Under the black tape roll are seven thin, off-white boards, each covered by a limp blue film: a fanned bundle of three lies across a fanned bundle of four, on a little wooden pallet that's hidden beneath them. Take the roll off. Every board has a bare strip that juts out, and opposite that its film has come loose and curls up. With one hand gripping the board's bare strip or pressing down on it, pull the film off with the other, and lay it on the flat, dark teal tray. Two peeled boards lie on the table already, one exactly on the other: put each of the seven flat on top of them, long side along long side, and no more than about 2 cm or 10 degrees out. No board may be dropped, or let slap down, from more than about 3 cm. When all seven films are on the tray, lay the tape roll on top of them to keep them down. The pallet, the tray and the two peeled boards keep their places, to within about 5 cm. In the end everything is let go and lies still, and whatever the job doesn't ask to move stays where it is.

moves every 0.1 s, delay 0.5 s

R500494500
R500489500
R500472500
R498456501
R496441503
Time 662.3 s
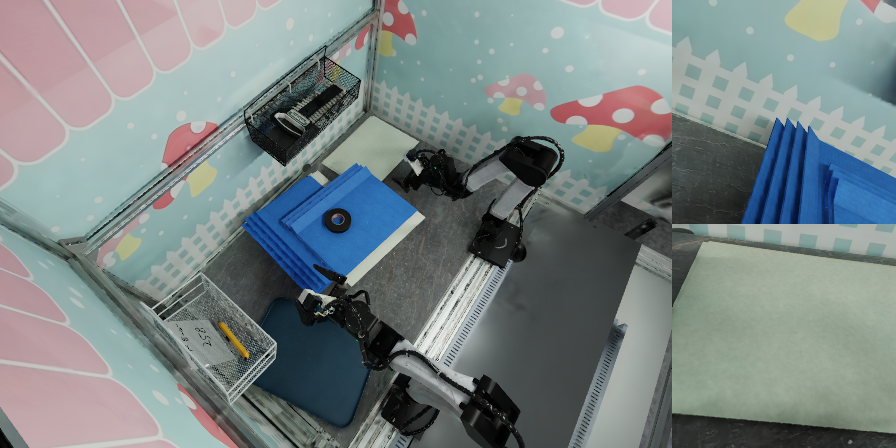C560 R560752455432540561562487578097 L479711327424509565555455570096

R497438503
R498442499499500497500
R499447496499499495500
R490460487505496491477
R481471478511493488477
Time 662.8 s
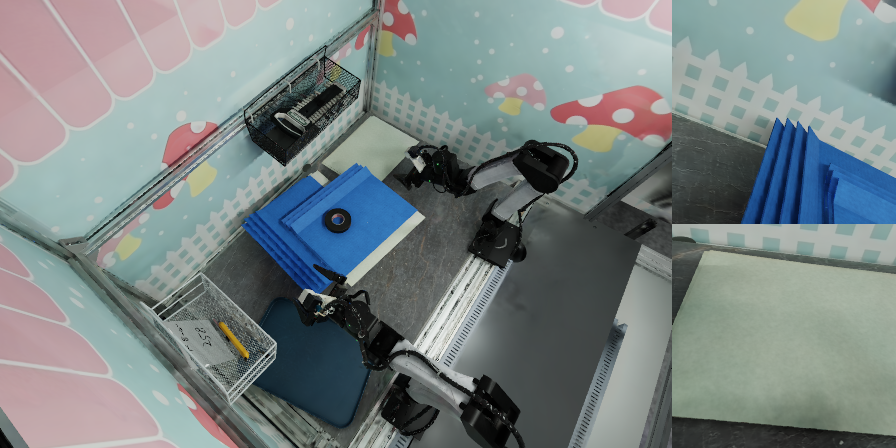C560 R560741455431538562562487577097 L479711327424509565555455570096

R469486465520489484488 L503502506497502499500
R464491461527489484500 L506504513493504498500
R462492455533489485500 L513509528485510497500
R462486453537489488500 L517509540478515497500
R467480448539490492500 L521510549473518496500
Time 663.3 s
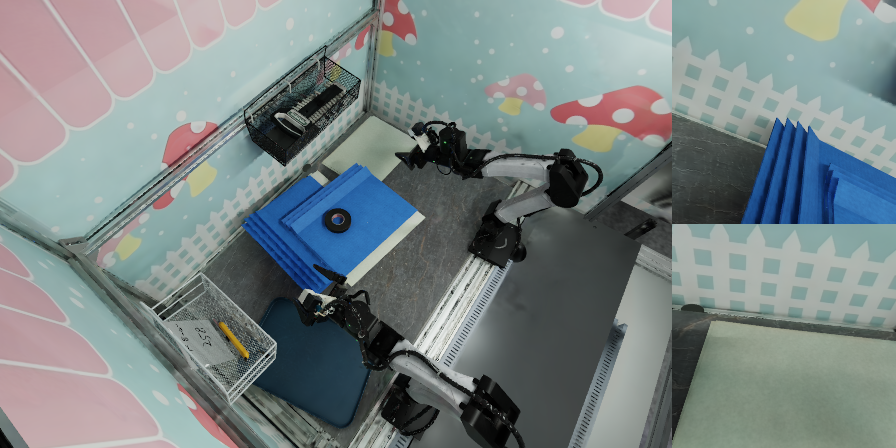C560 R556719453429536560558482579075 L479711327424509565555455570096

R472480443539491494500 L524515551469519496500
R480482437539493495500 L526521550466520495500
R486484434538494495500 L526525547464520494500
R496485433537496496500 L525526544464520494500
R504485433535497497500 L526526542465520494500
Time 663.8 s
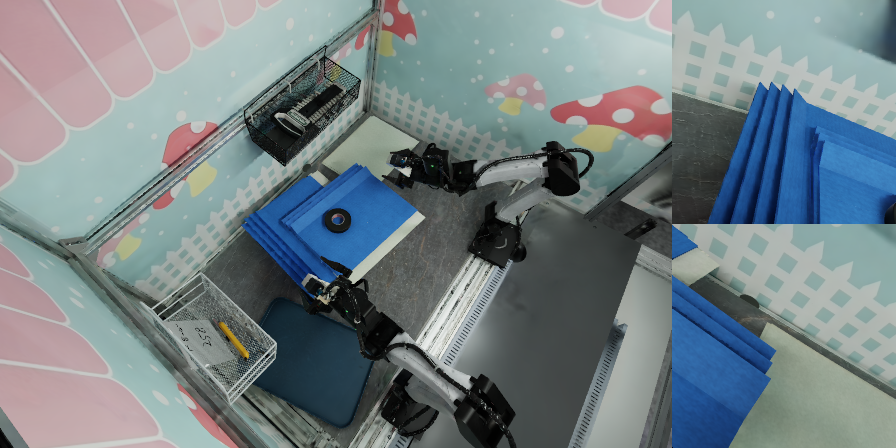C560 R539721429423533554530443577074 L484715339435525572562463569096

R514488433533498498500 L526526538466519495500
R521490434531499498500 L525526534468518495500
R529493437529500498500 L523524528470516495500
R535495440527501498500 L521522524471515495500
R535506454522503498500 L518518517475513496500
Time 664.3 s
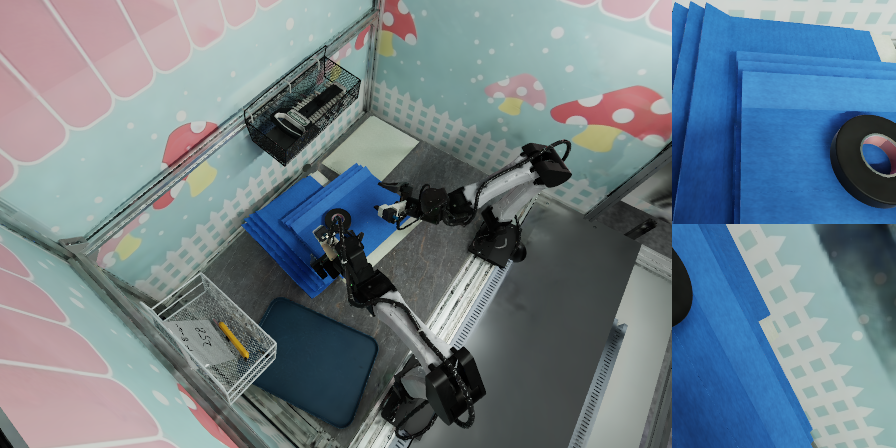C560 R532720395414517548508411546074 L495721363459558571579484559096

R532516467518505498500 L516516512478511497500
R521528487511506500500 L512513500484508498500
R513534499505506501500 L507509494489504499500
R506525505500505503500 L503506491493502499500
R504513504497504505500 L501502495496501500500
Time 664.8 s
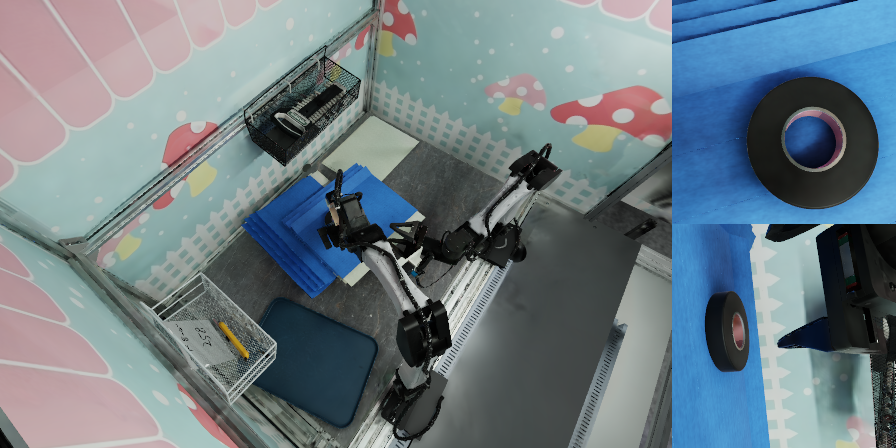C560 R542722363409505541499400509074 L502727380478580555590495543096

R502500501495502506500 L500500498
R502496501495502505500
R502496500497501503500
R502497500498501502500
R502498500
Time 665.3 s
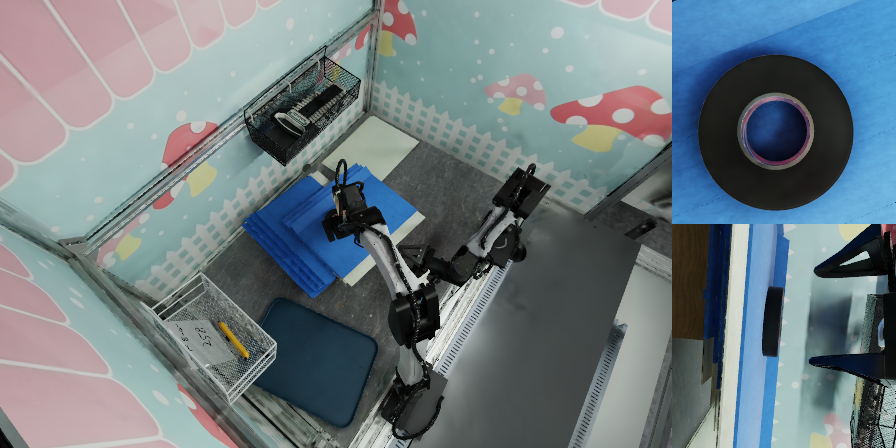C560 R547736359411503545494400495074 L506731381483587546592498538096

R502498500
hold
hold
hold
hold
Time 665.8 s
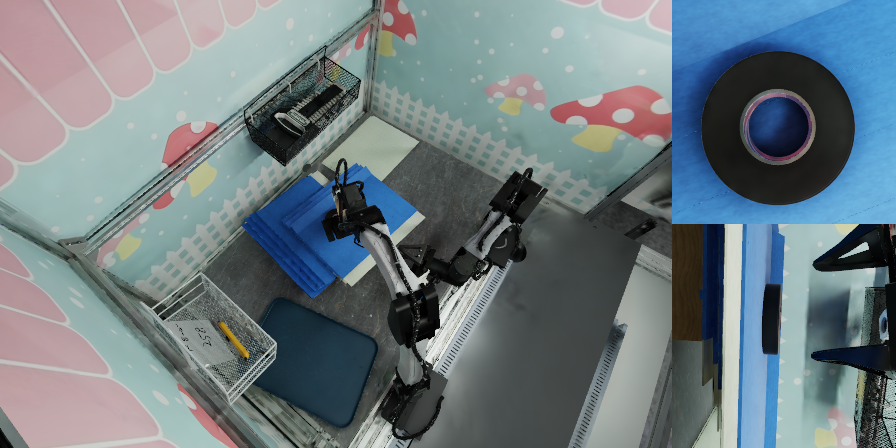C560 R547736360411501546498400498074 L506730380483588545593499538096

hold
R498504500 L499503502
R497507501 L498506503
R493512504 L496514507
R489514507 L494522511
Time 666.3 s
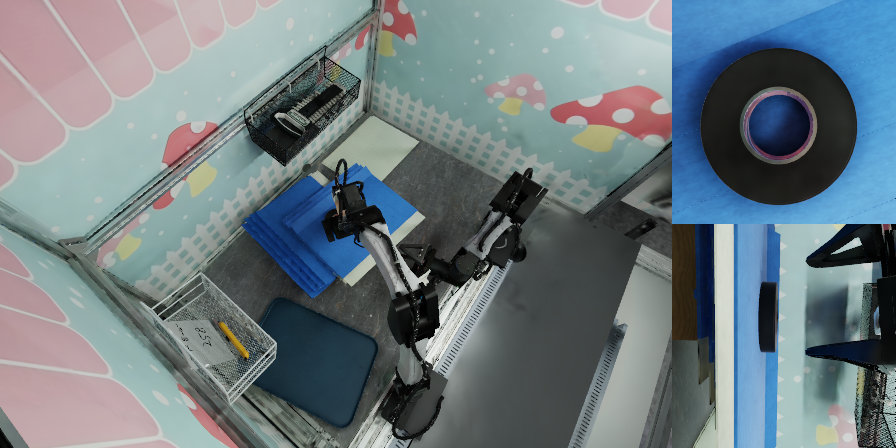C560 R548735360411501546499400499074 L506731380483588544593499538096

R486512509499499500500 L493526515
R485507512 L492527516
R484502511 L492523518
R485500511498498501500 L491517521
R486501508498498501500 L490509523
R488501506 L490504523503500501500
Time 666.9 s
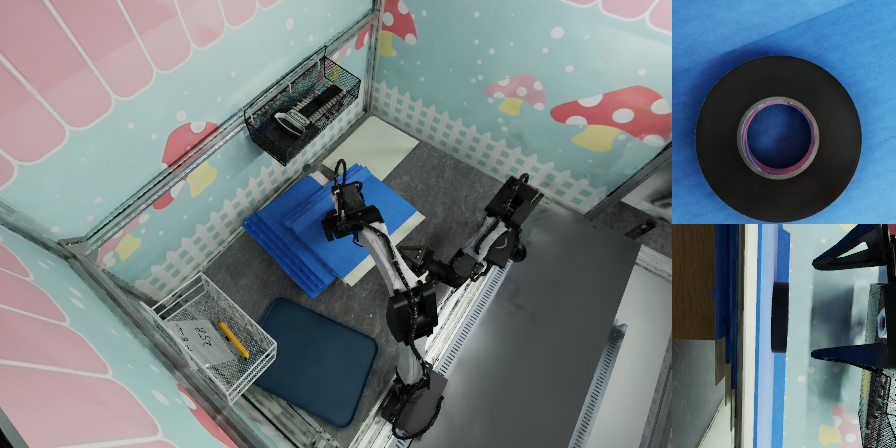C560 R546740361412501547497400498074 L505734383483588544593499538096

R491500502498497501500 L493500515503500501500
R494500500 L496500508
R495499499 L498500503
R496499500 L499499503
R496499500 L498499503
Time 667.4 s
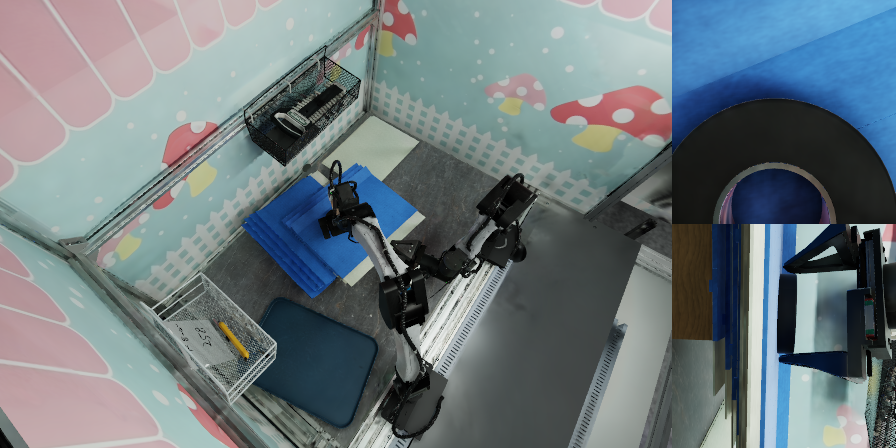C560 R542740366412501548497400498074 L502742390483589543593500537096

R497499501 L499499503
R497499501 L499499502
R498499500
hold
hold
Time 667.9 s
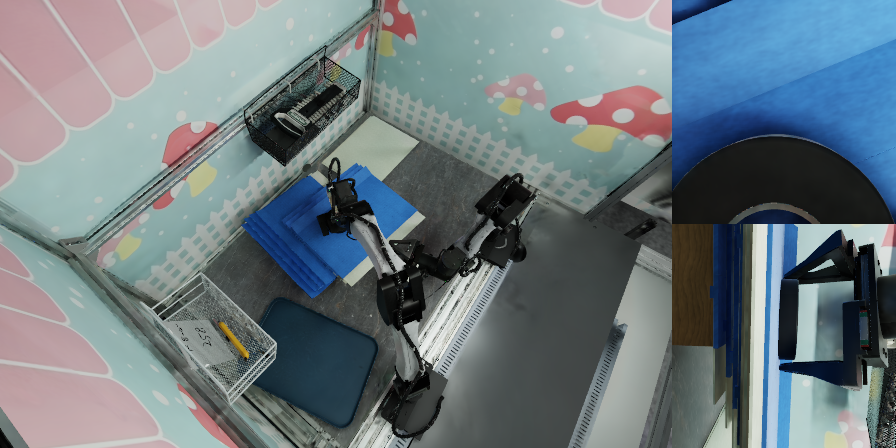C560 R541740366411502546497400498074 L501743391483588544593500537096

hold
hold
L500501500500500499468
L500501500500500500468
L500501499500500500479
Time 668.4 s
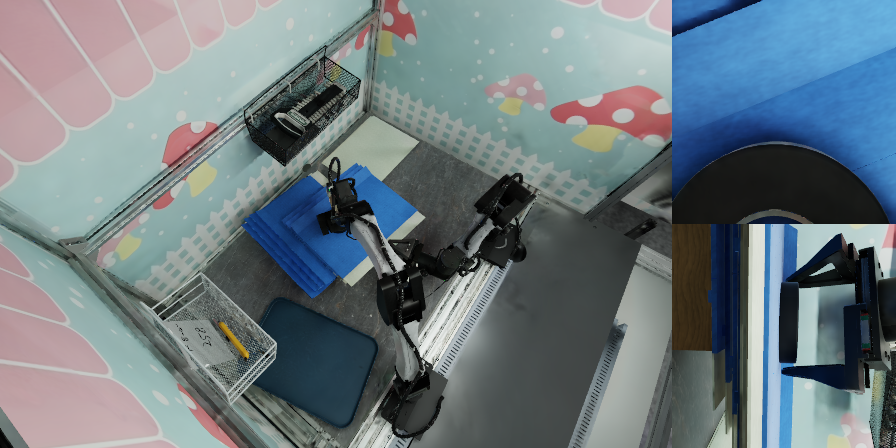C560 R540740366411502545498400500074 L501742392482588545593500537096

L500501499500500500479
L500501499500500500479
R499499501 L498493499
R498499502 L497485497500499500490
R497499502 L489472492500497500490
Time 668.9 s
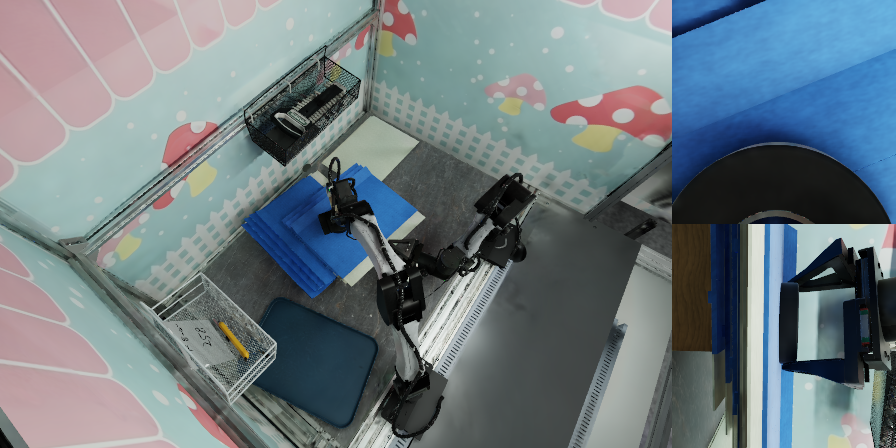C560 R540740366411502545498400500074 L501742392482588545593500538087

R497499502 L482458487500495500490
R498499501 L465460475501491500490
R498499500 L454469463501487500490
L444486449499484499490
L440488444499483499490
L439484444501482500490
L440478446503483502490
L442476449503483503490
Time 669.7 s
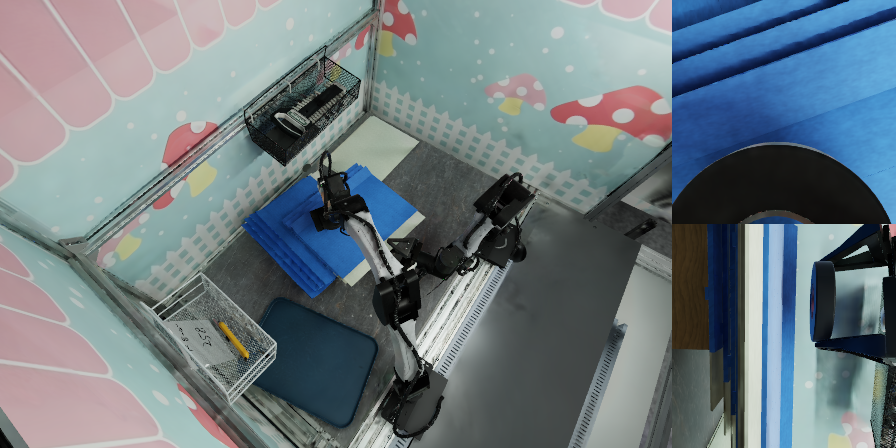C560 R540740367411502546498400500074 L490733388478587543589500545087

L442476450503484503490
L443481455503485503490
L443491459503485503490
R500500500500501499460 L453520466501488501490
R500500500500501499460 L463541472500491499490
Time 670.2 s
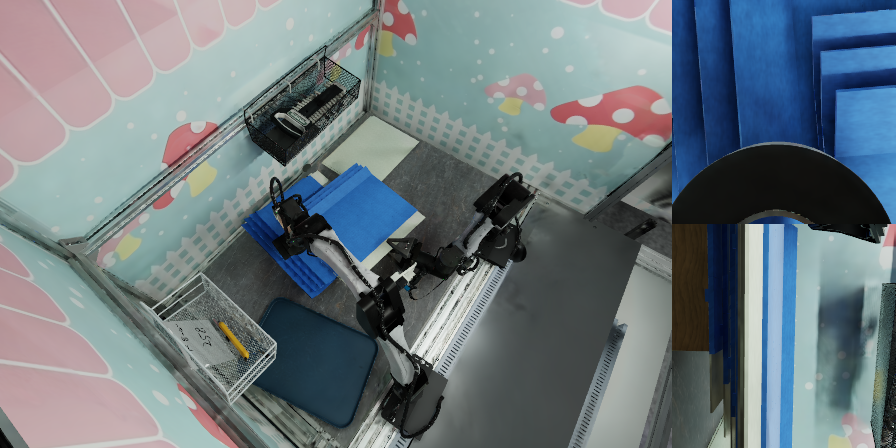C560 R539740367411502545498400500074 L462736365470590533574500568087

R500501500501500499460 L469556479501493500490
R501501501501500499465 L469564484502494502490
R501501501501500500474 L468562488503494504490
L466556491504495506490
L471539497505496507490
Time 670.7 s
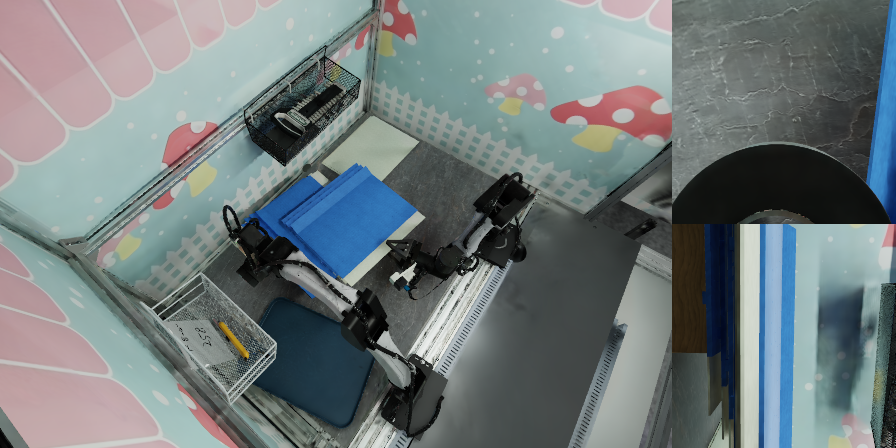C560 R539740367411502545498400501035 L440738347463589526558500582087

L477527501505498508490
L484515505505499507490
L489510507504500506490
L492504507503500505490
L495500505503500503490
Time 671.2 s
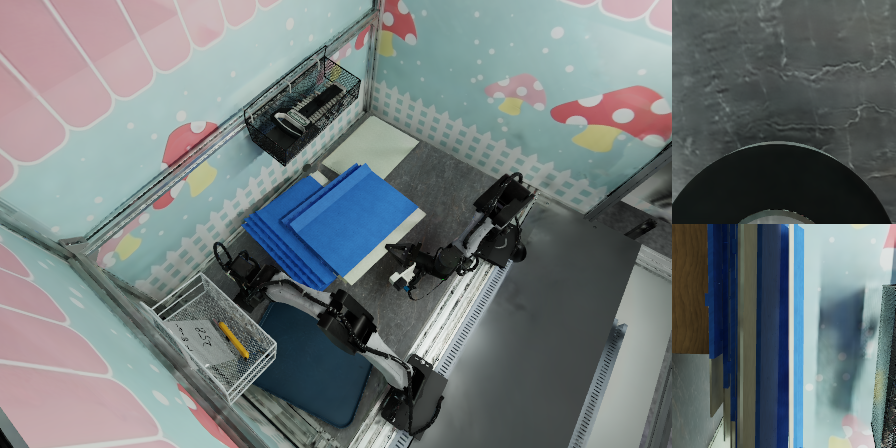C560 R539740367411502545498400500002 L432768338465591521550500586087

L497498504502500503490
L499499503
L500499503
L500498502
L500498502
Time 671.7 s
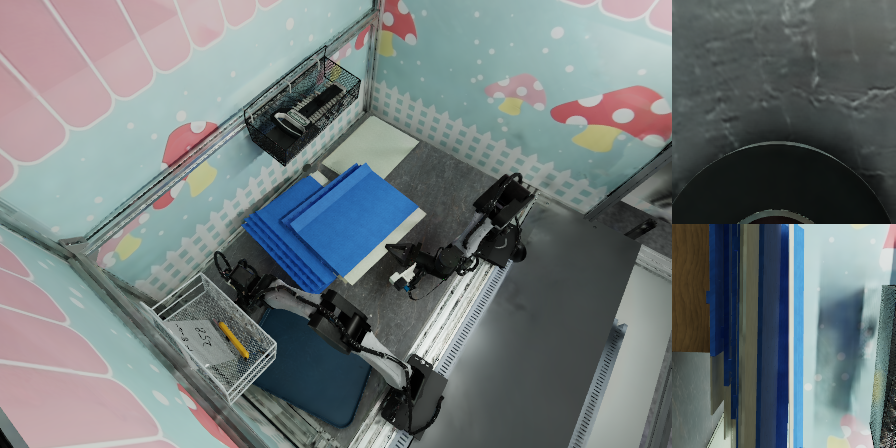C560 R539740367411502545498400499002 L428774338460589523550500587087

L500498502
L500498502
L500498502
R500494500 L500498502501500501514
R500488500 L500498502501500501511
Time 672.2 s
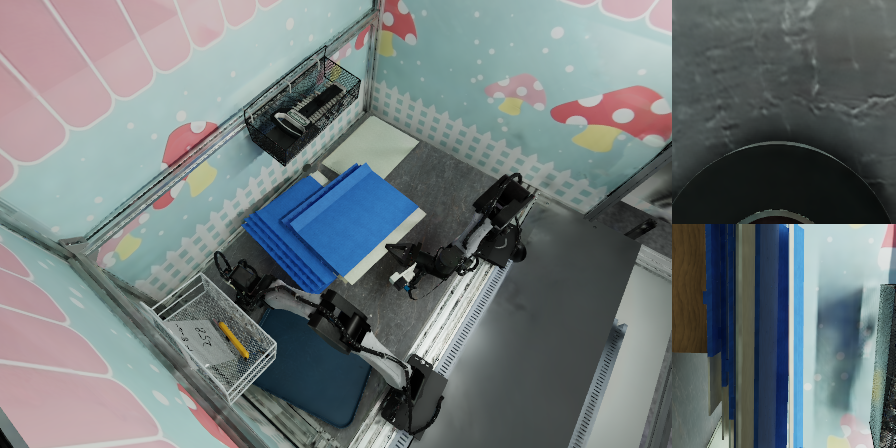C560 R539740367411501545498400500002 L428774338459588523550500587087

R500473500 L500495502501500501509
R500458500 L502493501
R493453500499497501499 L504476500
R485457500500493501499 L504459500
R474474500502487499499 L511434500
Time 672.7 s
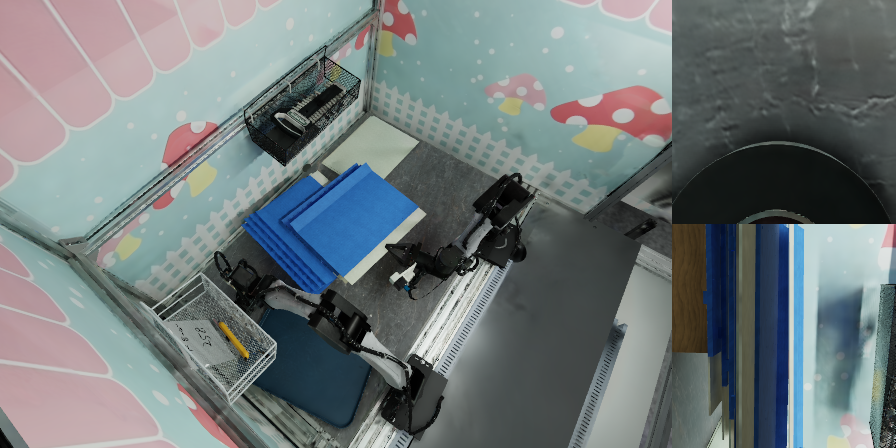C560 R539740367411502545498400499002 L427774339458588524550500587096

R467487500503481498499 L516412501
R465492497502476498499 L531402499
R465490494500473500499 L542403497
R469486491499470502499 L553413496499500497500
R473483490498469503499 L557421495497499496500
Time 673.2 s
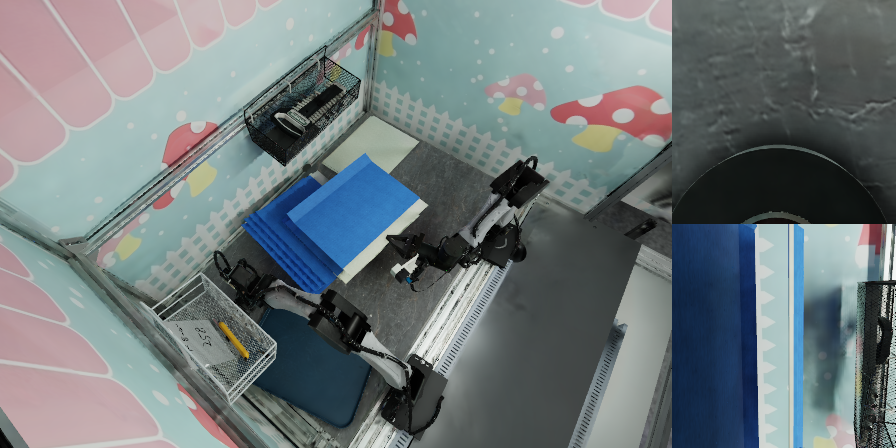C560 R537727370410500543500400501002 L427770339459588523550500587096

R478481490497469504499 L555433493498500494500
R482479490497469505499 L553441492499501494500
R488477491497469506499 L549458495502504492460
R492475491497469506499 L546471501506507490460
R498475492498469507499 L543482506509510489465
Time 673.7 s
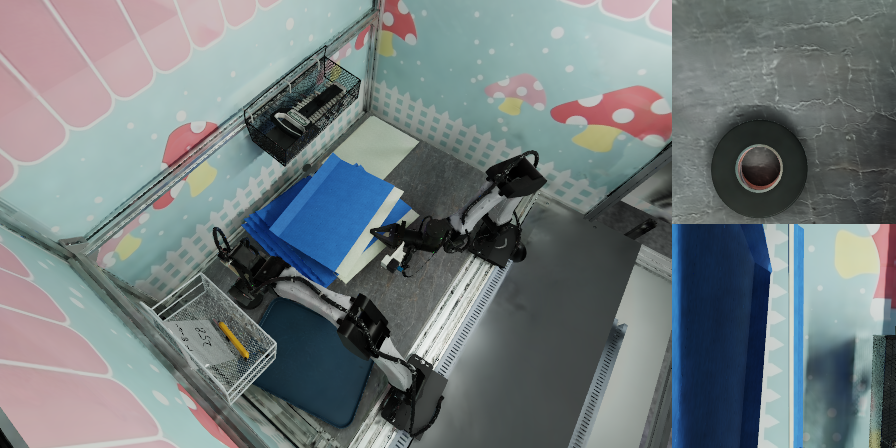C560 R525731376402506520493400498002 L438735341456585528551499586096

R502474493498469507499 L541486511512513489485
R508473494498468507499 L542489513513515488492
R512473495498468508499 L541488516514516489500
R518473496499468508499 L540486518515517490500
R522473496499468508499 L540484518515517491500
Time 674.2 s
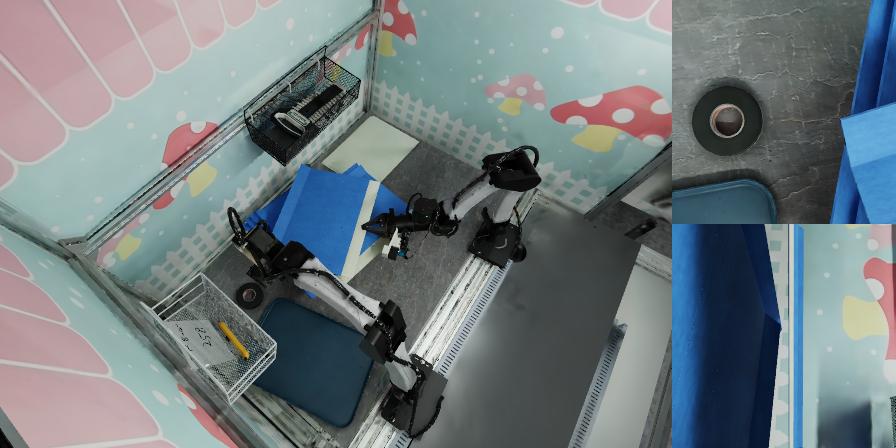C560 R521732381401510490490400500002 L451719343462586535556492582050

R528473497499468508499 L539482519516517492500
R532473498500468508499 L539480519517517492500
R534474499500469508499 L538480519517517492500
R535475499500471508499 L538480519517518492500
R527476495501476508499 L537481518516517493500
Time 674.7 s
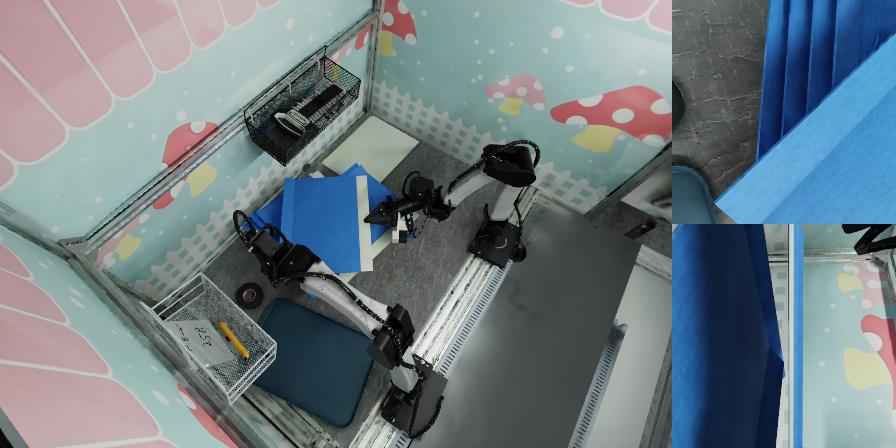C560 R525732387409509461490401502002 L463719348480583552565471570043

R520478493501482507499 L536481516515516493500
R511481491501487506499 L528482511512512496500
R505483493501492505499 L521482506509508498500
R502485495501495504499 L515484502506505499500
R499486497501497503499 L513485500504504500500
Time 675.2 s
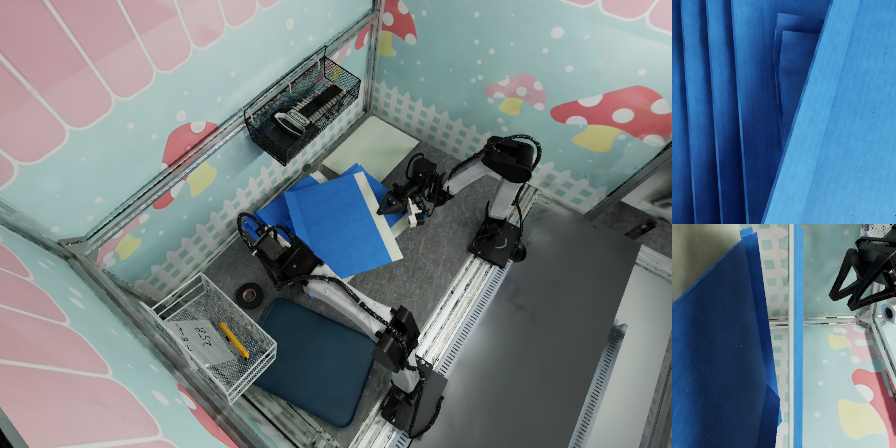C560 R536730392423504436492400503002 L473717355498574568571453552043

R499487498500497503499 L512487500503504500500
R498487498500498503499 L512487499503504500500
R499489498500498503499 L511489499502503499500
R499492499 L508493498
R500495500 L505498499
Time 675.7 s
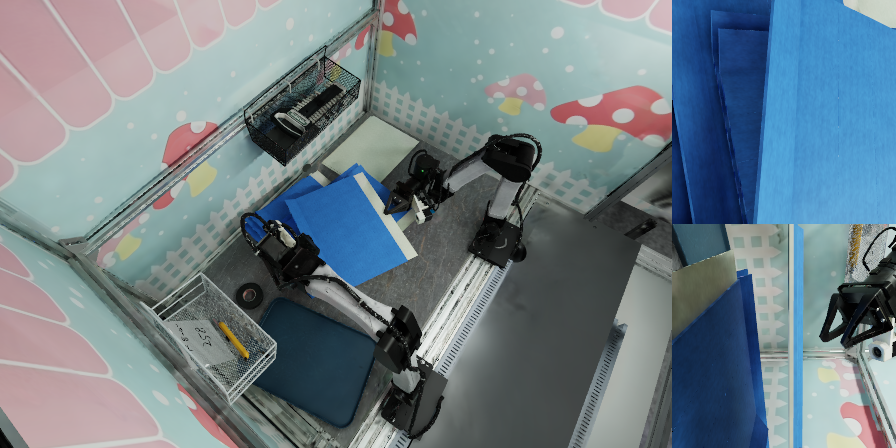C560 R539728390429503429494400502002 L477715357506568573573447543043

R500497500 L502500499
hold
hold
L498499501
L498499501
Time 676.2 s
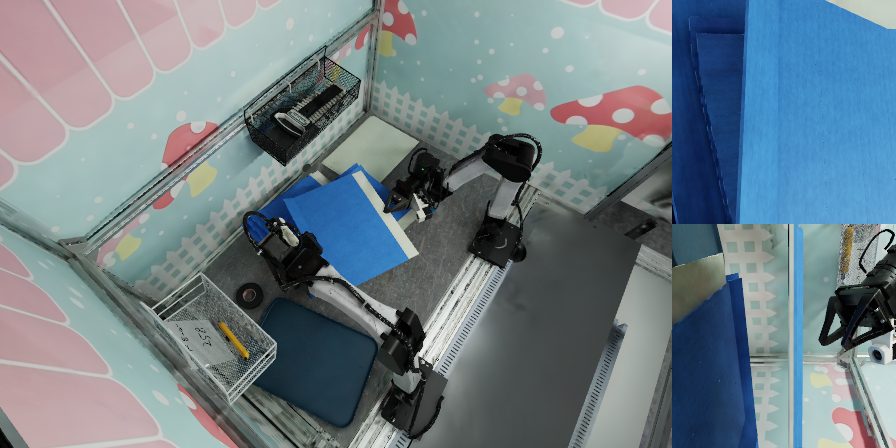C560 R538725390431501428497400502002 L480712357508566575574446539043

L498501501
L498501501
L498502501
L498502501
L499503500
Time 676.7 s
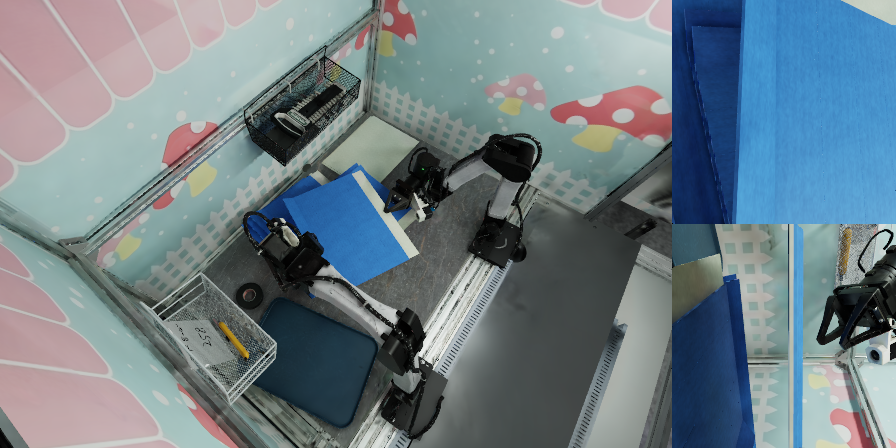C560 R538725390431501428497400502002 L480712357509566575574445539043

L499503500
L499503500
L499502500
L499503500
L499502500
L499502500
L499506501
L499509501
L500518501
L501526501
L504526502
L505520504
L507508506502499503500
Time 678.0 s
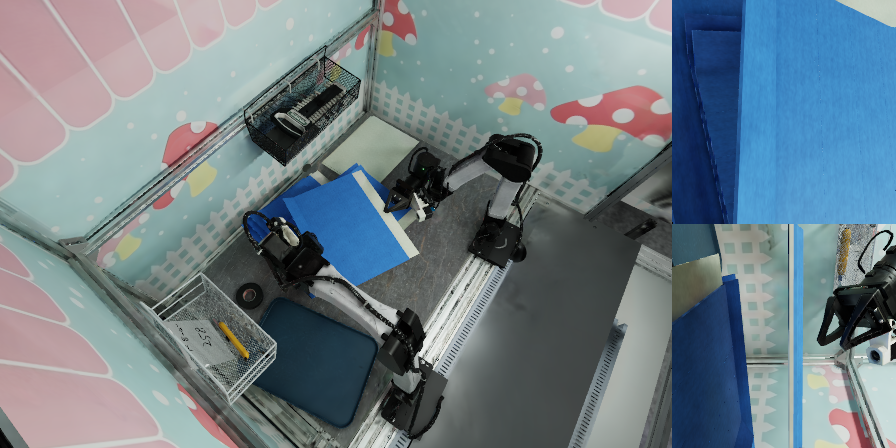C560 R538725390431500428497400502002 L480712357508565575574446539043

L509501506502499504500
L508494505503498504500
L506492503502498504500
L503493500502498503500
L501494499501498503500
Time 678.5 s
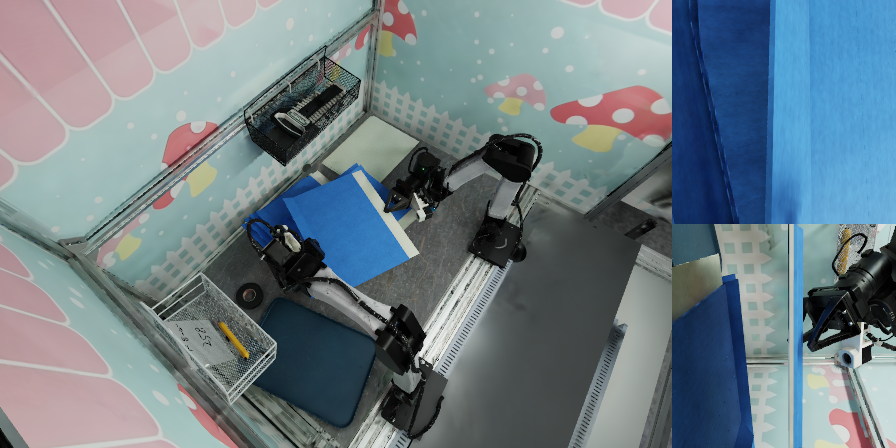C560 R538725390431500428497400502002 L482725358512567573572444540043

L500495497500498502460
L500495497500498502460
L501494497500498502480
L500496496499498502500
L500496497
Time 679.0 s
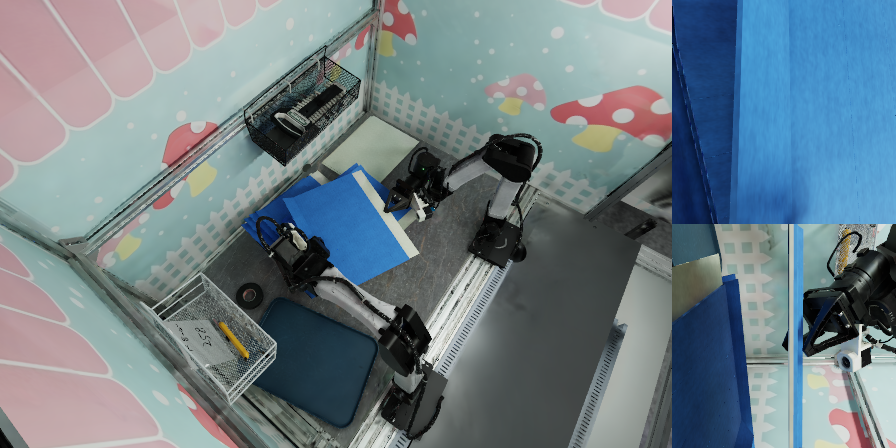C560 R538725390431500428497400502002 L484725360511566575574444538043

L500497497
L501495499
L501492499500499499498
L503483501501499497498
L505473502502499496498
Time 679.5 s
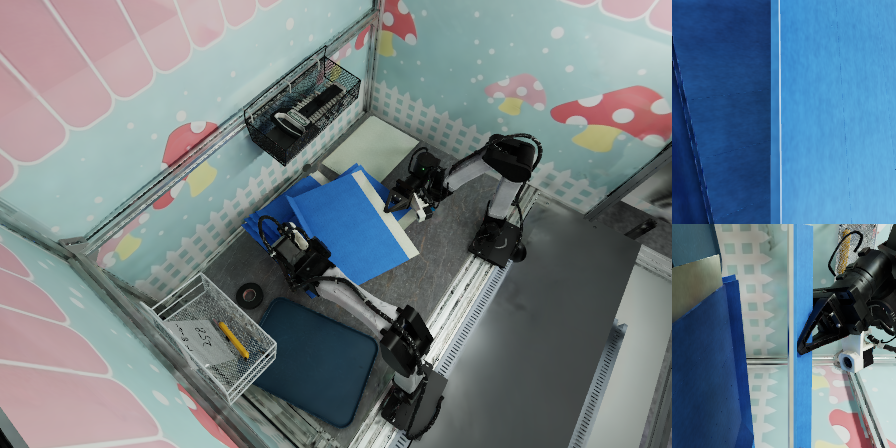C560 R539725390431500428498400502002 L485724361510566575574445539003

L507462503503500494498
R500503500 L509455504505500491498
R500503500 L509454504506500487498
R500503500 L508458504507500484498
R500503500 L499467500506500483498
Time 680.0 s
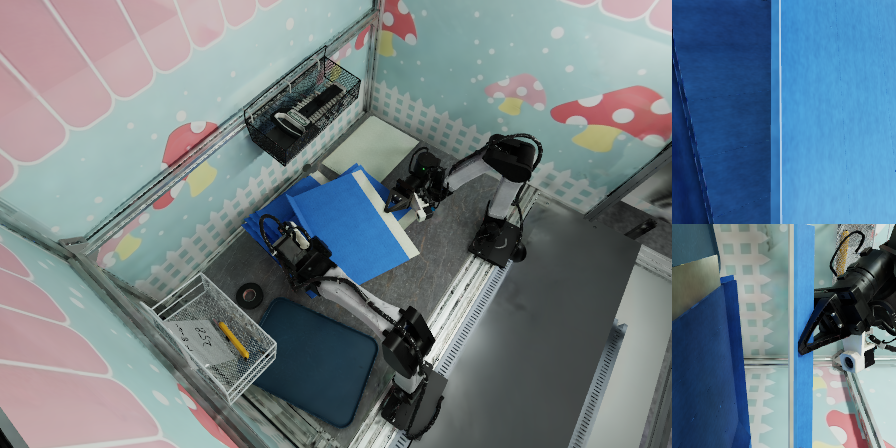C560 R539724390431500428499400501002 L485721360509566575574446539003

R501502499 L490478497505501482498
R501502499 L483488494504501484498
L483493493503502485498
L494498495502503488498
L501500499502504491498
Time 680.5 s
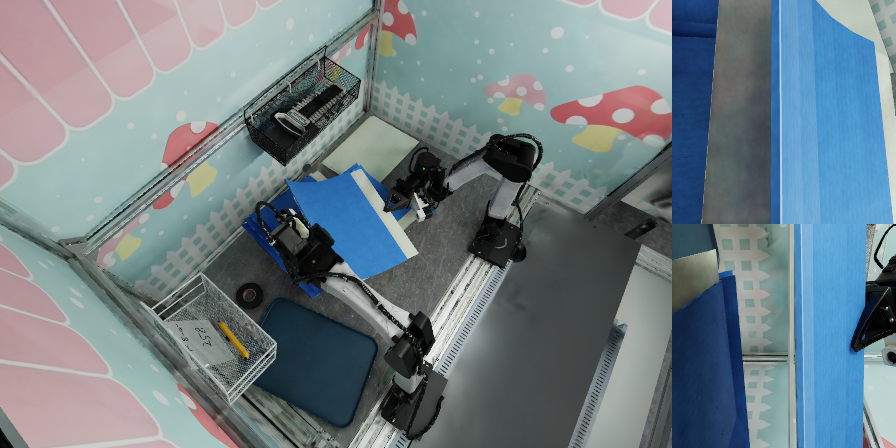C560 R538724390430500429499400501002 L488701361513559580570437535003

L506503501502504493498
L504502503502504495498
L503502503502504496498
L502502503502504496498
L501502503502503496498
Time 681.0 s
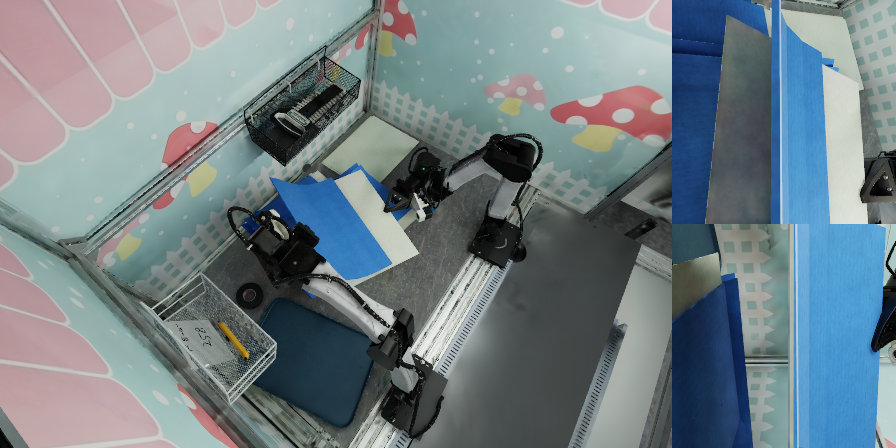C560 R539725390431500428498400501002 L481697358517556581561429536003

L500502502502502497498
hold
hold
hold
hold
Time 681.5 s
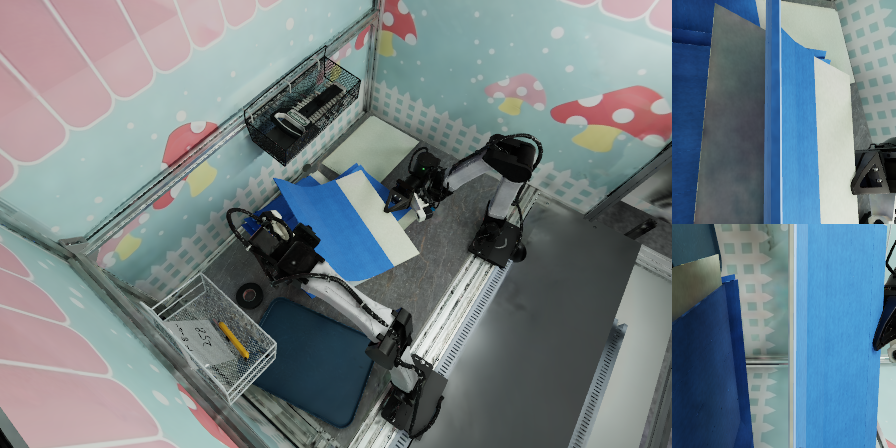C560 R539725390431500428498400502002 L482697359521554582560427533003

hold
hold
L500502497499498501498
R501501499500500499499 L501503494498496502498
R505500502500500498499 L505506483496491504498
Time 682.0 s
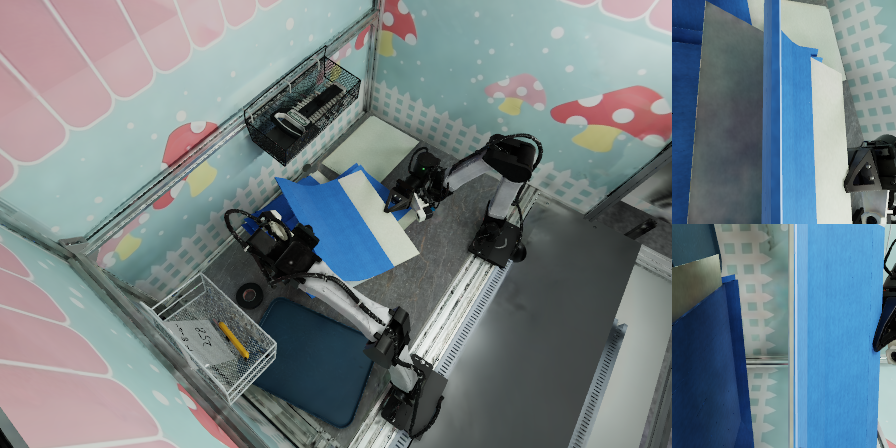C560 R539725390431500428497400502002 L482697359523552582559425531003

R509499505500500497499 L508503474495486507498
R517494519503505498499 L511499462493480511498
R523490534506511500499 L509496456493476515498
R527491553509521500499 L507502449490472516498
R527495564511527500499 L504509444488468516498
R526500573512531499499 L503514439486464517498
R525502578513533498499 L502517434485462517498
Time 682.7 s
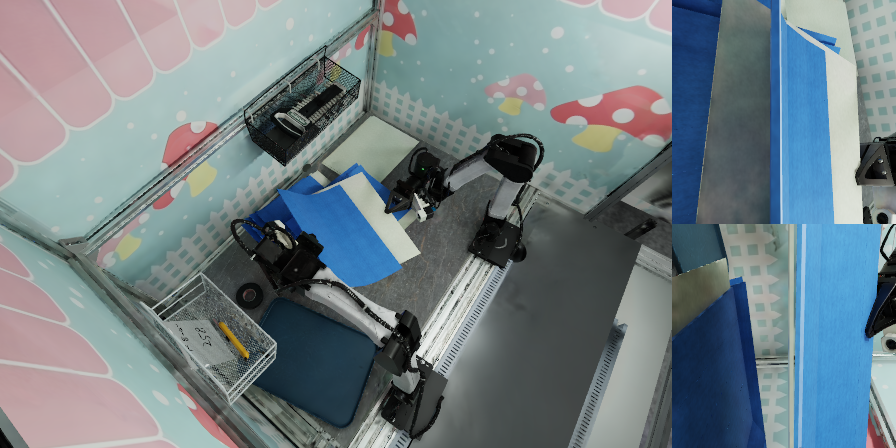C560 R540726392430503429492400504002 L486703353517557580555427540003

R526501581513535498499 L496521431482466519498
R527498581514535498499 L490524430479471520498
R527494582515535499499 L481533430473479521498
R527490583516535499499 L475539428468486521498
R527485583517535500499 L472543428464492522498
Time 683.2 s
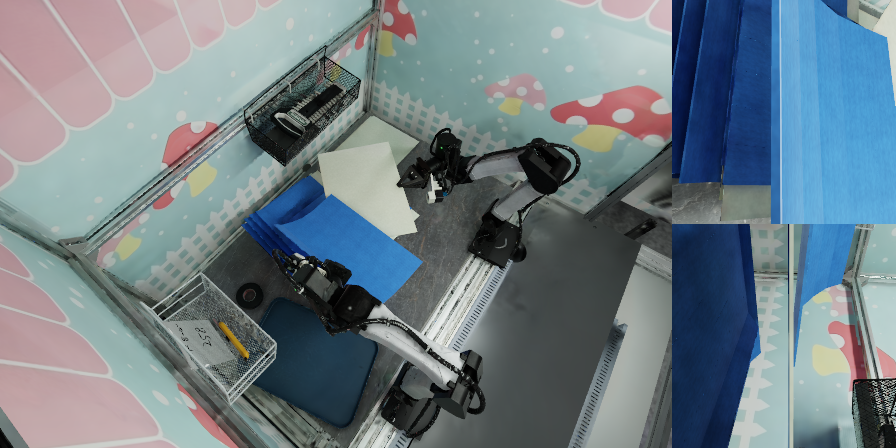C560 R552720418409508461494400493002 L495707331482568571549444567003

R526480584519535501499 L472544429462496522498
R519488571519528502499 L470545431464499522498
R512494559520522502499 L468544433466500522498
R502505538518512502499 L464545439474500519498
R495513523517506502499 L462544445481501516498
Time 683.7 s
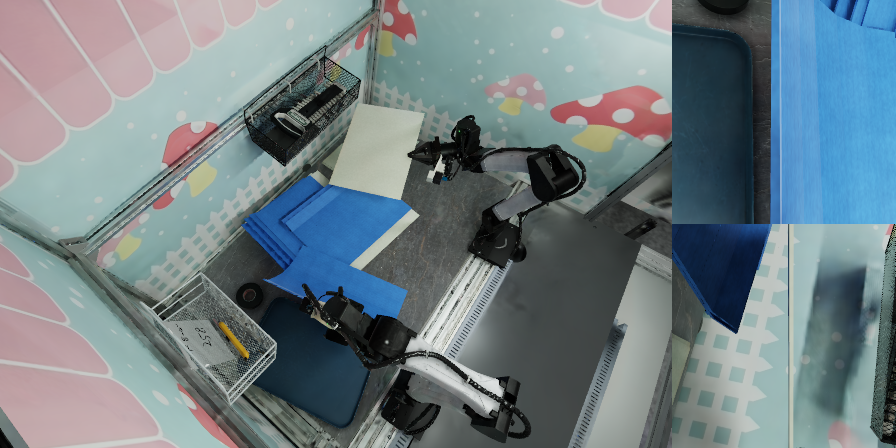C560 R564722450402515510484402485002 L493721305454578542540476588003

R490522514511503504499 L461538456490502514498
R487528510505502506499 L462535466496503512498
R481530508496501510499 L465526479501505511498
R477529508489501513499 L468521486503505509498
R477526508487502513499 L474511492503504509498
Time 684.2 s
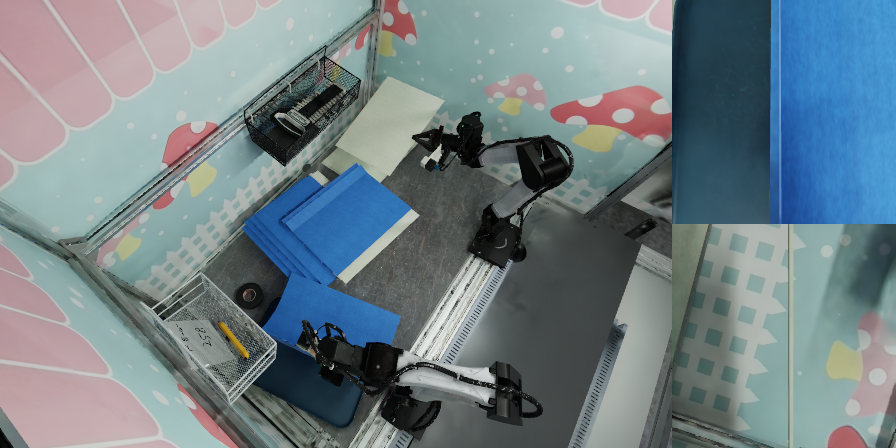C560 R568728469408515537477405480002 L486746280444582513540513591003

R478523509487502513499 L480506495502503508498
R480511512492501511499 L487500498500501507498
R482505513495501509499 L492498499499500506498
R486499511499500507499 L495498499499499504498
R488500509500500506499 L497498499499499504498
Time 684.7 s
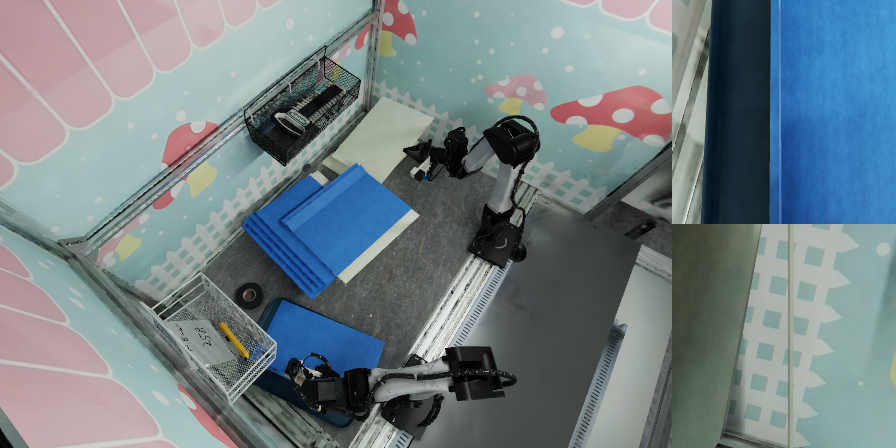C560 R563752471409520536479402500002 L476762269443581515541512591003

R491498506501500505499 L498499499499499503498
R493495504502500504499 L498499498499499503498
R494494502502499503499 L499499498
R495494502502499502499 L499498498
R495494502502499502499 L499498498
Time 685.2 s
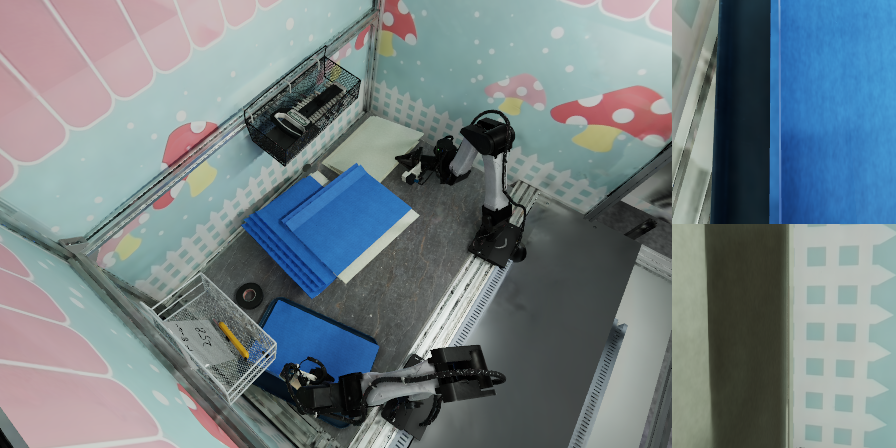C560 R558761474408520535485402515002 L474762269440578517542512590003

R495495502502499502499 L499498499
R495495502503499502499 L499498499
R497496501503499502499 L500499499
R499497501
R499496500
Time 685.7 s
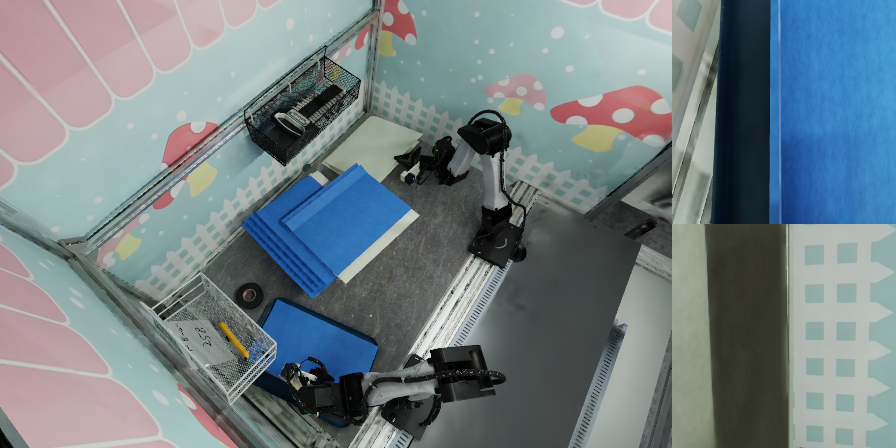C560 R558761474408518535486402515002 L473762269439577517542513590003

R499497500
R500497500
hold
hold
hold
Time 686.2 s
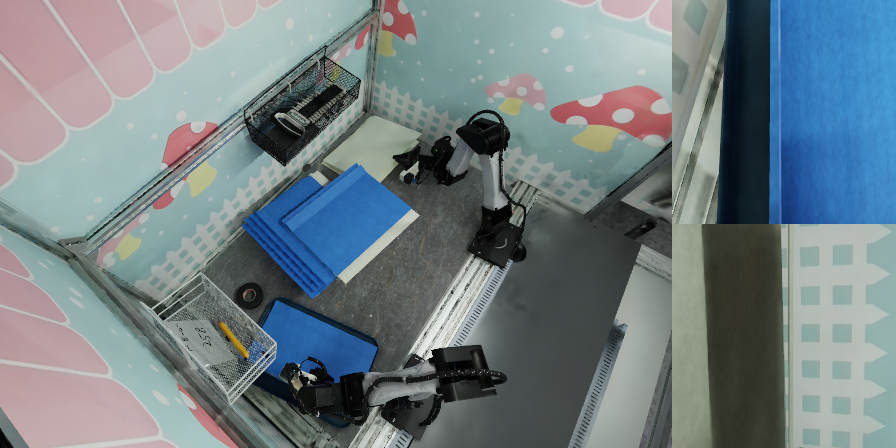C560 R557761475408516535488402513002 L473762268438577516541514590003

hold
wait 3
R499504502498501498499
R498507503497501496499
R498509502496501495535 L500500500500500499540
R499510501495501495535 L500501500500500499540
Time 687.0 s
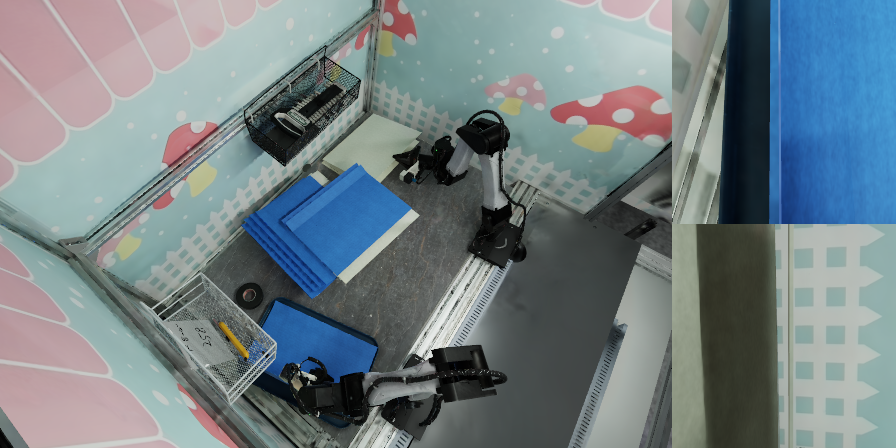C560 R557760475407515535488401512002 L473762268438577516541514590003

R501517498491501491523 L500500500500500500526
R502524497487501487500
R503527496483501482500 L501499500
R503528495480501479500 L502497500
R505526493479501477500 L507487499501500499500
R507527491478501476500 L512478499
R510526487478501475500 L518466509503501498500
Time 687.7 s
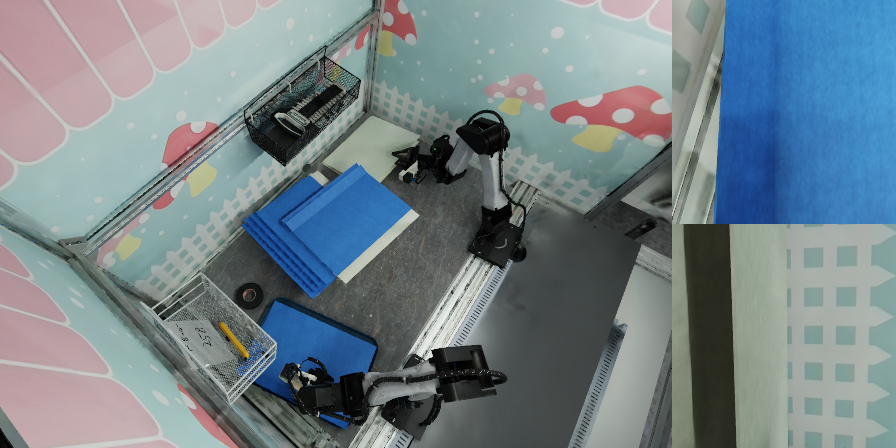C560 R556763475408521534483403516036 L473762268438577516541514590042

R512525485477501475500 L522459519505501497500
R515519482479501477500 L527460541506501495500
R518514480481500479500 L531466557507501492500
R522504478486500484500 L532472562507498490500
R523496477489500488500 L529474554507494490500
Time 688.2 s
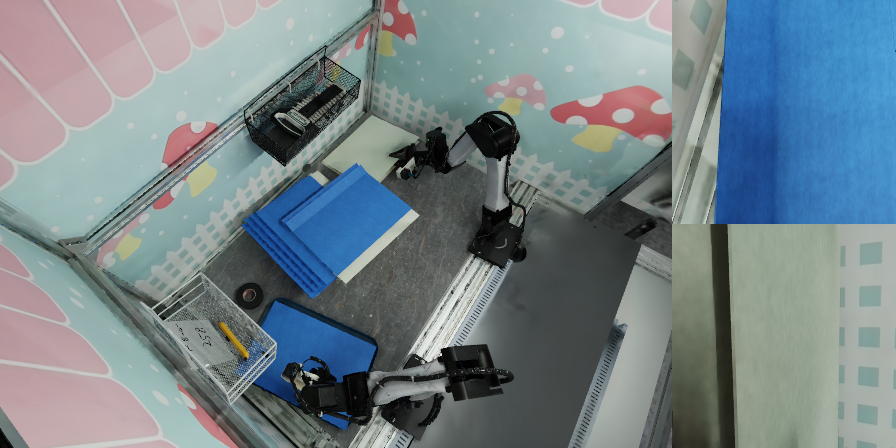C560 R555766477414544528465412531036 L476756268437576516540514591042

R520471481497503497500 L523469542510491489500
R517452484503504505500 L517463534513489489500
R516432487509507512500 L511457527517489487500
R513419493513509517500 L510456526520492485500
R507417497516512518500 L511456526522494484500
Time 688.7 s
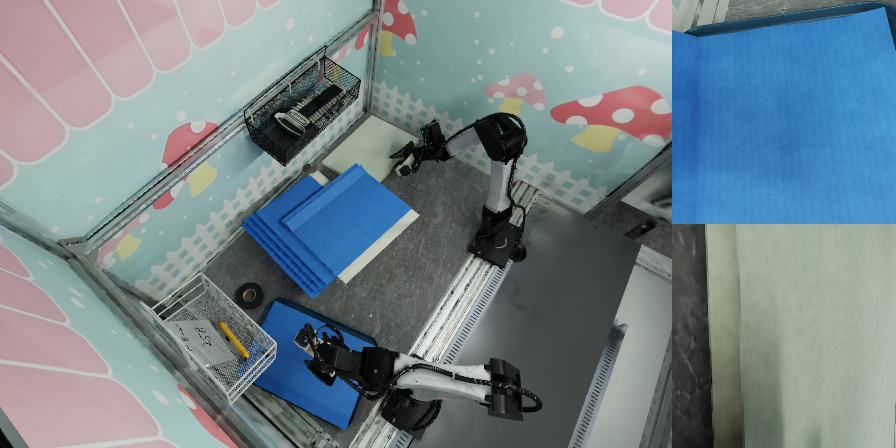C560 R557765474423560521451423542036 L485739293441575529549506587042

R502421499517514517500 L514456530524498483500
R482450489514515511524 L515463528522499485500
R463475477511514505524 L514469526519501486500
R448501458508513501513 L512484517512501489500
R448512450506514498500 L508493510507501492500
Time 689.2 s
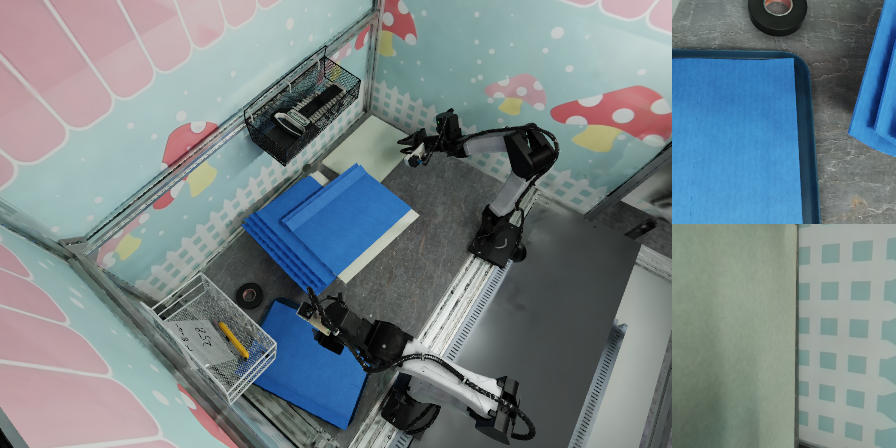C560 R560733472415538536470408525036 L489720306446574540541482589042

R455517442505515499500 L505499505503501495500
R463517437504516500500 L503499504501501497500
R477514432504517502500 L502499503
R486511429503517503500 L501498503
R501510427502517505500 L500498502
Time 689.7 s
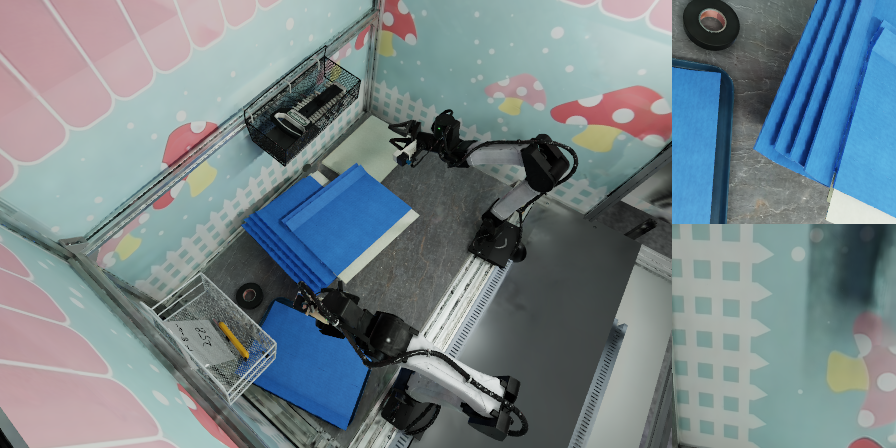C560 R540716455413517546483401504059 L492708314454569555536458583042

R511510426501517506500 L500498502
R525511426499517506500
R535512427498517506500
R547513430496515505500
R554515433495514505500
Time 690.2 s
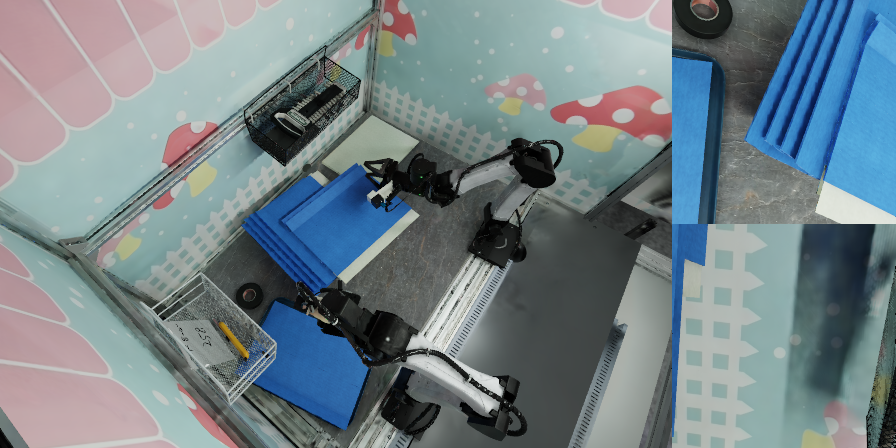C560 R522718417413509548488401497059 L492708315456570556535456583042

R553524446495511503500
R547532456495509502500
R532547479496507499537
R518555494497505498537
R508555507499504496520
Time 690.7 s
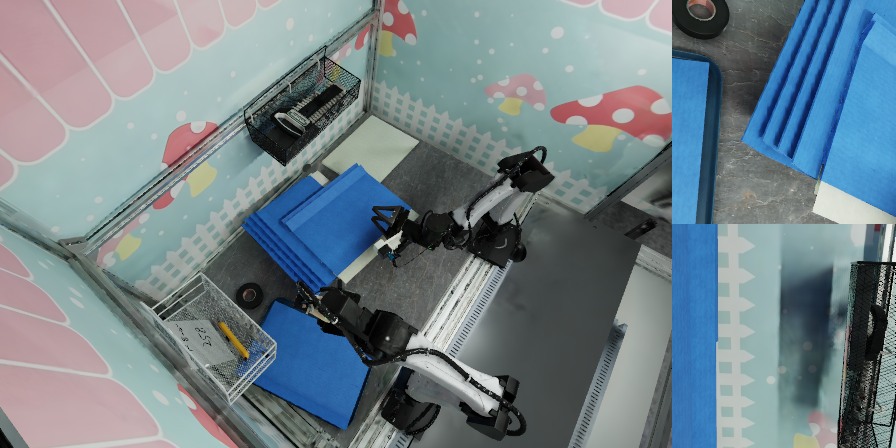C560 R531718376413500550499400500059 L493708315456570556535456583042

R503551510501503496500
R497533515503502497500
R492521519504502498500
R488510523505502498500
R487505523505501498500
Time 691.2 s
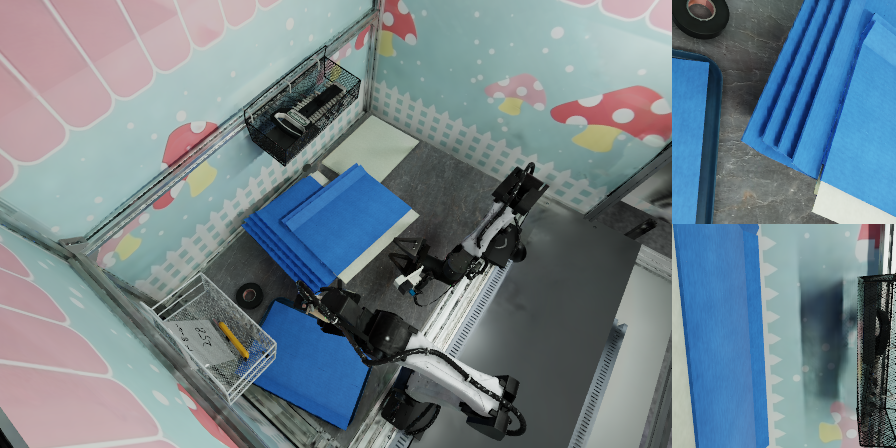C560 R541733360413502550500400505096 L493708315456570556535456583042

R491507521506502496478
R494509518506502495478
R498512511506502495488
R500513507505501494500
R502513505505501494500
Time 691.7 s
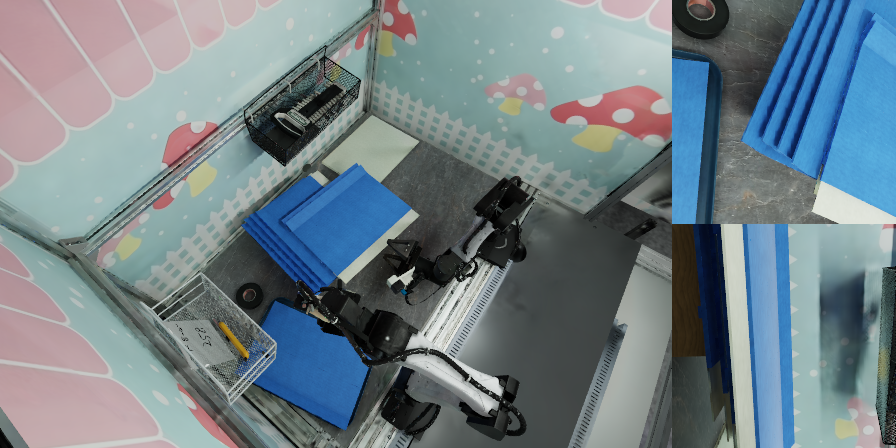C560 R537739366414501552502400505096 L493708315456570556535456583042

R503511505504501494500
R503511505504501494500
R503511506504502494500
R503510505504502495500
R503508505503501496500
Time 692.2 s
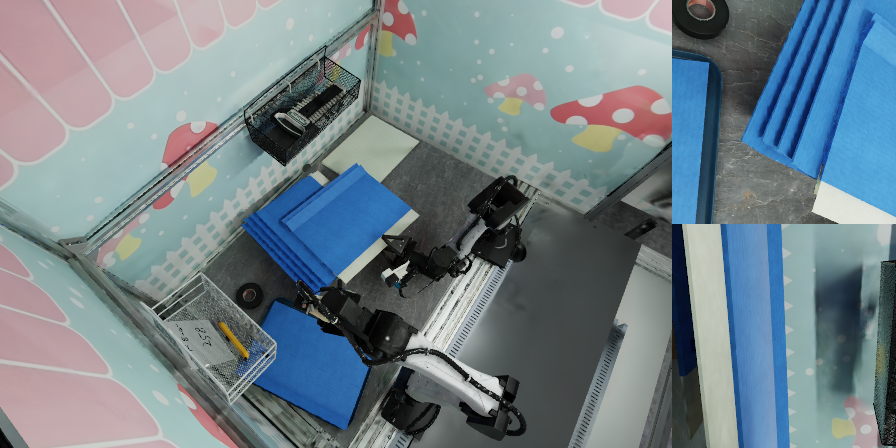C560 R535739369415500552503400504075 L493708315456570556535456583042

R502506503502501497500
R501504502
hold
hold
hold
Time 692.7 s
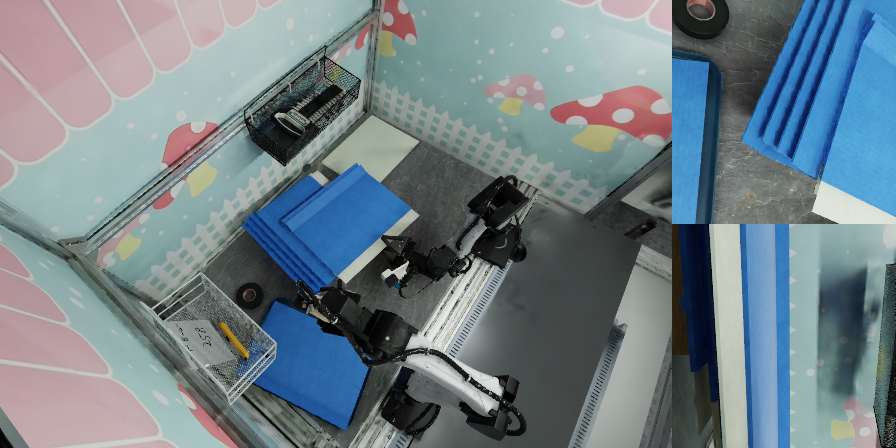C560 R535741370415501553499400501075 L493708315456570556535456583042

hold
R500498500499500501460
R500498500500500501460
R500498500500500501460
R500499500500500501464
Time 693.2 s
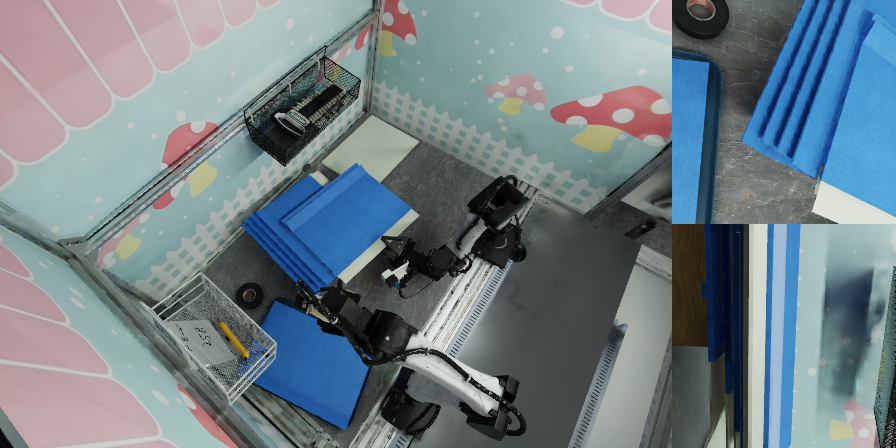C560 R536742370415502553497400499075 L493708315456570556535456583042

R500498500500500501474
hold
R500498500
R500498500
R500498500
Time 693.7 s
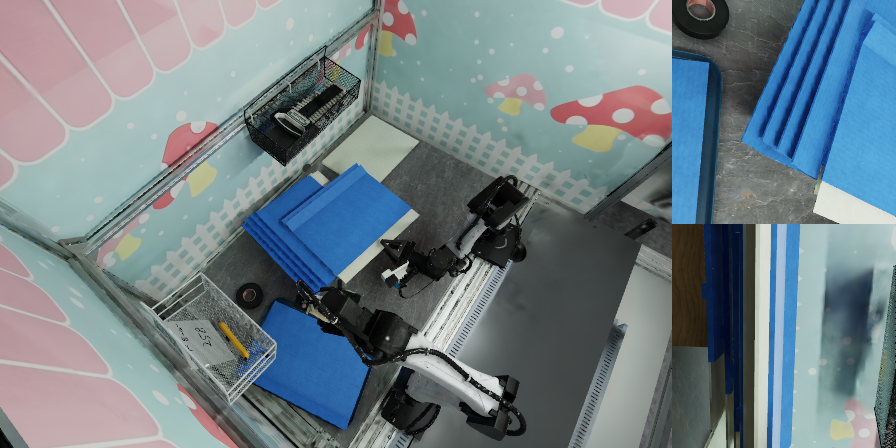C560 R536742370415502553497400500004 L493708315456570556535456583042

R500497500
R500497500
hold
hold
hold
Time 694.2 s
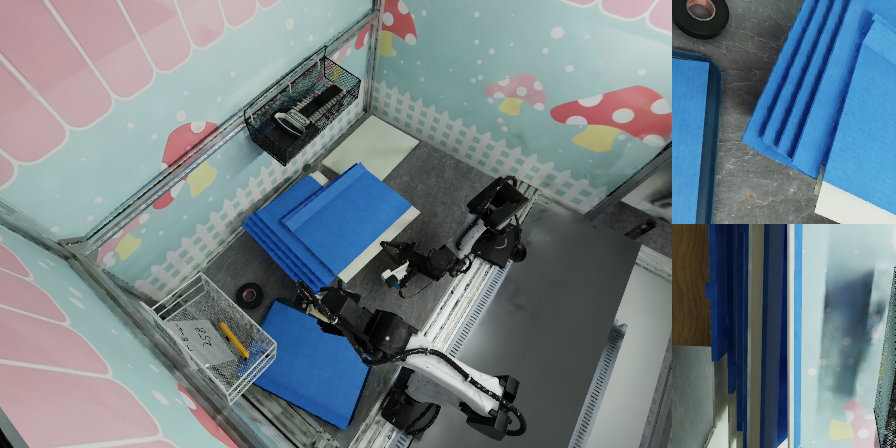C560 R536742370415502553497400499002 L493708315456570556535456583042

hold
hold
R500494500
R500488500
R500473500
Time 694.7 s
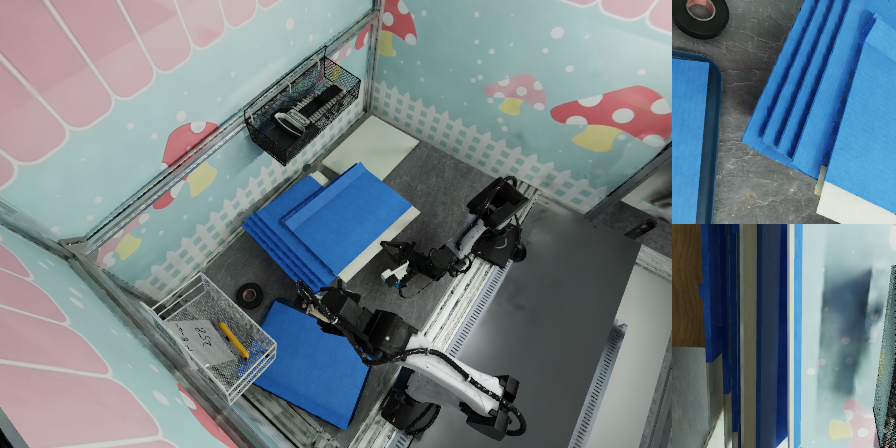C560 R536742370415502553498400499002 L493708315456570556535456583042

R500458500
R493454501500496501499
R486459502501493500499
R474476503502486499499
R467488502503480498499
R465493500502475498499
R467492497501471499499
R472490493499469500499
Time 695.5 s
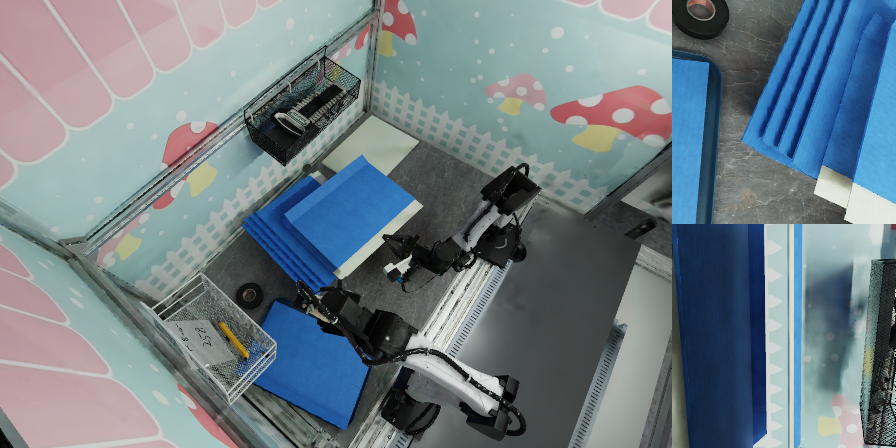C560 R535729372415500553501400501002 L493708315456570556535456583042

R477488492499468502499
R483488491498468502499
R487488491498468503499
R493486491498467503499 L498501507501504500500
R498483490498467505499 L496502514501507499500
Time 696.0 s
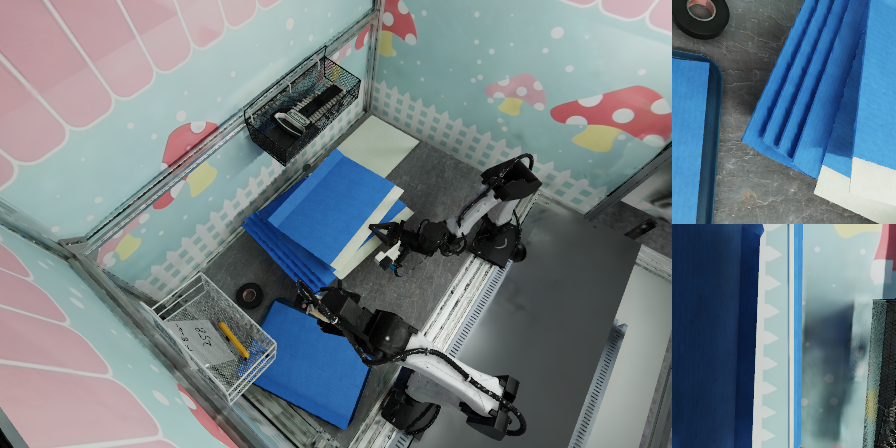C560 R524730380406504534496400499002 L493708315456570556535456583042

R504481490498467505499 L491503532502515498500
R509479489498467506499 L488503548504522498500
R515477489498467507499 L486502561506528498500
R519476490498467507499 L486502566507531498500
R525476491499467507499 L487500567508533498500
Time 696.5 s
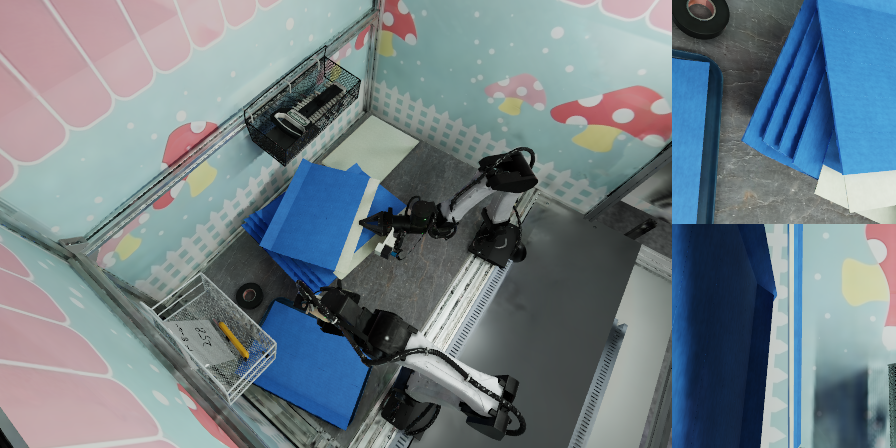C560 R519732385400508503492400500002 L492709316457571556536457583042

R529475491499467508499 L489500567508534498500
R535476491499467508499 L493500560508532498500
R538478491500467507499 L498501552507529497500
R538479490500469507499 L505502533505522496500
R537480490500471507499 L509501519504516496500
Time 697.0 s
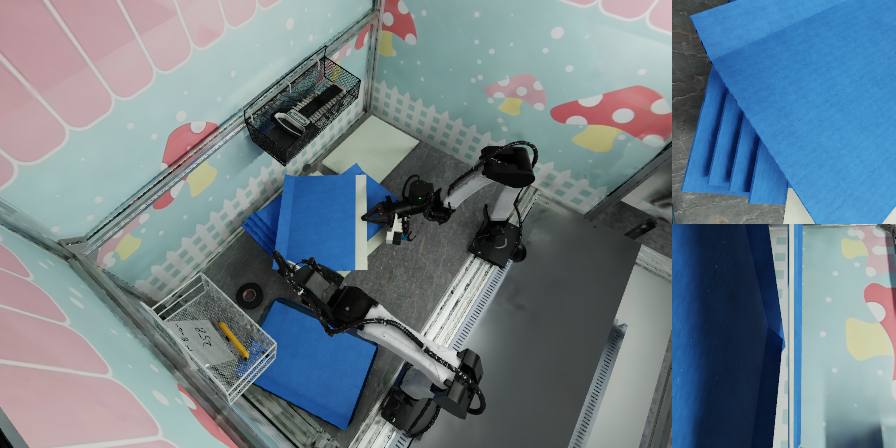C560 R522733389404509472490400501002 L484712337480572567556453568042

R528482487500478506499 L512502507502510495500
R519486487500484504499 L511501502501506495500
R512488488500490503499 L510502501501504495500
R508489491500494503499 L509504501500503495500
R505489493500496503499 L508504501500503495500
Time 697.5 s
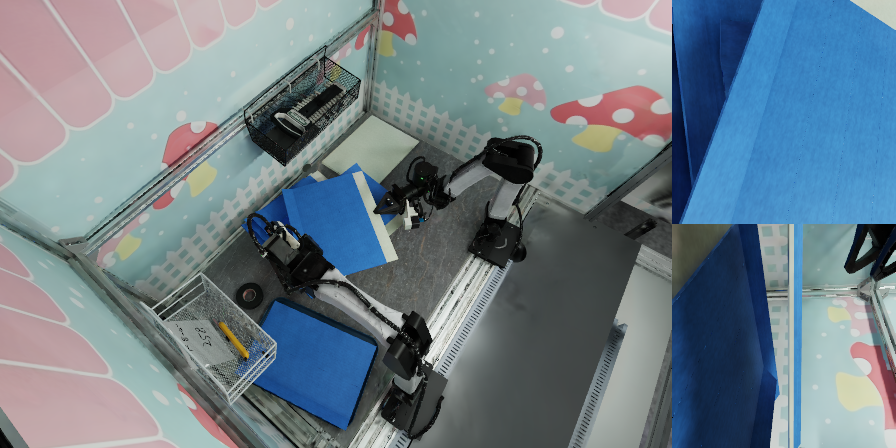C560 R533730393416505445493400502002 L478713357501567574574450544042

R504490495500497502499 L508504501500503495500
R503491496 L506504501500502495500
R502495498 L504503500500501497500
L502501500
hold
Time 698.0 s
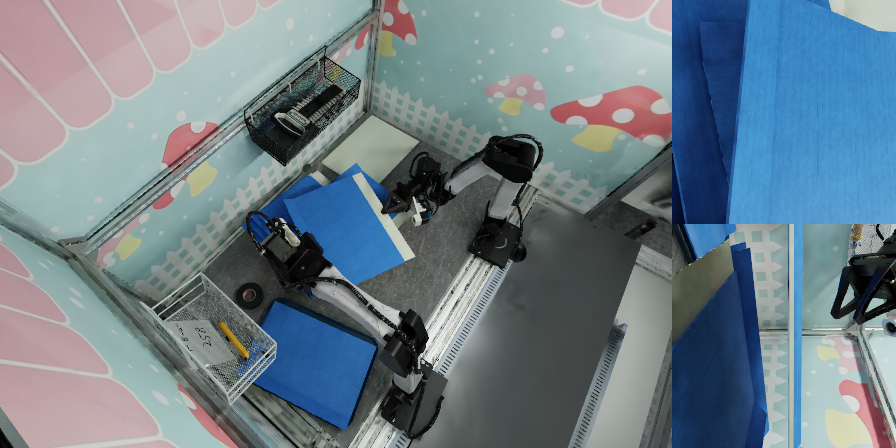C560 R537728391423502436496400502002 L479712357504566575576449541042

R498502501
R498502501
R498501501
R498502501
R499501501
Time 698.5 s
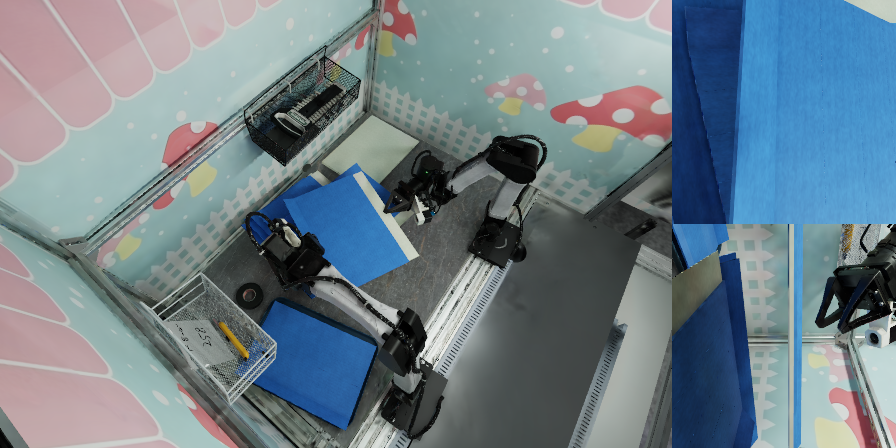C560 R538726390424501435498400501002 L481713357508566575574446540042

R499501501
R499501500
hold
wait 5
L500503500
L500507500
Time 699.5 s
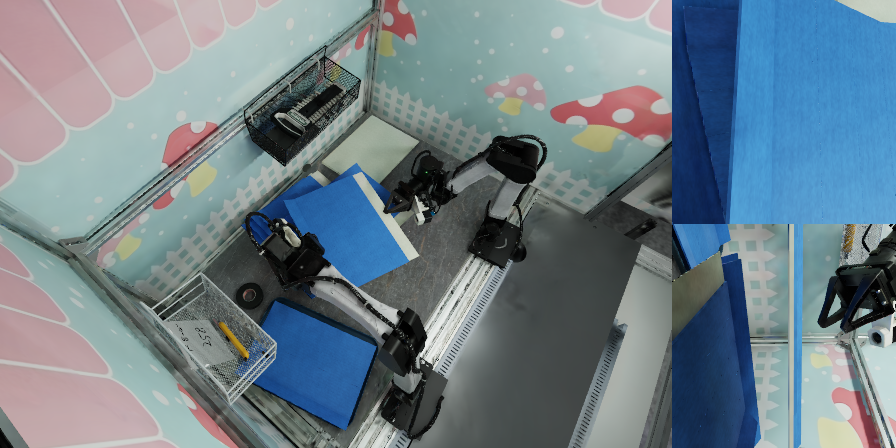C560 R538726390424501435497400502002 L481713357508566575574446539042

L499516500
L499522500
L499523501
L499520502502501502500
L502512505503501504500
L506505507503501504500
L509500508503500504500
L509494507503500504500
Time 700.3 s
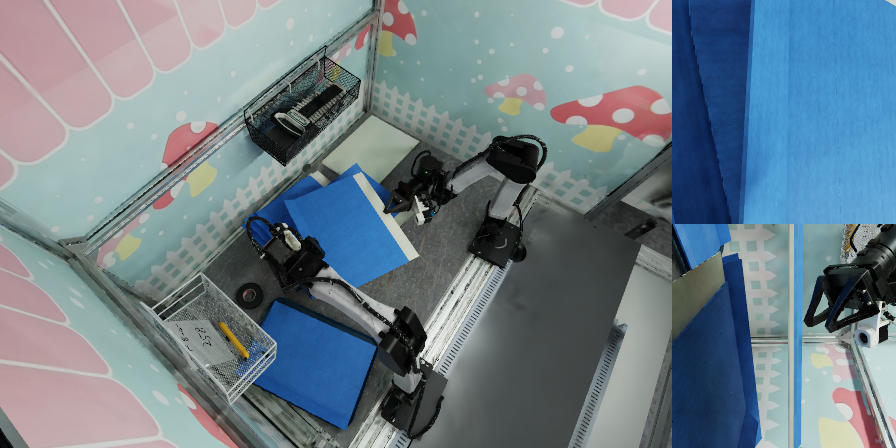C560 R538726390424501435496400502002 L481722357511568573572444541042

L504491503503499504500
L499490501503498504500
L498492499502498504460
L498493498501498503460
L498493498501498503480
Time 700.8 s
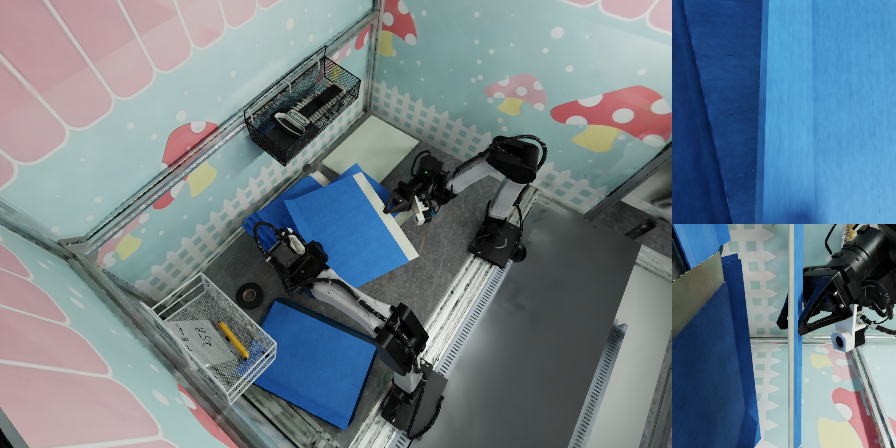C560 R538726390424501435497400502002 L485728359513567573573444539042

L498495497501498503500
L498495498500498503500
L498495499
L498493500500499501498
L499490501
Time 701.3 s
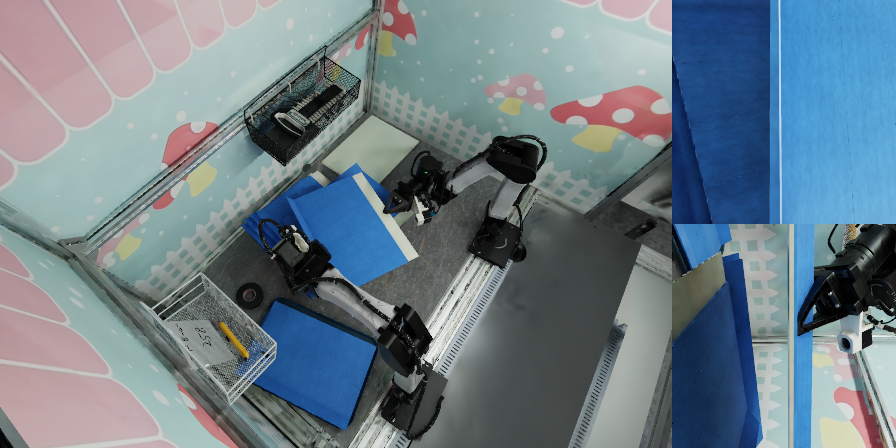C560 R538726390424502435496400502002 L485727360512566574574444538003

L501481502501499499498
L503470503502499497498
L505461504504499494498
R501504500 L508456504505499491498
R501504500 L510456504506500487498
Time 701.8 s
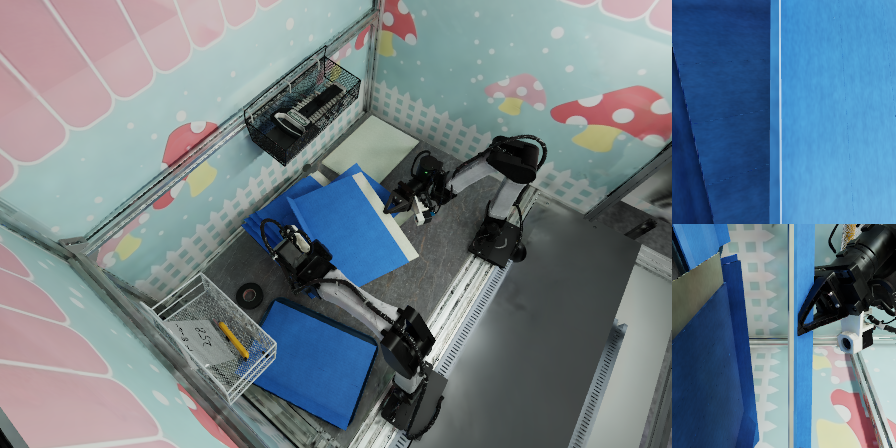C560 R538726390425501434497400501002 L486726360510566574575445538003

R501504499 L510456504507501484498
R502504498 L502463500507501483498
R502504498 L492473497506502483498
R502503498 L485488493504501484498
R501503498 L485496492502502484498
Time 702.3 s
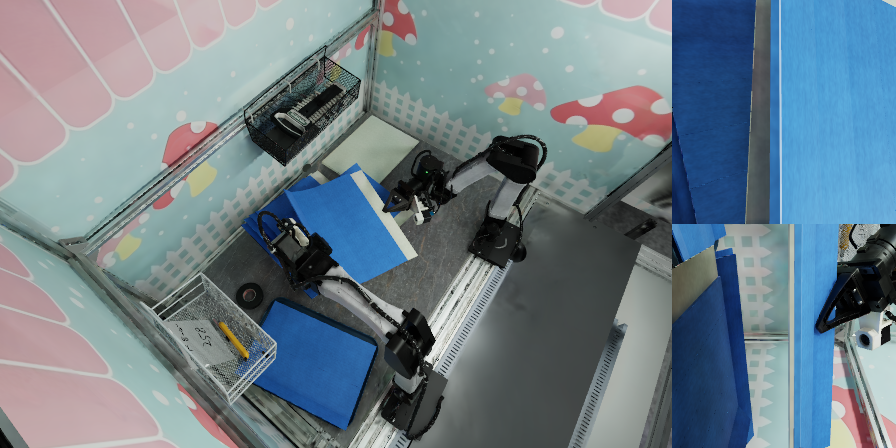C560 R537725391423500436499400501002 L486714361511563577572442538003

R501502499 L496501495501504487498
R500502500 L502502499502505490498
R500502500 L507503501502505493498
L506503502502505494498
L504503503502504495498
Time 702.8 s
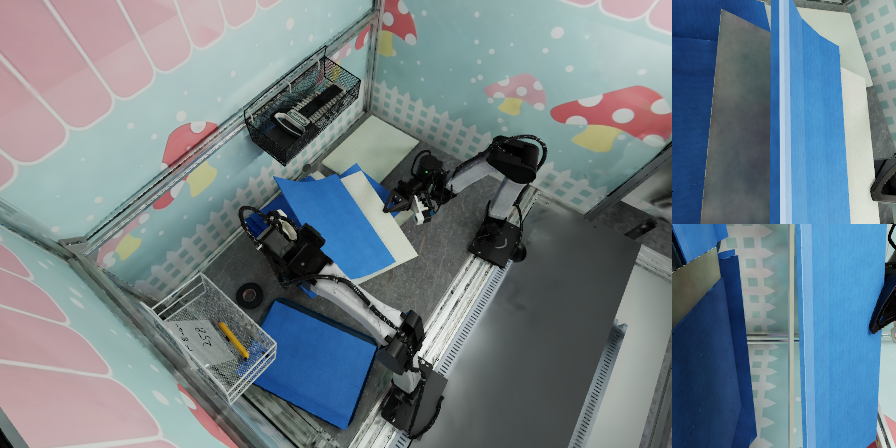C560 R538726391424501435498400501002 L481700359515556582564432535003

L504503503502504495498
L502503503502503496498
L501502502501502498498
hold
hold
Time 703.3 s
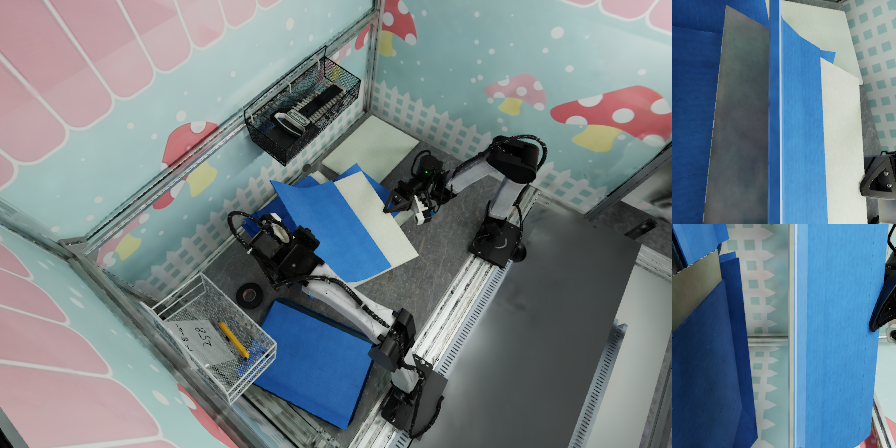C560 R538726390424501435498400501002 L481700358519555581561428534003

hold
hold
hold
hold
R500501500 L500501496499498501498
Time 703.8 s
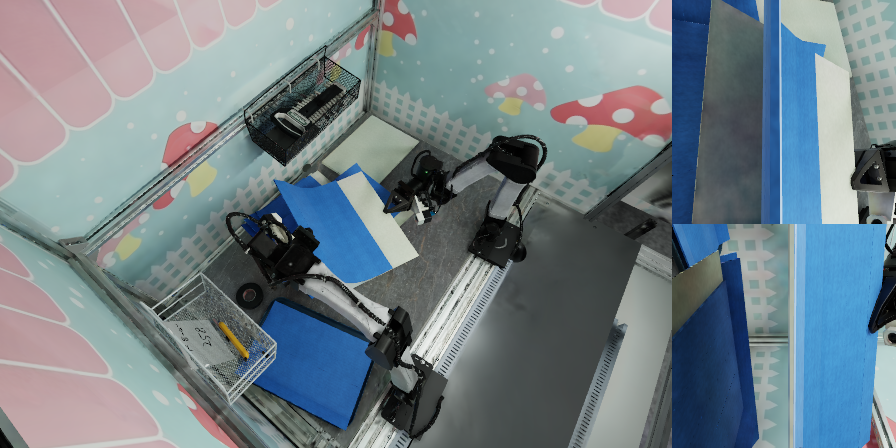C560 R538726390424501435497400501002 L482700359523553582559426531003

R500502499 L502502492499496501498
R505501502500500498499 L505505481496491503498
R509499505 L509504471494485506498
R517494523502507498499 L513501459492479511498
R522488541505515499499 L514499451491474513498
R524488570509528500499 L512503442489468515498
R526491580512533500499 L507508439487464516498
R527496582514535499499 L503514436485463516498
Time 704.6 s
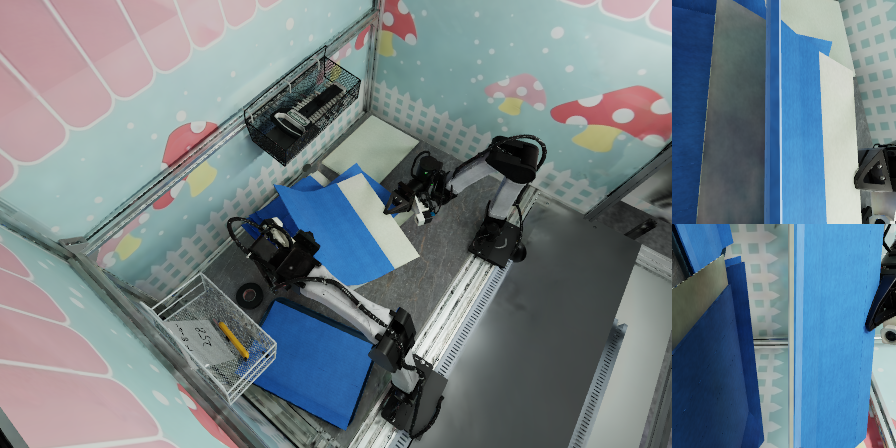C560 R540728389426503433494400502002 L483704355520555581557426537003

R528498583514535498499 L500517433484462516498
R528497583514535498499 L493524432480468518498
R529496584514535499499 L488529430476473519498
R530491585515536500499 L479536429470481520498
R530486586517536500499 L476542426465488520498
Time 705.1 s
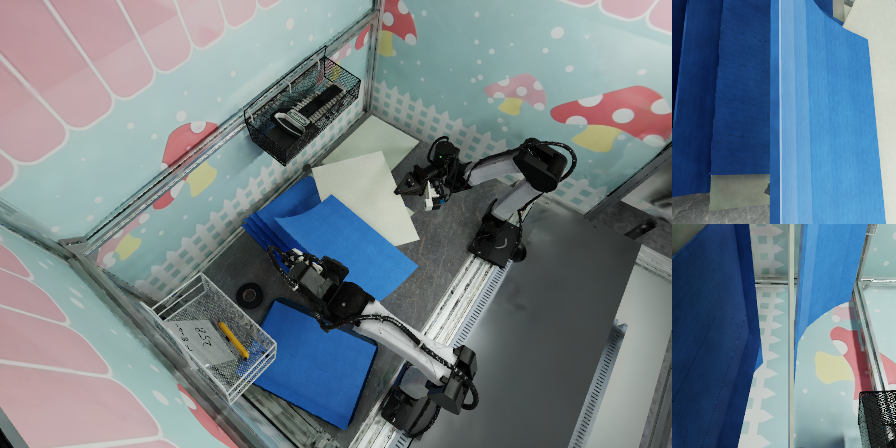C560 R550722413408507460494400495002 L495706334486566574552441562003

R529481585519535501499 L474548426462493520498
R528477584520534501499 L474549427461497520498
R520484570520527502499 L472549431465499520498
R513489555521520503499 L468548435468500519498
R503501535519511503499 L465548442477501517498
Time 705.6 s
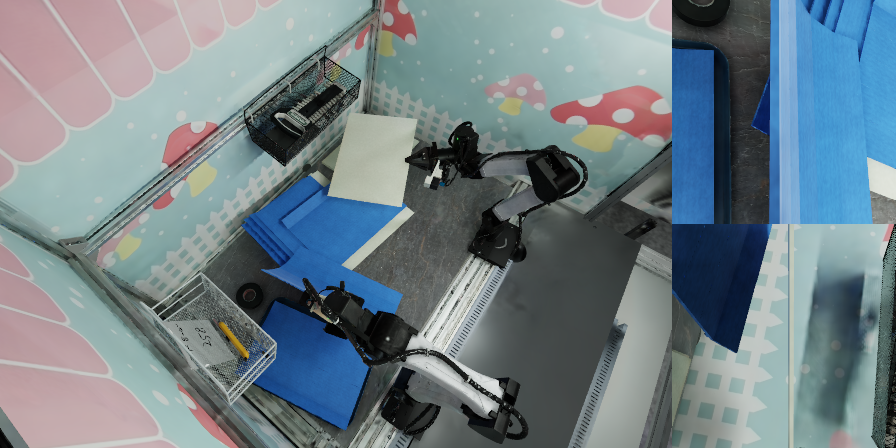C560 R562724446401513510485402487002 L493716309455576547541471586003

R496509522517506503499 L463546449484502514498
R490517513510503506499 L463540460493502512498
R488523510503503508499 L464535472498504510498
R481525509493503511499 L467526483502505510498
R478524510486503514499 L471521488504504508498
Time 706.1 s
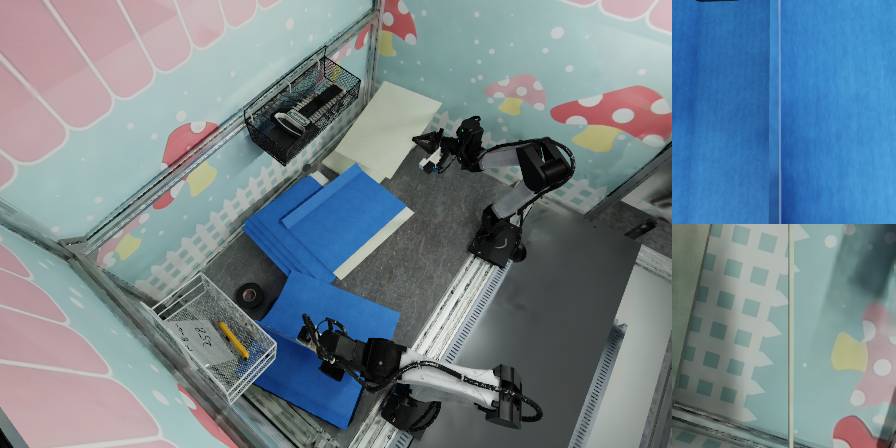C560 R569730469410515542476404483002 L487741283444582515540511591003

R478518511486503513499 L479512494503503508498
R479512514489502512499 L485506497502502507498
R483501515494502511499 L492501499500501506498
R486499514497501509499 L496501499499500504498
R490497511499501507499 L499502498499499503498
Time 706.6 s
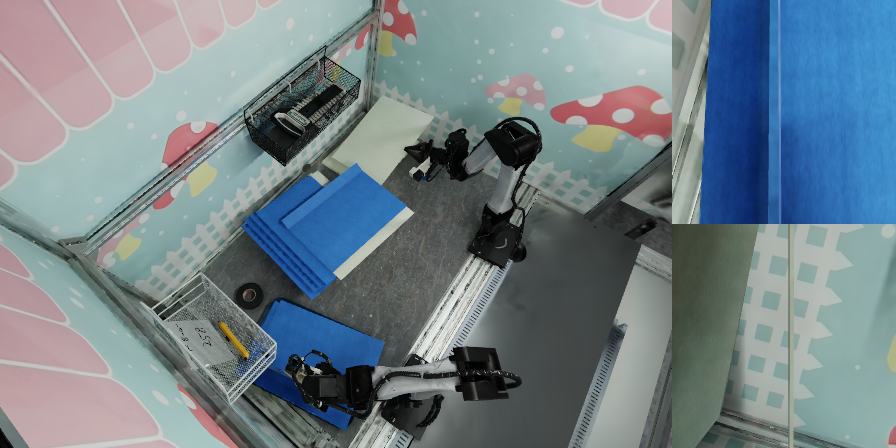C560 R564751472412519543477403497002 L477759269443581514540513591003

R492496509501501505499 L500503497
R494494507502500504499 L501503498
R495493505502500503499 L501503498
R496493505502500503499 L501503498
R497493504502500502499 L500500498
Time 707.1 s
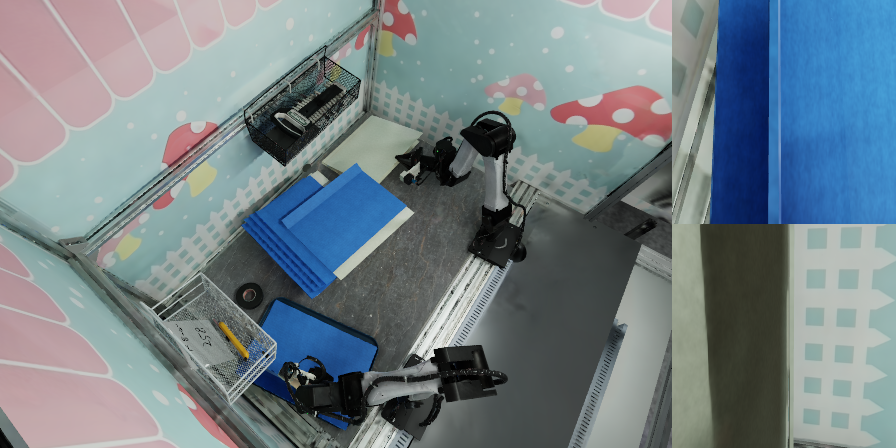C560 R558760474411520542484402514002 L473760269440578517542513590003

R497493504502500502499 L499499498
R497493504502500502499 L499498498
R497493504 L499498498
R498494503 L499498499
R499496502
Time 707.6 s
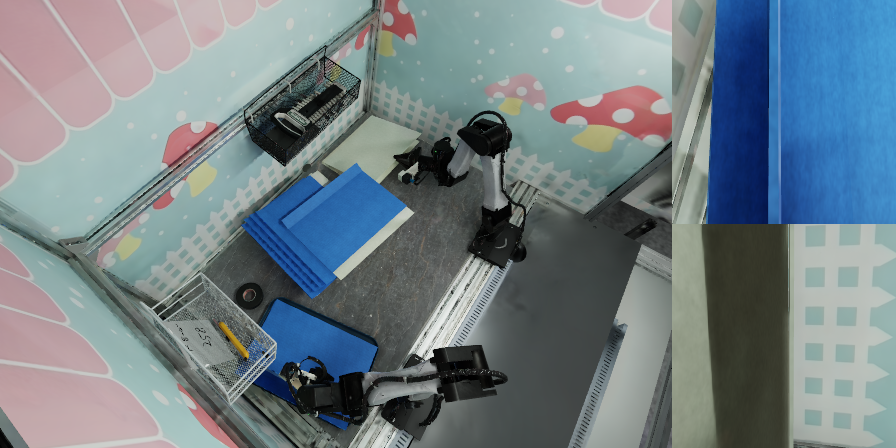C560 R558761475411520542485402514002 L473761269439577517542513590003

R500497501
R500497500
R500497500
R500497500
R500497500
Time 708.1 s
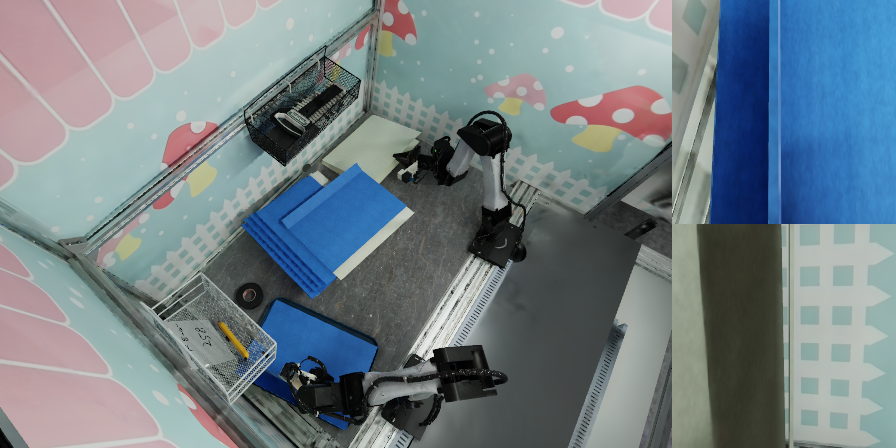C560 R557760476411518542486402514002 L473761269439577516541514590003

hold
hold
hold
hold
hold
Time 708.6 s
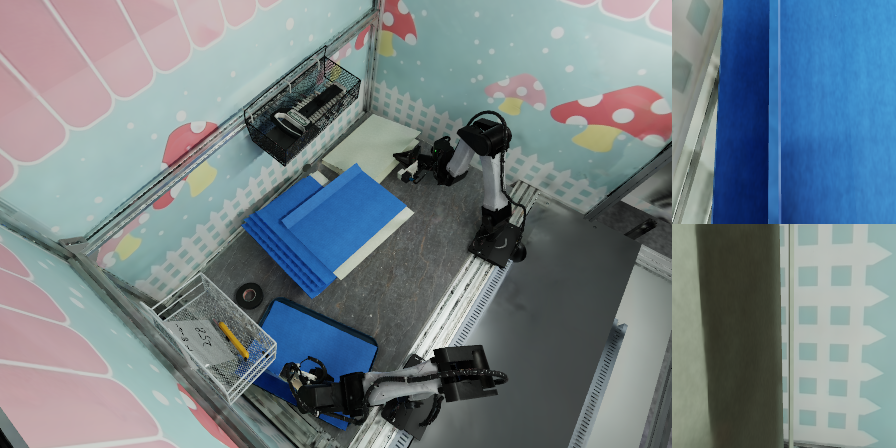C560 R557759476411518542487402513002 L473761268439577516541514590003

R500503500499500499499
R499506499497500497499
R500508499496500496535 L500500500500501500540
R500510499495500496535 L500499500500501500540
R501517498491500491523 L500500501500501500526
R502525497486500487500
R503530495482501482500 L502500501
R504533493479501479500 L503498500
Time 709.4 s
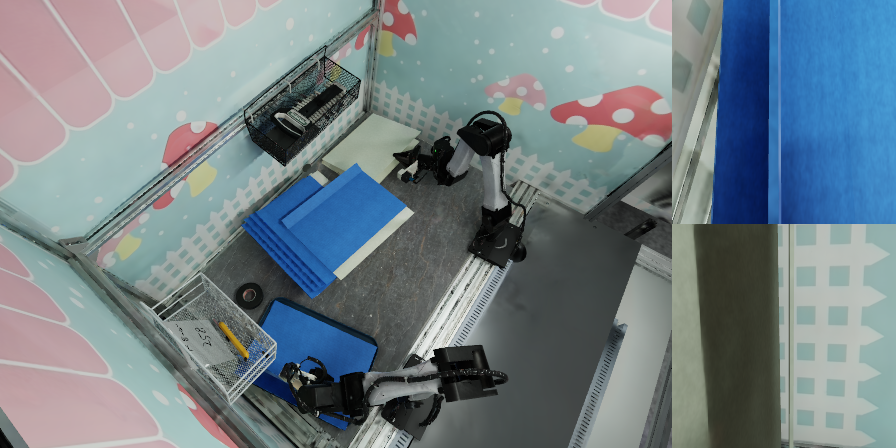C560 R557760476411518542486402513013 L473761268438577516540514590016

R506532492477501476500 L508488500501501499500
R509532490476501475500 L514479500502501498500
R512528488476501475500 L520468508503501497500
R514526484476500475500 L524463518504501495500
R517521481478500478500 L529468538506501493500
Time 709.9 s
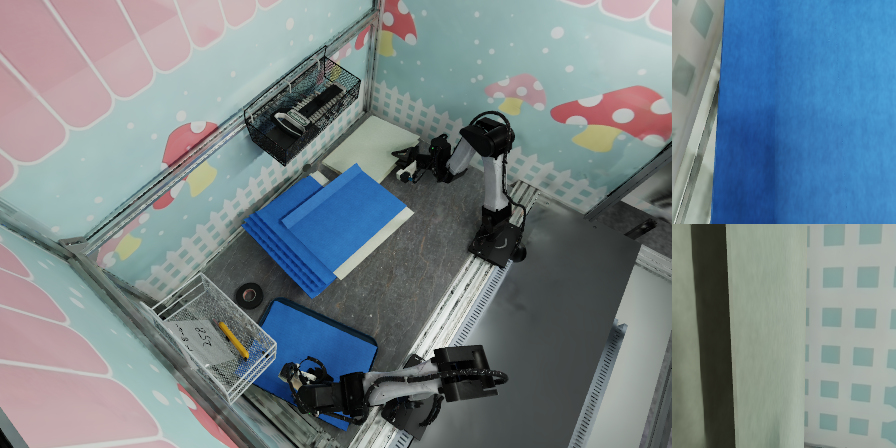C560 R556763476414531540476405521036 L473760268437576516540515590042

R519516479480500480500 L533475552506500490500
R522505477485500486500 L534482556506497489500
R523494477489501491500 L530483551505493488500
R520468482497503500500 L524477540507490488500
R518451485503505507500 L518471533509489488500
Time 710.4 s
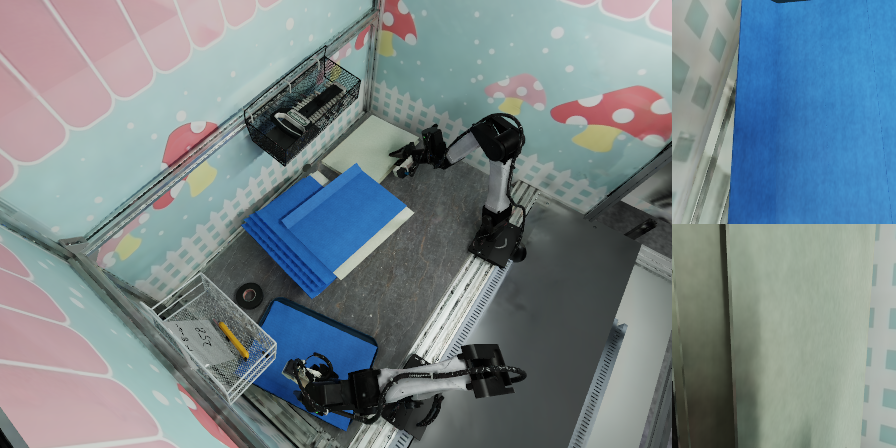C560 R555766477423555533457418537036 L477745274434573520542514590042

R516435488508508513500 L513464525514489487500
R514423494512510517500 L511462522517490485500
R507423496515512518500 L512460523520493483500
R501429497516513517500 L514460527522496482500
R481459484512513511524 L515464527521498482500
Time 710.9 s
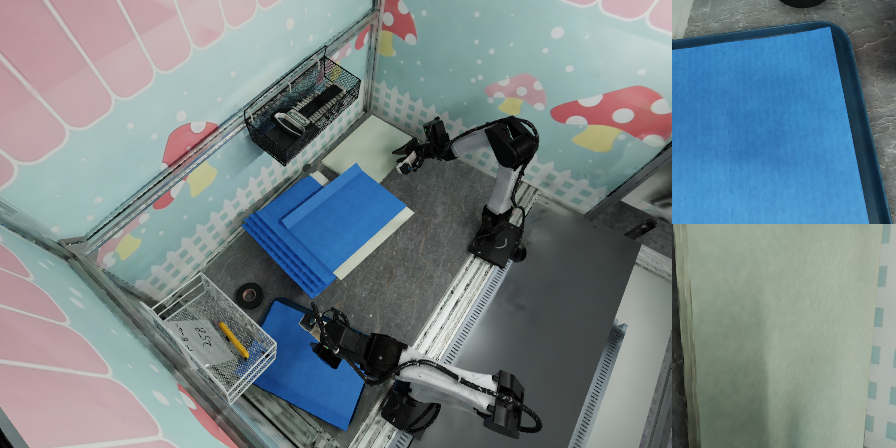C560 R559754474424556534455418536036 L488732301442574534550499587042

R463484472508511505524 L516468526520499483500
R451505456505510501513 L513483517513500486500
R452513451504511499500 L510496509507500490500
R459519444502511499500 L507505504502500492500
R465519440502512500500 L504506501500500494500
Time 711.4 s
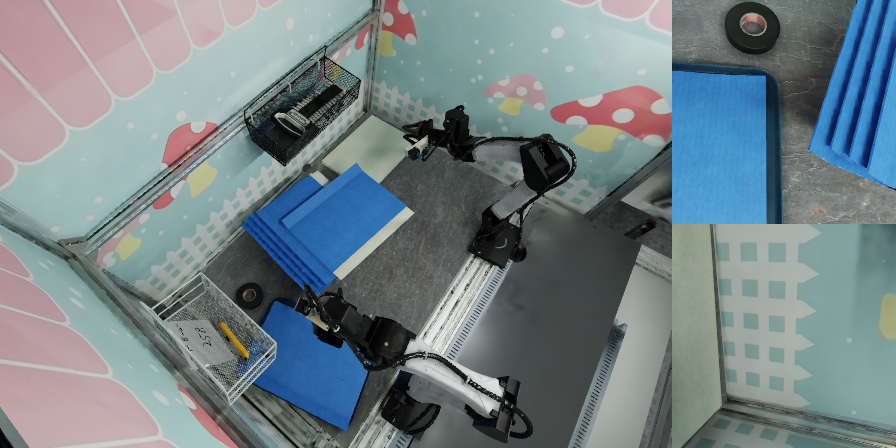C560 R558719471419523554481403512047 L489712311448570549541470586042

R477516435502512502500 L502505501499500496500
R484514432502512503500 L501505500498500497500
R496513430501512504500 L501503500
R503513429500512504500
R516514429498512504500
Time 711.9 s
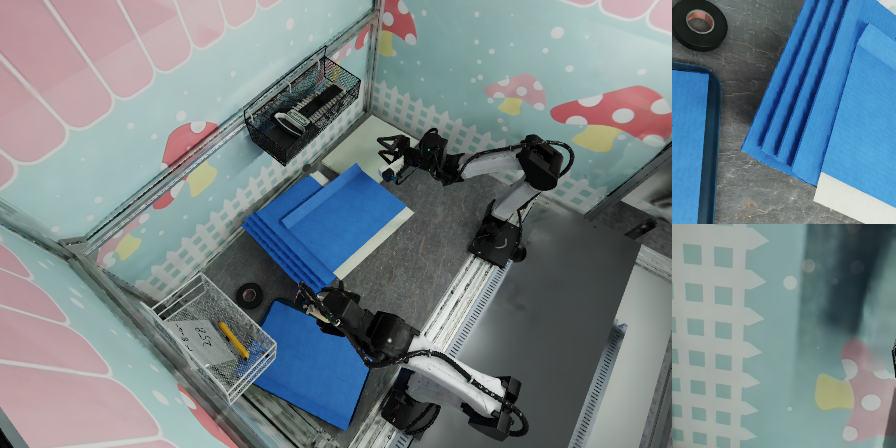C560 R532717442416513553485401501059 L492707315454568557537456582042

R524515429497512504500 L499499499
R534516430496511504500
R540518431496510504500
R541525442495507503500
R538531451495505502500
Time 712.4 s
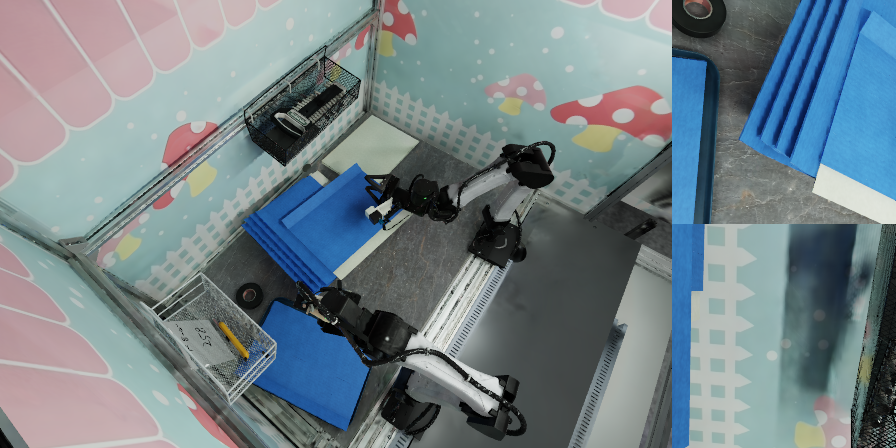C560 R524718404415504553494400497059 L493708315457570557536455582042

R526544474496504499537
R515554488497503497537
R506558502499503496520
R502556506500502495500
R496540513502501496500
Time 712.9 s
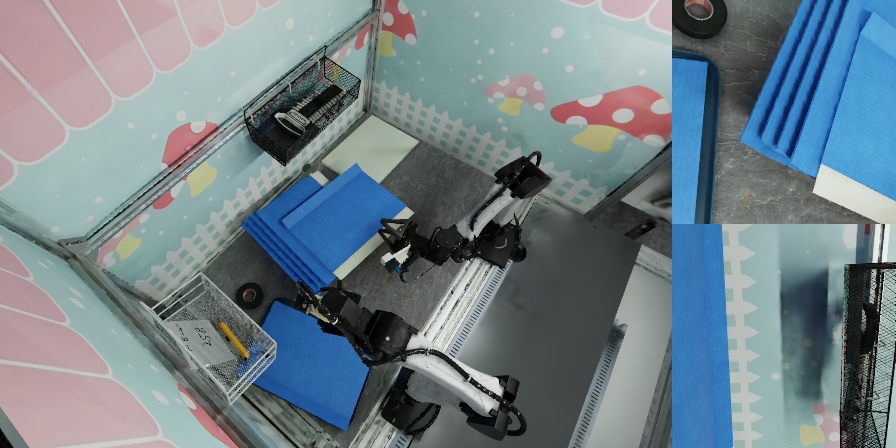C560 R536722369414499551503400502059 L493708315456570556536456582042

R492526516503500496500
R487513522504500497500
R485510522505500497500
R488511519506500496478
R491513516506501495478
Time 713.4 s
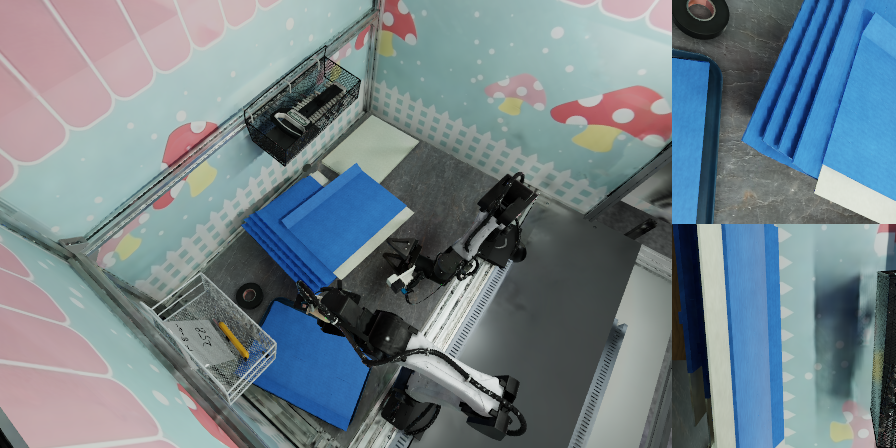C560 R538740364414502551500400504096 L493708315456570556535456583042

R495512509505500494488
R497512505504500494500
R499512502504500494500
R499512502504500494500
R499512503504500494500
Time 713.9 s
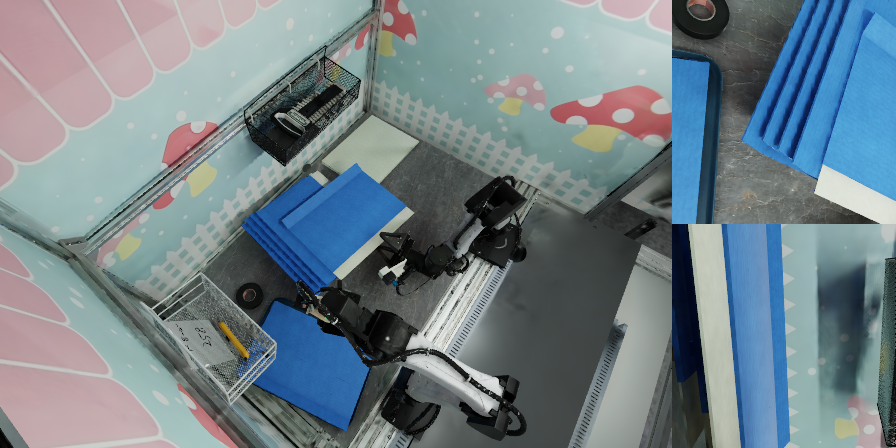C560 R533740372415500553503400504075 L493708315456570556535456583042

R499512503504500494500
R500512503504500494500
R500511502503500495500
R500509501502500496500
R501506501
R501503501
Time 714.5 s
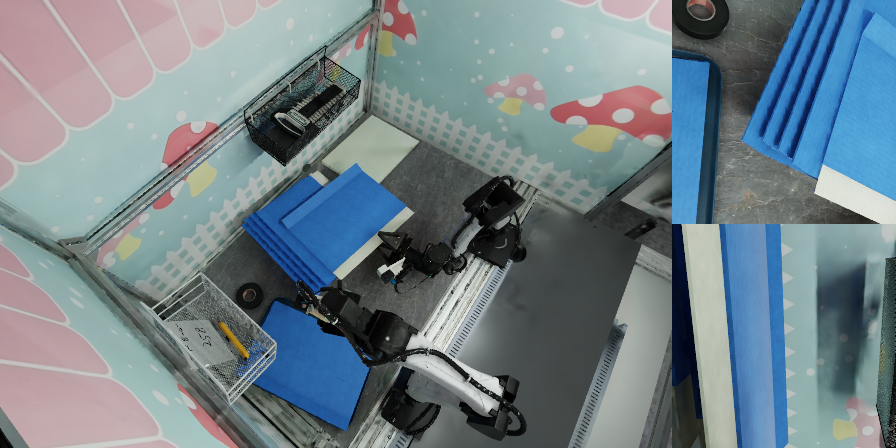C560 R532740373415500553502400503075 L493708315456570556535456583042

hold
hold
hold
R501499501500500501460
R501499501500500501460
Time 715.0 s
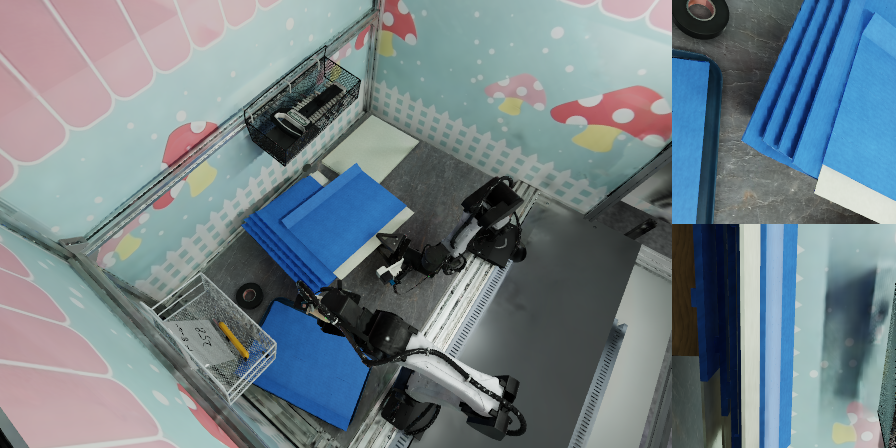C560 R532743373415502553497400500075 L493708315456570556535456583042

R501499501500500501460
R500498500500500501464
R500498500500500501474
R500496500
R500496500
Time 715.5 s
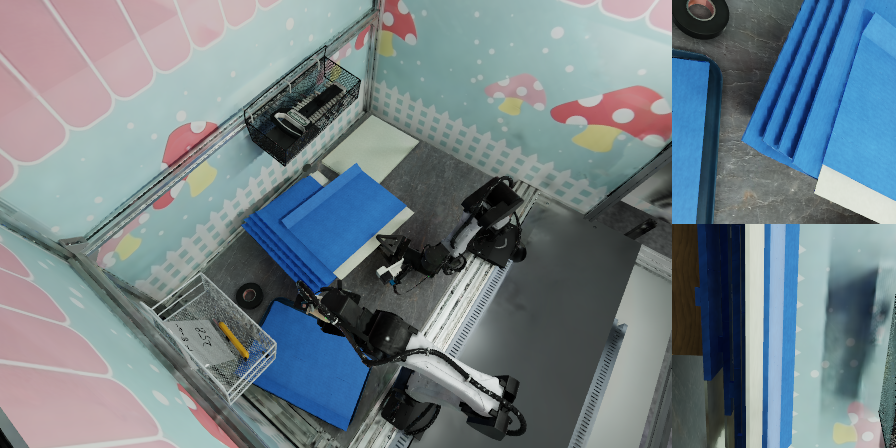C560 R532743373415502553497400500036 L493708315456570556535456583042

R500496500
R499496500
R499496499
R499496499
R499496499
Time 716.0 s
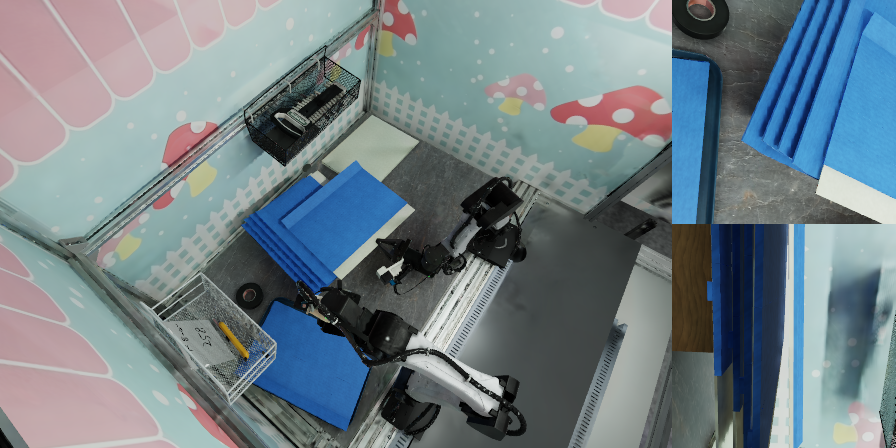C560 R533744374415503553496400499002 L493708315456570556535456583042

R499497499
R499497499
R499498499
R499498499
R499498499
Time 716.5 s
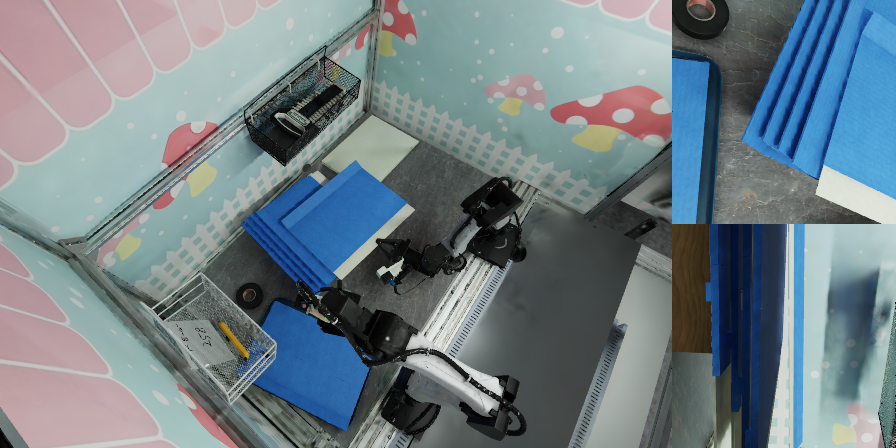C560 R533744373415502553497400499002 L493708315456570556535456583042

R499498499
R499498499
R499498499
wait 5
R500494501
R500488501
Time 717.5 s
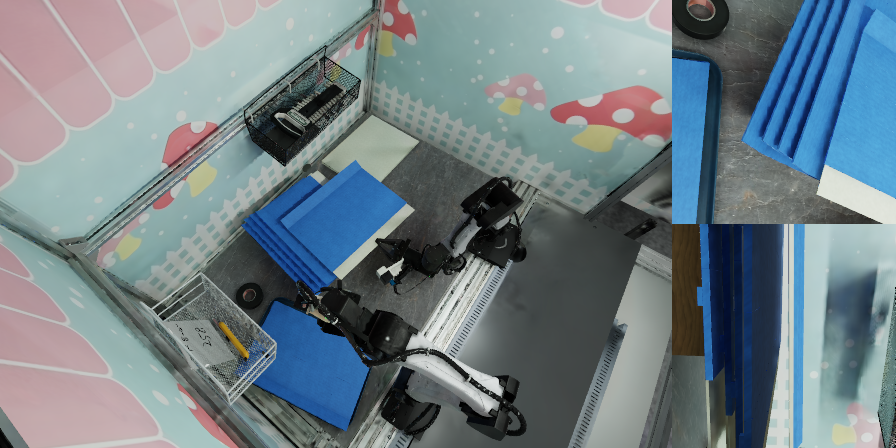C560 R532743373415502553498400499002 L493708315456570556535456583042

R500473500
R500458500
R494454502500497501499
R489461504501493500499
R480482507503486497499
R474497507504480495499
R472503504504475495499
R474502500503472497499
R480500496502469498499
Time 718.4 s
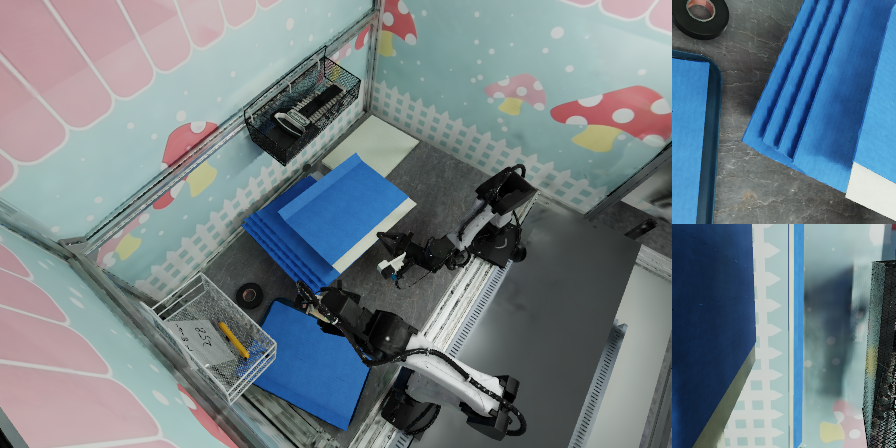C560 R531728374415499552503400503002 L493708315456570556536456583042

R485498495501468499499
R491496494500468500499
R495494493500468501499
R501493492500468502499 L498501507501503499500
R505492492500468502499 L496502514501506499500
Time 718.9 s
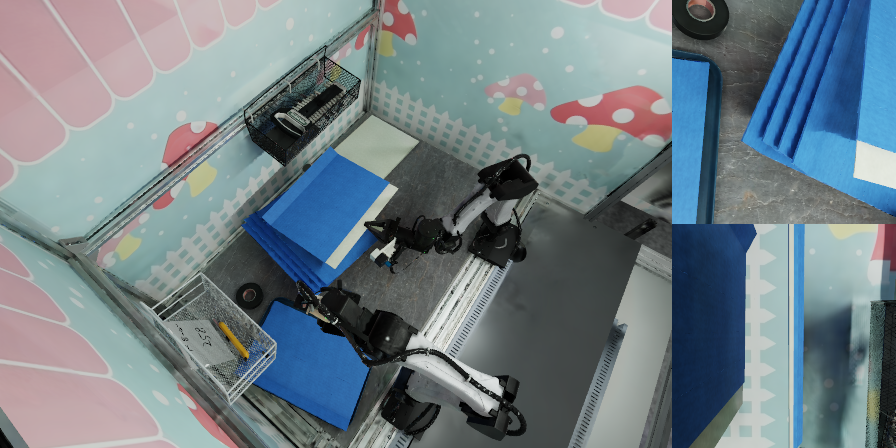C560 R521729381406502533498400500002 L493708315456570556536456583042

R511491491500468503499 L491504532502515498500
R516489491499467503499 L488503547503522498500
R522488490499467504499 L485501559505527499500
R527486490499467504499 L485501564507530499500
R532487490500467505499 L486500565508532499500
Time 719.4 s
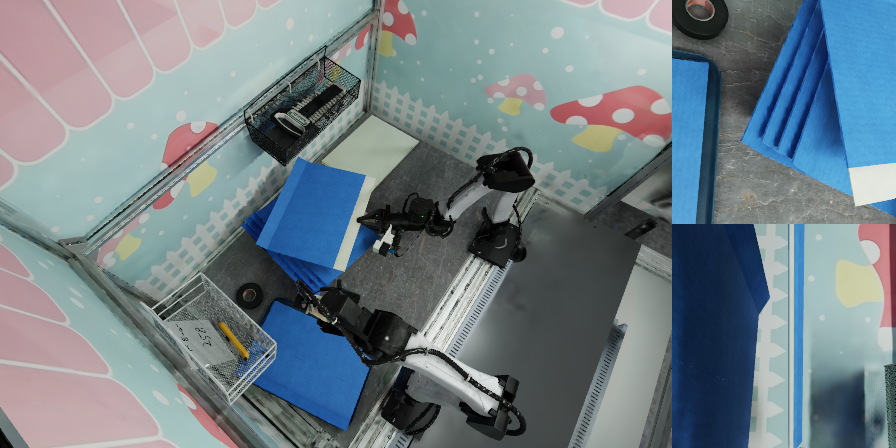C560 R517731386400506501494400500002 L492709316458571557536456582042

R536486490500467505499 L487499565508533499500
R541488491500467505499 L491499559507531499500
R545488491500468505499 L495500552506528499500
R543488490500471505499 L503500533504521498500
R539489488500475504499 L507500519503515497500
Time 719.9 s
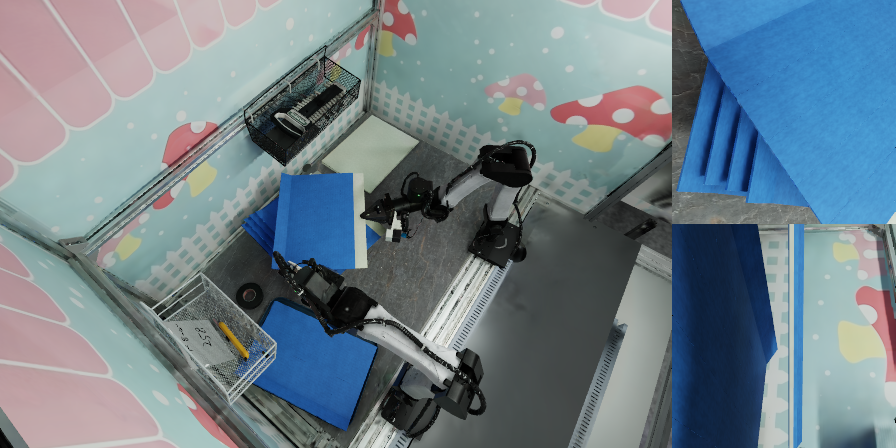C560 R522731390405506470493400502002 L485714337482571568556451567042

R528491486500482503499 L510500506501509496500
R520494487500488502499 L509500501501505496500
R513496490500492501499 L508501500500503495500
R510498494499495500499 L507502499499502495500
R508498496 L507503499499502495500
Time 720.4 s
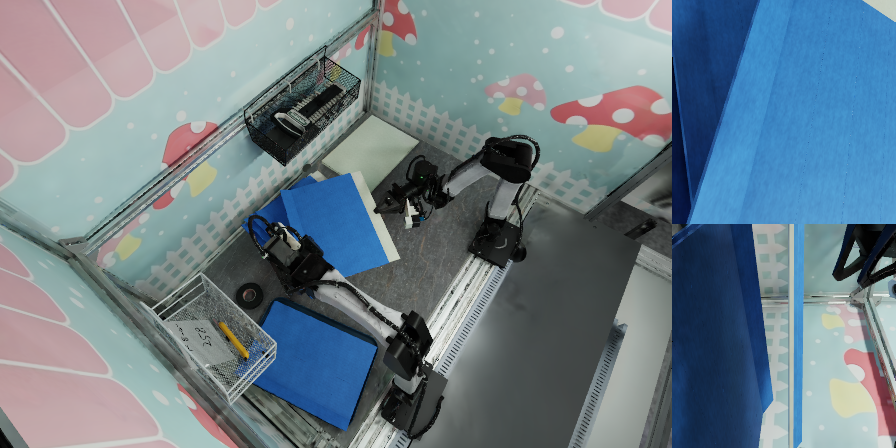C560 R533729393418503443495400502002 L478715357502567575574449543042

R507498497 L506503499499502496500
R506499498 L505503500500501496500
R504499499 L503502500
hold
hold
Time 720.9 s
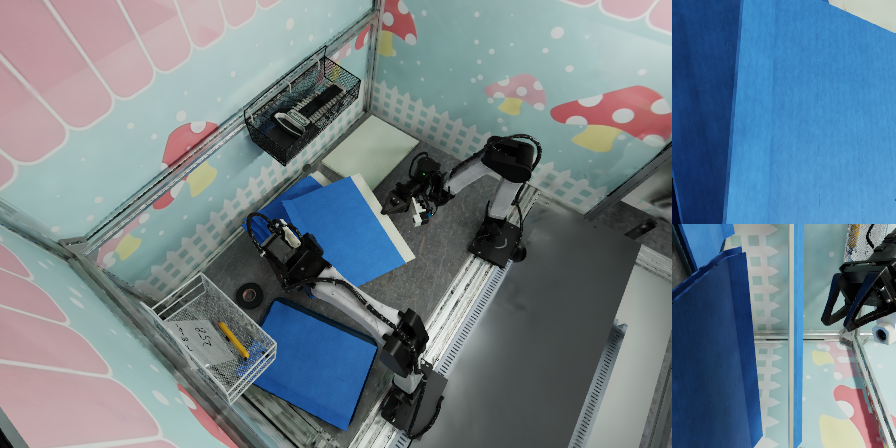C560 R537728390424501435497400501002 L479714358505566575575448540042

hold
hold
hold
hold
L500504499
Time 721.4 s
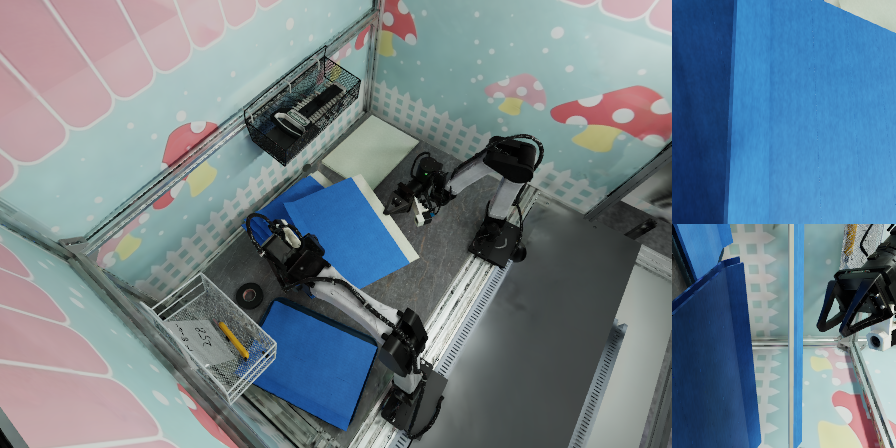C560 R538727390425501434497400502002 L481714358508566575574446539042

L500507499
L500516497
L500523496
L501524497
L502518499502500503500
L504509502503500505500
L507501504503500506500
L507493505504499507500
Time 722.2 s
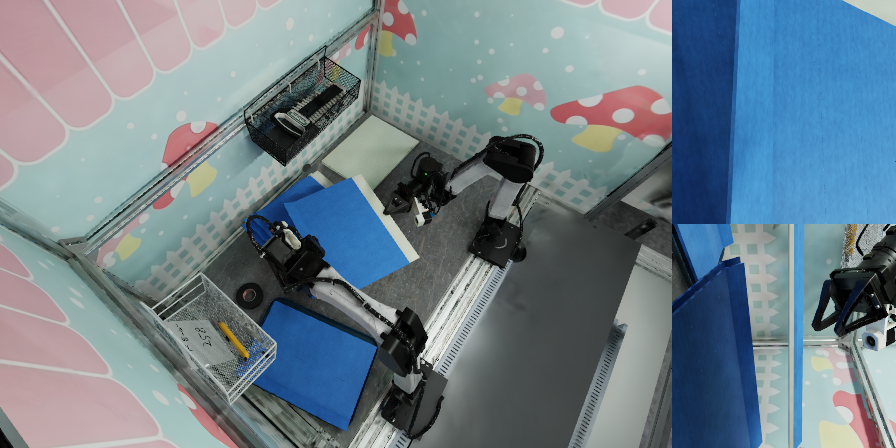C560 R538727390425501434497400502002 L481720357511567574572444540042

L508489506504499507500
L504489503503499506500
L499491500502498505500
L497493498501498505460
L498493497501498505460
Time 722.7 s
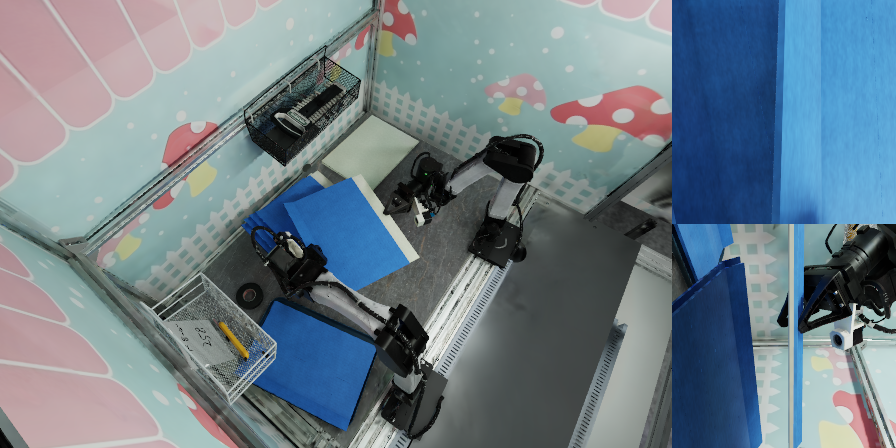C560 R538727390425501434497400502002 L484729357512567573571443541042

L498494497500498505480
L498494497500498505500
L497494497500498504500
L497494498501499504500
L498492500
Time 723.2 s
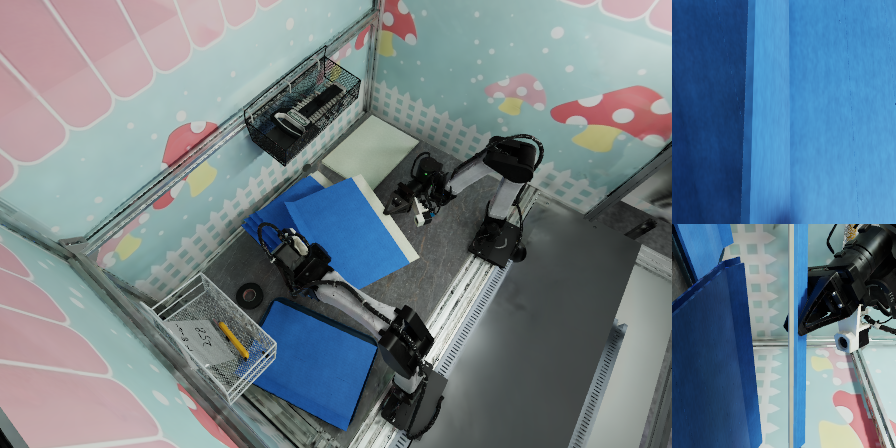C560 R538728390425501434497400502002 L486728359512566575572443539003

L499490500501499501498
R499502501 L500481502501499499498
R499502500 L502471503502499498498
R499502500 L505460504504500495498
R499503500 L507455505505500492498
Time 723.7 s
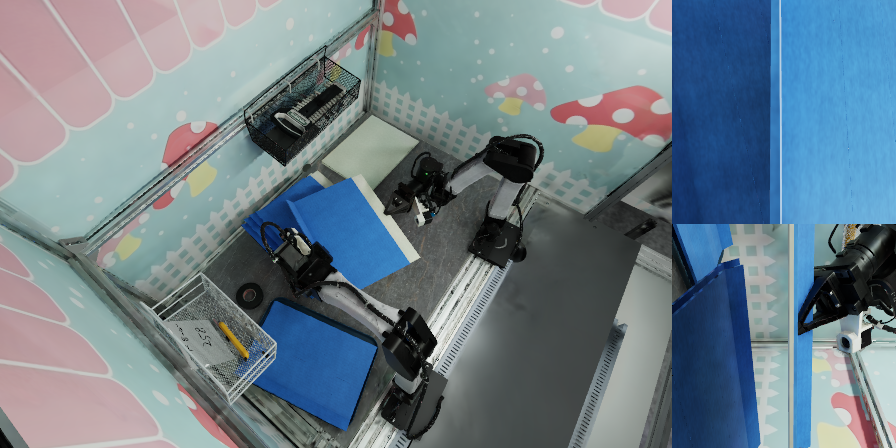C560 R539727390425501433498400501002 L486727358510566575574445539003

R500502499 L510455504506500487498
R501501498 L510456504507501484498
R502501498 L503464500507501483498
R502500498 L493473496506501482498
R502500498 L485487493504501483498
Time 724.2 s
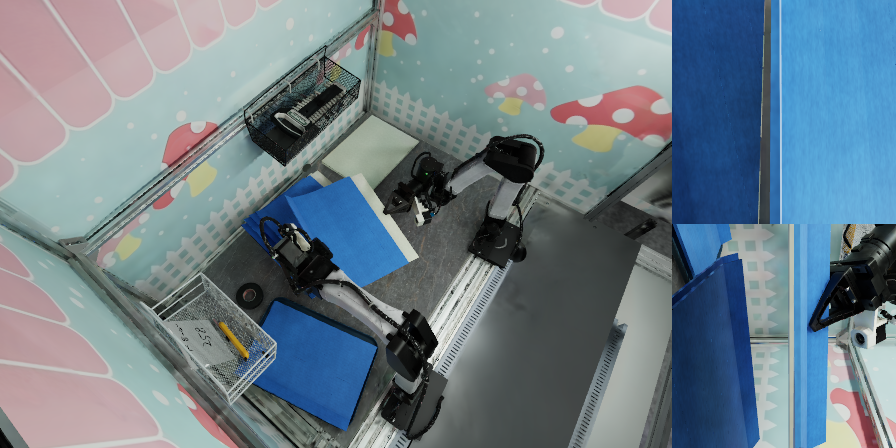C560 R538727391424501435497400502002 L486718359509564576573444539003

L485495492502502484498
L495501495501504486498
L503503499501505490498
L508503501502505492498
L507503502502504493498
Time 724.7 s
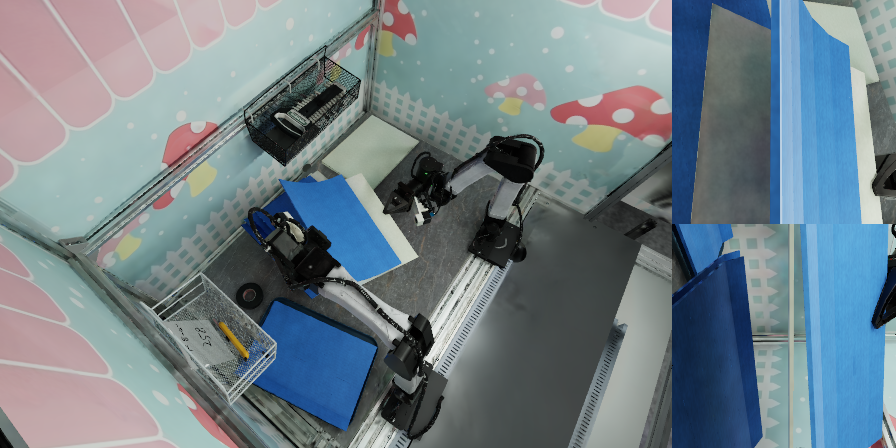C560 R538727390424501434497400502002 L483701358513556582566434535003

L505503503502504494498
L505503502502504494498
L503504502501503495498
L501503502501502497498
hold
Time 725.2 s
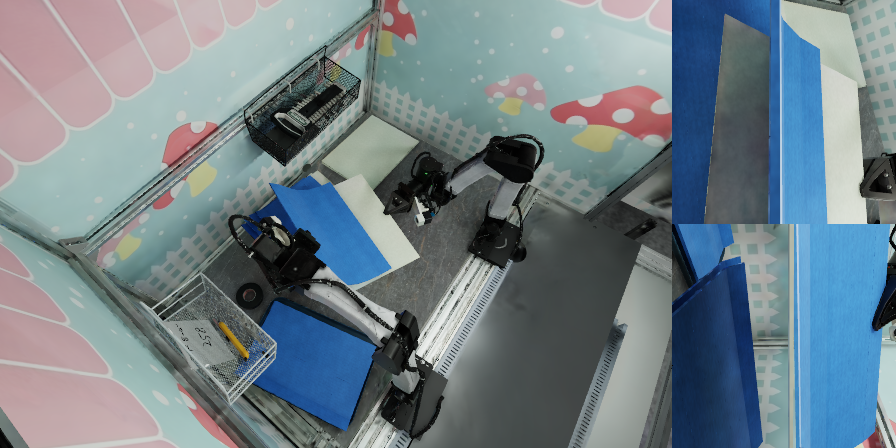C560 R539727390425501434497400502002 L481700357516555582561429535003

L499498500
L499498500
hold
hold
hold
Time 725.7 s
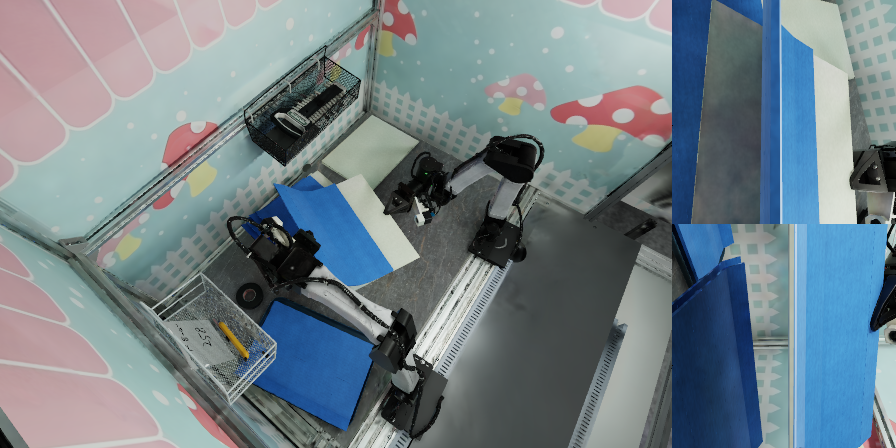C560 R539727390425501434497400502002 L482701357522553582558425533003

L500501496499498502498
L501502492498496502498
R504497503 L505505480495490505498
R508494506500501500499 L509505469493484507498
R516491521500507500499 L513502456491477511498
R524487536501513501499 L512501449490472515498
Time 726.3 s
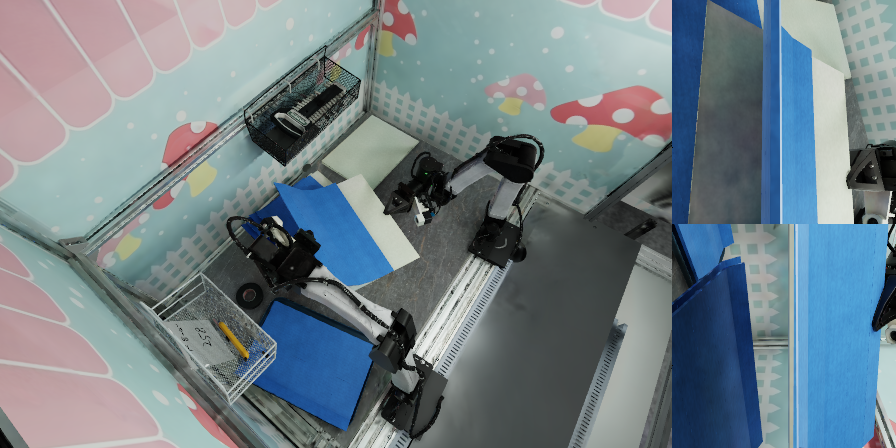C560 R539727390425501434497400502002 L482701357522553582558425532003

R528490555501522500499 L509506443488467516498
R527496567500528500499 L506511440486463516498
R525502574500532499499 L501516437484462516498
R523506577499535498499 L498519434482463517498
R522503578499536499499 L491525433477470518498
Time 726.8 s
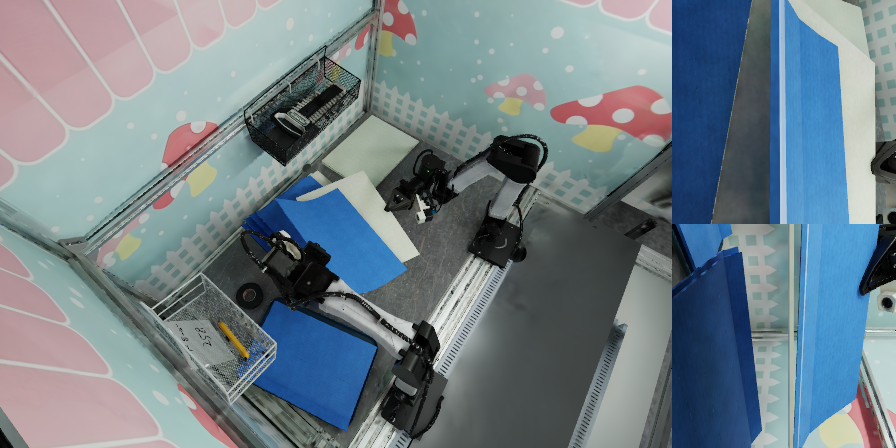C560 R542725396420501440497400502002 L489704345507560580556431546003

R523501579500537500499 L485531431473477519498
R523502581500537500499 L479538429468484518498
R524502582500538499499 L477545425463490518498
R522506580500537499499 L476549425461494518498
R520508580500536499499 L476551427461498519498
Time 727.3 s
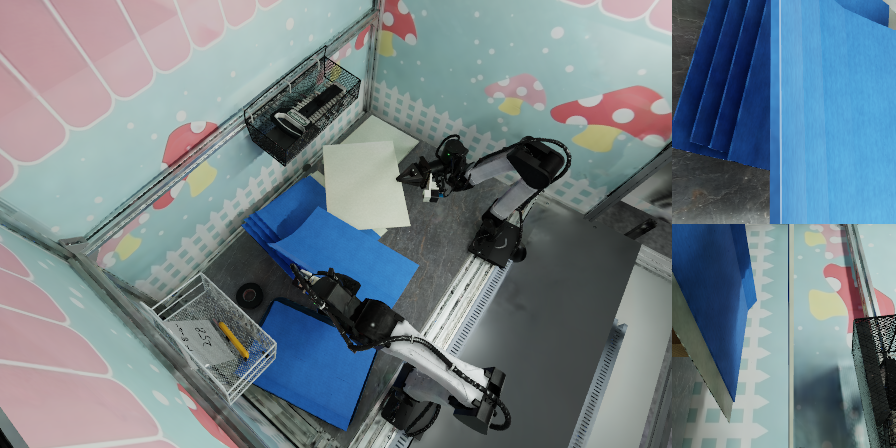C560 R552724426402501478498400503002 L496708322466569564545453576003

R511523568500528498499 L473552432466500518498
R505534556501521497499 L468551436470501518498
R496546538502512497499 L465548445480501515498
R491549527503506497499 L463546453487502513498
R489537520506503499499 L464539465495502510498
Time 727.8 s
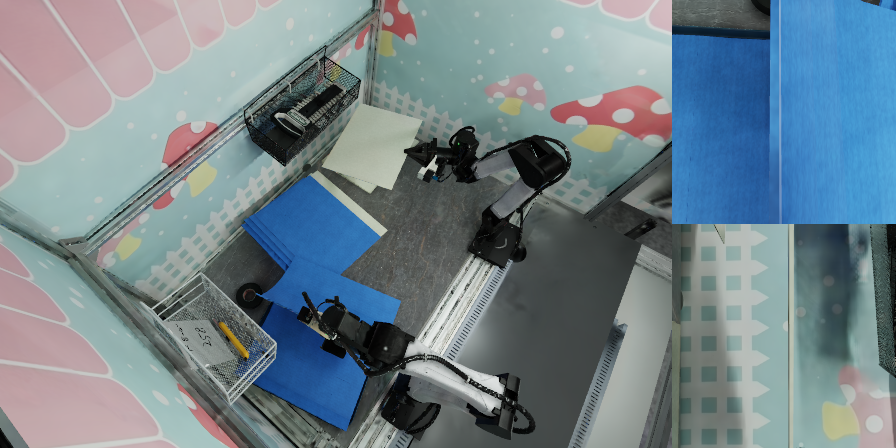C560 R561726456403504526498400506002 L490726297448580530541493591003

R489524517508501500499 L466535476500504509498
R491508514509500501499 L471525486503504508498
R491502511509499501499 L475520490504504507498
R492501507507499501499 L483509496502503507498
R493504505506499501499 L490503499501502506498
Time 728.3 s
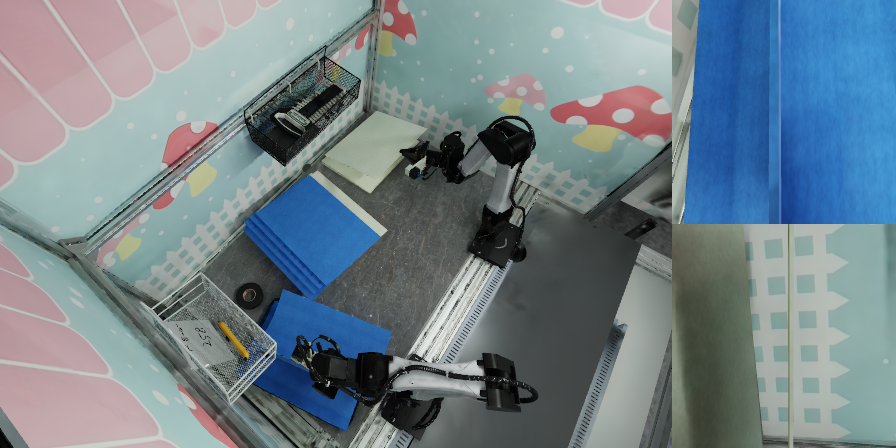C560 R561753472411519542488403519002 L481751274443582510539516591003

R495501502505498501499 L496499501500501505498
R495498500504498501499 L498500499499500503498
R497497498503498501499 L500502498
R497497498503498501499 L501503498
R496497498503498501499 L501503498
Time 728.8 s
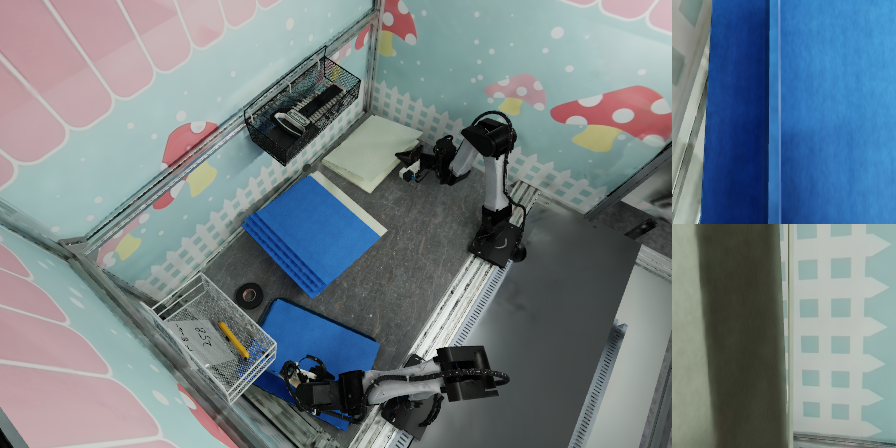C560 R559759476412519544487402517002 L474759270441579517541512590003

R496496498503498501499 L501501498
R497496498503498501499 L500499498
R497496498503499501499 L499499498
R498497499503499501499 L499499498
R499498499 L499499498
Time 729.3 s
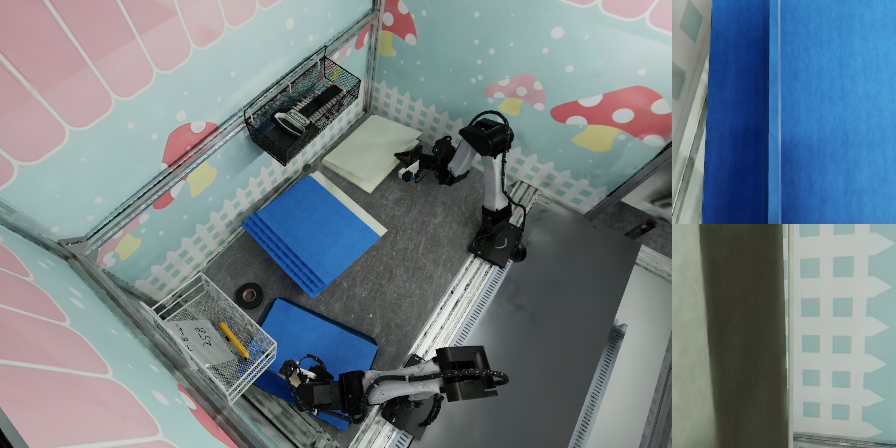C560 R558759477412519544487402516002 L473760270440578517542513590003

R500498500
hold
hold
hold
hold
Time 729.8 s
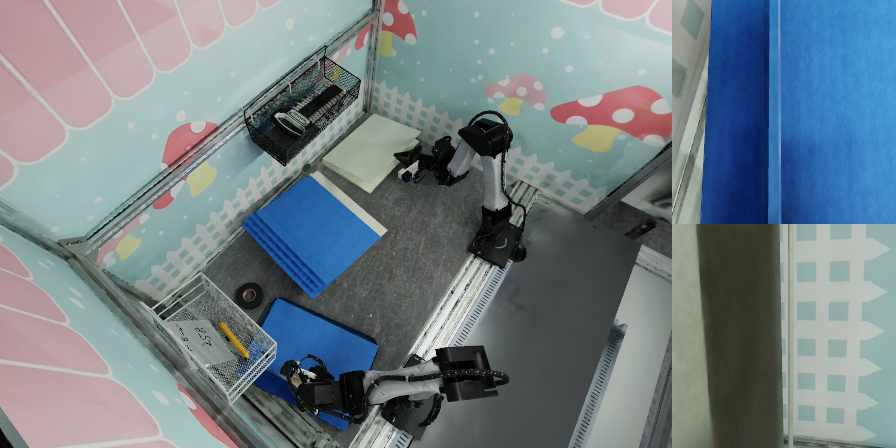C560 R558759476412517543487402513002 L473760269439578516542514590003

R500503500498500498499
R500506501497500497499
R500508500496500496535 L500500500500500500540
R501509500495500496535 L500499500500500500540
R502518497490500491523 L501500500500500500525
R504527496485501487500 L501500501
R505532494481501482500 L502500501
R505534493478501478500 L503499500
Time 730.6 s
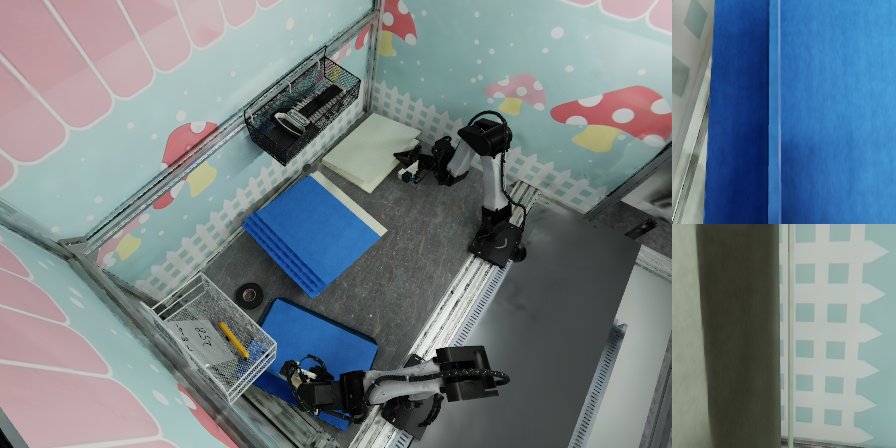C560 R557759476411517543487402512013 L473760269439577516541514590016

R507533491476501476500 L508488499502500499500
R509533489475502475500 L513479499503500498500
R513531486475502474500 L519469507504500497500
R515529484476502474500 L522462518505501496500
R518522481478501476500 L525465538507502495500
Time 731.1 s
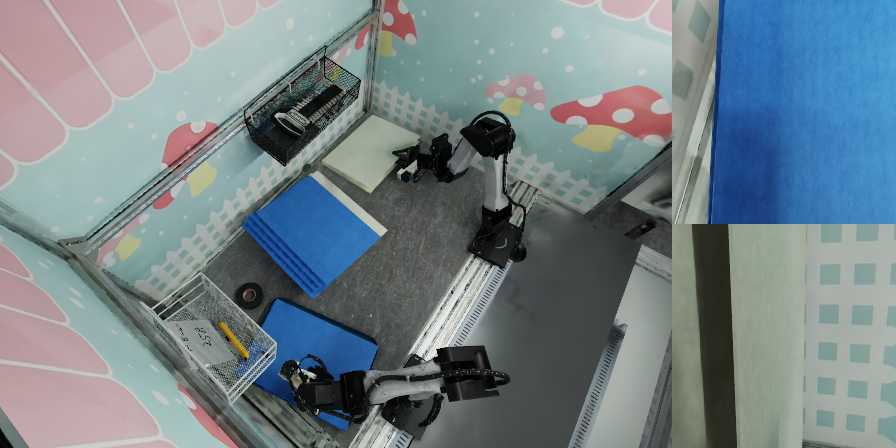C560 R557763477414530540476405521036 L473759269438577516541515590041

R521517479480501479500 L529472552507501493500
R521505475485499485500 L529480557507499491500
R520495472489497491500 L527482552506495490500
R503482465495489502500 L518482548506494490500
R488476458498482510500 L510482547507494490500
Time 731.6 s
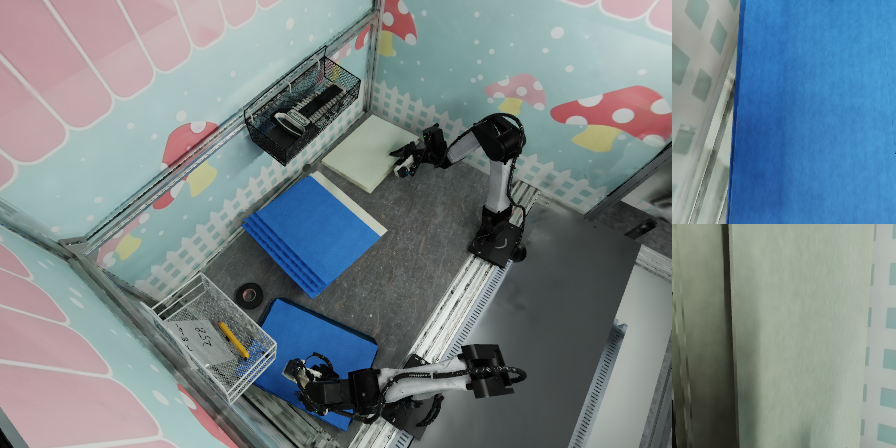C560 R556765478423555532457417536036 L477746273435574518541514590041

R472484443497472516500 L498486548510497489500
R458487434498464519500 L489490551512500487500
R451489430498460521540 L483491555514504487500
R451493430498459520540 L481489562516508487500
R452493434498460520540 L482486568518511488500
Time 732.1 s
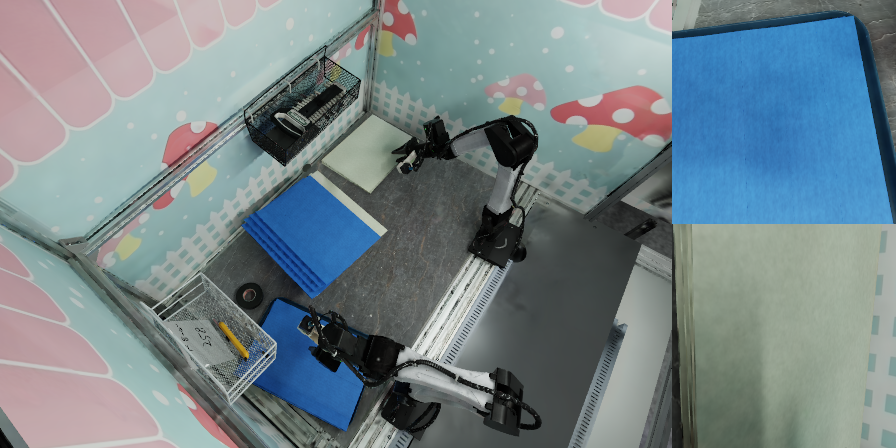C560 R556756473421555527454418533036 L487736300443576530550503587041

R452486438499460521522 L481484571520513489500
R452485441499461521512 L482483573520513489500
R454488443498462519500 L483483573520514488500
R458494449497469514500 L484484572520514488500
R463498456495475509500 L485485570520514488500
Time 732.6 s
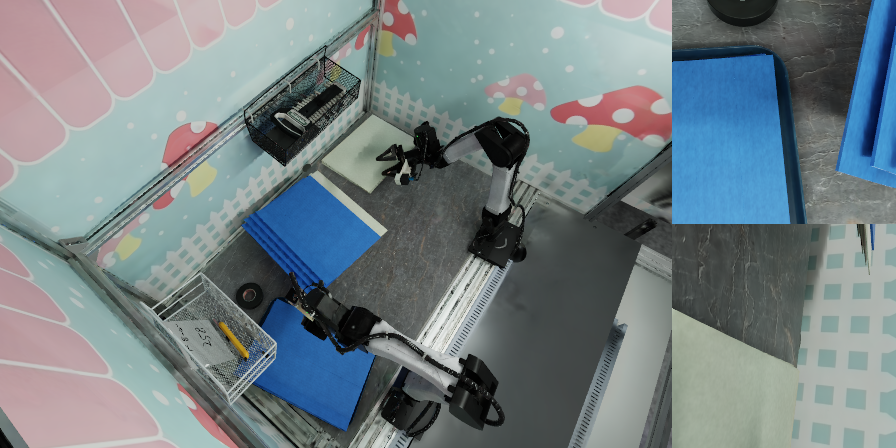C560 R536750451406530486468406510084 L480734320457580543552483584041

R471502467494486502500 L488492563516512490500
R477505477492494497500 L491497557513510492500
R482508482491499494500 L493504548509507495500
R483511486491501492500 L493508541506505496500
R486516489491502491478 L493510534504503498500
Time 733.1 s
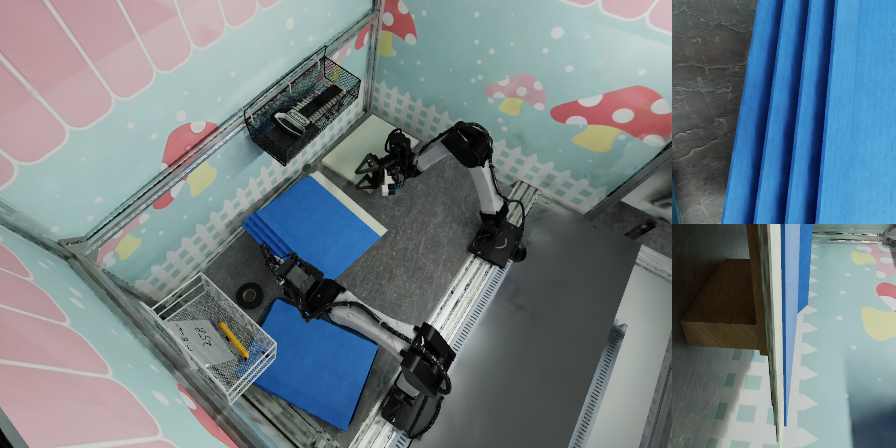C560 R515744431417505445498400494096 L470730346476573564558458570041

R489518493491502490478 L492509530503502499500
R492519499492503490488 L495505521
R494519502492503490500 L496501514
R496518504493504489500 L497499508
R496518503493503489500 L497499507
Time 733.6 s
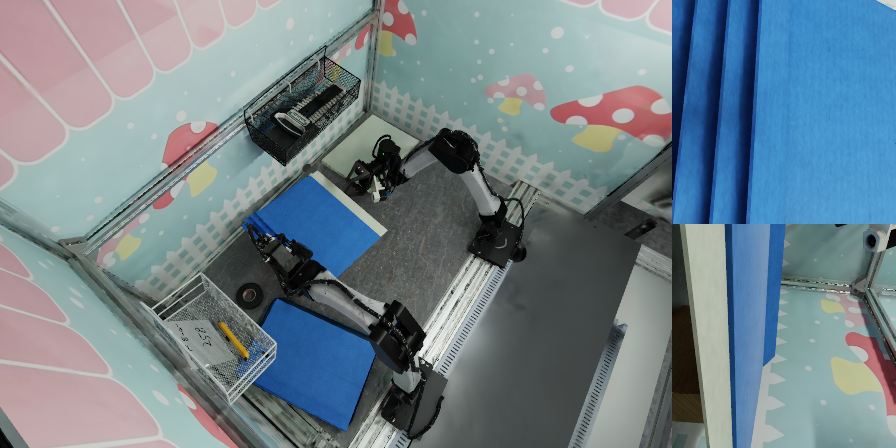C560 R508740422422499437506400494086 L467733363485568572559448561041

R496519503493503489500 L498500507
R496519503493503489500 L499501506
R497518503493503490500 L500502504
R498515502494502491500 L501502502
R499512500495501493500
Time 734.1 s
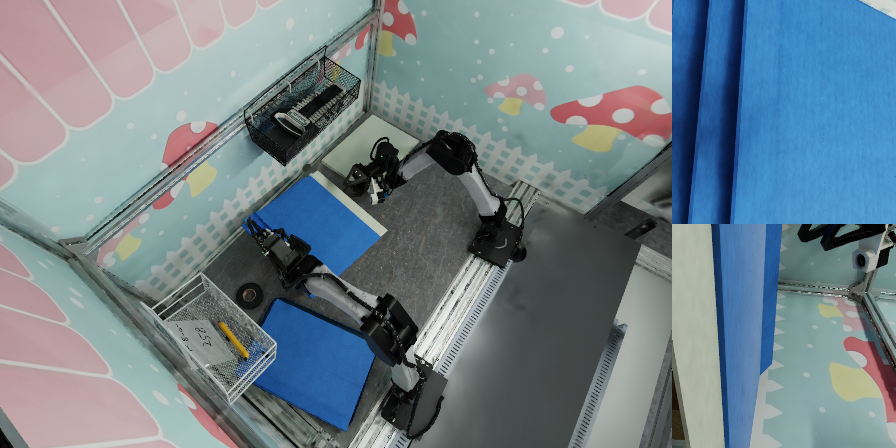C560 R507740421422499437506400495075 L466734367486567573559447560041

R500507500497500495500
R501504499498500497500
R501502499
hold
hold
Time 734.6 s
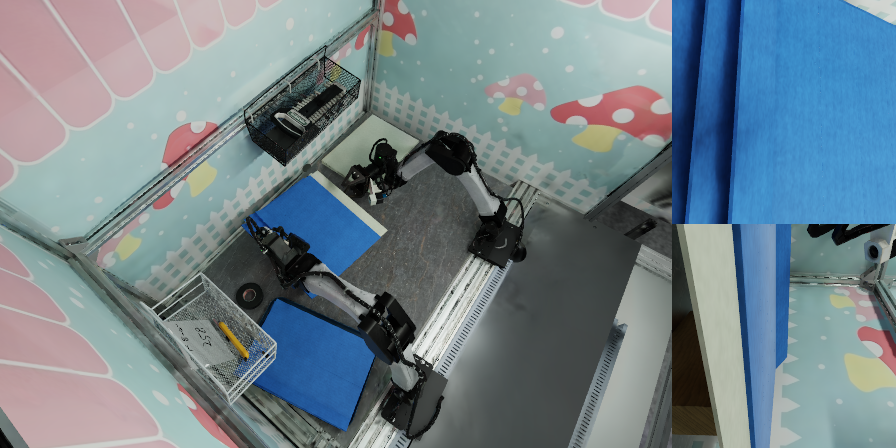C560 R506744422421501439499400500075 L465735368486566574560447560041

hold
R500500499
R500500498
R499500497
R499500498
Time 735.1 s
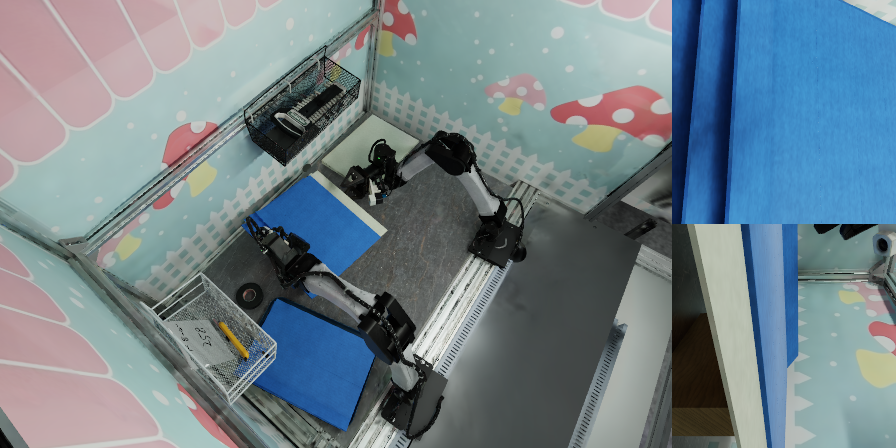C560 R505745421421502439496400502075 L465735368486566574560446559041

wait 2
L500503499
L500507499
R499500501501500501460 L501516498
R499500500501500501460 L501524498
R500500501501500501460 L503532497
R500500500501500501465 L503533498
R500499500501500501474 L505526503
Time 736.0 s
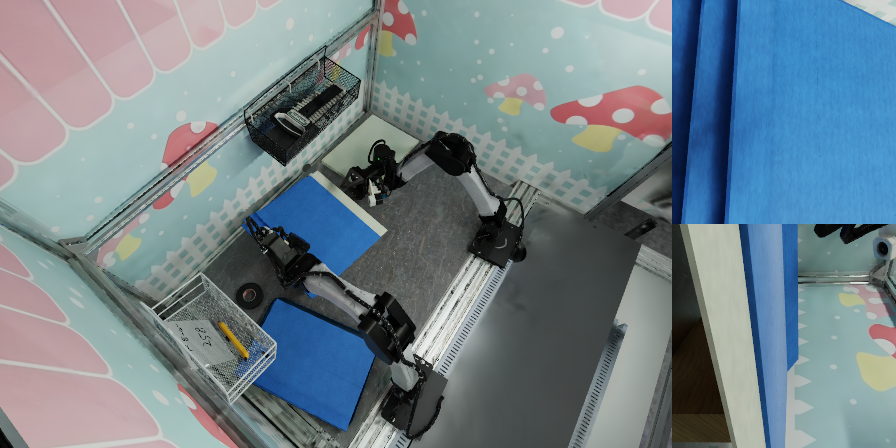C560 R505745421421502439496400502075 L465735368486566574560446559041

R500498500 L507520507
R500496500 L509513508
R500496500 L508509507
R500496500 L504509502
R500496500 L501509499498497499500
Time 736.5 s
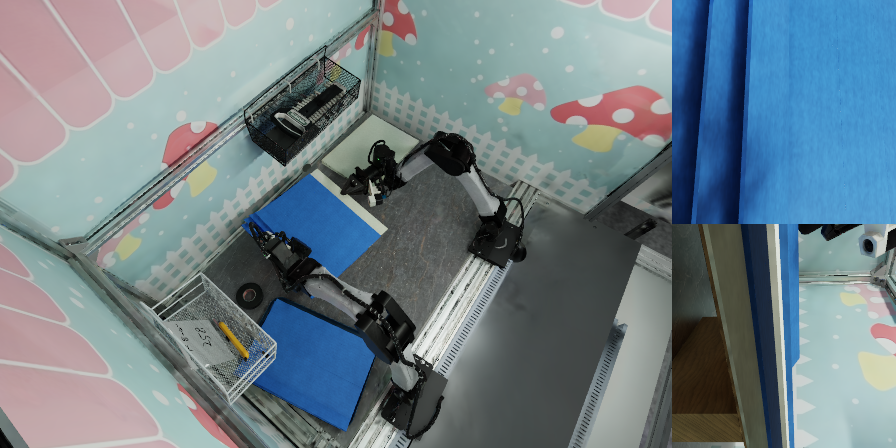C560 R505746421421502439496400502002 L466742368487566574560446559041

R500496500 L499510496498497499460
R500496500 L499510496498497500460
R500496500 L499510496498498500481
R500496500 L501510497
R500496500 L500508497
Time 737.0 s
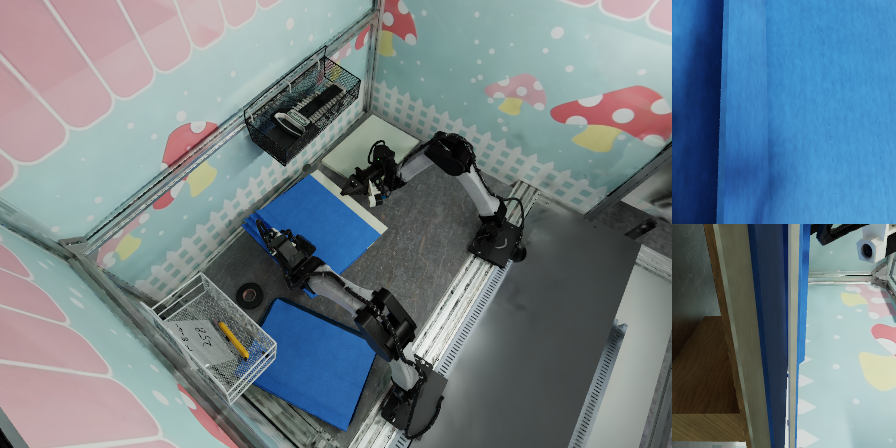C560 R505746421421503439496400501002 L469743371488565575562445557041

R500496500 L501507497
R500496500 L501503497
R500496500 L502498498499499498498
R500496500 L503487499500499497498
R500496500 L504476500500499496498
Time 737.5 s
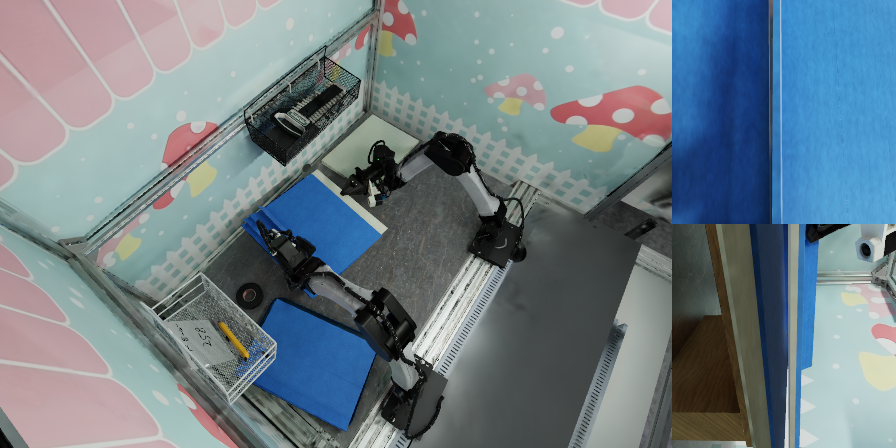C560 R505746421421503439496400501002 L469744371487565575561446557003

R500496500 L505464501502499494498
R500497500 L506454502504499494498
R500497500 L507445503507500493498
R500498500 L509438504510501491498
R500498500 L506436501512501491498
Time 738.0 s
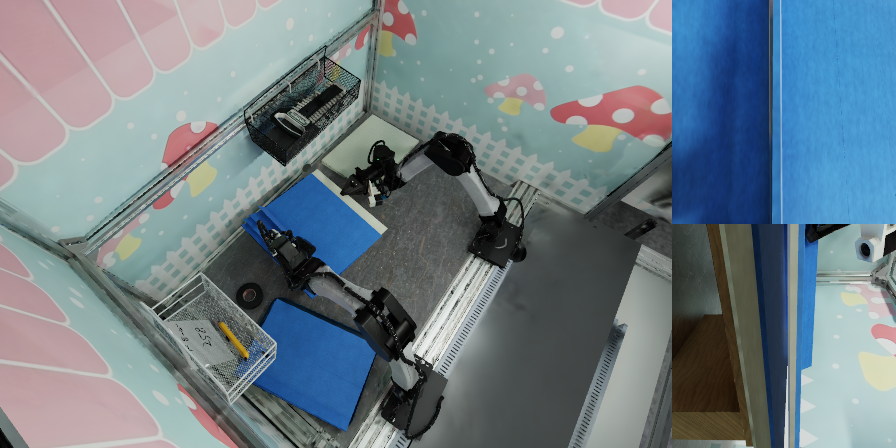C560 R505746421421503439496400501002 L469743371487565575561445558003

R500498500 L505437497513502491498
R500498500 L498446488512502491498
R500498500 L491453482511501492498
R500498500 L492461484509501495498
R500498500 L497468489507502496498
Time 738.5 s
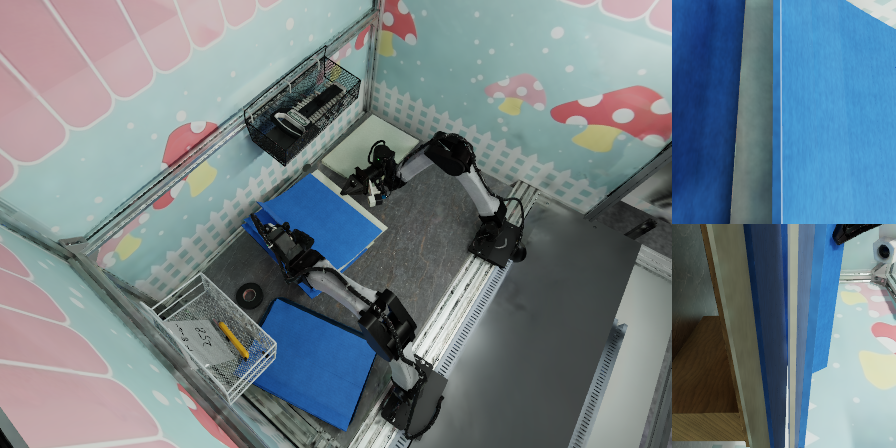C560 R505746421421502439495400502002 L470732374491563577554438557003

R500498500 L503473496506504498498
L505476499505504499498
L505479499505503500498
L504482498504503499498
L504482498504503499498
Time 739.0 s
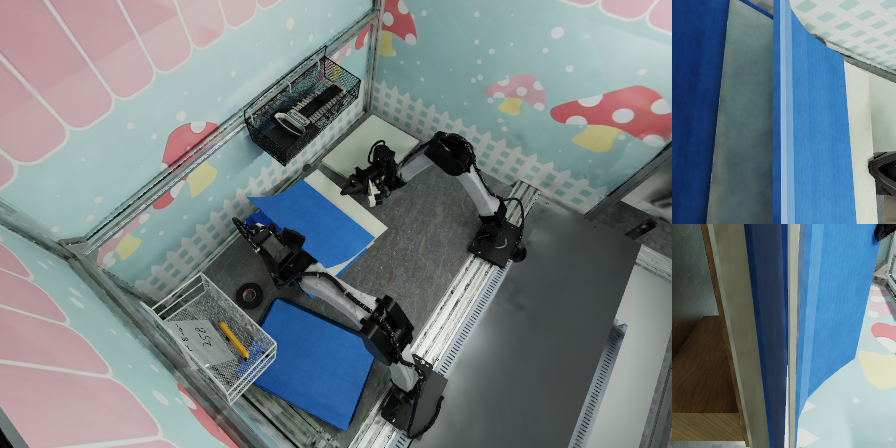C560 R505746421421502439496400502002 L465722369495557582547429553003

L504482498504503500498
L504484499504502500498
L504488499502502500498
L503490499
R499500502 L503491499
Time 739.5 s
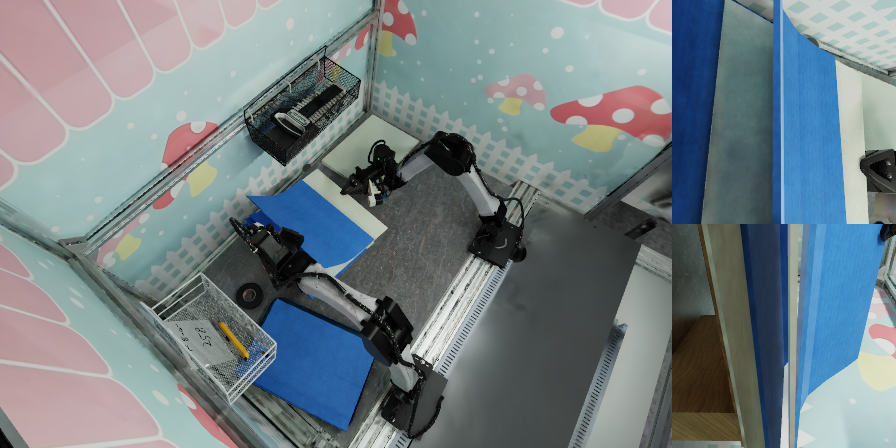C560 R505745421421502439497400501002 L465720369496556583547428551003

R499500502 L502496499
R499500503 L502499499
R499500502 L502499499
R499500502 L502499499
hold
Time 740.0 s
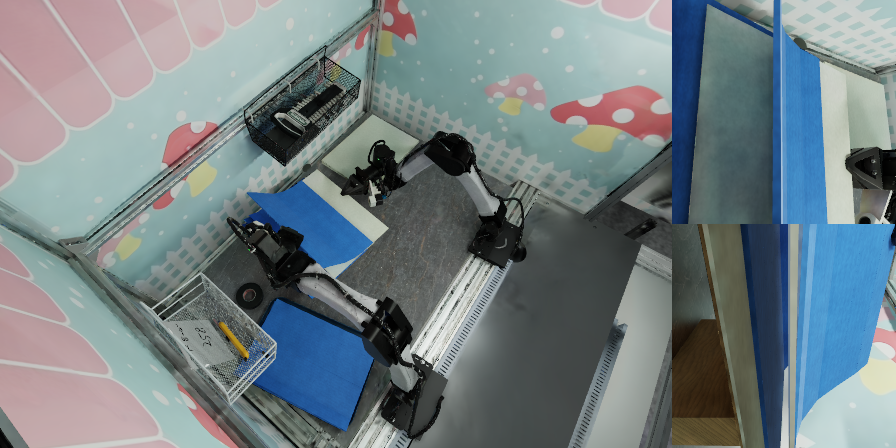C560 R505745420421502438497400501002 L466717369498554584547426548003

hold
L500502500
L500502500
L500503500
R499500502 L500503500
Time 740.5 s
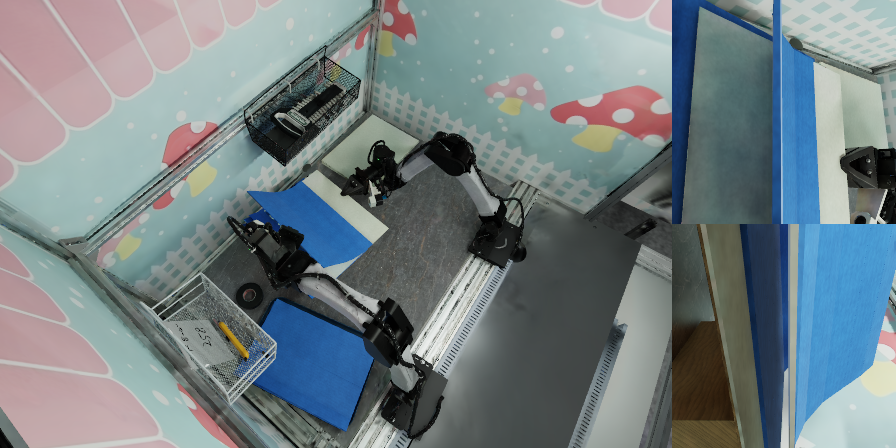C560 R505745420422502438497400501002 L466716369498553584548426548003

L500503500
L500502500
L500503500
L500503500
L500502500
L497498497499499501498
L495494495497499503498
L488484489494499506498
L483474483491498509498
R501498504 L482474475488497511498
R505496501 L481487470485495511498
R513486502499496500499 L492504461483492510498
R520477505499495500499 L501511455483490509498
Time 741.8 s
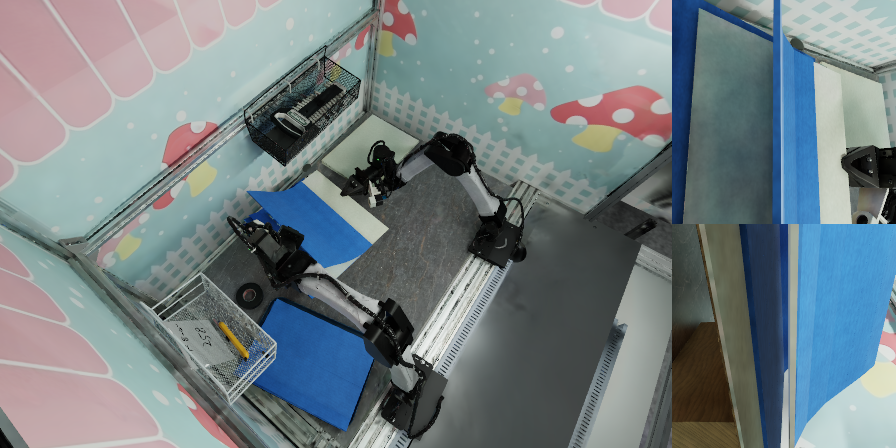C560 R505745419422502437497400501002 L466714368497555584550428549003

R531474511499500500499 L512510450485488509498
R541478514498505499499 L518499449489487511498
R549491517498514498499 L524498450492486511498
R552500519498521499499 L526502452495484509498
R553505523499528500499 L529507451496481508498
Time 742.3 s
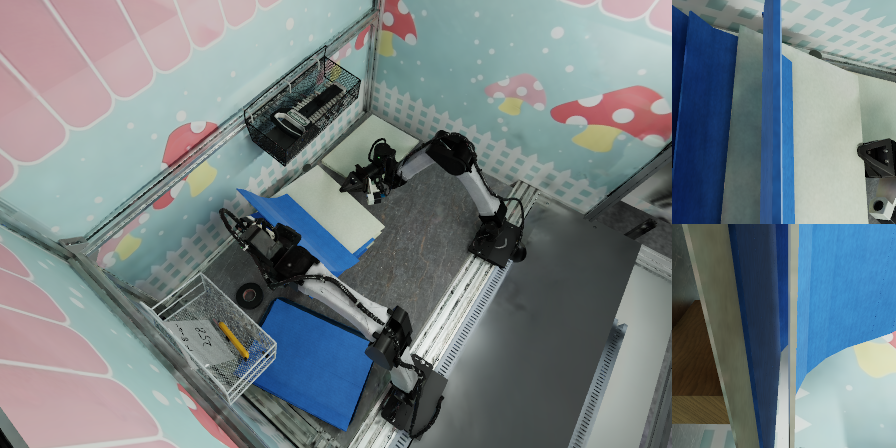C560 R505741425417501444498400501002 L464705357488564576555441559003

R553503527501532501499 L531508450497479507498
R552499531503534502499 L527508448495479509498
R551495534504535503499 L523509446493480510498
R548494538505535503499 L505516443485484513498
R547496540505535503499 L492525439477487514498
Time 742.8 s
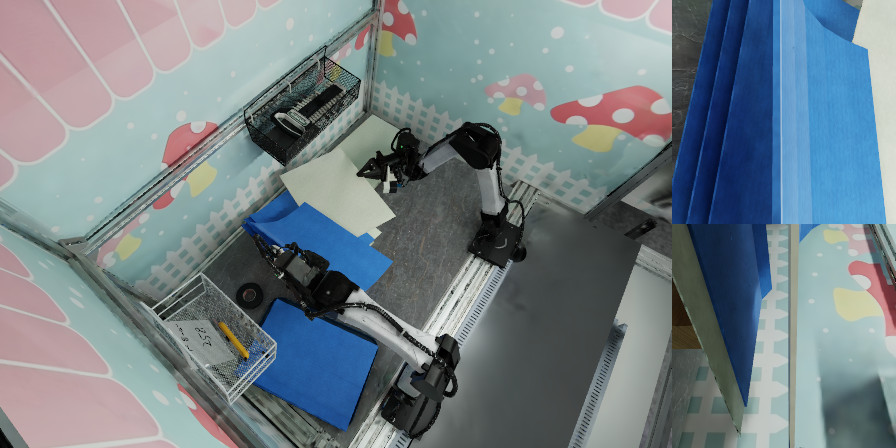C560 R524736435406503466495400504002 L482707336476571566551451571003

R546497542504534503499 L478535436469491515498
R546498542504534502499 L472542433464494517498
R546497543504534502499 L470547432462497518498
R545495542505534502499 L467548433462499519498
R536503540504530500499 L461547437469500519498
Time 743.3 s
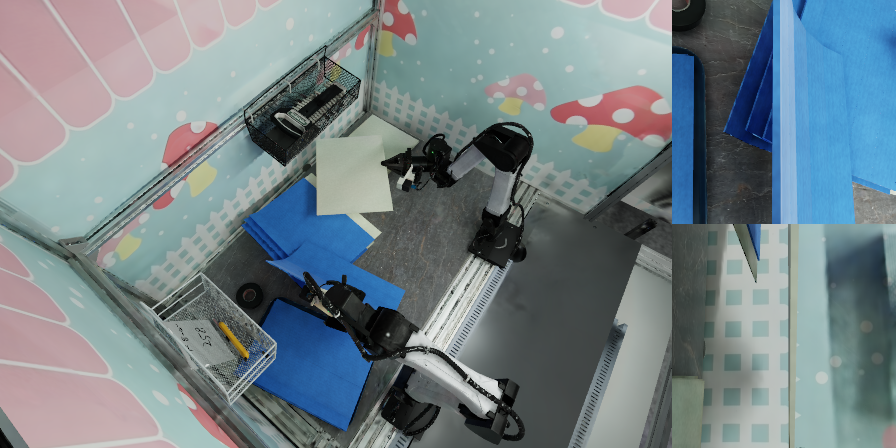C560 R544736450402505516496400506002 L496711314457572554542463583003

R527512537503525498499 L457545441475500518498
R509528530500515495499 L455542450484501515498
R494542526498507493499 L454537459491502513498
R486539518498501494499 L455530471498503511498
R485531510500497496499 L458526479502504510498
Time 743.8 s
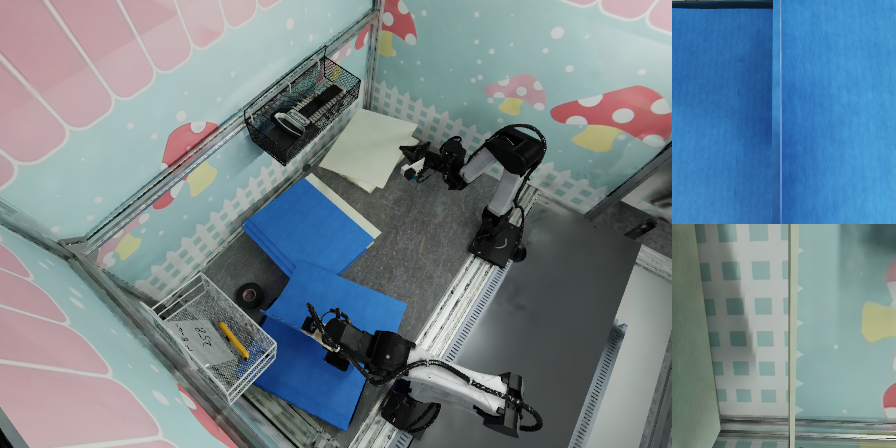C560 R562737469421507561497400507002 L491734289446582521542504591003

R486520503502495499499 L464517487503504509498
R486516500502494500499 L469511491503503509498
R487510497503493501499 L476502495502502508498
R488504496504493502499 L483499497500501507498
R489499495504493503499 L487497497499500505498
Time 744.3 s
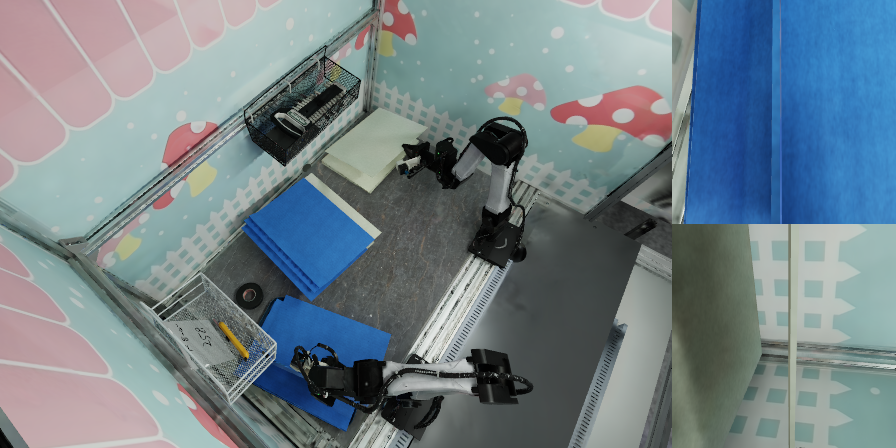C560 R564752481436519574488402515002 L481755271444582512540514591003

R490497494504493503499 L490499497499499504498
R490497493504493503499 L492500496499498503498
R490497493504493503499 L492501496499498502498
R490497493504493503499 L494501496
R491497493504493503499 L496501496
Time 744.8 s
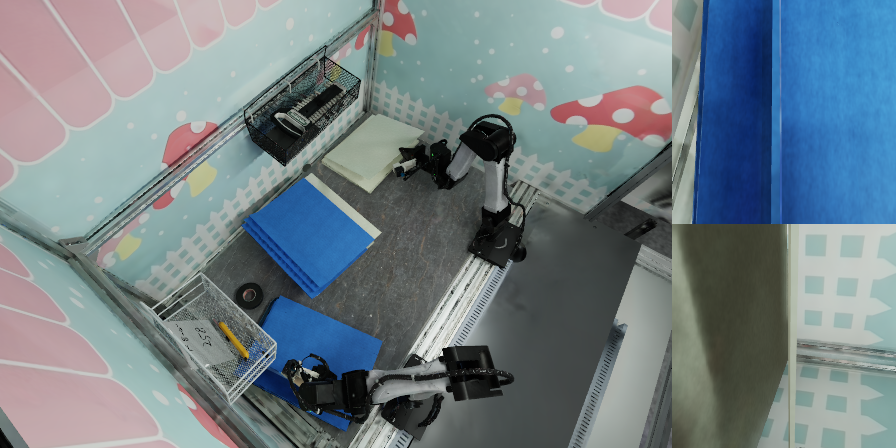C560 R563758483437523574485403517002 L475758270441578518542512590003

R491496493504494502499 L497499496
R492494494503495502499 L498499497
R495494495502496502499 L499500497
R498496498 L500500498
R499499499
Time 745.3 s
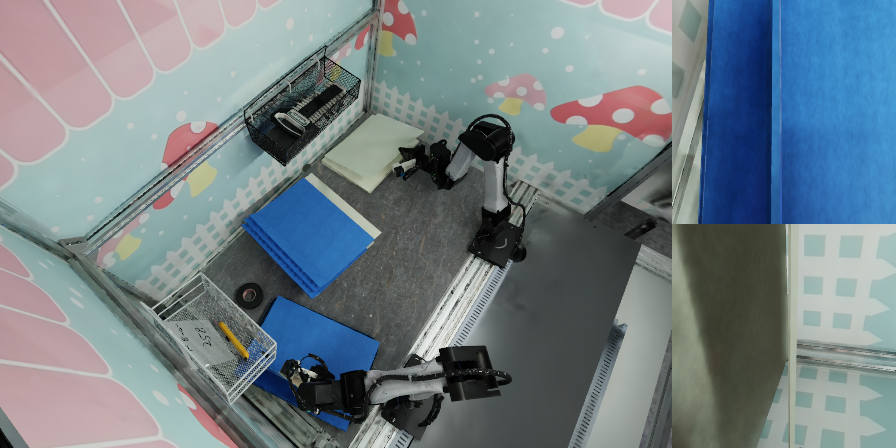C560 R563759483436522574485402516002 L474759270439577518542513590003

hold
R501502500
R501502500
R501503500
R501503500
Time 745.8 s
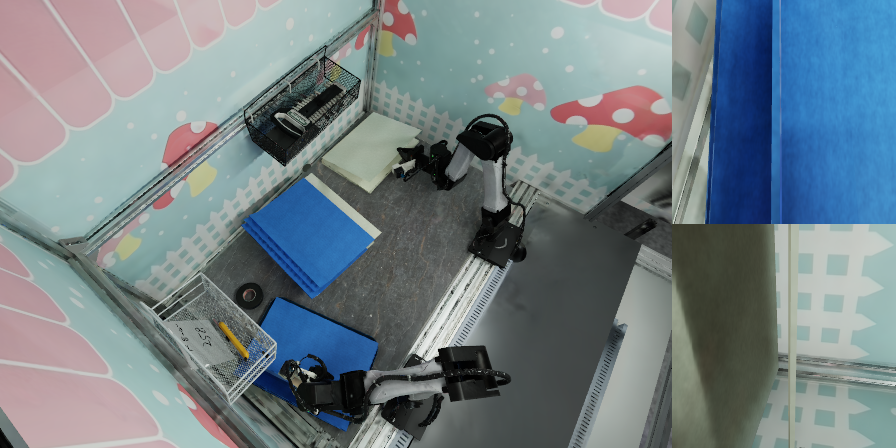C560 R561757482432518571487402513002 L473759270439577516541514590003

R502502500
R502502500
R501502500
R501502500
R501502500
R501502500
R501502500
R501502500
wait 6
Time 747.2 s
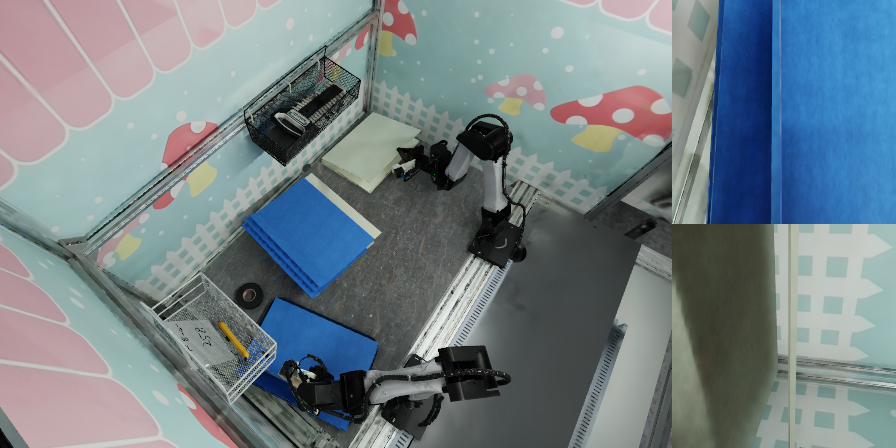C560 R561757482432519571487402513002 L473759269439577516541514590003

R501503501499500499499
R501506502498500497499
R501508502497500496535 L500500500500500501540
R501509502497500496535 L500500500500500501540
R502516501493501492523 L500500500500500501526
R503524500489501487500
R504529499485500481500 L501498500
R504530497482500478500 L501497500
R505527496481500476500 L506487499501500500500
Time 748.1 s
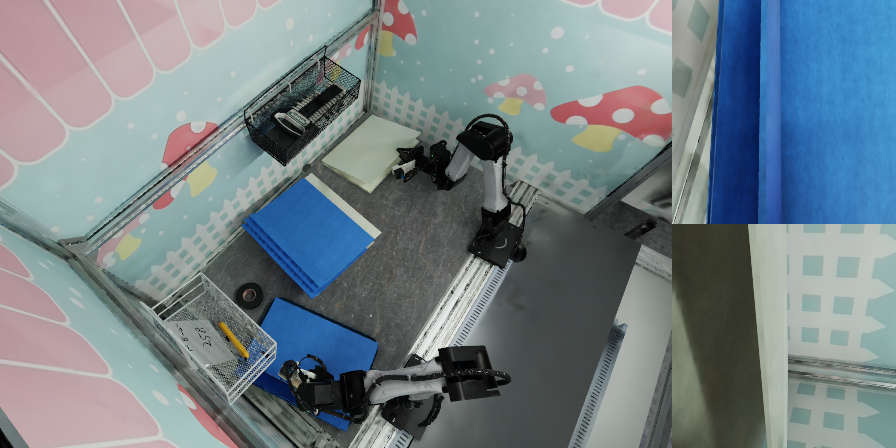C560 R561759481432522570485402516035 L473759269439577516541514590040

R508526494480500475500 L512478498
R510522490480499475500 L518468506503501498500
R511519486481498476500 L522463517505502498500
R513511483483498479500 L527469537506502495500
R515505480486497483500 L530478552508501493500
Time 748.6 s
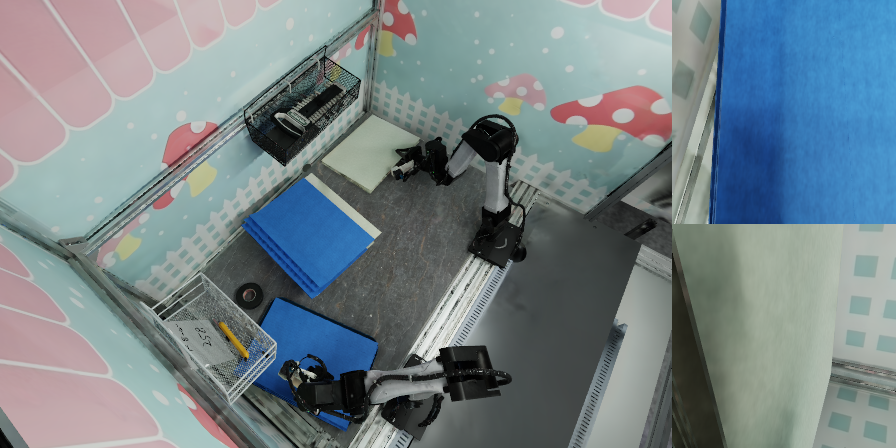C560 R561765483438542566470409530036 L474758269438577516541514590042

R510492476491493491500 L530484559507500491500
R503481473495489498500 L527486553506495491500
R485477464498479507500 L517486548507494491500
R470480454498469512500 L509486546508493491500
R458489444496461515500 L494490547510496489500
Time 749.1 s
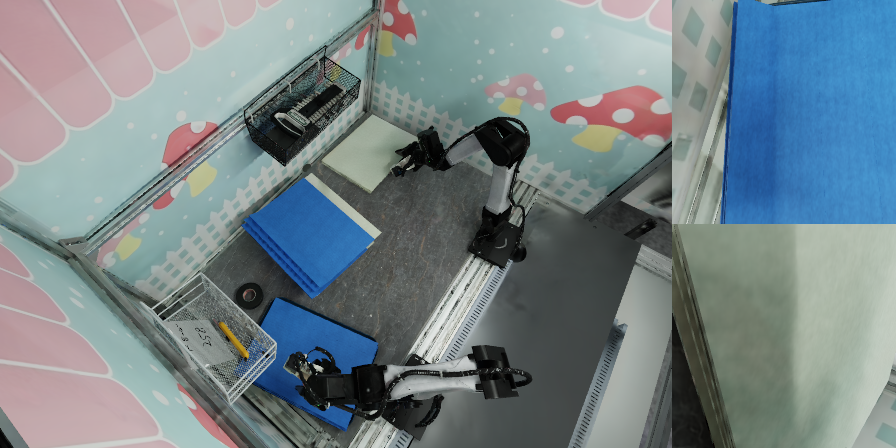C560 R564767482450565557452424544036 L479742278436574521544512589042

R448489439496456518500 L484493550512500488500
R444489436497453519540 L478494554514504487500
R445493435496453519540 L476492560517507488500
R447493436496453519540 L475488567519510489500
R447486440497453521522 L476486571521512489500
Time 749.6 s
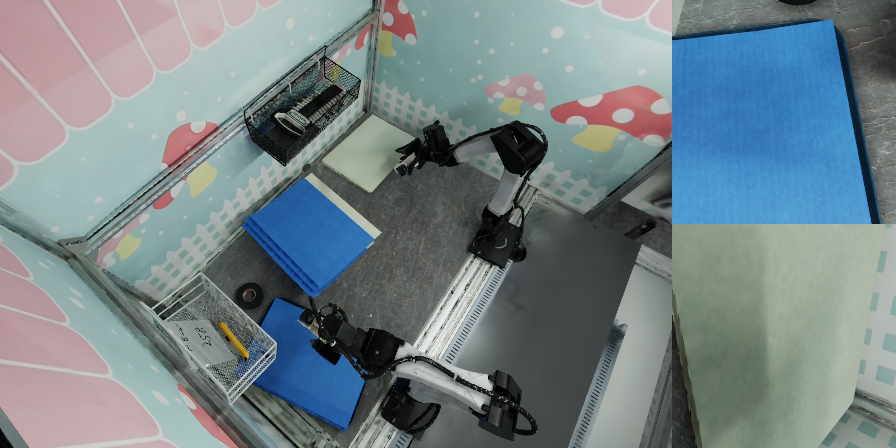C560 R558756473433558545452419533036 L486735303445577532550499587042

R448482441498453522512 L477486571521513489500
R450484441497453522500 L478487571521514489500
R453486441497454520500 L480488569520514489500
R455488442496455519500 L482490568520514489500
R458490448495460516500 L486496560516511491500
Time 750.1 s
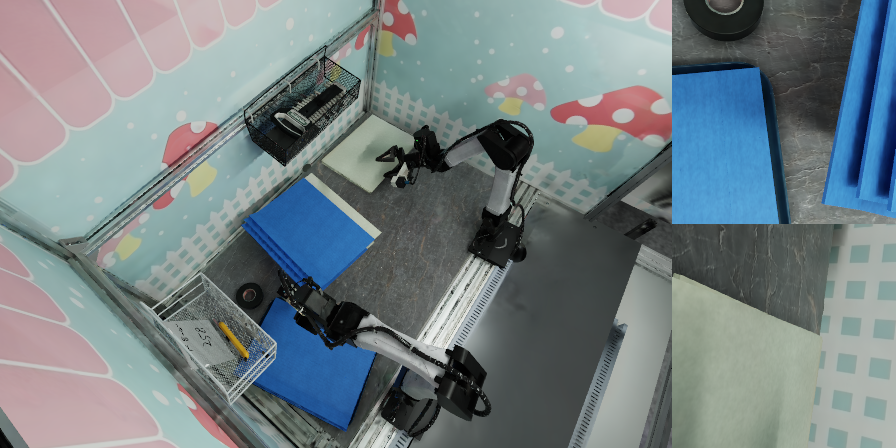C560 R537753453408539500462408512095 L475734324462579547553477582042

R460493453495464513500 L490501553513509492500
R468497462495475508500 L493507545508506495500
R473500469495485504500 L493511540505504497500
R480502475495492500500 L494511533504502498500
R482504479495496497500 L494511528503502499500
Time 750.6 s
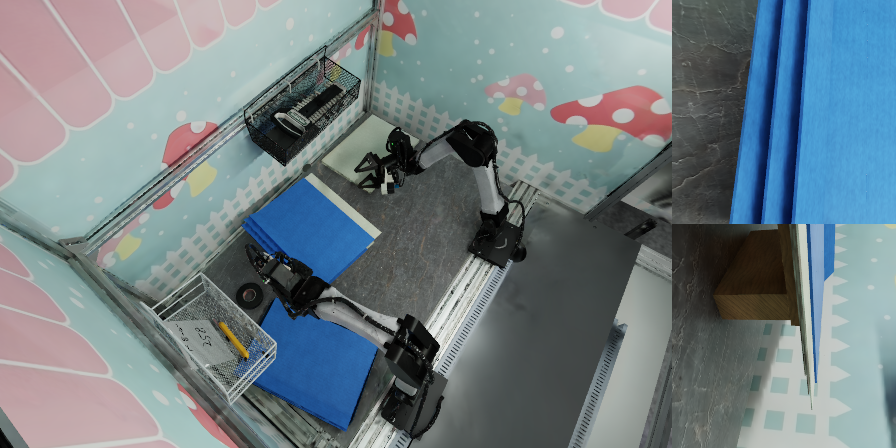C560 R515747436414512451488401497096 L464731349479570568559454566042

R485507483495498496478 L495507519
R487511485495499495478 L496503513
R491514491495500494488 L498501508
R493515496496500494500 L499501507
R495514500496501494500 L499502507
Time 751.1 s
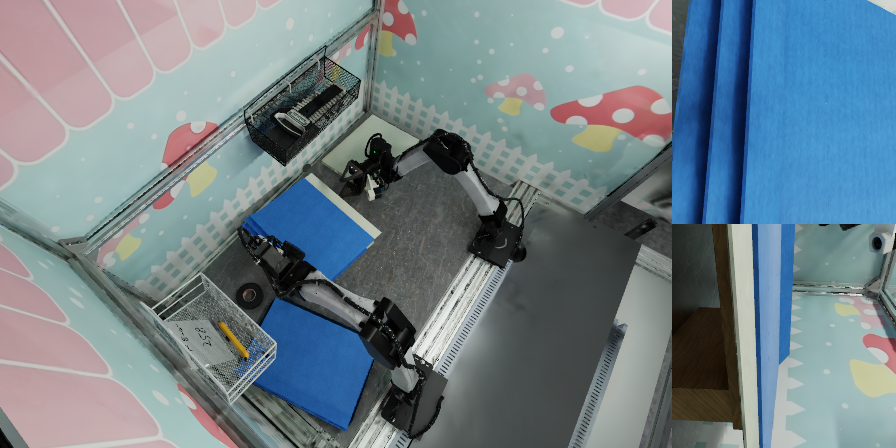C560 R503744424426501433501400497096 L462735362485568572559447561042

R496513501497501494500 L500503507
R496514501497501494500 L500503506
R497515500497500494500 L501503504
R497514500497500495500 L501501502
R498511499497500495500
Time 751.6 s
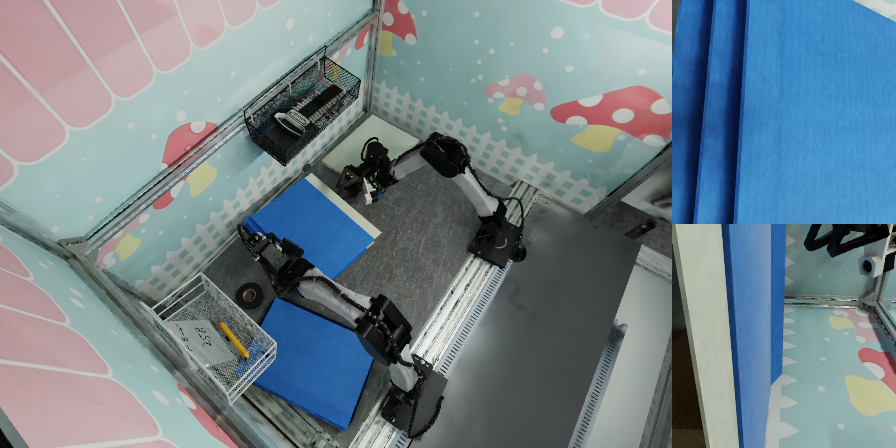C560 R501743420427500432502400498075 L461735364485567573559447561042

R499505499498500497500
hold
hold
R500498500
R500498500
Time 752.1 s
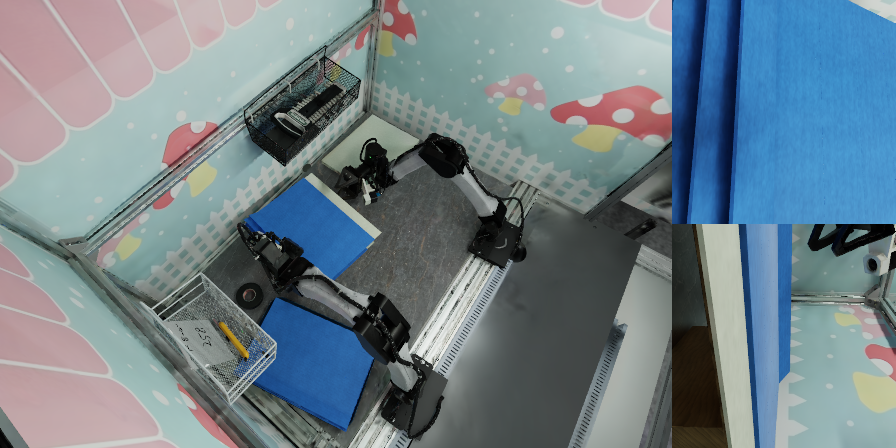C560 R500746420427501432498400500075 L461736365486566573560447560042

hold
R500499499
R499499498
R498499498
R498499498
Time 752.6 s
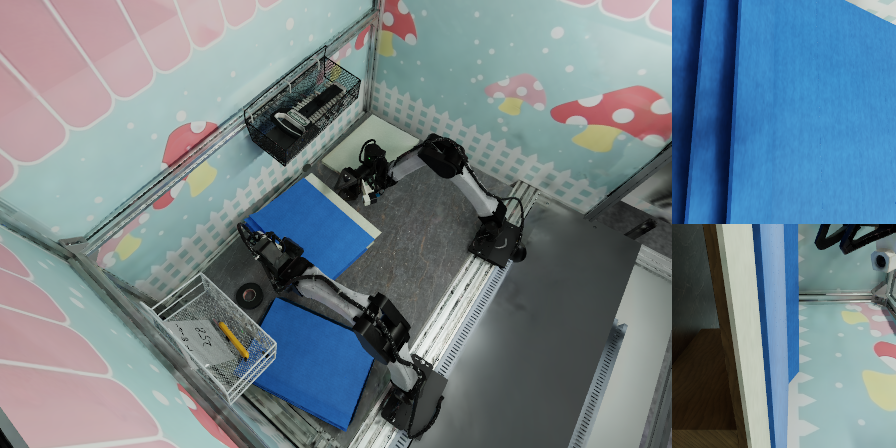C560 R500747420427502432496400502075 L461736365486566574560446560042

R498499499
hold
L500504500
L500507500
R500501500500500500460 L499516500
R500501500500500500460 L500525500
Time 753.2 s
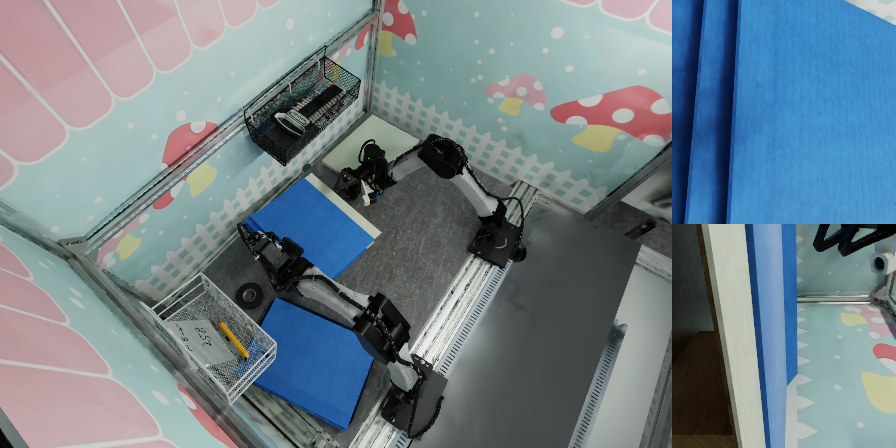C560 R499746420427502432496400501075 L461736365486566574560446560042

R500501500500500500460 L502534500
R500501500500500500465 L503538500
R500501500500500500474 L506531504
L508522507
R500497500 L510513508
R500496500 L510509507
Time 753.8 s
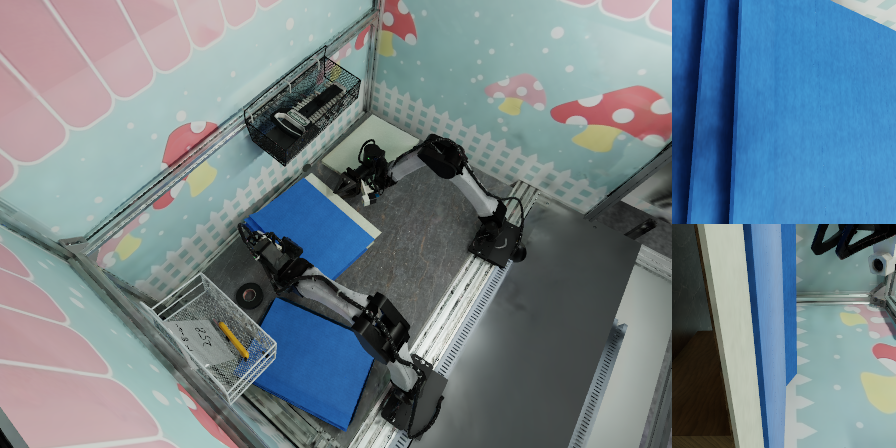C560 R499746420427502432496400501026 L460739366485565574561447559042

R500496500 L506509502
R500496500 L503509498498497499500
R500496500 L501509496498497499460
R500497500 L501509495498497499460
R500497500 L501510495497498500480
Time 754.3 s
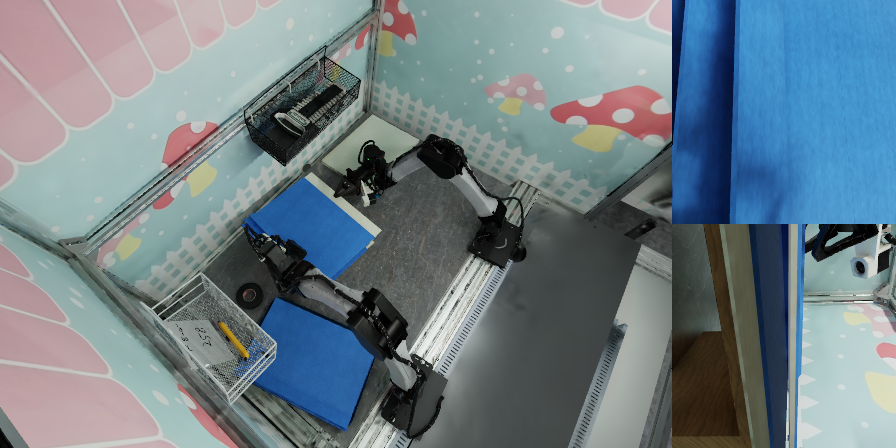C560 R499747419427502432495400502002 L463745369487565575561446557042

R500497501 L503509495
R500497501 L503508495
R500497501 L503507495
R500497501 L503502496498500499498
R500497501 L504497497
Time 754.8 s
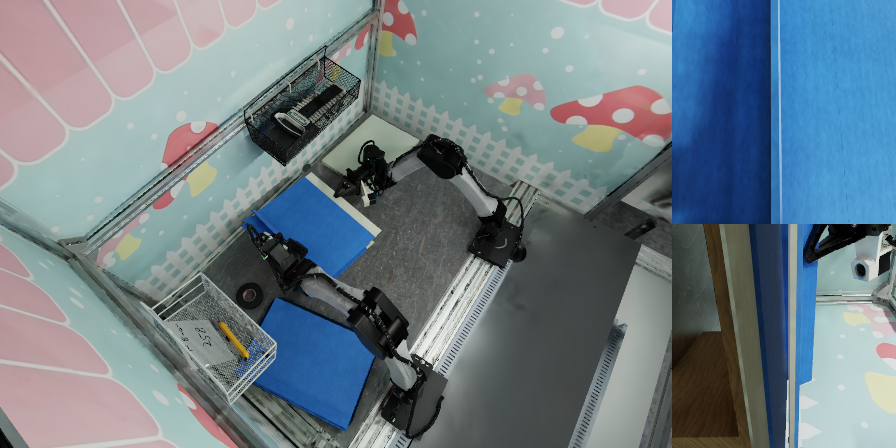C560 R499747419427502432496400502002 L463745370486565575559445559003

R500497501 L505486498499500497498
R500497501 L506476498500500497498
R500497500 L507464500502500495498
R500498500 L508453501504500494498
L509442504508501492498
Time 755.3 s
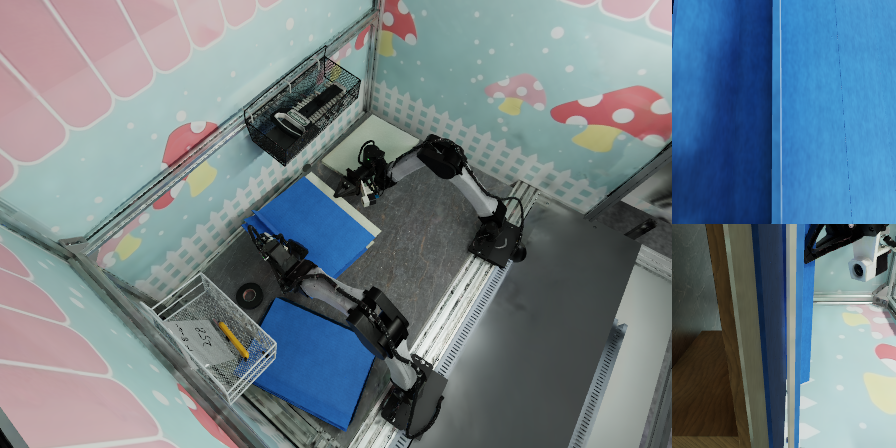C560 R499747419427502432496400501002 L463746370485564575560445558003

R499498502502501502499 L509433506511501491498
R499499501502501502499 L507433503513501490498
R499498501502501502499 L504438499514502489498
L498449491513501489498
R499499501 L491457484511501490498
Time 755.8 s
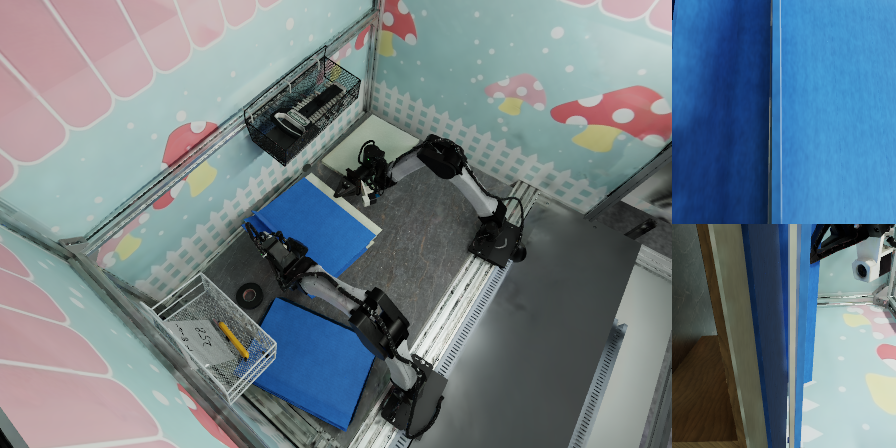C560 R499747419428502431495400503002 L464741370487566574557444560003

L492465485509501492498
L496471490508502494498
L502479497506502495498
L504483500505503496498
L504484501504502496498
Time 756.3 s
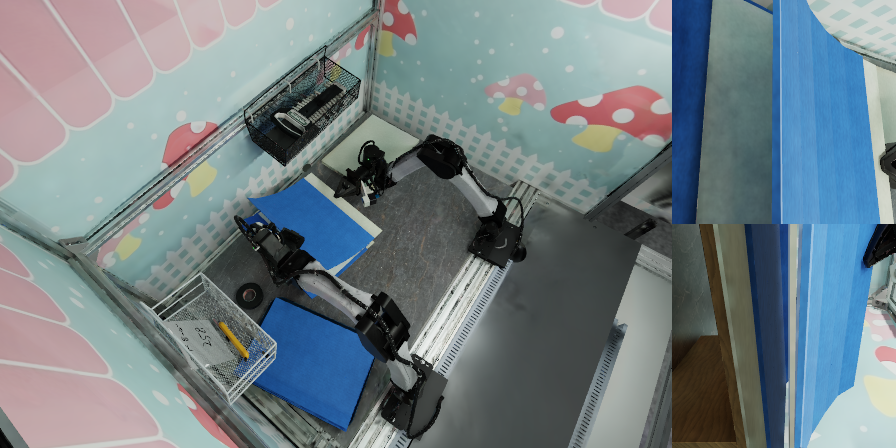C560 R499747419428502431496400502002 L462725369493559581551432554003

L504484501505502496498
L504485501504502496498
L504486501504502496498
L503488501504502497498
R500499502 L502494500503502497498
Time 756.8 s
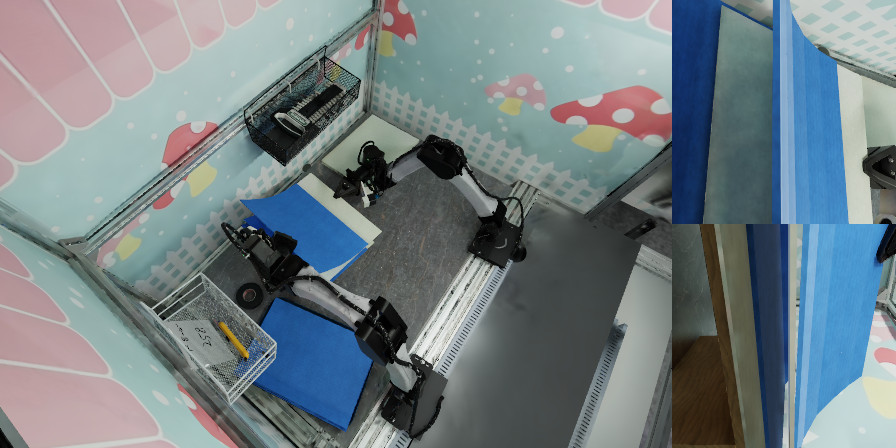C560 R499747418428502431497400501002 L460722367494556582549430552003

R502499501 L500498500
R503499499 L498498500
R503499499 L496499501
R503499498 L496499501
R502499498 L496499501
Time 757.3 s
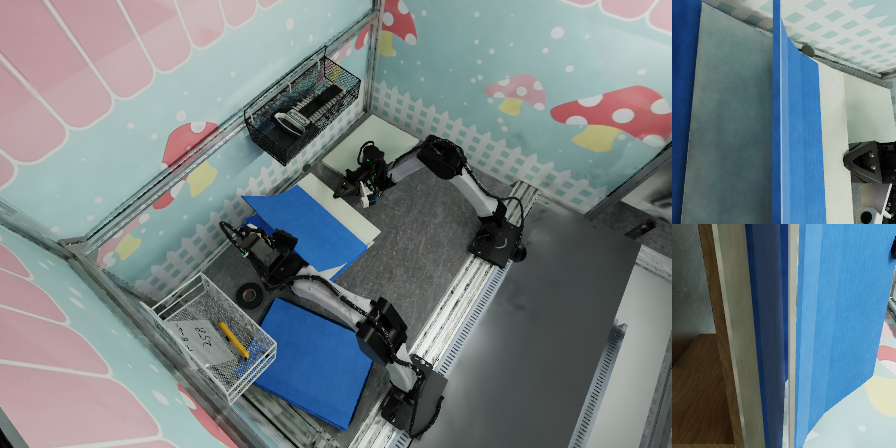C560 R498747419426502432496400501002 L462718367498554584547426548003

R502499498 L496500501
R502500498 L497501501
R502500498 L497501501
R501501499 L497501501
L497502501
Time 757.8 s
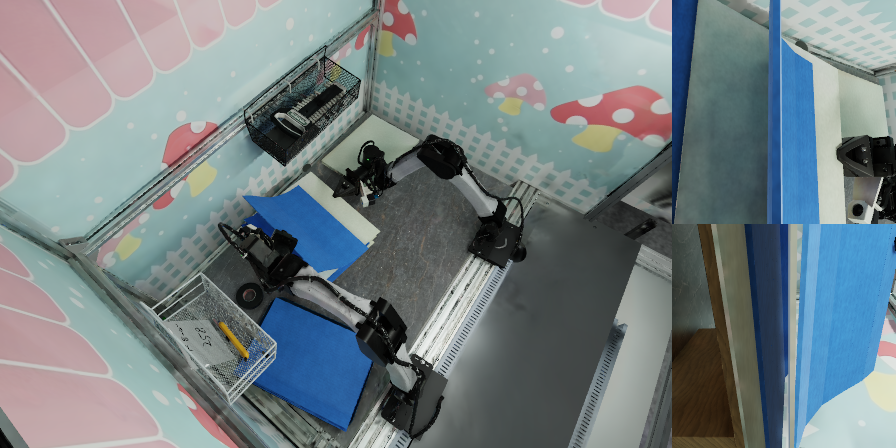C560 R498747419426502433497400501002 L462718367499553585547425547003

L498501500
hold
hold
hold
hold
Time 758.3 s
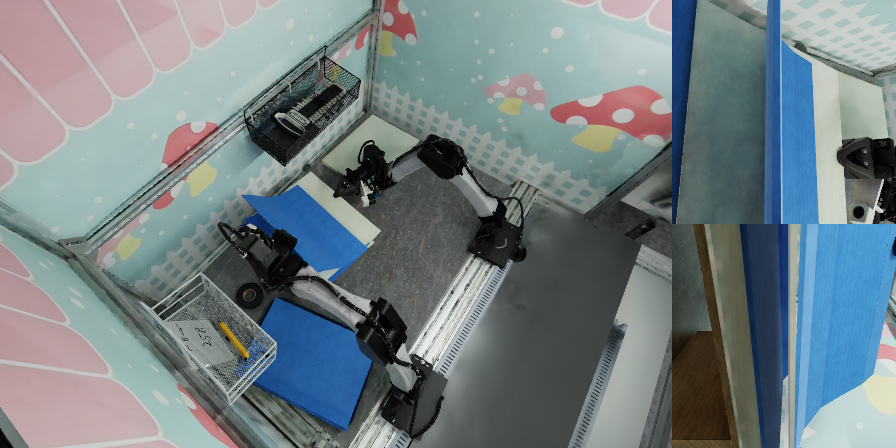C560 R499746419427502432497400501002 L462718367499553585547425547003

hold
hold
L498496498498500502498
L496492496496500504498
L492483491492500508498
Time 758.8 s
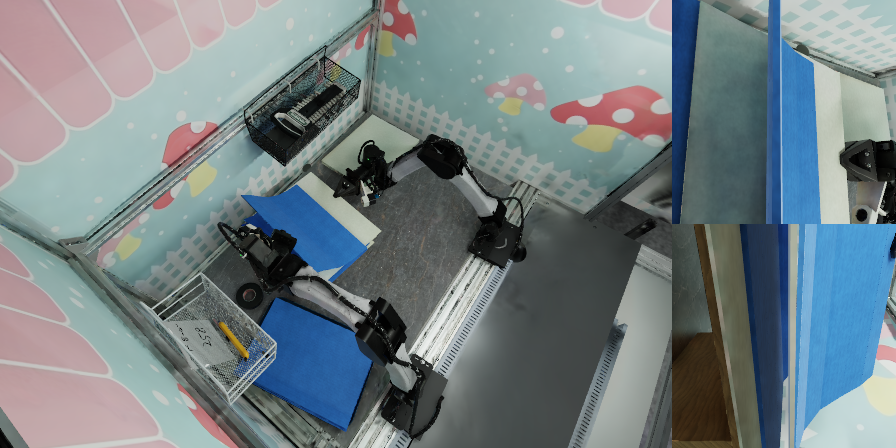C560 R499746419427502432497400501002 L461718367498553585547426548003

L490479487488500511498
R501499501 L492481480485500511498
R503496503 L497487475483499510498
R509486509 L509499465483497507498
R516476514 L518507458483495506498
R526471520500505501499 L529509450485493504498
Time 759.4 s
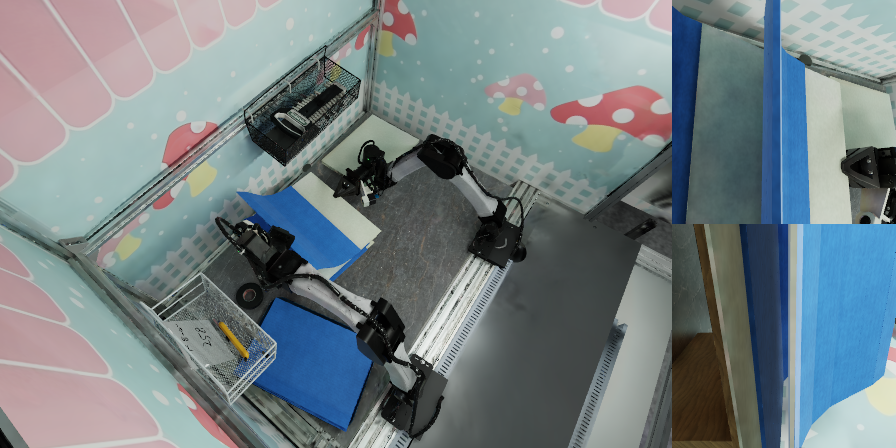C560 R499746419427502432497400501002 L458711367492555583553432550003

R532472523500510501499 L536497447489492507498
R540483526500518501499 L542490448493490507498
R544491529500525501499 L543492451497489507498
R548496534501532502499 L546498451499486505498
R549495539503536503499 L549503450499484503498
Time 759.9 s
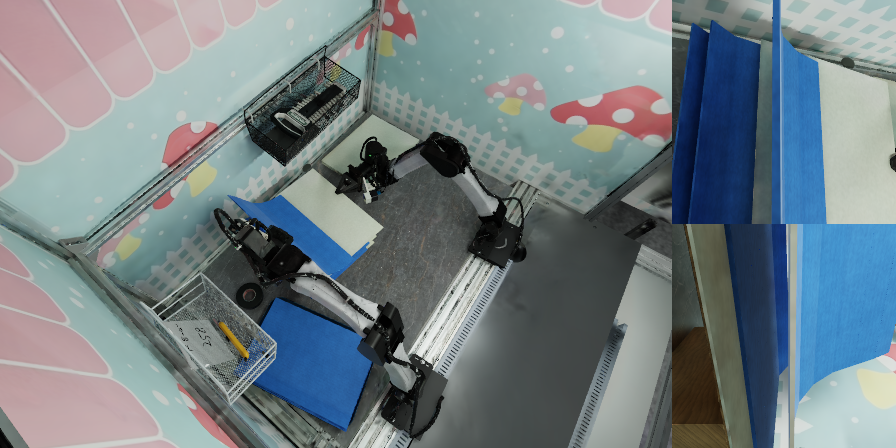C560 R503741423426502433496400502002 L459709356482568571557448564003

R549492543504539504499 L550504447499483502498
R550490546506541505499 L550504446499482503498
R550490550507541505499 L537511443492485506498
R550491553507542504499 L524519440485488507498
R550491557507542504499 L506530437475492509498
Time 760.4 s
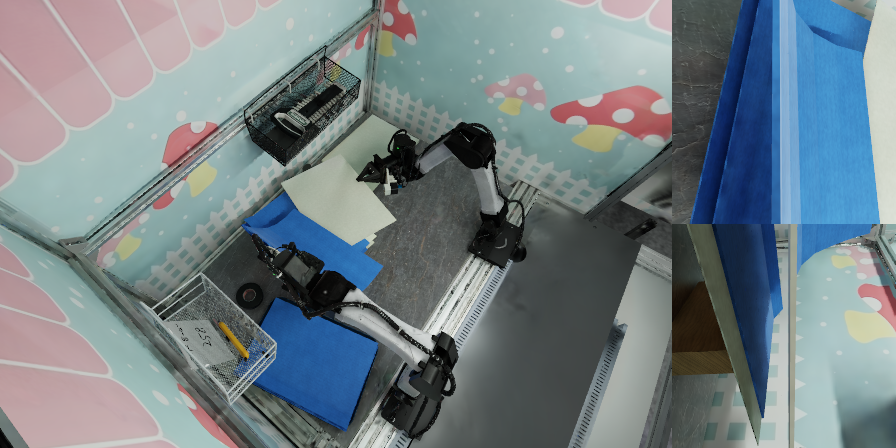C560 R524739433409504458492400507002 L478709335469571563549455575003

R550491558507541503499 L495541432467496510498
R551491559507541503499 L490549431463499511498
R553490559507541503499 L488552432462501512498
R545497556506537501499 L485555436465503513498
R537504553505533499499 L480554440468504514498
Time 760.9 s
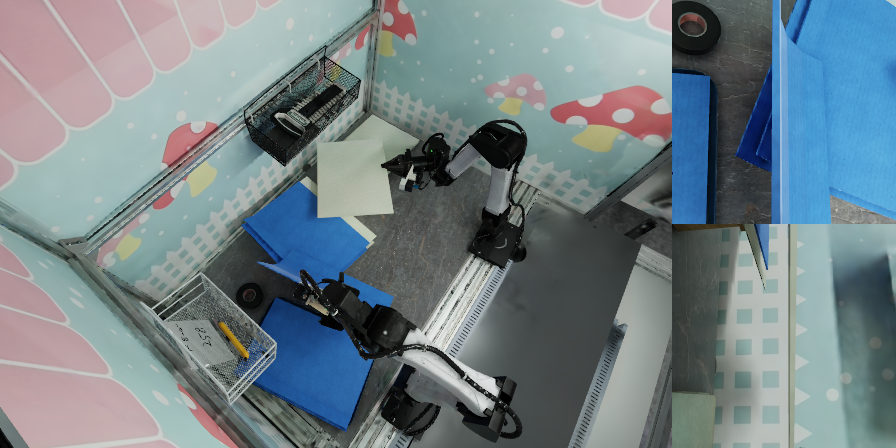C560 R545739450401506508495400508002 L491709314451570551540466585003

R517518545503523496499 L475553446477504512498
R502533538501515493499 L471550453484505510498
R493535530500508494499 L470544463493506508498
R491529522501505495499 L470540474499508506498
R493521515502502497499 L475532486504509505498
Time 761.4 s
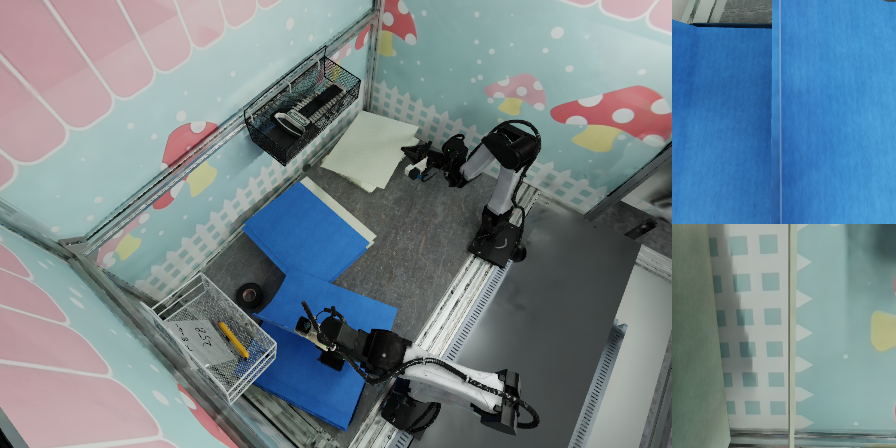C560 R563740471416508554497400509002 L486731288442579518538507592003

R493517511503501497499 L478526493506508505498
R494512507504500498499 L485516500505508505498
R495507505504500499499 L491510504504506504498
R496501504505500500499 L497504506503505503498
R496498504505500501499 L501504506502504501498
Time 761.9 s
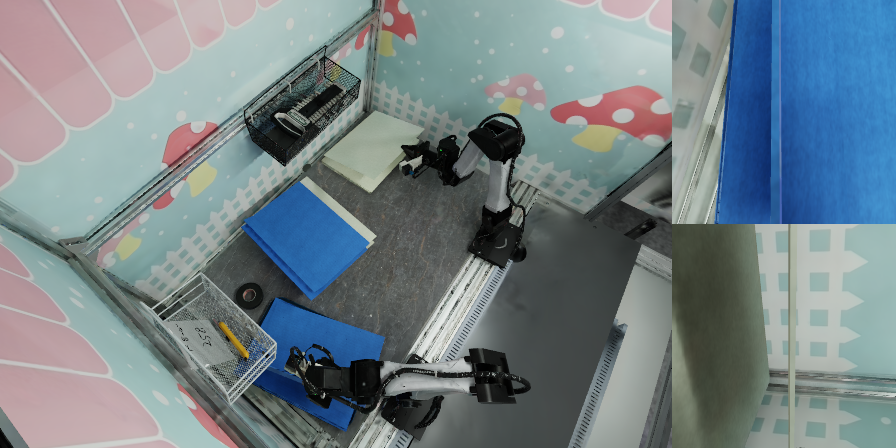C560 R564754481425518564489402516002 L477753269441580508536517592003

R496498503505500501499 L504506505502503499498
R496497503505500501499 L506507504502503498498
R496497502505500501499 L506507504502503498498
R496497502505500501499 L507506504501503498498
R496497501504500501499 L507507504
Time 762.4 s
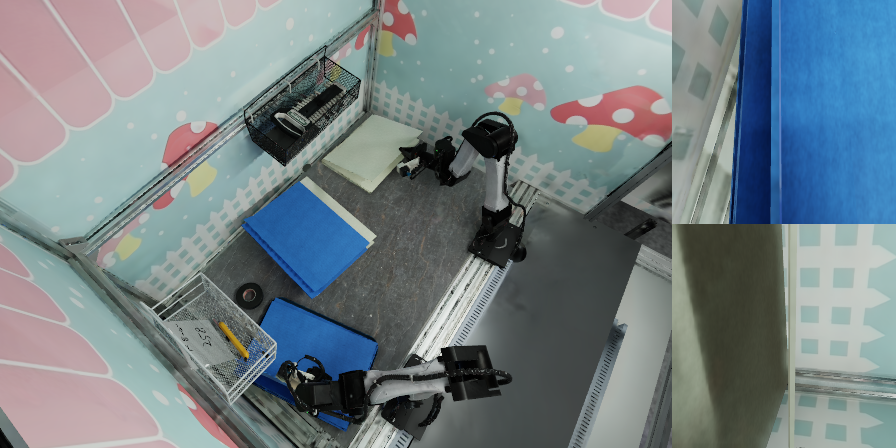C560 R563758483426521564487402517002 L472756268437576513539516591003

R497495501504499501499 L506506503
R498494500503499501499 L505505503
R498495500 L504502502
R499497500 L504503501
L504502501
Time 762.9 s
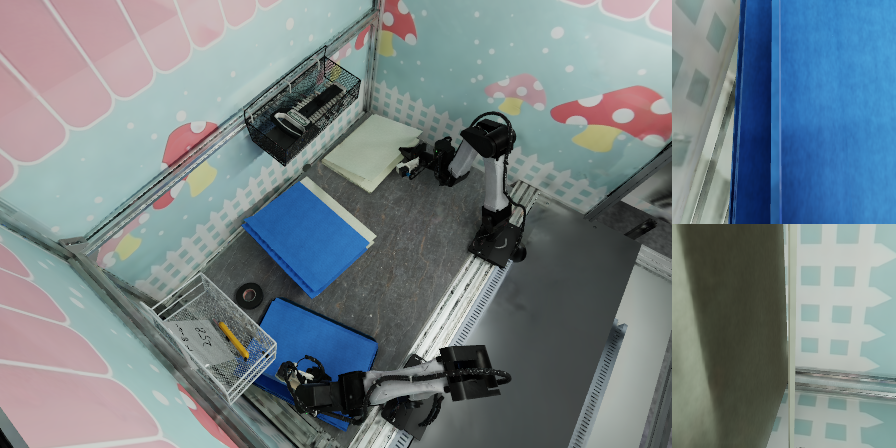C560 R563759483426521564486402516002 L472756268437576515540515591003

L503502501
L503502501
L503501500
L503501500
L502501500
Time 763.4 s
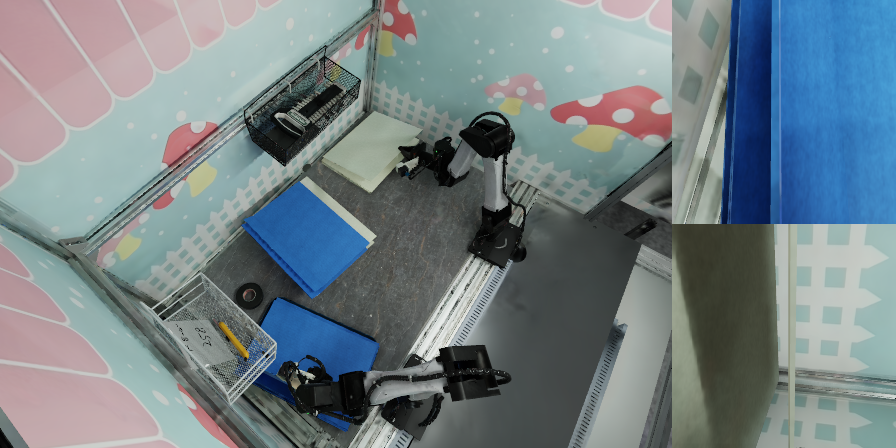C560 R562757484426518565487402512002 L472757269438577516541514590003

L502502500
hold
hold
hold
hold
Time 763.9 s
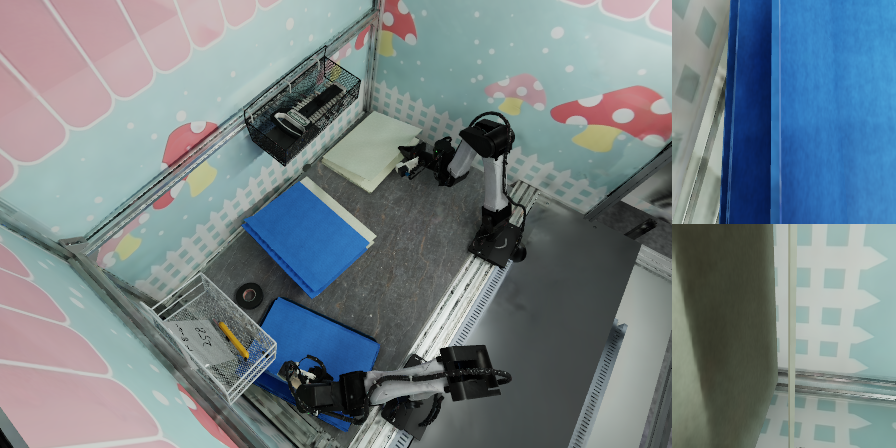C560 R562757483426518564487402512002 L473757269438577516541514590003

hold
R500504499498501499499
R499507498497501497499
R499510498496501496535 L499500500500499500540
R500511498495501496535 L499500500500499500540
R502518498492501491523 L498498500500499501526
R504527496487501486500 L495495499500499503500
R504532495483501481500 L495493498500499503500
R505534493480501477500 L496492498500499503500
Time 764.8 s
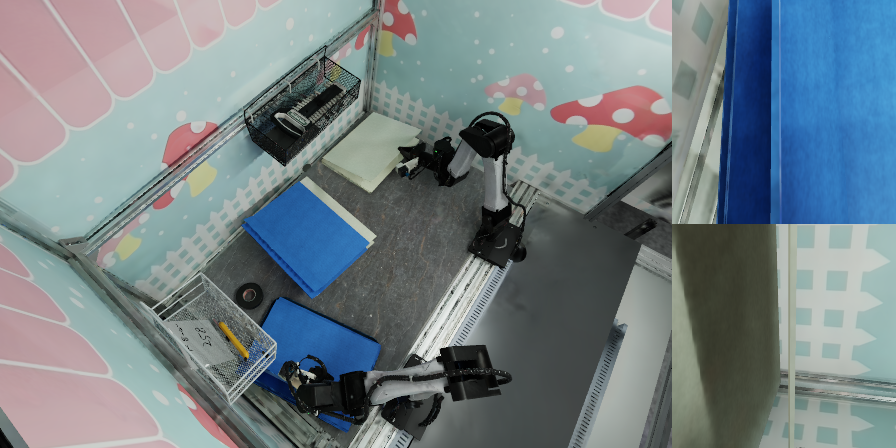C560 R562758483425519564486402514013 L474758269439578516542514590016

R507534491479501475500 L501482499501499503500
R510534488477501474500 L506472498502499502500
R514531486478501474500 L513462506503499501500
R516527484478501474500 L515455515505500500500
R519520481481500477500 L519459535506500499500
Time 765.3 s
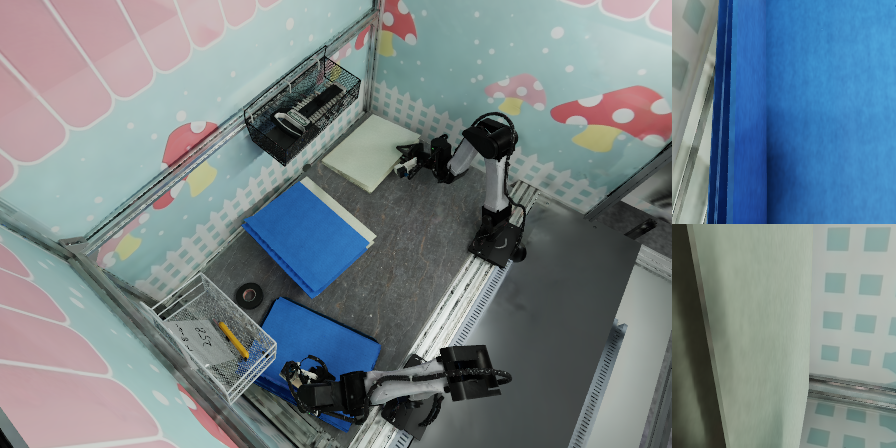C560 R561762484428534561476406523036 L475758269441579516542513590042

R521514478483500480500 L522467549507499497500
R519503474488497487500 L523476555506497495500
R515493472492495494500 L520477550506493495500
R497483464496486503500 L509477546507492495500
R481483454497477510500 L500476544508491495500
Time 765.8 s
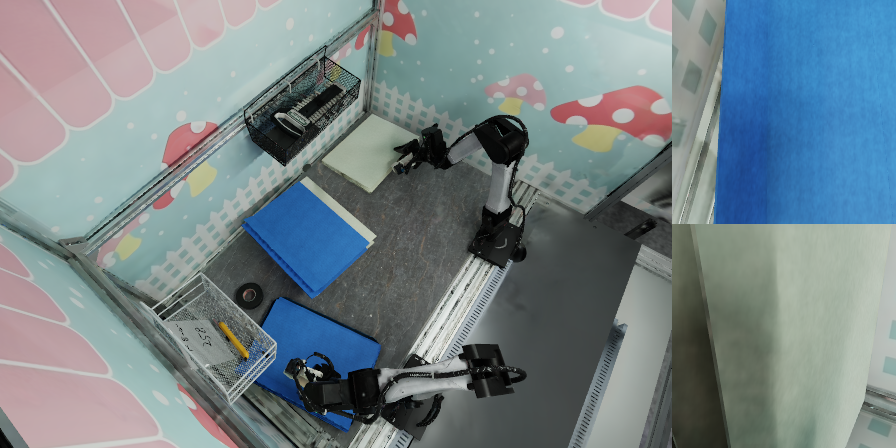C560 R561765484439559552456419539036 L479746273438576519543512590042

R465493440496467513500 L485480546511494493500
R452497431496460516500 L474483548513497492500
R446497427496457518540 L467484552516502491500
R447500428495456518540 L464481559519506492500
R449504429495456517540 L463478565522509493500
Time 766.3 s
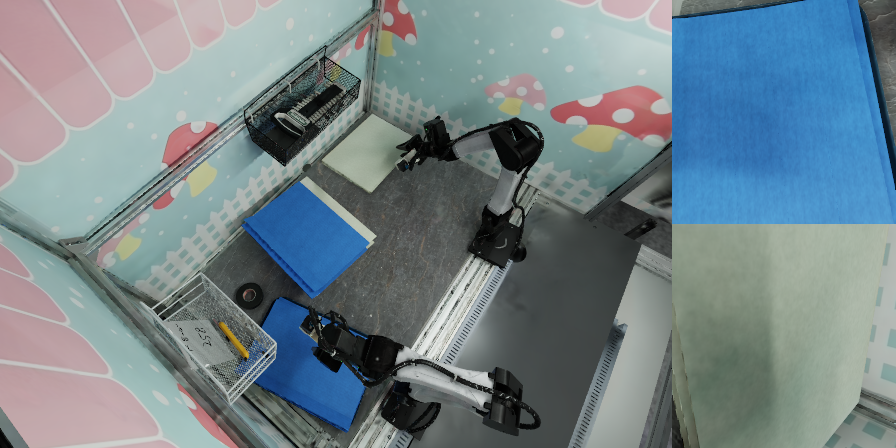C560 R561755478434559546453419536036 L488739299447579530551502586042

R449499432496457518522 L464477569523510493500
R449493435497457519512 L465477570523511492500
R450491435497457519500 L466478570523512492500
R452493437496458518500 L468479568522512492500
R454497438495459516500 L471481566521512492500
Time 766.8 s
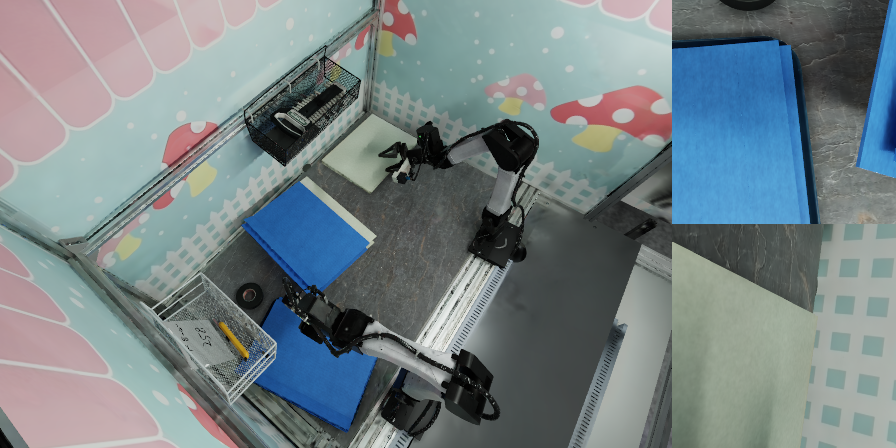C560 R540752455409540505461409515084 L478738318461582542552482584042

R457501444494464512500 L476487560517510494500
R460503450494469509500 L481492553514507495500
R468505462494480504500 L486499545510504497500
R475507471494489500500 L486502540507502499500
R482509478493496496500 L486502534505501501500
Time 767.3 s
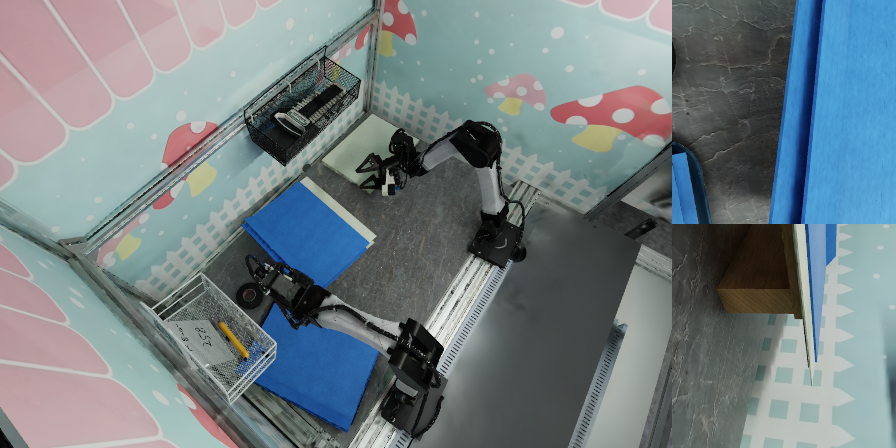C560 R516747434412514455486401497096 L464735342479574564557456569042

R483511482493499494500 L486501529504500502500
R486515485493500492478 L488497520504499503500
R488518488494501492478 L489494513504499503500
R492520494494502491488 L490493508503499503500
R495521499495503491500 L490493507503499503500
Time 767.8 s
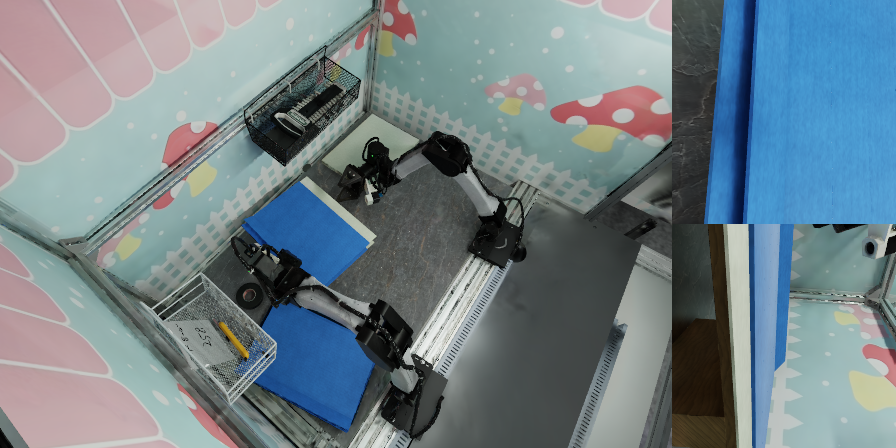C560 R501744419427501432503400495096 L460738358488569571558447562042

R496520502495503491500 L491494507503499503500
R496520502495503491500 L491494507503499503500
R496520502495503491500 L492495506502499502500
R497520502495503491500 L495497504
R497519501495502491500 L498499502
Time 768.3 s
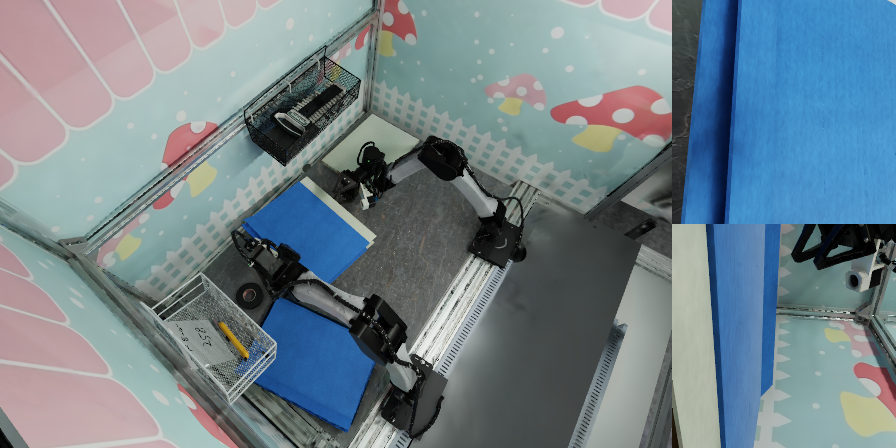C560 R498743414429499430504400497075 L459739361488568572558446561042

R499514500496501493500
R499509499497501495500
R500504499
hold
hold
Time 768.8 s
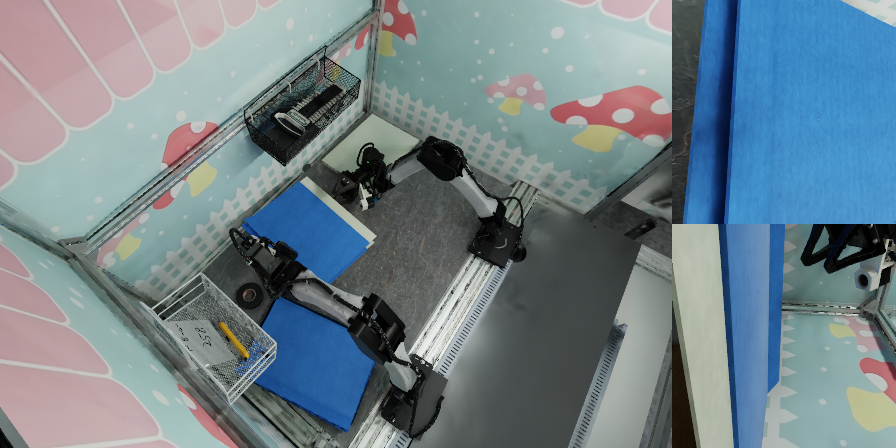C560 R497745415427500431501400499075 L456737363485566574559446560042

hold
hold
hold
R501500500501499500460 L500504499
R501500500501499500460 L500508499
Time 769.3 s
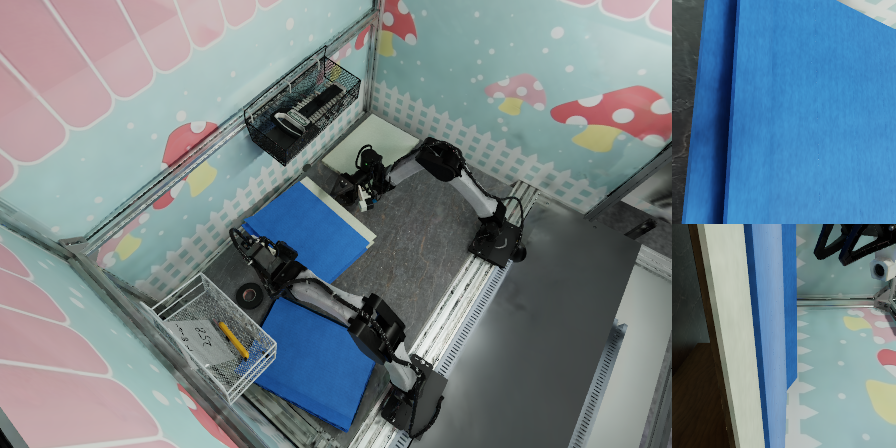C560 R497747415427502432496400501075 L457737363486566574559446560042

R501500500501499501460 L500516498
R501499500501500501465 L501525498
R501498500501500501474 L502533498
L503534499
R500497500 L505526502
R500497500 L507518506
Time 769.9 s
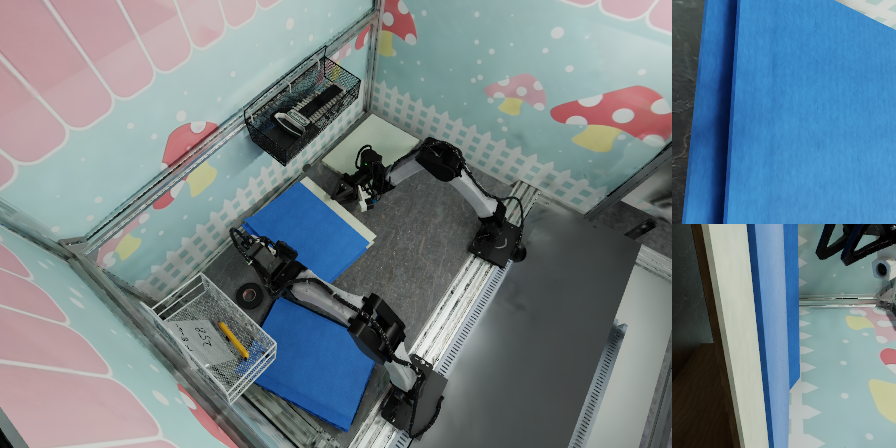C560 R497748415427502432495400502026 L456737363485565574559446560042

R500497500 L508509508
R500497500 L509504508
R500497500 L506504504
R500497500 L504504500
R500497500 L502503497500499500460
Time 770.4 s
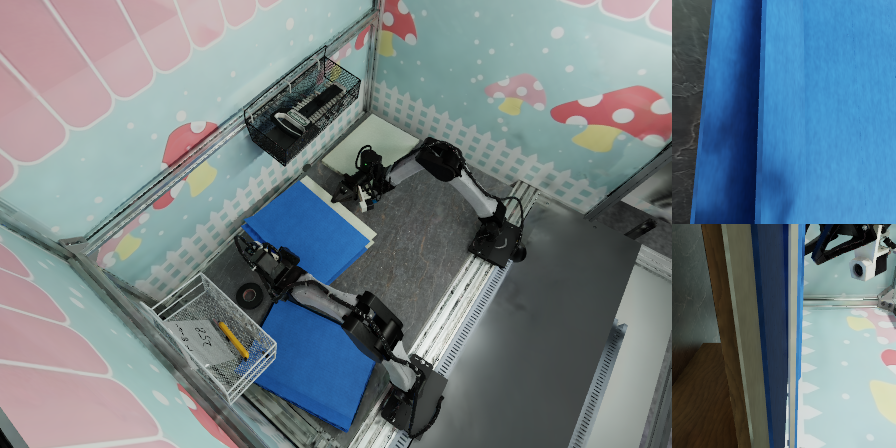C560 R497748415427503432496400501002 L458747363486567573559446560042

R500497500 L502504496500500500460
R500497501 L502503496500500499480
R500497501 L502503496
R500497500 L503503497
R500497500 L504503498
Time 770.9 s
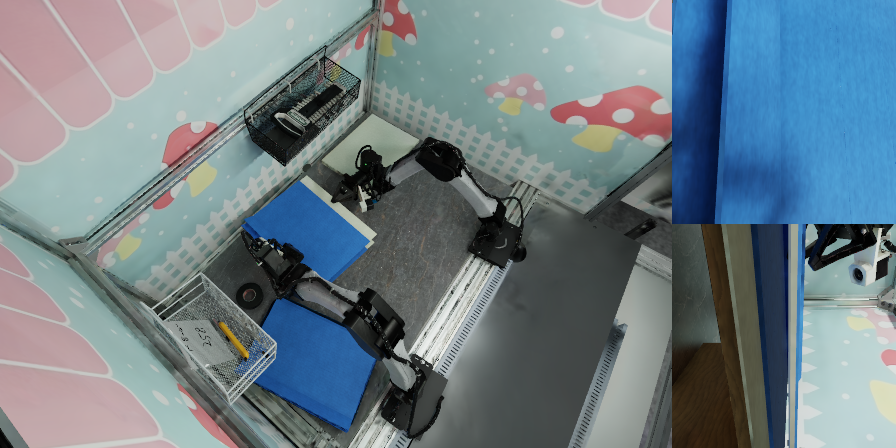C560 R497748415427503432496400501002 L460748366485566574560446560020

R500497500 L504498498
R500497500 L505493498
R500497500 L505483499500500497498
R500497500 L506472500501500496498
R500497500 L507460502503500495498
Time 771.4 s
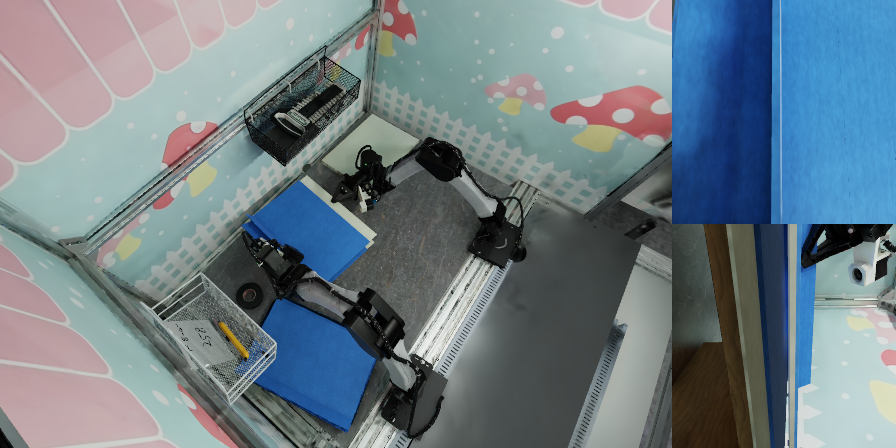C560 R497749415427503432496400500002 L460748366485565574560446559003

R500498500 L508450503505500494498
R499499501 L508439505508501494498
R499500501503500503499 L509429507511501493498
R499500501502500503499 L506429505512502494498
L503438499511501493498
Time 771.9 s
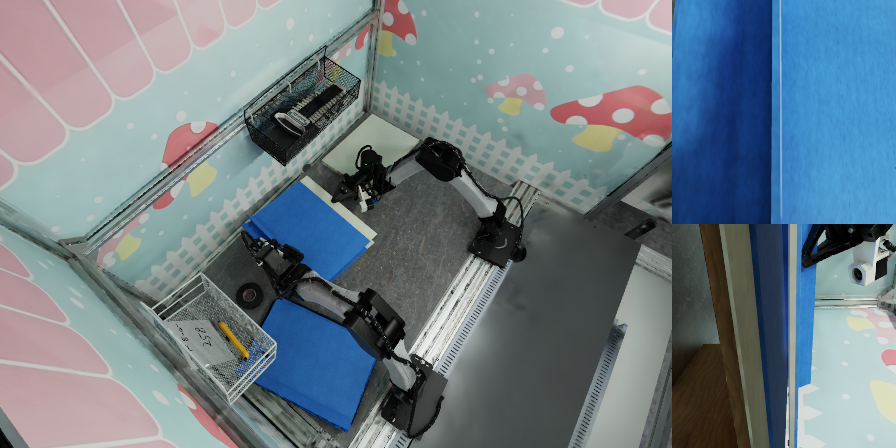C560 R497748415427502432495400503002 L460747366486567573558446560003

L495452490509501493498
L489461483508500494498
L489469485506501496498
L493478490505501497498
L499484497504502498498
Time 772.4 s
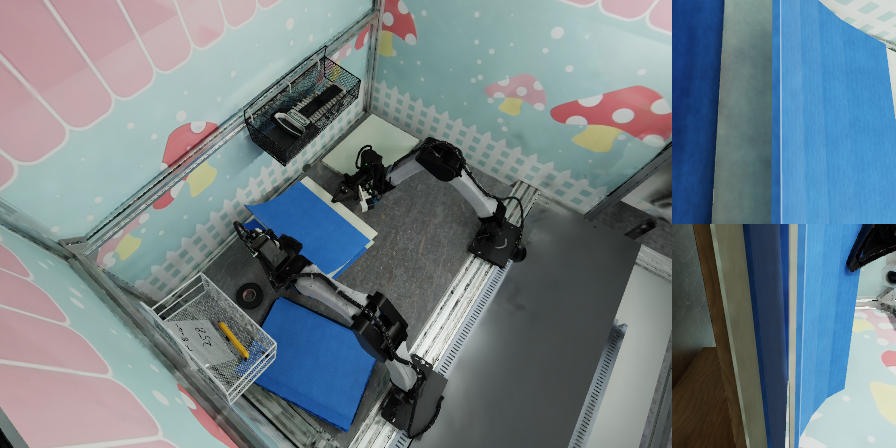C560 R497748414427502431495400502002 L461730368491562578554437556003

L501490501503503498498
L500490501502502499498
R499502501 L500490501502502499498
R499503500 L500492501502502499498
R500504500 L501494501502502499498
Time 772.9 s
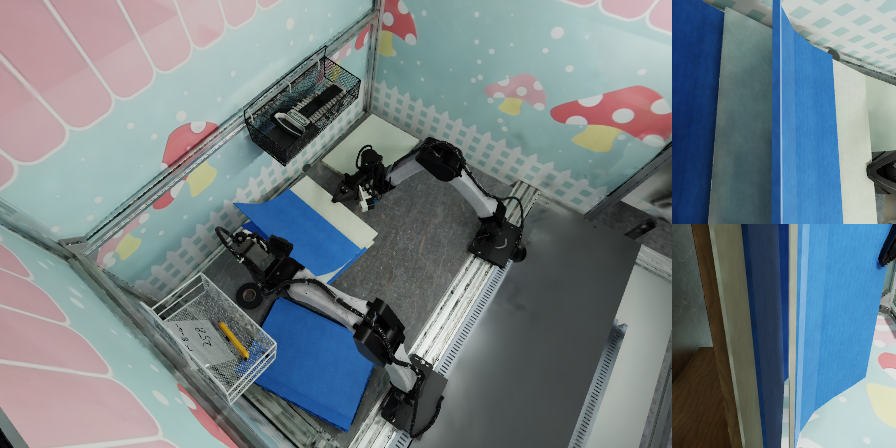C560 R497747414428502431497400501002 L457722363493558581549431553003

R500503500 L501495501502502499498
L500498500
hold
hold
hold
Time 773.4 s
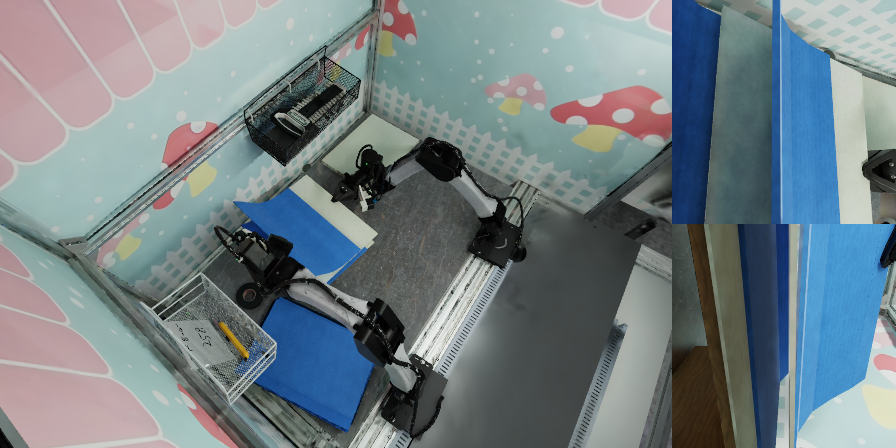C560 R497747414428501431498400501002 L457720364493557582550431552003

hold
hold
hold
hold
hold
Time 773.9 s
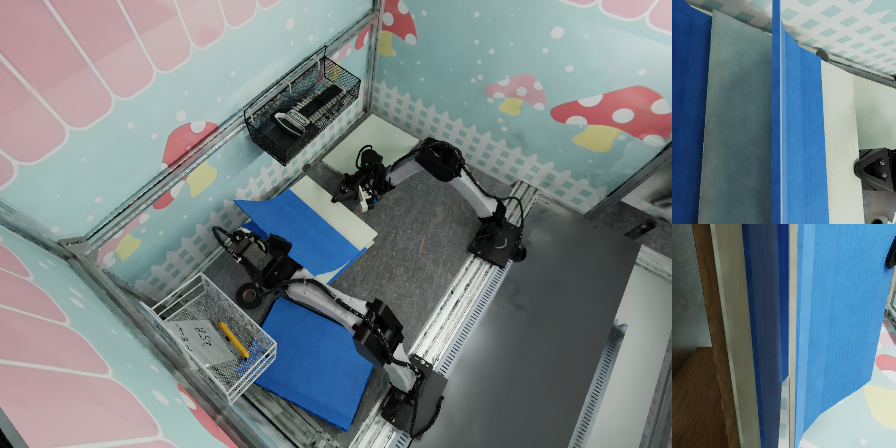C560 R497747414428501431497400501002 L457719364494556583550430551003

L499495499498500502498
L497491497496500504498
L494481493491499509498
L490475489486498513498
R501499501 L493476482484496514498
R504496501 L498483477483494514498
R512486506 L511497467483492511498
R518476512 L521496459485490511498
R529469520500503500499 L533488453489488512498
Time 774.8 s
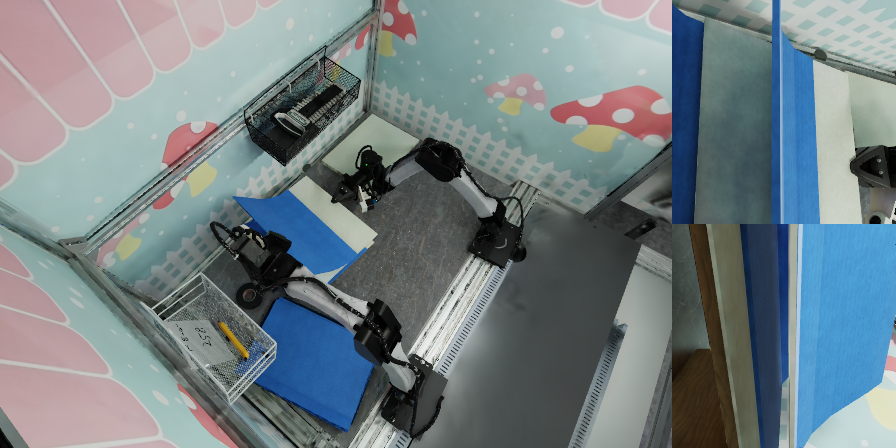C560 R497747414427501432497400501002 L456713363492559581555435553003

R536460524501506502499 L537480453493487513498
R544464525501514503499 L539482453497486512498
R547471526502520504499 L539487453500484510498
R552479528503526505499 L542493450501482507498
R553480532505530506499 L545494448502480507498
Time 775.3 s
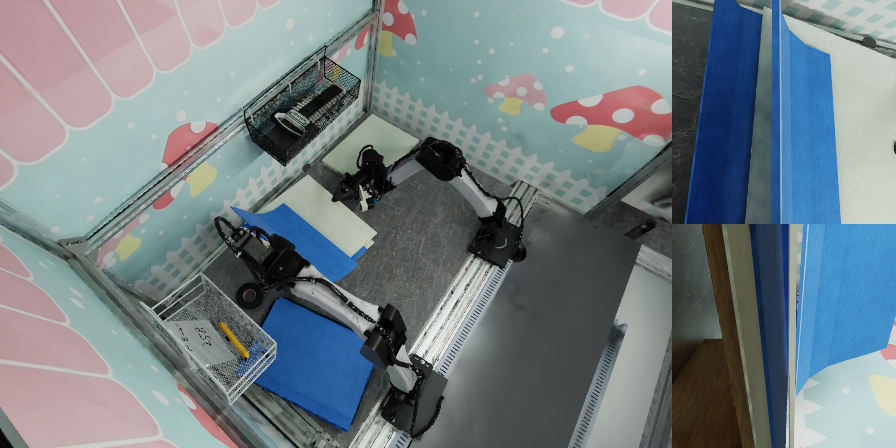C560 R500747418425503434494400503002 L462712351483572567555450567003

R555477537506534507499 L542494446501480508498
R555474540508536507499 L538496444499481508498
R554473544509537508499 L517505442490484511498
R553474547509537507499 L501517438481487512498
R551476552510537507499 L481532435472490514498
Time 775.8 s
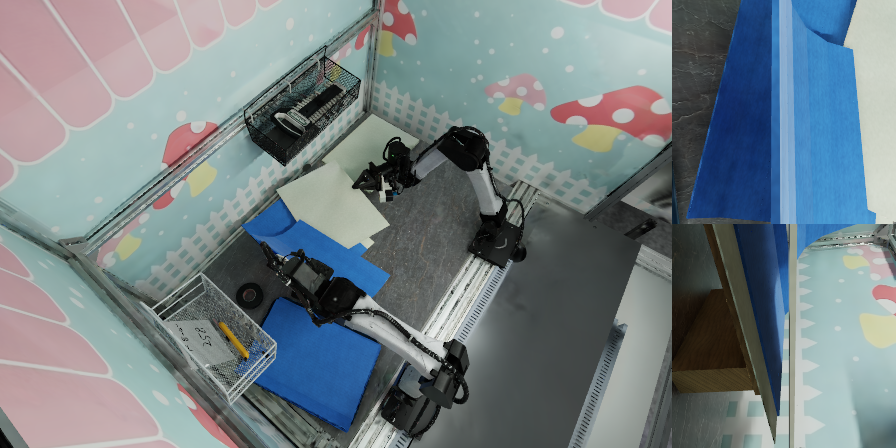C560 R520744428410506458490401508002 L485710331471573562548455576003

R550478555509537506499 L472540432466493516498
R549477556510537506499 L470546433464497518498
R549477556510537505499 L469547434463499520498
R545480554510535504499 L467548438468500521498
R541482553509533502499 L463547440473501521498
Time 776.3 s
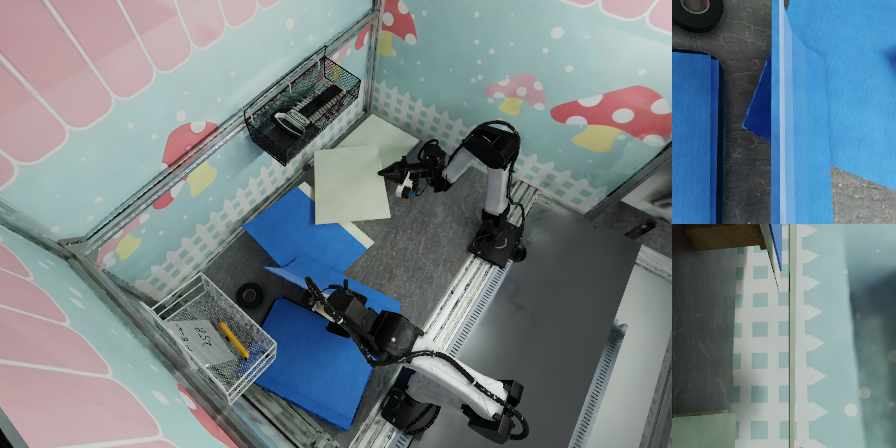C560 R542743445401509507492401510002 L495711310455574550541467585003

R524495546507524499499 L461545446481501518498
R509509540504517497499 L460541453487501516498
R495518530502508495499 L462533464494502514498
R491522522500503495499 L466528472499503512498
R491516513502500497499 L471519480502503511498
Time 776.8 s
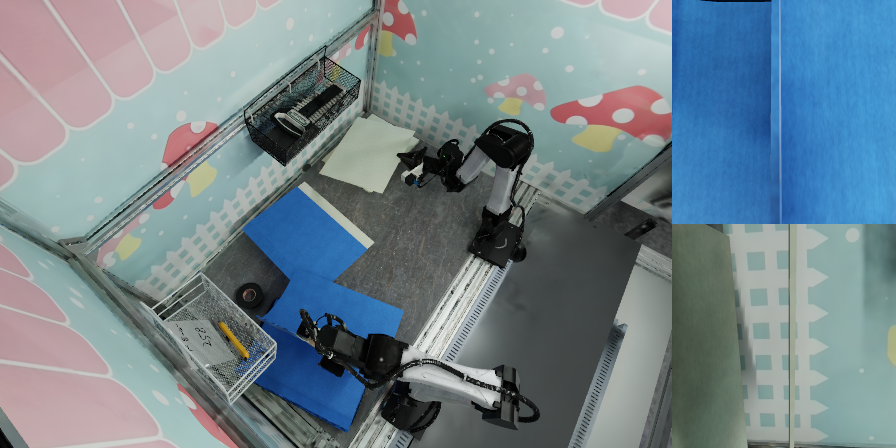C560 R560744467416510553495401511002 L488736286447583519541505591003

R491510509503498498499 L476513485502503510498
R492503505504497500499 L482504492501502510498
R493496504505497501499 L487498496500502509498
R494494501504497502499 L491496498499500507498
R494494499503497502499 L494497497498499505498
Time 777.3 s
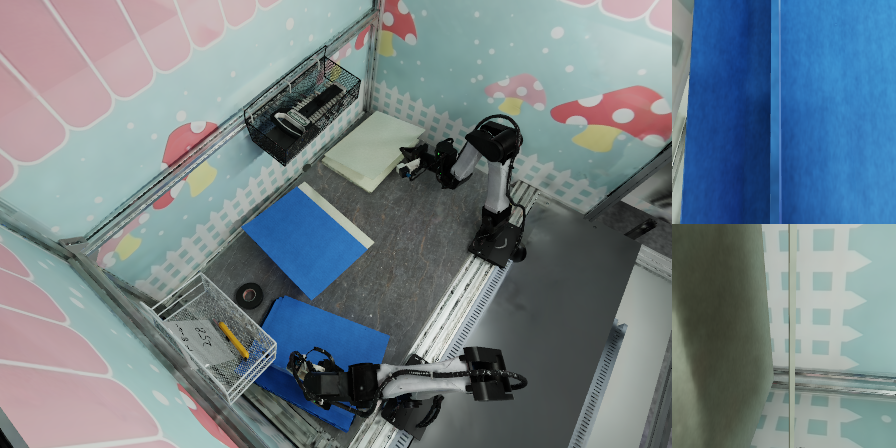C560 R562755479428520566488402516002 L479755270445582514540512591003

R495493498503497502499 L496499496498498504498
R496493498503497502499 L496499496498498504498
R496493498503497502499 L497500496498498503498
R495492498503497502499 L498499496498498502498
R496492498503497502499 L498498496498498502498
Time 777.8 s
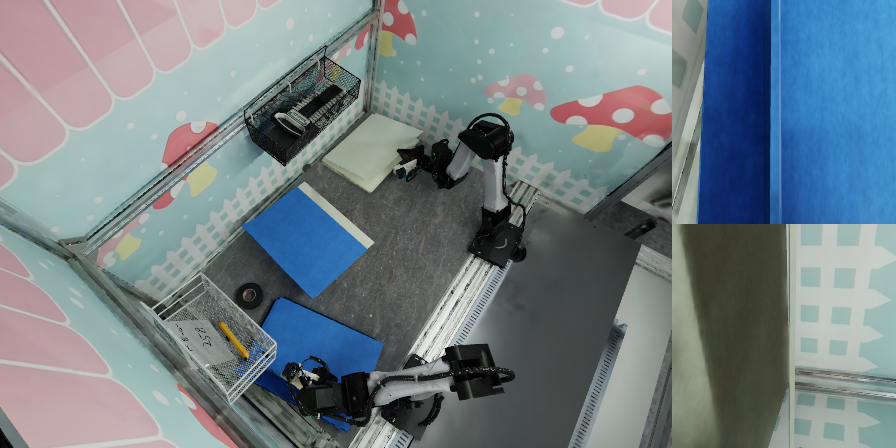C560 R561759481428521566486402515002 L476756269441579519543511590003

R497492499503497502499 L499498497
R497492499503497502499 L500499498
R496493499503498502499
R497493500503499501499
R499494501
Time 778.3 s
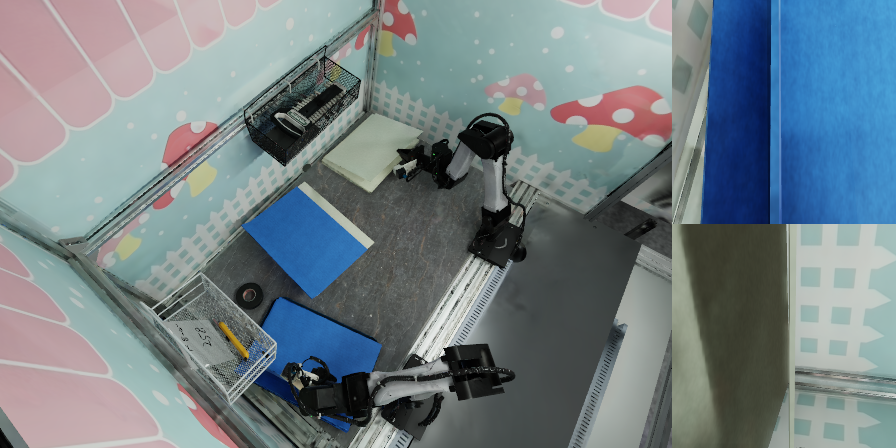C560 R561759481428521567486402515002 L475756268439577517542513590003

R500496501
R500497501
R500497500
hold
hold
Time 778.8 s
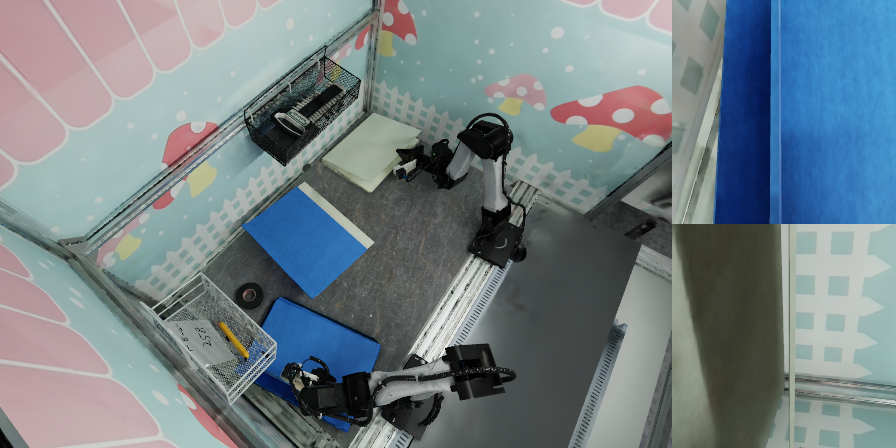C560 R560758481426519565487402513002 L475756268438577516541515590003

hold
hold
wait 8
R500502500
R500502500
R500505498497500498499
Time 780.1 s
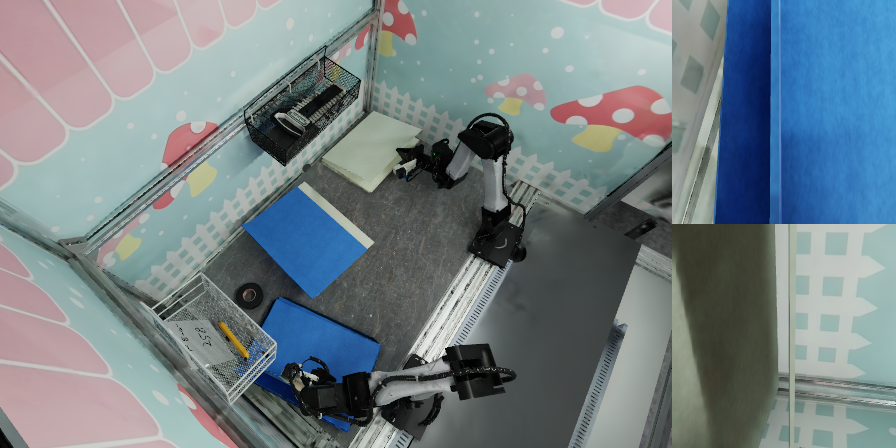C560 R560756481426517565487402512002 L475756268438577516540514590003

R499508497496500497499
R499511497495500496535 L501501500500500500540
R500513497495500496535 L501501500500500499540
R500523496491500491523 L500500501500501500526
R501533494486500486500 L500500501
R502538493481499480500 L500498500
R503541492478499477500 L501497500
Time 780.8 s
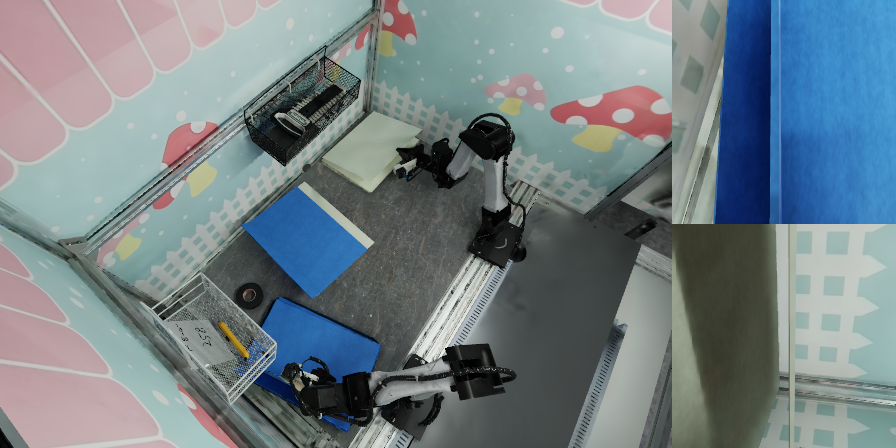C560 R560756481427519565487402513013 L475756268438577516540514590016

R504540490477499475500 L505487501501500499500
R507542487476499474500 L509477501502501499500
R510540484475499473500 L514466509504501499500
R512535482476499474500 L516458517505501500500
R515527479479499477500 L520463536506501498500
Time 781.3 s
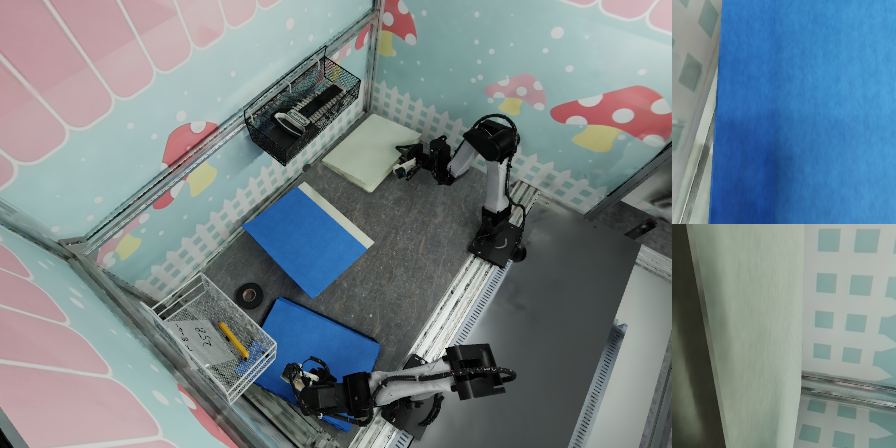C560 R560759482430533563476405522036 L475756268438577516540514590042

R518521477481498480500 L523472550506500496500
R517511472486495487500 L523480554506498494500
R512501471490493493500 L521483548505494494500
R495492462494484503500 L510482543506492494500
R481492450494475509500 L502481543507492494500
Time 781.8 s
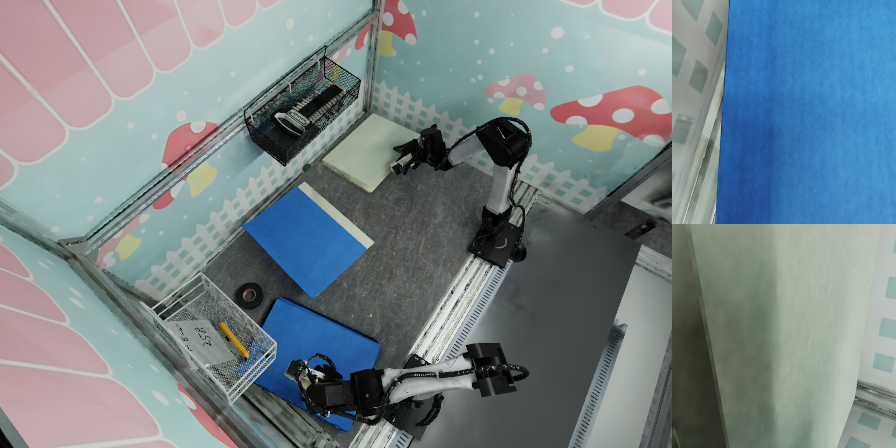C560 R560762482440558555457418538036 L480744272437576519542512590042

R467503436493465512500 L485483543510495493500
R454505428493458514500 L473486545513499491500
R448505424494454516540 L463487549516503490500
R448507424494453517540 L460484558519508491500
R452511424493453516540 L459481563522511492500
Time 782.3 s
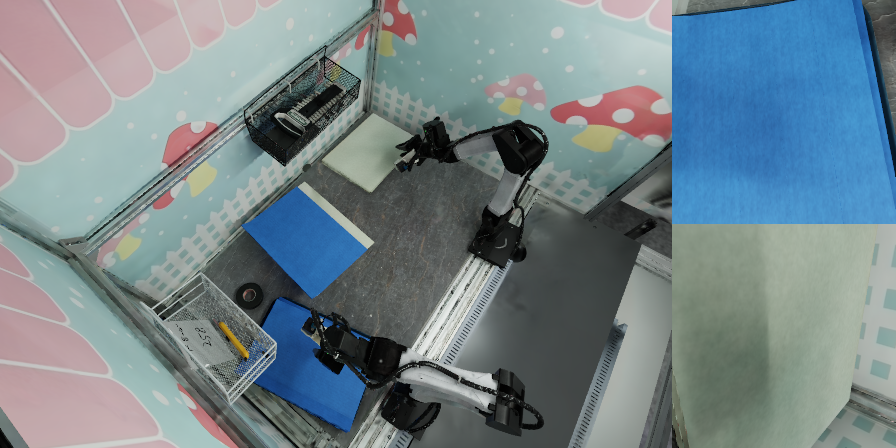C560 R560753475435558548453419535036 L489738298445578530550502586042

R453509425493454516522 L459480565523512492500
R453502428494454517512 L460481565523513491500
R453499430494454518500 L461482565523514491500
R456501431494454517500 L464484562522513491500
R459504432493455515500 L468487560521513491500
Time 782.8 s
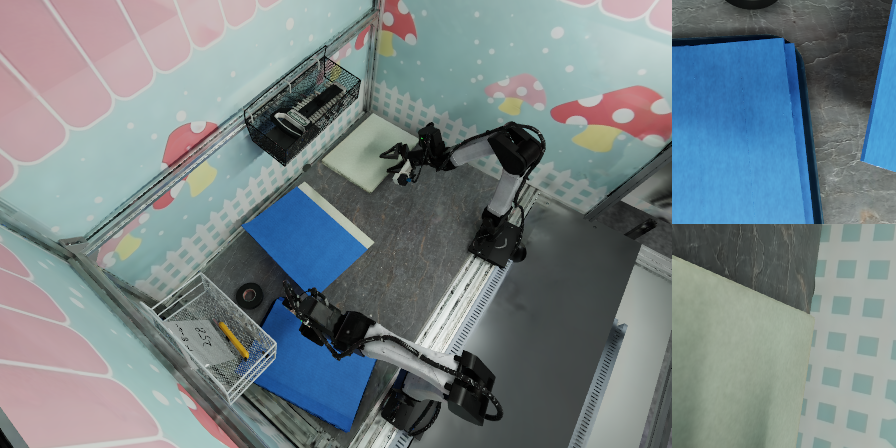C560 R541750452409541507460409513084 L478737316461582543552481584042

R461507435492458512500 L475493553516510494500
R462509440492462510500 L481498547512507496500
R468513451492472505500 L487503541508505498500
R473515461493481500500 L488505539506503500500
R480517471493490495500 L487505531505502501500
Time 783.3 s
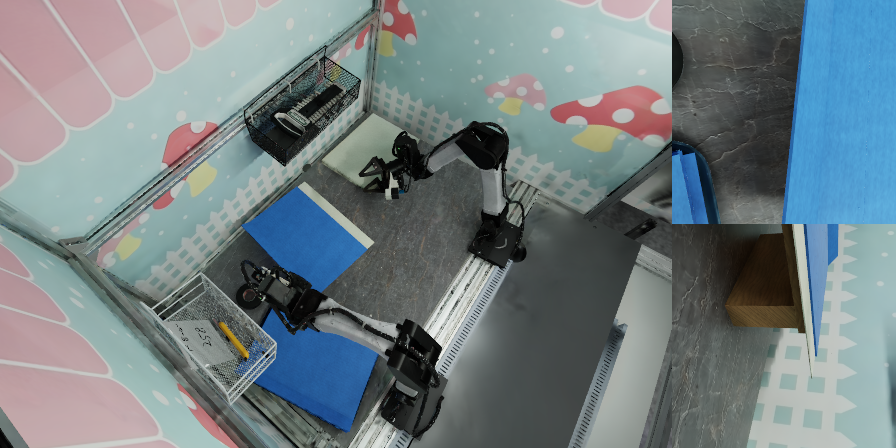C560 R519747429412517455483401496096 L462735339479573565557455568042

R482517478493495493500 L487504524504501501500
R486522480493497491478 L489500516503500502500
R487527482493498490478 L491497511503500502500
R491530488493499489488 L492496508503500502500
R494529493494500489500 L492496507502500503500
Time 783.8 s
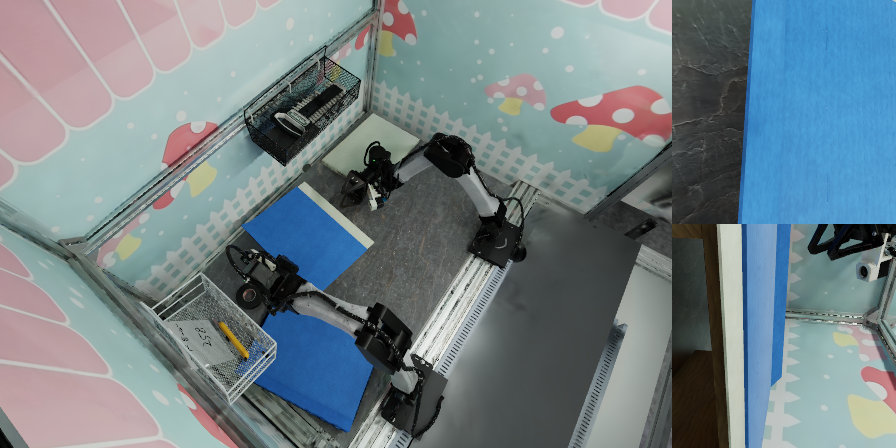C560 R503743412431501428504400494096 L458738353487568572558447561042

R497527497495501490500 L492497506502501503500
R497525499495501490500 L493497506502501503500
R497526499495501490500 L494498505
R497526498495501491500 L496500504
R498524498496500491500 L499500502
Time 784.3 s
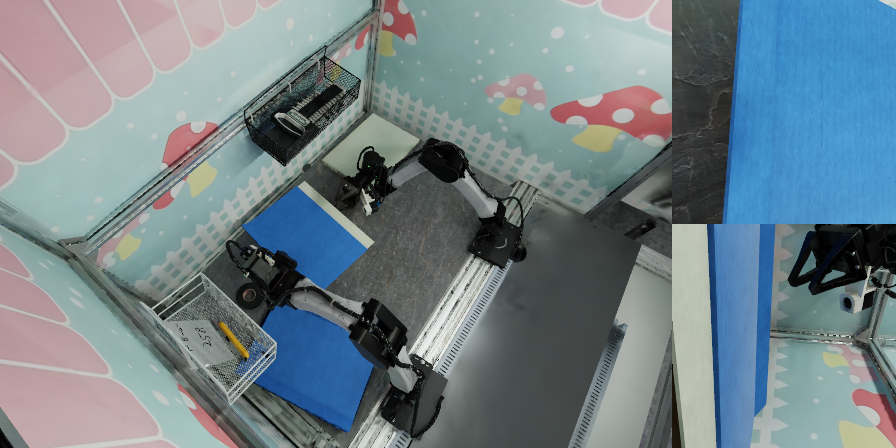C560 R500743406434499425505400497075 L457739356487568572558446561042

R499517498497500493500 L500500502
R500508500498500496500
R500503501
R500502500
R500502500
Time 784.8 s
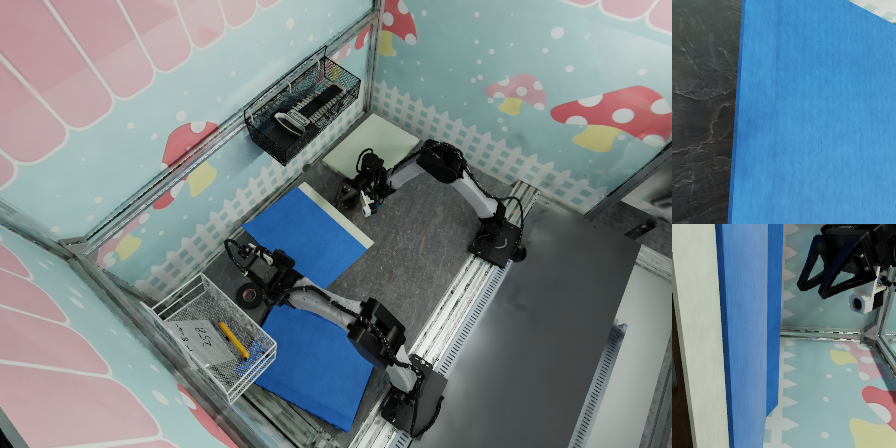C560 R499747406433500426500400499075 L455739357485566573559446560042

hold
hold
hold
hold
hold
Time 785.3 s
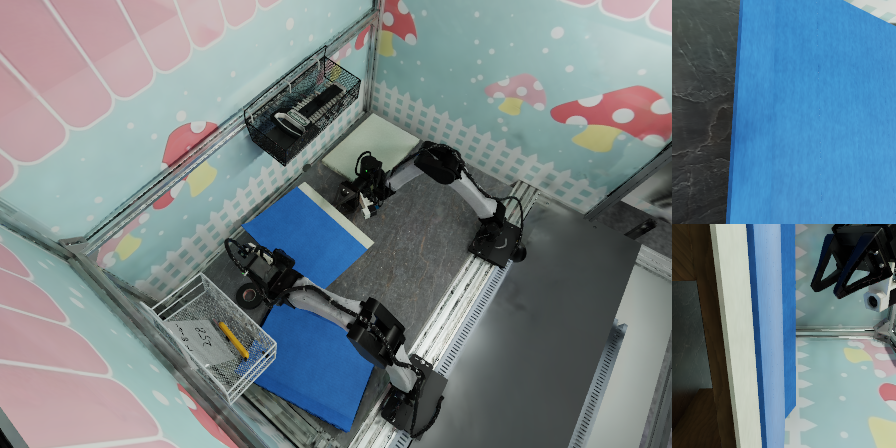C560 R499749406433501426497400501075 L455738357485566574559446560042

R500500500500500500460 L500504499
R500500500500500500460 L500507499
R501500500500500500460 L499516499
R501500500500500500465 L499525498
R501500500500500500474 L501533498
L503536497499500497500
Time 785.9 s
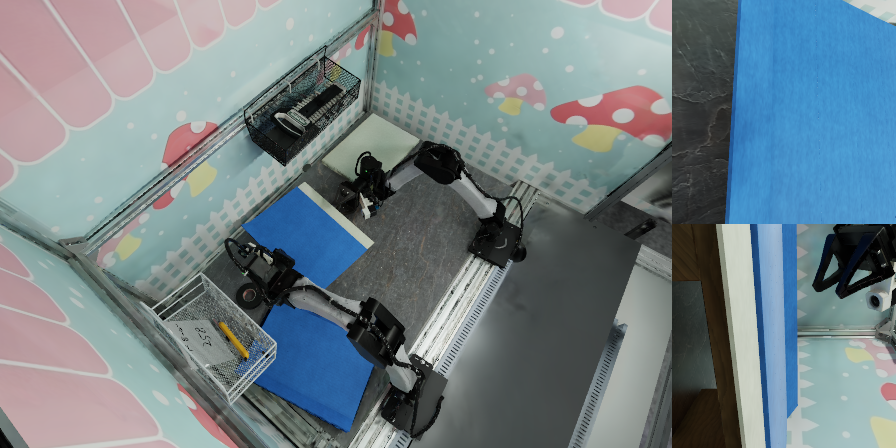C560 R499749406433501426497400501056 L455738357486566574560446560042

R500496500 L506529501
R500495500 L508521504
R500495500 L509514506
R500495500 L510511506
R500495500 L507510502
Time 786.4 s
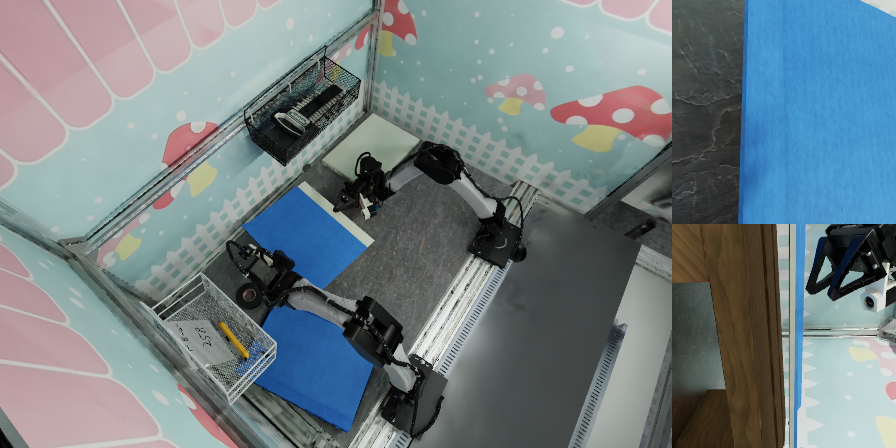C560 R499750406433502426495400502002 L454745358486566574560446559042

R500495500 L504509498498497498500
R500496500 L502508495498497498460
R500496500 L501508494498497498460
R500496500 L501508494498497498480
R501496501 L502508494498498499500
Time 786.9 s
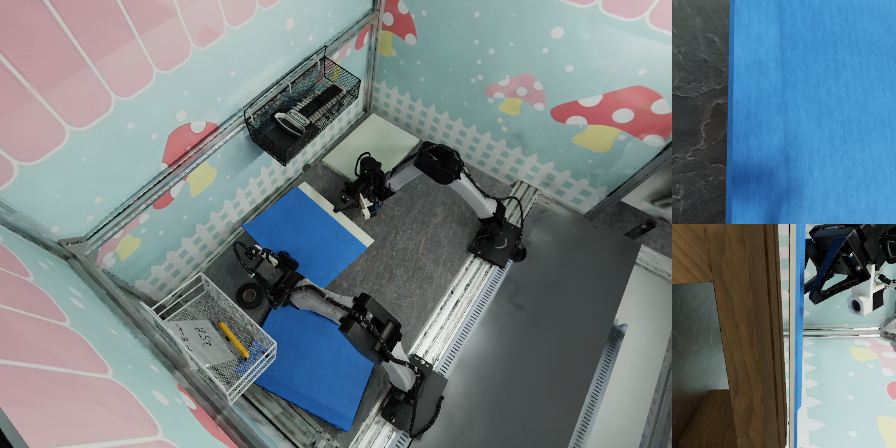C560 R499750406433502426495400502002 L457749361487565575562446557042

R501496500 L502508494498498499500
R501496500 L503508495
R500496501 L503502495
R500496501 L504497496
R500496500 L505486497499499497498
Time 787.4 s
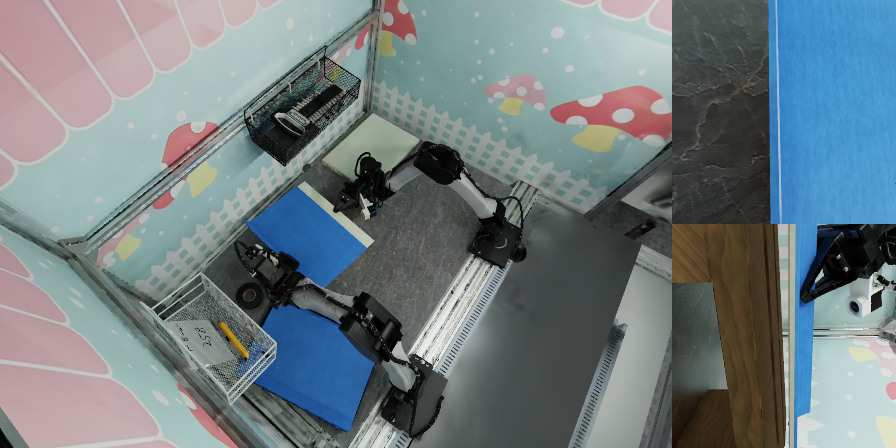C560 R499750406433502426495400502002 L457749361487564575560445558003

R500497500 L506475498499499497498
R500497500 L507463500501499496498
R500497500 L508452502502500495498
R500498500 L510442505505500495498
L511435506506500495498
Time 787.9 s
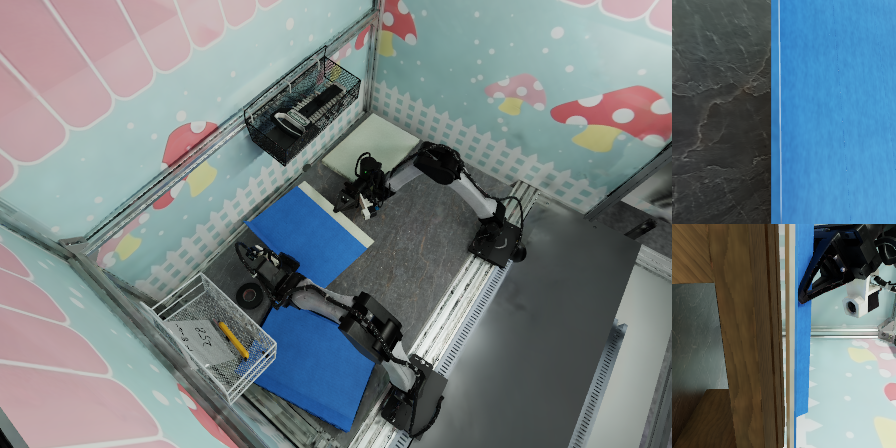C560 R499750406433502426496400501002 L457750361486564575560445558003

L509438503507500494498
L506441499507500493498
L500450492507500493498
L495457485507500493498
L492467482505499494498
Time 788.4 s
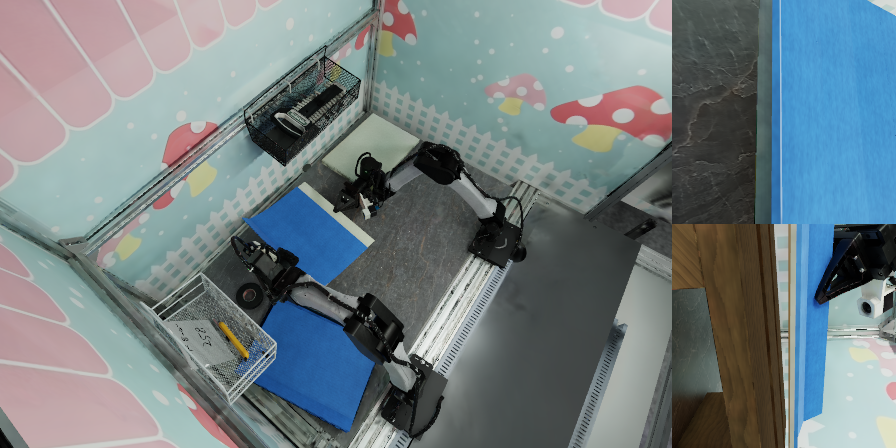C560 R499750406433502426495400503002 L458740362488565575557443559003

L493476485504500494498
L499484493503501496498
L502490499503502496498
L503494501503502496498
L503494501503502496498
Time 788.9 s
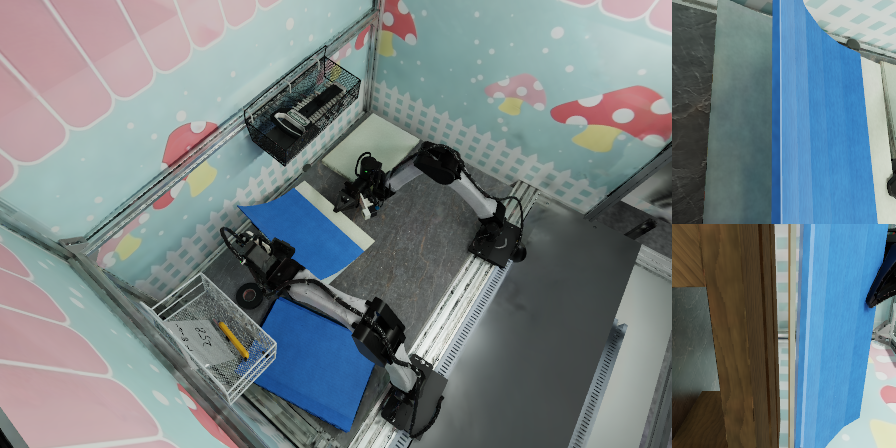C560 R499749405433501425497400501002 L456725360490561579555437556003

L503494501503502497498
L503493501503502497498
L503495500502501497498
L502496500501501497498
L502499500
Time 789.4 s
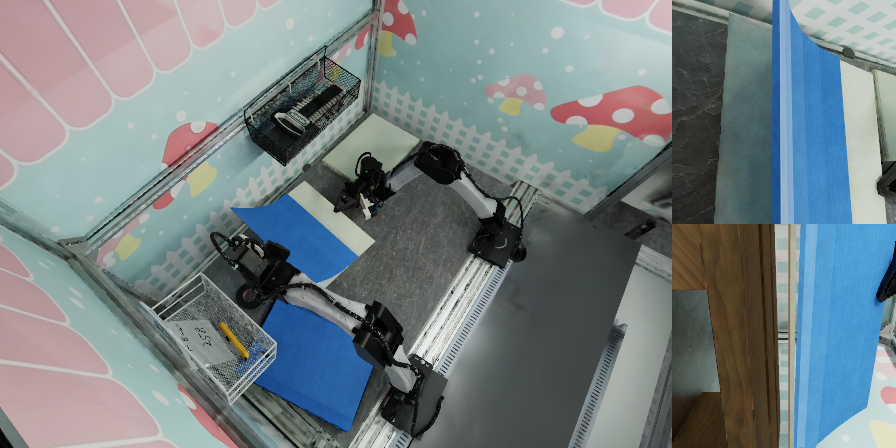C560 R499749405434501425497400501002 L454722358490560579554436555003

hold
L502502499
R499500502 L501502499
R499500502 L501502499
R499500502 L501502499
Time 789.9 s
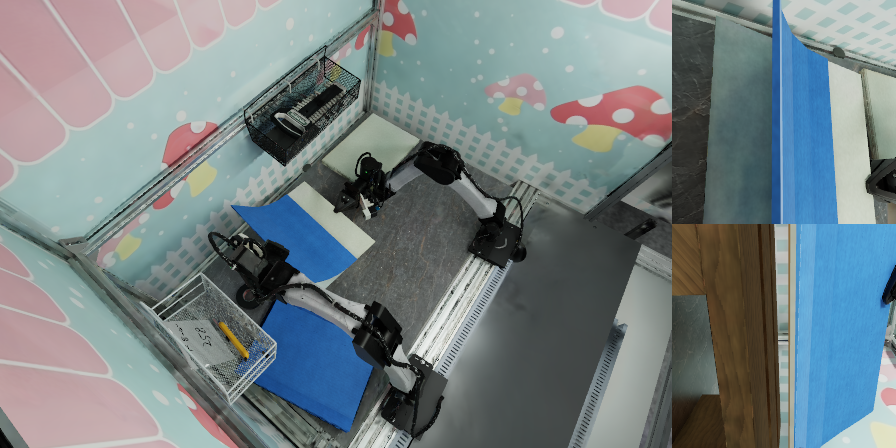C560 R499749405434501425497400501002 L455720359493559581553434553003

R499500502 L501502499
R499500502 L501502500
R499500502 L501502500
R499499502 L501502500
R499499502
hold
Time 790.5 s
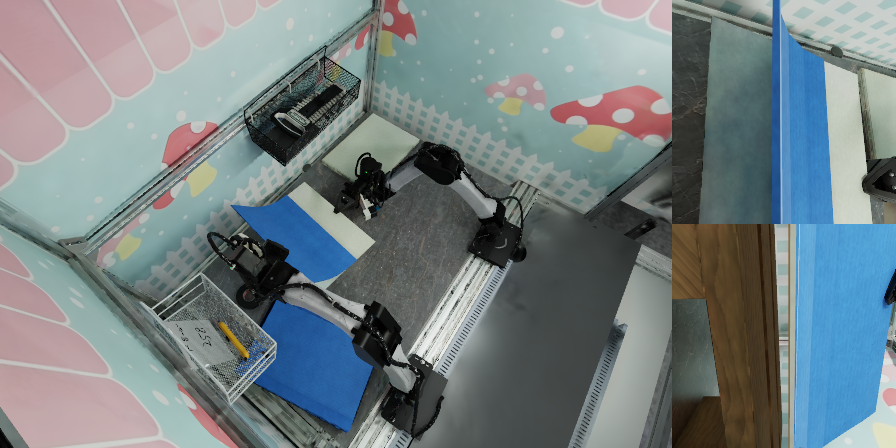C560 R499749405434502425496400501002 L455720359493559581553434553003

R499499502
R499499502
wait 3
L500496498498500502498
L499491498495500505498
L497479495490499510498
R498499502 L495469492486499515498
R500497503 L500468485485497518498
R505495498 L504472481485496519498
R514486498500495500499 L515483471486493516498
R521476502500494501499 L524480463489491516498
R532473509500499501499 L534477456494488515498
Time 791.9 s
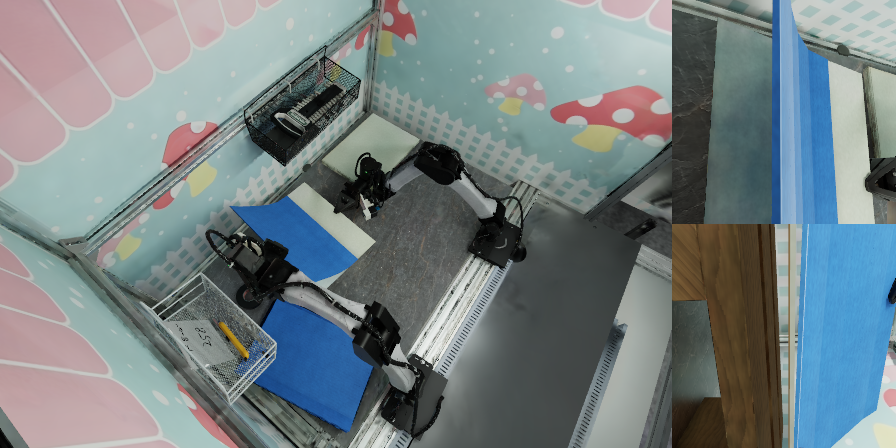C560 R498749406432502427496400501002 L455716357491564577554438557003

R539477513500503500499 L535474456498487516498
R547489516500511500499 L537475456502484515498
R549498517500517500499 L536476456504482513498
R552503522501524501499 L539478453505481512498
R553502526502528502499 L541479451506480511498
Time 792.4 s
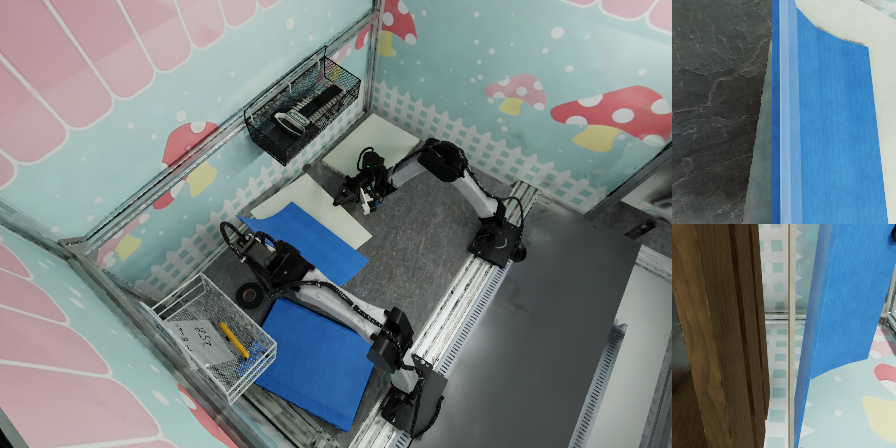C560 R501742412428501431497400502002 L466715346484576563555454569003

R553498531504531504499 L531484449501481513498
R553495533506533505499 L521490446496483513498
R550494537506533505499 L497501443485487516498
R548494540506533504499 L480513439476491518498
R545494545506533504499 L467525436469495521498
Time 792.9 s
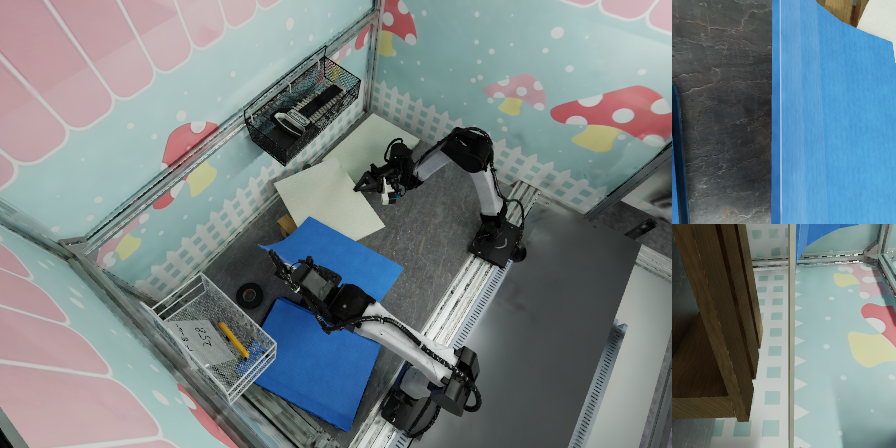C560 R521740423411504455492401507002 L490712326471575559545456578003

R544496548506533503499 L464530435466498523498
R544496548506533503499 L464535436466501525498
R544496548506533502499 L461534439468503527498
R538499546505530501499 L458536443474503525498
R531502545504528499499 L455535447479503524498
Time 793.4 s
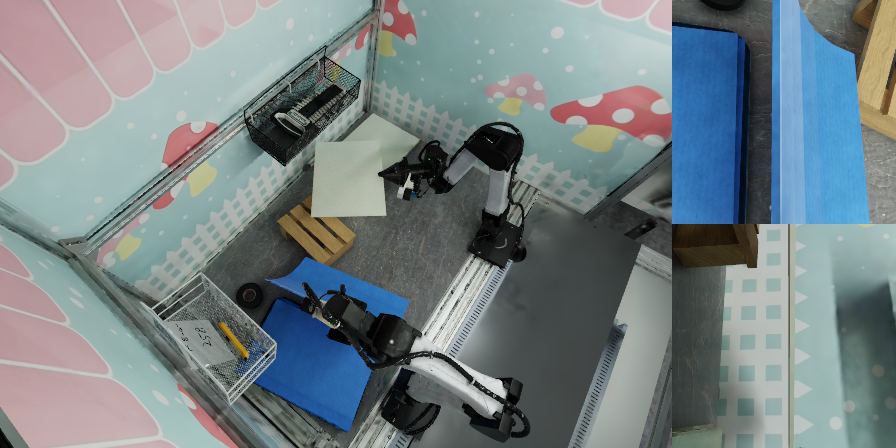C560 R542740442400505504495400507002 L495716305457580542538473589003

R513514537502519496499 L454529454487503522498
R498527531499511493499 L453525461492503520498
R488535521497503493499 L455516471498504518498
R486540511495498492499 L458512478501504516498
R489536501496496494499 L463501485501503516498
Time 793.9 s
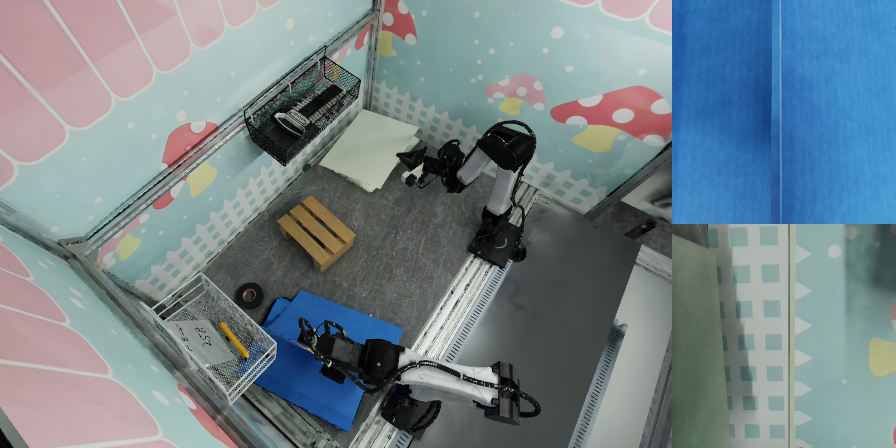C560 R559741465414506551497400507002 L489741281450585515540507591003

R489530497498494495499 L468495488499502516498
R490521495500494497499 L475490490497501514498
R490515493501493498499 L480488491496500512498
R491509492501493499499 L482486492496499511498
R491507491501493500499 L483486492496498511498
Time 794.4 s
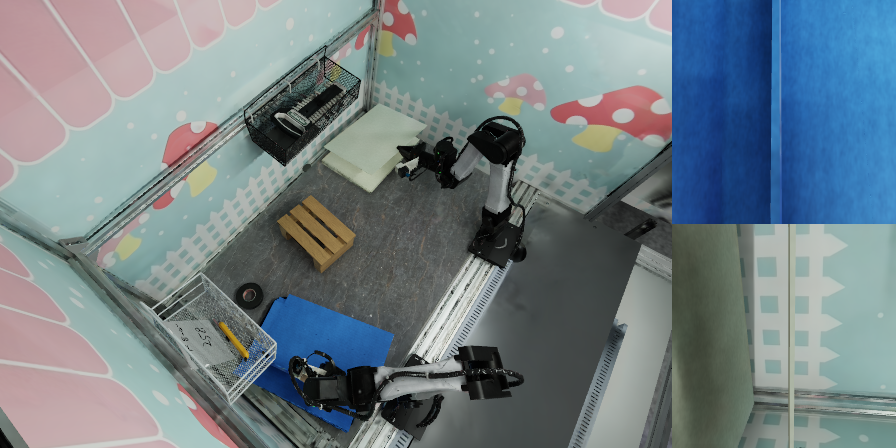C560 R559750476423516562490401513002 L481757270448584517541507591003

R492507490501493500499 L484487491496498510498
R492507489501493500499 L484487491496498510498
R492507489501493500499 L486488492496498509498
R492507489501493500499 L489490493496498508498
R493504490502494500499 L492492494497498506498
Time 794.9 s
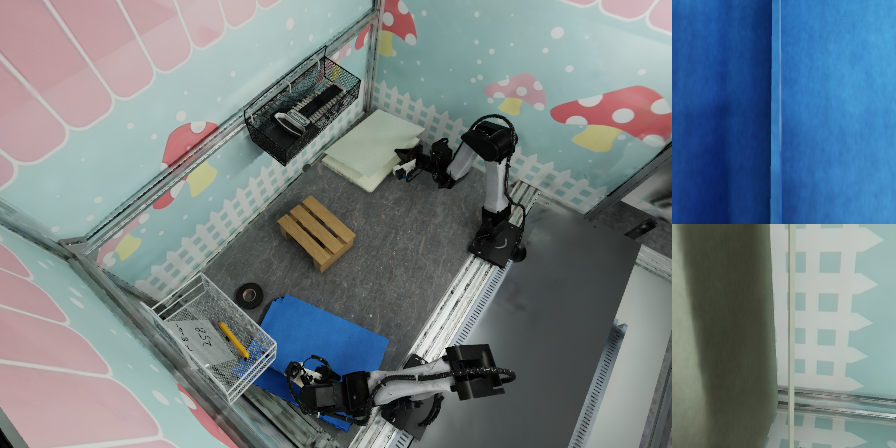C560 R558754478424519562488402514002 L479758270446582520543507590003

R494498492502495501499 L495495496498499504498
R495494494503496502499 L497497497
R497496496502498502499
R499498497
R500501498
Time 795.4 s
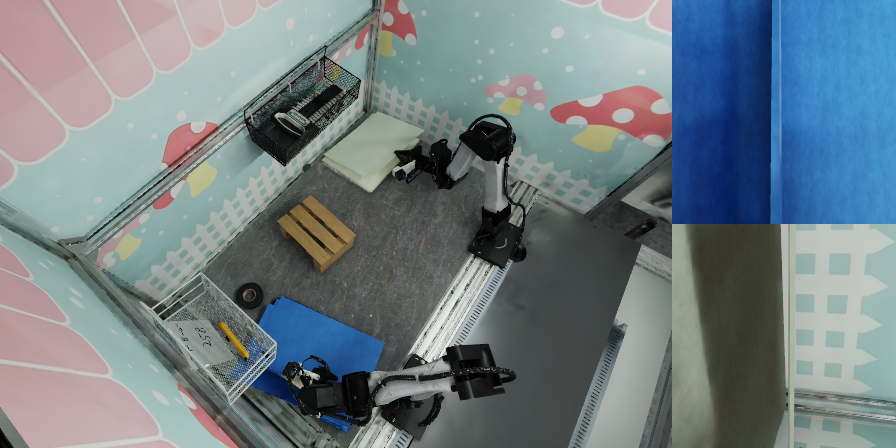C560 R558758477423521561486402515002 L476756269440578517542512590003

R500503498
R500504498
R501504498
R502504499
R502503500
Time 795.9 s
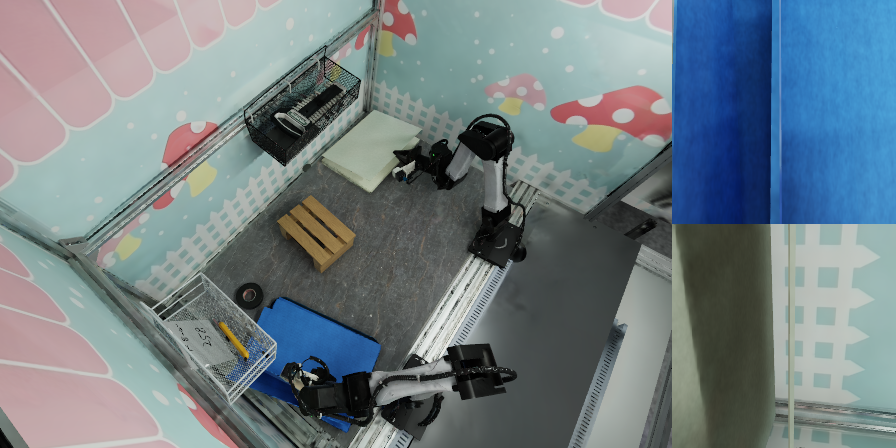C560 R557755476421517559488401511002 L475755268438577516541514590003

R501502501
hold
hold
hold
hold
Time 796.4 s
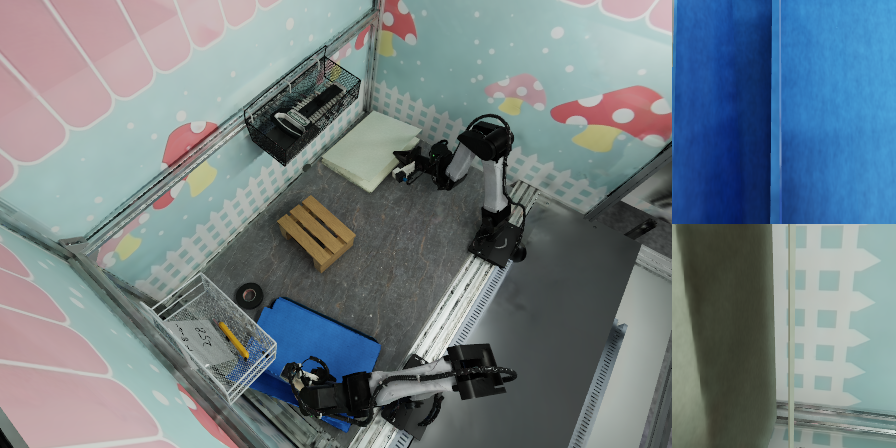C560 R556756476421517558487402512002 L475755268438577516541514590003

hold
R500503501498500498499
R500506501496500497499
R500509501496500496535 L501501501500500499540
R500508501496500496535 L501501501500500499540
R501514500492500492523 L500500501500500500526
R502522499488500487500
R502526498484500482500 L500498501
R502526498482500479500 L501497500
R503525496481499477500 L506487499501500500500
R506525493480499476500 L510477499502500499500
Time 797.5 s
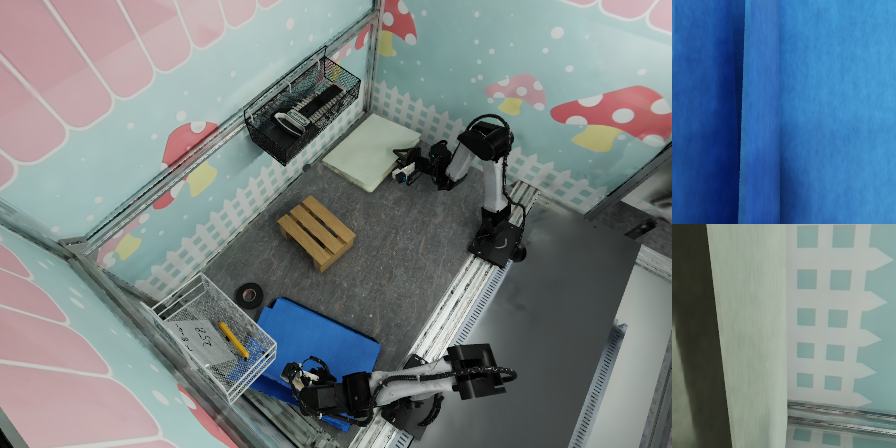C560 R557759475421522558485402516035 L475755268439577516541514590041

R509522490480499476500 L515469507503500499500
R511519487480499476500 L517464518505501499500
R514513484482498478500 L522475537506501497500
R517508482483498480500 L524486551507501495500
R522500477486498484500 L524495557507499494500
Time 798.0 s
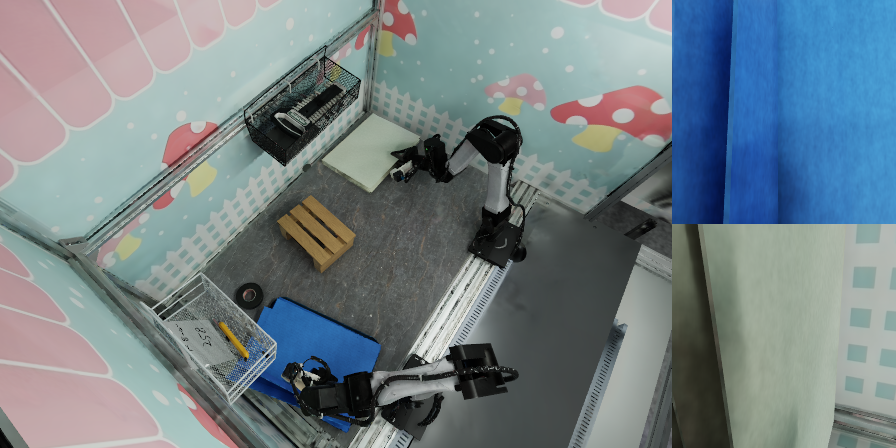C560 R556763477428544553468411531036 L477753267439578516540513591042

R525492474490498488500 L521497553507494494500
R532481468492498492500 L509500546505491494500
R540477462493498494500 L499500541504490495500
R546478456493498494500 L476502535502490495540
R548479456493498495500 L457501533502492497540
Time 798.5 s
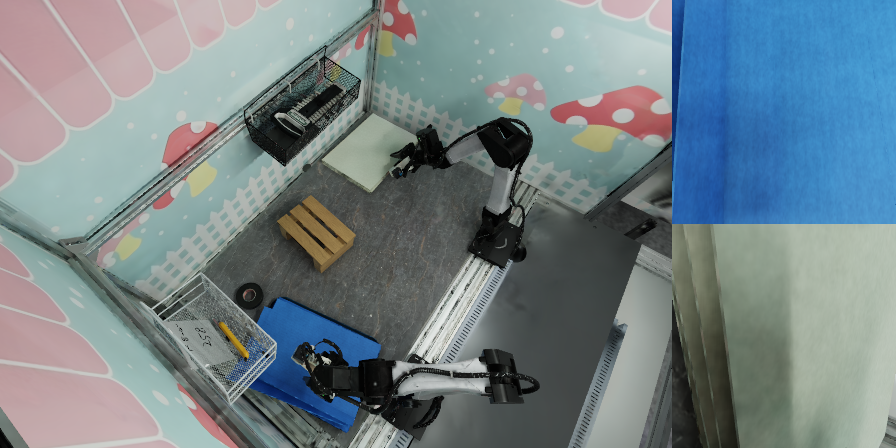C560 R558765475439565544451425544036 L484743283440576524547510587042

R534491468493498495500 L441502534501494498536
R520503478493498495500 L435500539502498500516
R511517484491498494500 L431500543502500501508
R509520485491498494500 L431503545502502500500
R509519486491498495500 L435506545502503498500
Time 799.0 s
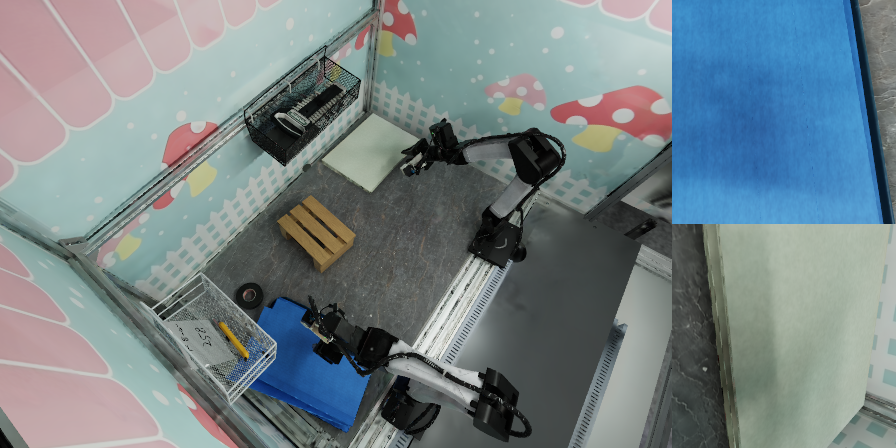C560 R568748467438563547452423541036 L486747302451584524548503588080

R509519486491498495500 L439508544501503497500
R509519486491498495500 L449512539501503497500
R509518486491498495500 L459516534501503497500
R508517487492498495500 L470520527500502497500
R506513490494498496500 L474521524500502497500
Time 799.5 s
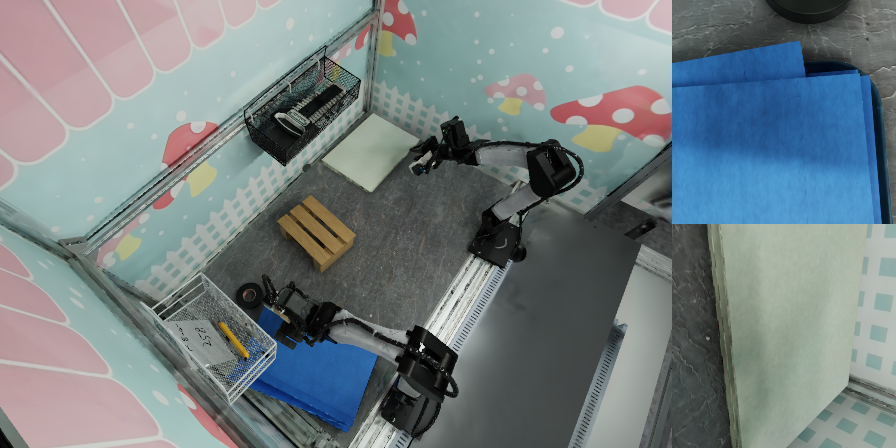C560 R571744465438562548452422540036 L460752316455587522546502589096

R504509493496499497500 L482517519
R503505496498500498500 L488512515
R501502498 L496508510
L498505509
L500505507
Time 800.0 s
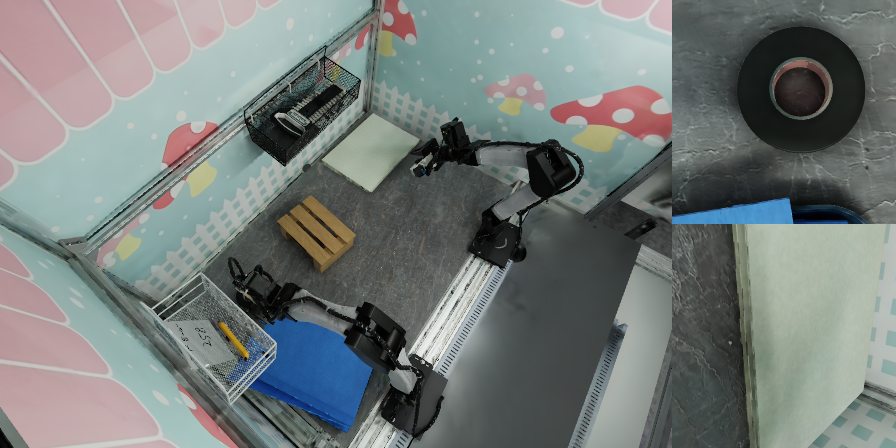C560 R573747462439567543450425544036 L441757328457587523548500588096

R499498501 L500505507
R500498502 L500506507
R500498502 L500506507
R500498502 L500505506
R500498501 L501504504
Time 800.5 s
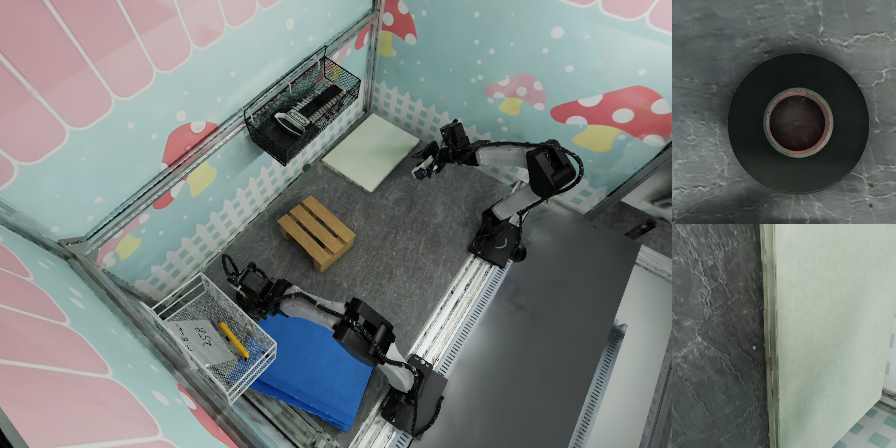C560 R573749461440569541448428545036 L438759330457587523548500588096

R500498502
R500498502
R500498502
R500498501
R499498501
R499498501
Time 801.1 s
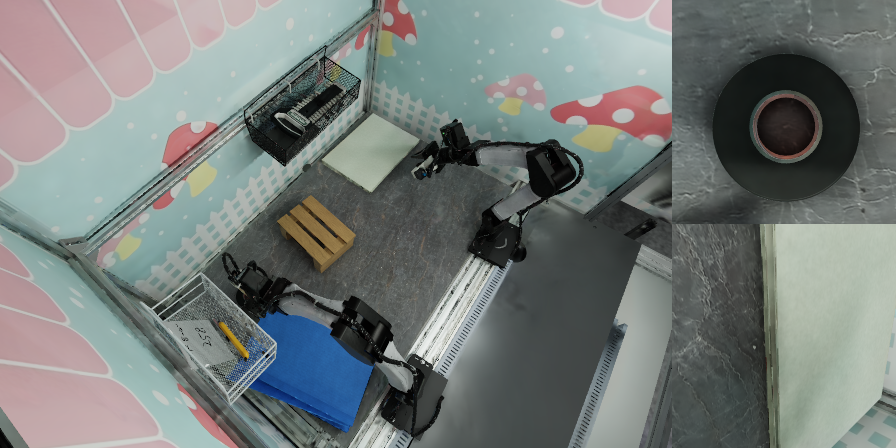C560 R573749461440569541448428545036 L438760331459588524549499587096

R499498501
R499498501
R499498501
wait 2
L498503501
L497507502
L494515504
L492521507
L488522510
L484519512
L480512513501501503500
L477507513502500504500
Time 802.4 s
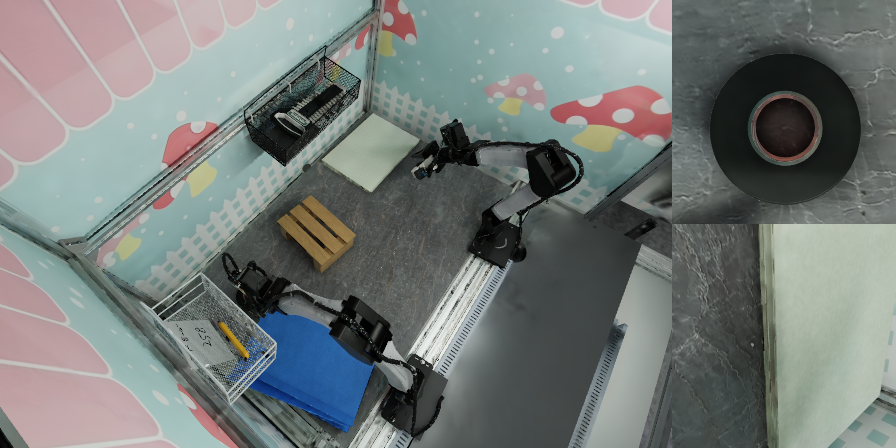C560 R573749461441569542448427545036 L438762332460588523549499587096

L478504512501500504500
L481504510
L486503507
L492503504
L497502501
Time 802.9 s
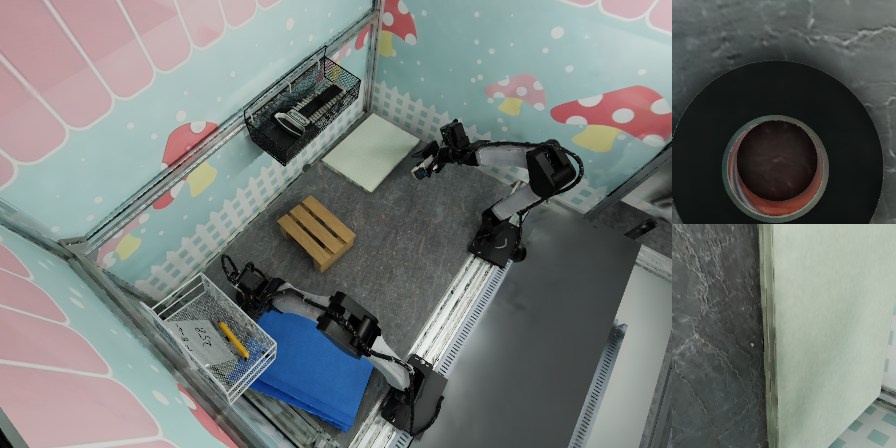C560 R573749461441569542448427545036 L433772335461589523549499587096

L499502499
L500502498
L501502498
L501502498
L501502498
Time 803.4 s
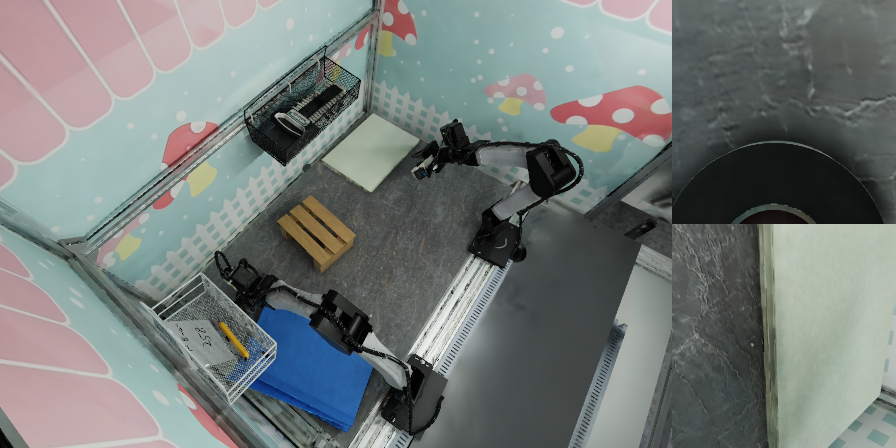C560 R573749461441569542448427545036 L428773339458587525549499587096

L501502498
L501502499
L501502499
L501502499
L501502499
L501502499
L500502499
L500502499
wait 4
L500500500500500500469
L500500500500500499469
L501500500501500499479
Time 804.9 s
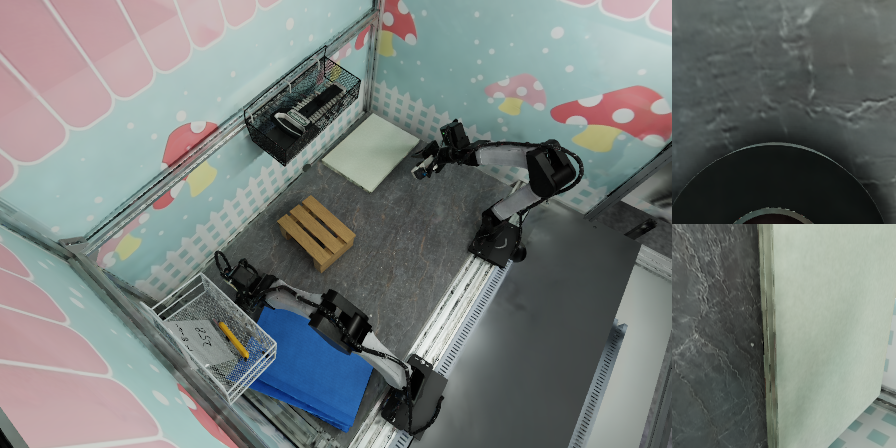C560 R573749461441569542448427545036 L428773339458588524549500587096

L501500500501501499479
L501500500501501499479
L502491500
L503481500
L506461497
L508441495501500500490
L515435488
L520430483503498505490
L527438475505497508490
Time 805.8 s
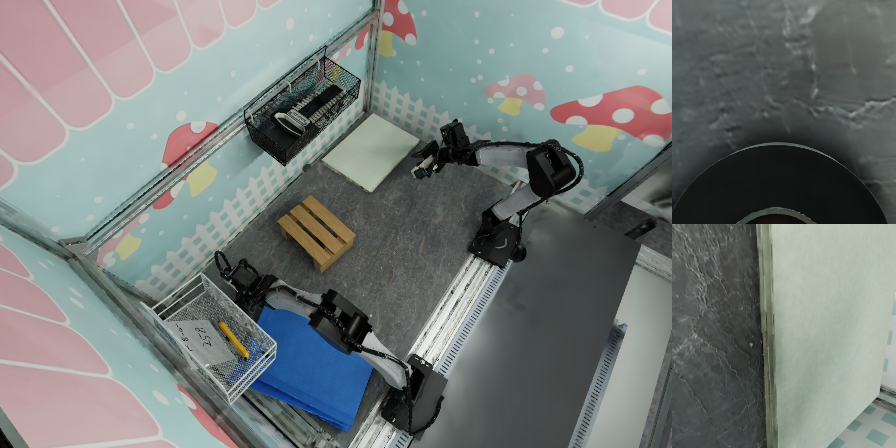C560 R573748462440568542448427545036 L428773338459588523549500587087

L533454467504496507490
L538470459504495506490
L536475457504494508490
L538474455505493510490
L538470455506493512490
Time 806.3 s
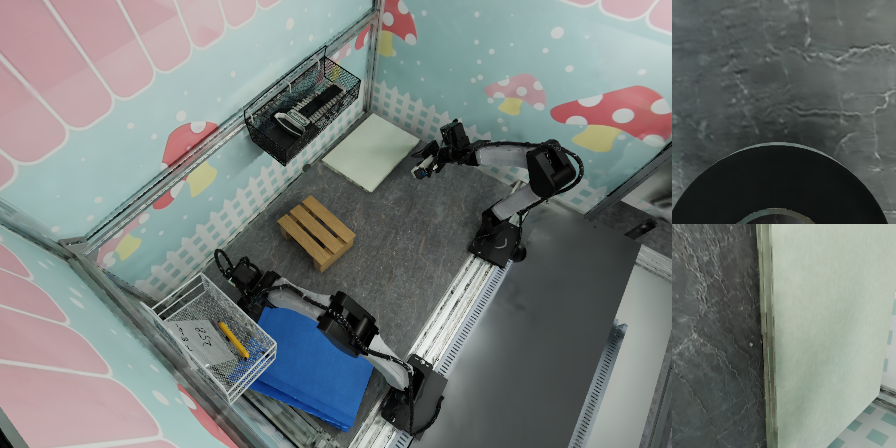C560 R573748462440568542448427545036 L437762333464591521549500587087

L539470454506493512490
L540475452505492512490
L538485455504492511490
L537495458504492510490
L523502470503494509490
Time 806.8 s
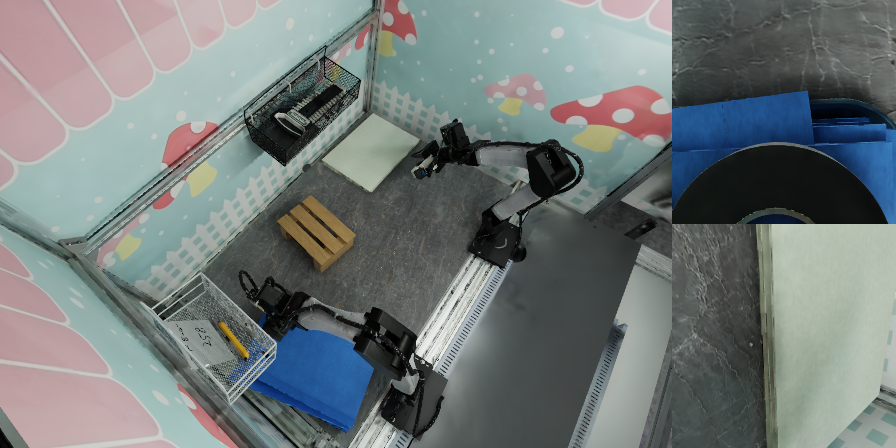C560 R573748462440568542448427545036 L461761314467593517544499590087

L510506481503496509490
L495505494503498509490
L488504499503499510490
L487500501503500509490
L490501500502500507490
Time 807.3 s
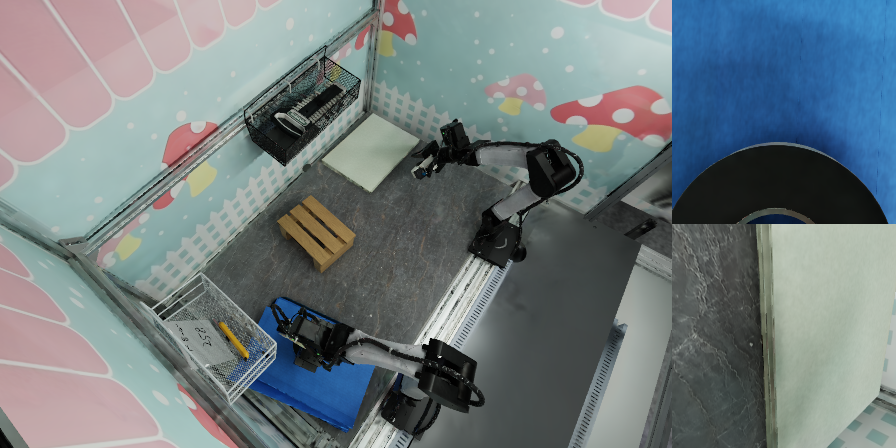C560 R573748462440568542448427545036 L482761294462591515534499594087

L493500499501500505490
L495500498501499504490
L496500498501499504490
L497500498501499504490
L497500498501499503490
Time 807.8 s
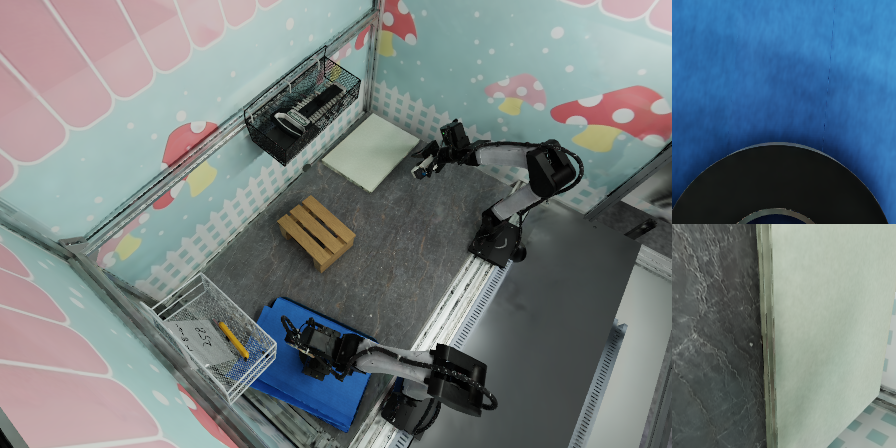C560 R573748462440568542448427545036 L482764293458589516533499594087

L498500497
L499500497
L499500497
L499500497
L500500497
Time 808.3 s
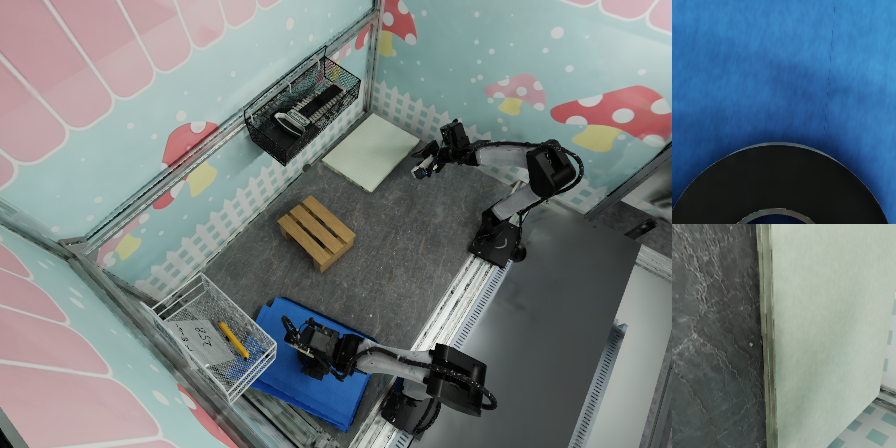C560 R573748462440568542448427545036 L481764293456588516533499594087

L501500498
L503500498500500501490
L507500500500501501490
L511500502500502501490
L514501503
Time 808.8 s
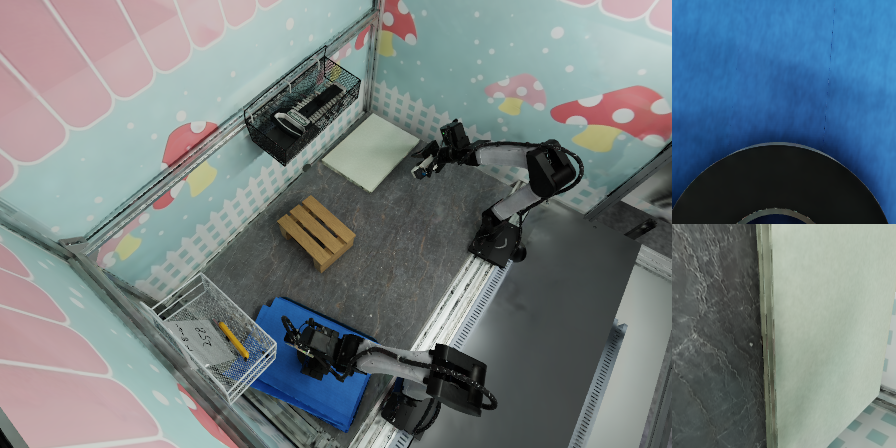C560 R573748462440568542448427545036 L481764293456588517533499594087

L516501503499503500490
L514500503
L512500502
L509500501
L508500501
L508500501
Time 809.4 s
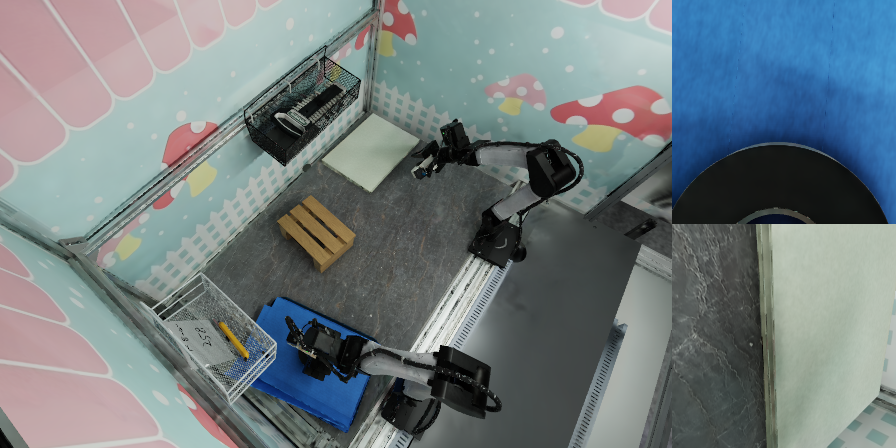C560 R573748462440568542448427545036 L483764293454587517534500594087

L508500501
L506500500
L504500499
hold
hold
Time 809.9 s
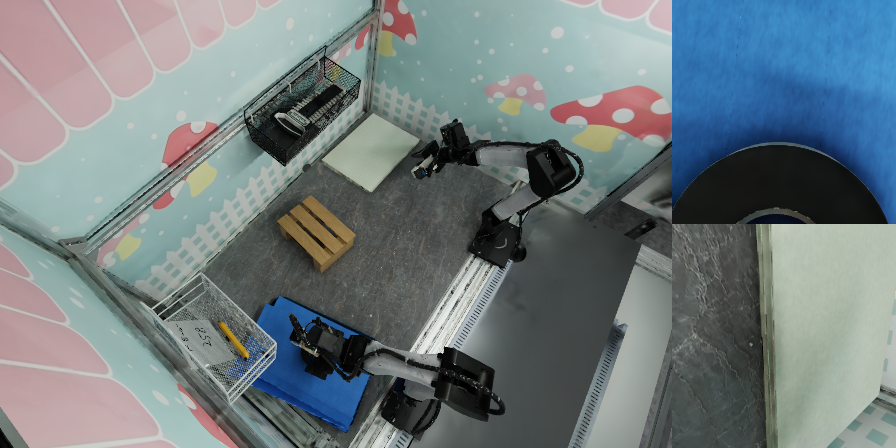C560 R573748462440568542448427545036 L484764294453587517535500594087

hold
hold
hold
L499500500500500500514
L499500500500500500511
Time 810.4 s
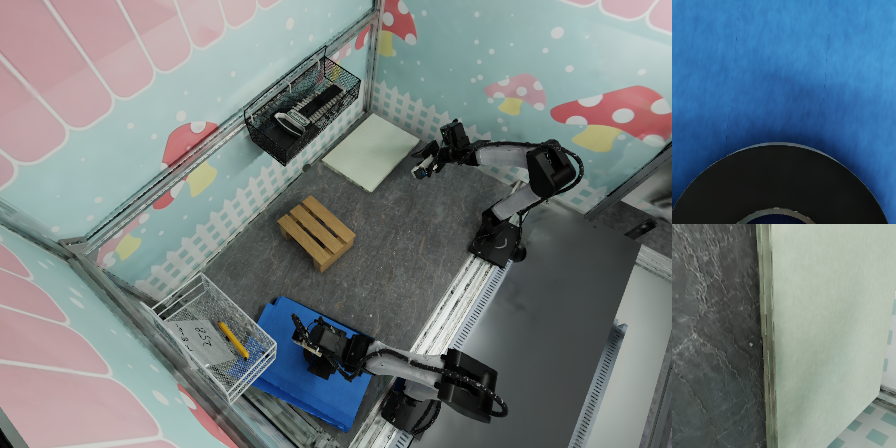C560 R573748462440568542448427545036 L486764294455588517536500593087

L499500501500500500509
L498499501
L498499501
L498499501
L498494501
L498489501
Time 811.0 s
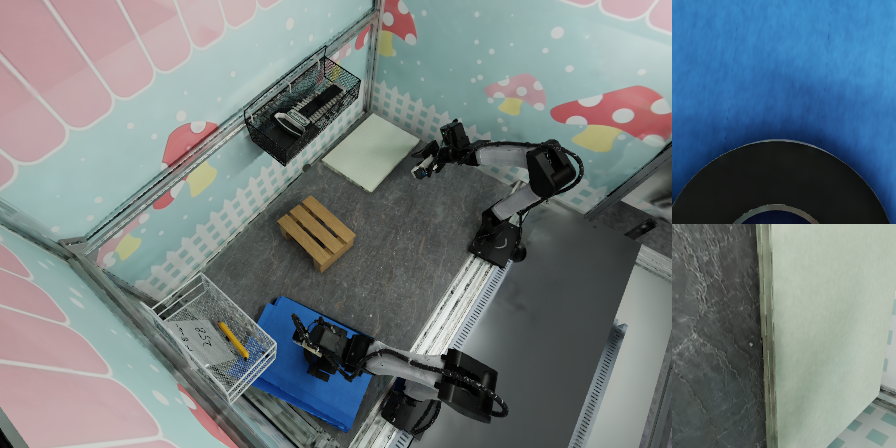C560 R573748462440568542448427545036 L486765293455588517536500593096

L499476500
L499461501
L506446498
L517442494
L527448489
L532457487499500496500
L525476490498500495500
L517491493498500495500
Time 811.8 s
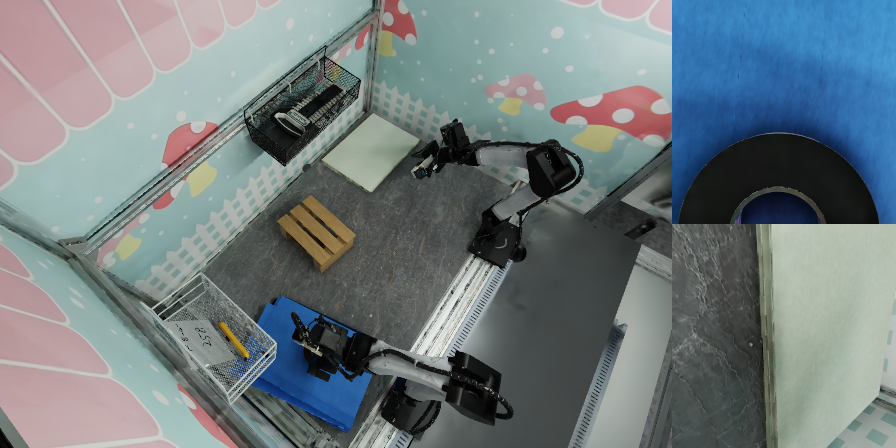C560 R573748462440568542448427545036 L486756294454587518536500593096

L510499497498500495500
L504498498
L500496499
L498494500
L497494501
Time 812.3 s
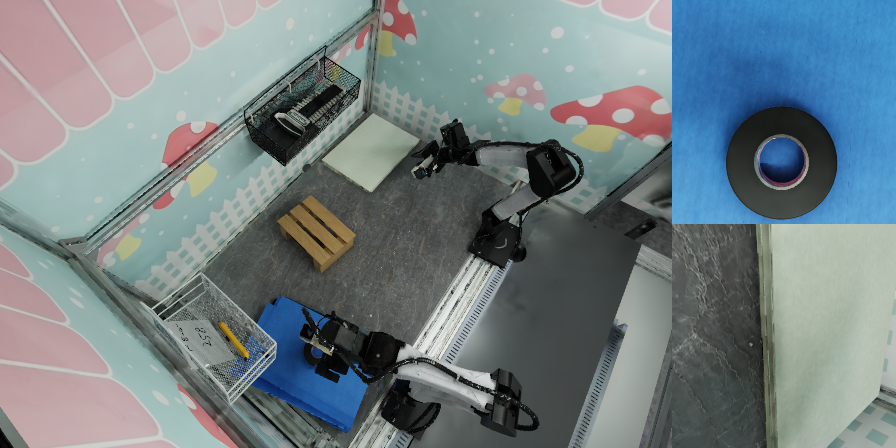C560 R573748462440568542448427545036 L493740291453586518536500593096

L498496501
L499498500
hold
hold
hold
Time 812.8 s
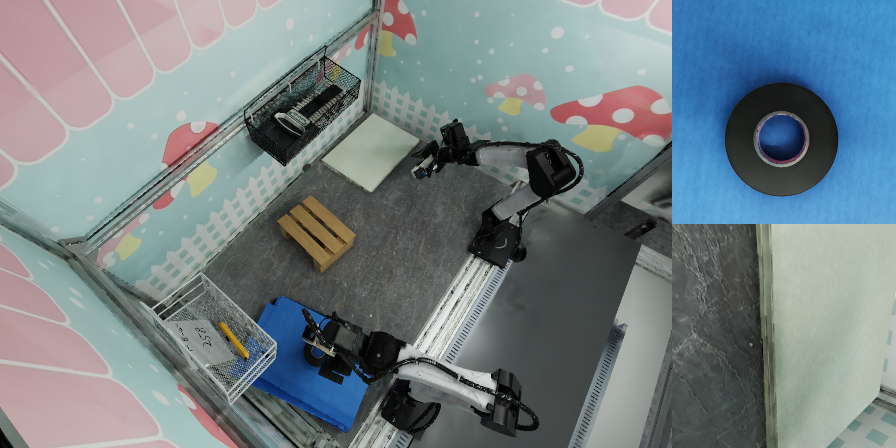C560 R573748462440568542448427545036 L495740290456588517536500593096

hold
hold
hold
hold
hold
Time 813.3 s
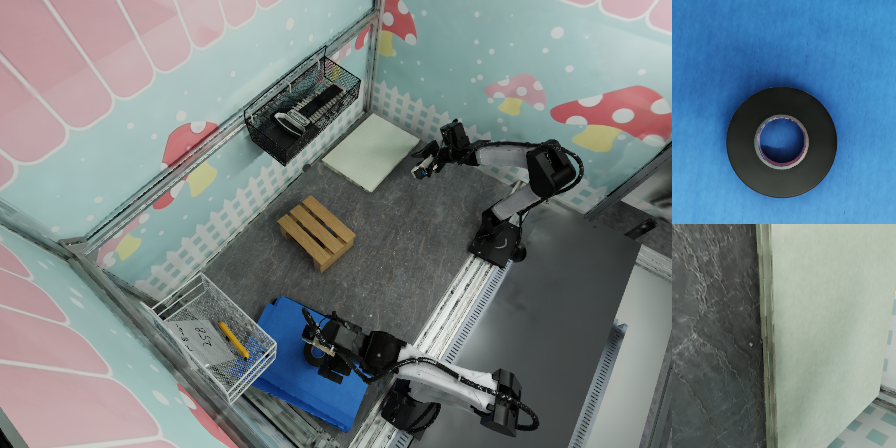C560 R573748462440568542448427545036 L495739290455588517536500593096

hold
hold
hold
hold
hold
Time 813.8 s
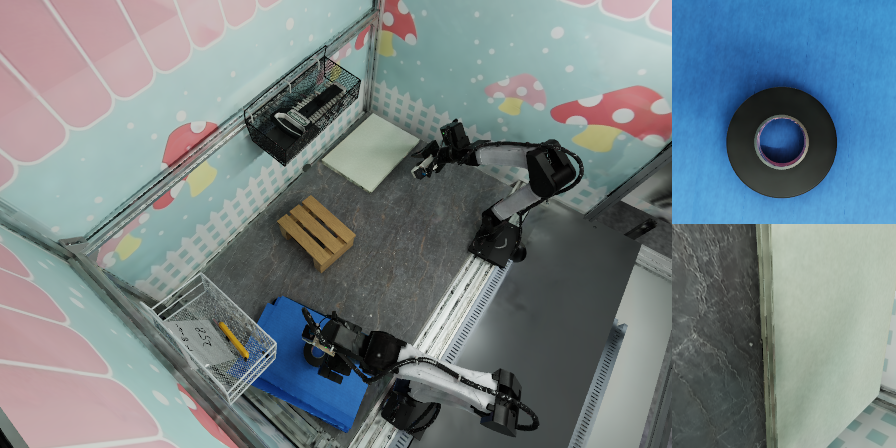C560 R573748462440568542448427545036 L495739290455588517536500593096

done
